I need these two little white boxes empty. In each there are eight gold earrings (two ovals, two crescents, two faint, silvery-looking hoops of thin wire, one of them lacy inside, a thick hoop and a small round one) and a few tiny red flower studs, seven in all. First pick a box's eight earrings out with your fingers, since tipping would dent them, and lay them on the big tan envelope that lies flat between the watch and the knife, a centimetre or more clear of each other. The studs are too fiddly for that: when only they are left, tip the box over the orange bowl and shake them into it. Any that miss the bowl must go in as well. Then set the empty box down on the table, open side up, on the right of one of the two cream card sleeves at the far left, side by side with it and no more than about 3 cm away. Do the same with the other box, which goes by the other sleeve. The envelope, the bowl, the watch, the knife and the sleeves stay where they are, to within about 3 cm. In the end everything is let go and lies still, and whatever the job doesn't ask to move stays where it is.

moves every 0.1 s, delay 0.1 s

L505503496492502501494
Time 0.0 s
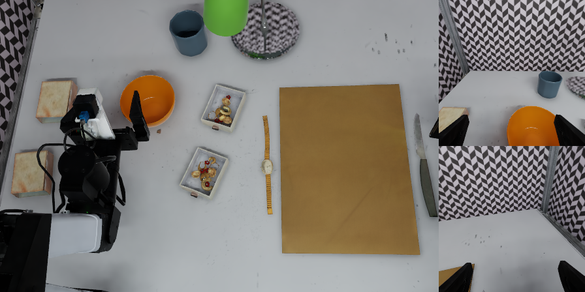C567 R593682342522512597597504478095 L434679351498509600600502502094

L510506491484503502494
L516509485478505503500
L521515483474506504500
L523529480469506505500
L522537476465505506500
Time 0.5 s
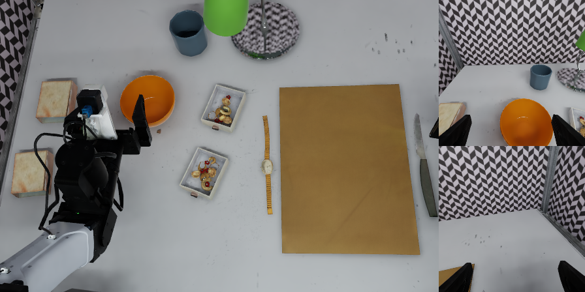C567 R593682342522512597597504478095 L439676348503522597600504496089

L521535473465504507500
L519530471467503507500
L518526470468503507500
L516525469468502506500
L516522468469502506500
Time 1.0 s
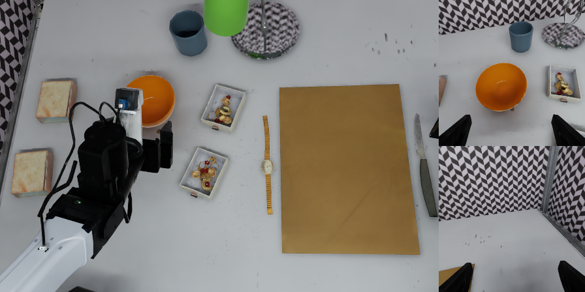C567 R593682342522512597597504478095 L450685339509556582598508483089

L516521468469502506500
L516523467469502507500
L515522466469502507500
L515521466470502507500
L514519467470502507500
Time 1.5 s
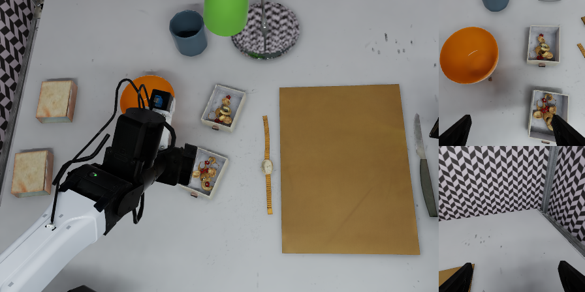C567 R593682342522512597597504478095 L460691329509583555596508472089

L514518468472502506500
L513515469474502505500
L510512472478502504500
L508510476480501503500
L506508480482501503500
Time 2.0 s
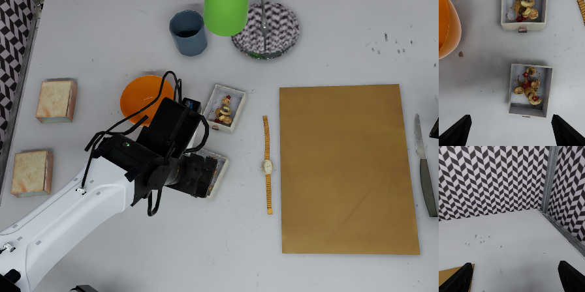C567 R593682342522512597597504478095 L466697321505595530594506466089

L505507483483501503500
L505506484485502503500
L503504486488501502500
L502504486486502503500
L501505487483503503500
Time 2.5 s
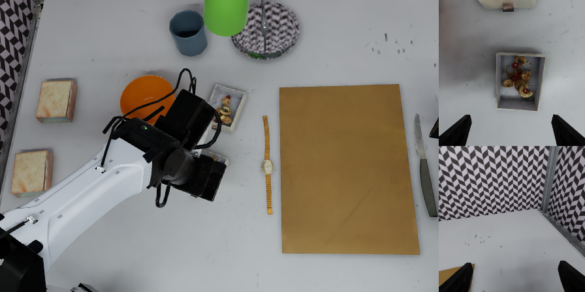C567 R593682342522512597597504478095 L469700318503599516593503464089

L501506488481503504500
L499504488485503503500
L496501488489502503500
L494498489493501502500
L495497492494501502500
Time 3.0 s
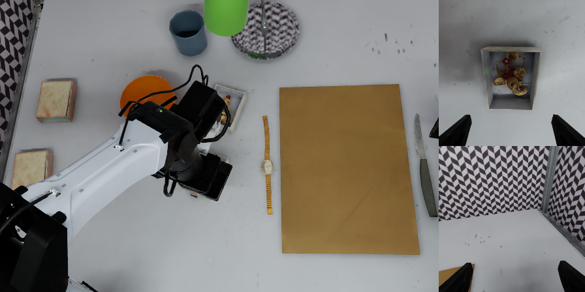C567 R593682342522512597597504478095 L470702317501600504592500461089

L495498493495500502500
L495498494495500502500
L496499494496500502500
L497500495497500501500
L498500497
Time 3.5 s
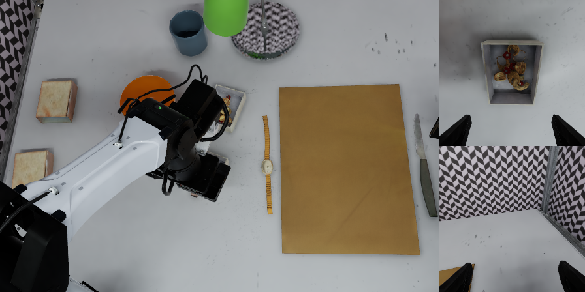C567 R593682342522512597597504478095 L469701316500600500592500461089

hold
hold
hold
hold
L501500502500508502460
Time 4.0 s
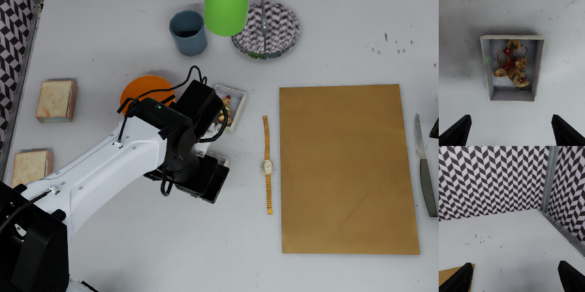C567 R593682342522512597597504478095 L469701315499600499592500461089

L500500503500515504460
L500500504499521505460
L499501503499524506471
L498501504499526507481
L497501504500528508495
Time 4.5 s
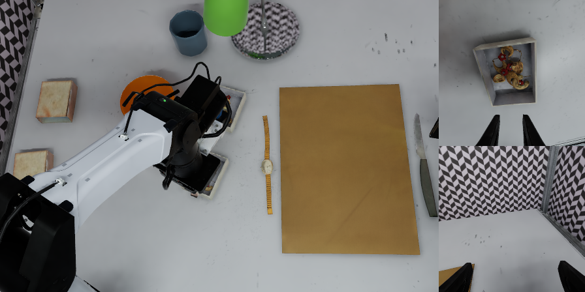C567 R593682342522512597597504478095 L469702317496600498582502443021

L497500504500528508500
L497500504500529508500
L497500505500528508500
L498500505499528509500
L498500506499528509500
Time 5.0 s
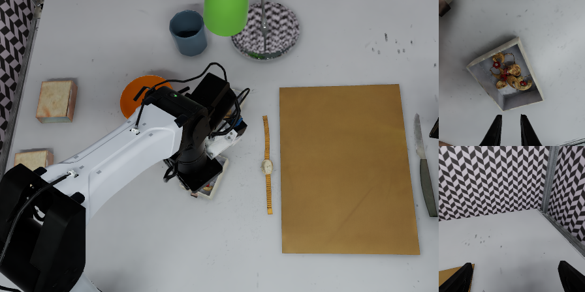C567 R593682342522512597597504478095 L469702319489599500559507419021

L498500506499528509500
L497500505499528508500
L496500505499529508500
L497500505500529508500
L498500506500529508500
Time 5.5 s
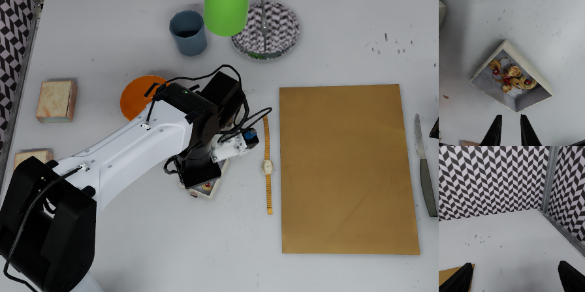C567 R593682342522512597597504478095 L469702322482598503529509405021

L499500507500528508500
L500500508500528508500
L500500508500528508500
L501500507501528508500
L501504506501521506500
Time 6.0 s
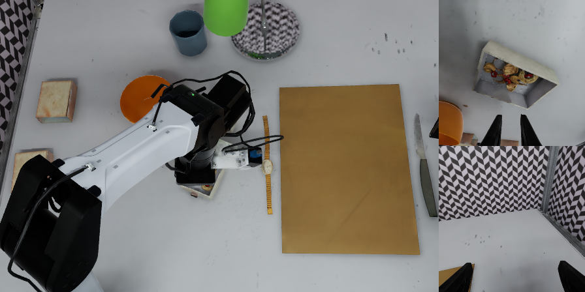C567 R593682342522512597597504478095 L468702323476597508499508400021

L501507504501513504500
L500511502501507503500
L499513500501504502500
L499514498500503502500
L499513498
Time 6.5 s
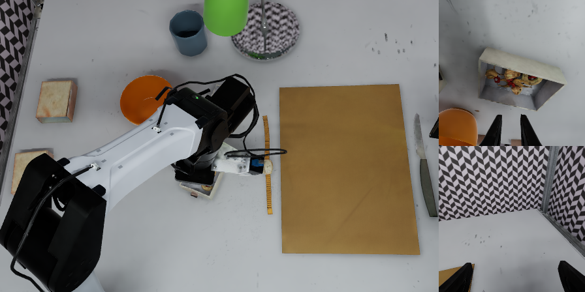C567 R593682342522512597597504478095 L469704325475596512485508401021

L500510499
L499508498
L499506498
L498506497
L498506497
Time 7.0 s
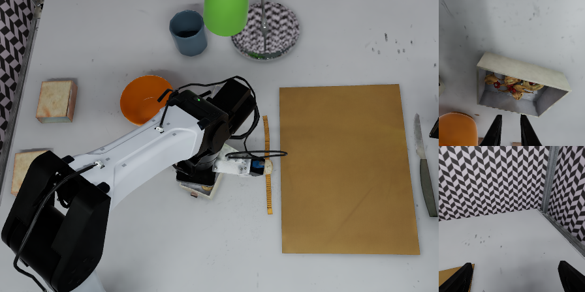C567 R593682342522512597597504478095 L469705325476596512485509402021

L498506496
L499504497
L500502499
hold
hold
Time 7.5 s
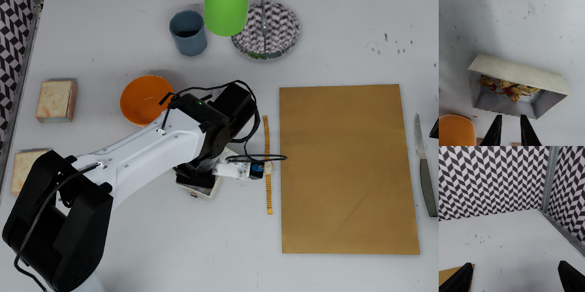C567 R593682342522512597597504478095 L469706325474596512484508402021

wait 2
L501500498
L503501497
L502504498
L501507499
L500507500
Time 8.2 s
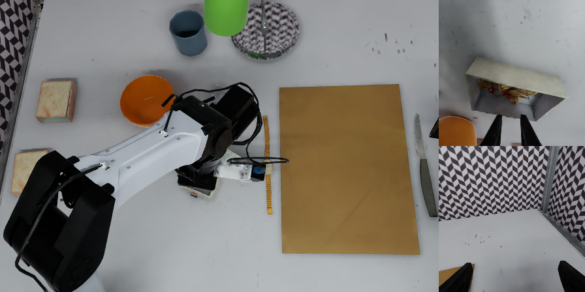C567 R593682342522512597597504478095 L469707324474596512482508402021

L500507500
L500507501
L500507501
L501505501
L501502502
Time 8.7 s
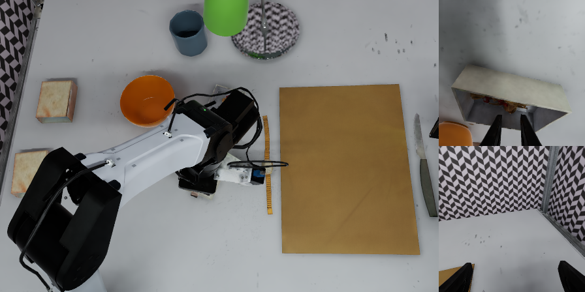C567 R593682342522512597597504478095 L469710323474596512482507402021

L498500503
L495499504
L495499503
L496499502
L497499502
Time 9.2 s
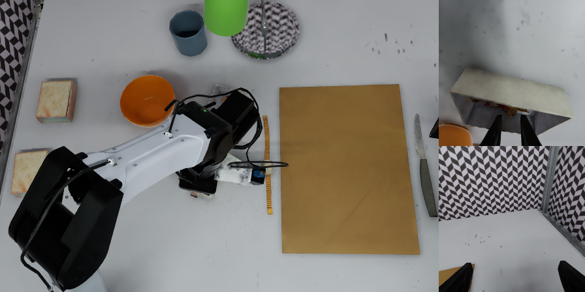C567 R593682342522512597597504478095 L469711324474596512482508402021

L497498502
L497501503
L497504503
L497506502
L498506501
L499506501
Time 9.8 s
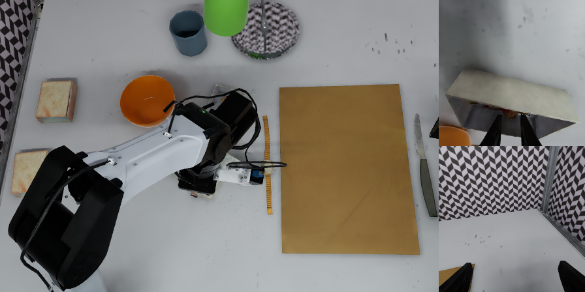C567 R593682342522512597597504478095 L469712324474596512483508402021

L499505502
L499505502
L499504502
L499504501
L498505501
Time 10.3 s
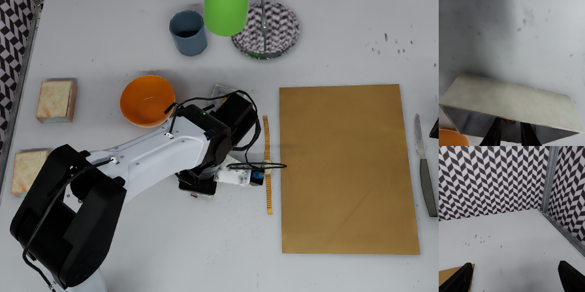C567 R593682342522512597597504478095 L469713324474596513483508402021

L499505501
L499505501
L500500500
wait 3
L500500500500500500495
L500500500500500500495
L500500499499500500494
L500500498499500500494
L500500498499500500494
L500500498499500500495
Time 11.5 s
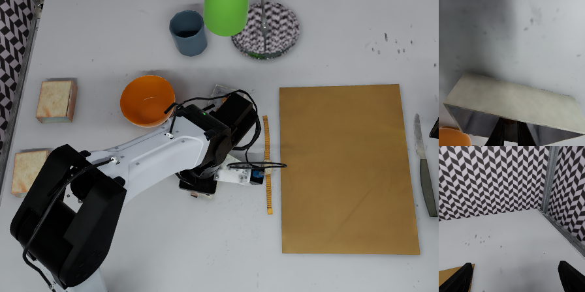C567 R593682342522512597597504478095 L469713325474596514483510402014

L500500498499500500495
L499500498499500500495
L501494501500500500507
L502489505502500499500
L502482505
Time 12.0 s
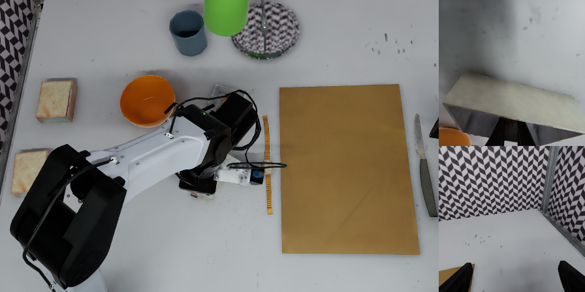C567 R593682342522512597597504478095 L468713324473595513482509402014

L504475506503500498500
L503470506503500498500
L501466504503500498500
L499470503501500494500
L497475503499500490500
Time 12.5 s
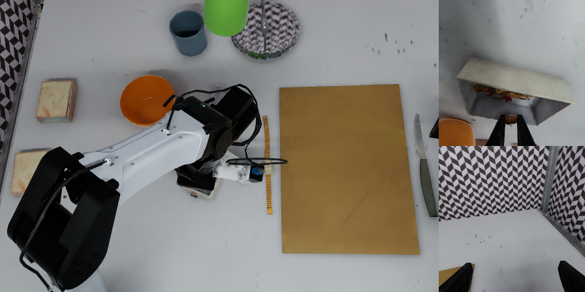C567 R593682342522512597597504478095 L468707324473596512482507402014

L495481504497501486500
L496483505496501485500
L498486504497502486500
L499489503498503487500
L500490503499503488500
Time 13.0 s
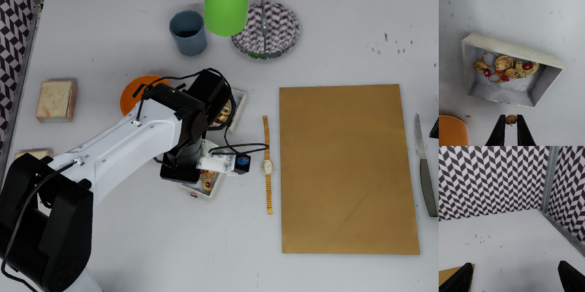C567 R593682342522512597597504478095 L464704324484599502485500401014

L498491503499503489500
L497493502499502490500
L498494502500502492500
L501493501501502494500
L503492502502502495500
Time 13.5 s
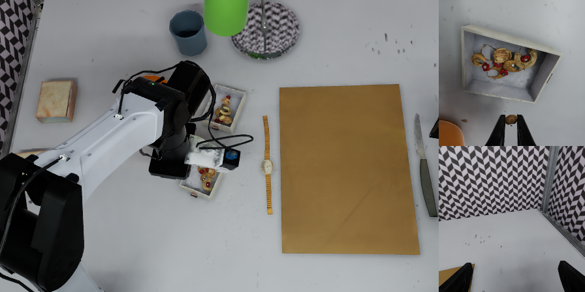C567 R593682342522512597597504478095 L462705325492600497484496401014

L504492502503501496500
L503492502503501496500
L502492503503500497500
L502493503503500497500
L501495503503500498500
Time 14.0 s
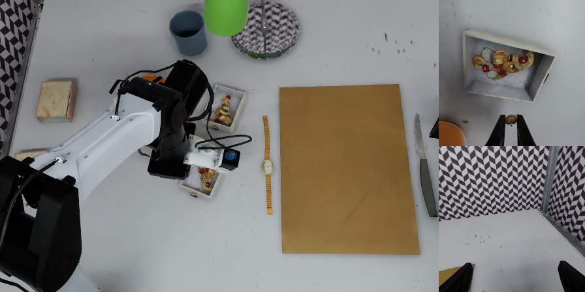C567 R593682342522512597597504478095 L463703325495600498483497402014

L501498502
L501500502
L501501502
L500501502
hold
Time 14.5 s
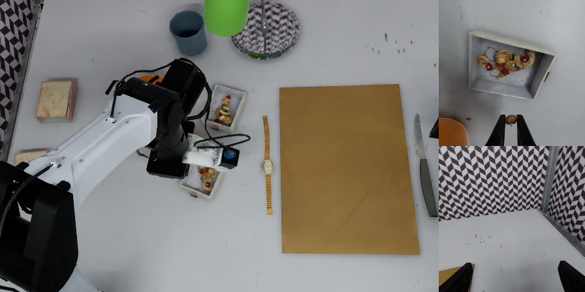C567 R593682342522512597597504478095 L463702325496600500482499402014

hold
hold
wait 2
L513501500499494501500
L526502499499488502500
L539502500499484503500
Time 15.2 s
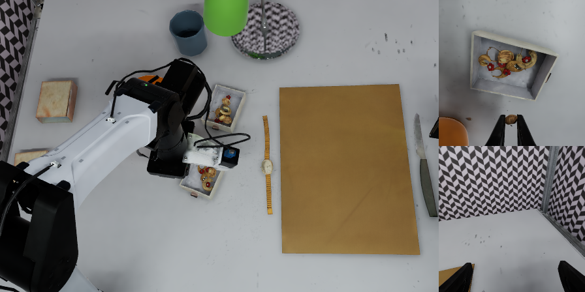C567 R593682342522512597597504478095 L464702325496600500485500401014

L546503499498483503500
L541504499498482504500
L538504498498481505500
L539503497497481505500
L539503497497482505500
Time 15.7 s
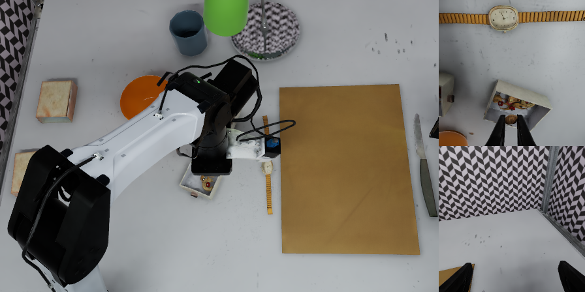C567 R593682342522512597597504478095 L484702325496600500502500400014

L540504496497482506500
L539505495497482506500
L538505494497482506500
L538508494497482506500
L538510494497482506500
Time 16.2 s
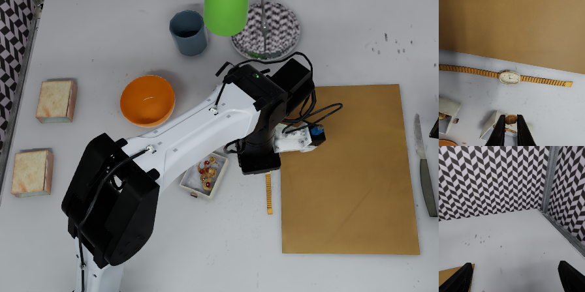C567 R593682342522512597597504478095 L501702325494600499519500402014

L536511493497483506500
L532517492496481507500
L529522491496479507500
L518525492496477507500
L508526491496477508500
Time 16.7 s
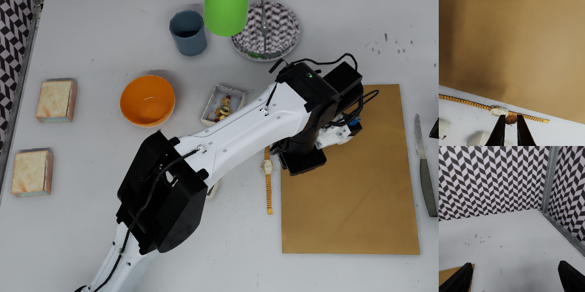C567 R593682342522512597597504478095 L516706325492600496539500408014

L500522492497482507500
L500518495498489505500
L500514495498494504500
L500514496498497503500
L500514496499498503500
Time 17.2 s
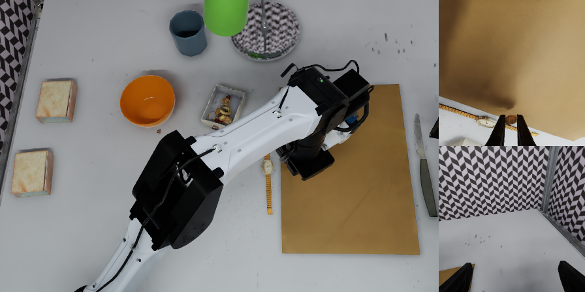C567 R593682342522512597597504478095 L516710324490599493552499414014

L500514496499498504500
L500514496499499504514
L500513496499499504510
L500513496499499504500
L500511497499499503500
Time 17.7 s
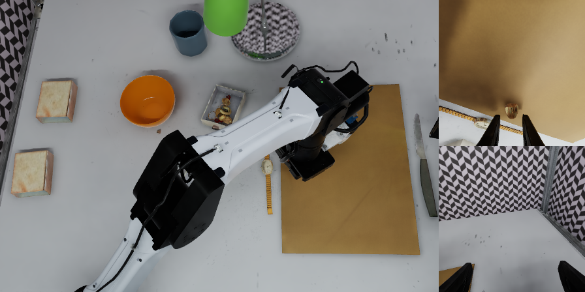C567 R593682342522512597597504478095 L516712323489599492553499415024

L500506498
hold
hold
L503491502501501499500
L505483504502501498500
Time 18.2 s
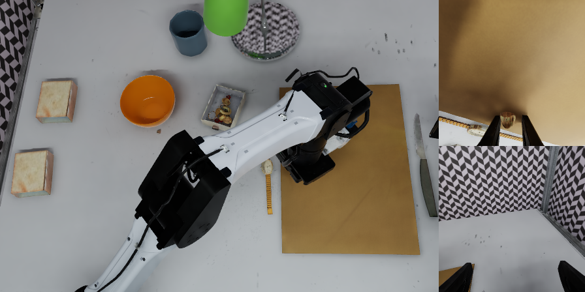C567 R593682342522512597597504478095 L516713322488599492553499415024

L502472504506495495500
L497466503509489493500
L481457503512484490500
L474445510517482487500
L467449516518482485500
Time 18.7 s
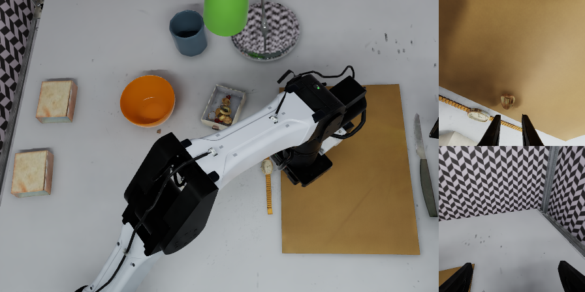C567 R593682342522512597597504478095 L512705320493600496562502421024

L464461522518483486500
L464476522515485489500
L464488520514486490500
L464491519515486489500
L465490518515487489500
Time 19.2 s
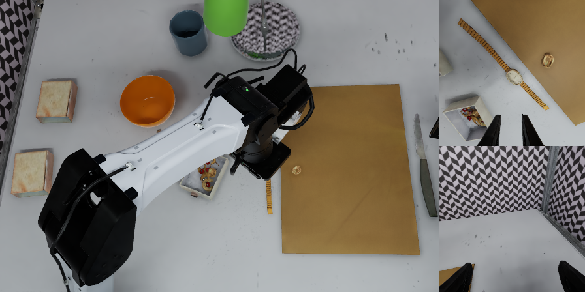C567 R593682342522512597597504478095 L498699323503600508575503434024

L466490521517487489500
L468493522518487488500
L468497520517488489500
L479494518514491492500
L488495519514492491500
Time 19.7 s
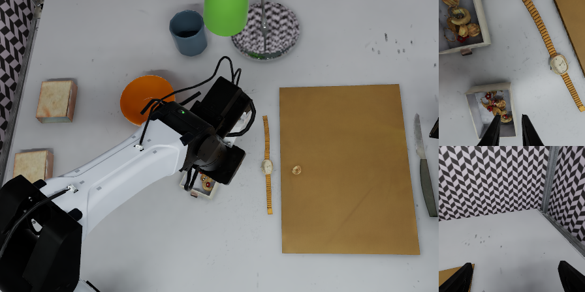C567 R593682342522512597597504478095 L481701325508598519586502448024

L492497518515492491500
L488500515514491492500
L489498515513491492500
L493492518513493493500
L497492516511495494500
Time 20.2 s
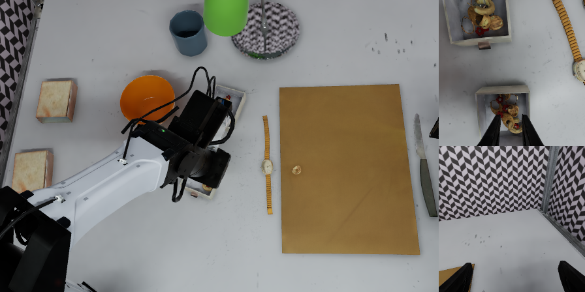C567 R593682342522512597597504478095 L476706326512596527590501456024

L499493515510497496500
L499495512508498497500
L498498510507498498500
L498500509506498498500
L497499509506498498500
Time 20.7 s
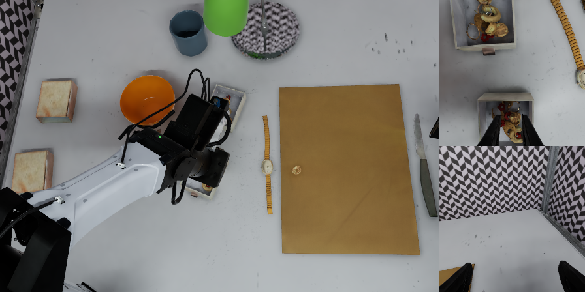C567 R593682342522512597597504478095 L477707328515594532591500458024

L497498508505498499500
L497497508505498499500
L497497508504499499500
L497497507504499499500
L496497506504499499500
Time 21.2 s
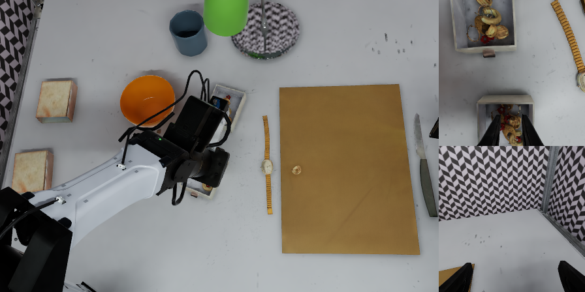C567 R593682342522512597597504478095 L477708329515593533591499459024

L497497505503499500500
L498496504
L500495504
L500495503
L500496502
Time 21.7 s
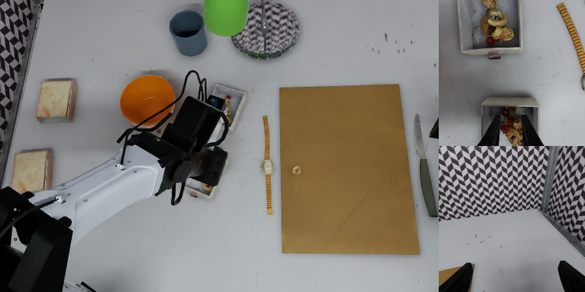C567 R593682342522512597597504478095 L476708330515593535592500460024

L501496502
L501496501
L501497501
L501497501
hold
hold
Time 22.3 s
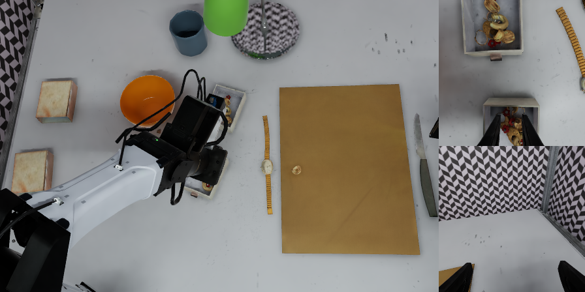C567 R593682342522512597597504478095 L476707330515592536592500460024

hold
L501502501
L501505501
L501506501
L500509501
L500512500
L499513498
L498514497
L497515495497500501500
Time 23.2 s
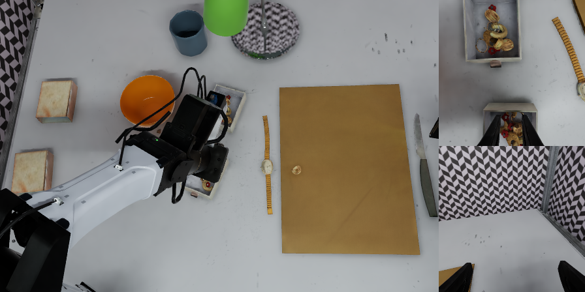C567 R593682342522512597597504478095 L477707332517591538592500460024

L497515496497500501500
L498515498497500502500
L498515497496500502500
L498515497496500502500
L499512497497500501500
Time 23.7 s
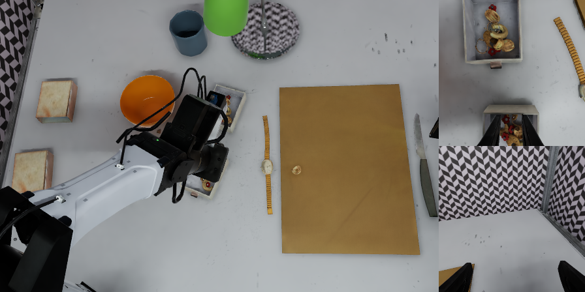C567 R593682342522512597597504478095 L477708332516591538592500460024

L499511497
L499514497
L499517497
L498518497
L498517496
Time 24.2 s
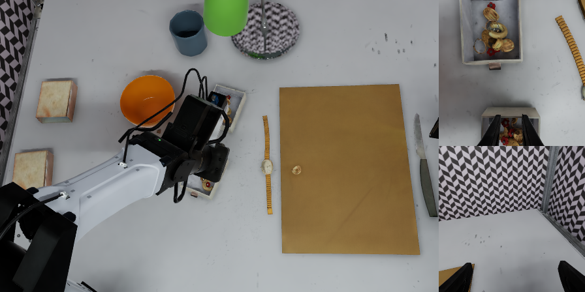C567 R593682342522512597597504478095 L477709333517591539592500460024

L497518494497500501500
L496518492496500502500
L496518491495500502500
L495518490494500503500
L495517490494500503500
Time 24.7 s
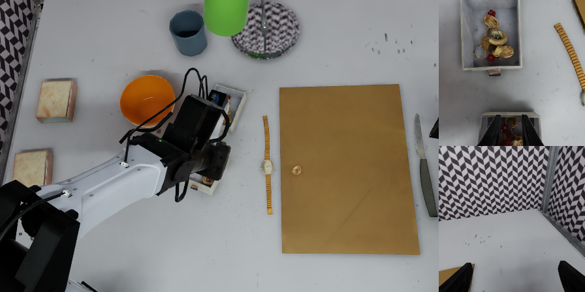C567 R593682342522512597597504478095 L478709334518590540592500460024

L495516490495500503500
L495513490495500502500
L497506494
L500500499
hold
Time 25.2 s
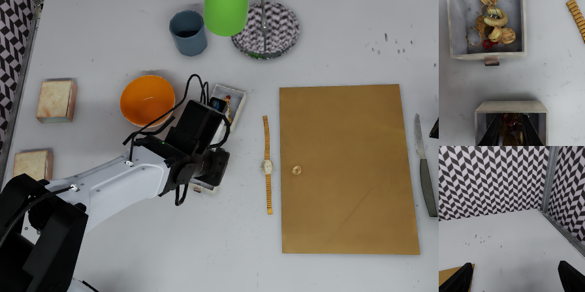C567 R593682342522512597597504478095 L476713332515592536592500460024

L500500499500500500495
L500500499500500500495
L500500499500500500494
L500500499500500500494
L500500499500500500494
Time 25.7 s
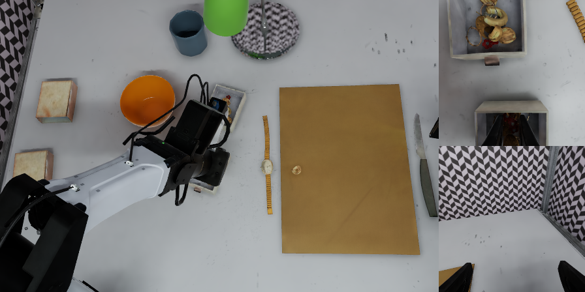C567 R593682342522512597597504478095 L476713332515592536592500460017

L500500499500500500494
L500500500500500500494
L500500500500501500495
L500500500500501500495
L500500500500500500495
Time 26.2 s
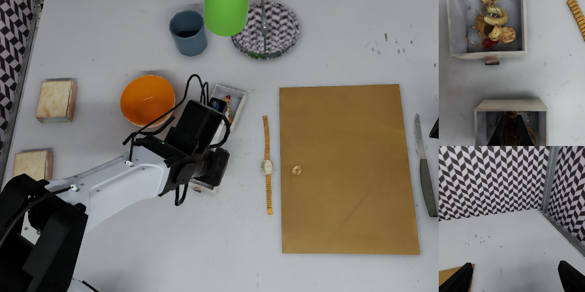C567 R593682342522512597597504478095 L476713331515592536592500460011

L500500500500500500495
L500500500500500500495
L502493503501500499507
L504486506503500498500
L504479506503500498500
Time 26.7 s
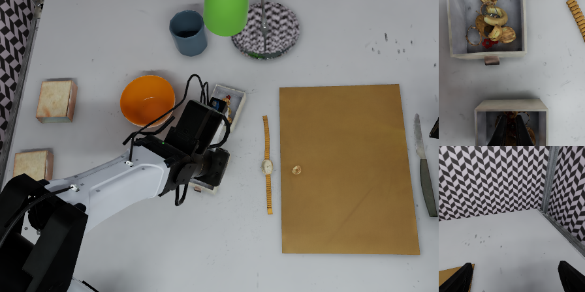C567 R593682342522512597597504478095 L476713331515592536592500460011

L504472506503500498500
L503467504502500498500
L502464503503500498500
L501469497499500499500
L499475492495500501500
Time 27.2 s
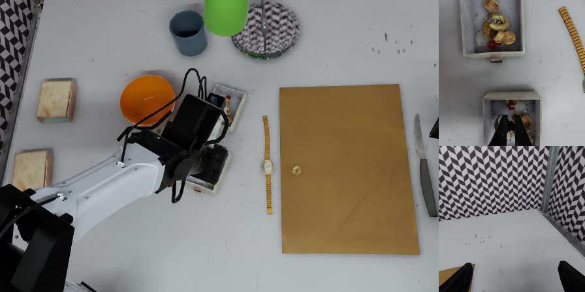C567 R593682342522512597597504478095 L476706330514593535592501460009

L498481489491500503500
L497483487490500503500
L496488484491500503500
L495493483492500502500
L495496484493500502500
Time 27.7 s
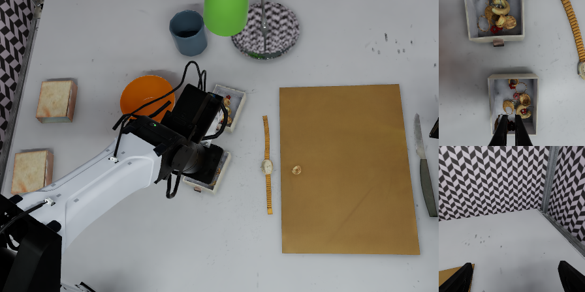C567 R593682342522512597597504478095 L473703326509597524591501460009

L498494488495500501500
L499493491
L500493493498499500500
L501493494499499499507
L500493493499499499500
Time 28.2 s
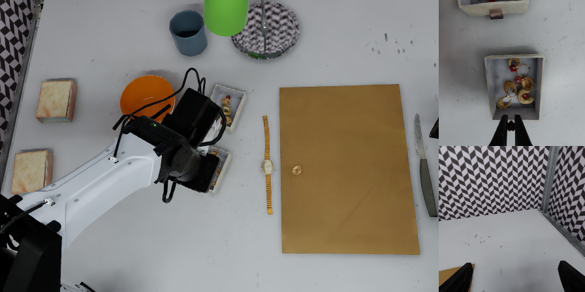C567 R593682342522512597597504478095 L471704321506598516591502459009

L501492494499499499500
L502492496
L502492498
L503492500
L503492501502499498500
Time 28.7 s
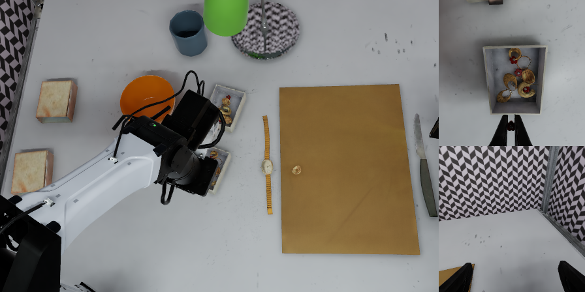C567 R593682342522512597597504478095 L470705319504599513591501460009

L504492501502500498500
L503492502
L503494502
L502497502
L502498502
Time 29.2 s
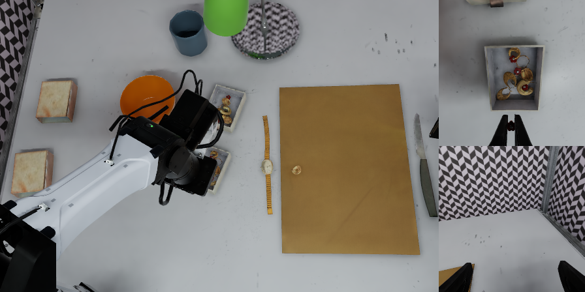C567 R593682342522512597597504478095 L470703319506599514592501460009

L502498502
L502498502
L502498502
L502498502
hold
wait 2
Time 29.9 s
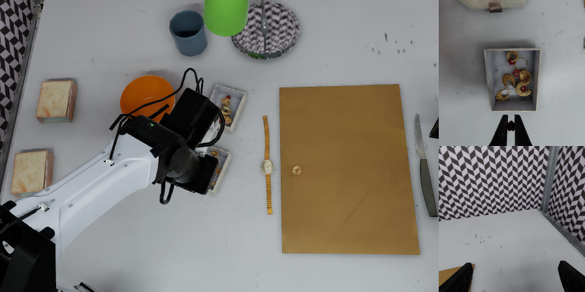C567 R593682342522512597597504478095 L471702319506599515592500460009

hold
L500502502499507502500
L500503503498515504500
L500504506498522505500
L499509507496526507500
L498512507494528508500
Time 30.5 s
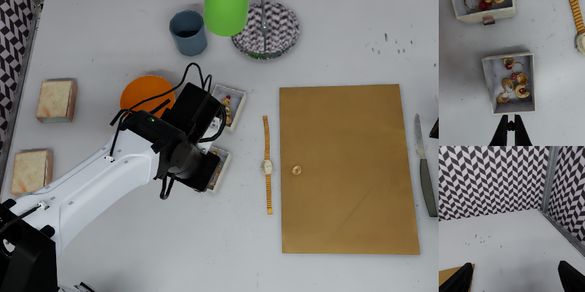C567 R593682342522512597597504478095 L472701322506599515584503447009

L498512509494529508500
L497511510494529508500
L496511510494529508500
L495511510494530508500
L494512509493530509500
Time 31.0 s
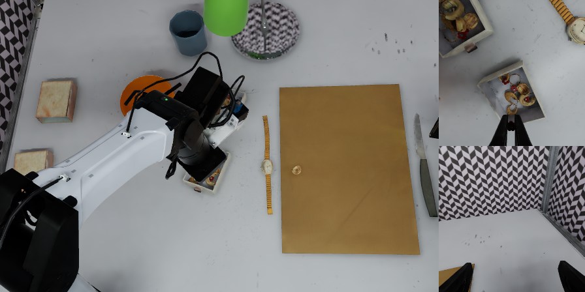C567 R593682342522512597597504478095 L474702327503599510561506421009

L494513509493530509500
L494515509493529509500
L493517507493529509500
L491518506493529510500
L490520504494529510500
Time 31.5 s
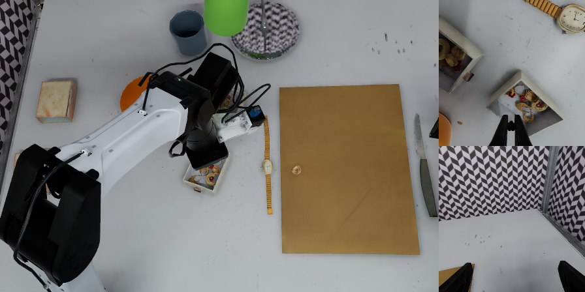C567 R593682342522512597597504478095 L476705332499600506531506405009

L491521503494529510500
L491521501494529510500
L492519500494529510500
L492517498494530509500
L493515497493530509500
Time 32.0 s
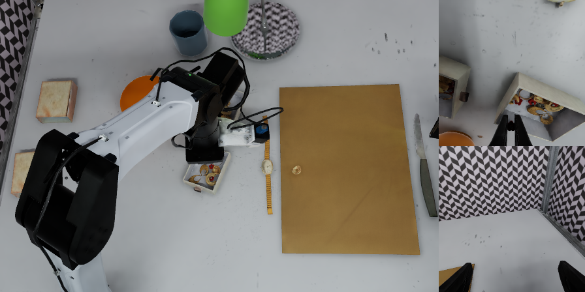C567 R593682342522512597597504478095 L474709334492600505498505400009

L494514497494522508500
L495514496495514506500
L494514495495508505500
L494513495496505504500
L494513495496504504514
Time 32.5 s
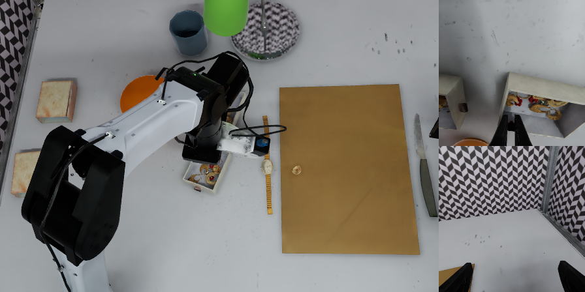C567 R593682342522512597597504478095 L474710335489599505481503402009

L495513495496503504507
L495513495496502503500
L495513495496502503500
L496511495496501503500
L496507496497501502500
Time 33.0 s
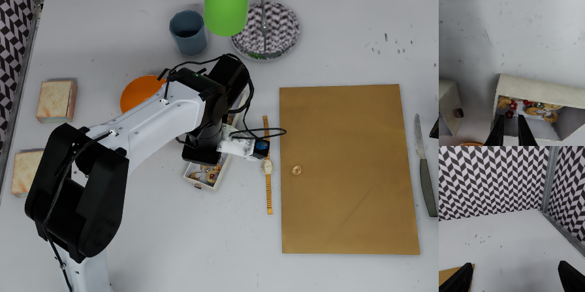C567 R593682342522512597597504478095 L474712334487599503479501402016

L497504497
L498493498501500500500
L499485498502500499500
L499479491499499496500
L499473484496499492500
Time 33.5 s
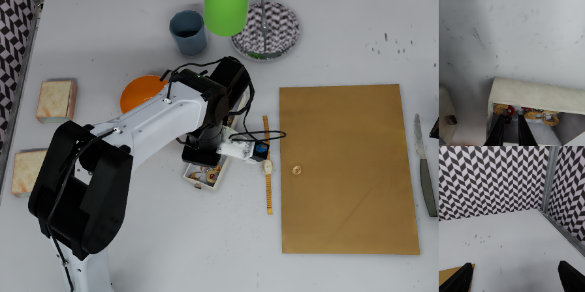C567 R593682342522512597597504478095 L473712334486599503478500402016

L499469478493499489514
L500469473491499487514
L500480479492499490508
L500491485494499493500
L501499490497500495500
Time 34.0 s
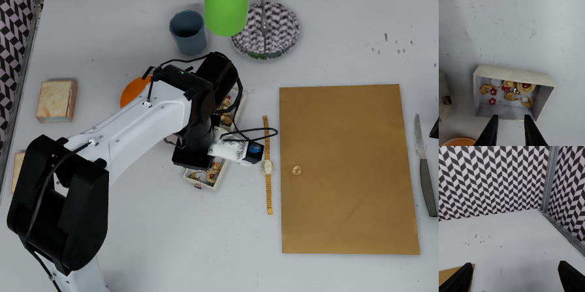C567 R593682342522512597597504478095 L473705328495600496478495403029

L501502493498499496500
L501503497499499497500
L503501502501499496500
L503500502501499496500
L503500501501498497500
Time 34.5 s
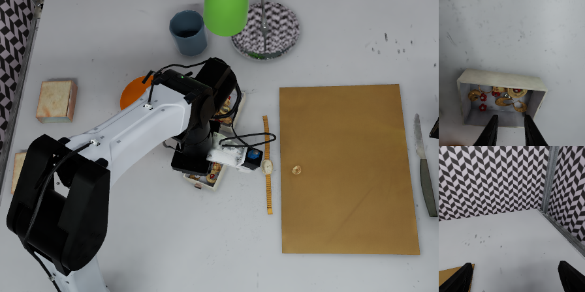C567 R593682342522512597597504478095 L472707326495600494477493403029

L502499501500498497500
L502498501500498497500
L502498500500498497500
L502498500500498497500
L502498500500498497500
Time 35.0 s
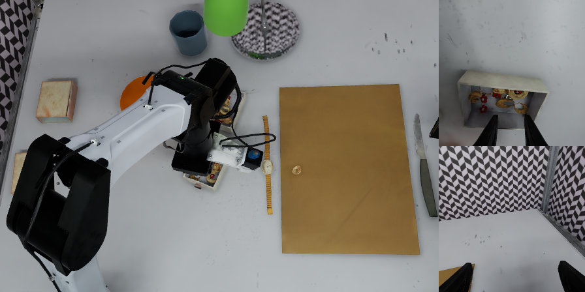C567 R593682342522512597597504478095 L473708326496600494477493403029

L501498500
L501497501
L501497500
L501497501
L500497501
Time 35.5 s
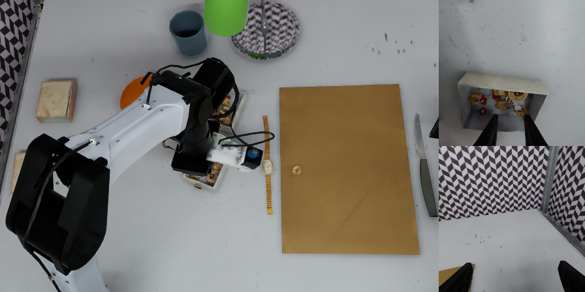C567 R593682342522512597597504478095 L473708326498600493478492403029

L500497501
L500497501
L500498501
hold
hold
hold
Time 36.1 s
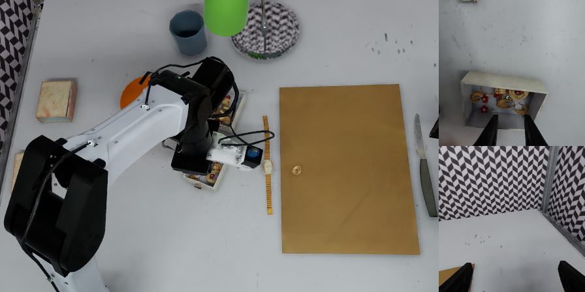C567 R593682342522512597597504478095 L473707326498600493478493403029

L499502502
L498504504
L497505506
L496507507
L498510505
L499513503
L500514501499503501500
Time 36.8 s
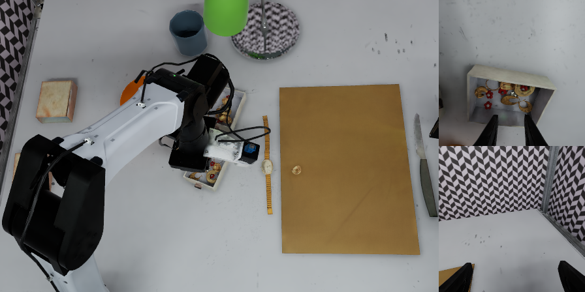C567 R593682342522512597597504478095 L472707328500600495480495402029

L500514499498503502500
L499513498497503502500
L499512498497502502500
L499512498497502502500
L499511498497502502500
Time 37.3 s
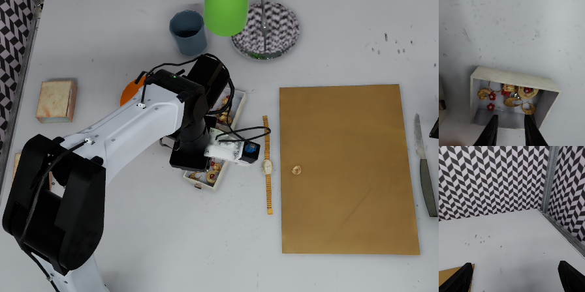C567 R593682342522512597597504478095 L472708329500600496480496402029

L499509498498502502500
L499508499
L500507500
L500506500
L500507500
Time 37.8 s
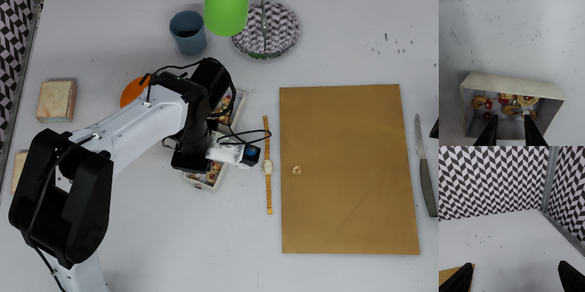C567 R593682342522512597597504478095 L472712328499600494478494403029

L499507500
L499507499
L499506499
L499505499
L499505500
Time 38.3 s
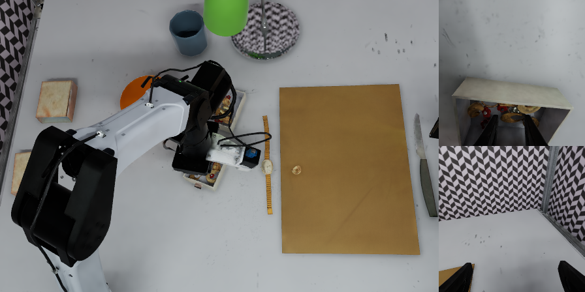C567 R593682342522512597597504478095 L472714328499600494478494403029

L499505499
L499505499
L499504499
L499504499
L499504499
L499504499
L500500500500500500500
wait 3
L500500500500500500495
L500500500500500500495
L500500499500500500494
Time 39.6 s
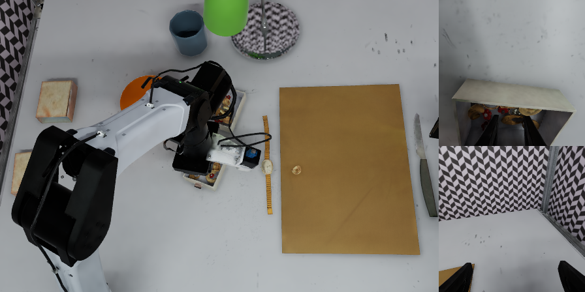C567 R593682342522512597597504478095 L472714329499600495478495403025

L500500498499500500494
L500500498499500500494
L499500497498500500494
L500500497498500500495
L500500497498500500495
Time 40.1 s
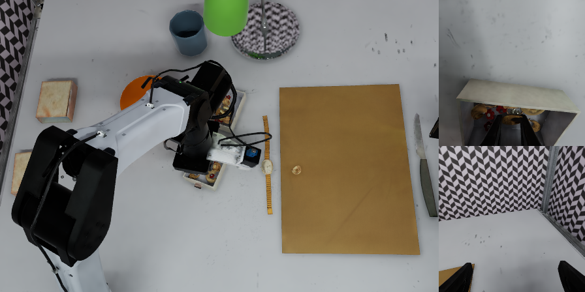C567 R593682342522512597597504478095 L472714329499600496478496403021

L501494500500500500507
L503488503502500499500
L503481503
L502474504
L501467505502500498500
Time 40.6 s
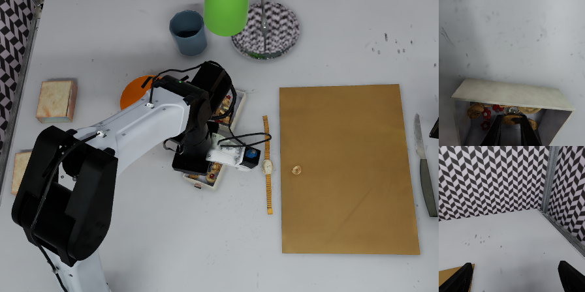C567 R593682342522512597597504478095 L472713328498600493478493403021

L501463505503500498500
L496465506505500498500
L493468506507500497500
L491472508508500497500
L490478509507499498500
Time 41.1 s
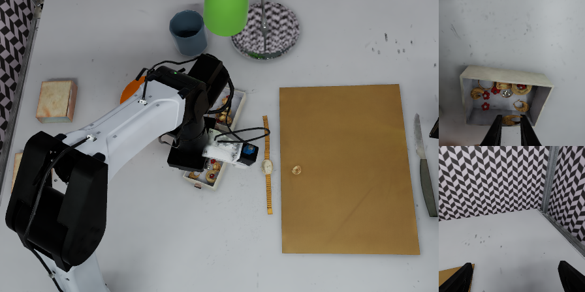C567 R593682342522512597597504478095 L470706328498600494478493403021

L490484506506500499500
L489488505505500499500
L489488505506500499500
L489486508507500499500
L492485510508500498500
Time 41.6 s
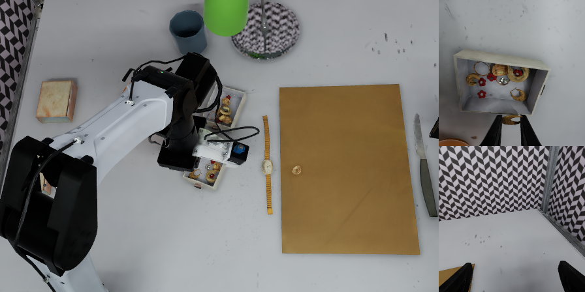C567 R593682342522512597597504478095 L467706327498600492478492403021

L495485511508500498500
L498486511508500498500
L499486511508500498500
L500486511508500499500
L500486511508499499500
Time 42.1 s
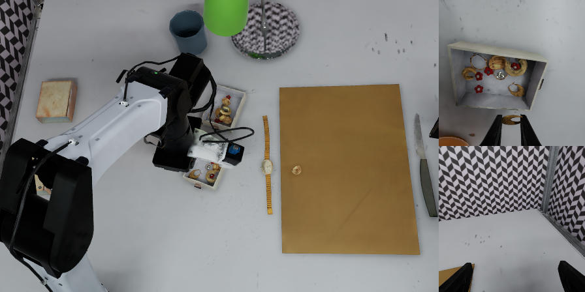C567 R593682342522512597597504478095 L465706328498600493477493403021

L500487510507499499500
L500492507504499499500
L500497505
L500499503
L501499502
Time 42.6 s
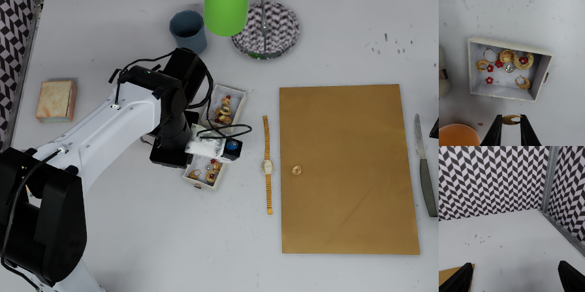C567 R593682342522512597597504478095 L465703329499600499478498402021

L501499502
L501500502
hold
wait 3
L513502502500494500500
L525504504500488500500
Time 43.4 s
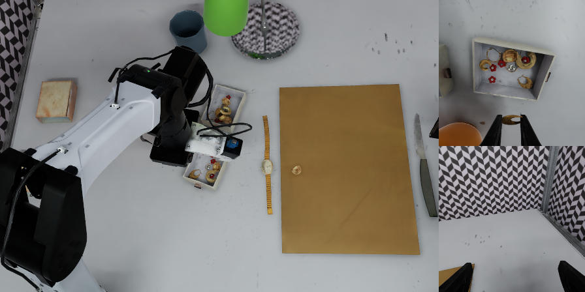C567 R593682342522512597597504478095 L465702330500600500478500402021

L537505506499484500500
L545507503498483501500
L540506501497483501500
L538505499497482501500
L537504499496482502500
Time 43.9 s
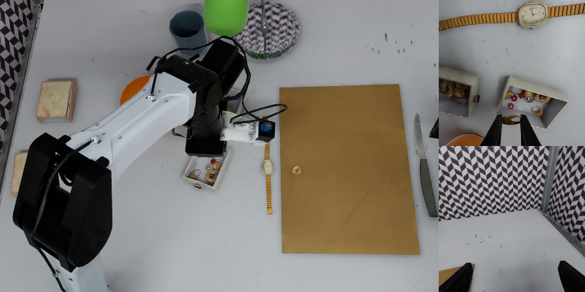C567 R593682342522512597597504478095 L482702335501600503495503400021

L537505498496483502500
L539506498496483502500
L538507496495482503500
L537507497496483503500
L538510497496483503500
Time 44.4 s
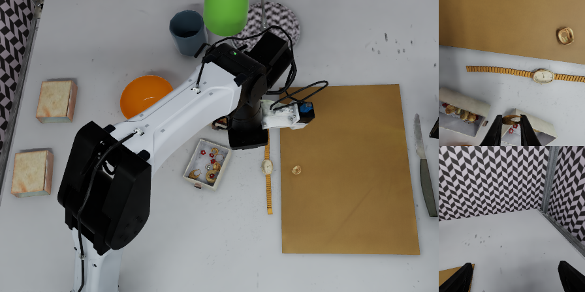C567 R593682342522512597597504478095 L500701338502600503514503401021

L537512496495482503500
L533513496495483503500
L529519495495481503500
L525524493495480504500
L517527492495478504500
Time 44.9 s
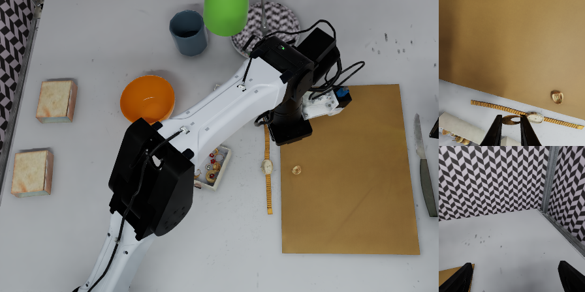C567 R593682342522512597597504478095 L515704340502600503533502406021

L510527491496477503500
L502523491496483503500
L500520493497489502500
L500519493498494502500
L499520493497497503500
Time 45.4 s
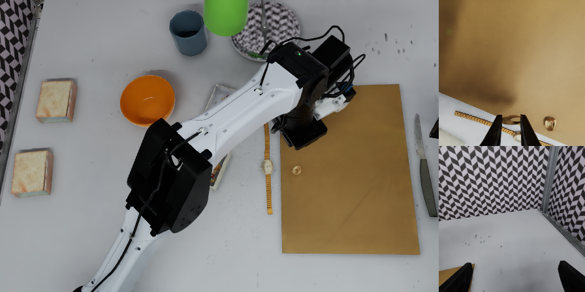C567 R593682342522512597597504478095 L517709339501600501550501413021

L500517494498499502500
L501514494
L500514494498500502514
L500513493498500502509
L500512493498500502500
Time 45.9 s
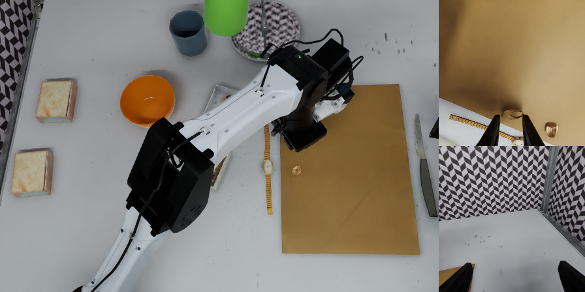C567 R593682342522512597597504478095 L517711339501600501551501414032

L500511494498500502500
L500508495
L500505497
L500502499
L502491502501500499500
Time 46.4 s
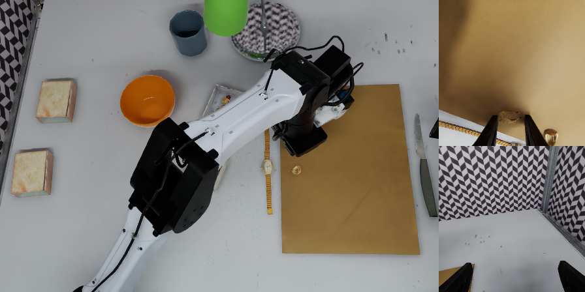C567 R593682342522512597597504478095 L517713337500600500551500414030

L504482504502500498500
L496474502501492497495
L487467499500485497495
L473466493498481497494
L463461490499480496500
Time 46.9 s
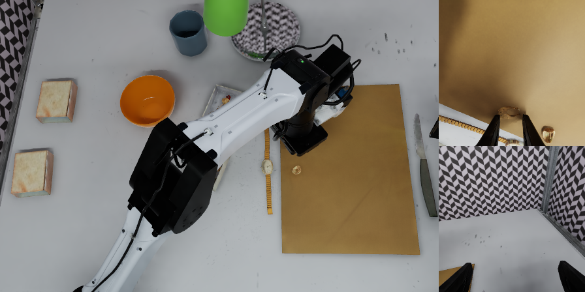C567 R593682342522512597597504478095 L516712336499600499557499417025

L462459494500481495500
L463463498502481494500
L465470498503482493500
L462477494502483494500
L461480494502483494500
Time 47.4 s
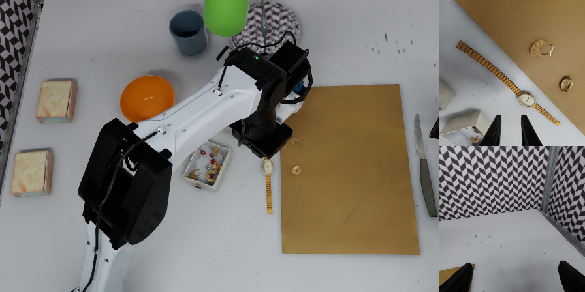C567 R593682342522512597597504478095 L497705331499600493576496435022

L462481496503483493500
L465483497503484493500
L477483500504488494500
L484488502504488494500
L487493502503488495500
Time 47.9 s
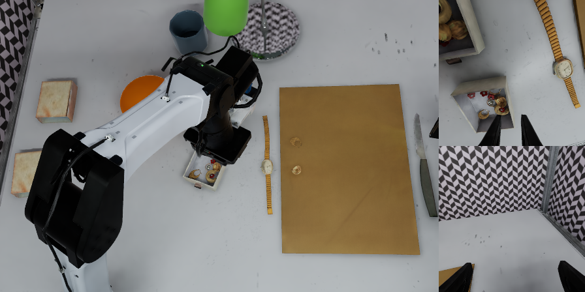C567 R593682342522512597597504478095 L483703328503600493586494450022

L485496500502488495500
L486494502503489495500
L491491503504491495500
L497491505505494495500
L500492506505497496500
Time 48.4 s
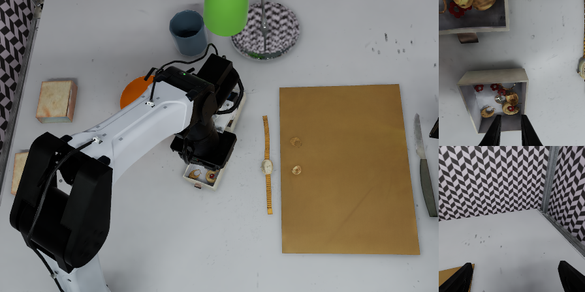C567 R593682342522512597597504478095 L477707326505599491592492461022

L500494506505498496500
L500495506504498497500
L500497506504499497500
L500495506504499497500
L499494505503499497500
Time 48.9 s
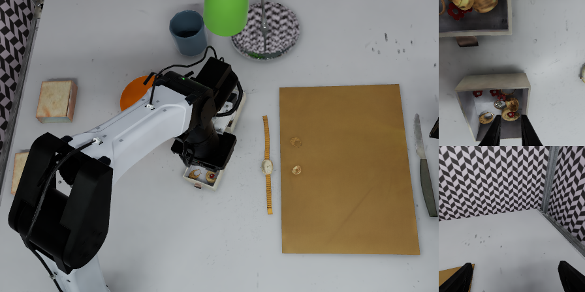C567 R593682342522512597597504478095 L478709326506600493592491461022

L499492504502499498500
L499491504502499498500
L499491504502499498500
L499491504502499498500
L499492504502499498500
L500492503502499498500
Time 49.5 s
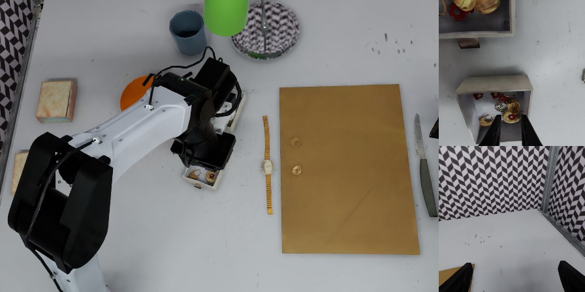C567 R593682342522512597597504478095 L477709327507600493592491462022

L501492502
L501494502
L501497501
hold
hold
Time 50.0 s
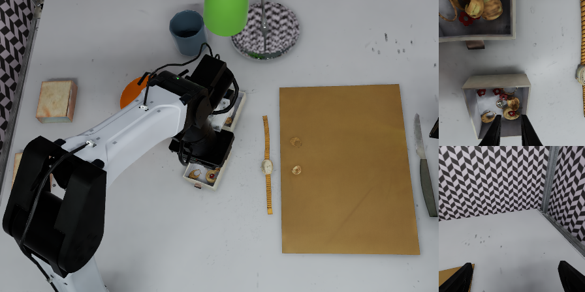C567 R593682342522512597597504478095 L478707327509599495592490462022

hold
L500503500
L500506501
L500508501
L500511501
L500514500
L499516499
L498515497
L498514496
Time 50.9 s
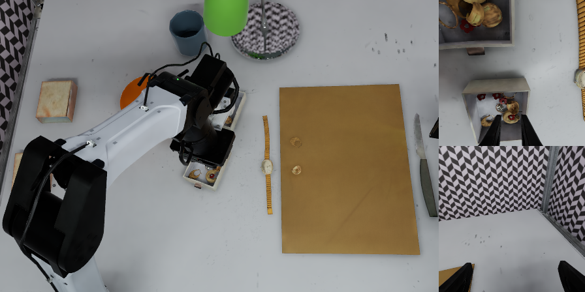C567 R593682342522512597597504478095 L478708329510599497592490462022

L501513495
L503513493
L503513493
L502513494
L501513494498501502500
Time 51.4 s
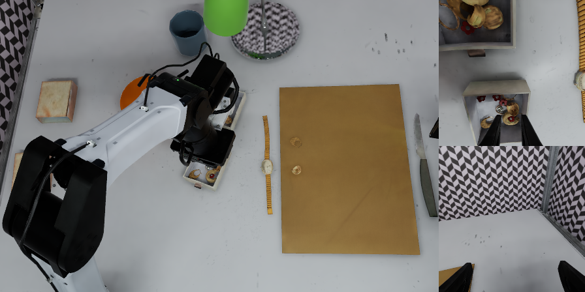C567 R593682342522512597597504478095 L478708329510599498592490463022

L501513493498501502500
L501516493497501502500
L501518493497501502500
L500517495498501502500
L500517496
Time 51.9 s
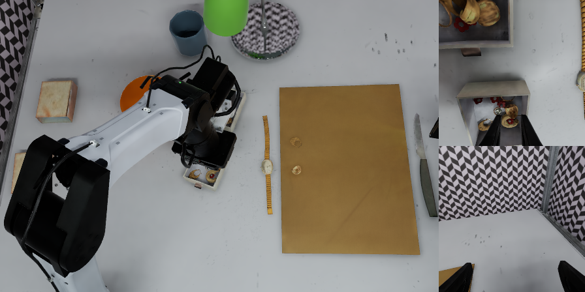C567 R593682342522512597597504478095 L479710328510599497592490463022

L500514497
L500512497
L500511496
L499511496
L499511496
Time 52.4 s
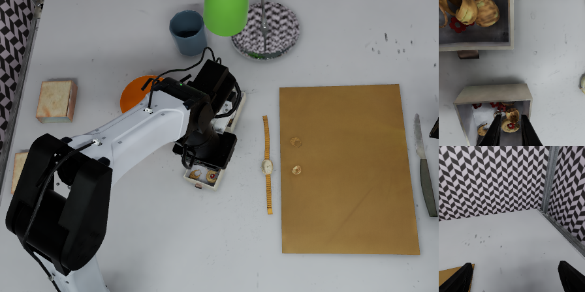C567 R593682342522512597597504478095 L479711328510599498592489463022

L499510496498501502500
L499509496
L499505497
hold
hold
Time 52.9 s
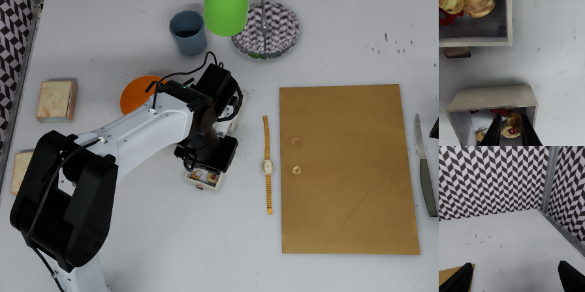C567 R593682342522512597597504478095 L479713327509599496592490462022

hold
L500501500500500500495
L500501500500500500495
L500500500500500500494
L501500500499500500494
L500500500499500500494
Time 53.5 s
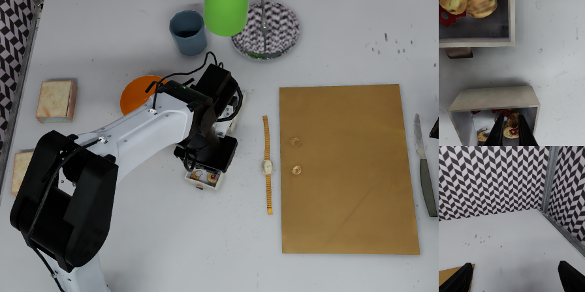C567 R593682342522512597597504478095 L479713327509600496592491462015

L500500500499500500495
L499500500500500500495
L499500500500500500495
L499500500500500500495
L501494503501500499507
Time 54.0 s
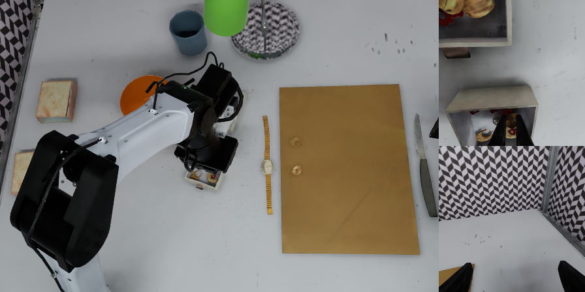C567 R593682342522512597597504478095 L479713327509600496592490462011

L503488506502500498500
L503481506
L503474505
L502469502
L500467498501500499500
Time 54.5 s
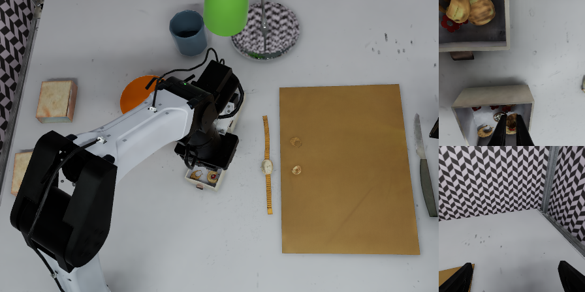C567 R593682342522512597597504478095 L479711328509600496592490462011

L497467492503500502500
L495468489504500504500
L495473490505500504500
L493481489504499504500
L491488489503498504500
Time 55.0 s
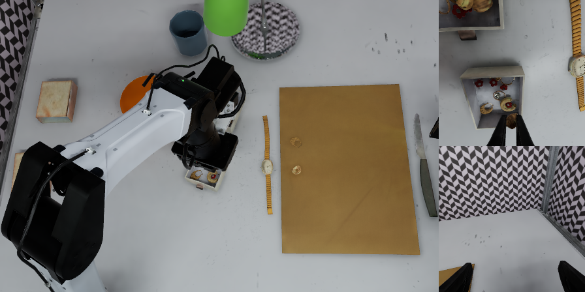C567 R593682342522512597597504478095 L479704325506600496592493461011

L490491489503498504500
L492490491504499503500
L494489493504499503500
L495489494505499502500
L495490495504499502500
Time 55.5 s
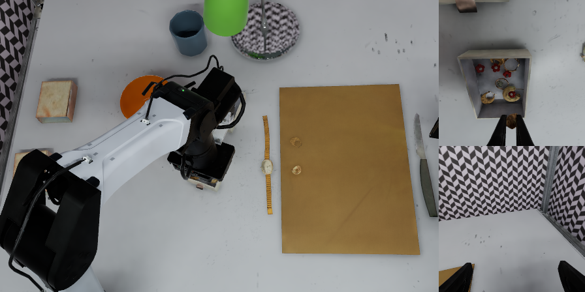C567 R593682342522512597597504478095 L476705321501600495592497461011

L496490496504499501500
L497489500505499500500
L498488501505499500500
L499488502505499499500
L500488503505499499500
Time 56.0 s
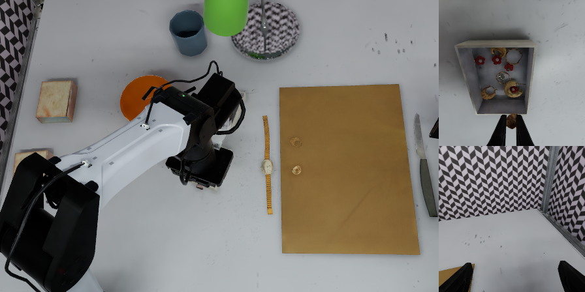C567 R593682342522512597597504478095 L475706319499600495592499462011

L500488503505499499500
L500489503504500499500
L500494501
hold
hold
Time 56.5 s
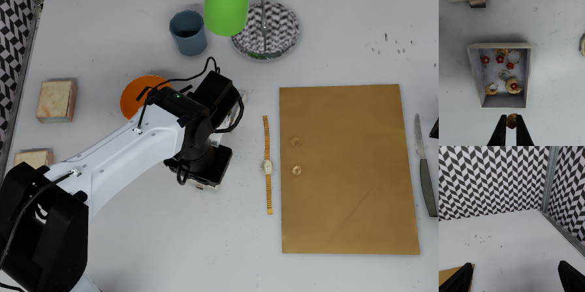C567 R593682342522512597597504478095 L475703320500600499592500462011

hold
L512502498500493500500
L525503497499486500500
L538502496499481500500
L545502498499479500500
L540503498499480501500
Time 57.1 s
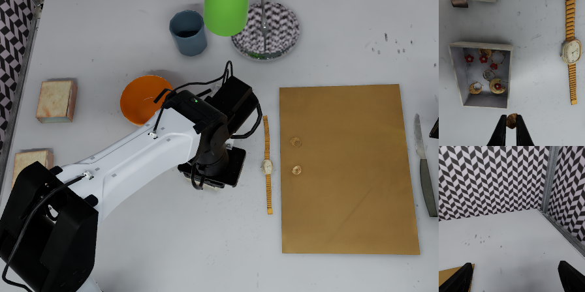C567 R593682342522512597597504478095 L485702318501600501596499473011

L539504496498479501500
L538504496498479502500
L538504497498479502500
L539506496498479502500
L538508495497479502500
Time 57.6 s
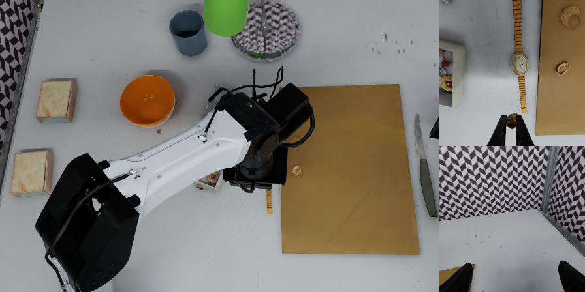C567 R593682342522512597597504478095 L503702315502600501600498494011

L534510495497480503500
L530517495497478503500
L527523495497476503500
L517526497497474503500
L510526499498473502500
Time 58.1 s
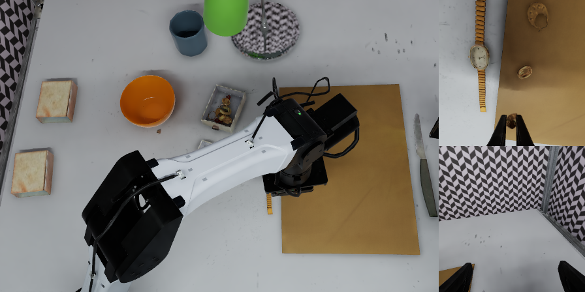C567 R593682342522512597597504478095 L516706313500600500598500518011

L504521501499480501500
L502518503499487501500
L500518501498494502500
L499518500498497502500
L498517499498498502500
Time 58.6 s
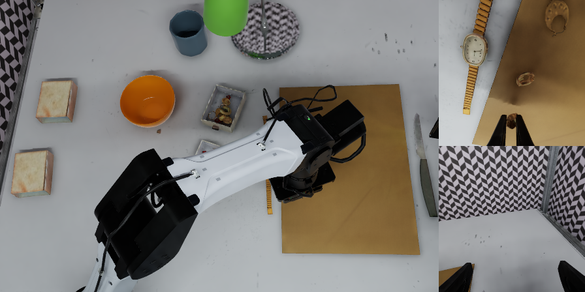C567 R593682342522512597597504478095 L517709313501600501594499534011

L498515499498499502500
L498513499498499503514
L498512500498499503509
L498512500498499502500
L498510500
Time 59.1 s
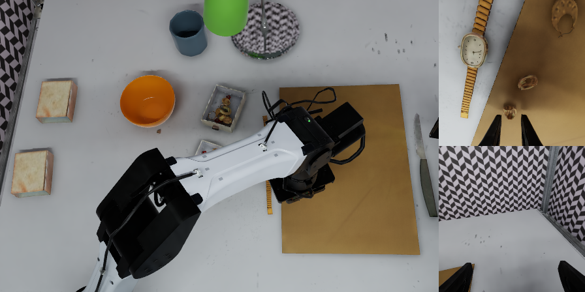C567 R593682342522512597597504478095 L517711313500600500594500535021

L500505501
hold
hold
L503491502501500499500
L506482504502500497500
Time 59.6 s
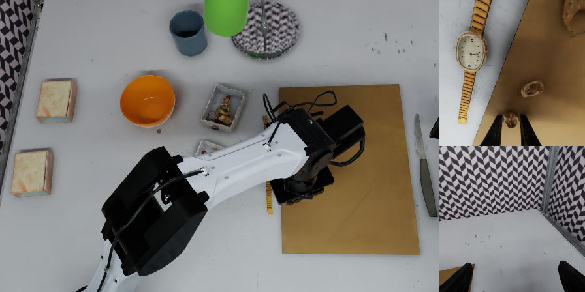C567 R593682342522512597597504478095 L517713313499600499594501535021

L500475505502493498511
L491470505501485499511
L475469505500479500506
L464466508500476499500
L467468507501481498500
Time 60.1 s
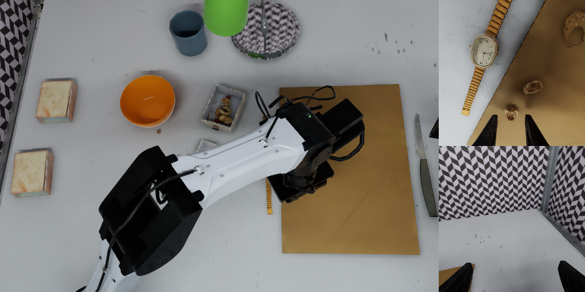C567 R593682342522512597597504478095 L513708315499600499587501550031

L463473505501482499500
L462480503500482500500
L465484501500484500500
L462484505500483500500
L459485506501482499500
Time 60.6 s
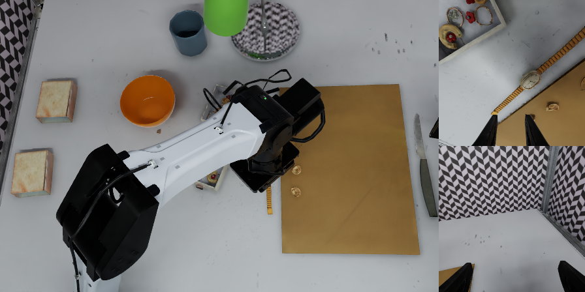C567 R593682342522512597597504478095 L501703318499600499575501566031

L464486505501484499500
L463488506501483499500
L466490506502484498500
L466493505502484499500
L472496505502484498500
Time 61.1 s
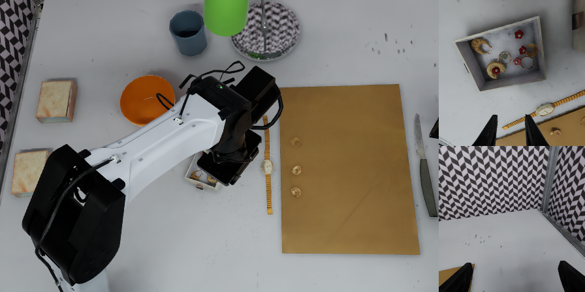C567 R593682342522512597597504478095 L484703321497600497556504583031

L480498505503485498500
L485500504502487498500
L488499503502489498500
L493495503503492498500
L496497501503495498500
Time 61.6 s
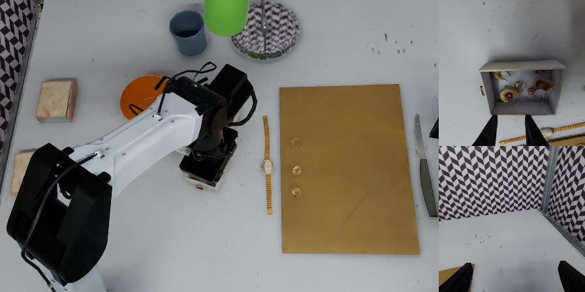C567 R593682342522512597597504478095 L478706323497600496542504590031

L499498501503498498500
L499499500503499498500
L499500501502499498500
L499501500
L499500501
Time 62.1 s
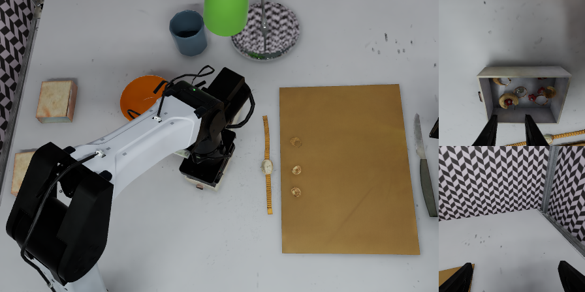C567 R593682342522512597597504478095 L478708323498600498541503591031

L498499500
L498498499
L497498498
L497498498
L498497499
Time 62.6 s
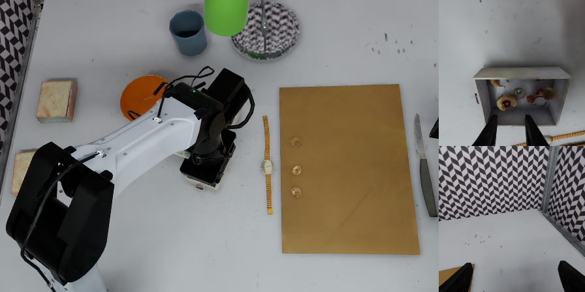C567 R593682342522512597597504478095 L478708323499600498541502591031

L500495500
L500495500
L500496500
L500497500
hold
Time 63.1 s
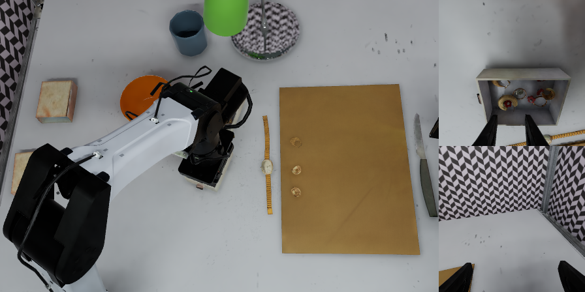C567 R593682342522512597597504478095 L478707323500600499540501591031

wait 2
L499503499
L499506499
L499506499
L500507501
L501508502
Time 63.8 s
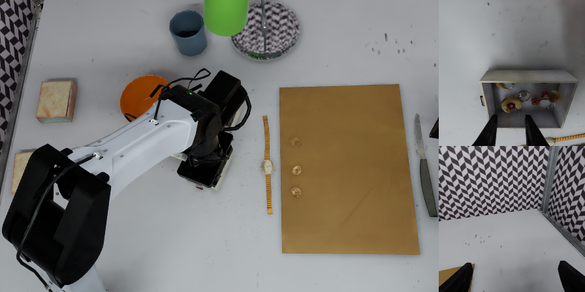C567 R593682342522512597597504478095 L477709322499600498540502591031

L501508502
L501506502
L501505503
L501504500
L500504498
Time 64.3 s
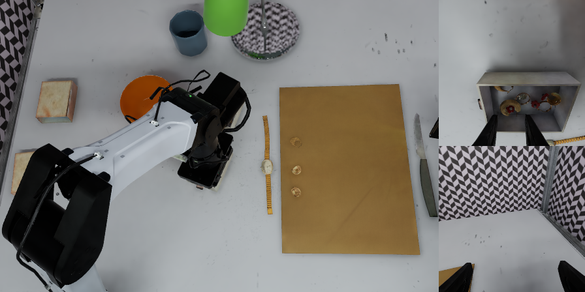C567 R593682342522512597597504478095 L477710322500600499540501592031

L500504498
L501503499
L502501501
L502501501
L502504501
L502507501
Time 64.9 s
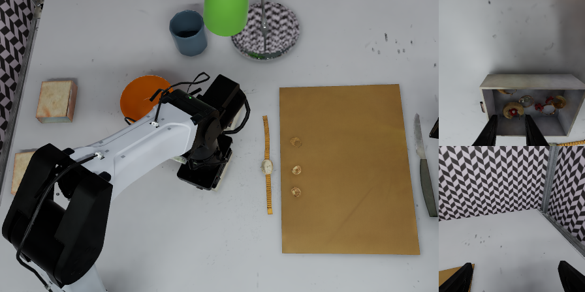C567 R593682342522512597597504478095 L477710322499600498540502592031

L502509501
L502509501
L502509501
L502508500
L501508499
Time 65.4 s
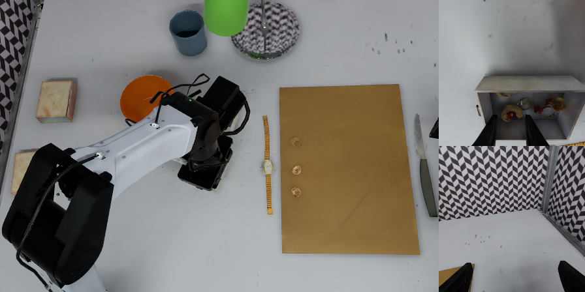C567 R593682342522512597597504478095 L477712322500600499540501592031

L501507499
L501507499
L501506499
L501506499
L501506499
L500506499
L500504499
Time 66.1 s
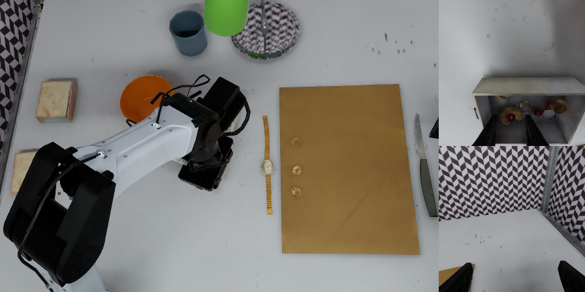C567 R593682342522512597597504478095 L477713322500600499540501592031

hold
hold
hold
L500500500500500500495
L500500500501500500495
L500500500500500500494
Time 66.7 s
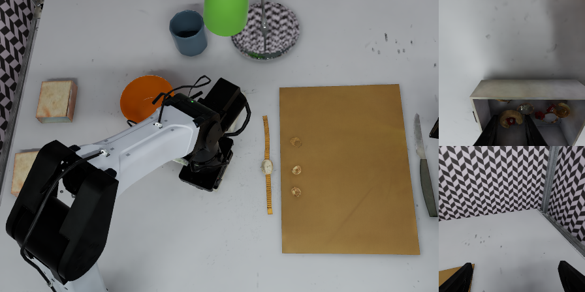C567 R593682342522512597597504478095 L477713322500600499540501592028

L499500500500500500494
L499500499500500500494
L499500499500500500494
L500500499500500500495
L499500499500500500495
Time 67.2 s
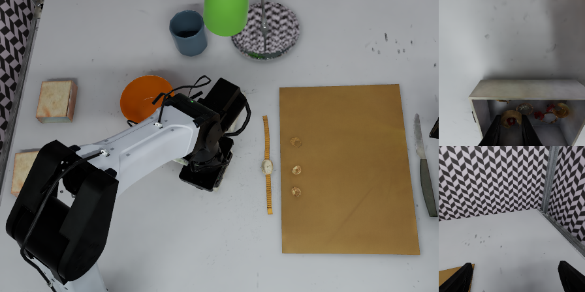C567 R593682342522512597597504478095 L477713322500600499540501592023

L501494502501500500507
L503488506503500499500
L503481505503500499500
L503473505
L503467504
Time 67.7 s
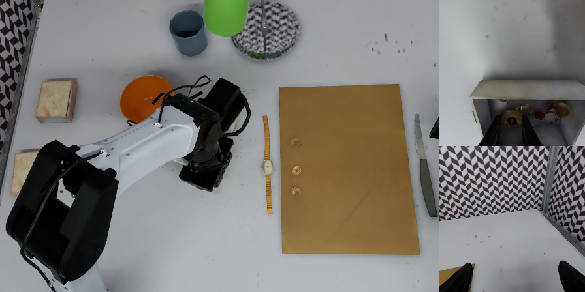C567 R593682342522512597597504478095 L477713322499600498540502592023

L503463502502500499500
L507467499
L511472496
L512480495
L511485496
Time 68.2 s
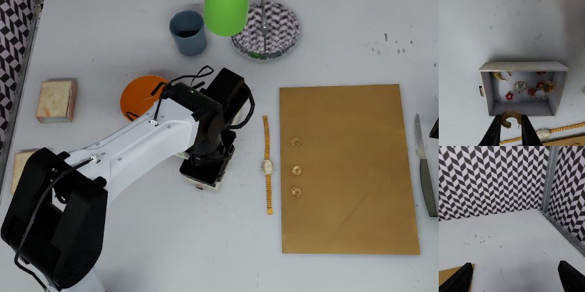C567 R593682342522512597597504478095 L479706322500600499540501592023

L509488498501499500500
L510490499
L510491499
L508492500
L505493502
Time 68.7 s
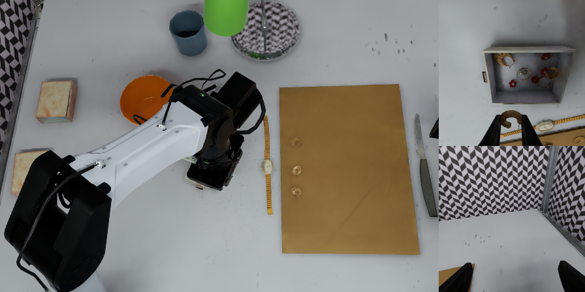C567 R593682342522512597597504478095 L483704319499600498540502592023

L503493503
L502493503
L503493503
L503493503
L502493503
L501496502
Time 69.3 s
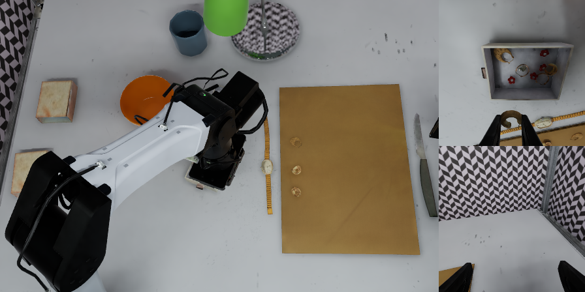C567 R593682342522512597597504478095 L484703320500600499540501592023

L499498500
hold
hold
hold
L510500495500507500500
L521501490500514500500
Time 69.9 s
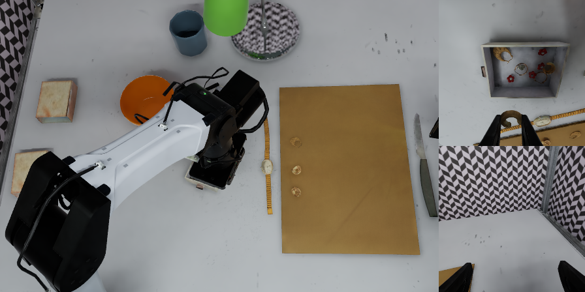C567 R593682342522512597597504478095 L484703320499600499540501592023

L533500484500518500500
L538501482500520500500
L530504484499516501500
L529506484498515502500
L530506483498515502500
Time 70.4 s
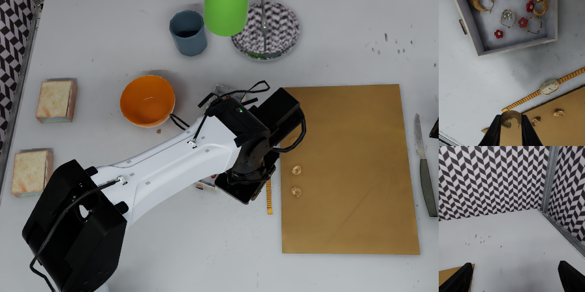C567 R593682342522512597597504478095 L497701313501600501558499581023

L529505485498514502500
L531507482499516502500
L532509482498516502500
L527511484499514502500
L523517486499516502500
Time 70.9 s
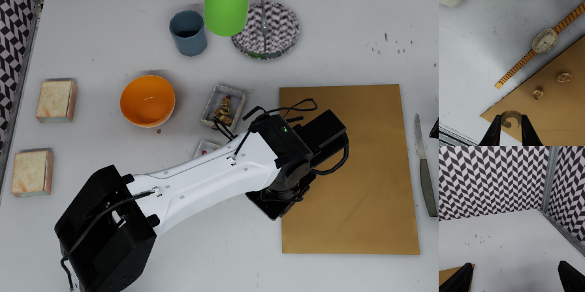C567 R593682342522512597597504478095 L512702305501600500574499567023

L519523488499518502500
L514525495499521501500
L511525499500523500500
L507520503500517499500
L504518503500511499500
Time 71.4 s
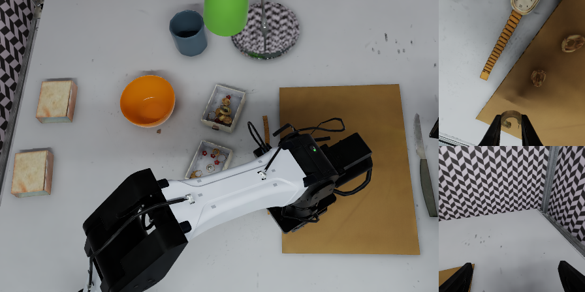C567 R593682342522512597597504478095 L516707301499600499586502551023

L501518501500507500500
L499518500499504501500
L499516500499503501500
L499514500
L499513500499502501514
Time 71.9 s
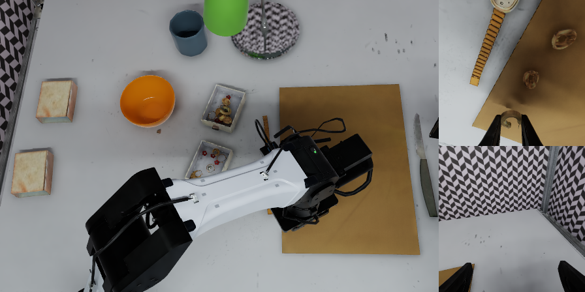C567 R593682342522512597597504478095 L517709301500600500589500546023

L498512500499502501509
L498512500
L498511499
L499507500
L501502500
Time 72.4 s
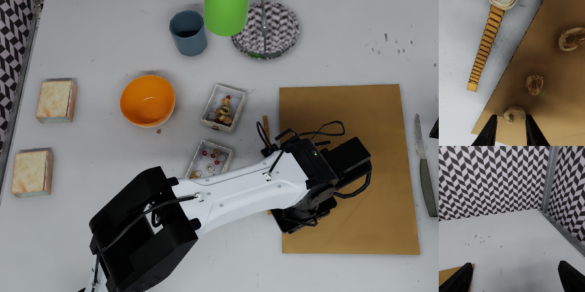C567 R593682342522512597597504478095 L516712301499600499590501544032

L501500501
L504491502501500499500
L506483503501500497500
L499475507501505498495
L490468510501511498495
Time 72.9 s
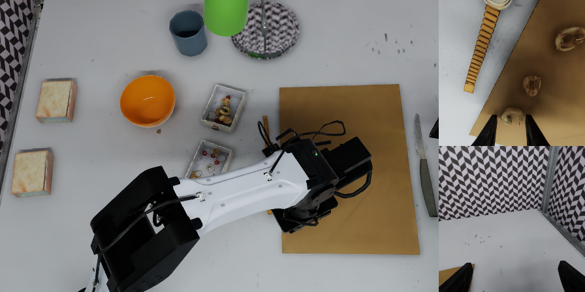C567 R593682342522512597597504478095 L517711302500600500590500543030

L476467514500514499494
L467466519501515498500
L467469517501513498500
L464476514500514499500
L463481514499515500500
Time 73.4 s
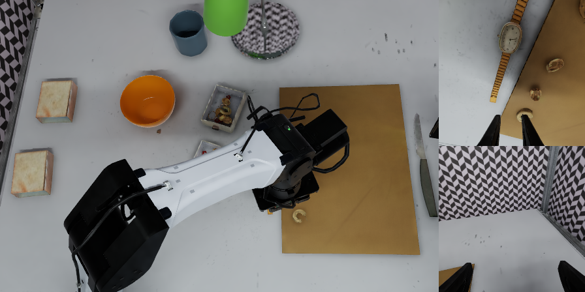C567 R593682342522512597597504478095 L507704309500600500596500529024

L462483514499515500500
L461483516500515499500
L461483516500516499500
L464484515501516498500
L463487516501516498500
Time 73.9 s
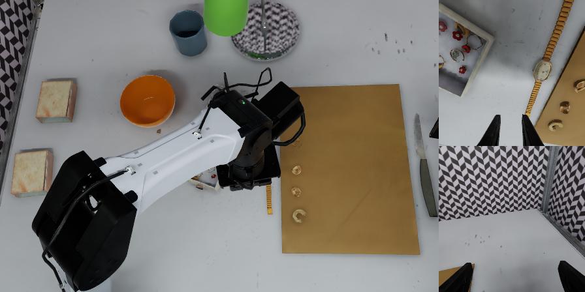C567 R593682342522512597597504478095 L492702318498600499599502514024

L464489516501516498500
L467490516501515498500
L479490511502512498500
L484493508502512498500
L487496508502512497500
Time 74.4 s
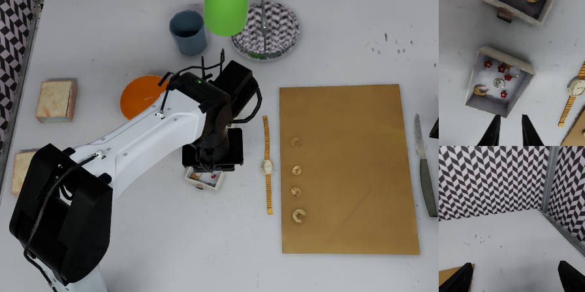C567 R593682342522512597597504478095 L479703323497600496600503499024

L487497509503511497500
L487497511503509497500
L493495509504507497500
L498496507504505497500
L501498504503503497500
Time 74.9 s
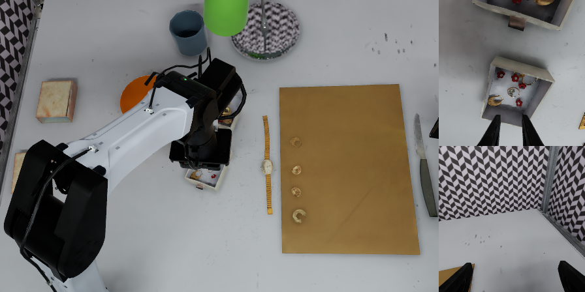C567 R593682342522512597597504478095 L475705325497600496599502489024

L501499504503501497500
L501500504503500498500
L501502504503500498500
L501501504503499498500
L501499504502499498500
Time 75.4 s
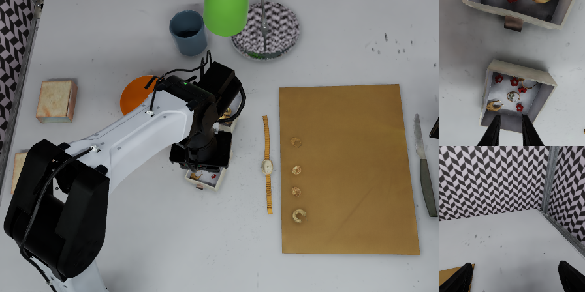C567 R593682342522512597597504478095 L475708325498600497599502487024

L501497504502499498500
L501496504
L501496503
L501496503
L501496503
L501496502
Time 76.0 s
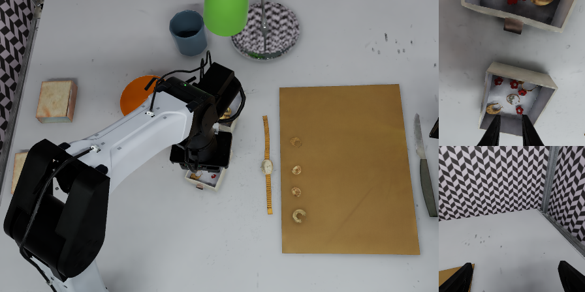C567 R593682342522512597597504478095 L475708326498600498599501487024

L501496502
L502497502
L501497501
L501497501
L501497501
L501497501
L500497501
L500498501
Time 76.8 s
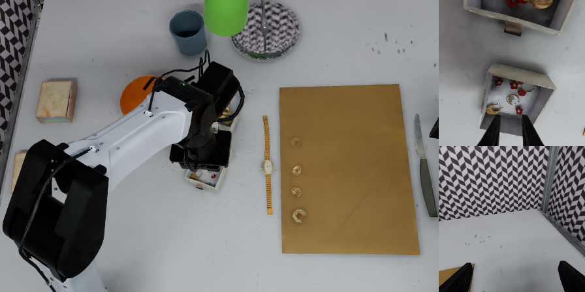C567 R593682342522512597597504478095 L475707326499600498599500487024

hold
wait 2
L501503500
L503505500
L504508500
L503510500
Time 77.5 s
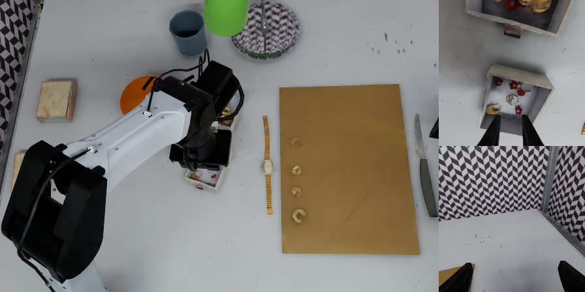C567 R593682342522512597597504478095 L475707327500600500599500487024

L502513499
L501515497
L500515495
L500514494497500502500
L500513494497500502500
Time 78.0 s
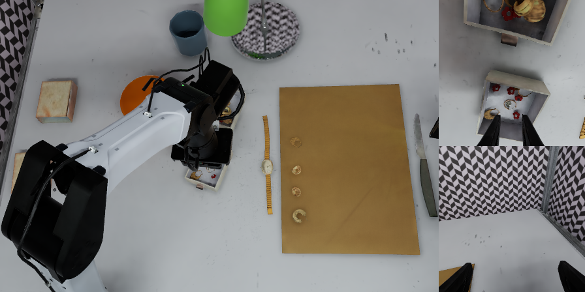C567 R593682342522512597597504478095 L476708328501600502599499487024

L499513494497500502500
L499513494497500502500
L499512493497500502500
L499514494497500502500
L499514496497500502500
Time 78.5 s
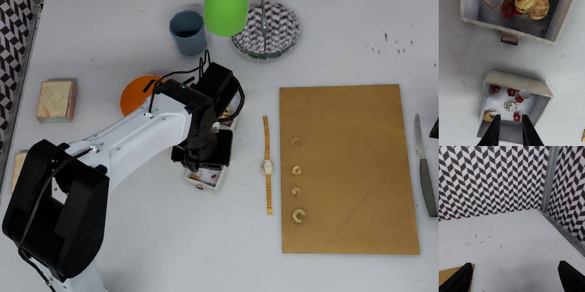C567 R593682342522512597597504478095 L476710327501600500599499488024

L500512498
L501509499
L501507500
L500507499
L500507499
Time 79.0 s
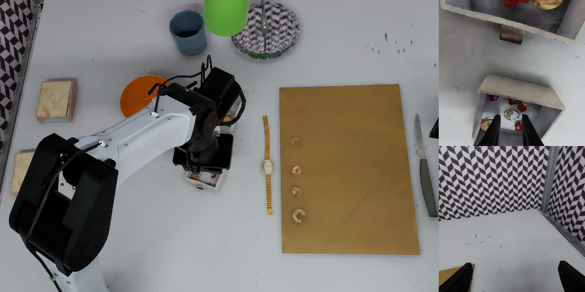C567 R593682342522512597597504478095 L476713327500600499599500488024

L500506499
L500505499
L500505499
L500504499
L500504499
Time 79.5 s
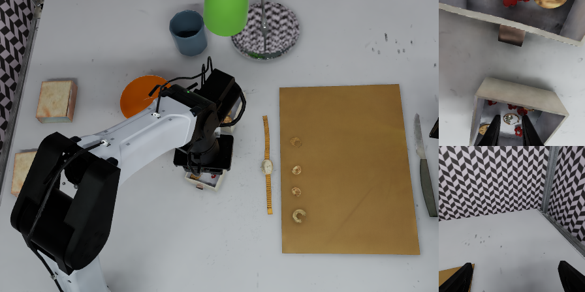C567 R593682342522512597597504478095 L476714327500600499599500488024

L500504499
L500504499
L500504499
L500504499
L500504499
L500500500
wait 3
L500500500500500500495
L500500500500500500495
L500500500500500500494
L499500500500500500494
L499500500500500500494
L499500500500500500494
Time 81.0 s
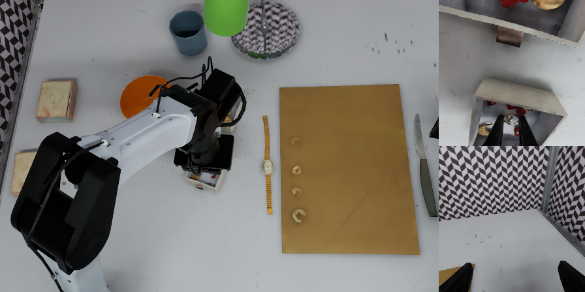C567 R593682342522512597597504478095 L476714327500600499599500488017

L499500500500500500495
L499500499500500500495
L501494503501500499507
L503488506503500499500
L503481505
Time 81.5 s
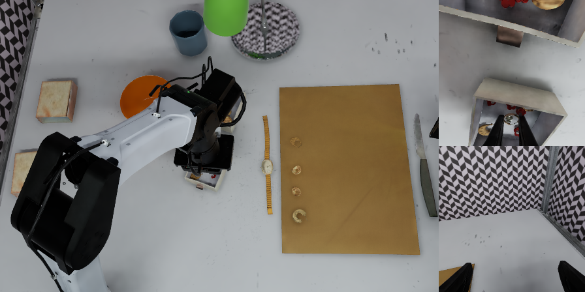C567 R593682342522512597597504478095 L476714327500600499599500488017

L502474505
L501467503
L500463500502500499500
L499464493
L499466490
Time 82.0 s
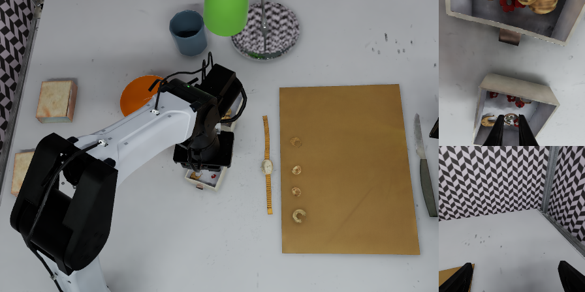C567 R593682342522512597597504478095 L476710327499600498599501487017

L500470490
L499477488502500499500
L497483487
L497486487
L498485489501499499500
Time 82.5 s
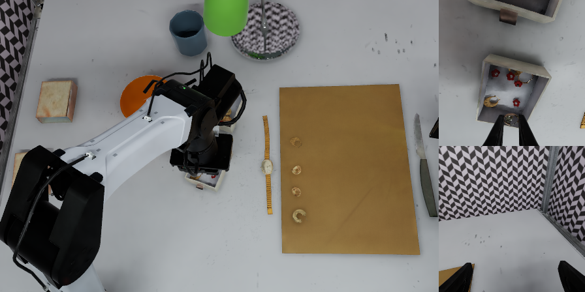C567 R593682342522512597597504478095 L475707323499600498599501487017

L499484490
L499484490
L499484492
L500484495503499499500
L501484499503499498500
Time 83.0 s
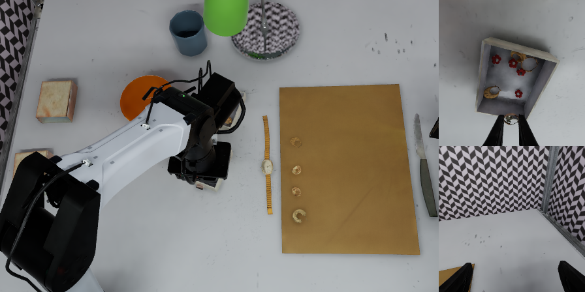C567 R593682342522512597597504478095 L475706320498600497599501487017

L500485499503500498500
L500485499503500498500
L500485499503500498500
L500487499
L500492499
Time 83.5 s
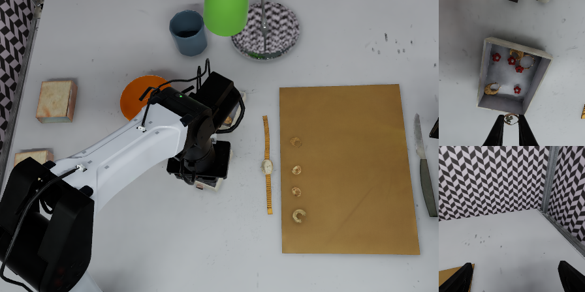C567 R593682342522512597597504478095 L475703320500600499599500487017

L500498499
hold
hold
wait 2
L512501504500501500500
L525502507500502500500
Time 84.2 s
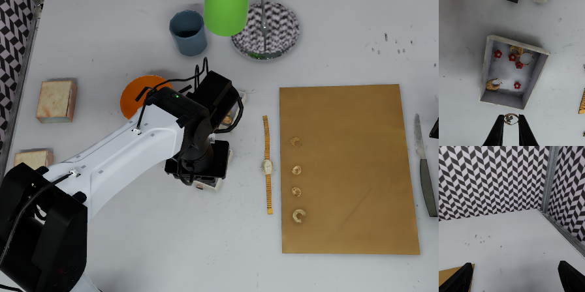C567 R593682342522512597597504478095 L475702319500600499599500487017

L537503512500503500500
L543505515499503501500
L537505513
L536504512499501501500
L536503511
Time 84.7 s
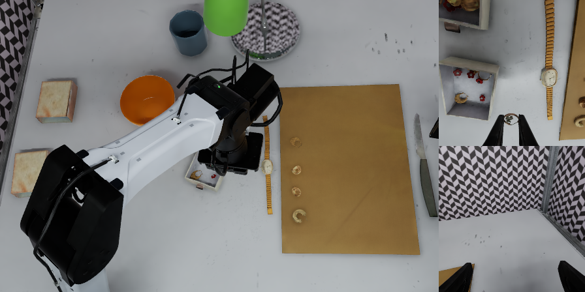C567 R593682342522512597597504478095 L490702323501600500598499482017

L535504510498501502500
L537505511498501502500
L536507510497501503500
L534507509497501503500
L535510509497502503500
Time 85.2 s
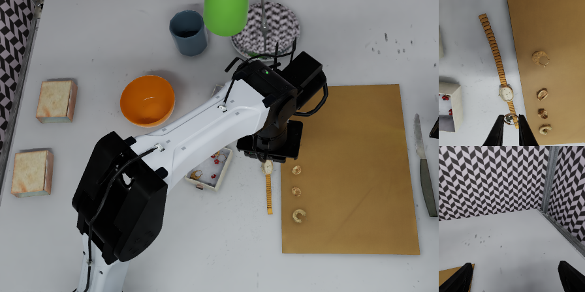C567 R593682342522512597597504478095 L509701329502600501598498479017

L534512507497502503500
L531513507497502503500
L527520505497502504500
L523525504497502504500
L514528502497503504500
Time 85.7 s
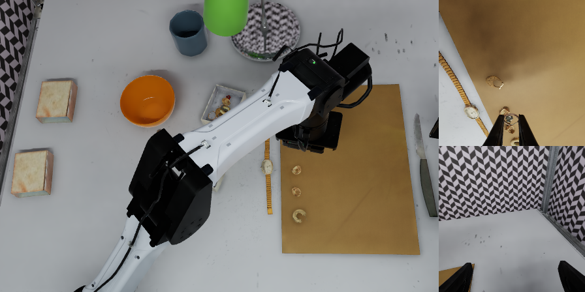C567 R593682342522512597597504478095 L524704333503600501597498475017

L506529499497503504500
L499524499497502503500
L499521501499502502500
L499520501
L499520501
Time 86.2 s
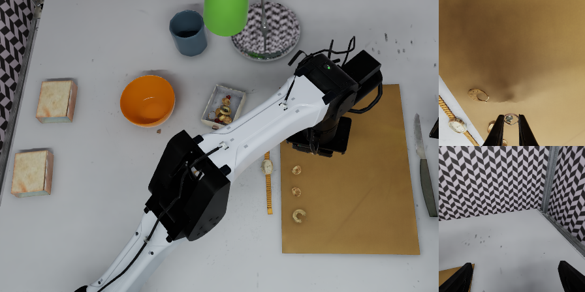C567 R593682342522512597597504478095 L526709332500600499597500474017

L500516502
L501514503
L501513502500502501514
L500513502499502501511
L500513502499502501505
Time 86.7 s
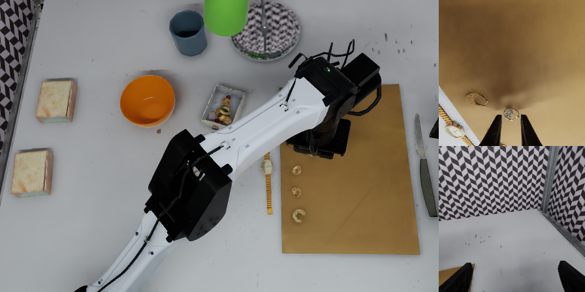C567 R593682342522512597597504478095 L526710332500600500597500474029

L500513501
L500512502
L500509501
L501495503501500499500
L503483504502500498500
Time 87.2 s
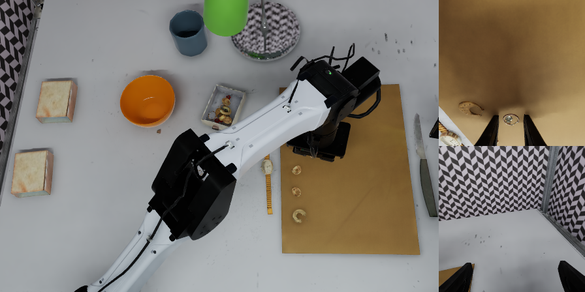C567 R593682342522512597597504478095 L526713332499600499596500472028

L500470505506501497495
L496459504508502496495
L478452502510502497500
L465440504513503495500
L459444507515503493500
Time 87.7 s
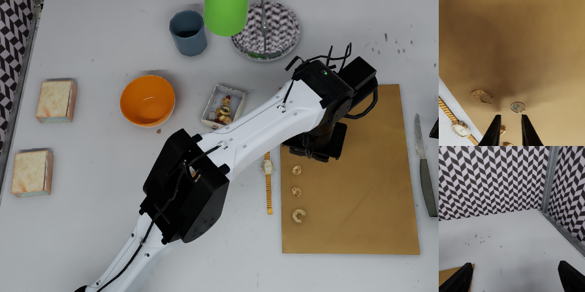C567 R593682342522512597597504478095 L520707329498600501595502469023

L458455513515502492500
L459469515514501493500
L475480513511501495500
L475485511511502496500
L472486510512503495500
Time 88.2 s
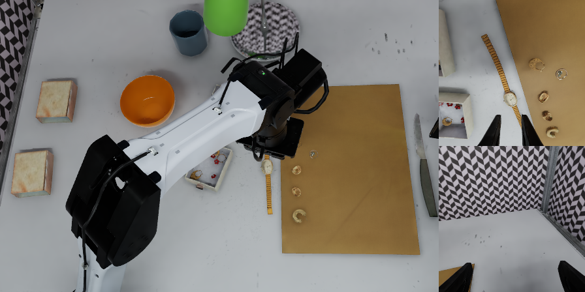C567 R593682342522512597597504478095 L505699331503599511594501467023

L461486507512503495500
L472481511511501495500
L475483514512502494500
L474489512512503494500
L466495507511503495500
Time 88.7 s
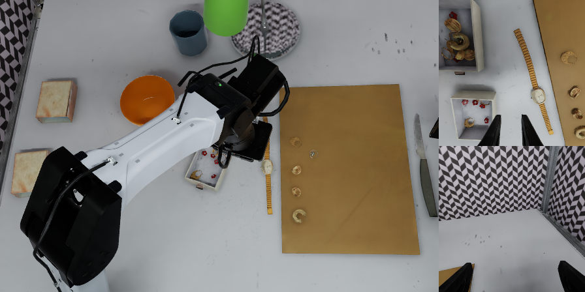C567 R593682342522512597597504478095 L491701331506598517593501464023

L473491509510502495500
L483491512512503494500
L490494511512503494500
L490497508511503495500
L491496510510502495500
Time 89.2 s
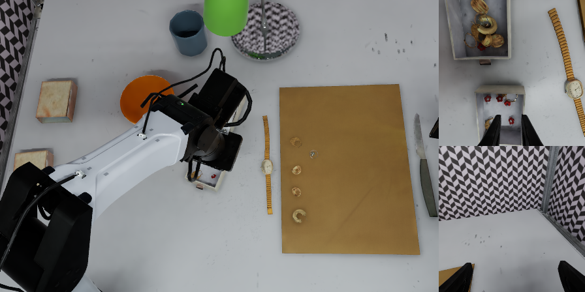C567 R593682342522512597597504478095 L479705330507597522593502462023

L494492511510501494500
L499491511509501494500
L502492510508500495500
L504493509507500495500
L504495508506500495500
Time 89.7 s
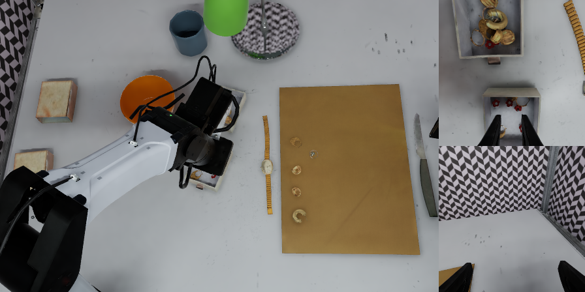C567 R593682342522512597597504478095 L477708332509596526592502461023

L503497506505500496500
L503495506504500496500
L502494506504499496500
L502493506503499497500
L502493505503499497500
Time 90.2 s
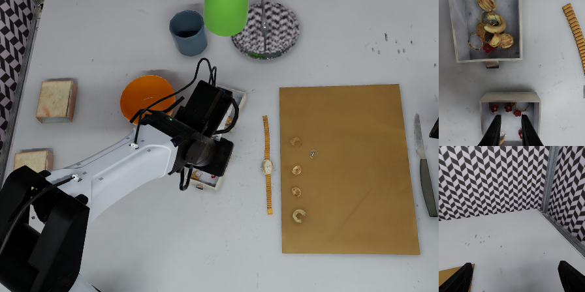C567 R593682342522512597597504478095 L477709332510596528592502461023

L501493504503499497500
L501493504503499497500
L501493504502499497500
L501493503502499498500
L502493502
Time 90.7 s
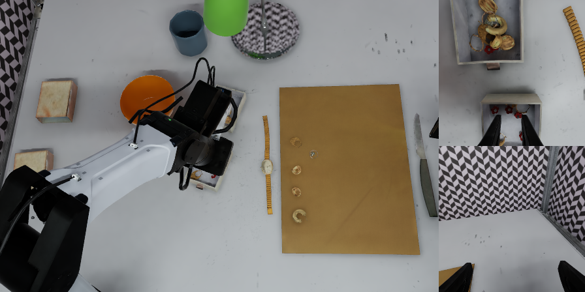C567 R593682342522512597597504478095 L477709333511595528592501461023

L502494502
L501496501
hold
hold
hold
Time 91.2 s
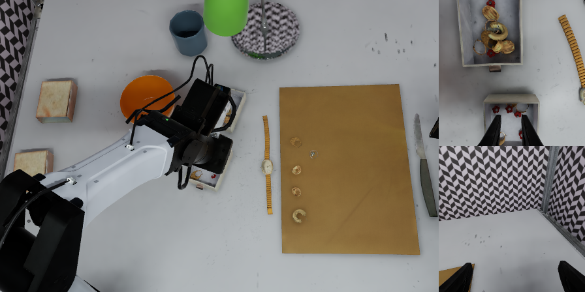C567 R593682342522512597597504478095 L478707333512595530592501461023

L501503501
L501506502
L501507502
L501510501
L500513500
L499515499
L499514498
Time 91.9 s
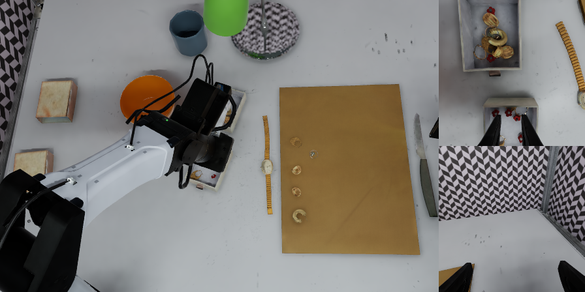C567 R593682342522512597597504478095 L478707334513594532592500461023

L499513497
L499512499497500501500
L500513501497500501500
L500513501497500502500
L499512501497500502500
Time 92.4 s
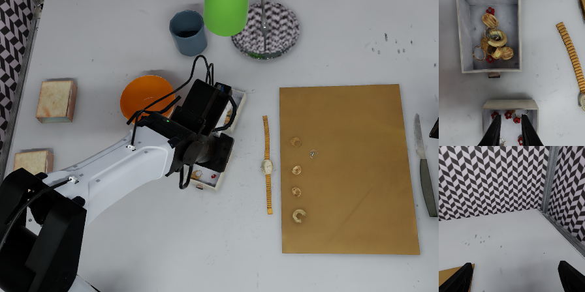C567 R593682342522512597597504478095 L479708335513594532592500461023

L499509501
L500507502
L500510502
L500513502
L500514501
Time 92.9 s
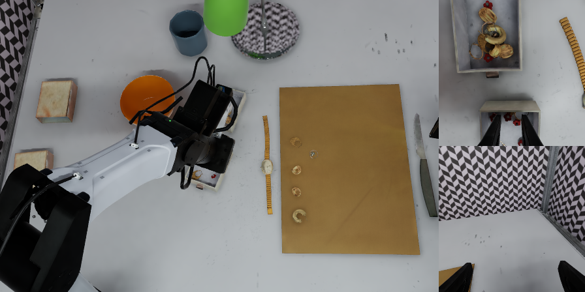C567 R593682342522512597597504478095 L479710334512595530592500461023

L500510502
L499510501
L498511499
L498511498
L497511497
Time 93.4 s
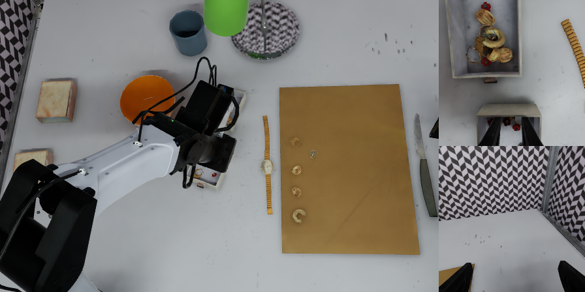C567 R593682342522512597597504478095 L479711336513594531592500461023

L497510497
L497510497
L497510497
L497510497
L497509497
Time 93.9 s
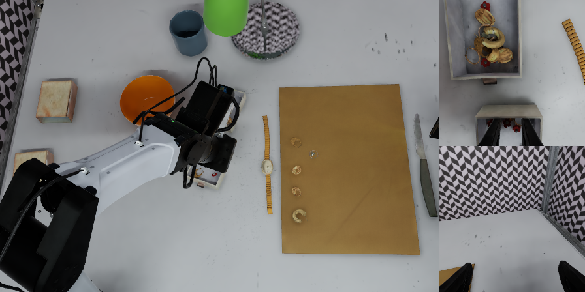C567 R593682342522512597597504478095 L479712335513594531592500461023

L498505497
L499502499
hold
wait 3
L500500500500500500495
L500500500500500500495
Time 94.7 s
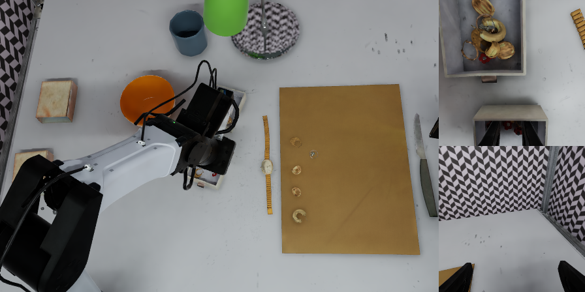C567 R593682342522512597597504478095 L478713335512595530592500462021

L500500500500500500494
L500500500500500500494
L500500500500500500494
L500500500500500500495
L500500499500500500495
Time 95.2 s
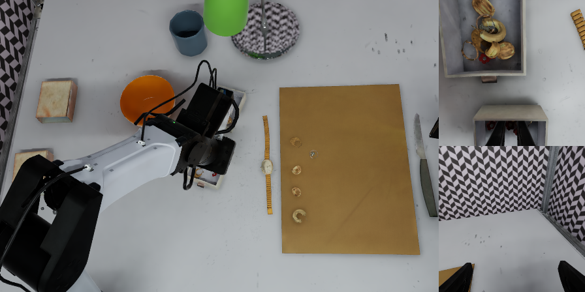C567 R593682342522512597597504478095 L478713335512595530592500462013

L500500500500500500495
L500500500500500500495
L502493503502500499507
L503486506503500498500
L503479506503500498500
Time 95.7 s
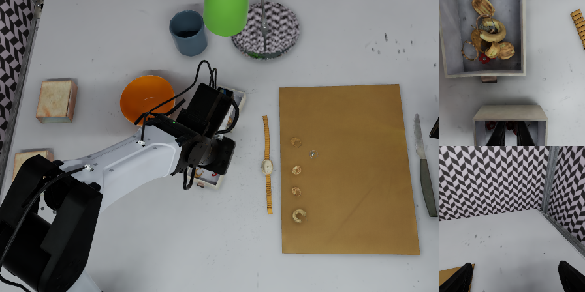C567 R593682342522512597597504478095 L478713335512595530592500462013

L503472505503500498500
L502466503503500499500
L501462501503500499500
L498467495498500500500
L496474489494500502500
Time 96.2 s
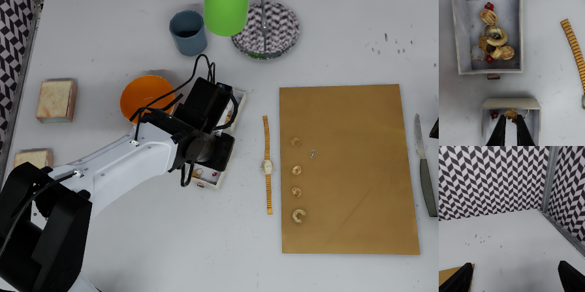C567 R593682342522512597597504478095 L478708335512595530592500462013

L495480484490500504500
L493483480488500505500
L493487478489500504500
L492492477490500503500
L493495478491500503500
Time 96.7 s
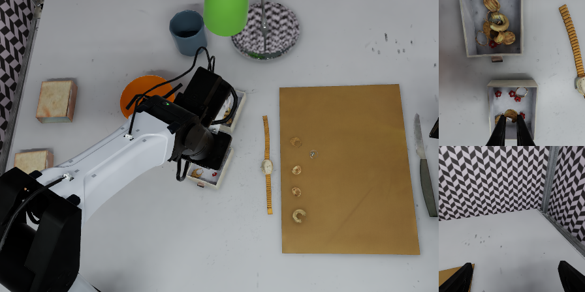C567 R593682342522512597597504478095 L476704330507598518592501461013

L495494482494500502500
L496493485495500502500
L497493486496500501500
L496493486497499501500
L497493487497499501500
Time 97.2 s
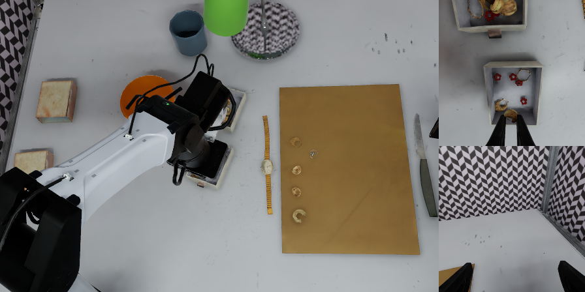C567 R593682342522512597597504478095 L474705325504599511592501461013

L497492487497499501500
L498491490
L499491492
L500491494
L500490495
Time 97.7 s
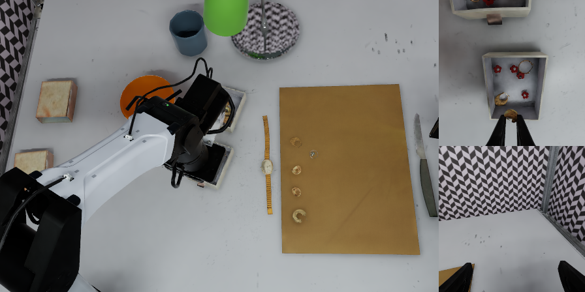C567 R593682342522512597597504478095 L473705323502600509592501461013

L500490495
L500490495
L501492496
L501495497
L501499498
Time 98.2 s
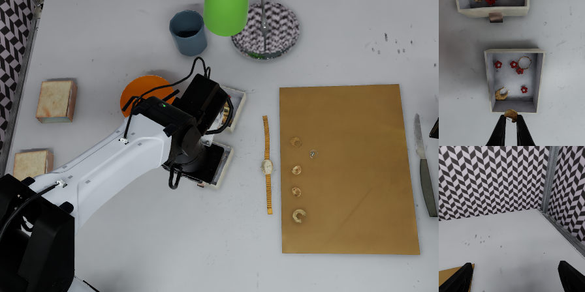C567 R593682342522512597597504478095 L472703322503600509592501462013

hold
hold
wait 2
L514501501501493500500
L526502500502486500500
L539502501502482500500
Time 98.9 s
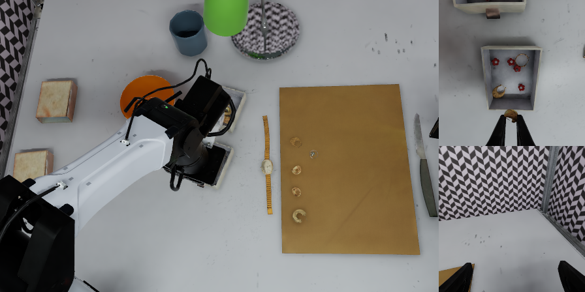C567 R593682342522512597597504478095 L476702320503600509594500465013

L543504504502479500500
L537505505501479502500
L535505504501478502500
L535504504501478503500
L536504503501479503500
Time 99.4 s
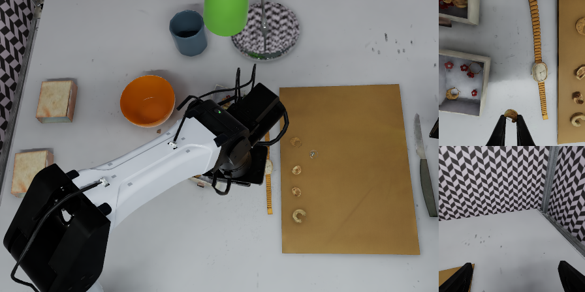C567 R593682342522512597597504478095 L493702320504599511598498483013

L537505502501479504500
L535507501501479504500
L533507502501479505500
L533510501501479505500
L533512501501479505500
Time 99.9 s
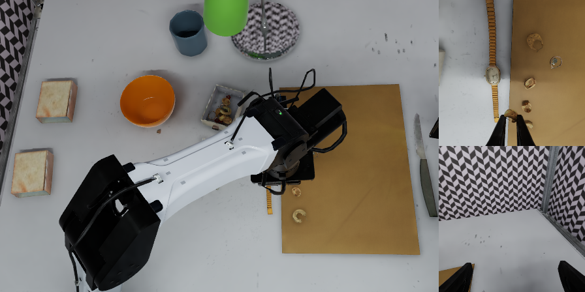C567 R593682342522512597597504478095 L514701319502599513600497506013

L530514501501480506500
L525520500501478506500
L522525501501475506500
L510528501501473506500
L502529502501472506500
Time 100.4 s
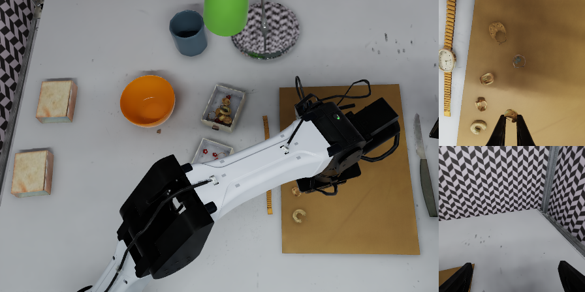C567 R593682342522512597597504478095 L529705318499599514595496531013

L493525502501480506500
L492521504502487506500
L493516504502493505500
L494516504501496505500
L494516503501498505500
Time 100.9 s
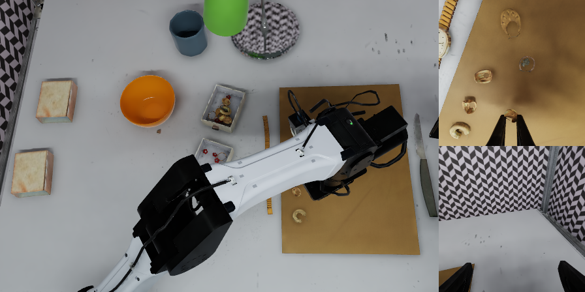C567 R593682342522512597597504478095 L529709317496599513588498547013

L494516503501499505500
L494515503501500505514
L494515503501500505509
L495514502501500505500
L496509502500500503500
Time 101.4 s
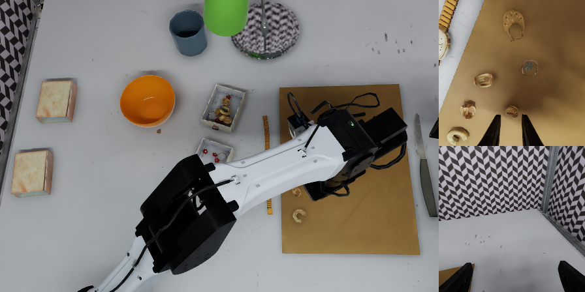C567 R593682342522512597597504478095 L528712318492599514588500547022

L498504501
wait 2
L502490502501500499500
L504481504502500497500
L499474505500493495495
L493469505497486492495
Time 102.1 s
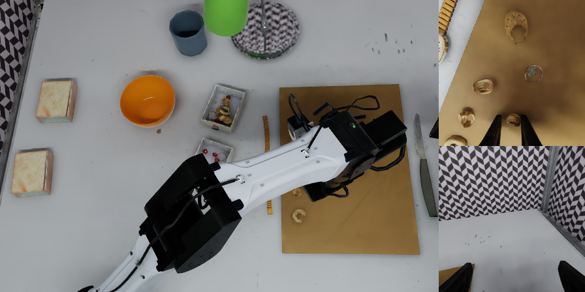C567 R593682342522512597597504478095 L528712318491599515588500548020

L479466505495480490494
L468462508494476488494
L473466506495482489494
L475471506496483488500
L474478505495483488500
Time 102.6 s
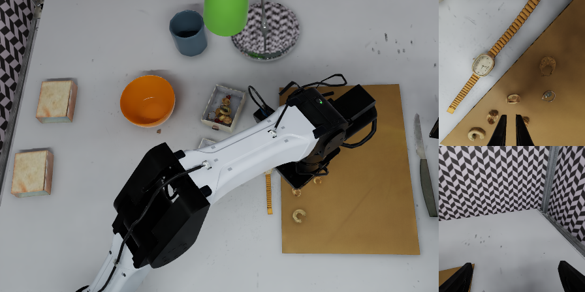C567 R593682342522512597597504478095 L516705323495600509574498567010

L478482501495485489500
L476480507495483487500
L474479509496482486500
L478481506496485487500
L475482507497484487500
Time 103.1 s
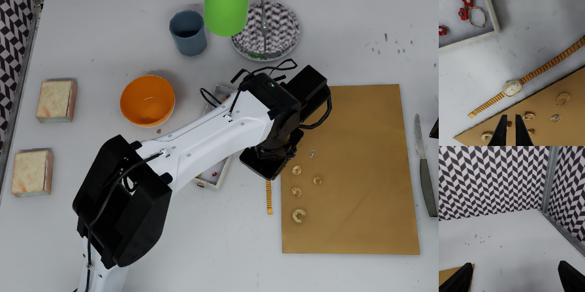C567 R593682342522512597597504478095 L502704325501600500557499582010

L474484507496483486500
L479485504497486488500
L477486508497485488500
L479487508498485487500
L479489505497486488500
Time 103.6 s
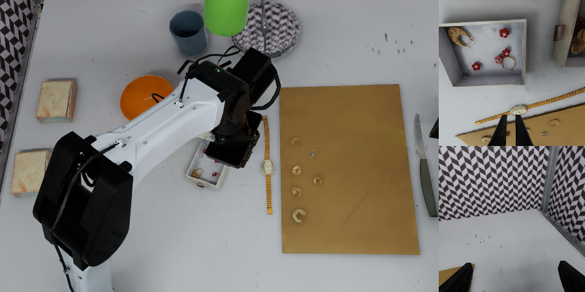C567 R593682342522512597597504478095 L490703328509599496539500592010

L482492506497485488500
L490494505498486488500
L495495503498488488500
L497494503499489489500
L502493504501493491500
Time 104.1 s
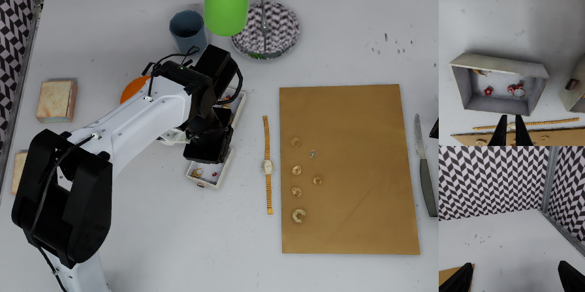C567 R593682342522512597597504478095 L481707330516598492523504597010

L505493503502496492500
L507493502502498493500
L506495501502498494500
L505496501502499494500
L505496501501499494500
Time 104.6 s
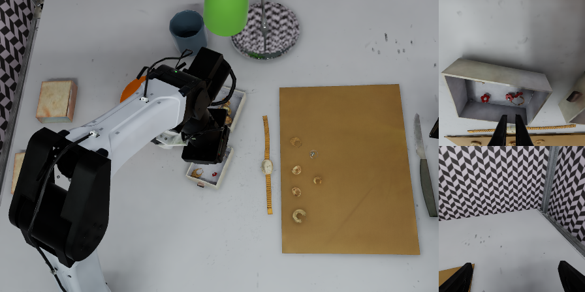C567 R593682342522512597597504478095 L481709330518598493520503598010

L505493502501499495500
L505491502501499495500
L505491501501499495500
L504492501501499495500
L504492501501499495500
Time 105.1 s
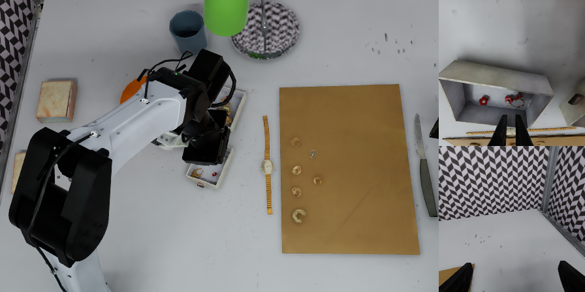C567 R593682342522512597597504478095 L482709331519598494520502598010

L503492500501499496500
L502492500501499497500
L502493501
L501496501
hold
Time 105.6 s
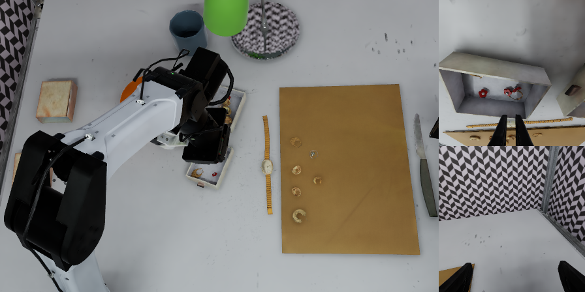C567 R593682342522512597597504478095 L483707331523597495519501598010

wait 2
L498501500
L497501500
L497504500
L498507500
L499509499
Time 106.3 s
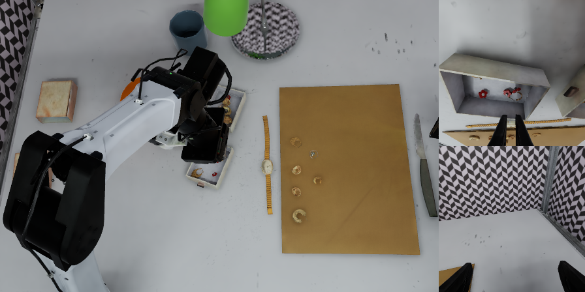C567 R593682342522512597597504478095 L482708331523597495518501598010

L500511500
L500510500
L500508501
L500507500
L502507498
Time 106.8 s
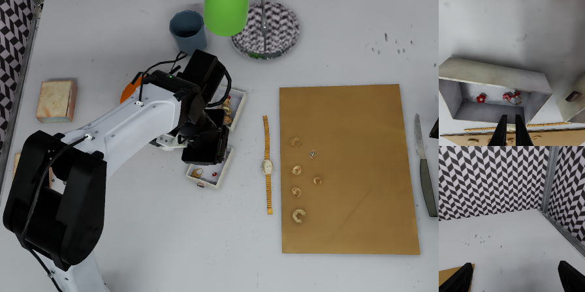C567 R593682342522512597597504478095 L482709331524597496518500598010

L504507496
L504507496
L503507496
L502506496
L502507496
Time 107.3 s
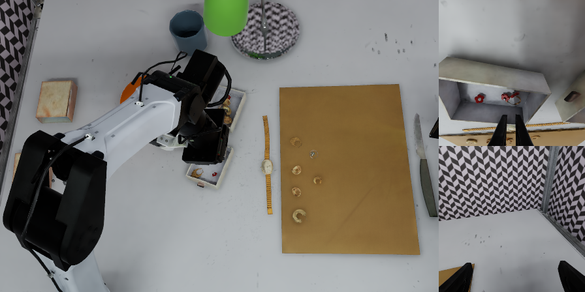C567 R593682342522512597597504478095 L482709331524597497517499599010

L502509496
L502512496
L502514497
L502516498
L502515498
L501515497498501502500
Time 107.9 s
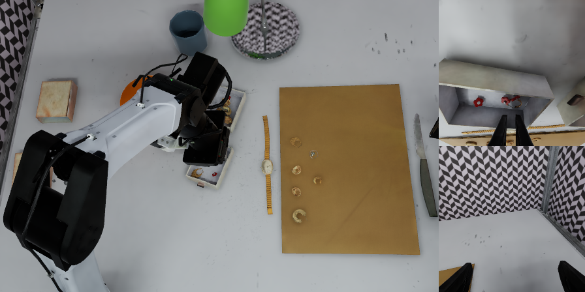C567 R593682342522512597597504478095 L483711331524597497517499598010

L501514496498501502500
L501514497498501502500
L501514496498501502500
L501513497497501502500
L501513496497501502500
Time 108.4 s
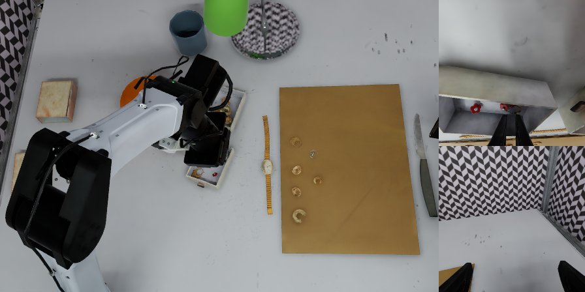C567 R593682342522512597597504478095 L483712331524597497517499598010

L501512497498501502500
L501510497
L501509497
L500509496
L500509496498501501500
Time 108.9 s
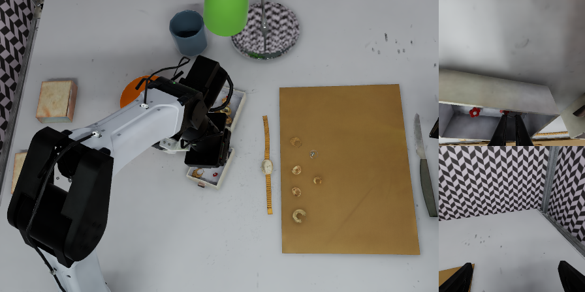C567 R593682342522512597597504478095 L483713331524597497517499598010

L500508497
L500507497
L500505498
L500505498
L500500500500500500500
hold
L500499500
L500498500
L500497500
L499496500
L499495500
L499495500
L499494499
L499494500
L499494500500500500495
L499494500500500500495
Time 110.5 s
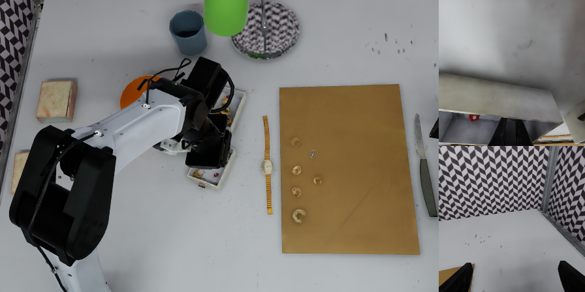C567 R593682342522512597597504478095 L483714331524597496518499598006

L499494500500500500495
L499494500
L499494500
L499494500
L500494502
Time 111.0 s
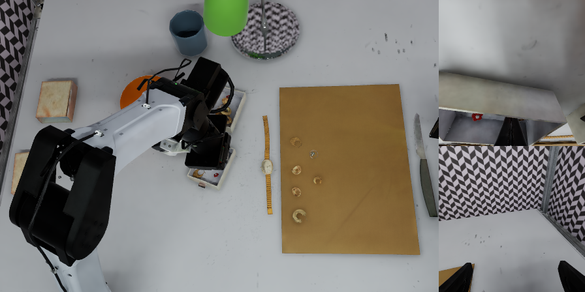C567 R593682342522512597597504478095 L483714330523597495518501598002

L502488506503500498507
L505482510505500497500
L505475510505500497500
L504471508505500498500
L501470504503500499500
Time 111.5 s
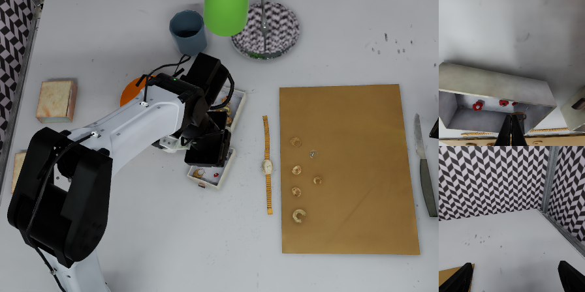C567 R593682342522512597597504478095 L483709332524597497518499598002

L500472500
L502480497501500506500
L505487496501500511500
L506492496501500513500
L504498497501498516500
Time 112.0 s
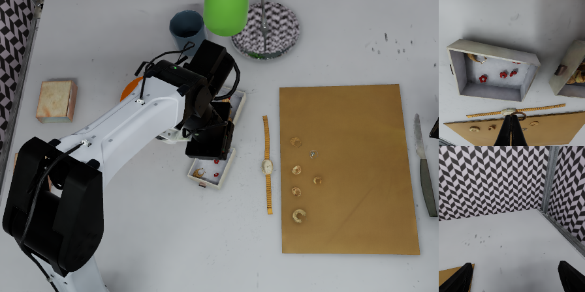C567 R593682342522512597597504478095 L486700331519598498520498598002

L499504497500497518500
L498508497499497519500
L496508498499497515500
L494507500499497510500
L492506501500497506500
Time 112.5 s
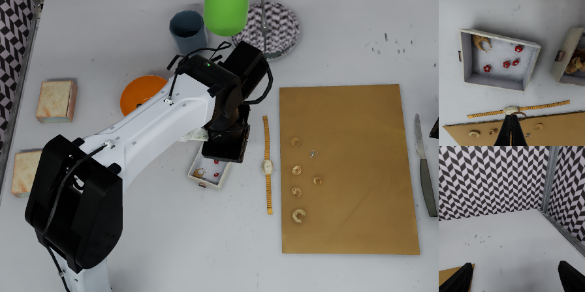C567 R593682342522512597597504478095 L488700329504600499520501598002

L494506501500497504500
L496506502500498503500
L497506502500498503500
L497506502
L498505501
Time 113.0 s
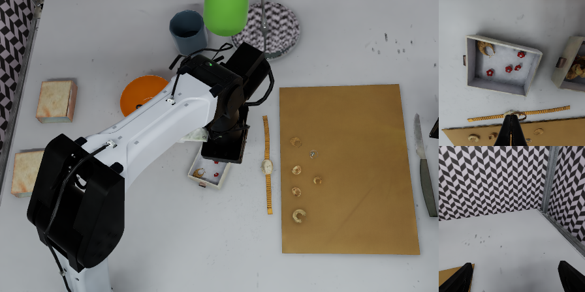C567 R593682342522512597597504478095 L487701330500600499518501598002

L500502501
hold
hold
hold
L507501505501509499500
L513502510502517499500
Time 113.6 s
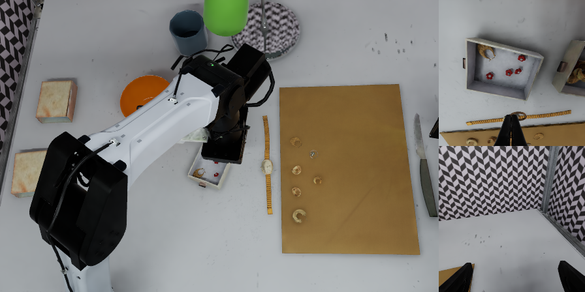C567 R593682342522512597597504478095 L487701330499600499518501598002

L522502517503524498500
L529501520504529498500
L532499521504531498500
L532498520504532498500
L531497519504532499500
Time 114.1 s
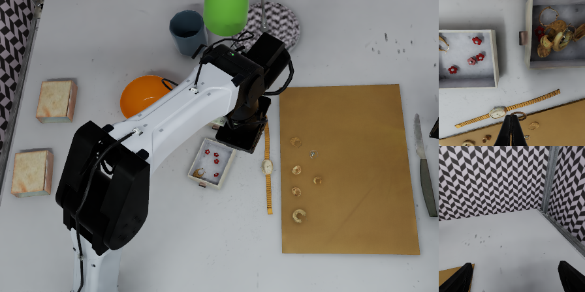C567 R593682342522512597597504478095 L498702338503600503546496589002

L530498519504532499500
L531500518504532500500
L530502518504532500500
L529506517504532501500
L528510516504532501500
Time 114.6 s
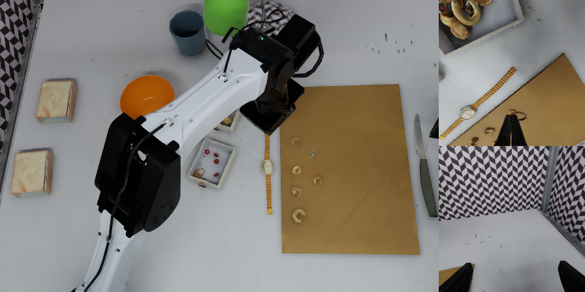C567 R593682342522512597597504478095 L511702348507599508574489566002

L521515511504532502500
L515518507503532503500
L509516503503533503500
L508511504504533502500
L506509503504525500500
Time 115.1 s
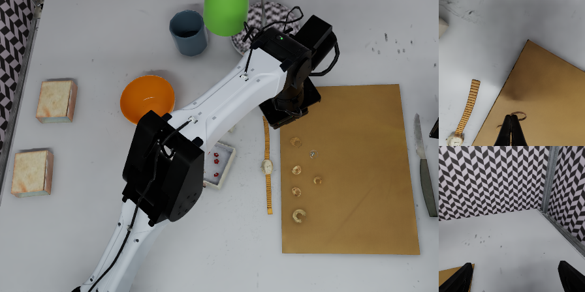C567 R593682342522512597597504478095 L515709350507599508593491536002

L506510503504516499500
L505511502502509499500
L506507503502506498500
L507503504503504498500
L506504503502504498500
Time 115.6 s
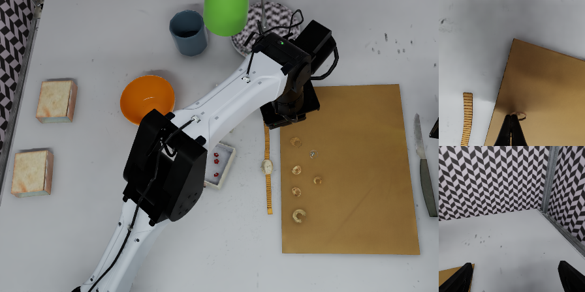C567 R593682342522512597597504478095 L516712350507599508596491525002

L505504501502503499514
L504504500501503499511
L504504500501503499506
L504503501501503499500
L504502500
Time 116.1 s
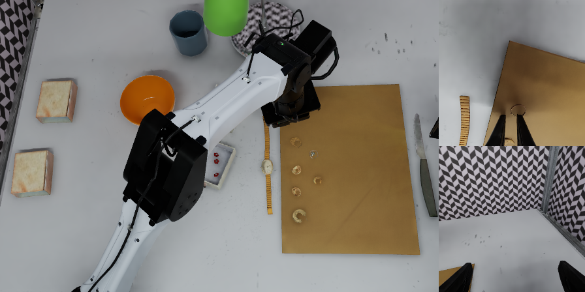C567 R593682342522512597597504478095 L516712351508599509597490524013

L503501500
L504492501501501499500
L504482503502500498500
L499476501503507499495
L493471498503515500495
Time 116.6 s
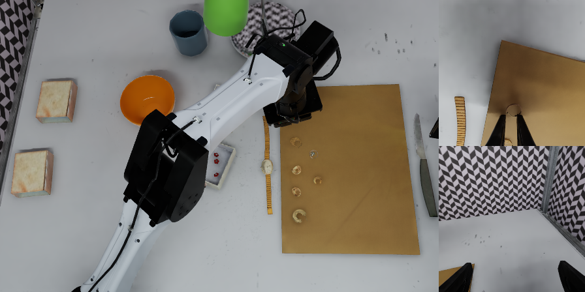C567 R593682342522512597597504478095 L517712351509599510597489521012

L481469489503521502500
L470464483503524503500
L465461481503525502500
L465461486505525500500
L474470494505519499500
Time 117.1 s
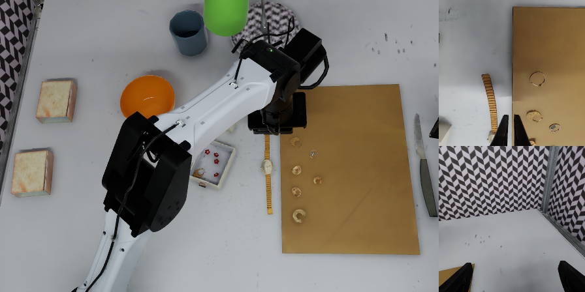C567 R593682342522512597597504478095 L507706342505600506600495492007

L473476493504519500500
L472480490504521500500
L475481491503516500500
L473478491504517499500
L472478491504519499500
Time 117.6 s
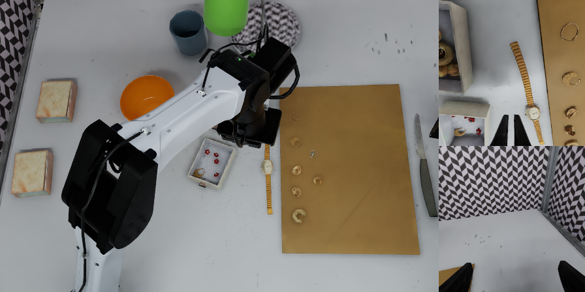C567 R593682342522512597597504478095 L496704337503600504595498469007

L475482491503516499500
L473482490503518499500
L471484488503520499500
L475486489502516499500
L475486491502517499500
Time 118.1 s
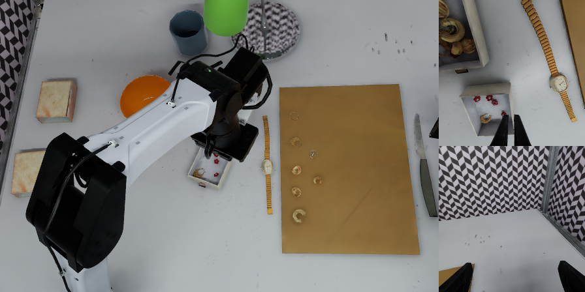C567 R593682342522512597597504478095 L484703329501600501586500448007

L476489492502517498500
L475492489502517499500
L479493491502517498500
L486495496503517497500
L489496498503515497500
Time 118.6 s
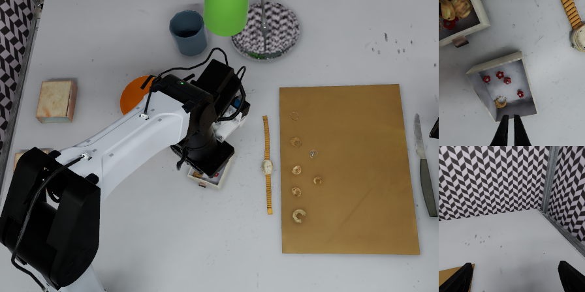C567 R593682342522512597597504478095 L475704324500600499573500431007

L492496500503512497500
L496495502504508497500
L499495504504504496500
L500496505504501496500
L500497506504499496500
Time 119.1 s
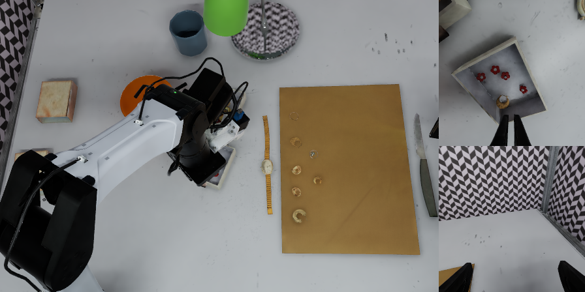C567 R593682342522512597597504478095 L472707323500600499564499423007

L500498506503499497500
L500497505503498497500
L500495505503498497500
L500495503502498497500
L500493504502498498500
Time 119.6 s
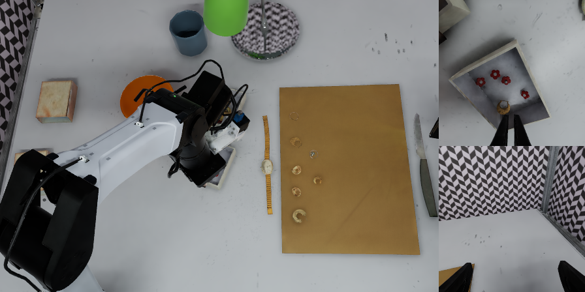C567 R593682342522512597597504478095 L472709323500600500564500423007

L500493504502498498500
L500492503501498498500
L500493503501498498500
L500493503
L501493502
L502494502
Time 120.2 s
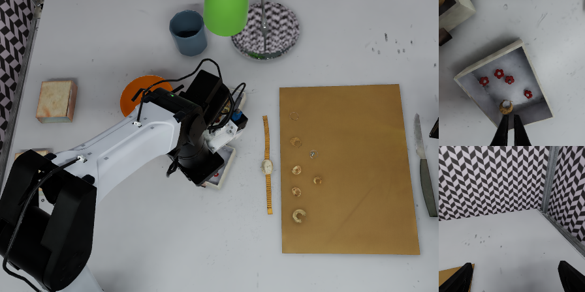C567 R593682342522512597597504478095 L472708324501600501565500424007

L501496501
L501498500
hold
hold
hold
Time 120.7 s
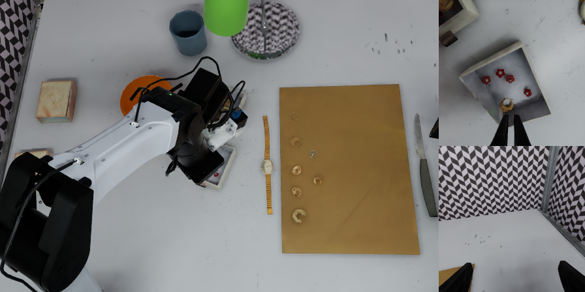C567 R593682342522512597597504478095 L472707324502600501565500424007

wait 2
L501502500
L503505499
L504507498
L504510499
L503513499
L501515498
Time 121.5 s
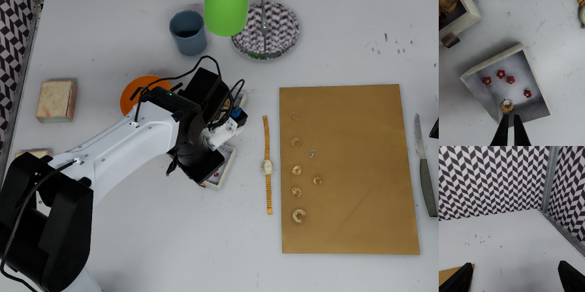C567 R593682342522512597597504478095 L473707325503600503566500425007

L500515496
L500514495
L501512495
L500512495
L500512495
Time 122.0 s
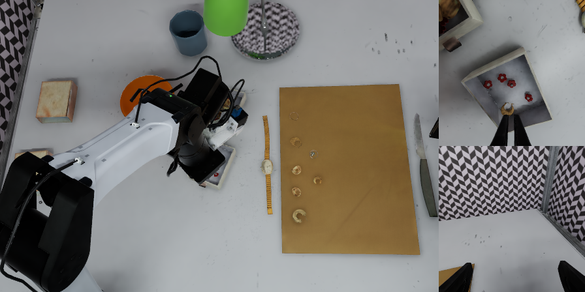C567 R593682342522512597597504478095 L473708325503600504566501425007

L500512495
L500514495
L500515496
L500511497
L501508499
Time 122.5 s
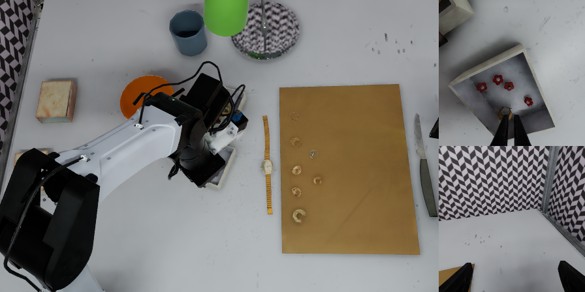C567 R593682342522512597597504478095 L472712324502600502566500425007

L501508500
L501509499
L501509499
L501508499
L501506499
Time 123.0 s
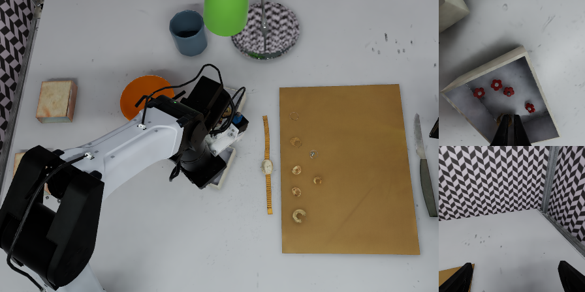C567 R593682342522512597597504478095 L473713325502600502566500425007

L500506498
L500506498
L500506498
L500505497
L500504497
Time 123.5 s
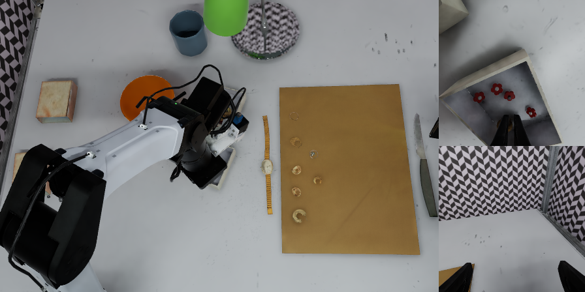C567 R593682342522512597597504478095 L473714325503600503566500425007

L500504497
L500504497
L500504497
L500504497
L499504498
L500500500500500500500
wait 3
L500500500500500500495
L500500500500500500495
hold
hold
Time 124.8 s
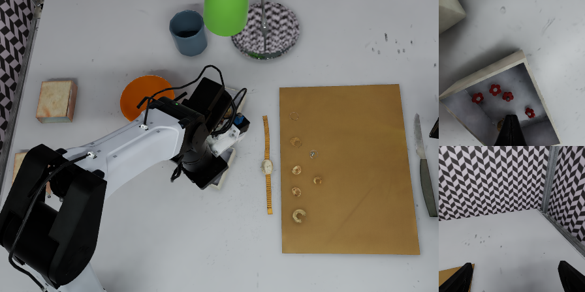C567 R593682342522512597597504478095 L473714325503600503566500424002

hold
L501494504501500499507
L503488507503500499500
L502481506503500499500
L502474506503500499500
L501467505
L501462504503500499500
L499465502502500499500
L497469500501500500500
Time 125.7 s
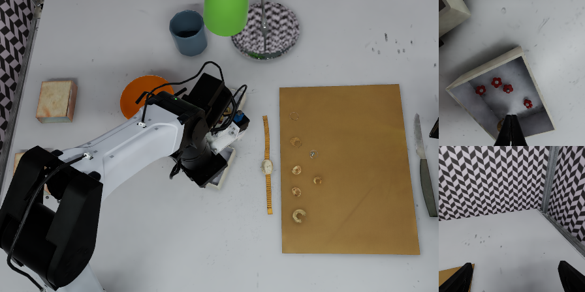C567 R593682342522512597597504478095 L473710324502600501565500424002

L495475498500500501500
L494477497499500502500
L495478499
L497479502
L498481503503500500500
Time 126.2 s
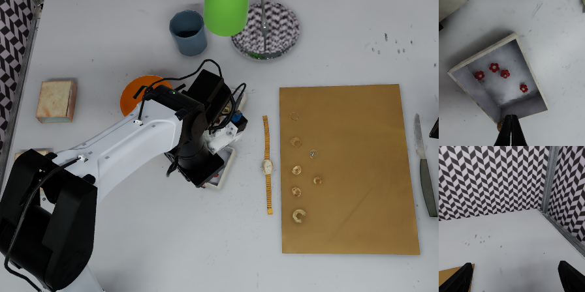C567 R593682342522512597597504478095 L471708322499600496565498424002

L499481505504500499500
L499481506504500499500
L500481507505500499500
L500481507505500499500
L500483507505500498500
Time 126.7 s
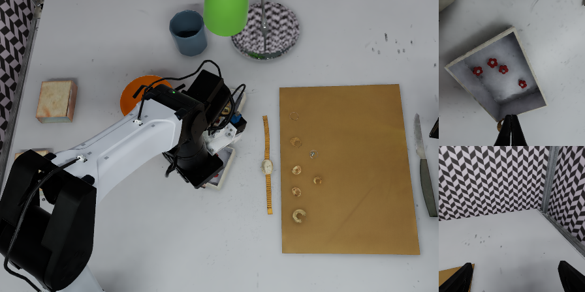C567 R593682342522512597597504478095 L471706322499600496565498424002

L500489505503500499500
L499496502
hold
L499502500
hold
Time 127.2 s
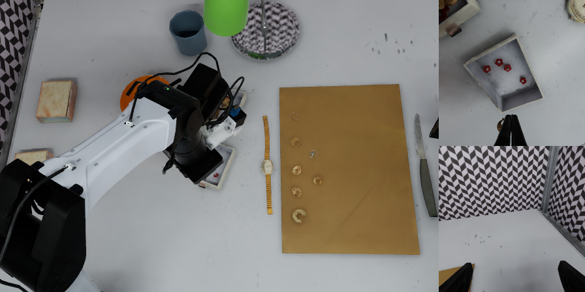C567 R593682342522512597597504478095 L472702323500600499565499424002

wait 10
L515502497
L530503494
L542502492
L546502490
L543501490500496499500
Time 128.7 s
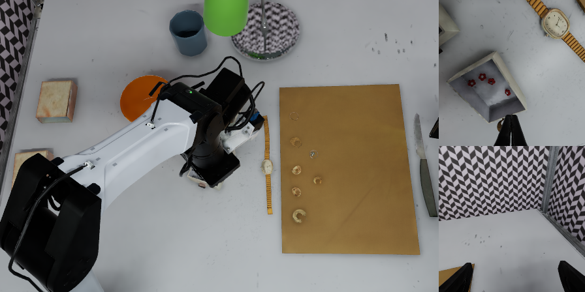C567 R593682342522512597597504478095 L481703321500600499563500422002

L528500492500495500500
L528500491499495500500
L532499490499495500500
L539499490499496500500
L532500489499496501500
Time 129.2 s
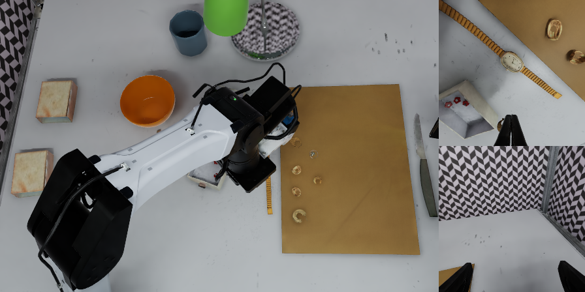C567 R593682342522512597597504478095 L498703318501600501563500422002

L530501488498496501500
L531501488498495502500
L537501488498496501500
L530502488499497501500
L529503487498497502500
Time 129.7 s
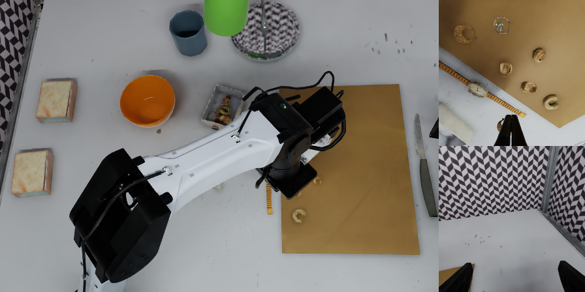C567 R593682342522512597597504478095 L512703315502600501563500422002

L530505487498496502500
L537506488499496502500
L526506488498497502500
L523511488498497502500
L523515489498496502500
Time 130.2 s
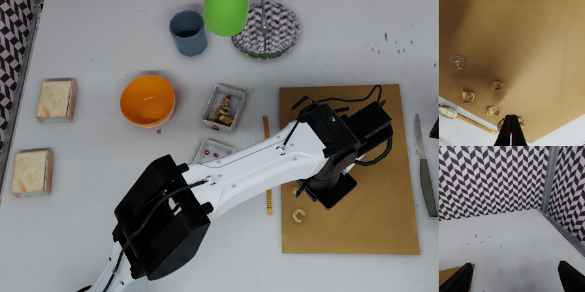C567 R593682342522512597597504478095 L526705311502600501563499422002

L520519492499497502500
L513522491499497502500
L504518492499498502500
L502513497
L500511499
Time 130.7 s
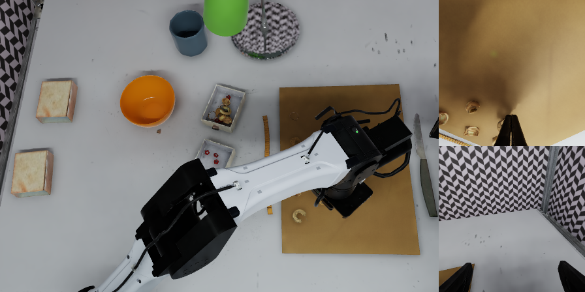C567 R593682342522512597597504478095 L532710309501600501564499423002

L498512498
L497512497
L497511496
L497509497499498502514
L497508497499498502509
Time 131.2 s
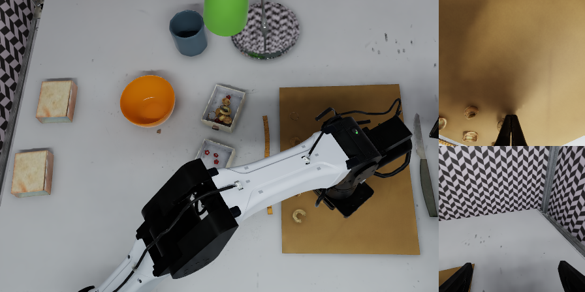C567 R593682342522512597597504478095 L533711310502600501564499424006

L496508497
L497508497
L497507497
L498505497
L498503498
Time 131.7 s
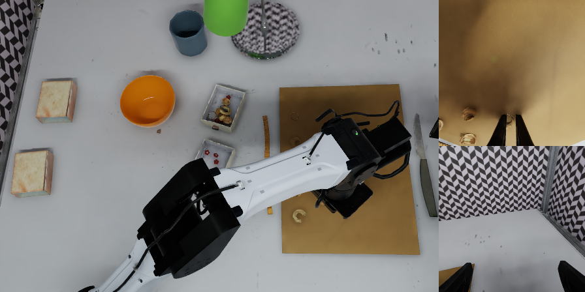C567 R593682342522512597597504478095 L532713309501600500566500425011

L501494499501500499500
L503485501501500498500
L501483499500500499500
L498482498499501501500
L496468499504498497540
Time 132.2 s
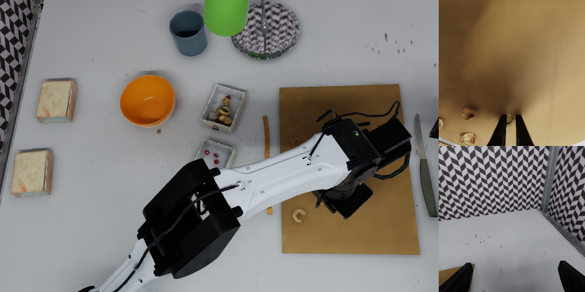C567 R593682342522512597597504478095 L532712309500600500566500425011

L495456501510495493540
L485444505514493490540
L481431512519492485537
L476434519520491483528
L473445521519491484509
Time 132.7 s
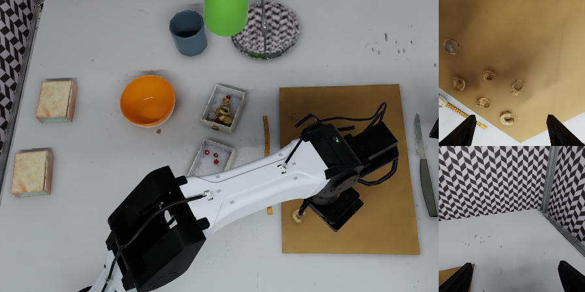C567 R593682342522512597597504478095 L523700307505599511571504429087

L476460522516492487500
L474470524516492488500
L471473523517493488500
L474473521516494488500
L473470523517494486500
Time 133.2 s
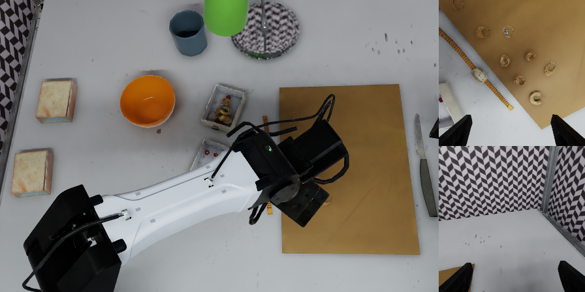C567 R593682342522512597597504478095 L507695311511596525578507438087

L473472525519494485500
L474476522517495487500
L473478524518495487500
L474480525519496487500
L475483523518496488500
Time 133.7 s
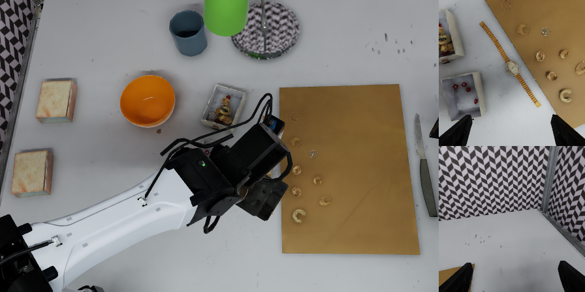C567 R593682342522512597597504478095 L493694315518590538584506446087

L475485523519496488500
L476487525520496487500
L478488523519496488500
L483489523519497488500
L492488523519498488500
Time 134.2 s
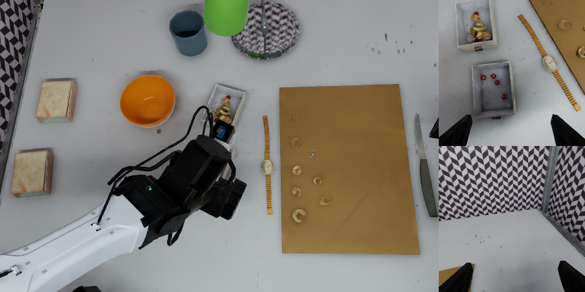C567 R593682342522512597597504478095 L480699318521584550588506453087

L494489521518498488500
L498487521517499489500
L502482520516500490500
L506480519516500490500
L507481517515500490500
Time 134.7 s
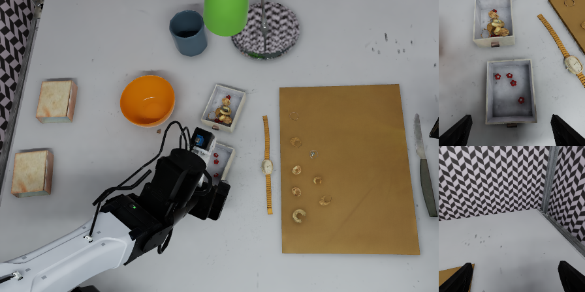C567 R593682342522512597597504478095 L474704321524577559591504458087

L506483516515499490500
L506483516515498491500
L506484516515498491500
L505485516514497492500
L505484515512497493500
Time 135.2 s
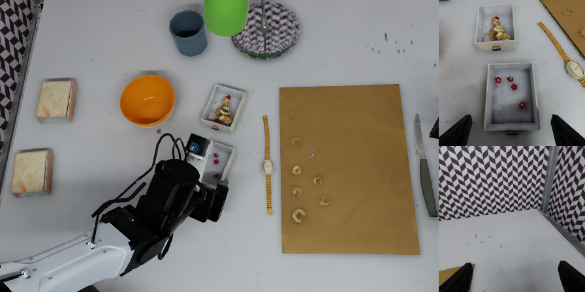C567 R593682342522512597597504478095 L473707321527571565591503459087

L506481515510498493500
L506478514509499494500
L505480512508499495500
L505482510507499496500
L505483510507499496500
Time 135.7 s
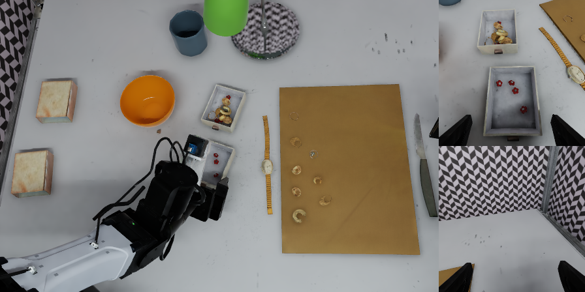C567 R593682342522512597597504478095 L474706323528568568592502461087

L504484509506499496500
L503486508505500497500
L503490505504500498500
L502494504
L501497502
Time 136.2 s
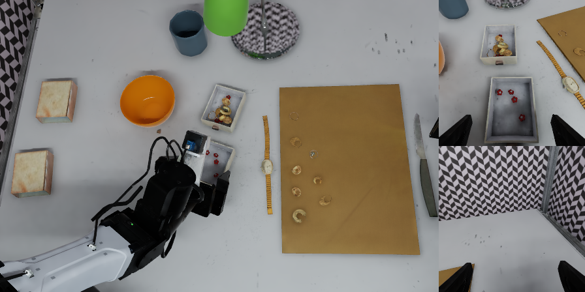C567 R593682342522512597597504478095 L475703325530563572592501461087

hold
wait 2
L501510503
L502521505500502500500
L502528504
L500530500
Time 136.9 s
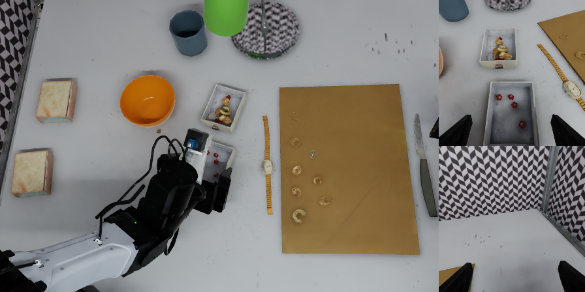C567 R593682342522512597597504478095 L475707327529563572593501462087

L501521497
L501515498
L501509498
L500508496
L499508494498502500495
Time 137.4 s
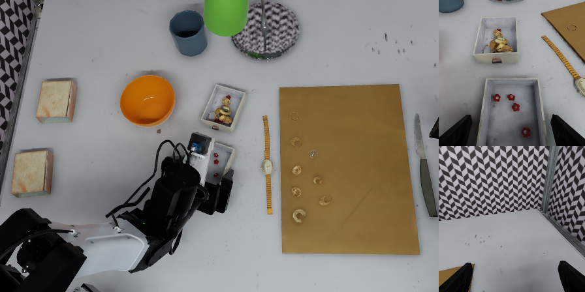C567 R593682342522512597597504478095 L476710328530561573592501462087

L498510493497502501495
L497512492496502501494
L497512492496502501494
L497511493497501501494
L499507495498501501494
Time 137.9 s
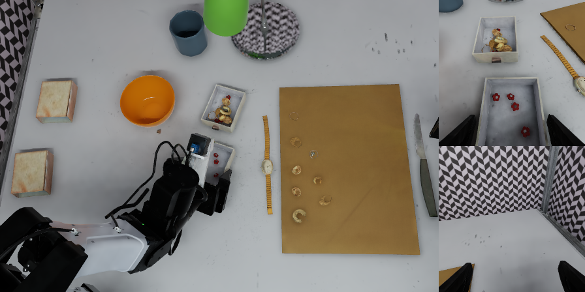C567 R593682342522512597597504478095 L476712327531562572592500461077

L500503498499501501494
L501500500500500500494
L500500500500500500494
L500500500500500500494
L500500500500500500494
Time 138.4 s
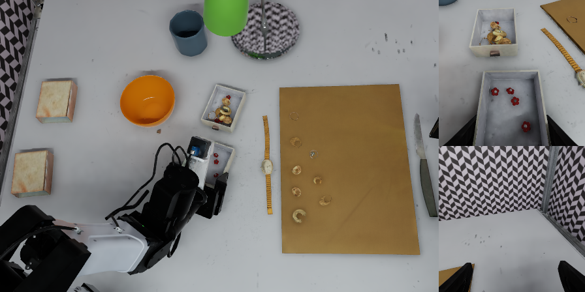C567 R593682342522512597597504478095 L475713326531563571592500460067

L500500500500500500494
L500500500500500500494
L500500500500500500495
L500500500500500500495
L500496500500500500507
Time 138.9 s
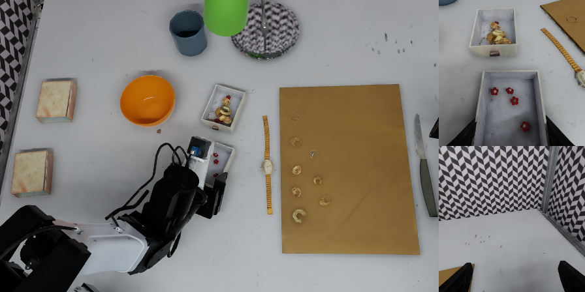C567 R593682342522512597597504478095 L475713326531563571592500460064

L500492500
L500482500
L500472501
L502465502
L501464502
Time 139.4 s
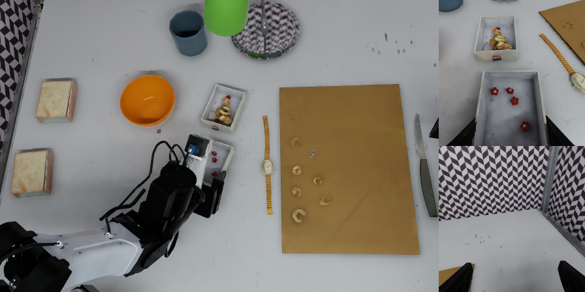C567 R593682342522512597597504478095 L476705327532561573592500460064

L499479498
L498493496496500503500
L498502496496500503500
L499501498
L501497500
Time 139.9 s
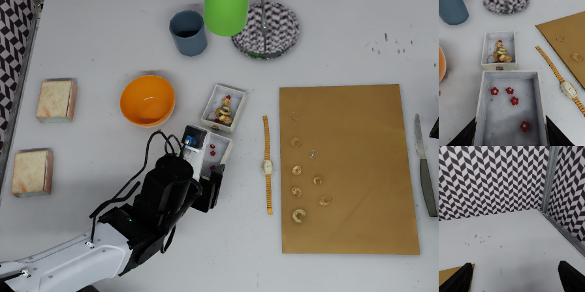C567 R593682342522512597597504478095 L475702326531563571592500460064

L502495501
L502494502
L501494503
L500495502
L500497501
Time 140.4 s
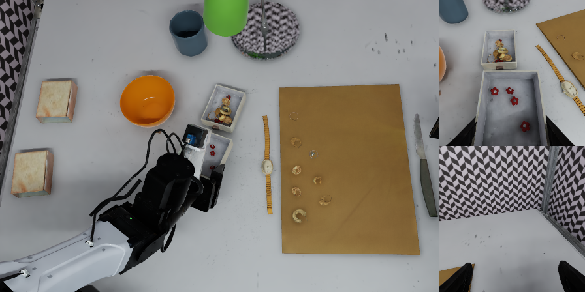C567 R593682342522512597597504478095 L475701326530564571592501460064

L500498501
hold
hold
L498493502498501492500
L496486504496502484500
L491480509494504477500
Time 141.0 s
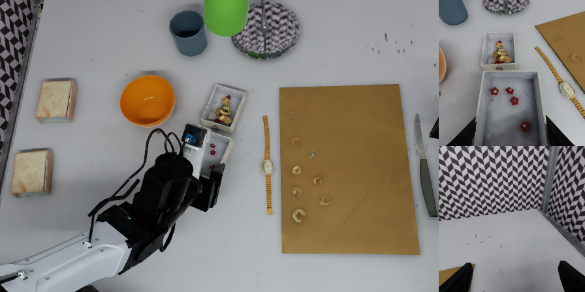C567 R593682342522512597597504478095 L474699327533562571592496461064

L489479511492506474500
L487481514490509473500
L488482514490512472500
L497489507492512479500
L498494506491513478500
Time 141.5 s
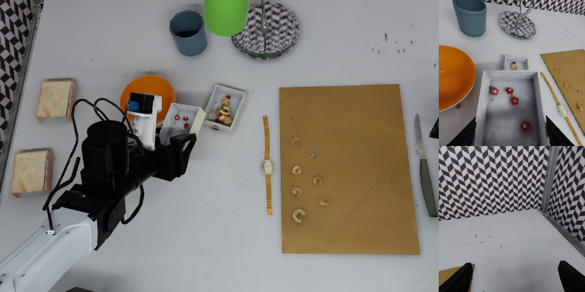C567 R593682342522512597597504478095 L463690337546556569589469465064

L495495507491514477500
L493495507493511481500
L490493510494511479500
L490492511494512477500
L491495509494510480500
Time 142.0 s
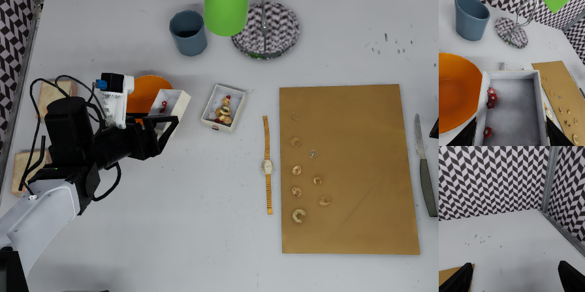C567 R593682342522512597597504478095 L456687345564547560575445463064

L488496510494510479500
L488496509494511475500
L485499513492511472500
L484502510491510470500
L495502502492511469500
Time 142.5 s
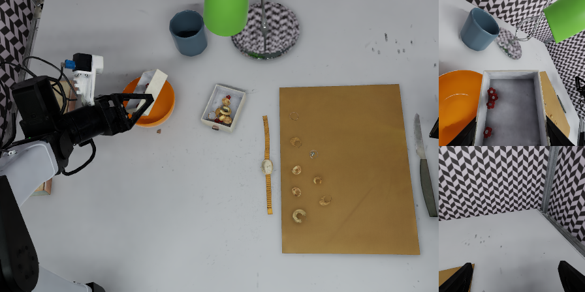C567 R593682342522512597597504478095 L446687354577534554557425466064

L501501497492511468500
L504499494475504463500
L504495494458498460500
L504494493443494458500
L503498492434492456500
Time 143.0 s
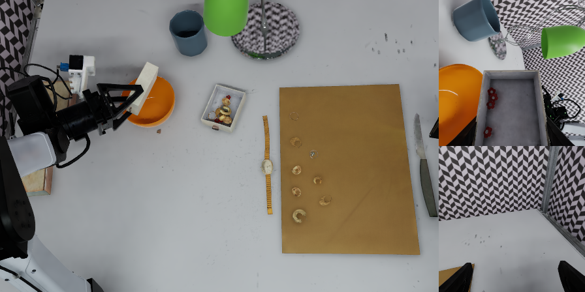C567 R593682342522512597597504478095 L446687356586518548522403497064

L502501494442493462500
L500502497453495469500
L498504499463497475500
L497505500467498478500
L496505501469498480500
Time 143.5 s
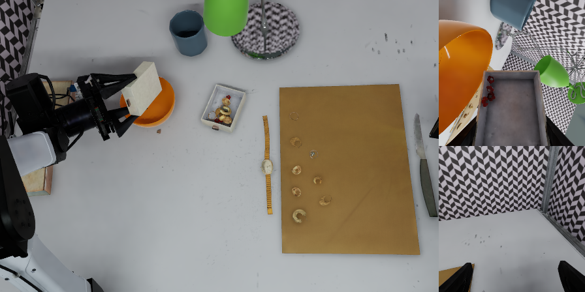C567 R593682342522512597597504478095 L446686357587517547489414550064

L495506500470498480500
L495507499469498480500
L495509499469499480500
L496506499469499480500
L497504500469499480500
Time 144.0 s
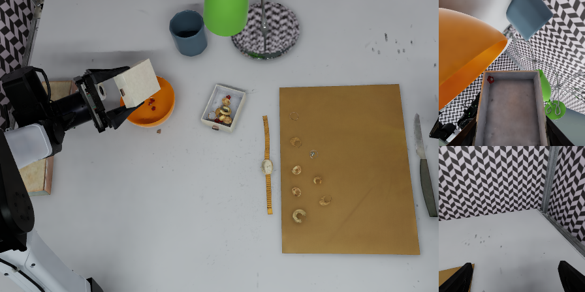C567 R593682342522512597597504478095 L444685360587517547473436572064

L498499496481501487500
L500495494494503494500
L501504492493502493500
L501511491487501490500
L501504492494502494500
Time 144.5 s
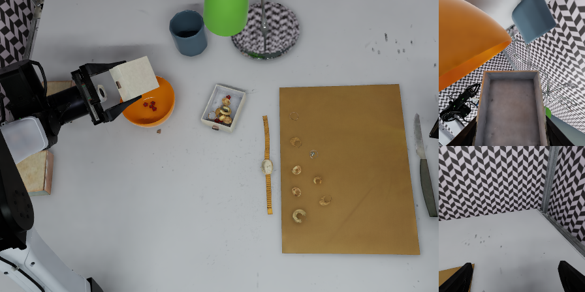C567 R593682342522512597597504478095 L443684362587517547468447578064

L501499491502504498500
L501502491500504497500
L501505491496503495500
L501507492492502493500
L501510492490501491500
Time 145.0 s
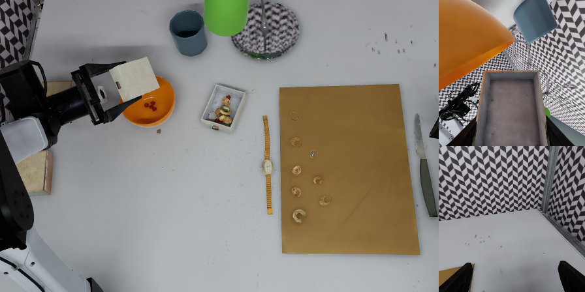C567 R593682342522512597597504478095 L443684361587517547468448579064

L501509493491501492500
L501510492492502493500
L502511491493502494500
L502511491494502494500
L502511491494502494500
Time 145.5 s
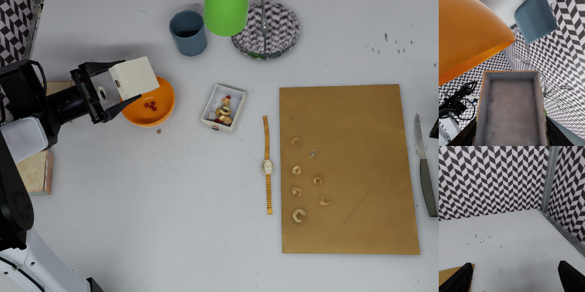C567 R593682342522512597597504478095 L443684362587516547466452580064

L502511491494503494500
L501510492495503495500
L501506494497502497500
L501502496
L501501497
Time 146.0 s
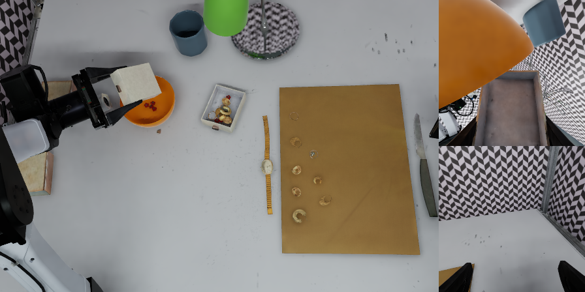C567 R593682342522512597597504478095 L443686360588515545465457583064

hold
hold
hold
hold
L500500501521503512500
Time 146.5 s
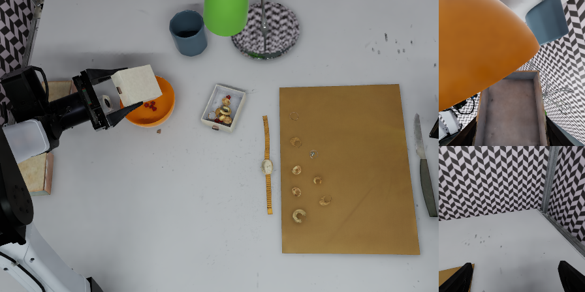C567 R593682342522512597597504478095 L443687359589514544465458584064

L500500501541506523500
L500499501558509532500
L500499501567510536500
L500499501571511539500
L499499501574511540500
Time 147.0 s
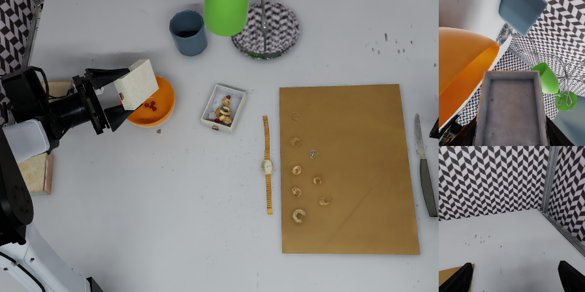C567 R593682342522512597597504478095 L443687359589515544493410544064

L499498502576512541500
L499498502577512542500
L495500498556506539500
L490502494535498535500
L483503487519491532500
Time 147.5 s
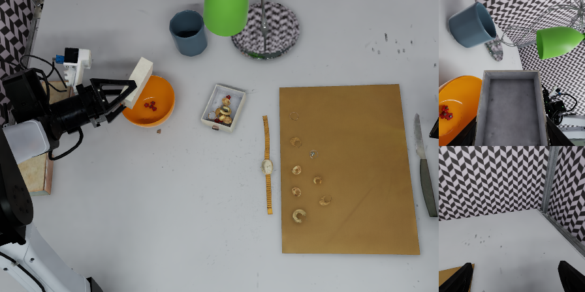C567 R593682342522512597597504478095 L443688358588517545531408474064

L477500483511487531500
L471501480508486530500
L468506476504485530500
L466509473502484529500
L466508472501484529500
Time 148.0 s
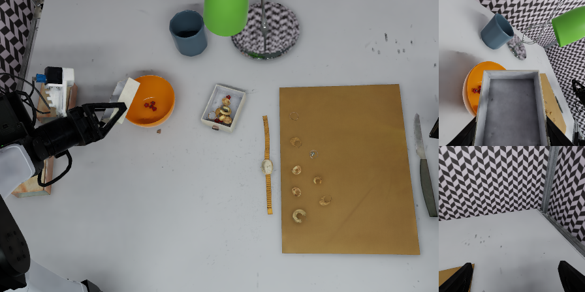C567 R593682342522512597597504478095 L433690347569539561564429472064

L465507472501485529500
L464506473501485529500
L463508473501485529500
L463509472500484529500
L472506482500489522500
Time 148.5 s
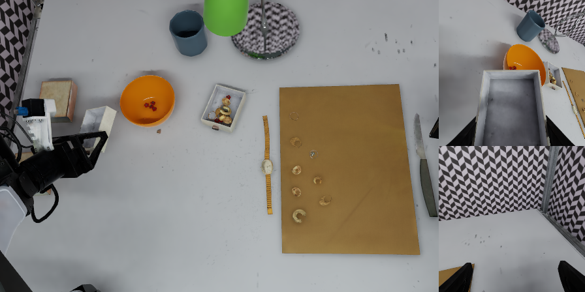C567 R593682342522512597597504478095 L421693335542555572587453485064

L473506485500490520500
L474506487500490519500
L475507484501490519500
L479501492502492516500
L480500497503492517500
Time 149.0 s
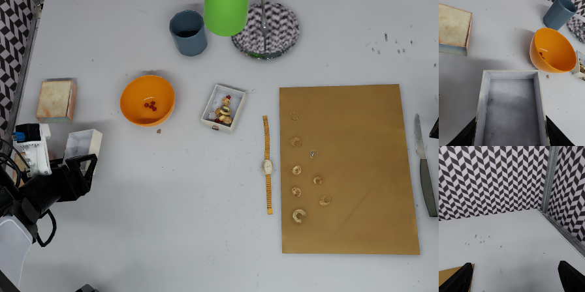C567 R593682342522512597597504478095 L416698327526562574594466495064

L481500499503492517500
L482500499503492517500
L482497501504492517500
L483495503505493515500
L486496504504492517500
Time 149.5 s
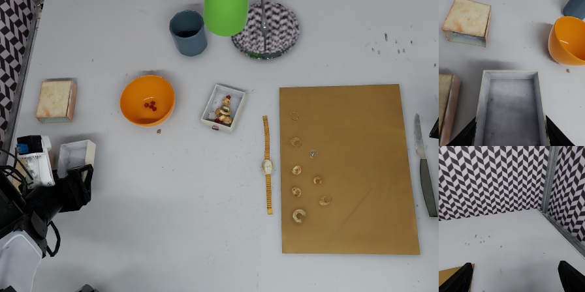C567 R593682342522512597597504478095 L412702324511566575598480503064

L486496506504491519500
L486496507505489520500
L484492508505489517500
L483488508506491512500
L483484510507492509500
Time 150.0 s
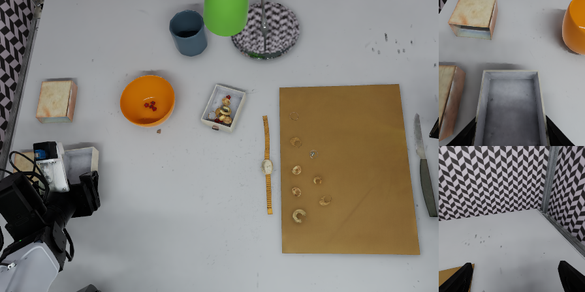C567 R593682342522512597597504478095 L412706323497567574600495508064

L486484509506494507500
L489486508506495505500
L491487507505496505500
L493488507505497504500
L496492505503499503500
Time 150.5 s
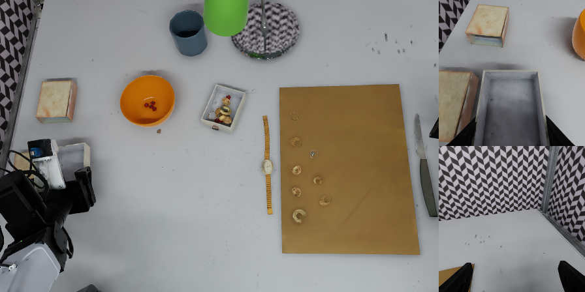C567 R593682342522512597597504478095 L409703324491564576599499512064

L497495503
L499498501
hold
L500498501
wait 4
L500509501500501499500
L499520501500502499500
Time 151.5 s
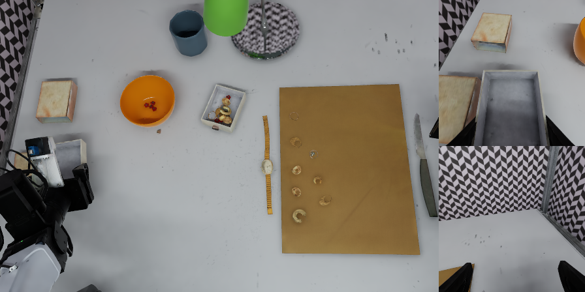C567 R593682342522512597597504478095 L408702325489563577599501513064

L500526501
L501528498
L501518499503502501500
L500510501504502502500
L500505501504502501500
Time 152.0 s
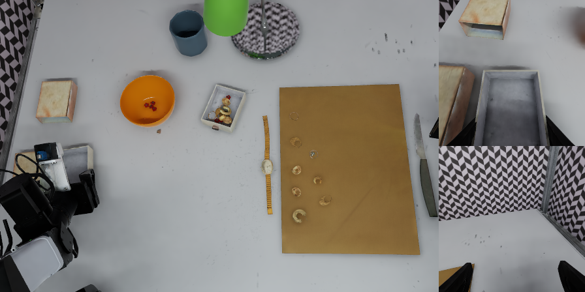C567 R593682342522512597597504478095 L408711325491565576599499512064

L501504500
L502505497
L504507495
L504508494
L504509494
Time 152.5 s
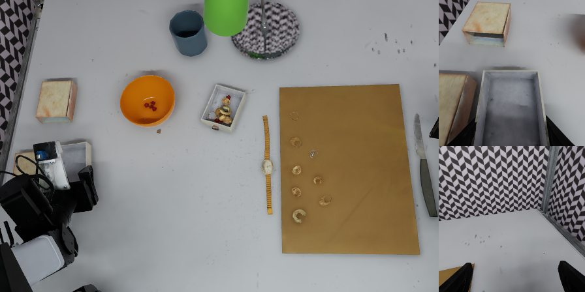C567 R593682342522512597597504478095 L407710327491561579599501511064

L504509493497501499514
L504508494498500499513
L502504497499500499508
L501503498
hold
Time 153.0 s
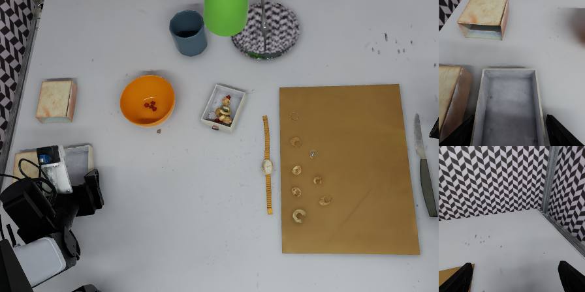C567 R593682342522512597597504478095 L408712325492562578599500510076

hold
L499492503501500501500
L498484505502500501500
L499472500501500501500
L500463496499500500500
L506461496497502499511
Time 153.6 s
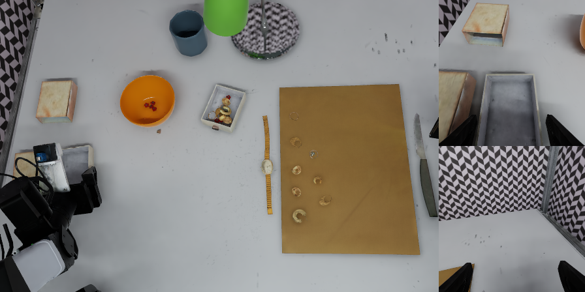C567 R593682342522512597597504478095 L408704326490558581599502511076

L513468496494505497511
L530479502492508496506
L543482508492509496500
L548486512493508497500
L539486512495503498500
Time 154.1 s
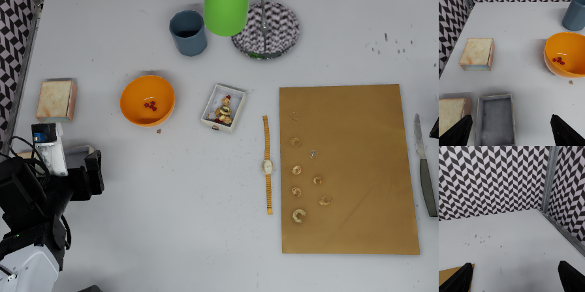C567 R593682342522512597597504478095 L417692329500559580600501499087

L528489511496499499500
L526491513497498500500
L528492516498499500500
L527492517
L528491519500499500500
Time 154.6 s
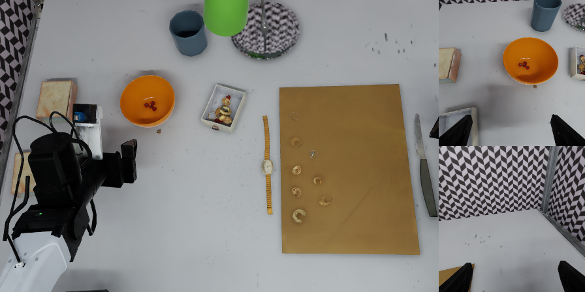C567 R593682342522512597597504478095 L436691334510564576599500487087

L528489522502499500500
L527488522503499500500
L529489523504499500500
L531489525504499500500
L530490525505500500500
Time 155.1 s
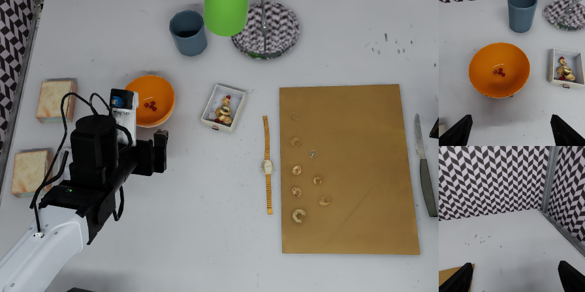C567 R593682342522512597597504478095 L450692340514566574598500481087

L531491525505500500500
L532492525505500500500
L532492525505500500500
L533494525505501499500
L533497525505501499500
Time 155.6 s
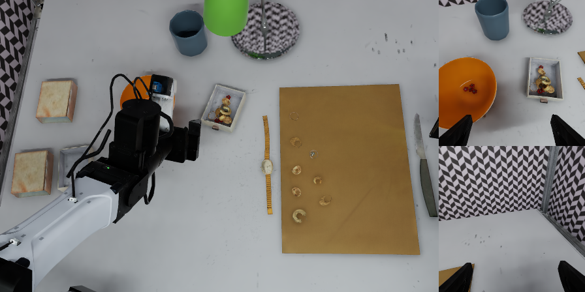C567 R593682342522512597597504478095 L463694346518566573597501475087

L532499524504501499500
L529501522504501499500
L523500519505500499500
L519500517505500499500
L517499515504500499500
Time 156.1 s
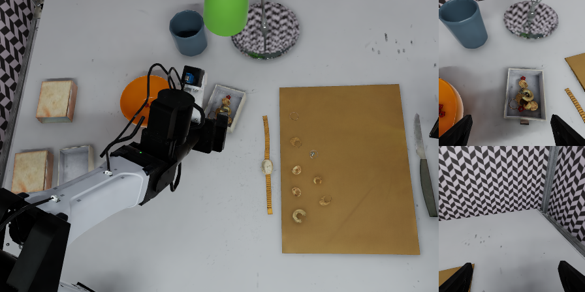C567 R593682342522512597597504478095 L475699351523566572595500469087

L514496514504500499500
L511496512504500499500
L509498509504500499500
L508500508503501500500
L508501507503502500500
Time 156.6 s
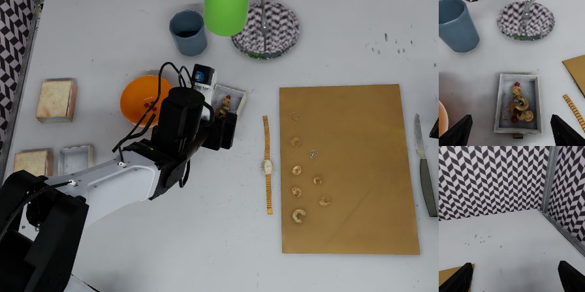C567 R593682342522512597597504478095 L478701354524565572595500468087

L508501506502502500500
L508501506502503500500
L507499505502502500500
L506497504
L505495504
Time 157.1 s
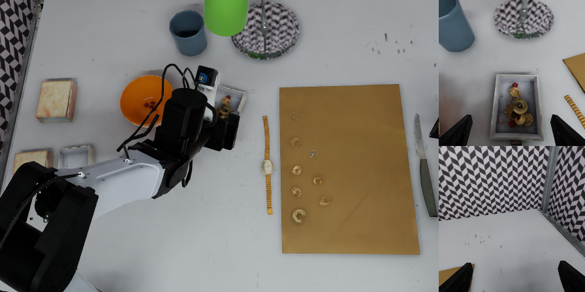C567 R593682342522512597597504478095 L479703354526564572594500466087

L504495504
L504496503
L504496503
L504496503
L504497503
L502498502
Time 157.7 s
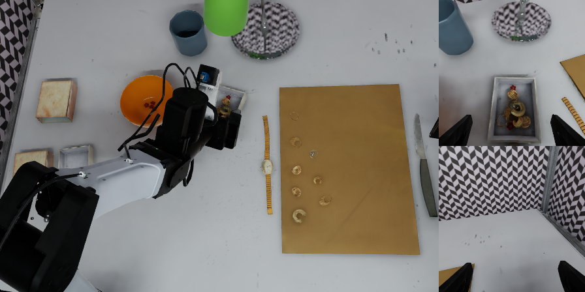C567 R593682342522512597597504478095 L481702355527563573594500465087

hold
hold
hold
L501511502500501500500
L503522503500502500500
L503528502
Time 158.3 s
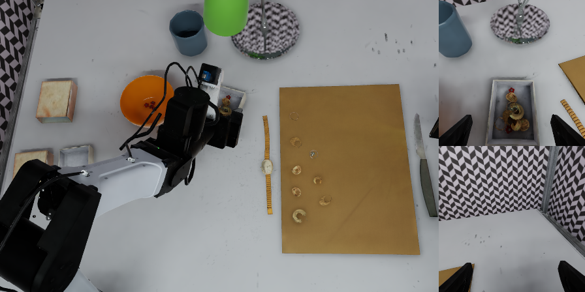C567 R593682342522512597597504478095 L481705356527563573594501465087

L501525501
L500516500
L499512498
L499508497
L498506496
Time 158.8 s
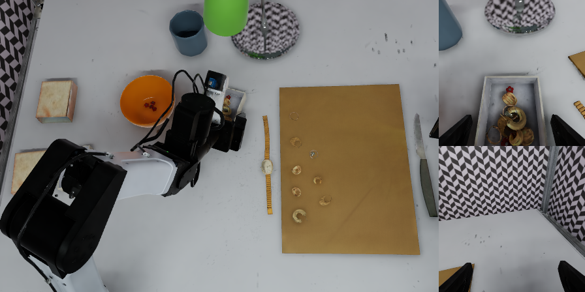C567 R593682342522512597597504478095 L482711357527563573593501464087

L497505495499501500495
L497506494499501500495
L497507494498500500494
L497506495498500500494
L499503497499500500494
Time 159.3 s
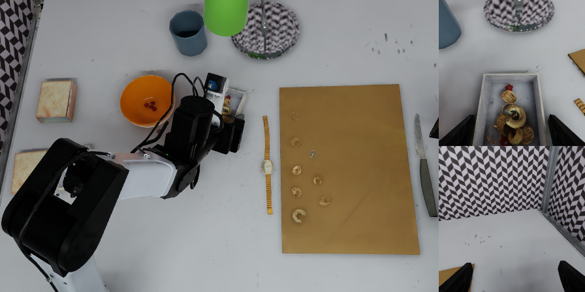C567 R593682342522512597597504478095 L482712356528562573593501464078

L499502498499500500494
L499502499500500500494
L499500500500500500494
L500500500500500500494
L500500500500500500494
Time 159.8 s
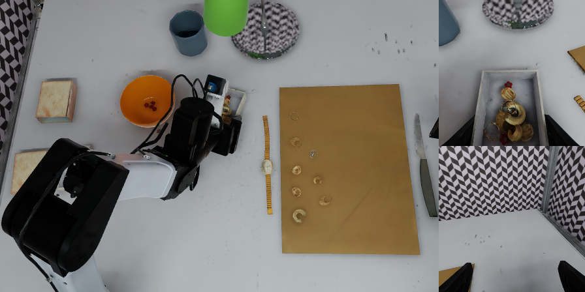C567 R593682342522512597597504478095 L482713356528563573593501463068

L500500500500500500494
L500500500500500500494
L500500500500500500494
L500500500500500500495
L500500500500500500495
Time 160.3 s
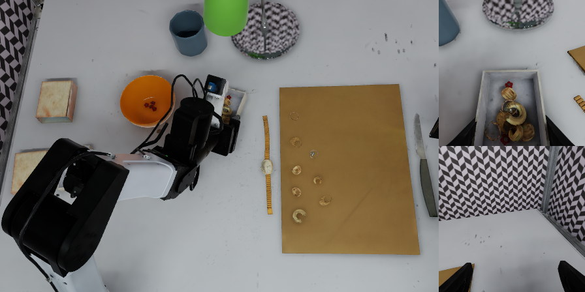C567 R593682342522512597597504478095 L482713356528563573593501463064

L500497496500500500507
L500494492
L500493481
L500492472
L502492462
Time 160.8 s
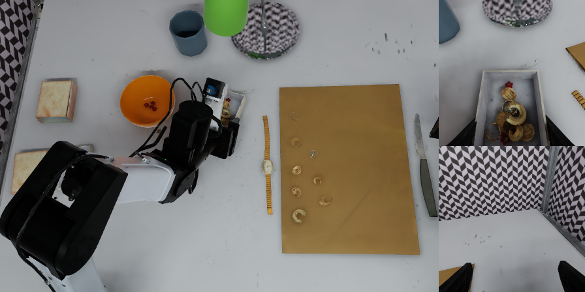C567 R593682342522512597597504478095 L481713351529563572592501462064

L502492460
L500493465
L499495472501497499500
L498497483502496499500
L497499489502496499500
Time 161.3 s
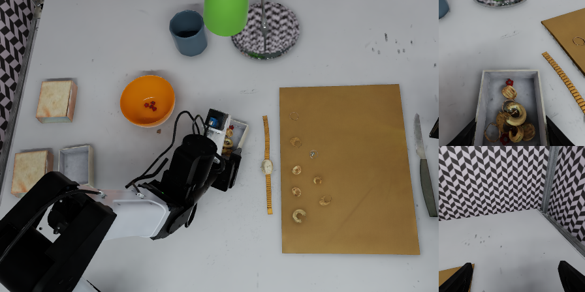C567 R593682342522512597597504478095 L482713337530564571592501460064

L497499495501496499500
L497499497
L497500497
L497500497
L498500497500498500516
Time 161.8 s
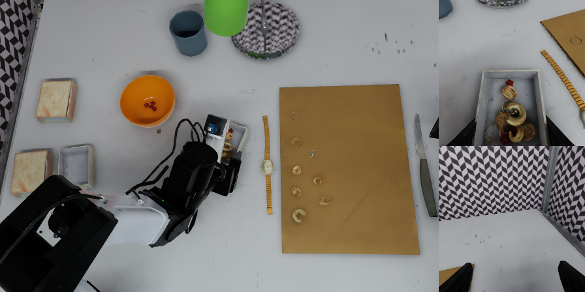C567 R593682342522512597597504478095 L482713336529562572592501462064

L498500498500499501516
L498499499500499501509
L500496502
L500497502
L501497502
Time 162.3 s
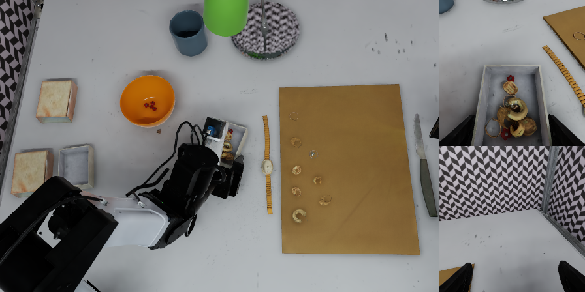C567 R593682342522512597597504478095 L481713335528564572593501463079

L501490502
L501483502
L502482502494500502500
L502486503487500504500
L501492500480500506500
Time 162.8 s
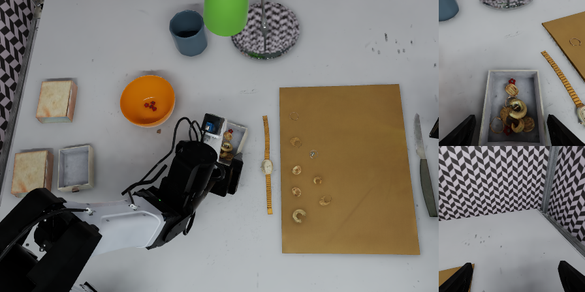C567 R593682342522512597597504478095 L482707337527565571593501464079

L498500493475501508500
L493505487471501510500
L491505484470501510500
L491505481470501510500
L490509477468501511500
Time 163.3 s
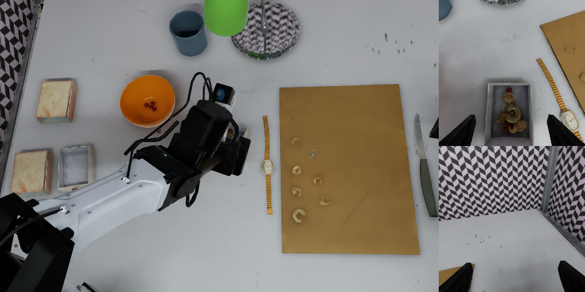C567 R593682342522512597597504478095 L484701338521580556593501463079

L489514474468500511500
L488515473470500510500
L488514475474500508500
L489511478474500508500
L491508481473499508500
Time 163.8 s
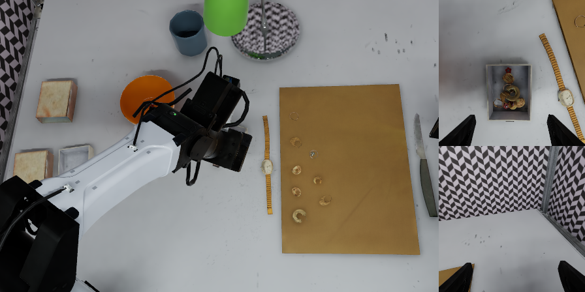C567 R593682342522512597597504478095 L482700333510595529593502462079

L493507484472499508500
L492507483470499509500
L491508482476499507500
L491509481482500505500
L491508481487500503500
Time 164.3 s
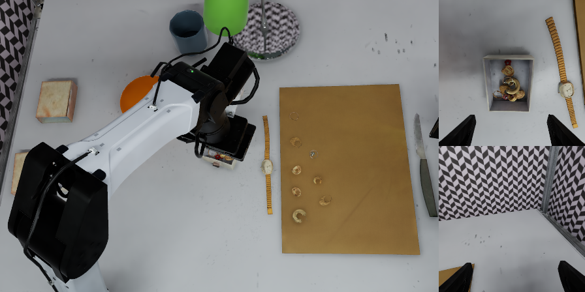C567 R593682342522512597597504478095 L482700333502600509593502463079

L494507488491500502500
L496506492493500501500
L497506494494500500500
L498506496495500500500
L499504498497500500500
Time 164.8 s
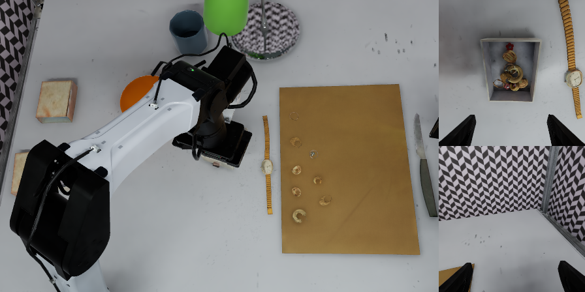C567 R593682342522512597597504478095 L480701330499600501593501463079

L500502499
hold
hold
hold
L503500509500503500495
L505500516500505500495
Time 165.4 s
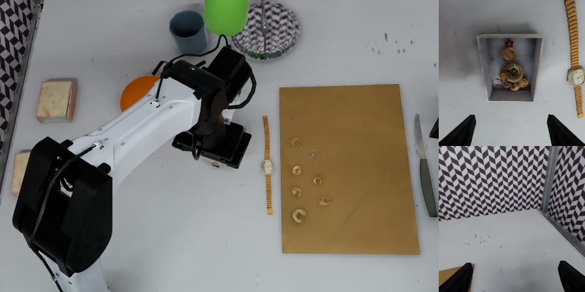C567 R593682342522512597597504478095 L480702330499600499593500463077

L507502526500507500494
L507504527500507501494
L505504521499507501494
L504503517499507501494
L502502513499507501494
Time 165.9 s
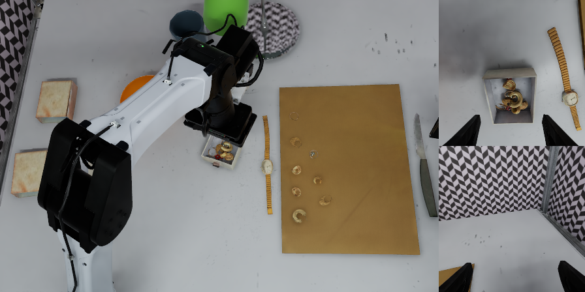C567 R593682342522512597597504478095 L484702341500600500590500456066

L502502512499506501494
L500506506499504501494
L499509501499503501494
L498511498499502501494
L498513498499501501494
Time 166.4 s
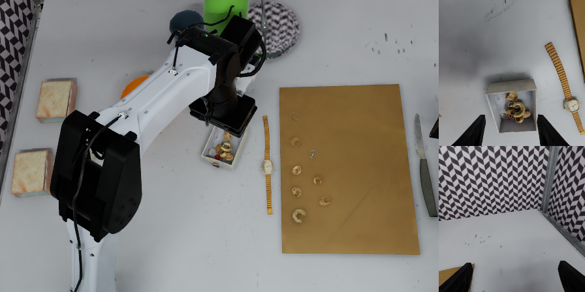C567 R593682342522512597597504478095 L485703344500600501587500451055

L498516498499500501494
L498517499499500501494
L499514499499500501494
L499510500500500501494
L499508499500500500494
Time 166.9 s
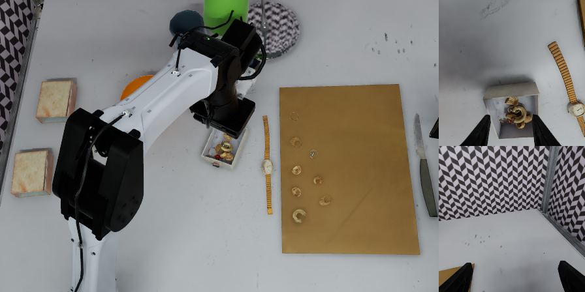C567 R593682342522512597597504478095 L485706344499600500587500451044

L499507499500500500494
L499507498500500500494
L499506499500500500494
L499504499500500500494
L500502500500500500494
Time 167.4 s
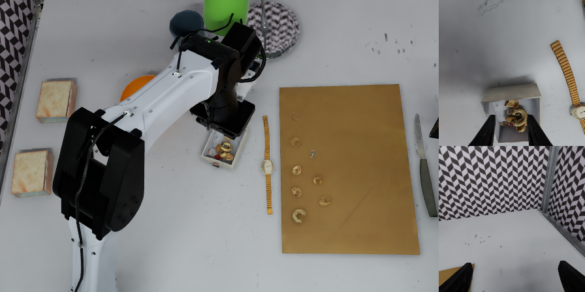C567 R593682342522512597597504478095 L485707344499600499587500450033

L500501500500500500494
L499501500500500500495
hold
hold
hold
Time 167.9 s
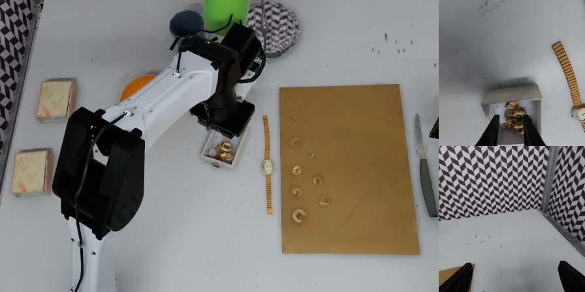C567 R593682342522512597597504478095 L484707344499600500587500450027

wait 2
L501502499
L502505498
L503506497
L503508498
L503508500
L503508500
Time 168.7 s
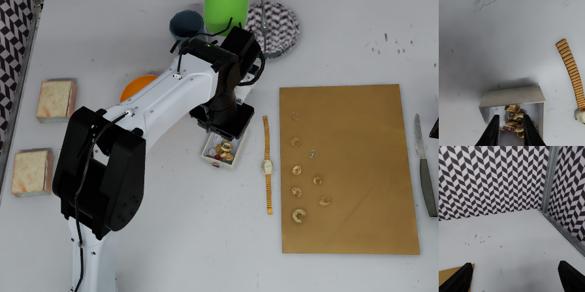C567 R593682342522512597597504478095 L484709343499600499587500450027

L503506500
L503505499
L503504499
L503503499
L503503498
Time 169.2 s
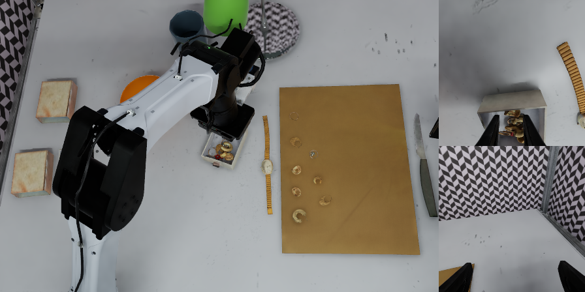C567 R593682342522512597597504478095 L484710344500600500587500450027

L502503498
L502505499
L501507499
L501509499
L501509499
L502507500
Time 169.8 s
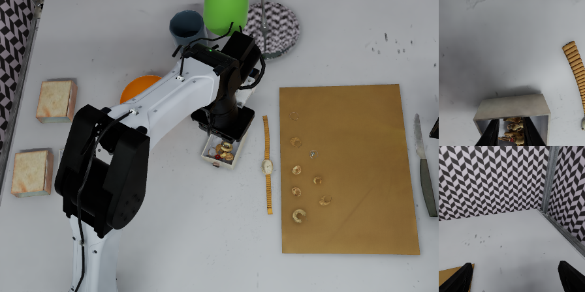C567 R593682342522512597597504478095 L484713343499600499587500450027

L502505501
L502503501
L501503500
L501504500
L501504500
L501504500
L500500500
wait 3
L500500500500500500495
L500500500500500500495
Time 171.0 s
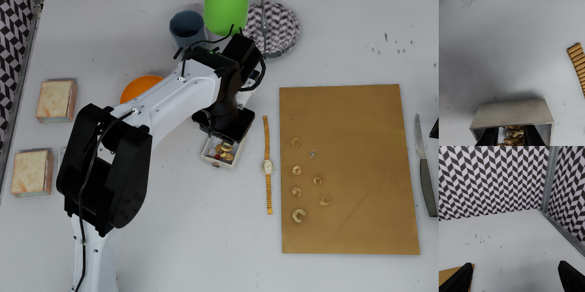C567 R593682342522512597597504478095 L484714343500600500587500450025

L500500500500500500494
L500500500500500500494
L500500500500500500494
L500500500500500500494
L499500500500500500494
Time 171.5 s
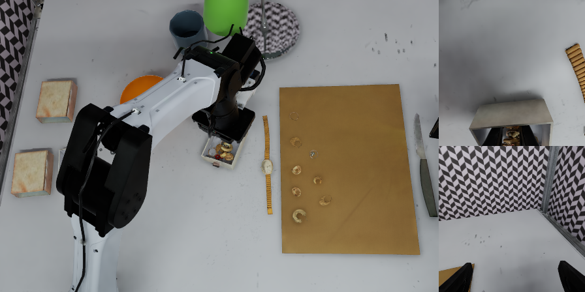C567 R593682342522512597597504478095 L484714343500600500587500450018

L499500500500500500495
L500500500500500500507
L502494502501500500500
L503487505503500499500
L503480505503500499500
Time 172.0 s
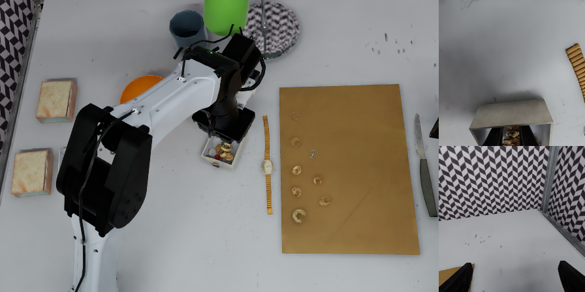C567 R593682342522512597597504478095 L484714343500600500587500450018

L503473505
L502466502
L500462499501500499500
L495463489
L492464484
L492467484
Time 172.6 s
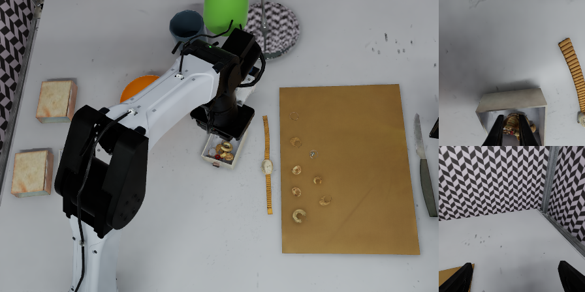C567 R593682342522512597597504478095 L483709342499600499587500450018

L492475484
L494482486
L494487486501500500500
L497485491
L499484495503500498500
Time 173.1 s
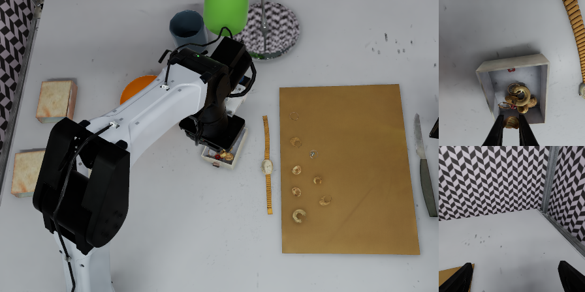C567 R593682342522512597597504478095 L479707335498600496587500450018

L499483495504500498500
L499483495504500498500
L499484495504500498500
L500484498504500498500
L502484500504500498500
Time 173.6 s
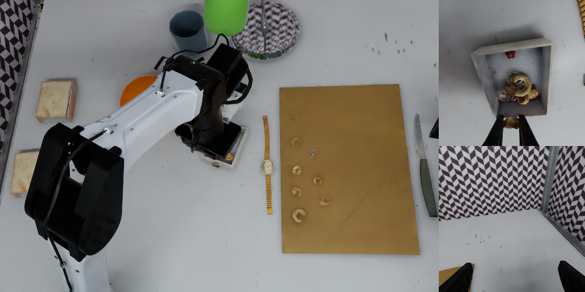C567 R593682342522512597597504478095 L478707332497600496587500450018

L503484502504500498500
L503484502504500498500
L503484502504500498500
L503484502504500498500
L502486502503500498500
L501491501
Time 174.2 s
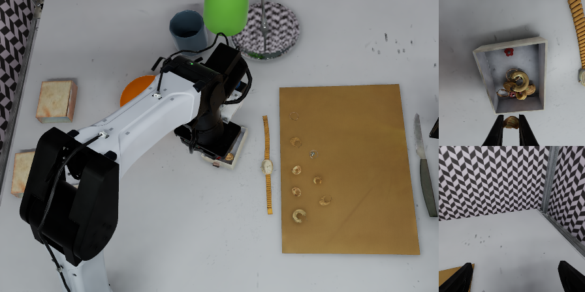C567 R593682342522512597597504478095 L478703332499600499587500450018

L500496500
hold
hold
hold
hold
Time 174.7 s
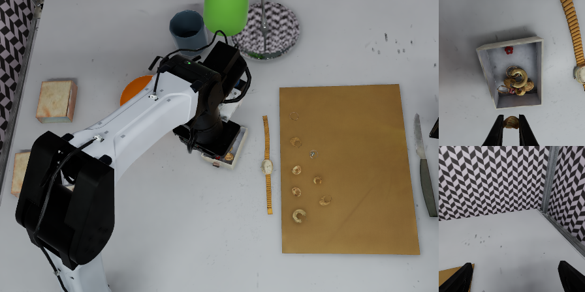C567 R593682342522512597597504478095 L478703332499600499587500450018

hold
hold
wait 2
L511502505501495499500
L523502509502491498500
L535502513503489498500
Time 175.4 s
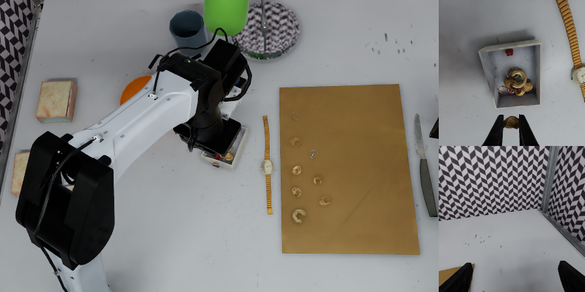C567 R593682342522512597597504478095 L481700334501600501588500453018

L541507513502489498500
L535511510500489499500
L533511510500489499500
L534509512500488498500
L534508512500489498500
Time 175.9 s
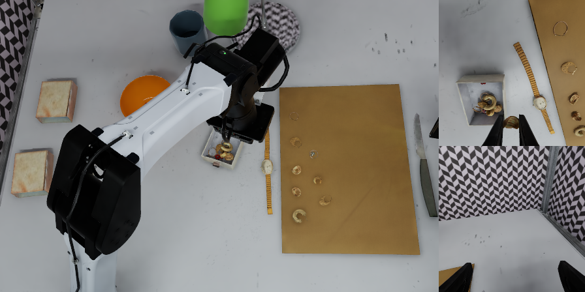C567 R593682342522512597597504478095 L496699339505600507593498462018

L536509511500489498500
L537511510499489498500
L534512509499489498500
L535515510498489498500
L536517510498489498500
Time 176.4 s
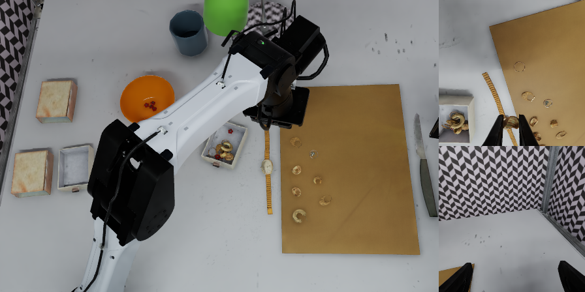C567 R593682342522512597597504478095 L512698344511599511596493473018

L532518509498490498500
L528525506497489499500
L524531504497487499500
L517533504496486499500
L509534501496485500500
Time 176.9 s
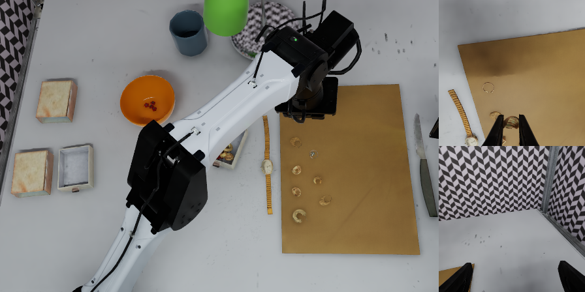C567 R593682342522512597597504478095 L526702348514598513598488488018

L504531501497489500500
L503527502499493500500
L502527501499497500500
L501526500
L502523500
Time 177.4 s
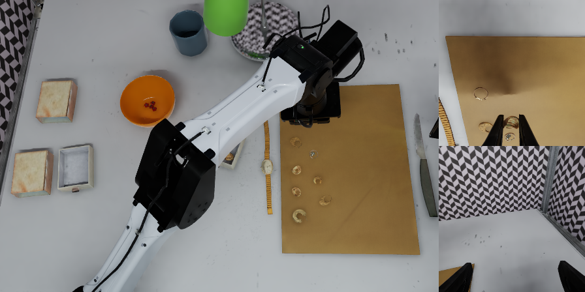C567 R593682342522512597597504478095 L526707348513598512599487497018

L502519501
L502517501499500501514
L501517499499500501513
L500517499499500502508
L500517499
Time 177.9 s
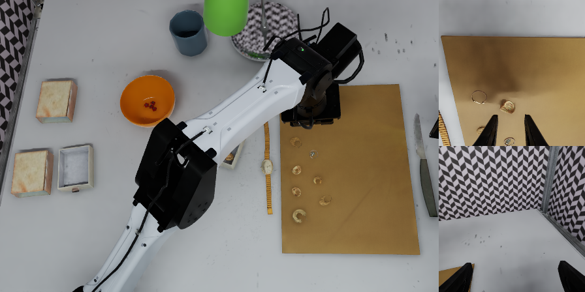C567 R593682342522512597597504478095 L526708348514598513599486498030

L500517499
L500516498
L501505500500500501500
L502490502501500499500
L493475501499494500500
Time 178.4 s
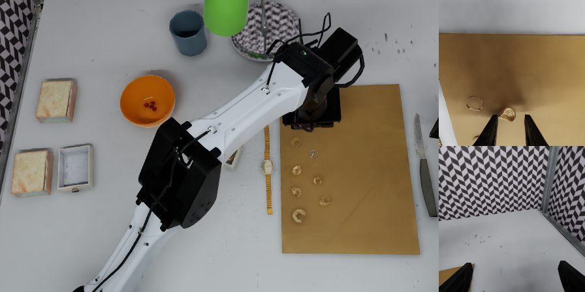C567 R593682342522512597597504478095 L527711348513598512599487498030

L485466499497489502500
L470467494494486505500
L458473488491485508500
L448478486490485509500
L445474486491485509500
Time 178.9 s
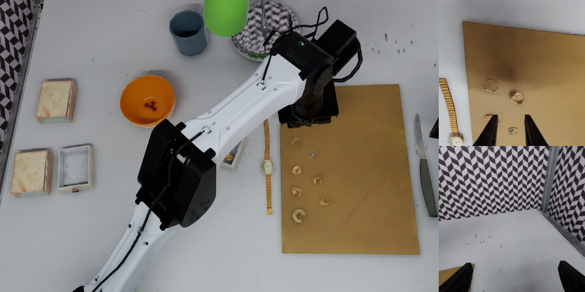C567 R593682342522512597597504478095 L522707346507600507599492509030

L445468487493485507500
L448466488494486506500
L460471490496489505500
L460476490496490505500
L458481487495490506500
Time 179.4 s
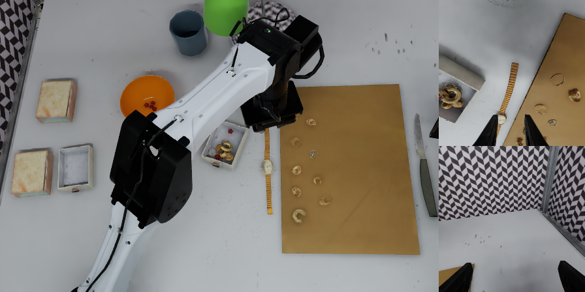C567 R593682342522512597597504478095 L503703342497600495596505526030

L452482485494489507500
L459479490496490506500
L465482492497490505500
L471486492497490505500
L473490491497490505500
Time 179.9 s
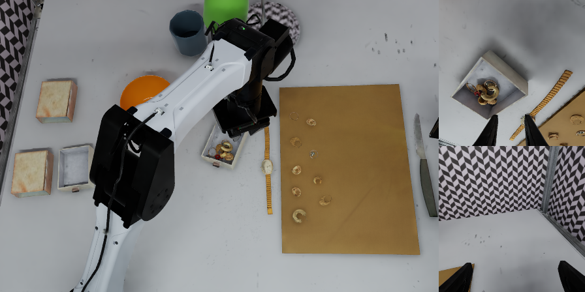C567 R593682342522512597597504478095 L491705338490598486592515537030

L475489493498491505500
L478487494499493504500
L484487497500495503500
L488487498501497501500
L490488499502498501500
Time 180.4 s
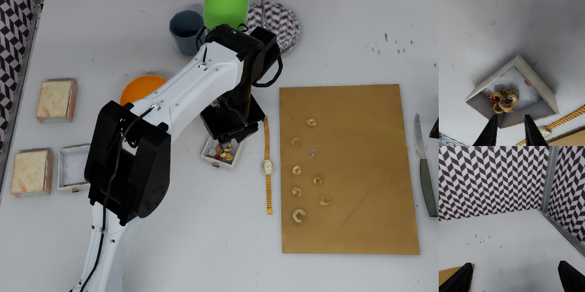C567 R593682342522512597597504478095 L486707336487597481588520542030

L491491500502498501500
L493491502503498500500
L494489503503498500500
L494488503503498500500
L494486503503498500500
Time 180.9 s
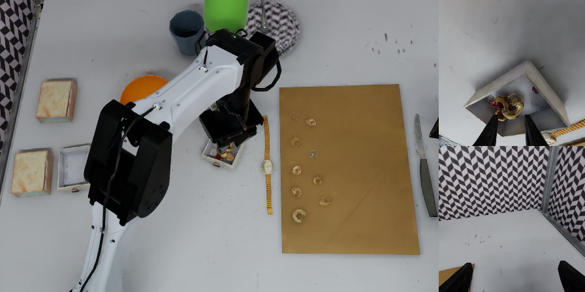C567 R593682342522512597597504478095 L485710336486597480588521543030

L494485502503499500500
L493485502
L493485502
L494485502
L495488501
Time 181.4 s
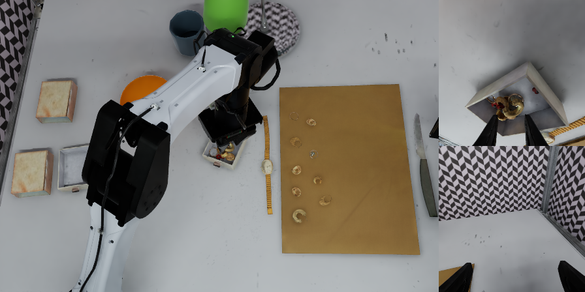C567 R593682342522512597597504478095 L484708337487598482588520544030

L496494499
L497499497
L498501497
L499501498
L499501499
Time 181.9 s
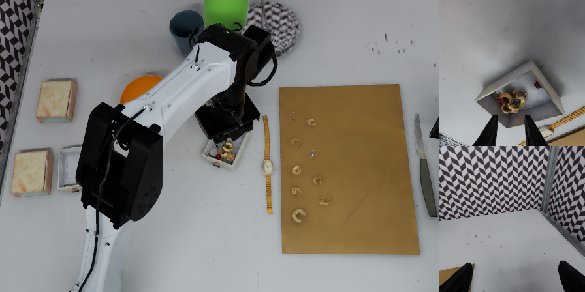C567 R593682342522512597597504478095 L484706337487598483588520544030

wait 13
L501504501
L501507503
L501508503
L501511503
L502513503
L502514503
L502512502
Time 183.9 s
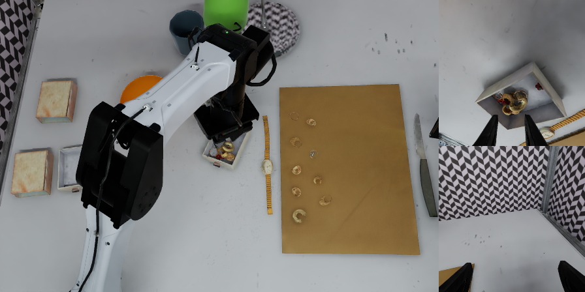C567 R593682342522512597597504478095 L483706337487598483587520545030

L501511501
L501509501
L501510500
L501509500
L500508500
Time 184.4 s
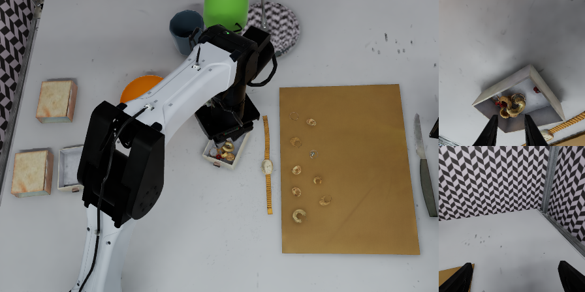C567 R593682342522512597597504478095 L484708337487598483587520545030

L500508500
L501508500
L501509500
L501507501
L501506501
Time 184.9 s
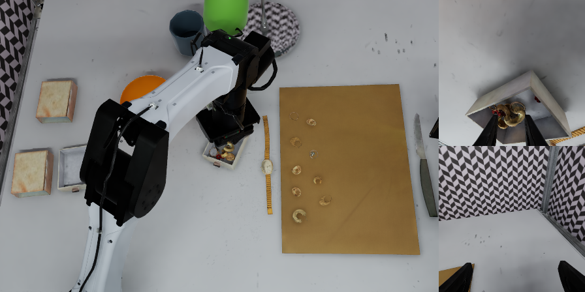C567 R593682342522512597597504478095 L484711337486597482587520544030

L500505501
L500503500
hold
hold
hold
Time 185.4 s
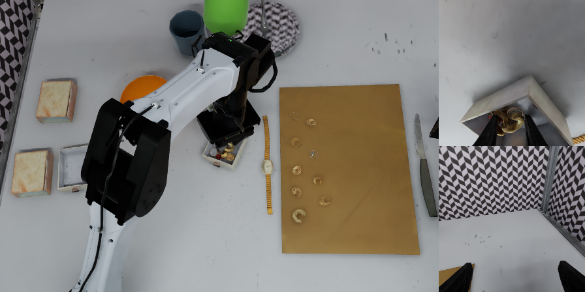C567 R593682342522512597597504478095 L484712337486598483587520544030

L500500500499500500495
L500500500499500500495
L500500500500500500494
L500499500500500499494
L500499500500500499494
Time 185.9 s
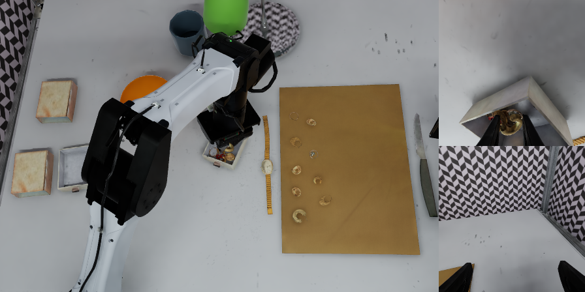C567 R593682342522512597597504478095 L484713337486598483587520544023

L500499500500500500494
L500499500500500500495
L500499500500500500495
L502493503501500499507
L503488505503500498500
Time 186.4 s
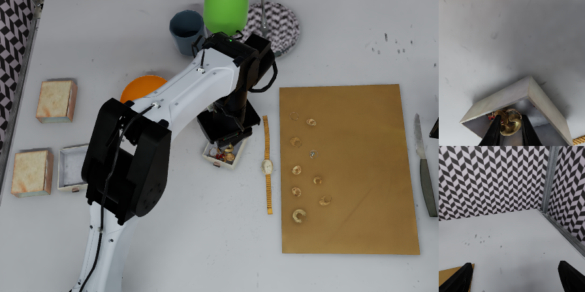C567 R593682342522512597597504478095 L484713337486598483587520544023

L503480505503500498500
L503474504502500498500
L502468502
L501465498501500499500
L503468490505500495500
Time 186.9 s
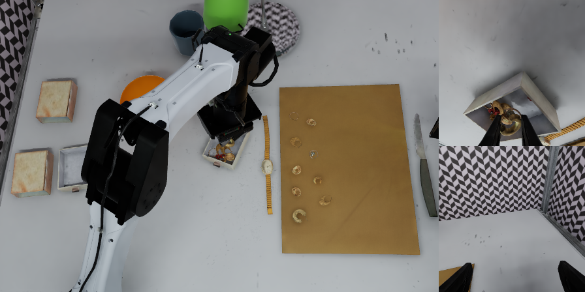C567 R593682342522512597597504478095 L484709339487598483588519544023

L506469487512500491500
L509474486513500490500
L514478495514500489500
L519487501512500490500
L517494499509499492500
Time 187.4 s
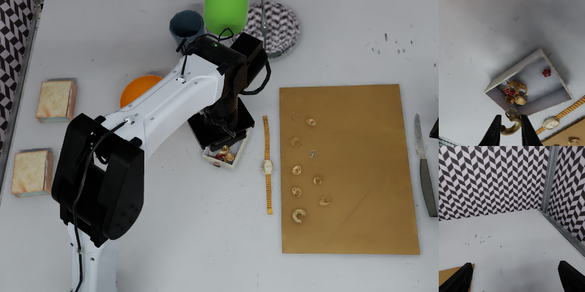C567 R593682342522512597597504478095 L483704333492599491589511544023

L515494498508499493500
L515490498509499492500
L514486500508499492500
L513484503507499493500
L512485504506499494500
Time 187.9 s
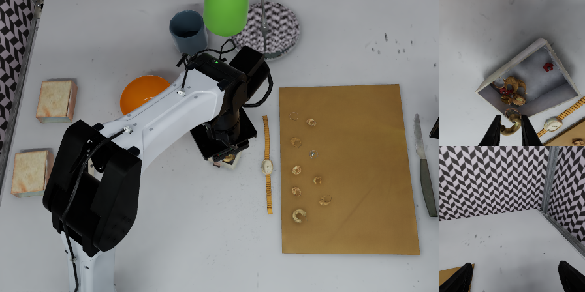C567 R593682342522512597597504478095 L484706331495600494589507545023

L510486503505499495500
L510486502505499495500
L509486501504499495500
L508487501504499496500
L505492500502500497500
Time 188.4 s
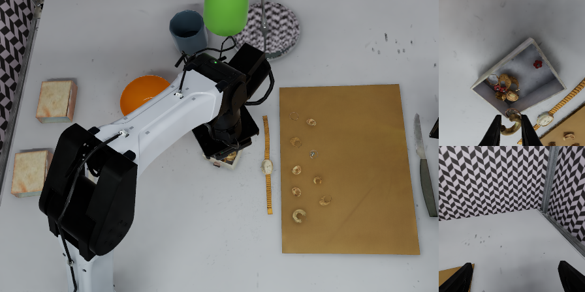C567 R593682342522512597597504478095 L486703332499600498589502545023

L502497500
hold
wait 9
L510502491
L521504483
L531503475
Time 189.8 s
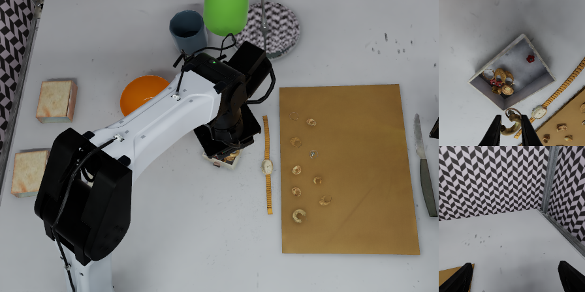C567 R593682342522512597597504478095 L489703329500600498589501545023

L536501473
L534500475500497500500
L533500476499496500500
L534500476499495499500
L535500476499495499500
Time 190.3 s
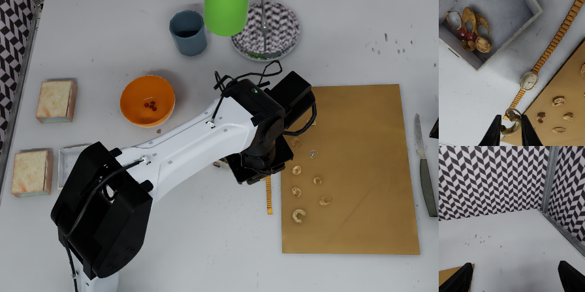C567 R593682342522512597597504478095 L503702317501600498591500542023

L536502474498496500500
L536504474498496501500
L535505473498496502500
L534507472498495502500
L533508472497495502500
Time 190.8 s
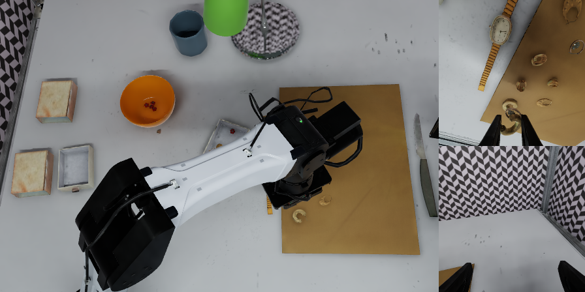C567 R593682342522512597597504478095 L518702306502600499591498542023

L531510474497496502500
L528515476497496502500
L526521477497496502500
L518523484497496502500
L513524491498496501500
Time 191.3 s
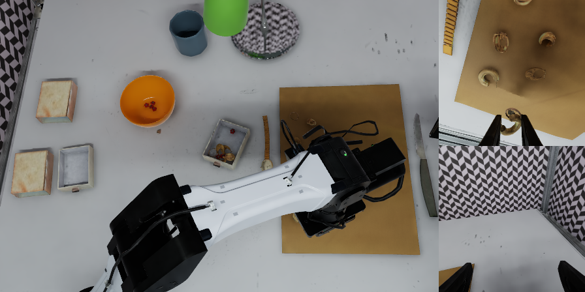C567 R593682342522512597597504478095 L528706296501600496590501543023

L508519498499497500500
L506517500
L502516500
L500516499
L499514499499498502500
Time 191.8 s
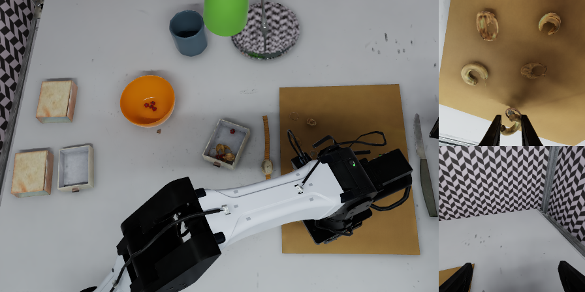C567 R593682342522512597597504478095 L530709295503600496590499544023

L499513499499498502500
L499512499499498503514
L499511499499499503509
L499509499
L500504500
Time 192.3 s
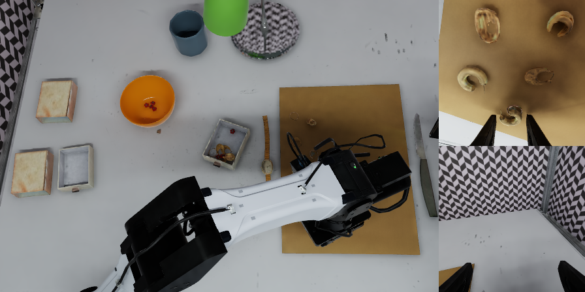C567 R593682342522512597597504478095 L530712295501600495589502545032

hold
L502498501
L502498501
L504490502501500498500
L506482502501500497500
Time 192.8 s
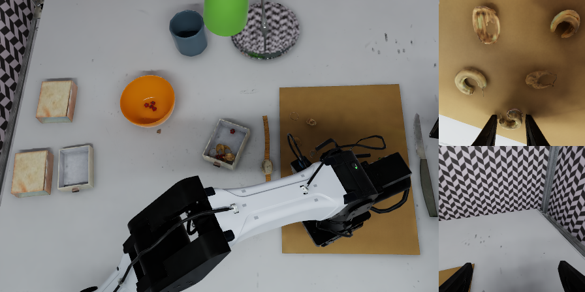C567 R593682342522512597597504478095 L530712295501600496589501546032

L503479498500500499500
L499478493499500501500
L498476487
L499474484
L500478488
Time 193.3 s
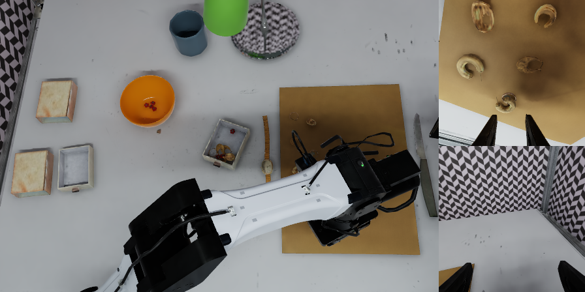C567 R593682342522512597597504478095 L532707293501600496589501545032

L498483493
L495488497
L496489499
L497489499
L498489499
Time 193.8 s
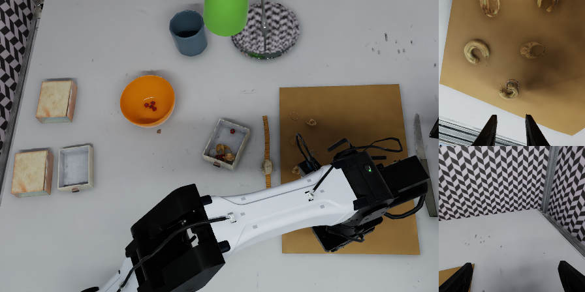C567 R593682342522512597597504478095 L532705292500600495589502545032

L499489500
L500490500
L501491501
L501495500
L500499500
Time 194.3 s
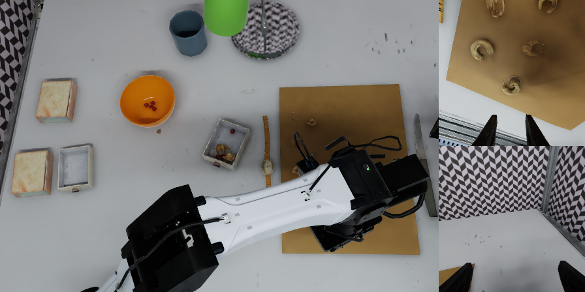C567 R593682342522512597597504478095 L532702291501600495589501546032

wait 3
L499504501501500501500
L498507503
L497509504502500502500
L497512505503500502500
L497514506504500502500
L496515507504500503500
L497513508504500502500
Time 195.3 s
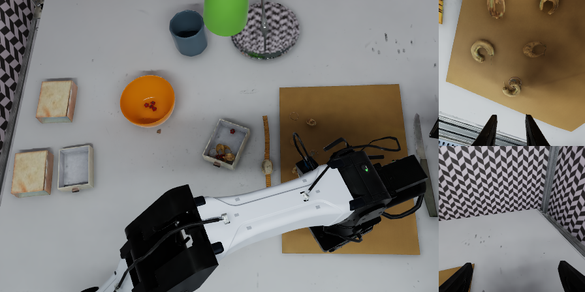C567 R593682342522512597597504478095 L531704292500600496589502546032

L498514507503500502500
L497517505503500502500
L497518504502500502500
L497520504502500502500
L499518505
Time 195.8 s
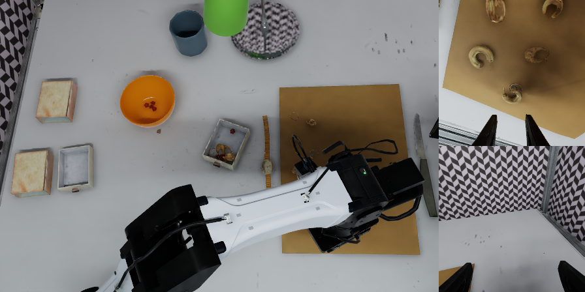C567 R593682342522512597597504478095 L531706292500600497589501546032

L499518505
L499516505
L498515504502500503500
L497515504502500503500
L496515504501500503500
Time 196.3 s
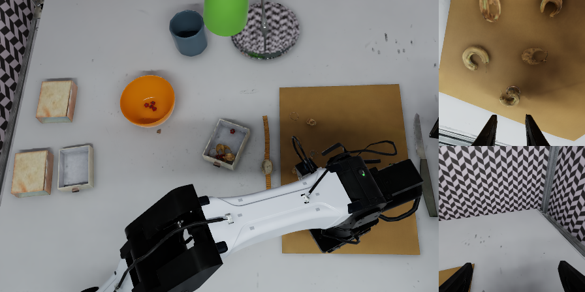C567 R593682342522512597597504478095 L532707292502600498589499546032

L496515503501500503500
L496514503501500503500
L496516503501500503500
L497517502
L498516502
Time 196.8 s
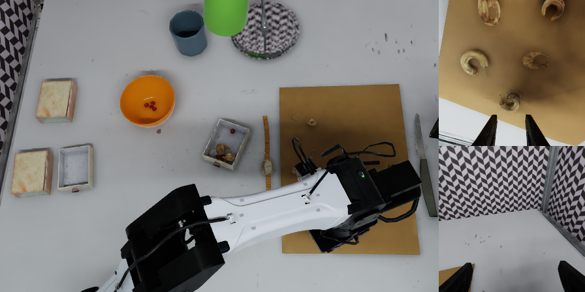C567 R593682342522512597597504478095 L531709293501600499589500546032

L499512501
L500510501
L499508501
L498507501
L498506501
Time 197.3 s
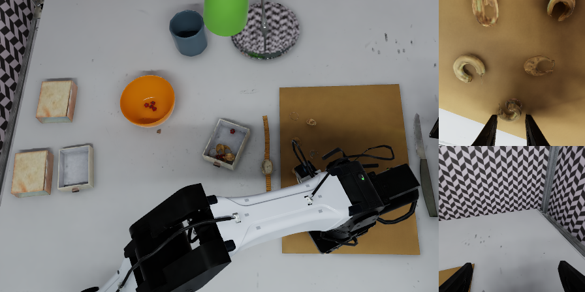C567 R593682342522512597597504478095 L531712293500600500589500546032

L498506500
L498506500
L498506500
L498505500
L498504500
L499502501
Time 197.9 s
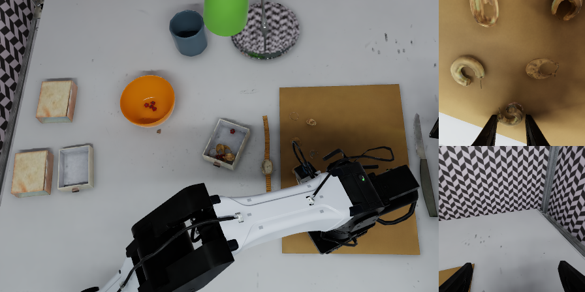C567 R593682342522512597597504478095 L531713293499600499589501546032

L499500501
L499500501500500501495
L499500500500500501495
L500500500500500500494
L500500500500500500494
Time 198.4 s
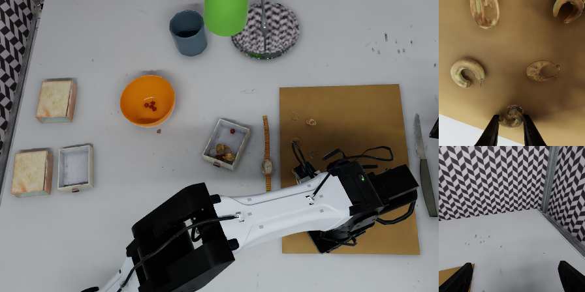C567 R593682342522512597597504478095 L531713293499600499589501546026

L500500500500500500494
L500500500500500500494
L500500500500500500495
L500500500500500500495
L503493501500500499507
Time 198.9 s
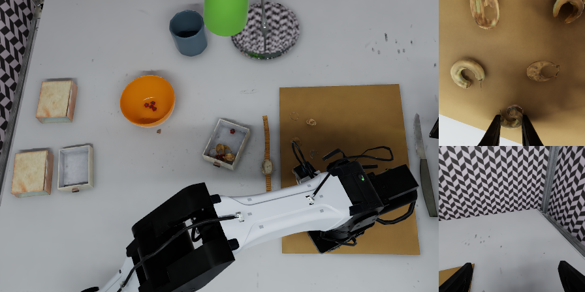C567 R593682342522512597597504478095 L531713293499600500589501546023

L506486502501500497500
L503481501500500499500
L499477499500500501500
L498466499
L497458498
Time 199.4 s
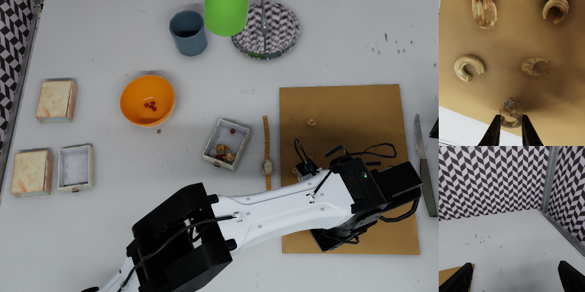C567 R593682342522512597597504478095 L531709294498600499589502546023

L498454498
L497454498
L496465497
L495475496
L496482496
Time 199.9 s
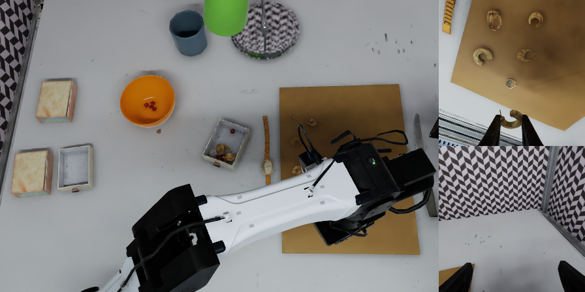C567 R593682342522512597597504478095 L532700294497600499589503546023

L498483497
L500483498501500497500
L501483499501500496500
L502483499501500496500
L502485499501500496500
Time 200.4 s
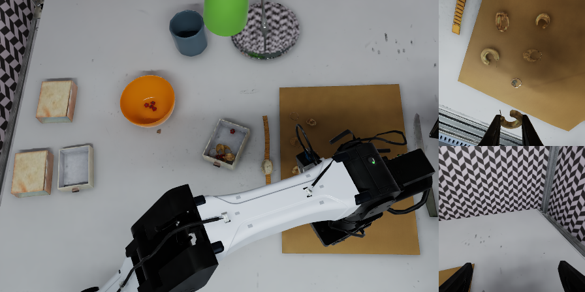C567 R593682342522512597597504478095 L531698294497600499589503546023

L502491499
L502497500
L501501500
L501502499
L501502499
L501502499
L501502500
L501502499
L501502499
L501502500
L501502500
L501502500
L501502500
hold
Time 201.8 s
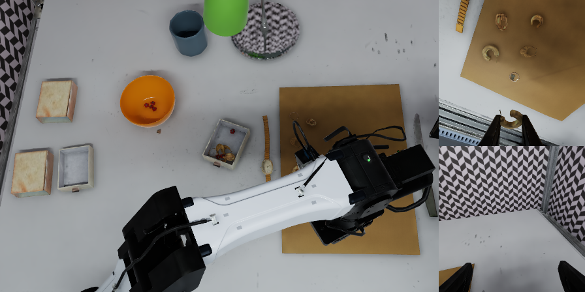C567 R593682342522512597597504478095 L531695293499600499589501546023

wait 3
L502505514
L504509527501499499500
L506511540501499498500
L504514546501499499500
L505514546502500498500
L506514543
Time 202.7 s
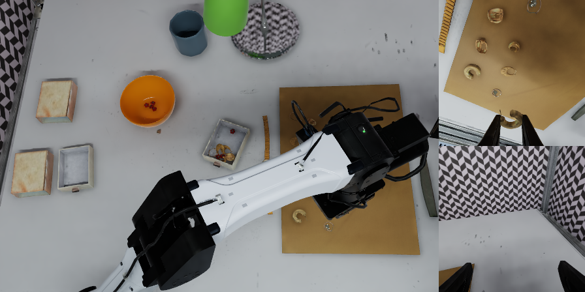C567 R593682342522512597597504478095 L534697308504600502586496550023

L506514541502502499500
L505516542502502499500
L501524536501501500500
L499530532
L499531521500501502500
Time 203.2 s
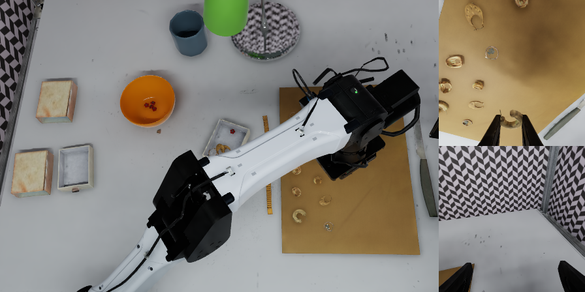C567 R593682342522512597597504478095 L537702324508600505585490552023

L501529512
L500523504
L500520502
L499519501
L500515502
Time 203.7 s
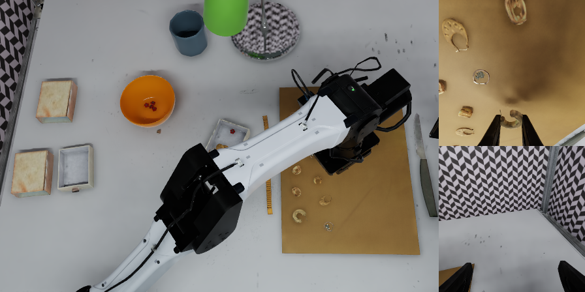C567 R593682342522512597597504478095 L538709327508600505585491552023

L499513502
L499511501
L497511500499501501514
L497510500499501502509
L497510500
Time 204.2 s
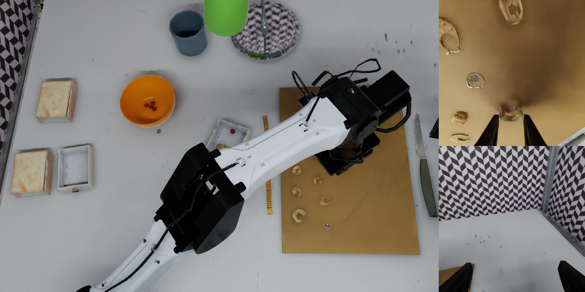C567 R593682342522512597597504478095 L538711327508599505585490552034

L497508500
L497507500
L497507501
L498506500
L500495502501500500500
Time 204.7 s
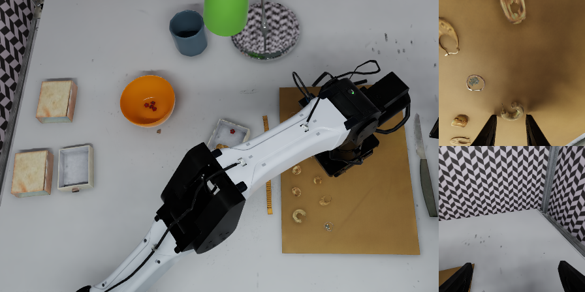C567 R593682342522512597597504478095 L538712327508600505585491551033

L503483504502500498500
L495473504500493495495
L486467504498487494495
L471467503495483494494
L465460505496481492494
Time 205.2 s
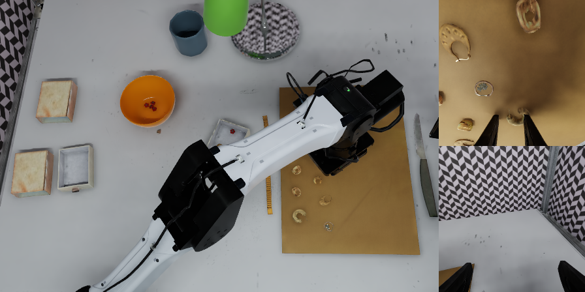C567 R593682342522512597597504478095 L534712327507600502583493556027

L468460505497483491500
L470464504498484491500
L470469503498485491500
L468474502498485492500
L465476503498484492500
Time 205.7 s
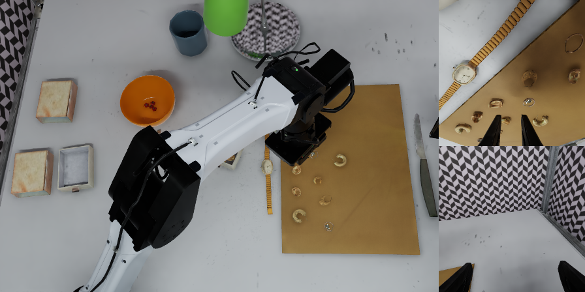C567 R593682342522512597597504478095 L516705329510599495568497573023

L465476505498484492500
L466477504498484492500
L466480504498484493500
L465482503498485493500
L468484502498486493500
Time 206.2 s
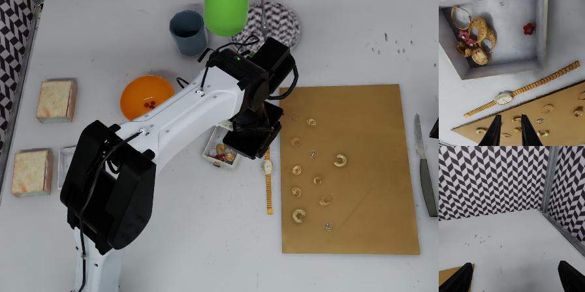C567 R593682342522512597597504478095 L500704331513599492553500585023

L479484501499489494500
L486487501500489494500
L490491501500489494500
L489493500500489494500
L489492502500489494500
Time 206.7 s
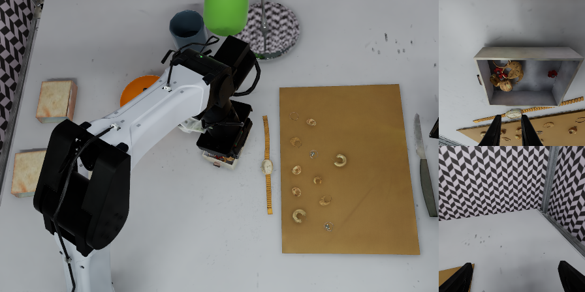C567 R593682342522512597597504478095 L489705332517598488541504591023

L493488503502491494500
L500488502503494495500
L504489502503497495500
L505492501503498496500
L505494501503498496500
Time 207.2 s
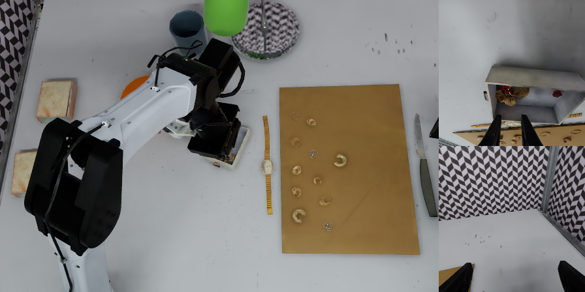C567 R593682342522512597597504478095 L486708332520597489534504594023

L503496500502498497500
L503494501502498497500
L504492501502498497500
L503491500502498498500
L503491499501498498500
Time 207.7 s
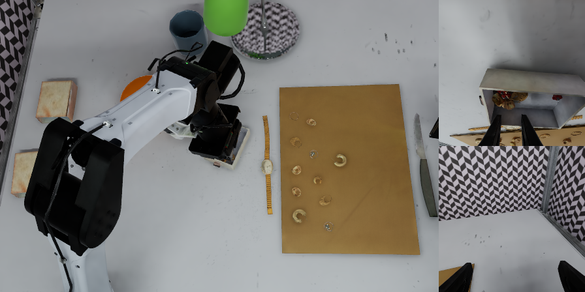C567 R593682342522512597597504478095 L486709333521597490534503594023

L502491499501498498500
L502491499501498498500
L502491499
L502491500
L502492501
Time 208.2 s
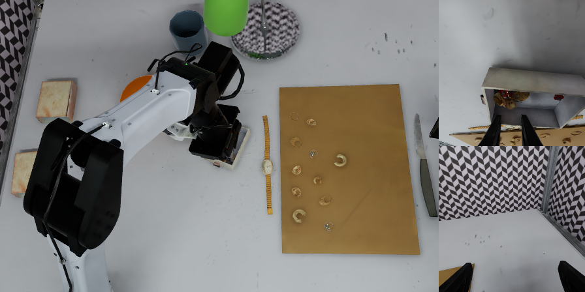C567 R593682342522512597597504478095 L486708332522597490533503594023

L501495500
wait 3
L499503500
L498506500
L498507500
L498509501
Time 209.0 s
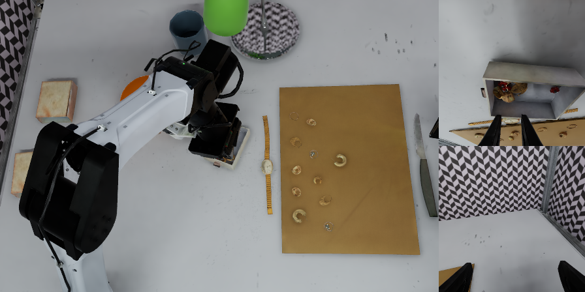C567 R593682342522512597597504478095 L486707332523597491532501595023

L499511502
L499510502
L499509502
L499507502
L499507499
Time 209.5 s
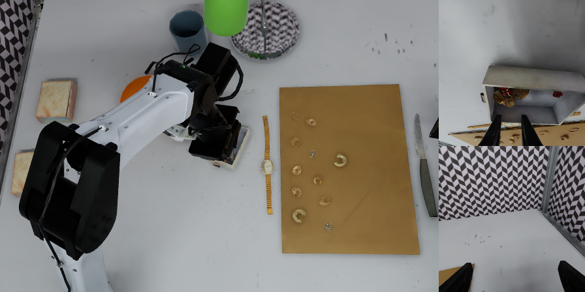C567 R593682342522512597597504478095 L487708332524597491532500595023

L499507496
L500507493
L501504496
hold
hold
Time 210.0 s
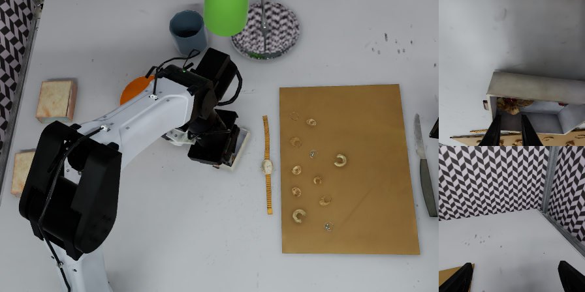C567 R593682342522512597597504478095 L486710331523597490532502595023

hold
L501502501
L501505500
L501507500
L501507500
L501507501
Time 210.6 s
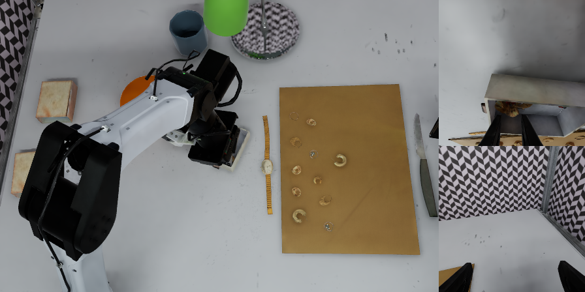C567 R593682342522512597597504478095 L486711331523597491532501595023

L501507500
L500506500
L500505499
L500505499
L500505498
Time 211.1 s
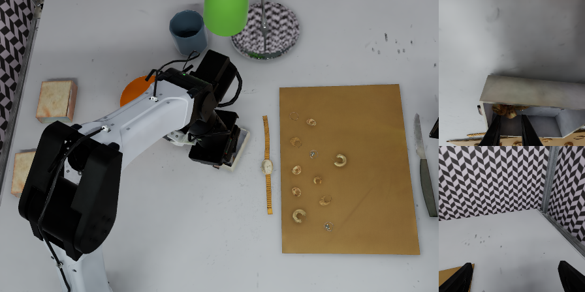C567 R593682342522512597597504478095 L486712331524597492532500595023

L500505498
L500505498
L500504499
L500504499
L500504499
L500504499
L500504499
L499503499
L499502500
hold
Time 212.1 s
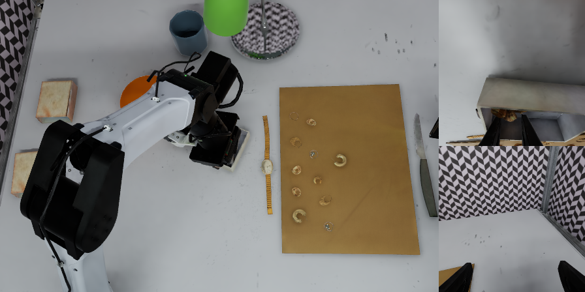C567 R593682342522512597597504478095 L486713331524597491532501595023

hold
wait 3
L499500500500500500495
L499500500500500500495
L499500500500500500494
L500500500500500500494
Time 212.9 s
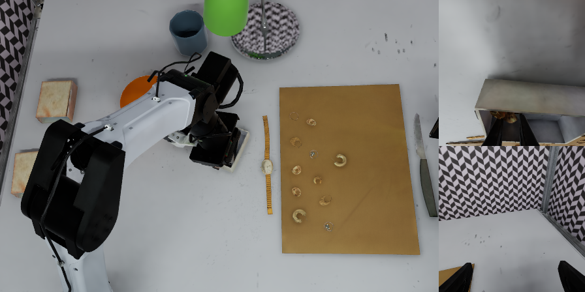C567 R593682342522512597597504478095 L486713331524597491532501595017

L500500500500500500494
L500500500500500500494
L500500500500500500495
L500500500500500500495
L502493503501500499507
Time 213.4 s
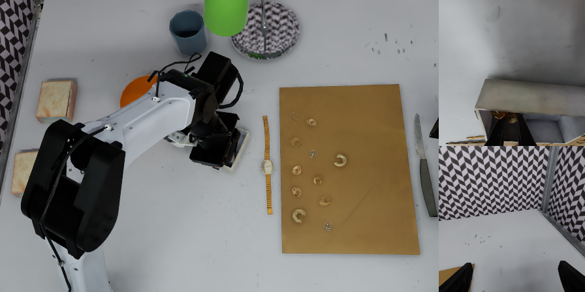C567 R593682342522512597597504478095 L486713331524597491532501595015

L504487506503500498500
L504480505503500498500
L503473505503500498500
L502468503502500499500
L502464501
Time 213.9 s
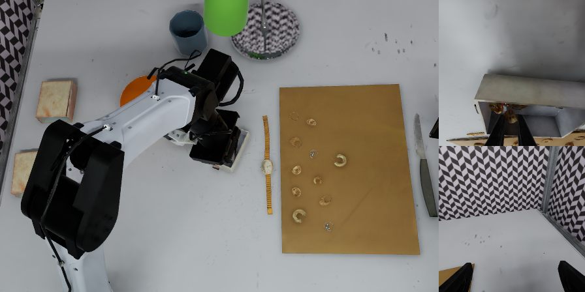C567 R593682342522512597597504478095 L486710331523597491532502595015

L506465501504500507500
L510469501507500515500
L512477501507500516500
L507489500505498514500
L498500500502496513500
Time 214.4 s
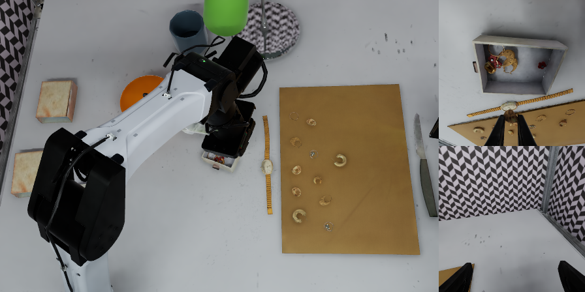C567 R593682342522512597597504478095 L493701331515599496535498594015

L496505502501496513500
L500503502502497512500
L502499502502498508500
L500497501502499505500
L496496502502498503500
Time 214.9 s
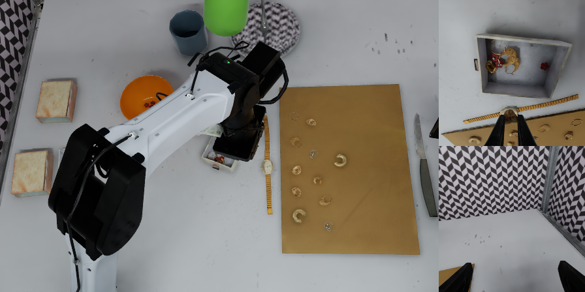C567 R593682342522512597597504478095 L494704331503600497534502594015

L496496503502499502500
L497496503
L497496502
L498496502
L499496502
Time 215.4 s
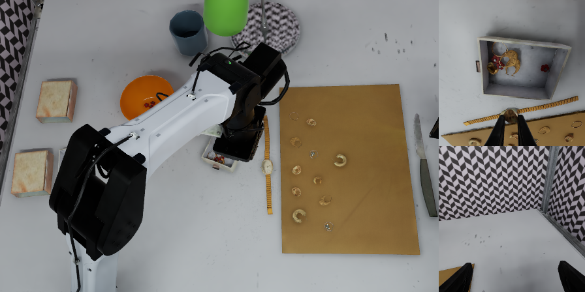C567 R593682342522512597597504478095 L493704331501600497533502594015

L500496502
L501496502
L501497501
L501498500
L500498500
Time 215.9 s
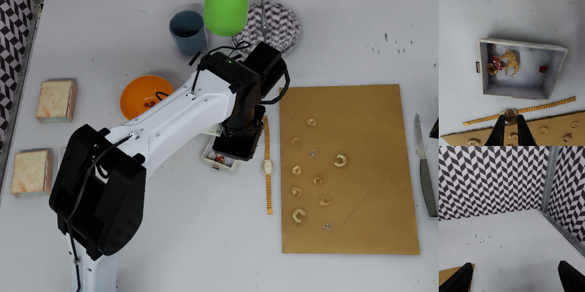C567 R593682342522512597597504478095 L493703332501600498533501595015

hold
hold
L501498500
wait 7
L510499503501507499500
L521500505503514499500
L533500509504520498500
L541505509504523498500
L531513506501519501500
L529516505500518502500
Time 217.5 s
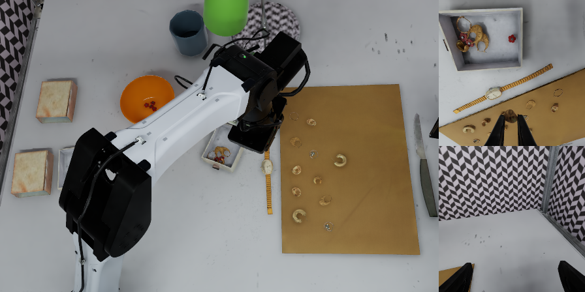C567 R593682342522512597597504478095 L504698335507600506547492588015

L532515506501519502500
L529513506501517501500
L532514505502519501500
L534515505502520502500
L529516506502517502500
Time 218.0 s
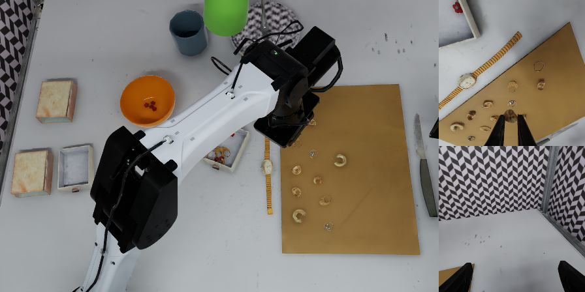C567 R593682342522512597597504478095 L516696338511599509564486576015

L532520506503518502500
L533523505503520503500
L528523506503517503500
L524530505503519504500
L518536503503521505500
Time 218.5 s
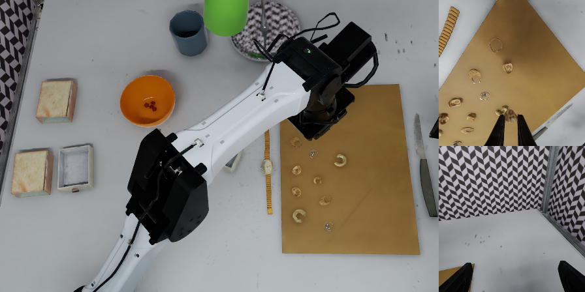C567 R593682342522512597597504478095 L531697340517598513579479558015

L513537504503524506500
L509536503504525506500
L507533503503519504500
L506531503503513503500
L504531502501508502500
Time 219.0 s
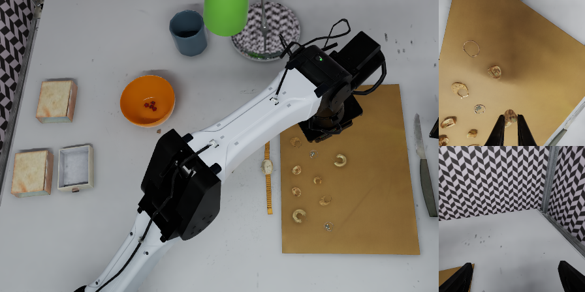C567 R593682342522512597597504478095 L533703341516598513590480538015

L504531502501505502500
L504527502500503502500
L504524502
L503523501500502502514
L503523501500502502511
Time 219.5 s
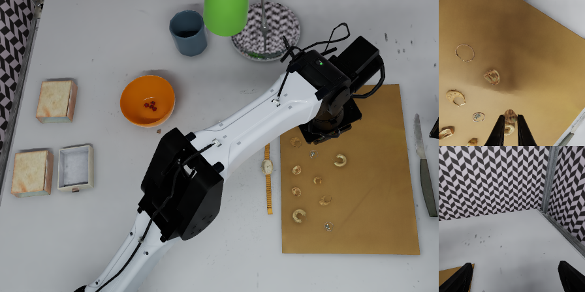C567 R593682342522512597597504478095 L533705341516598513591480536019

L503523501500502502506
L502523500500502502500
L501522499499502502500
L501516499
L503497502501501500500
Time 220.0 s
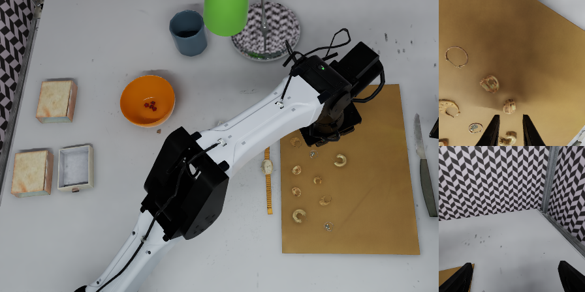C567 R593682342522512597597504478095 L534711341515598512592482534026

L505480505503500497500
L496468504504507498500
L485463501504515500500
L469463497502518502500
L459459495502519502500
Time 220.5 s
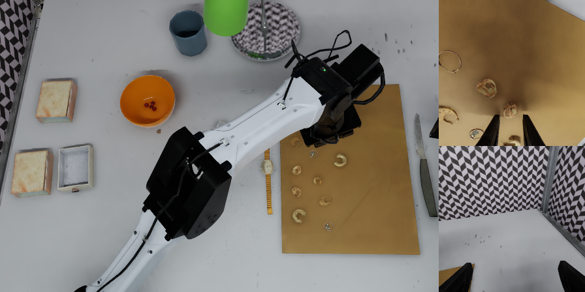C567 R593682342522512597597504478095 L533711340514598512595484526026

L457459499502517501500
L457464499501517500500
L459471497500518500500
L457476494499518500500
L471477496500513499500
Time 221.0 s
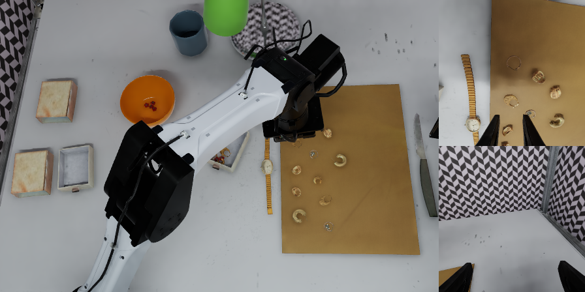C567 R593682342522512597597504478095 L513705339508599507600492503026

L471477497500513498500
L469477496500515497500
L459479493498517498500
L470478498500512497500
L471480498500512497500
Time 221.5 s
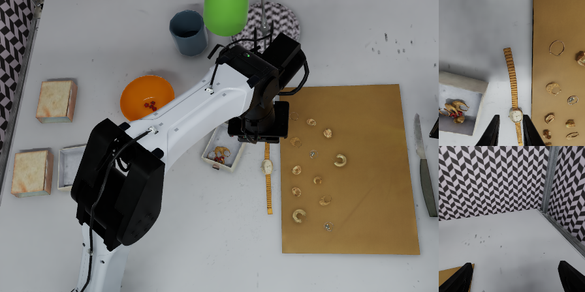C567 R593682342522512597597504478095 L499703338506600502599494487026

L468483494499514497500
L463486491497516498500
L470484496499512497500
L476487497500512496500
L481490494499513496500
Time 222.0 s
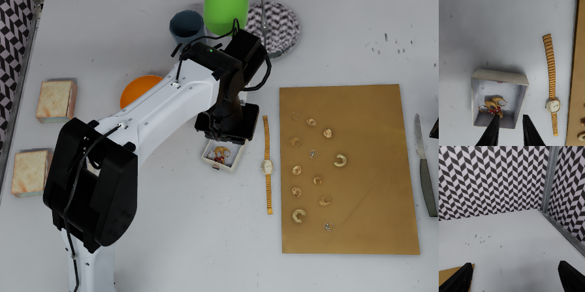C567 R593682342522512597597504478095 L486704337504600498596496473026

L483492495499513496500
L486491498500511495500
L489489499501508495500
L495490500502505495500
L500490501503503495500
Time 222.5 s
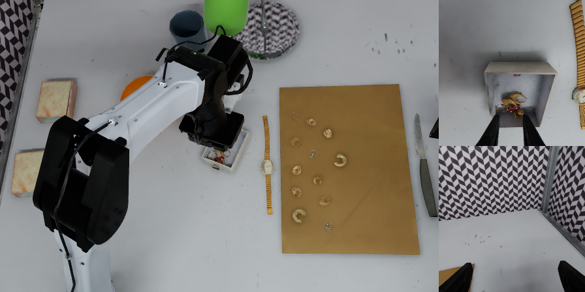C567 R593682342522512597597504478095 L480707335502600493592495460026

L502491502503501494500
L502492502503500495500
L502493502503499495500
L502492502502498495500
L501490502502498495500
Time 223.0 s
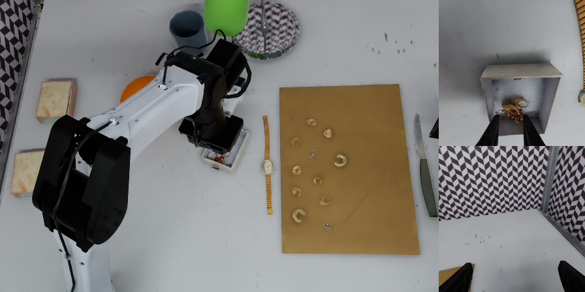C567 R593682342522512597597504478095 L480710335503600494590495458026

L501488502502498495500
L501488501501498496500
L501488500501498496500
L501487501501498496500
L501487501501498496500
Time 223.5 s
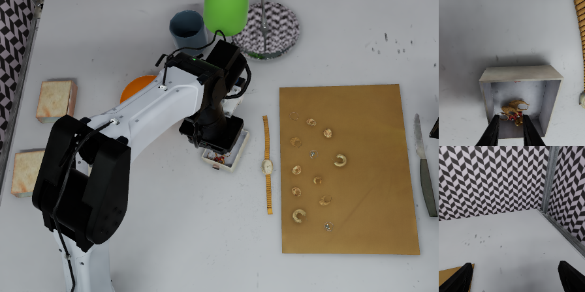C567 R593682342522512597597504478095 L480710336504600494590494458026

L500489500501499497500
L500493499
L500498498
L499501497
L499502498
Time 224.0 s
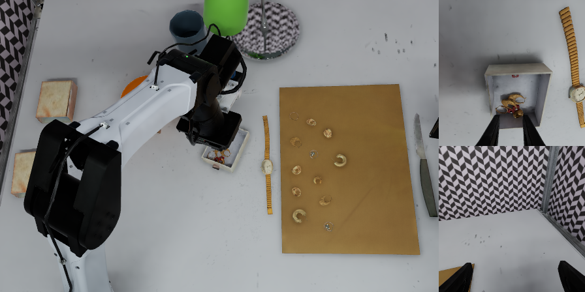C567 R593682342522512597597504478095 L480706336508600496591491459026

L500502499
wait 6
L500504501
L501507502
L501509503
L501512502
L501515502
L501517502
L501515502
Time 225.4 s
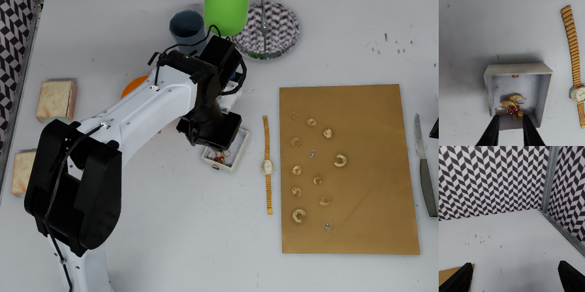C567 R593682342522512597597504478095 L480708336508600496591491459026

L501512502
L501509502
L501509501
L501508501
L500508501
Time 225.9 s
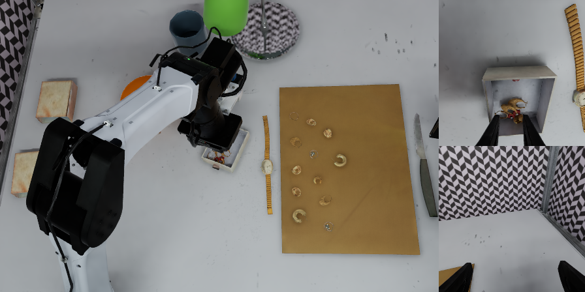C567 R593682342522512597597504478095 L481709336508600496591491459026

L500510501
L500511500
L500509501
L500507501
L501505502
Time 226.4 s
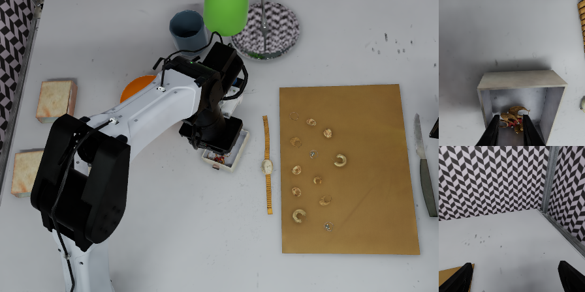C567 R593682342522512597597504478095 L481712336507600495591491459026

L500504501
L500502501
hold
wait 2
L500501501500500500495
L500501500500500500495
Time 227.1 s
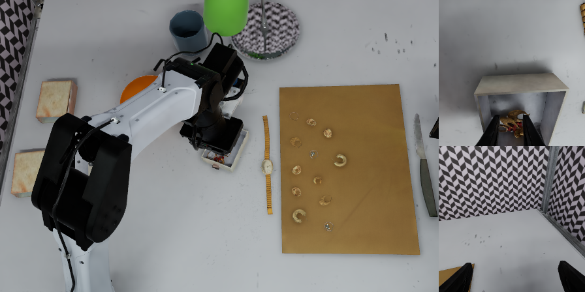C567 R593682342522512597597504478095 L481713336507600495591491459024

L500500500500500500494
L500500500500500500494
L500500500500500500494
L500500500500500500494
L500500500500500500495
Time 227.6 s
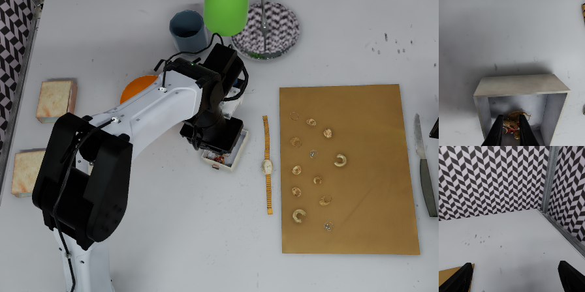C567 R593682342522512597597504478095 L481713336507600495591491459018

L500500500500500500495
L502493503502500499507
L503487506503500499500
L503480506503500499500
L503472506503500499500
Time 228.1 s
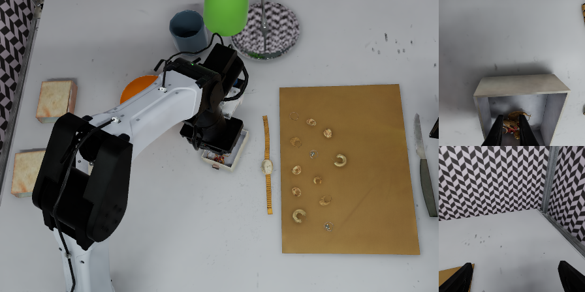C567 R593682342522512597597504478095 L481713337507600495591491459018

L501467503
L500465499
L496466492502500502500
L495467489504500505500
L495473489504500505500
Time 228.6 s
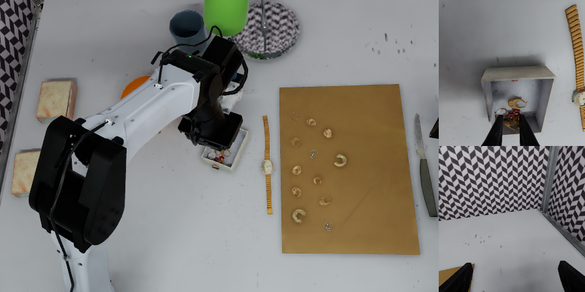C567 R593682342522512597597504478095 L480707336506600495591493459018

L495480490504499504500
L493487490503499504500
L492491489502498504500
L494491491503499503500
L496489492503499502500
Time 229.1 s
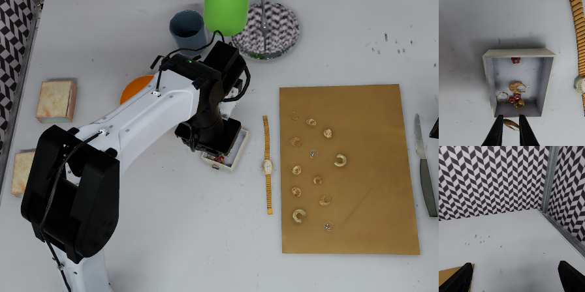C567 R593682342522512597597504478095 L478706332500600496591498458018

L498487496504499501500
L499486500504499500500
L500487501504499500500
L500487501504499500500
L500487501504499500500
L500487501504499500500
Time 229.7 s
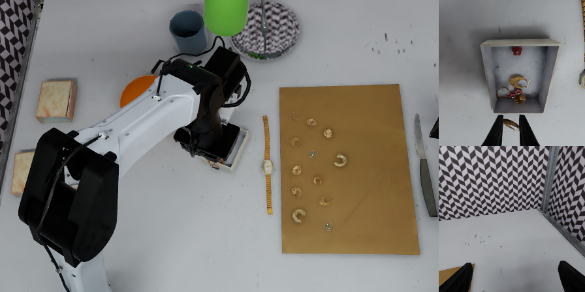C567 R593682342522512597597504478095 L478705331499600496591499458018

L500489501503500499500
L499493500
L499498499
L499501498
L499502498
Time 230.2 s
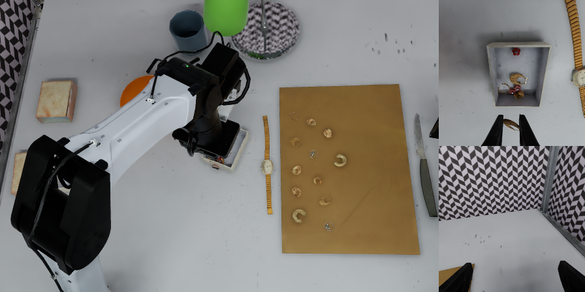C567 R593682342522512597597504478095 L478702331500600500591500459018

L499501499
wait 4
L511501509502501499500
L523501518504502498500
L534500527506502496500
L540503532507502496500
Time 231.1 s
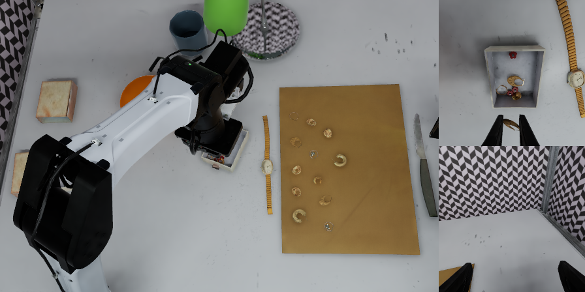C567 R593682342522512597597504478095 L483701334502600502590499457018

L538505531507501496500
L539504532507501495500
L539502533507501495500
L541502535508501494500
L530504525506500496500
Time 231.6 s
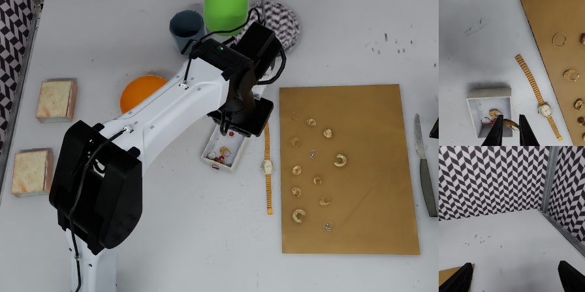C567 R593682342522512597597504478095 L496700344507599510589498454018

L530505523505500496500
L532505526505500496500
L539504532507501495500
L529507523505501496500
L528509521504501497500
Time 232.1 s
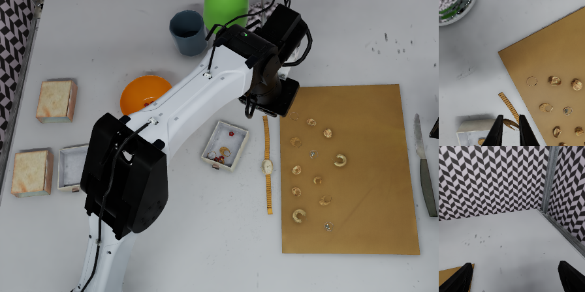C567 R593682342522512597597504478095 L508699353514597518588496452018

L531510524505501496500
L538510531506501495500
L538518528506502495500
L536523526505502496500
L525527517503502497500
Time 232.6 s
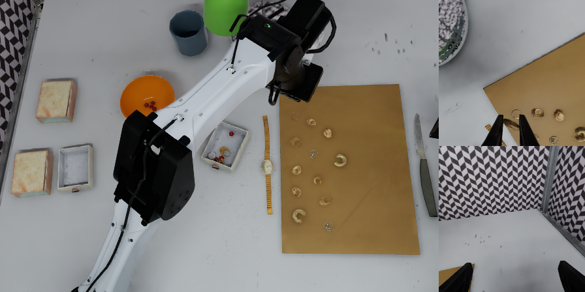C567 R593682342522512597597504478095 L521701362520595524586495449018

L517527512503502498500
L509525507
L509524506
L508522506
L508521506
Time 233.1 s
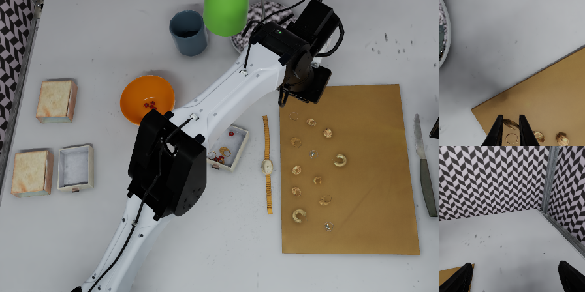C567 R593682342522512597597504478095 L524707364521595524586494449018

L508517506
L507516505
L506516504501501500514
L506515503501501500514
L506513504501501500509
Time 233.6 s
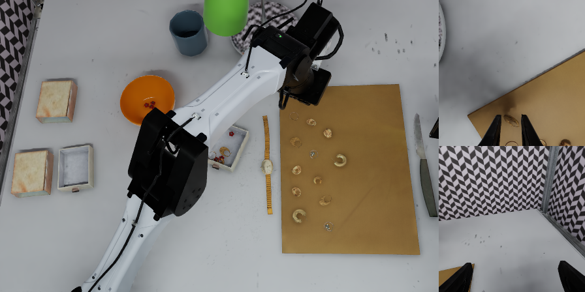C567 R593682342522512597597504478095 L524709364521594525586494449031

L506513504
L506513504
L506511503
L507494505503501498500
L507477508505501496500
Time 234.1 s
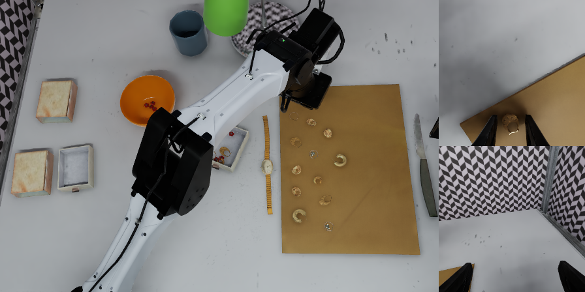C567 R593682342522512597597504478095 L525712365521595525585495448031

L498471501503502498500
L488468494500503501500
L475468483497503504500
L465464476495503505500
L464464474496502505500
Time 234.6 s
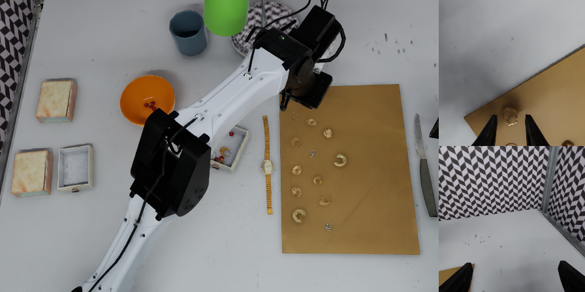C567 R593682342522512597597504478095 L522709361518596522583497445031

L461467476496502505500
L458474475495502505500
L456480473493502506500
L455482472493502506500
L456482471493502506500
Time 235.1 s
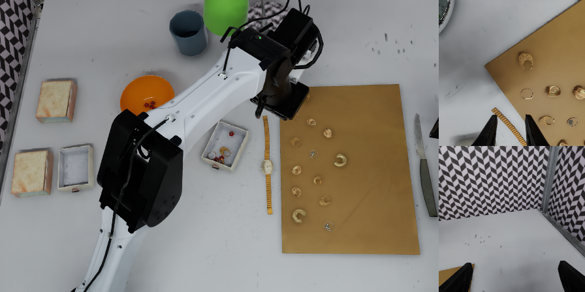C567 R593682342522512597597504478095 L508703352511598515582499443031

L456483470493502506500
L457485470493502505500
L456488470493502505500
L458490470493502505500
L468489478494502503500
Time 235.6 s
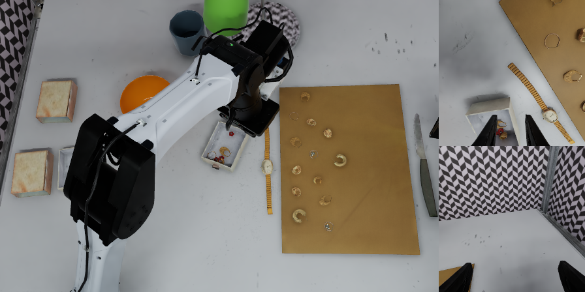C567 R593682342522512597597504478095 L493703342503600505580501440031

L474492481495502503500
L477495483496502502500
L477498482496501502500
L479496485497501501500
L484493491
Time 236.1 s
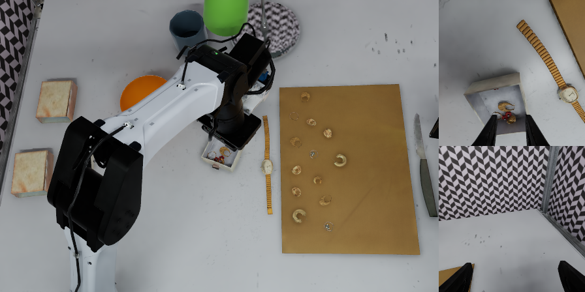C567 R593682342522512597597504478095 L486706337499600499578500438031

L489493494
L492494496
L494495497
L494496497
L494497497
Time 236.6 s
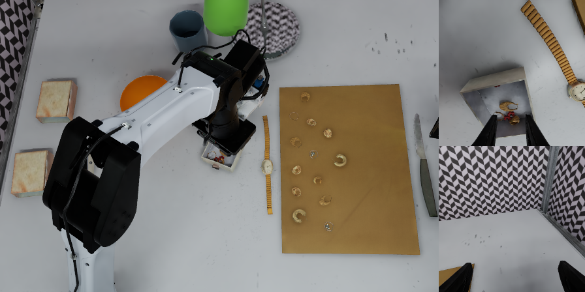C567 R593682342522512597597504478095 L485708336499600499578500437031

L494497497
L494494497
L494493497
L493493496
L493493496
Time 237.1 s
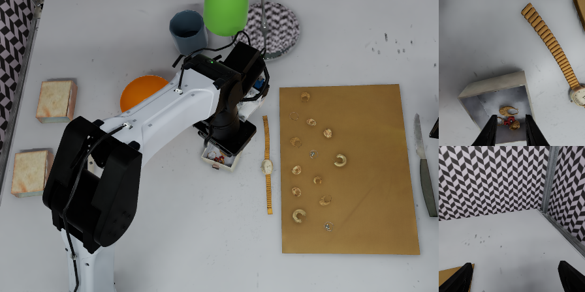C567 R593682342522512597597504478095 L485709337499600500577500437031

L493493495
L494492496
L496492497
L498494497
L499498497
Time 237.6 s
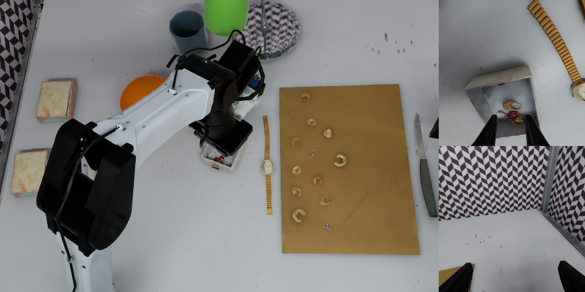C567 R593682342522512597597504478095 L483707336500600501578500438031

L499501497
L499502498
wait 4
L501504499
L501507498
L501508498
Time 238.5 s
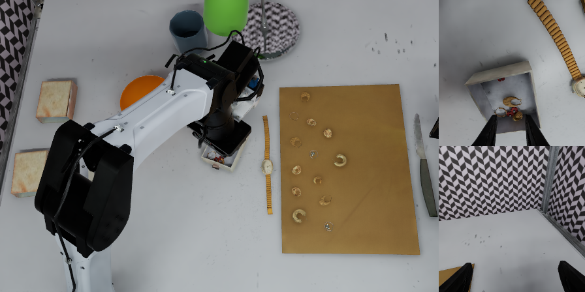C567 R593682342522512597597504478095 L482707335499600499578500438031

L502509501
L504509503
L504509504
L504508504
L504506503
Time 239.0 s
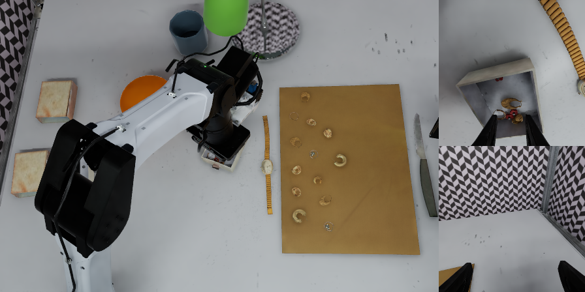C567 R593682342522512597597504478095 L482710334499600499578500438031

L504506503
L503506502
L503505502
L503506502
L503508501
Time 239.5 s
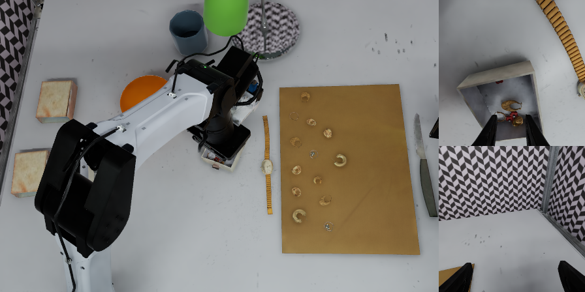C567 R593682342522512597597504478095 L482710335499600500578500438031

L502511501
L501513499
L501513499
L501511499
L501509500
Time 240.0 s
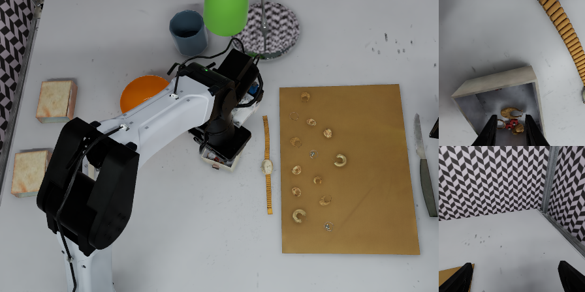C567 R593682342522512597597504478095 L483712335500600500578500438031

L501508500
L501508499
L501508499
L501508498
L501507499
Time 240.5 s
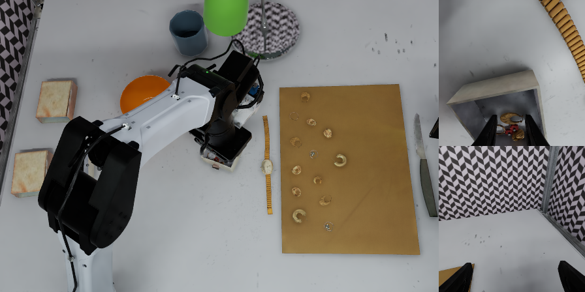C567 R593682342522512597597504478095 L483714335500600501578500438031

L500506498
L500505498
L500505498
L500505498
L500505498
L500504499
L500504499
L499504499
L500500500500500500500
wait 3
L500500500500500500495
L500500500500500500495
L500500500500500500494
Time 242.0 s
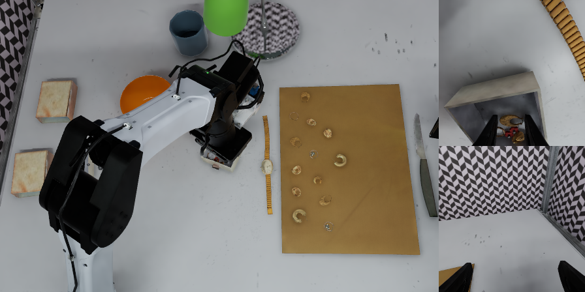C567 R593682342522512597597504478095 L483714335500600500578500438028

L500500500500500500494
L500500500500500500494
L500500500500500500494
L499500500500500500494
L499500500500500500494
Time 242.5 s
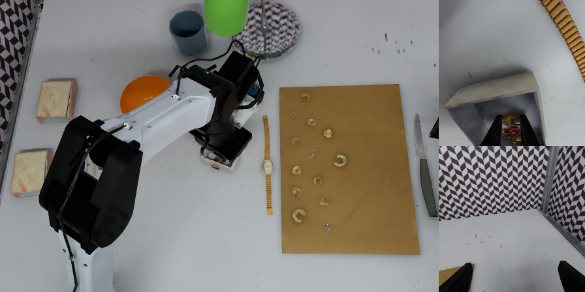C567 R593682342522512597597504478095 L483714335500600500578500438020

L500500500500500500495
L500500500500500500495
L502494503502500500507
L503488506503500499500
L503480506503500499500
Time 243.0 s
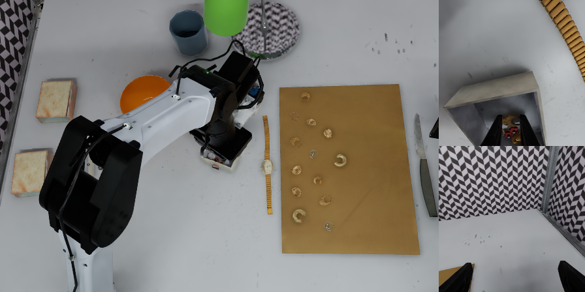C567 R593682342522512597597504478095 L483714335500600500578500438020

L503473506503500498500
L502467504502500499500
L500463501
L497464496501500499500
L493465492
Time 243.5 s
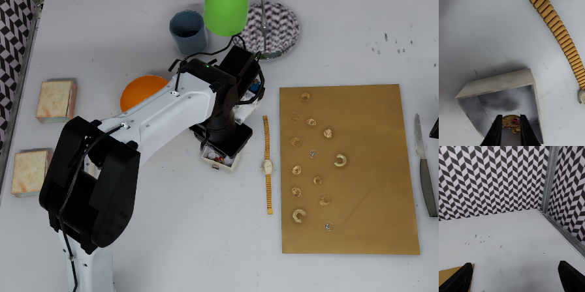C567 R593682342522512597597504478095 L483710335499600499578500438020

L493468492502500499500
L494472492
L494479491
L493483491501500499500
L494483492
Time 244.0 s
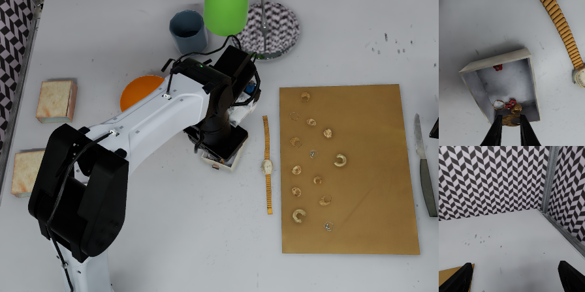C567 R593682342522512597597504478095 L480707332498600497578500438020

L496481495
L498480498503500498500
L499480502504500498500
L499480502503500498500
L500480502503500498500
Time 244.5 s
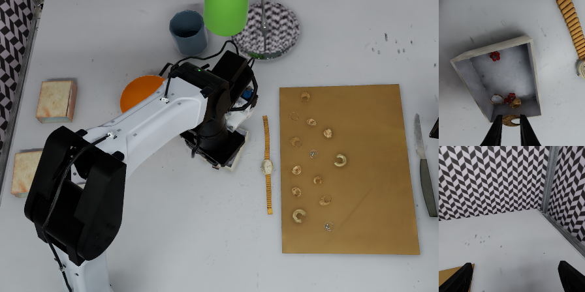C567 R593682342522512597597504478095 L479708330497600496578500438020

L500480502504500498500
L500482503504500498500
L501487504503500498500
L500494503
hold
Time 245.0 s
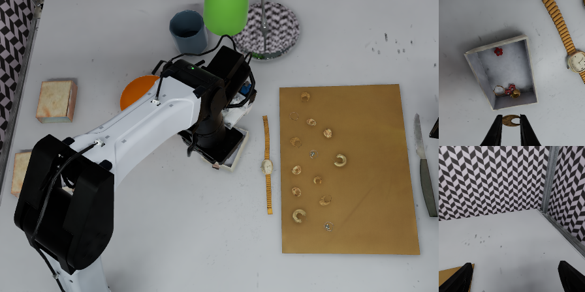C567 R593682342522512597597504478095 L479702330500600499578500438020

hold
hold
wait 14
L514502507502499499500
L527502514505498498500
L538502520506497496500
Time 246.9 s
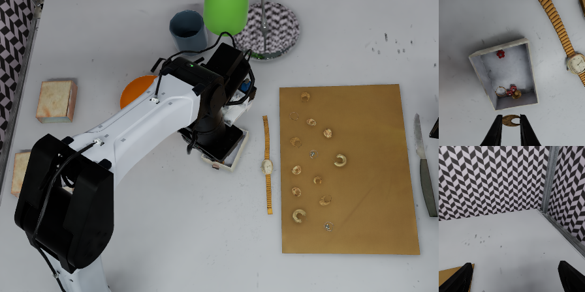C567 R593682342522512597597504478095 L480702332500600500578500438020

L543502520507496495500
L543501520507496495500
L530501514505496496500
L531501514505496496500
L533501515505496496500
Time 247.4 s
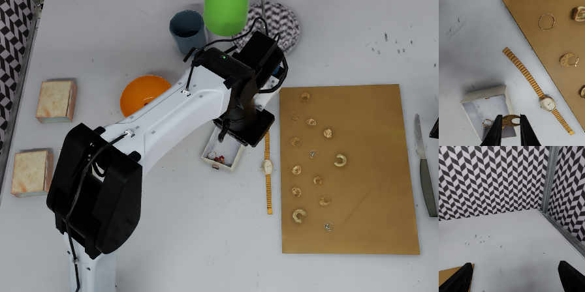C567 R593682342522512597597504478095 L496702340507599509580500440020

L541500520506496495500
L534501514504497496500
L533501514504496495500
L534501515505496495500
L540501518505496494500
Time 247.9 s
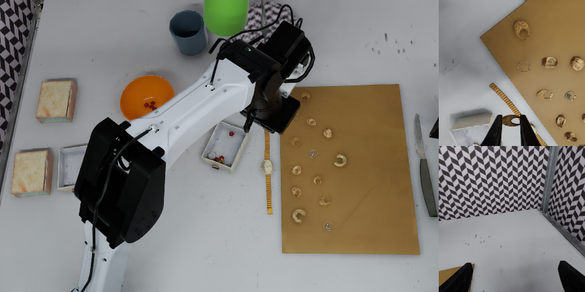C567 R593682342522512597597504478095 L509701347513598516582498442020

L533502513504497495500
L534504513504497495500
L535505514504497495500
L542506519505496493500
L532507512503497495500
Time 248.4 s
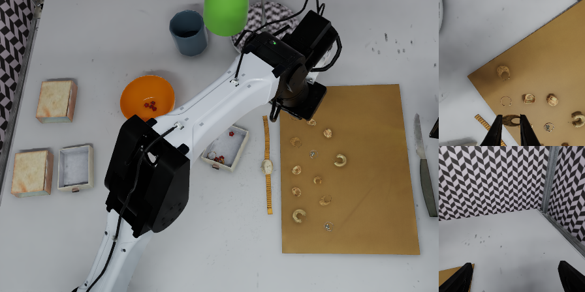C567 R593682342522512597597504478095 L523701355521595522583495444020

L530512510503497495500
L531516512503496495500
L528519511503496495500
L523522506502496496500
L513521500500496498500
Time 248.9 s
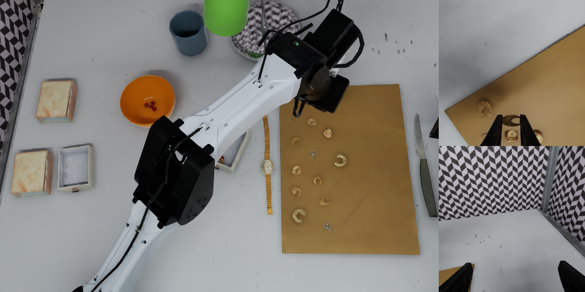C567 R593682342522512597597504478095 L532707359525594525584492446020

L509517501501497498500
L507516500
L506517498
L505516498
L505513498
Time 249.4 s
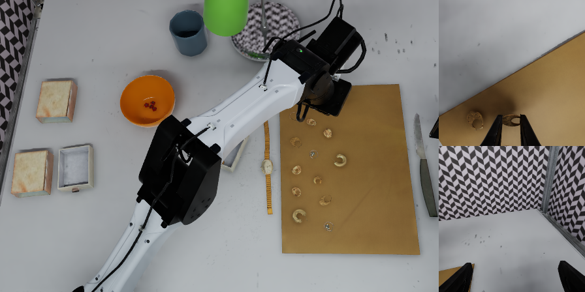C567 R593682342522512597597504478095 L534710359526593526585491448020

L505512497500499500514
L504512496500499500509
L503512496
L503512496
L504508496
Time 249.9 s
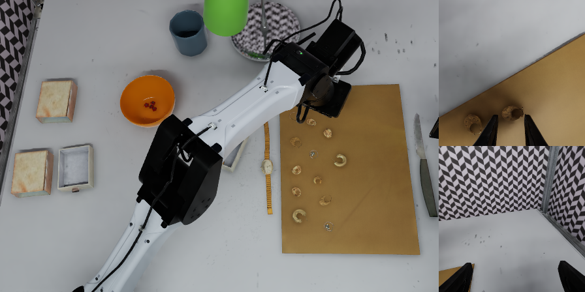C567 R593682342522512597597504478095 L534711360526593526585491448029

L504506497
L503505497
L503492501501500499500
L503482504502500498500
L494475500499499500495
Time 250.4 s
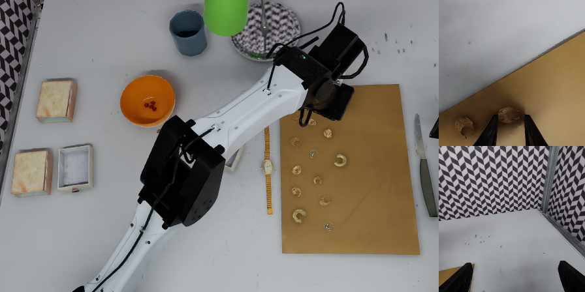C567 R593682342522512597597504478095 L535712359527593527585490448029

L487469495496498502495
L473470487493498505495
L463472480490497507500
L461472480491497506500
L457468481491497506500
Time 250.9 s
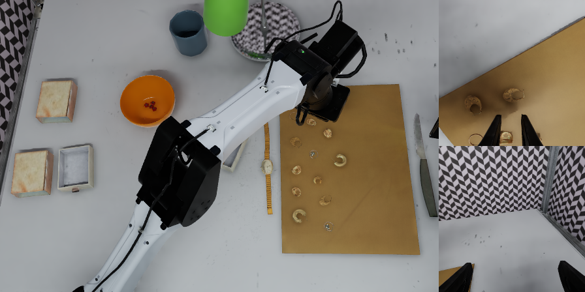C567 R593682342522512597597504478095 L530709355520596520586492450023

L455467481492497505500
L457470480492497505500
L455474477491498506500
L455476476490498506500
L456478476490498506500
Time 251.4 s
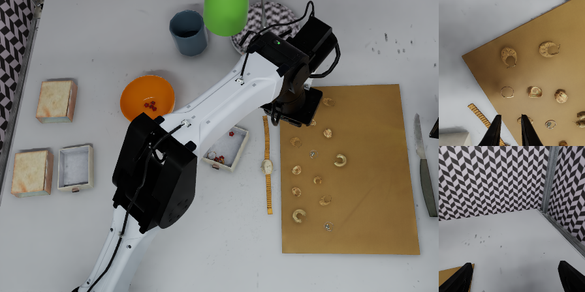C567 R593682342522512597597504478095 L515705348511599510589495455023

L455478476490498506500
L454479475490499506500
L456480475490499506500
L455481474490499506500
L456483474490499506500
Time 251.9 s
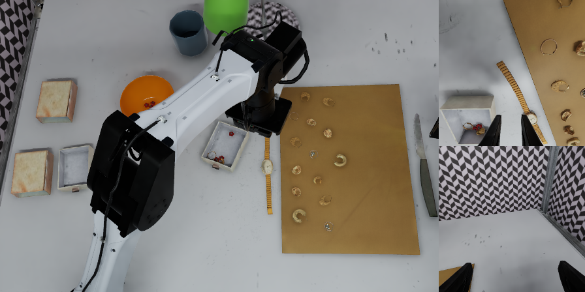C567 R593682342522512597597504478095 L498704340500600497591499459023

L457485474490499506500
L468484481493500503500
L473487483493500503500
L477489485494500502500
L478491485494499502500
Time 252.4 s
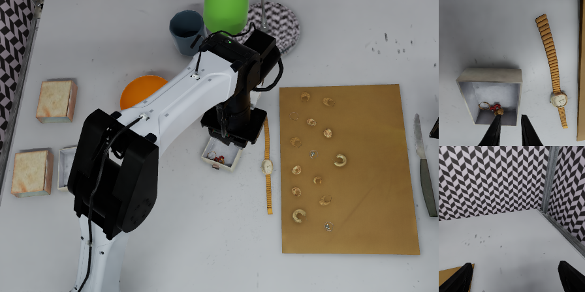C567 R593682342522512597597504478095 L487706335494599487592501462023

L479490486494499502500
L483487489496500501500
L488487491
L490489492
L492490494
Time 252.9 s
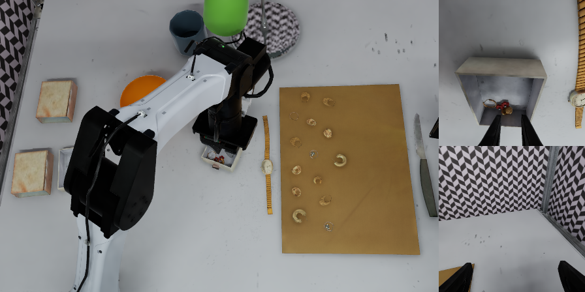C567 R593682342522512597597504478095 L483709332491598482593502462023

L494491496
L495492498
L495491499
L495489499
L495488498
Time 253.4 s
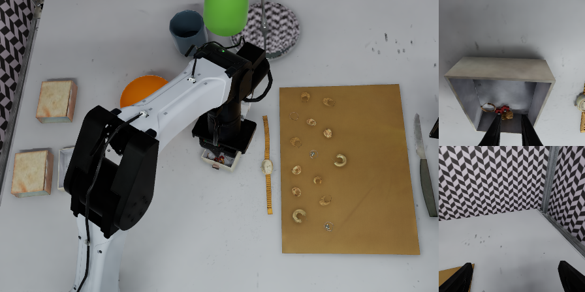C567 R593682342522512597597504478095 L483710332491598482593502462023

L494488497
L494487497
L495487498
L496489498
L497493497
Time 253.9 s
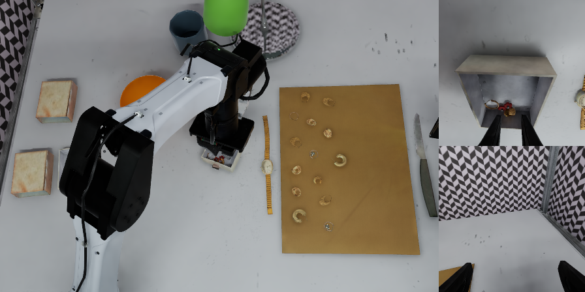C567 R593682342522512597597504478095 L482708332492598483593501462023

L499498497
L500500498
hold
hold
hold
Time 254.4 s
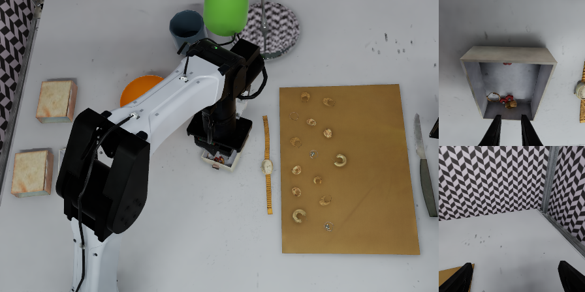C567 R593682342522512597597504478095 L481707331492598482592501462023

hold
L500504500
L500506499
L499507499
L500510500
L501511501
L501510502
L501508502
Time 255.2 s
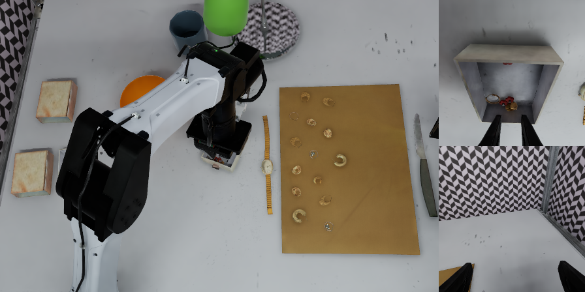C567 R593682342522512597597504478095 L481709330491598481592501462023

L501506502
L501506502
L501506502
L501506501
L500505501
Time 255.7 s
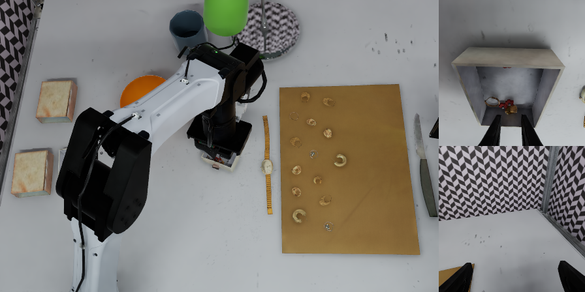C567 R593682342522512597597504478095 L481710331492598482592501462023

L500507500
L500509500
L500509500
L500509500
L500509500
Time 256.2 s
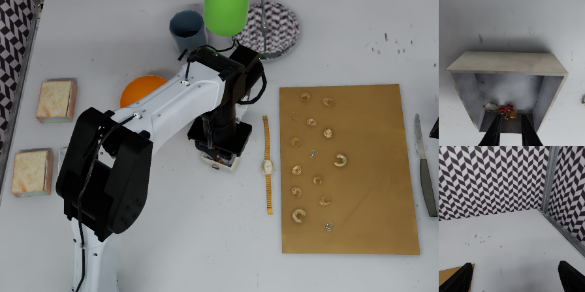C567 R593682342522512597597504478095 L481711331492598483592501462023

L499509499
L499508499
L499507499
L499506499
L499506498
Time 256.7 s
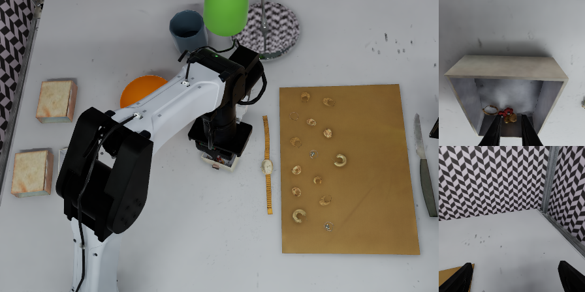C567 R593682342522512597597504478095 L481712331493598483592500462023

L499506498
L499506498
L499505499
L499503499
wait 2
L499501500499499500495
L500501500499500500495
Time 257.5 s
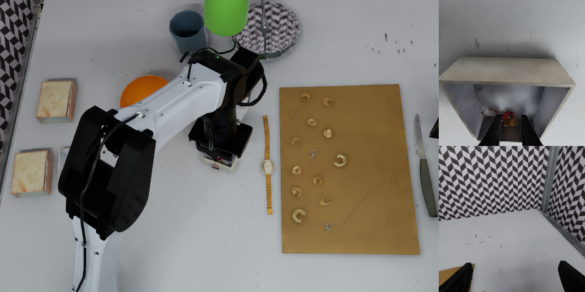C567 R593682342522512597597504478095 L481713331492598482592501462021

L500501500499500500494
L501499500500500500494
L501499500500500500494
L501499500500500500494
L501499500500500500495
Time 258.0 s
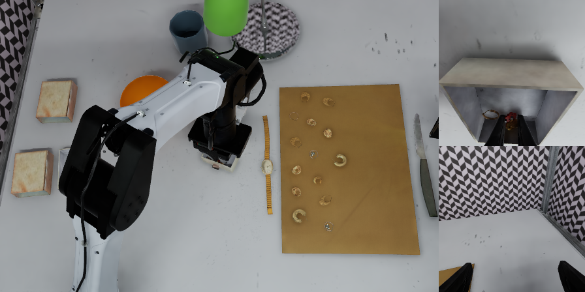C567 R593682342522512597597504478095 L481713331492598482593501462014

L501500499500500500495
L501500499500500500495
L501500499500500500495
L502494503501500499507
L504488506502500498500
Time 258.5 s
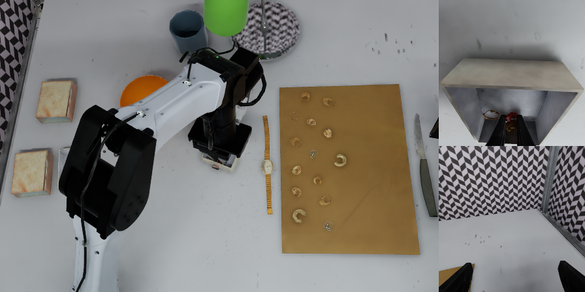C567 R593682342522512597597504478095 L481713331492598482593501462013

L503481505502500498500
L502474504
L500471499
L498468497
L497473496506500498500
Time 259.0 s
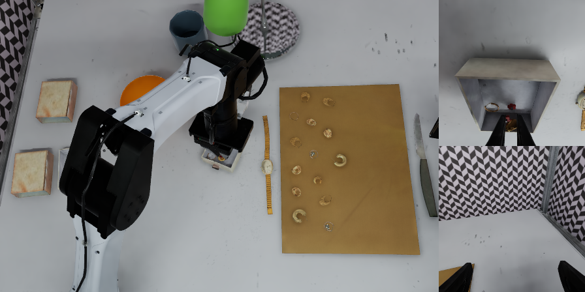C567 R593682342522512597597504478095 L482709332492598481593500462013

L497476496512500496500
L498478497517500494500
L500481502520500493500
L504484509518500494500
L505487513514499496500
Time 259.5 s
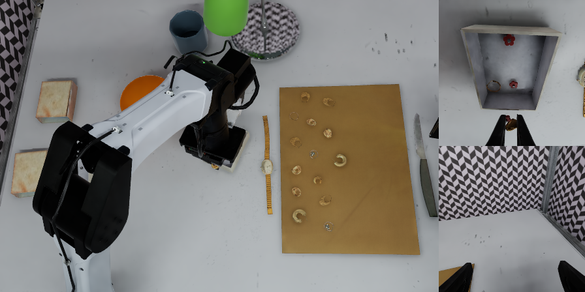C567 R593682342522512597597504478095 L479706327496599488593499462013

L505488513511499497500
L503489510509499498500
L501488507507500499500
L501488506507500499500
L501488505506500499500
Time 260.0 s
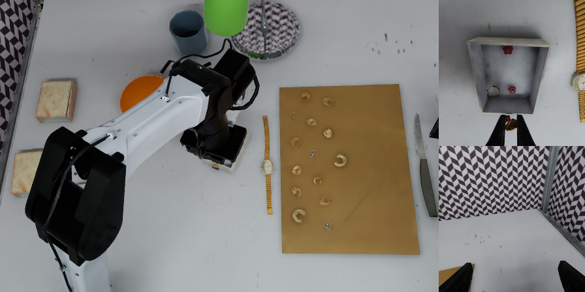C567 R593682342522512597597504478095 L481706329499600494593499462013

L500491504504500499500
L500496502
hold
hold
hold
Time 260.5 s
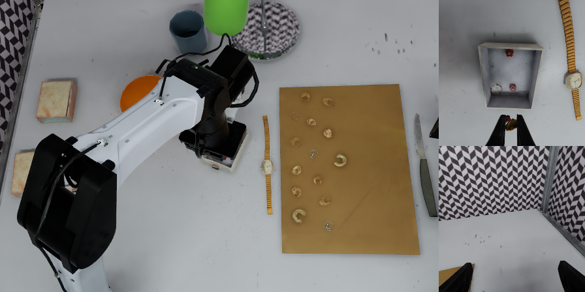C567 R593682342522512597597504478095 L481703330500600499593500462013

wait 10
L504505507
L509509515
L512514519
L512516518
L509515514
L508511513
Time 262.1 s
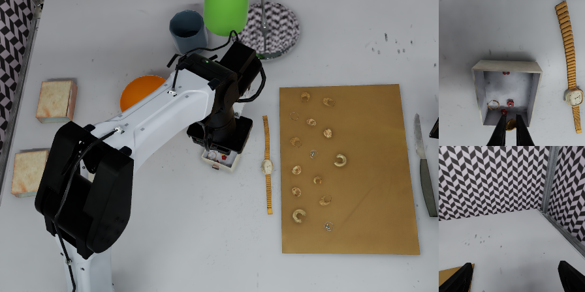C567 R593682342522512597597504478095 L484707334499600498593500462012

L507507511
L506507509
L505508507501501499500
L505510507
L504510506
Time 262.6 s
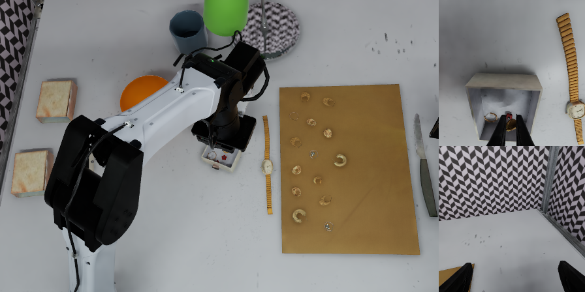C567 R593682342522512597597504478095 L485710336499600498593500462012

L503509505
L503508504
L503508502
L502508501
L501508501500501501514
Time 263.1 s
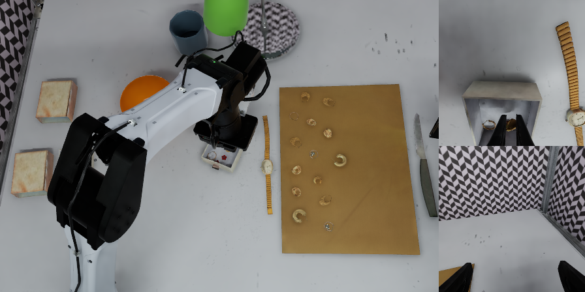C567 R593682342522512597597504478095 L486711337500600500593500462012

L500508500499501501513
L500508499499501501508
L499506499
L499503500
hold
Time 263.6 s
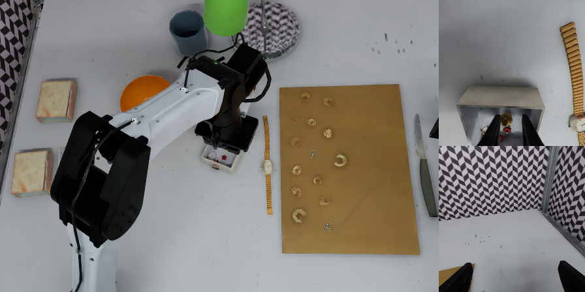C567 R593682342522512597597504478095 L486713337500600499592500462024

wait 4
L500501500
L500502500
L500502500500500500495
L500501500500500500495
L500500500500500500494
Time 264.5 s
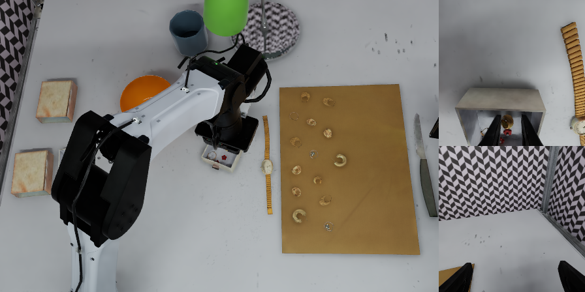C567 R593682342522512597597504478095 L486713337499600499592500461020

L500500500500500500494
L500500500500500500494
L500500500500500500494
L500500500500500500495
L500500500500500500495
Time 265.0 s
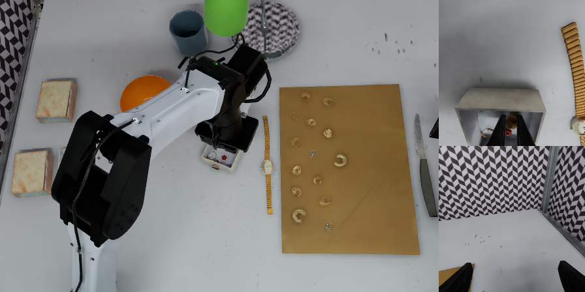C567 R593682342522512597597504478095 L486713338499600499592500461012

L500500500500500500495
L500500500500500500495
L502494503501500499507
L504487505503500498500
L504480505503500498500
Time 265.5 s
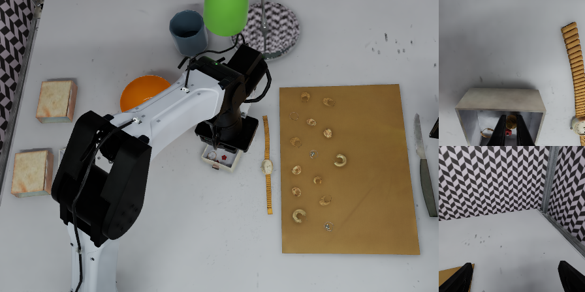C567 R593682342522512597597504478095 L486713338499600499592500461012

L503473505503500498500
L502467503
L500463500502500499500
L497464492
L496465487
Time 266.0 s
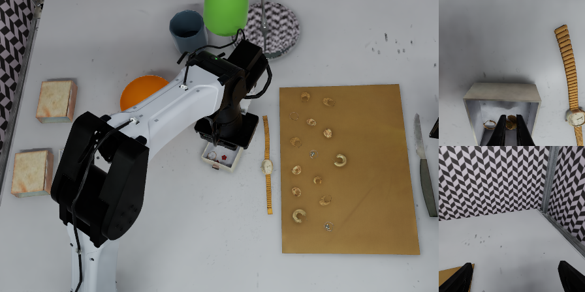C567 R593682342522512597597504478095 L486709337499600498592501461012

L496470487
L495479485501500499500
L496486487
L496490487
L497489489
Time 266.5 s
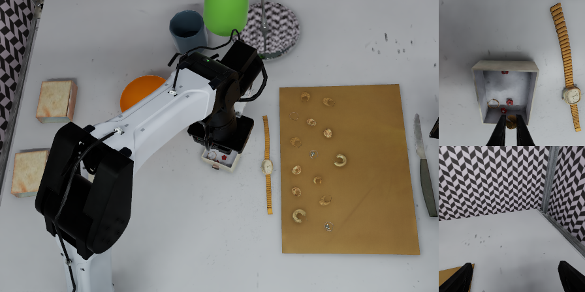C567 R593682342522512597597504478095 L483706333498600497592501461012

L499486491502499498500
L501485493503499498500
L501486494503499498500
L502487496503499498500
L502487499504499497500
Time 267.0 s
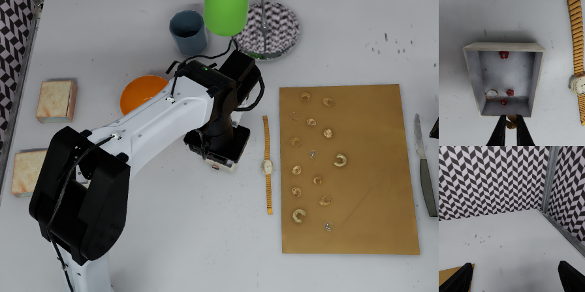C567 R593682342522512597597504478095 L481706329497600495592501460012

L503486501504498497500
L503485501504498497500
L503485502504498497500
L503485502504499497500
L503487502503499497500
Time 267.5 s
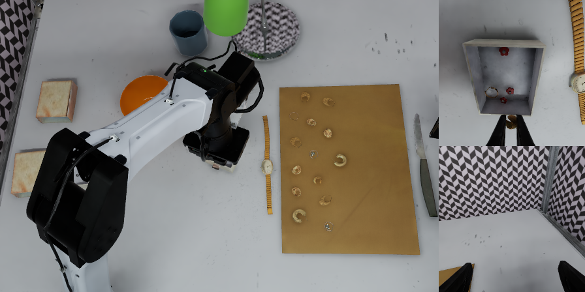C567 R593682342522512597597504478095 L481705329498600497592501461012

L502493500
L502499499
hold
hold
hold
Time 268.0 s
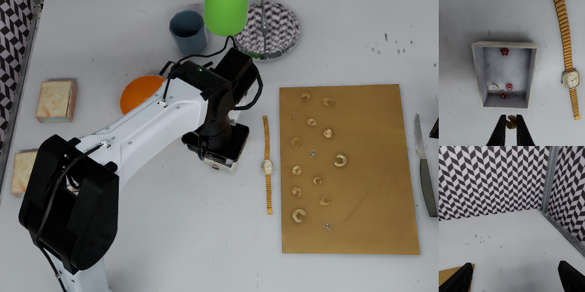C567 R593682342522512597597504478095 L482703329499600499592500461012

hold
L514502497500495500500
L527502495500489500500
L539502493500486500500
L544503495500485500500
L541506494499484501500
L539506492498484502500
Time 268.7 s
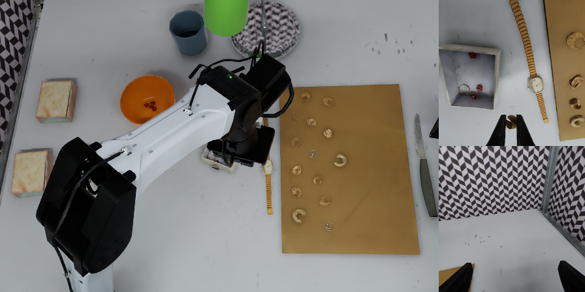C567 R593682342522512597597504478095 L497701326502600502596498472012

L538505492498484502500
L539504492498484502500
L538505492498484502500
L538506491497484502500
L537508490497484503500
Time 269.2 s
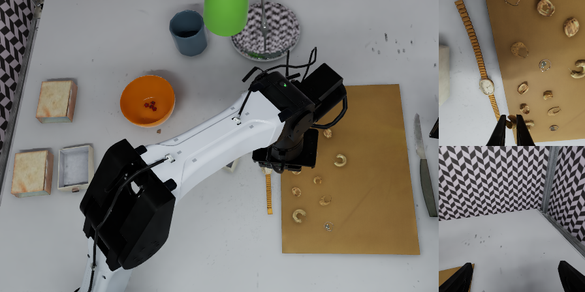C567 R593682342522512597597504478095 L516700323504600503599496487012

L537510490497484503500
L537512489497484503500
L534514490497484504500
L530520490496482504500
L527525491496481504500
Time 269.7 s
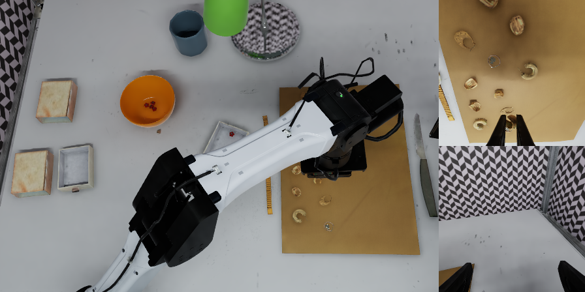C567 R593682342522512597597504478095 L533701319506600503600494502012

L514529492496480505500
L505530494496479505500
L497526496497484505500
L496523500498490504500
L496522500498495503500
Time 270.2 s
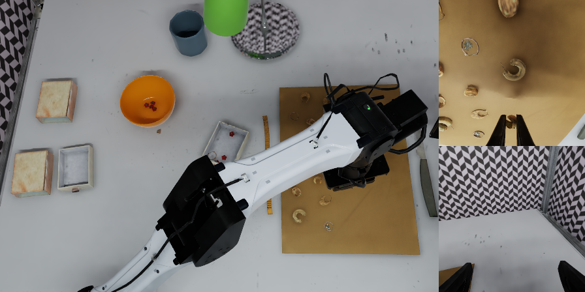C567 R593682342522512597597504478095 L539707317505600502597495524012

L496523500498498503500
L496521500499499503500
L497517501499499503500
L497514501499499503514
L498513502499499503509
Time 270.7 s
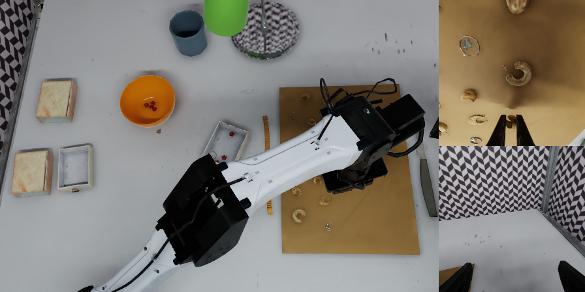C567 R593682342522512597597504478095 L539709316504600501597496526017

L498513502
L498513501
L496511501
L497506501
L498501501
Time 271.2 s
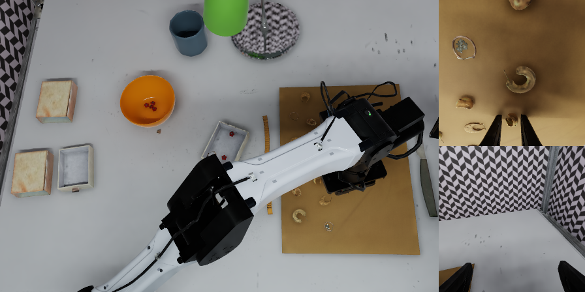C567 R593682342522512597597504478095 L539713316502600500596498526022

L501490502501500499500
L502481503502500498500
L493475506504494500495
L483472507506489503495
L468472509507485505494
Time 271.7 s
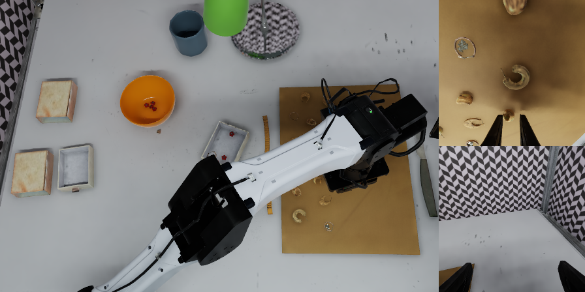C567 R593682342522512597597504478095 L539710317502600502596498529017

L458469512508484505494
L458468514508485503494
L459470519510486502500
L459475519510486502500
L459479518510487502500
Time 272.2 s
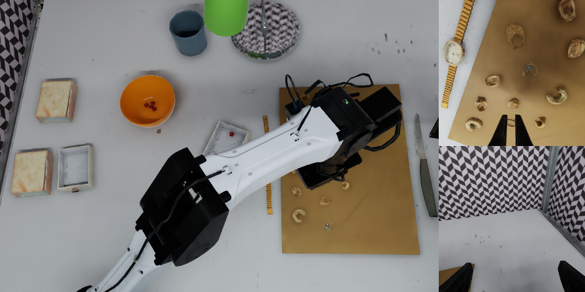C567 R593682342522512597597504478095 L523705320491599507589504546010

L458481518510487502500
L457481519510487502500
L458481519510487502500
L457483519510487502500
L456485518510487503500
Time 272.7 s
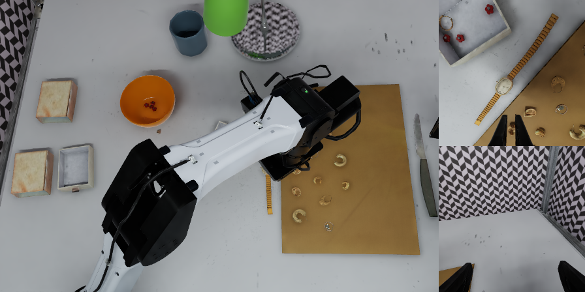C567 R593682342522512597597504478095 L506703326484598511579507560010

L456486517510488503500
L456488517510488503500
L456489517510488503500
L458490516510489503500
L470489513509492502500
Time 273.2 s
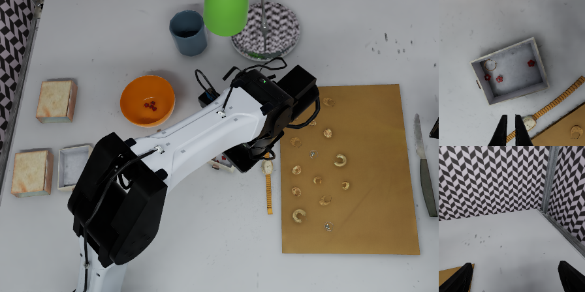C567 R593682342522512597597504478095 L489703331475596514568507573010

L475492511509492502500
L480495510509492502500
L479497508509491503500
L480496509508492502500
L484494508508494502500
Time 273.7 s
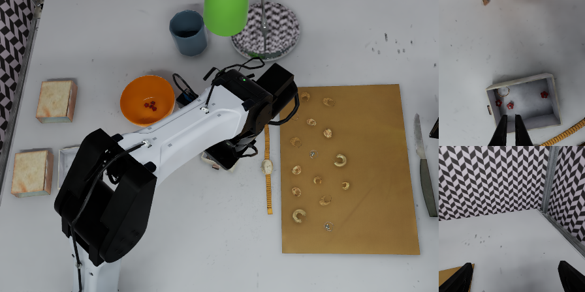C567 R593682342522512597597504478095 L481705334470594516560506579010

L489495506507496501500
L492497504506498500500
L494498503505499500500
L495499503504499500500
L496499504504499499500
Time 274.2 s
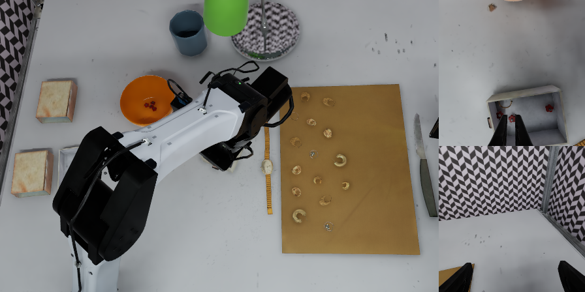C567 R593682342522512597597504478095 L479707334468593517558505581010

L495499503504499500500
L494498502503499500500
L494496502
L494495502
L494495502
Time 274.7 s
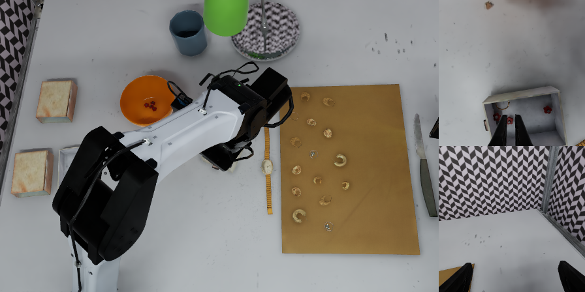C567 R593682342522512597597504478095 L480708335469593518558503582010

L494495501
L495495501
L497494502
L500493502
L500495502
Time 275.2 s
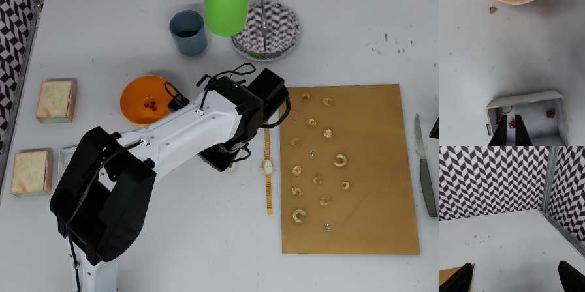C567 R593682342522512597597504478095 L478708335469593519557502582010

hold
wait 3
L499504499
L498507499
L497508499
L498509500
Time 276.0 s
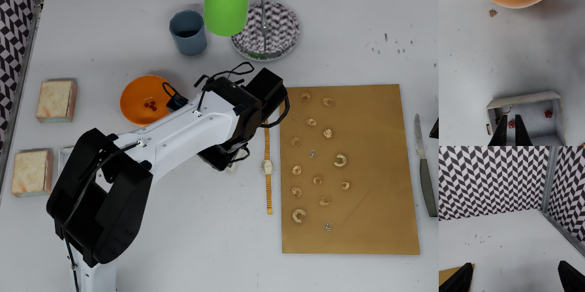C567 R593682342522512597597504478095 L477708335468593520557502582010

L500509501
L501509501
L501508500
L500507499
L500506499
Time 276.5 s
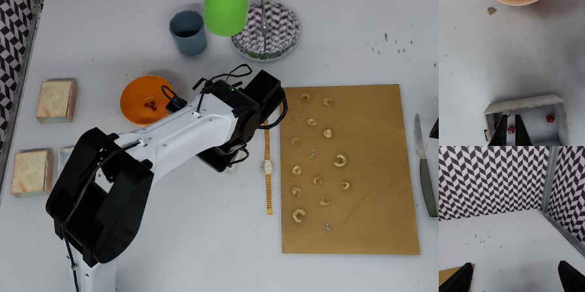C567 R593682342522512597597504478095 L477710335469593521557500582010

L500505499
L500505499
L500505499
L500508499
L500511499
L500510499
L499512498
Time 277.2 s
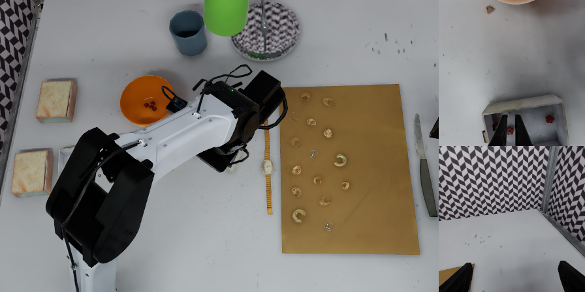C567 R593682342522512597597504478095 L478710336470593522557499582010

L499513498
L499514497
L499513498
L499512498
L499511498
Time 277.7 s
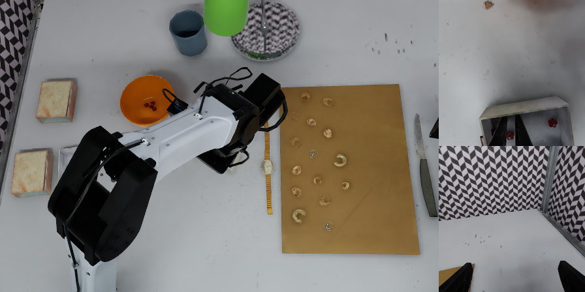C567 R593682342522512597597504478095 L478712336470593522557499582010

L499511498
L499511498
L499510498
L498509497
L498508497
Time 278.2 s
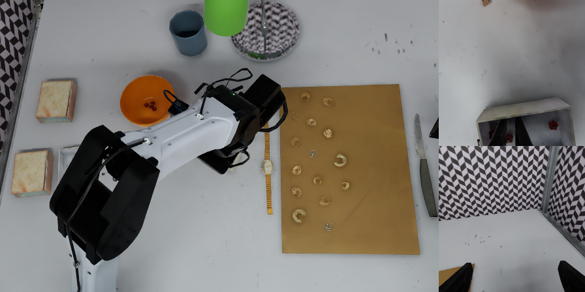C567 R593682342522512597597504478095 L478713336470593522557499582010

L498508497498501502500
L498507497
L498507497
L500500500500500500500
hold
L500499500
hold
L502493503501500499500
L503487506503500498500
L502487503502500499500
L500488500500500500500
L498488497499500501500
L497488496498500501500
L499491497
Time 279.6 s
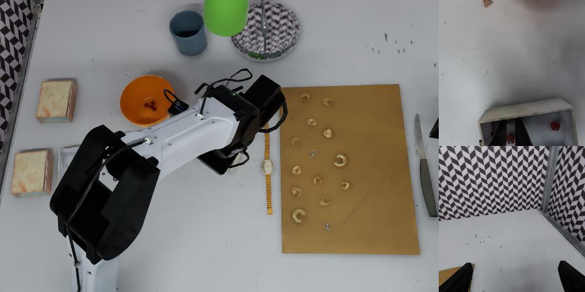C567 R593682342522512597597504478095 L477713335469593520557501582010

L500493499
L501493500
L501493501
L501493501
L501493501
L501493501
L501493501
L501493501
L502493501
L502494501
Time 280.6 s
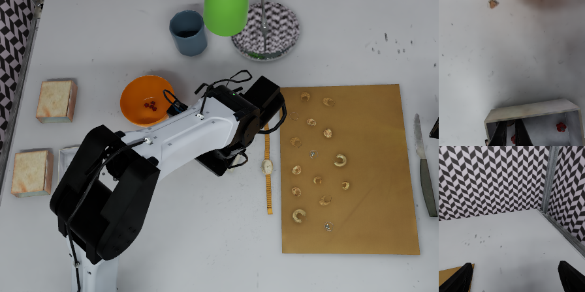C567 R593682342522512597597504478095 L476713334468593519557503582010

L502494502
L502495502
L502495502
L502496501
L501497501
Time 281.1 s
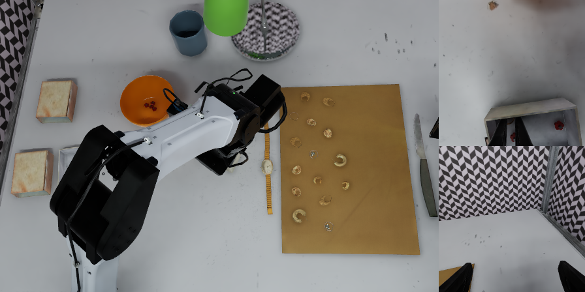C567 R593682342522512597597504478095 L477712335468593520557502582010

L501498500
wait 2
L500503499
L500506499
L500507499
L500508499
L500509499
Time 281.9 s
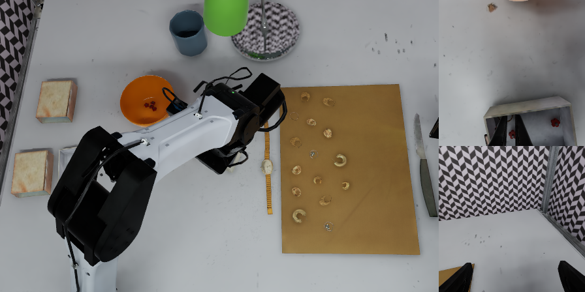C567 R593682342522512597597504478095 L477711335469593520557501582010

L500511498
L500511498
L499512498
L499512498
L499513497
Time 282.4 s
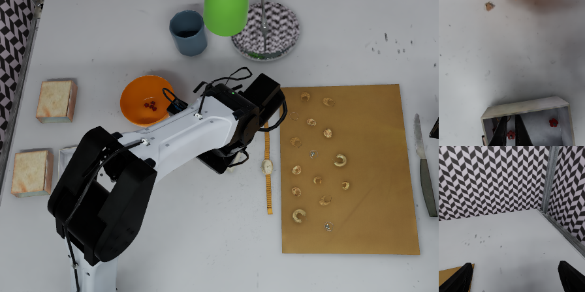C567 R593682342522512597597504478095 L477712335469593521557500582010

L499512497
L499512497
L499511497
L499511497
L499510497
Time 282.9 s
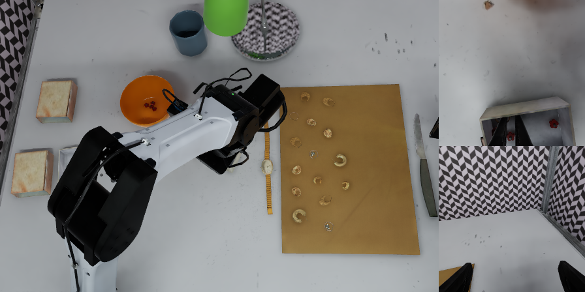C567 R593682342522512597597504478095 L477712335470593522557500582010

L499509497
L499508498
L499505498
L499505498
L499505498
L500504498
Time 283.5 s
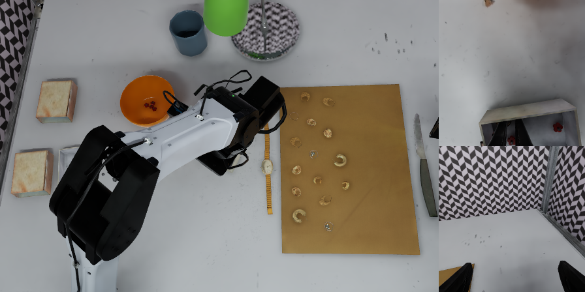C567 R593682342522512597597504478095 L477714335469593521557500582010

L500500500500500500500
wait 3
L500500500500500500495
L500500500500500500495
L501500500500500500495
hold
hold
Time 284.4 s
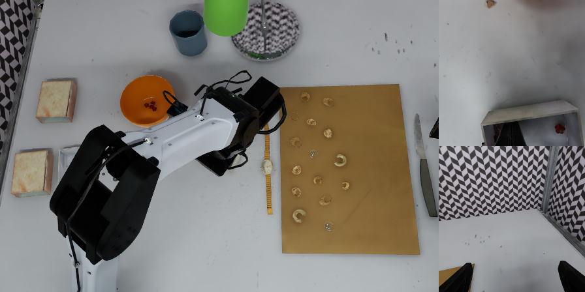C567 R593682342522512597597504478095 L477714335468593521557501582001

hold
L501500501500500499507
L503494504502500499500
L504488507503500498500
L504480507503500498500
L504473507503500498500
L504467504
L501463499501500500500
L504466495498500497500
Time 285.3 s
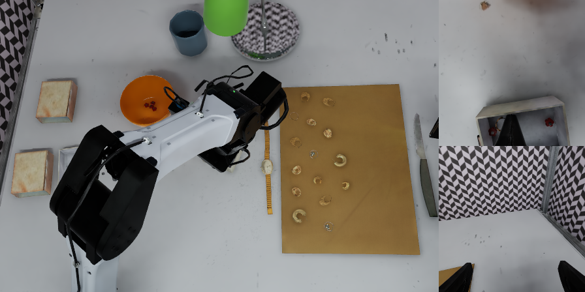C567 R593682342522512597597504478095 L478711336470593521557500582001

L508468493497500493500
L512471492496500489500
L514471491495500488500
L516472492496500488500
L516473493497500490500
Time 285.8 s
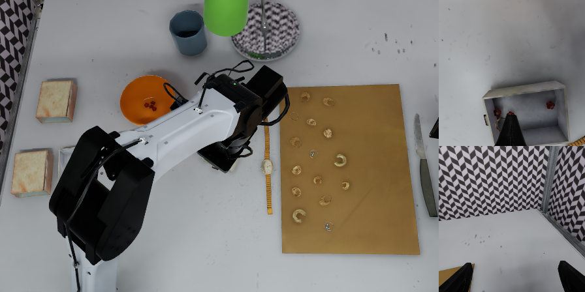C567 R593682342522512597597504478095 L482709333476596513557503582001

L513475493498500492500
L511476494499500493500
L510478495500500494500
L510479495500500495500
L511478495500500495500
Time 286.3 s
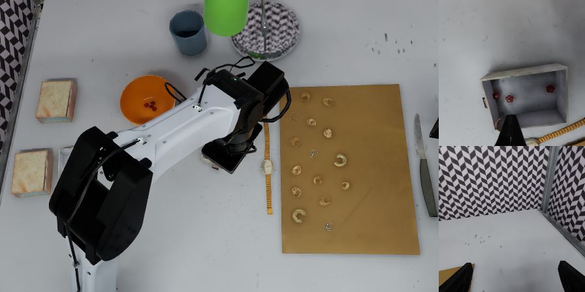C567 R593682342522512597597504478095 L485708331484598506557504582001

L511479496501500495500
L507480497501500496500
L504481498502499497500
L503480500502499498500
L502480500503499499500
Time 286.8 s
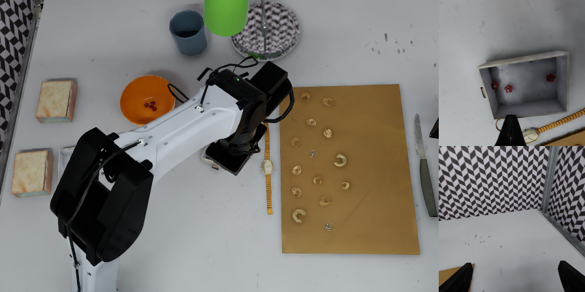C567 R593682342522512597597504478095 L488707329487599504557504582001

L502480501503500499500
L501481500503500499500
L501482501503500499500
L500485501503500499500
L500489502
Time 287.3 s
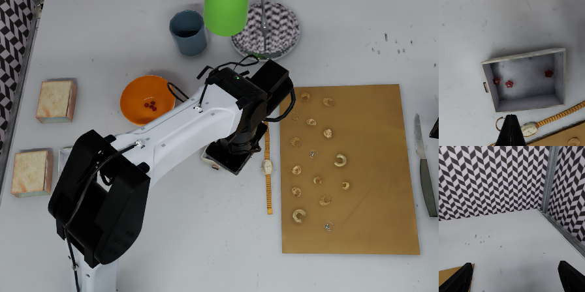C567 R593682342522512597597504478095 L488704329488599506557502582001

L499495501
hold
L499501501
L499501501
hold
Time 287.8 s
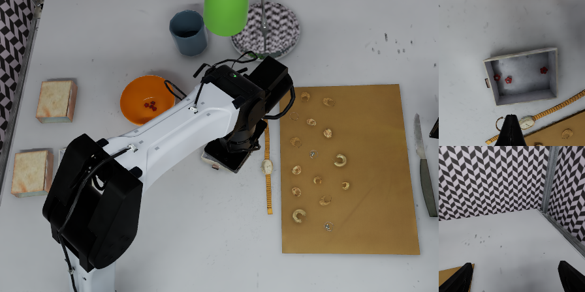C567 R593682342522512597597504478095 L488702329488599507557501582001

hold
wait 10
L514502504501500497500
L528502508502500495500
L541502512503500493500
L547505514503499492500
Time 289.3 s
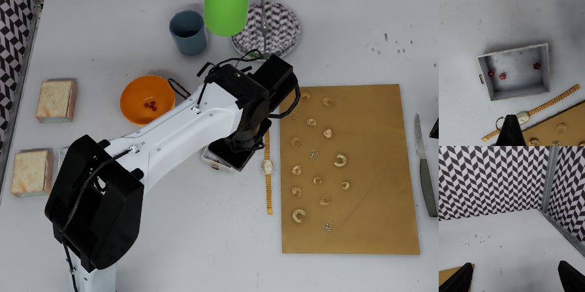C567 R593682342522512597597504478095 L494700331492599511558496581001

L546508511502498492500
L545508511501498492500
L546506511501498491500
L547505512501499491500
L533507507499499493500
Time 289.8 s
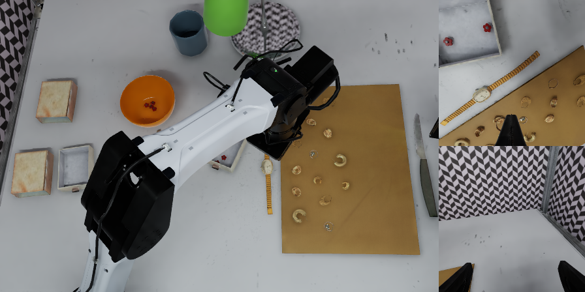C567 R593682342522512597597504478095 L510700336500599516558486581001

L533508506499499493500
L535509507499499493500
L544509510500500492500
L534510505499500494500
L533512504498500494500
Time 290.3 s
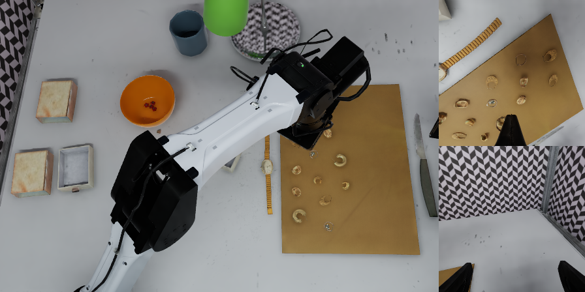C567 R593682342522512597597504478095 L527699340511597521556476579001

L534513505498500493500
L542514510499500492500
L542521507498500492500
L540528505497501492500
L525526500496501495500
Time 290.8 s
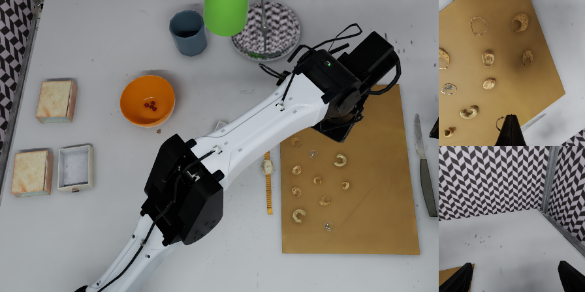C567 R593682342522512597597504478095 L541701344521595524554469578001

L515526500495501495500
L511523500496501495500
L509524501497500496500
L506527500497500497500
L504525501497500498500
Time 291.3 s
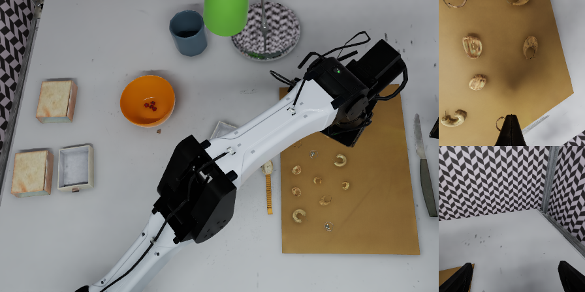C567 R593682342522512597597504478095 L544706343524595521554469579001

L504524500497500498500
L505518501498500498500
L503519500498500498500
L502517500497500499514
L502516500497500499509
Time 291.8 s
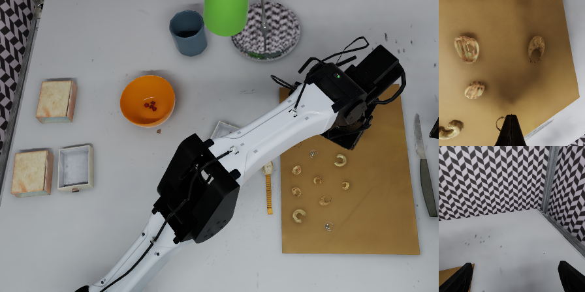C567 R593682342522512597597504478095 L545710343524595521554469579005

L503511501498500498500
L503511501498500498500
L503511501
L502512500497500499500
L501512499
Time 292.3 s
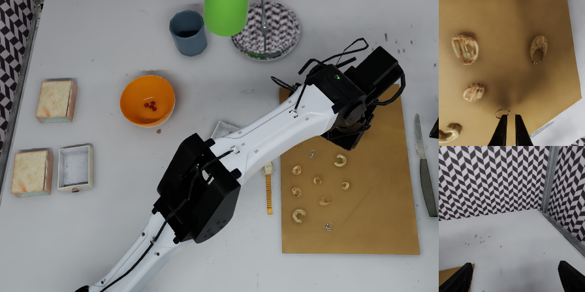C567 R593682342522512597597504478095 L545710343525595520554469578010

L503500501499500498500
L504485503501500497500
L502481503501500498500
L500481502500499500500
L497486500
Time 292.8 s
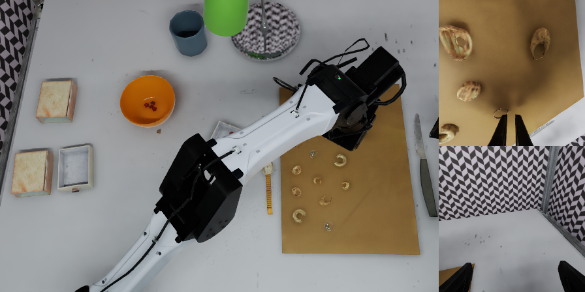C567 R593682342522512597597504478095 L547708344528594520553468578010

L495494499
L493502497498500503500
L495502498
L496501499
L497501500
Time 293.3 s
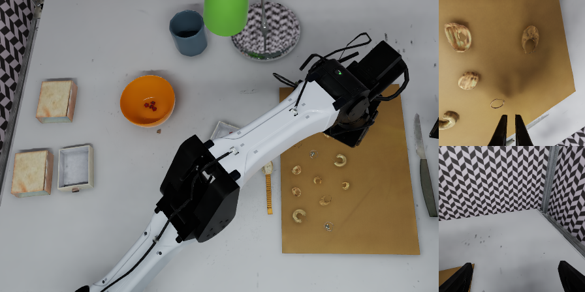C567 R593682342522512597597504478095 L547707343527594519553469579010

L497500500
L498500501
L499499501
L500498502
L500499502
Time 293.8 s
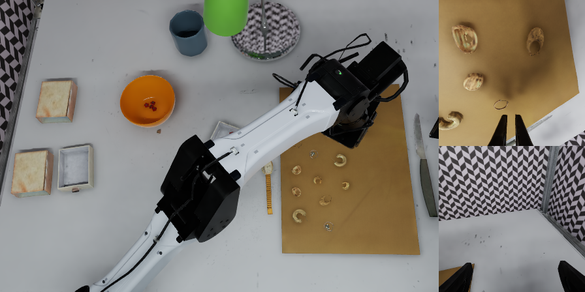C567 R593682342522512597597504478095 L546707343526595518554470579010

L500499502
hold
L497490500506504503540
L495481500512508506540
L486471498516513509540
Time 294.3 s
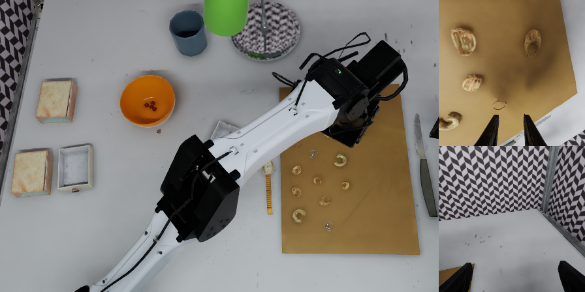C567 R593682342522512597597504478095 L545708343524595519555470578038

L480455498520515510539
L477443498523517508529
L475440500524518507510
L470451500523519509500
L467461501523519510500
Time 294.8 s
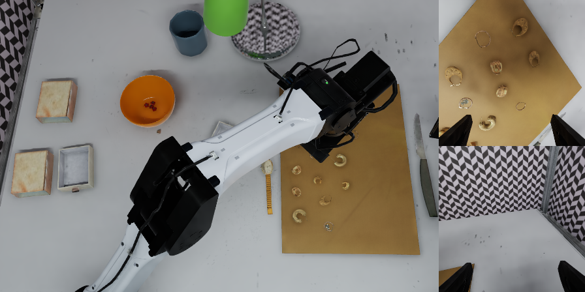C567 R593682342522512597597504478095 L533700341514594531572468562087

L465470500522519511500
L464472500521519511500
L466471502522520510500
L466471502522520509500
L464474503521520509500
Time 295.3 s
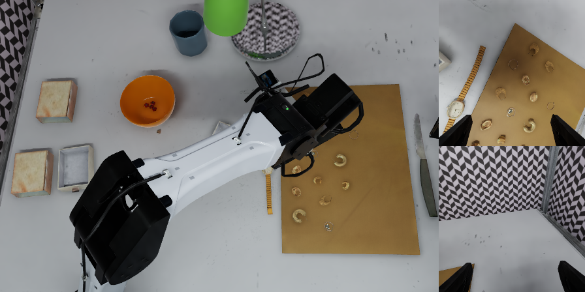C567 R593682342522512597597504478095 L516696336509589546590474534087

L463477505521520509500
L464480505521521508500
L465482504520521508500
L466484504520522507500
L468485504520522507500
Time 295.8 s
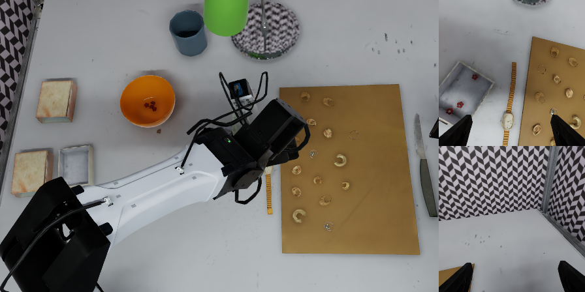C567 R593682342522512597597504478095 L497697334510582556598483507087

L470488504520522506500
L477490504518521505500
L487489505516518502500
L494490506515517500500
L498491505514516499500
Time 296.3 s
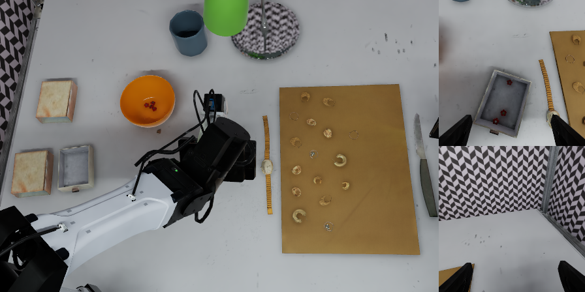C567 R593682342522512597597504478095 L484700333514577563599493486087

L499492504513515499500
L501490504512513498500
L503487505512511497500
L505487505512511496500
L506488505513511497500
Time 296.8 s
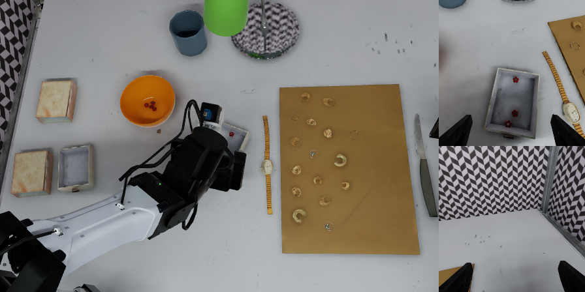C567 R593682342522512597597504478095 L480704333521573565596498471087

L506489505514512497500
L506490505514512497500
L506488506513510497500
L508486506511507496500
L508485506509505496500
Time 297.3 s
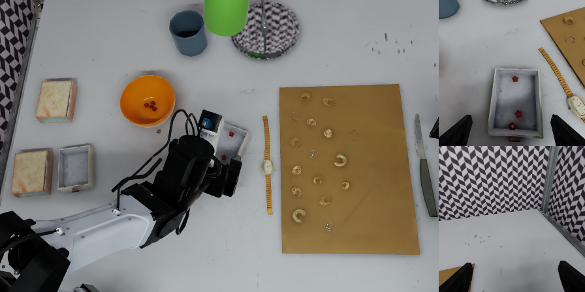C567 R593682342522512597597504478095 L480705333527568568592501462087

L507487504507504496500
L505490502505503497500
L504491502505502497500
L503492501504501497500
L502492502503501497500
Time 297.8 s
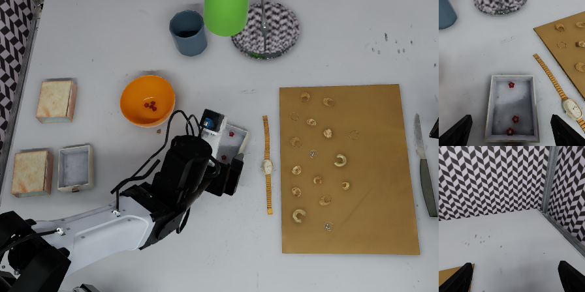C567 R593682342522512597597504478095 L481704333531565569591501458087

L502492502503500498500
L501493501
L500496500
hold
hold
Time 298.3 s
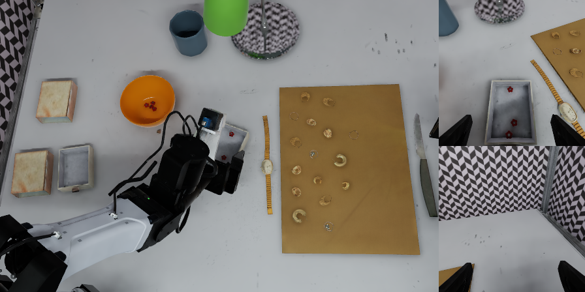C567 R593682342522512597597504478095 L482702334533562571591500458087

hold
hold
hold
hold
hold
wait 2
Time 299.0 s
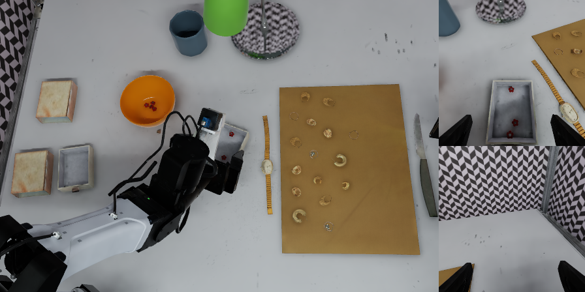C567 R593682342522512597597504478095 L482702334532562571591501459087

hold
L501513501499501500500
L503524502
L504530502
L504528502
L505515504502502498500
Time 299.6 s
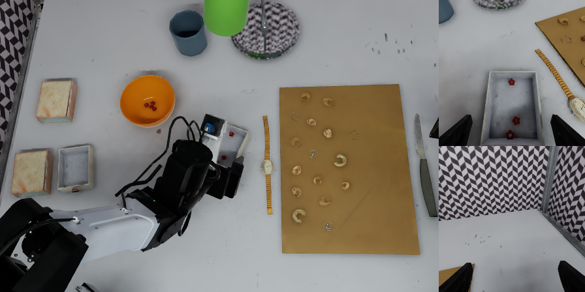C567 R593682342522512597597504478095 L481711333530566569591502459087

L507507506503502497500
L506502505503502497500
L505502503
L504502502501502499495
L503503501500502499495
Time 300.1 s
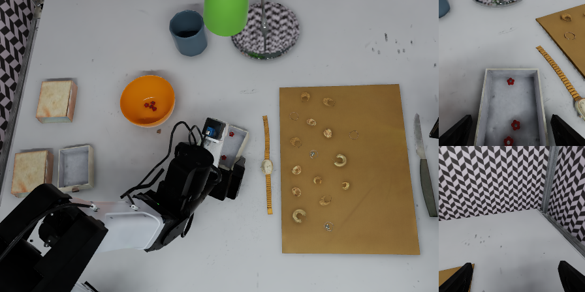C567 R593682342522512597597504478095 L482711334532563571591501459085

L503504501499502500494
L503505500499502500494
L502504501499501500494
L502501501500501499494
L502499502501500499494
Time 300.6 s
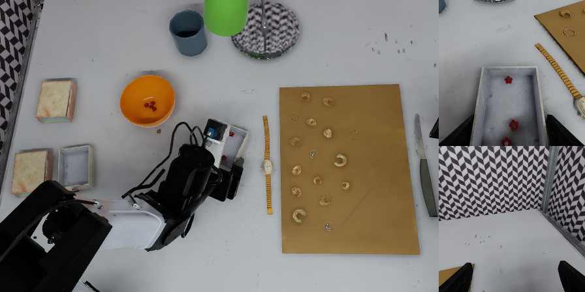C567 R593682342522512597597504478095 L482713334532564570590501457075

L501498502501500499494
L500499502500500500494
L500500501500500500494
L500499501500500500494
L501499500500500500494
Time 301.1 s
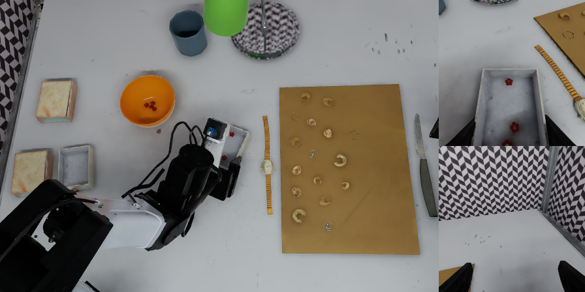C567 R593682342522512597597504478095 L482713334533563570590500457064

L501499500500500500494
L500499500500500500495
L501499500500500500495
L501496500500500500507
L501492500
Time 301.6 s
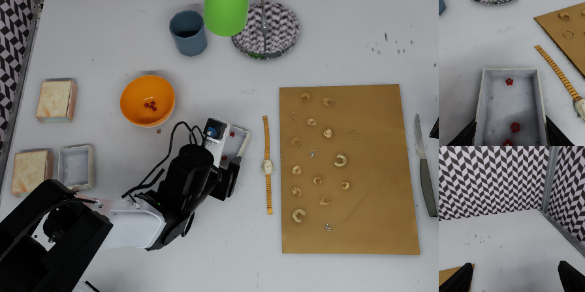C567 R593682342522512597597504478095 L482713334533563570590500457064

L500482500
L500472500
L501464500
L500464499
L498480496
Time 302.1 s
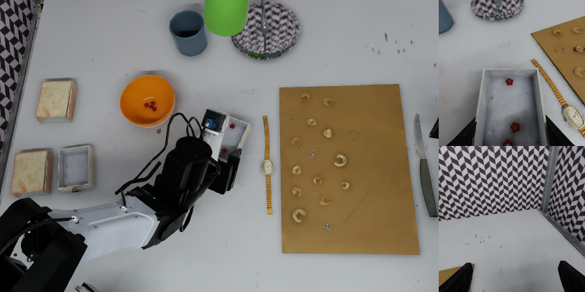C567 R593682342522512597597504478095 L483702336534560572590500457064

L497494494497500502500
L497503494496500503500
L498502495498500502500
L499499498
L500496499
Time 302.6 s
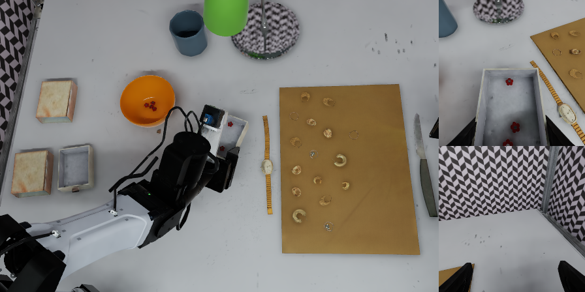C567 R593682342522512597597504478095 L482701335533564570590500457064

L500496500
L500496500
L500496501
L500498501
hold
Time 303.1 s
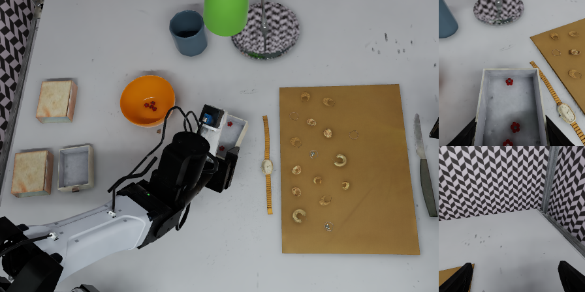C567 R593682342522512597597504478095 L482700334533563570590500457064

hold
hold
hold
hold
L498493501497501492500
L496487503495502484500
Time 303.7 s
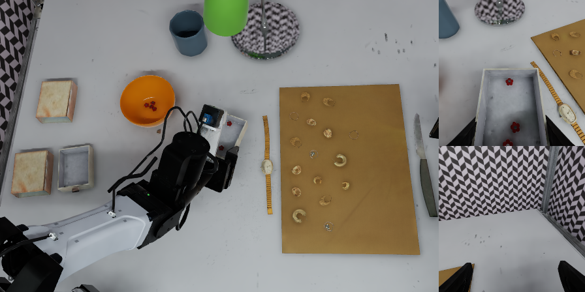C567 R593682342522512597597504478095 L482700335533563570591500458064

L489480506492503477500
L483478508491505474500
L479481509489507473500
L479482508489509472500
L491488502491510478500
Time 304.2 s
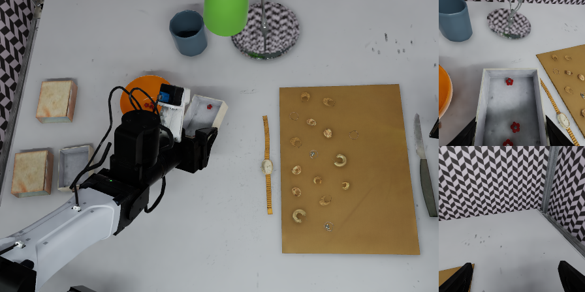C567 R593682342522512597597504478095 L470692342547557567588472462064

L491490501492511478500
L488493503491512476500
L487496503491509480500
L483496505491509479500
L484494504491511476500
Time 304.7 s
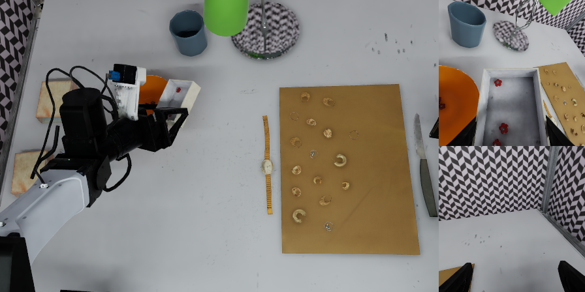C567 R593682342522512597597504478095 L462687347562549561578451461064

L487496503492509480500
L482498504492509478500
L481498504491510475500
L478500507490510471500
L478502505489509469500
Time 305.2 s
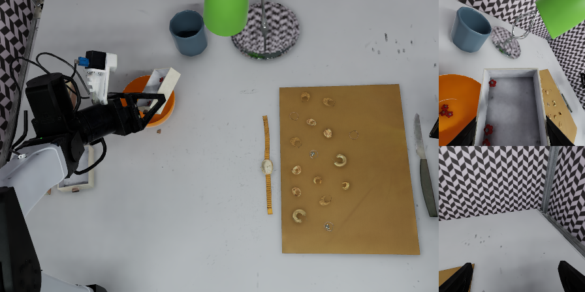C567 R593682342522512597597504478095 L450686355575537555562431463064

L492503497490510468500
L499503494491510467500
L502499493475503463500
L503497492457498460500
L503496490442494458500
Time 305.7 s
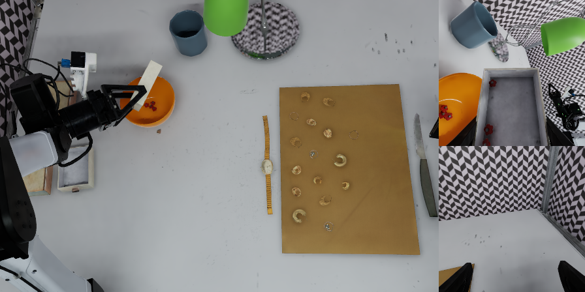C567 R593682342522512597597504478095 L447688357586519548531406483064

L502499491433492456500
L500502494441493462500
L498503497452495469500
L496503499462497475500
L495504500467498478500
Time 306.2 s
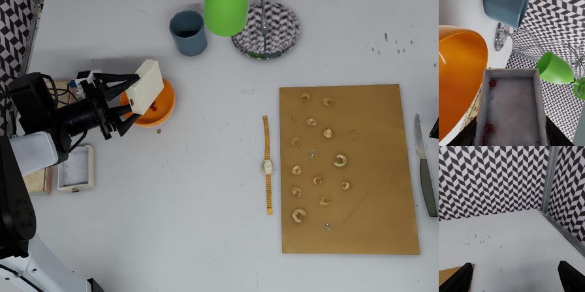C567 R593682342522512597597504478095 L447686357587517547494410544064

L494505499468498479500
L494507498468498480500
L493508497468498480500
L493508498468498480500
L493507498468498480500
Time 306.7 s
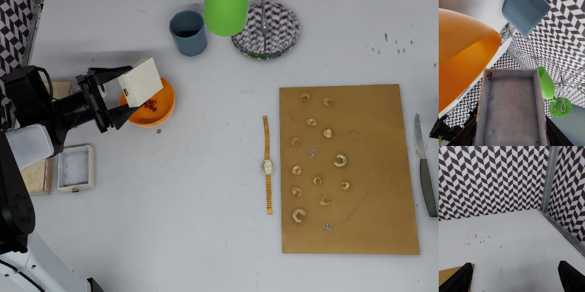C567 R593682342522512597597504478095 L445685360587517547476431568064

L494505498468498479500
L496499496481500487500
L498494494494503494500
L500502493493502493500
L500509493488501490500
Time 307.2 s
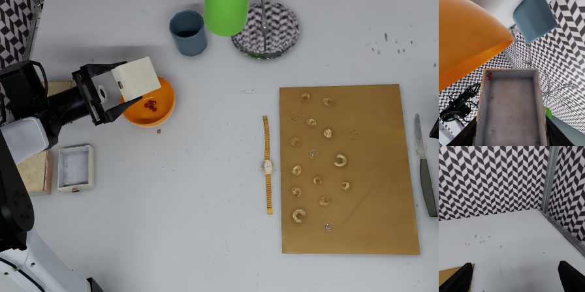C567 R593682342522512597597504478095 L443684361587517547469446578064

L500504492494502493500
L500499491502504498500
L501502491500504497500
L500505491495503495500
L500507492492502492500
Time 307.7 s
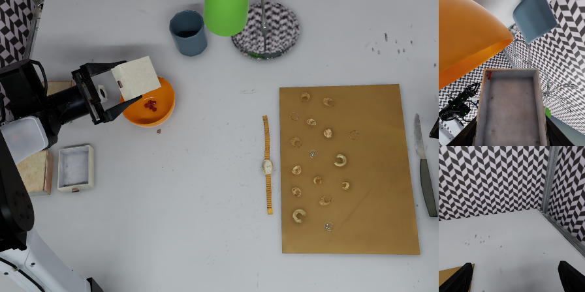C567 R593682342522512597597504478095 L443684361587517546468447579064

L500510492489501491500
L500509493491501491500
L500510492492502492500
L500510492493502493500
L500511491493502494500
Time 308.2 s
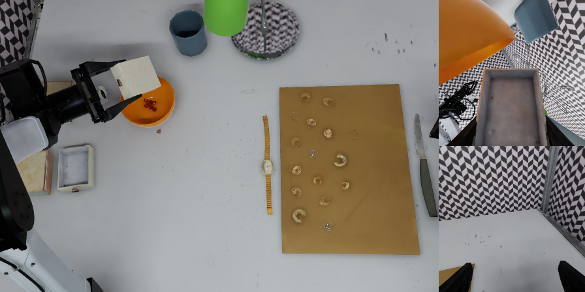C567 R593682342522512597597504478095 L443684362587517547466451580064

L500511491494502494500
L500511491494502494500
L500510491494502495500
L501506494496502497500
L501502496
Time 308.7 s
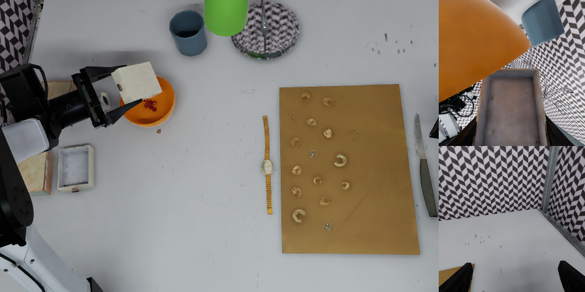C567 R593682342522512597597504478095 L443686360588515545465457583064

hold
hold
hold
hold
L499499502
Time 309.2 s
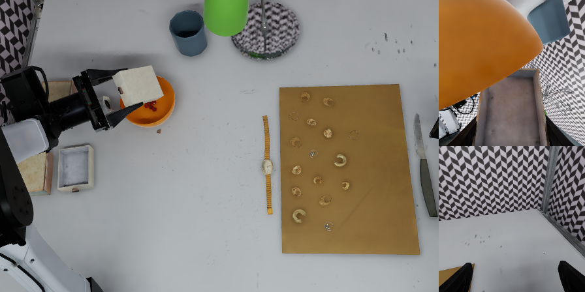C567 R593682342522512597597504478095 L443687359589515544466459584064

L499499502
L499498502
L499498502
hold
hold
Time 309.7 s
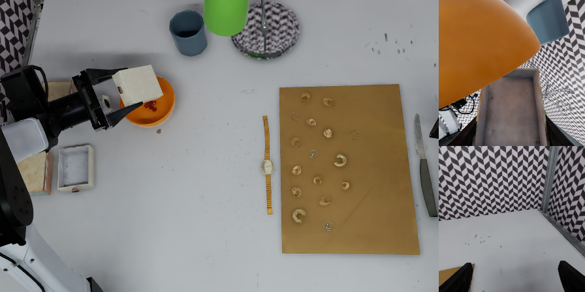C567 R593682342522512597597504478095 L443686359589515544466458584064

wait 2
L500500501521503511500
L500500501542506522500
L500500500559509532500
L501501500568511537500
L501502499572511539500
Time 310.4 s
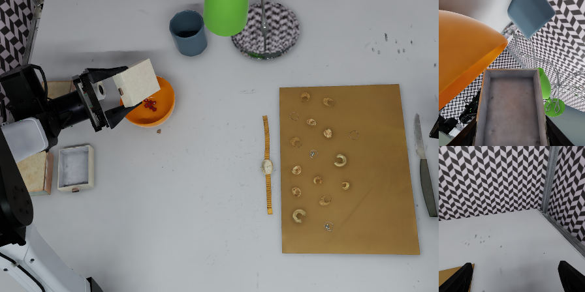C567 R593682342522512597597504478095 L443686360589515544485420558064

L501502499574512540500
L501502499575512541500
L501502499576512541500
L497504499555506538500
L493507500534500534500
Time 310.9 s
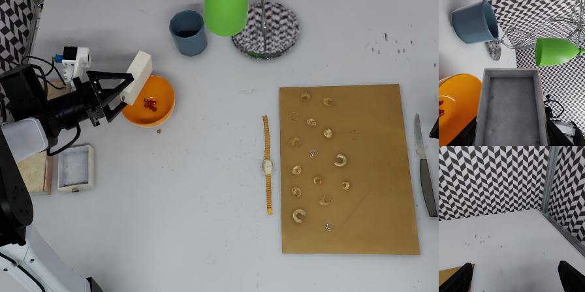C567 R593682342522512597597504478095 L443686360588515544528407476064

L487509501518493531500
L481506501511489530500
L475504502507487529500
L472507501504486528500
L470510501502486528500
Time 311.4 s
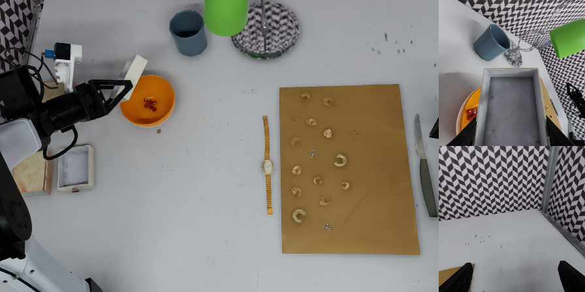C567 R593682342522512597597504478095 L436689361575534557559426466064

L470512500501486527500
L469511500502486528500
L468509500502486528500
L468509501502485528500
L467508502503485528500
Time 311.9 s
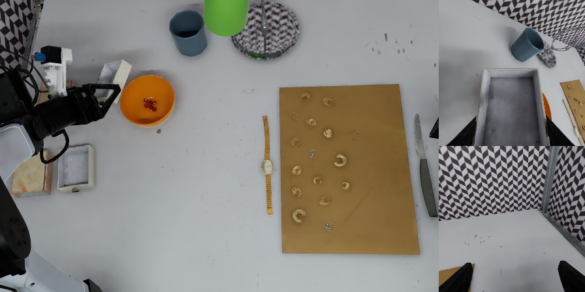C567 R593682342522512597597504478095 L427693362555551566580445476064

L475505502503489521500
L478504504504490520500
L480502505505491520500
L482503504505491520500
L487498504505493516500
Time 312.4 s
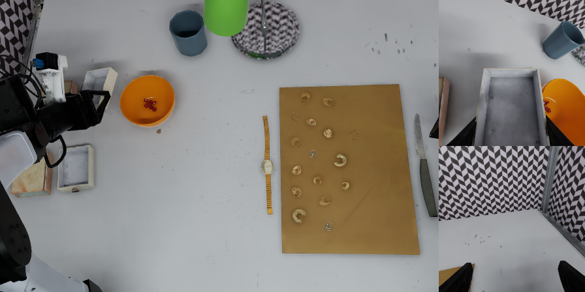C567 R593682342522512597597504478095 L418700362532563571593466488064

L490495505506493515500
L491494506506493516500
L492495505506493517500
L492495505506493516500
L492494505507490520500
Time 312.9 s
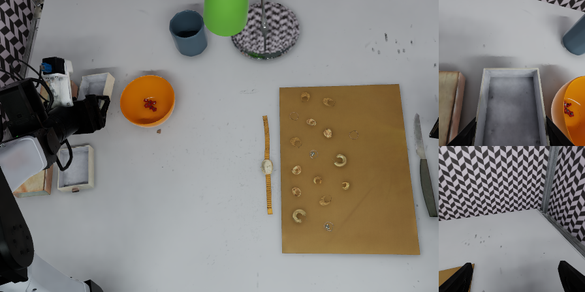C567 R593682342522512597597504478095 L416704362519567572598479494064

L491494505507488523500
L492490505507490520500
L490485506507492514500
L489482506508494509500
L491482505507496507500
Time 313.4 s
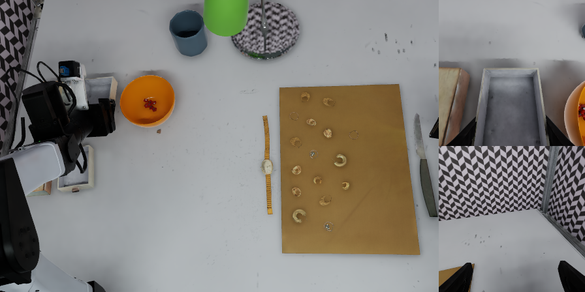C567 R593682342522512597597504478095 L417706362503568574600495500064

L494483504507497505500
L495484503506498505500
L497487503505498504500
L498492503503499502500
L500498501
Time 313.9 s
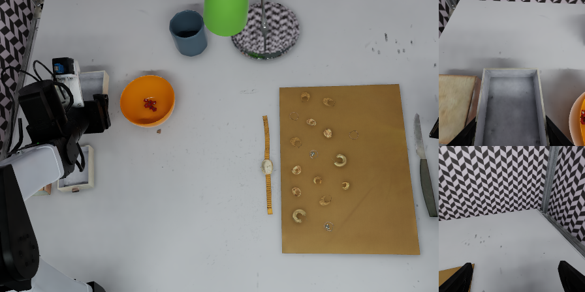C567 R593682342522512597597504478095 L415702363499564577600499502064

hold
L502502499
L502502499
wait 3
L501511500
L501521500500502500500
L501528500
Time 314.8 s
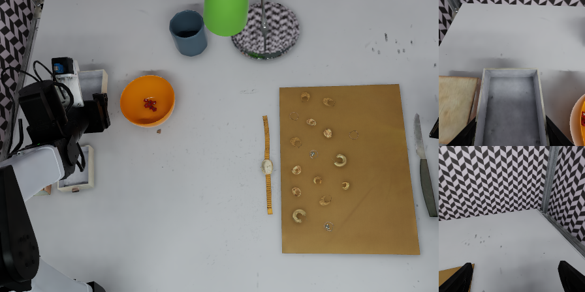C567 R593682342522512597597504478095 L414703363498562578600500503064

L501532500
L501525501
L500516503
L500510503
L500510502
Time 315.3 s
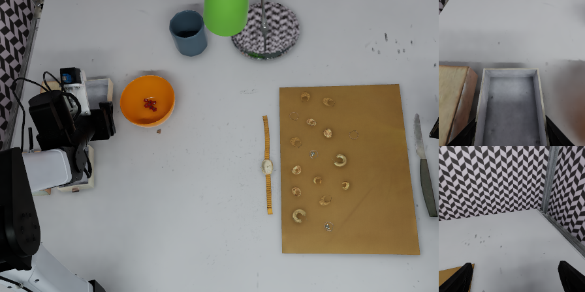C567 R593682342522512597597504478095 L414710363498563578600501502064

L501510500
L501511499
L501511498
L501511498
L501511498498501499514
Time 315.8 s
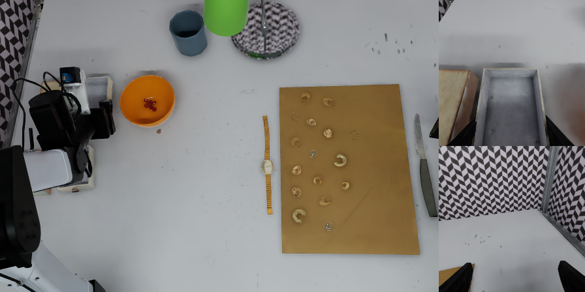C567 R593682342522512597597504478095 L414710364498561579600501502064

L501510498498501499513
L501505499499500499507
hold
hold
hold
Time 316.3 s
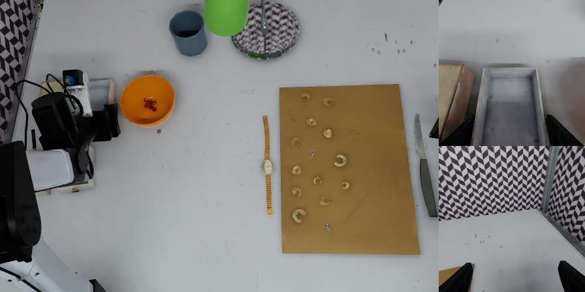C567 R593682342522512597597504478095 L415713363499563578600500501076

L499492502501500500500
L499483505502500500500
L500472500501500500500
L500461496500500500500
L500446495
L500441494
L500443492
L500448489
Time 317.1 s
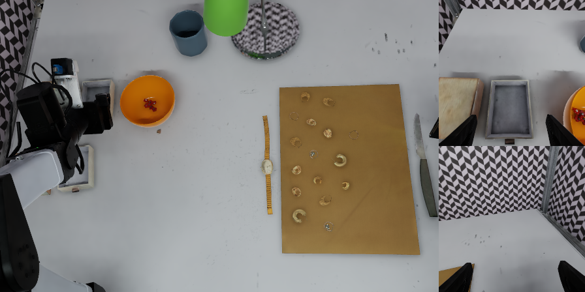C567 R593682342522512597597504478095 L415697362499561579600500501076

L500467490496500499500
L499483491496500499500
L499496493496499499500
L498497495497499500500
L497493498
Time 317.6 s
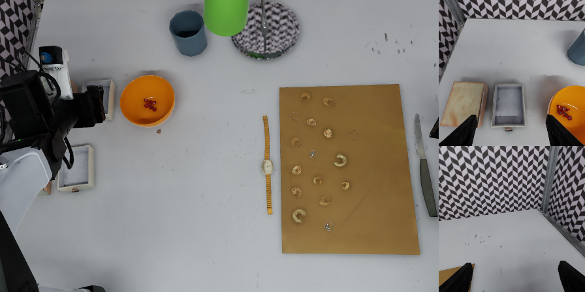C567 R593682342522512597597504478095 L416689360500563578600499501076

L497491499
L496489501
L496489502
L497491502
L498496500
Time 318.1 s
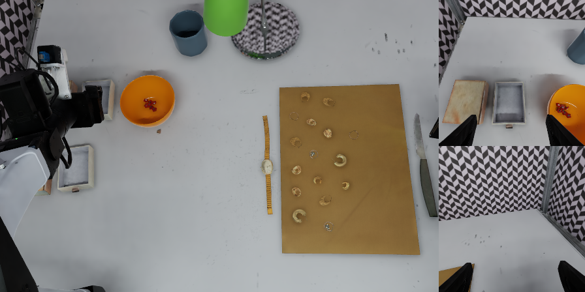C567 R593682342522512597597504478095 L416687359500563577600499501076

hold
hold
hold
hold
hold
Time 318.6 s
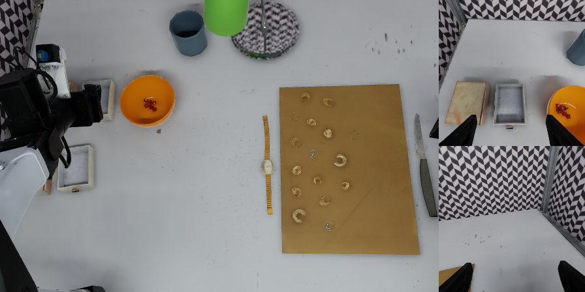C567 R593682342522512597597504478095 L416687359500563578600500501076

hold
hold
hold
hold
hold
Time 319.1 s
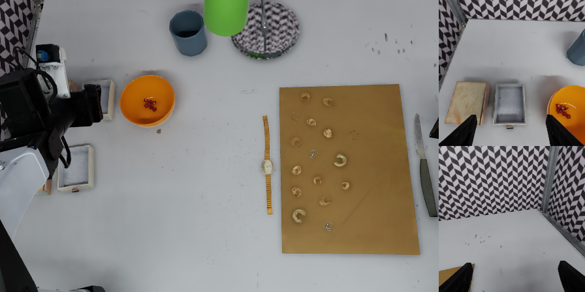C567 R593682342522512597597504478095 L415687359500563578600500501076

hold
hold
hold
hold
hold
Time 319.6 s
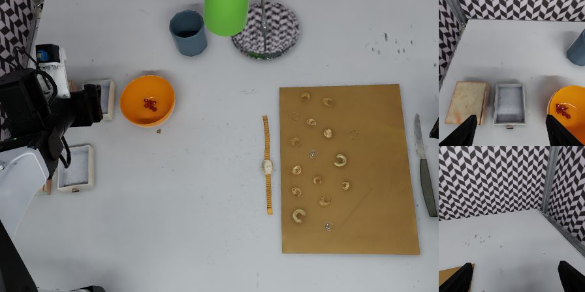C567 R593682342522512597597504478095 L415686359500563578600500501076

done
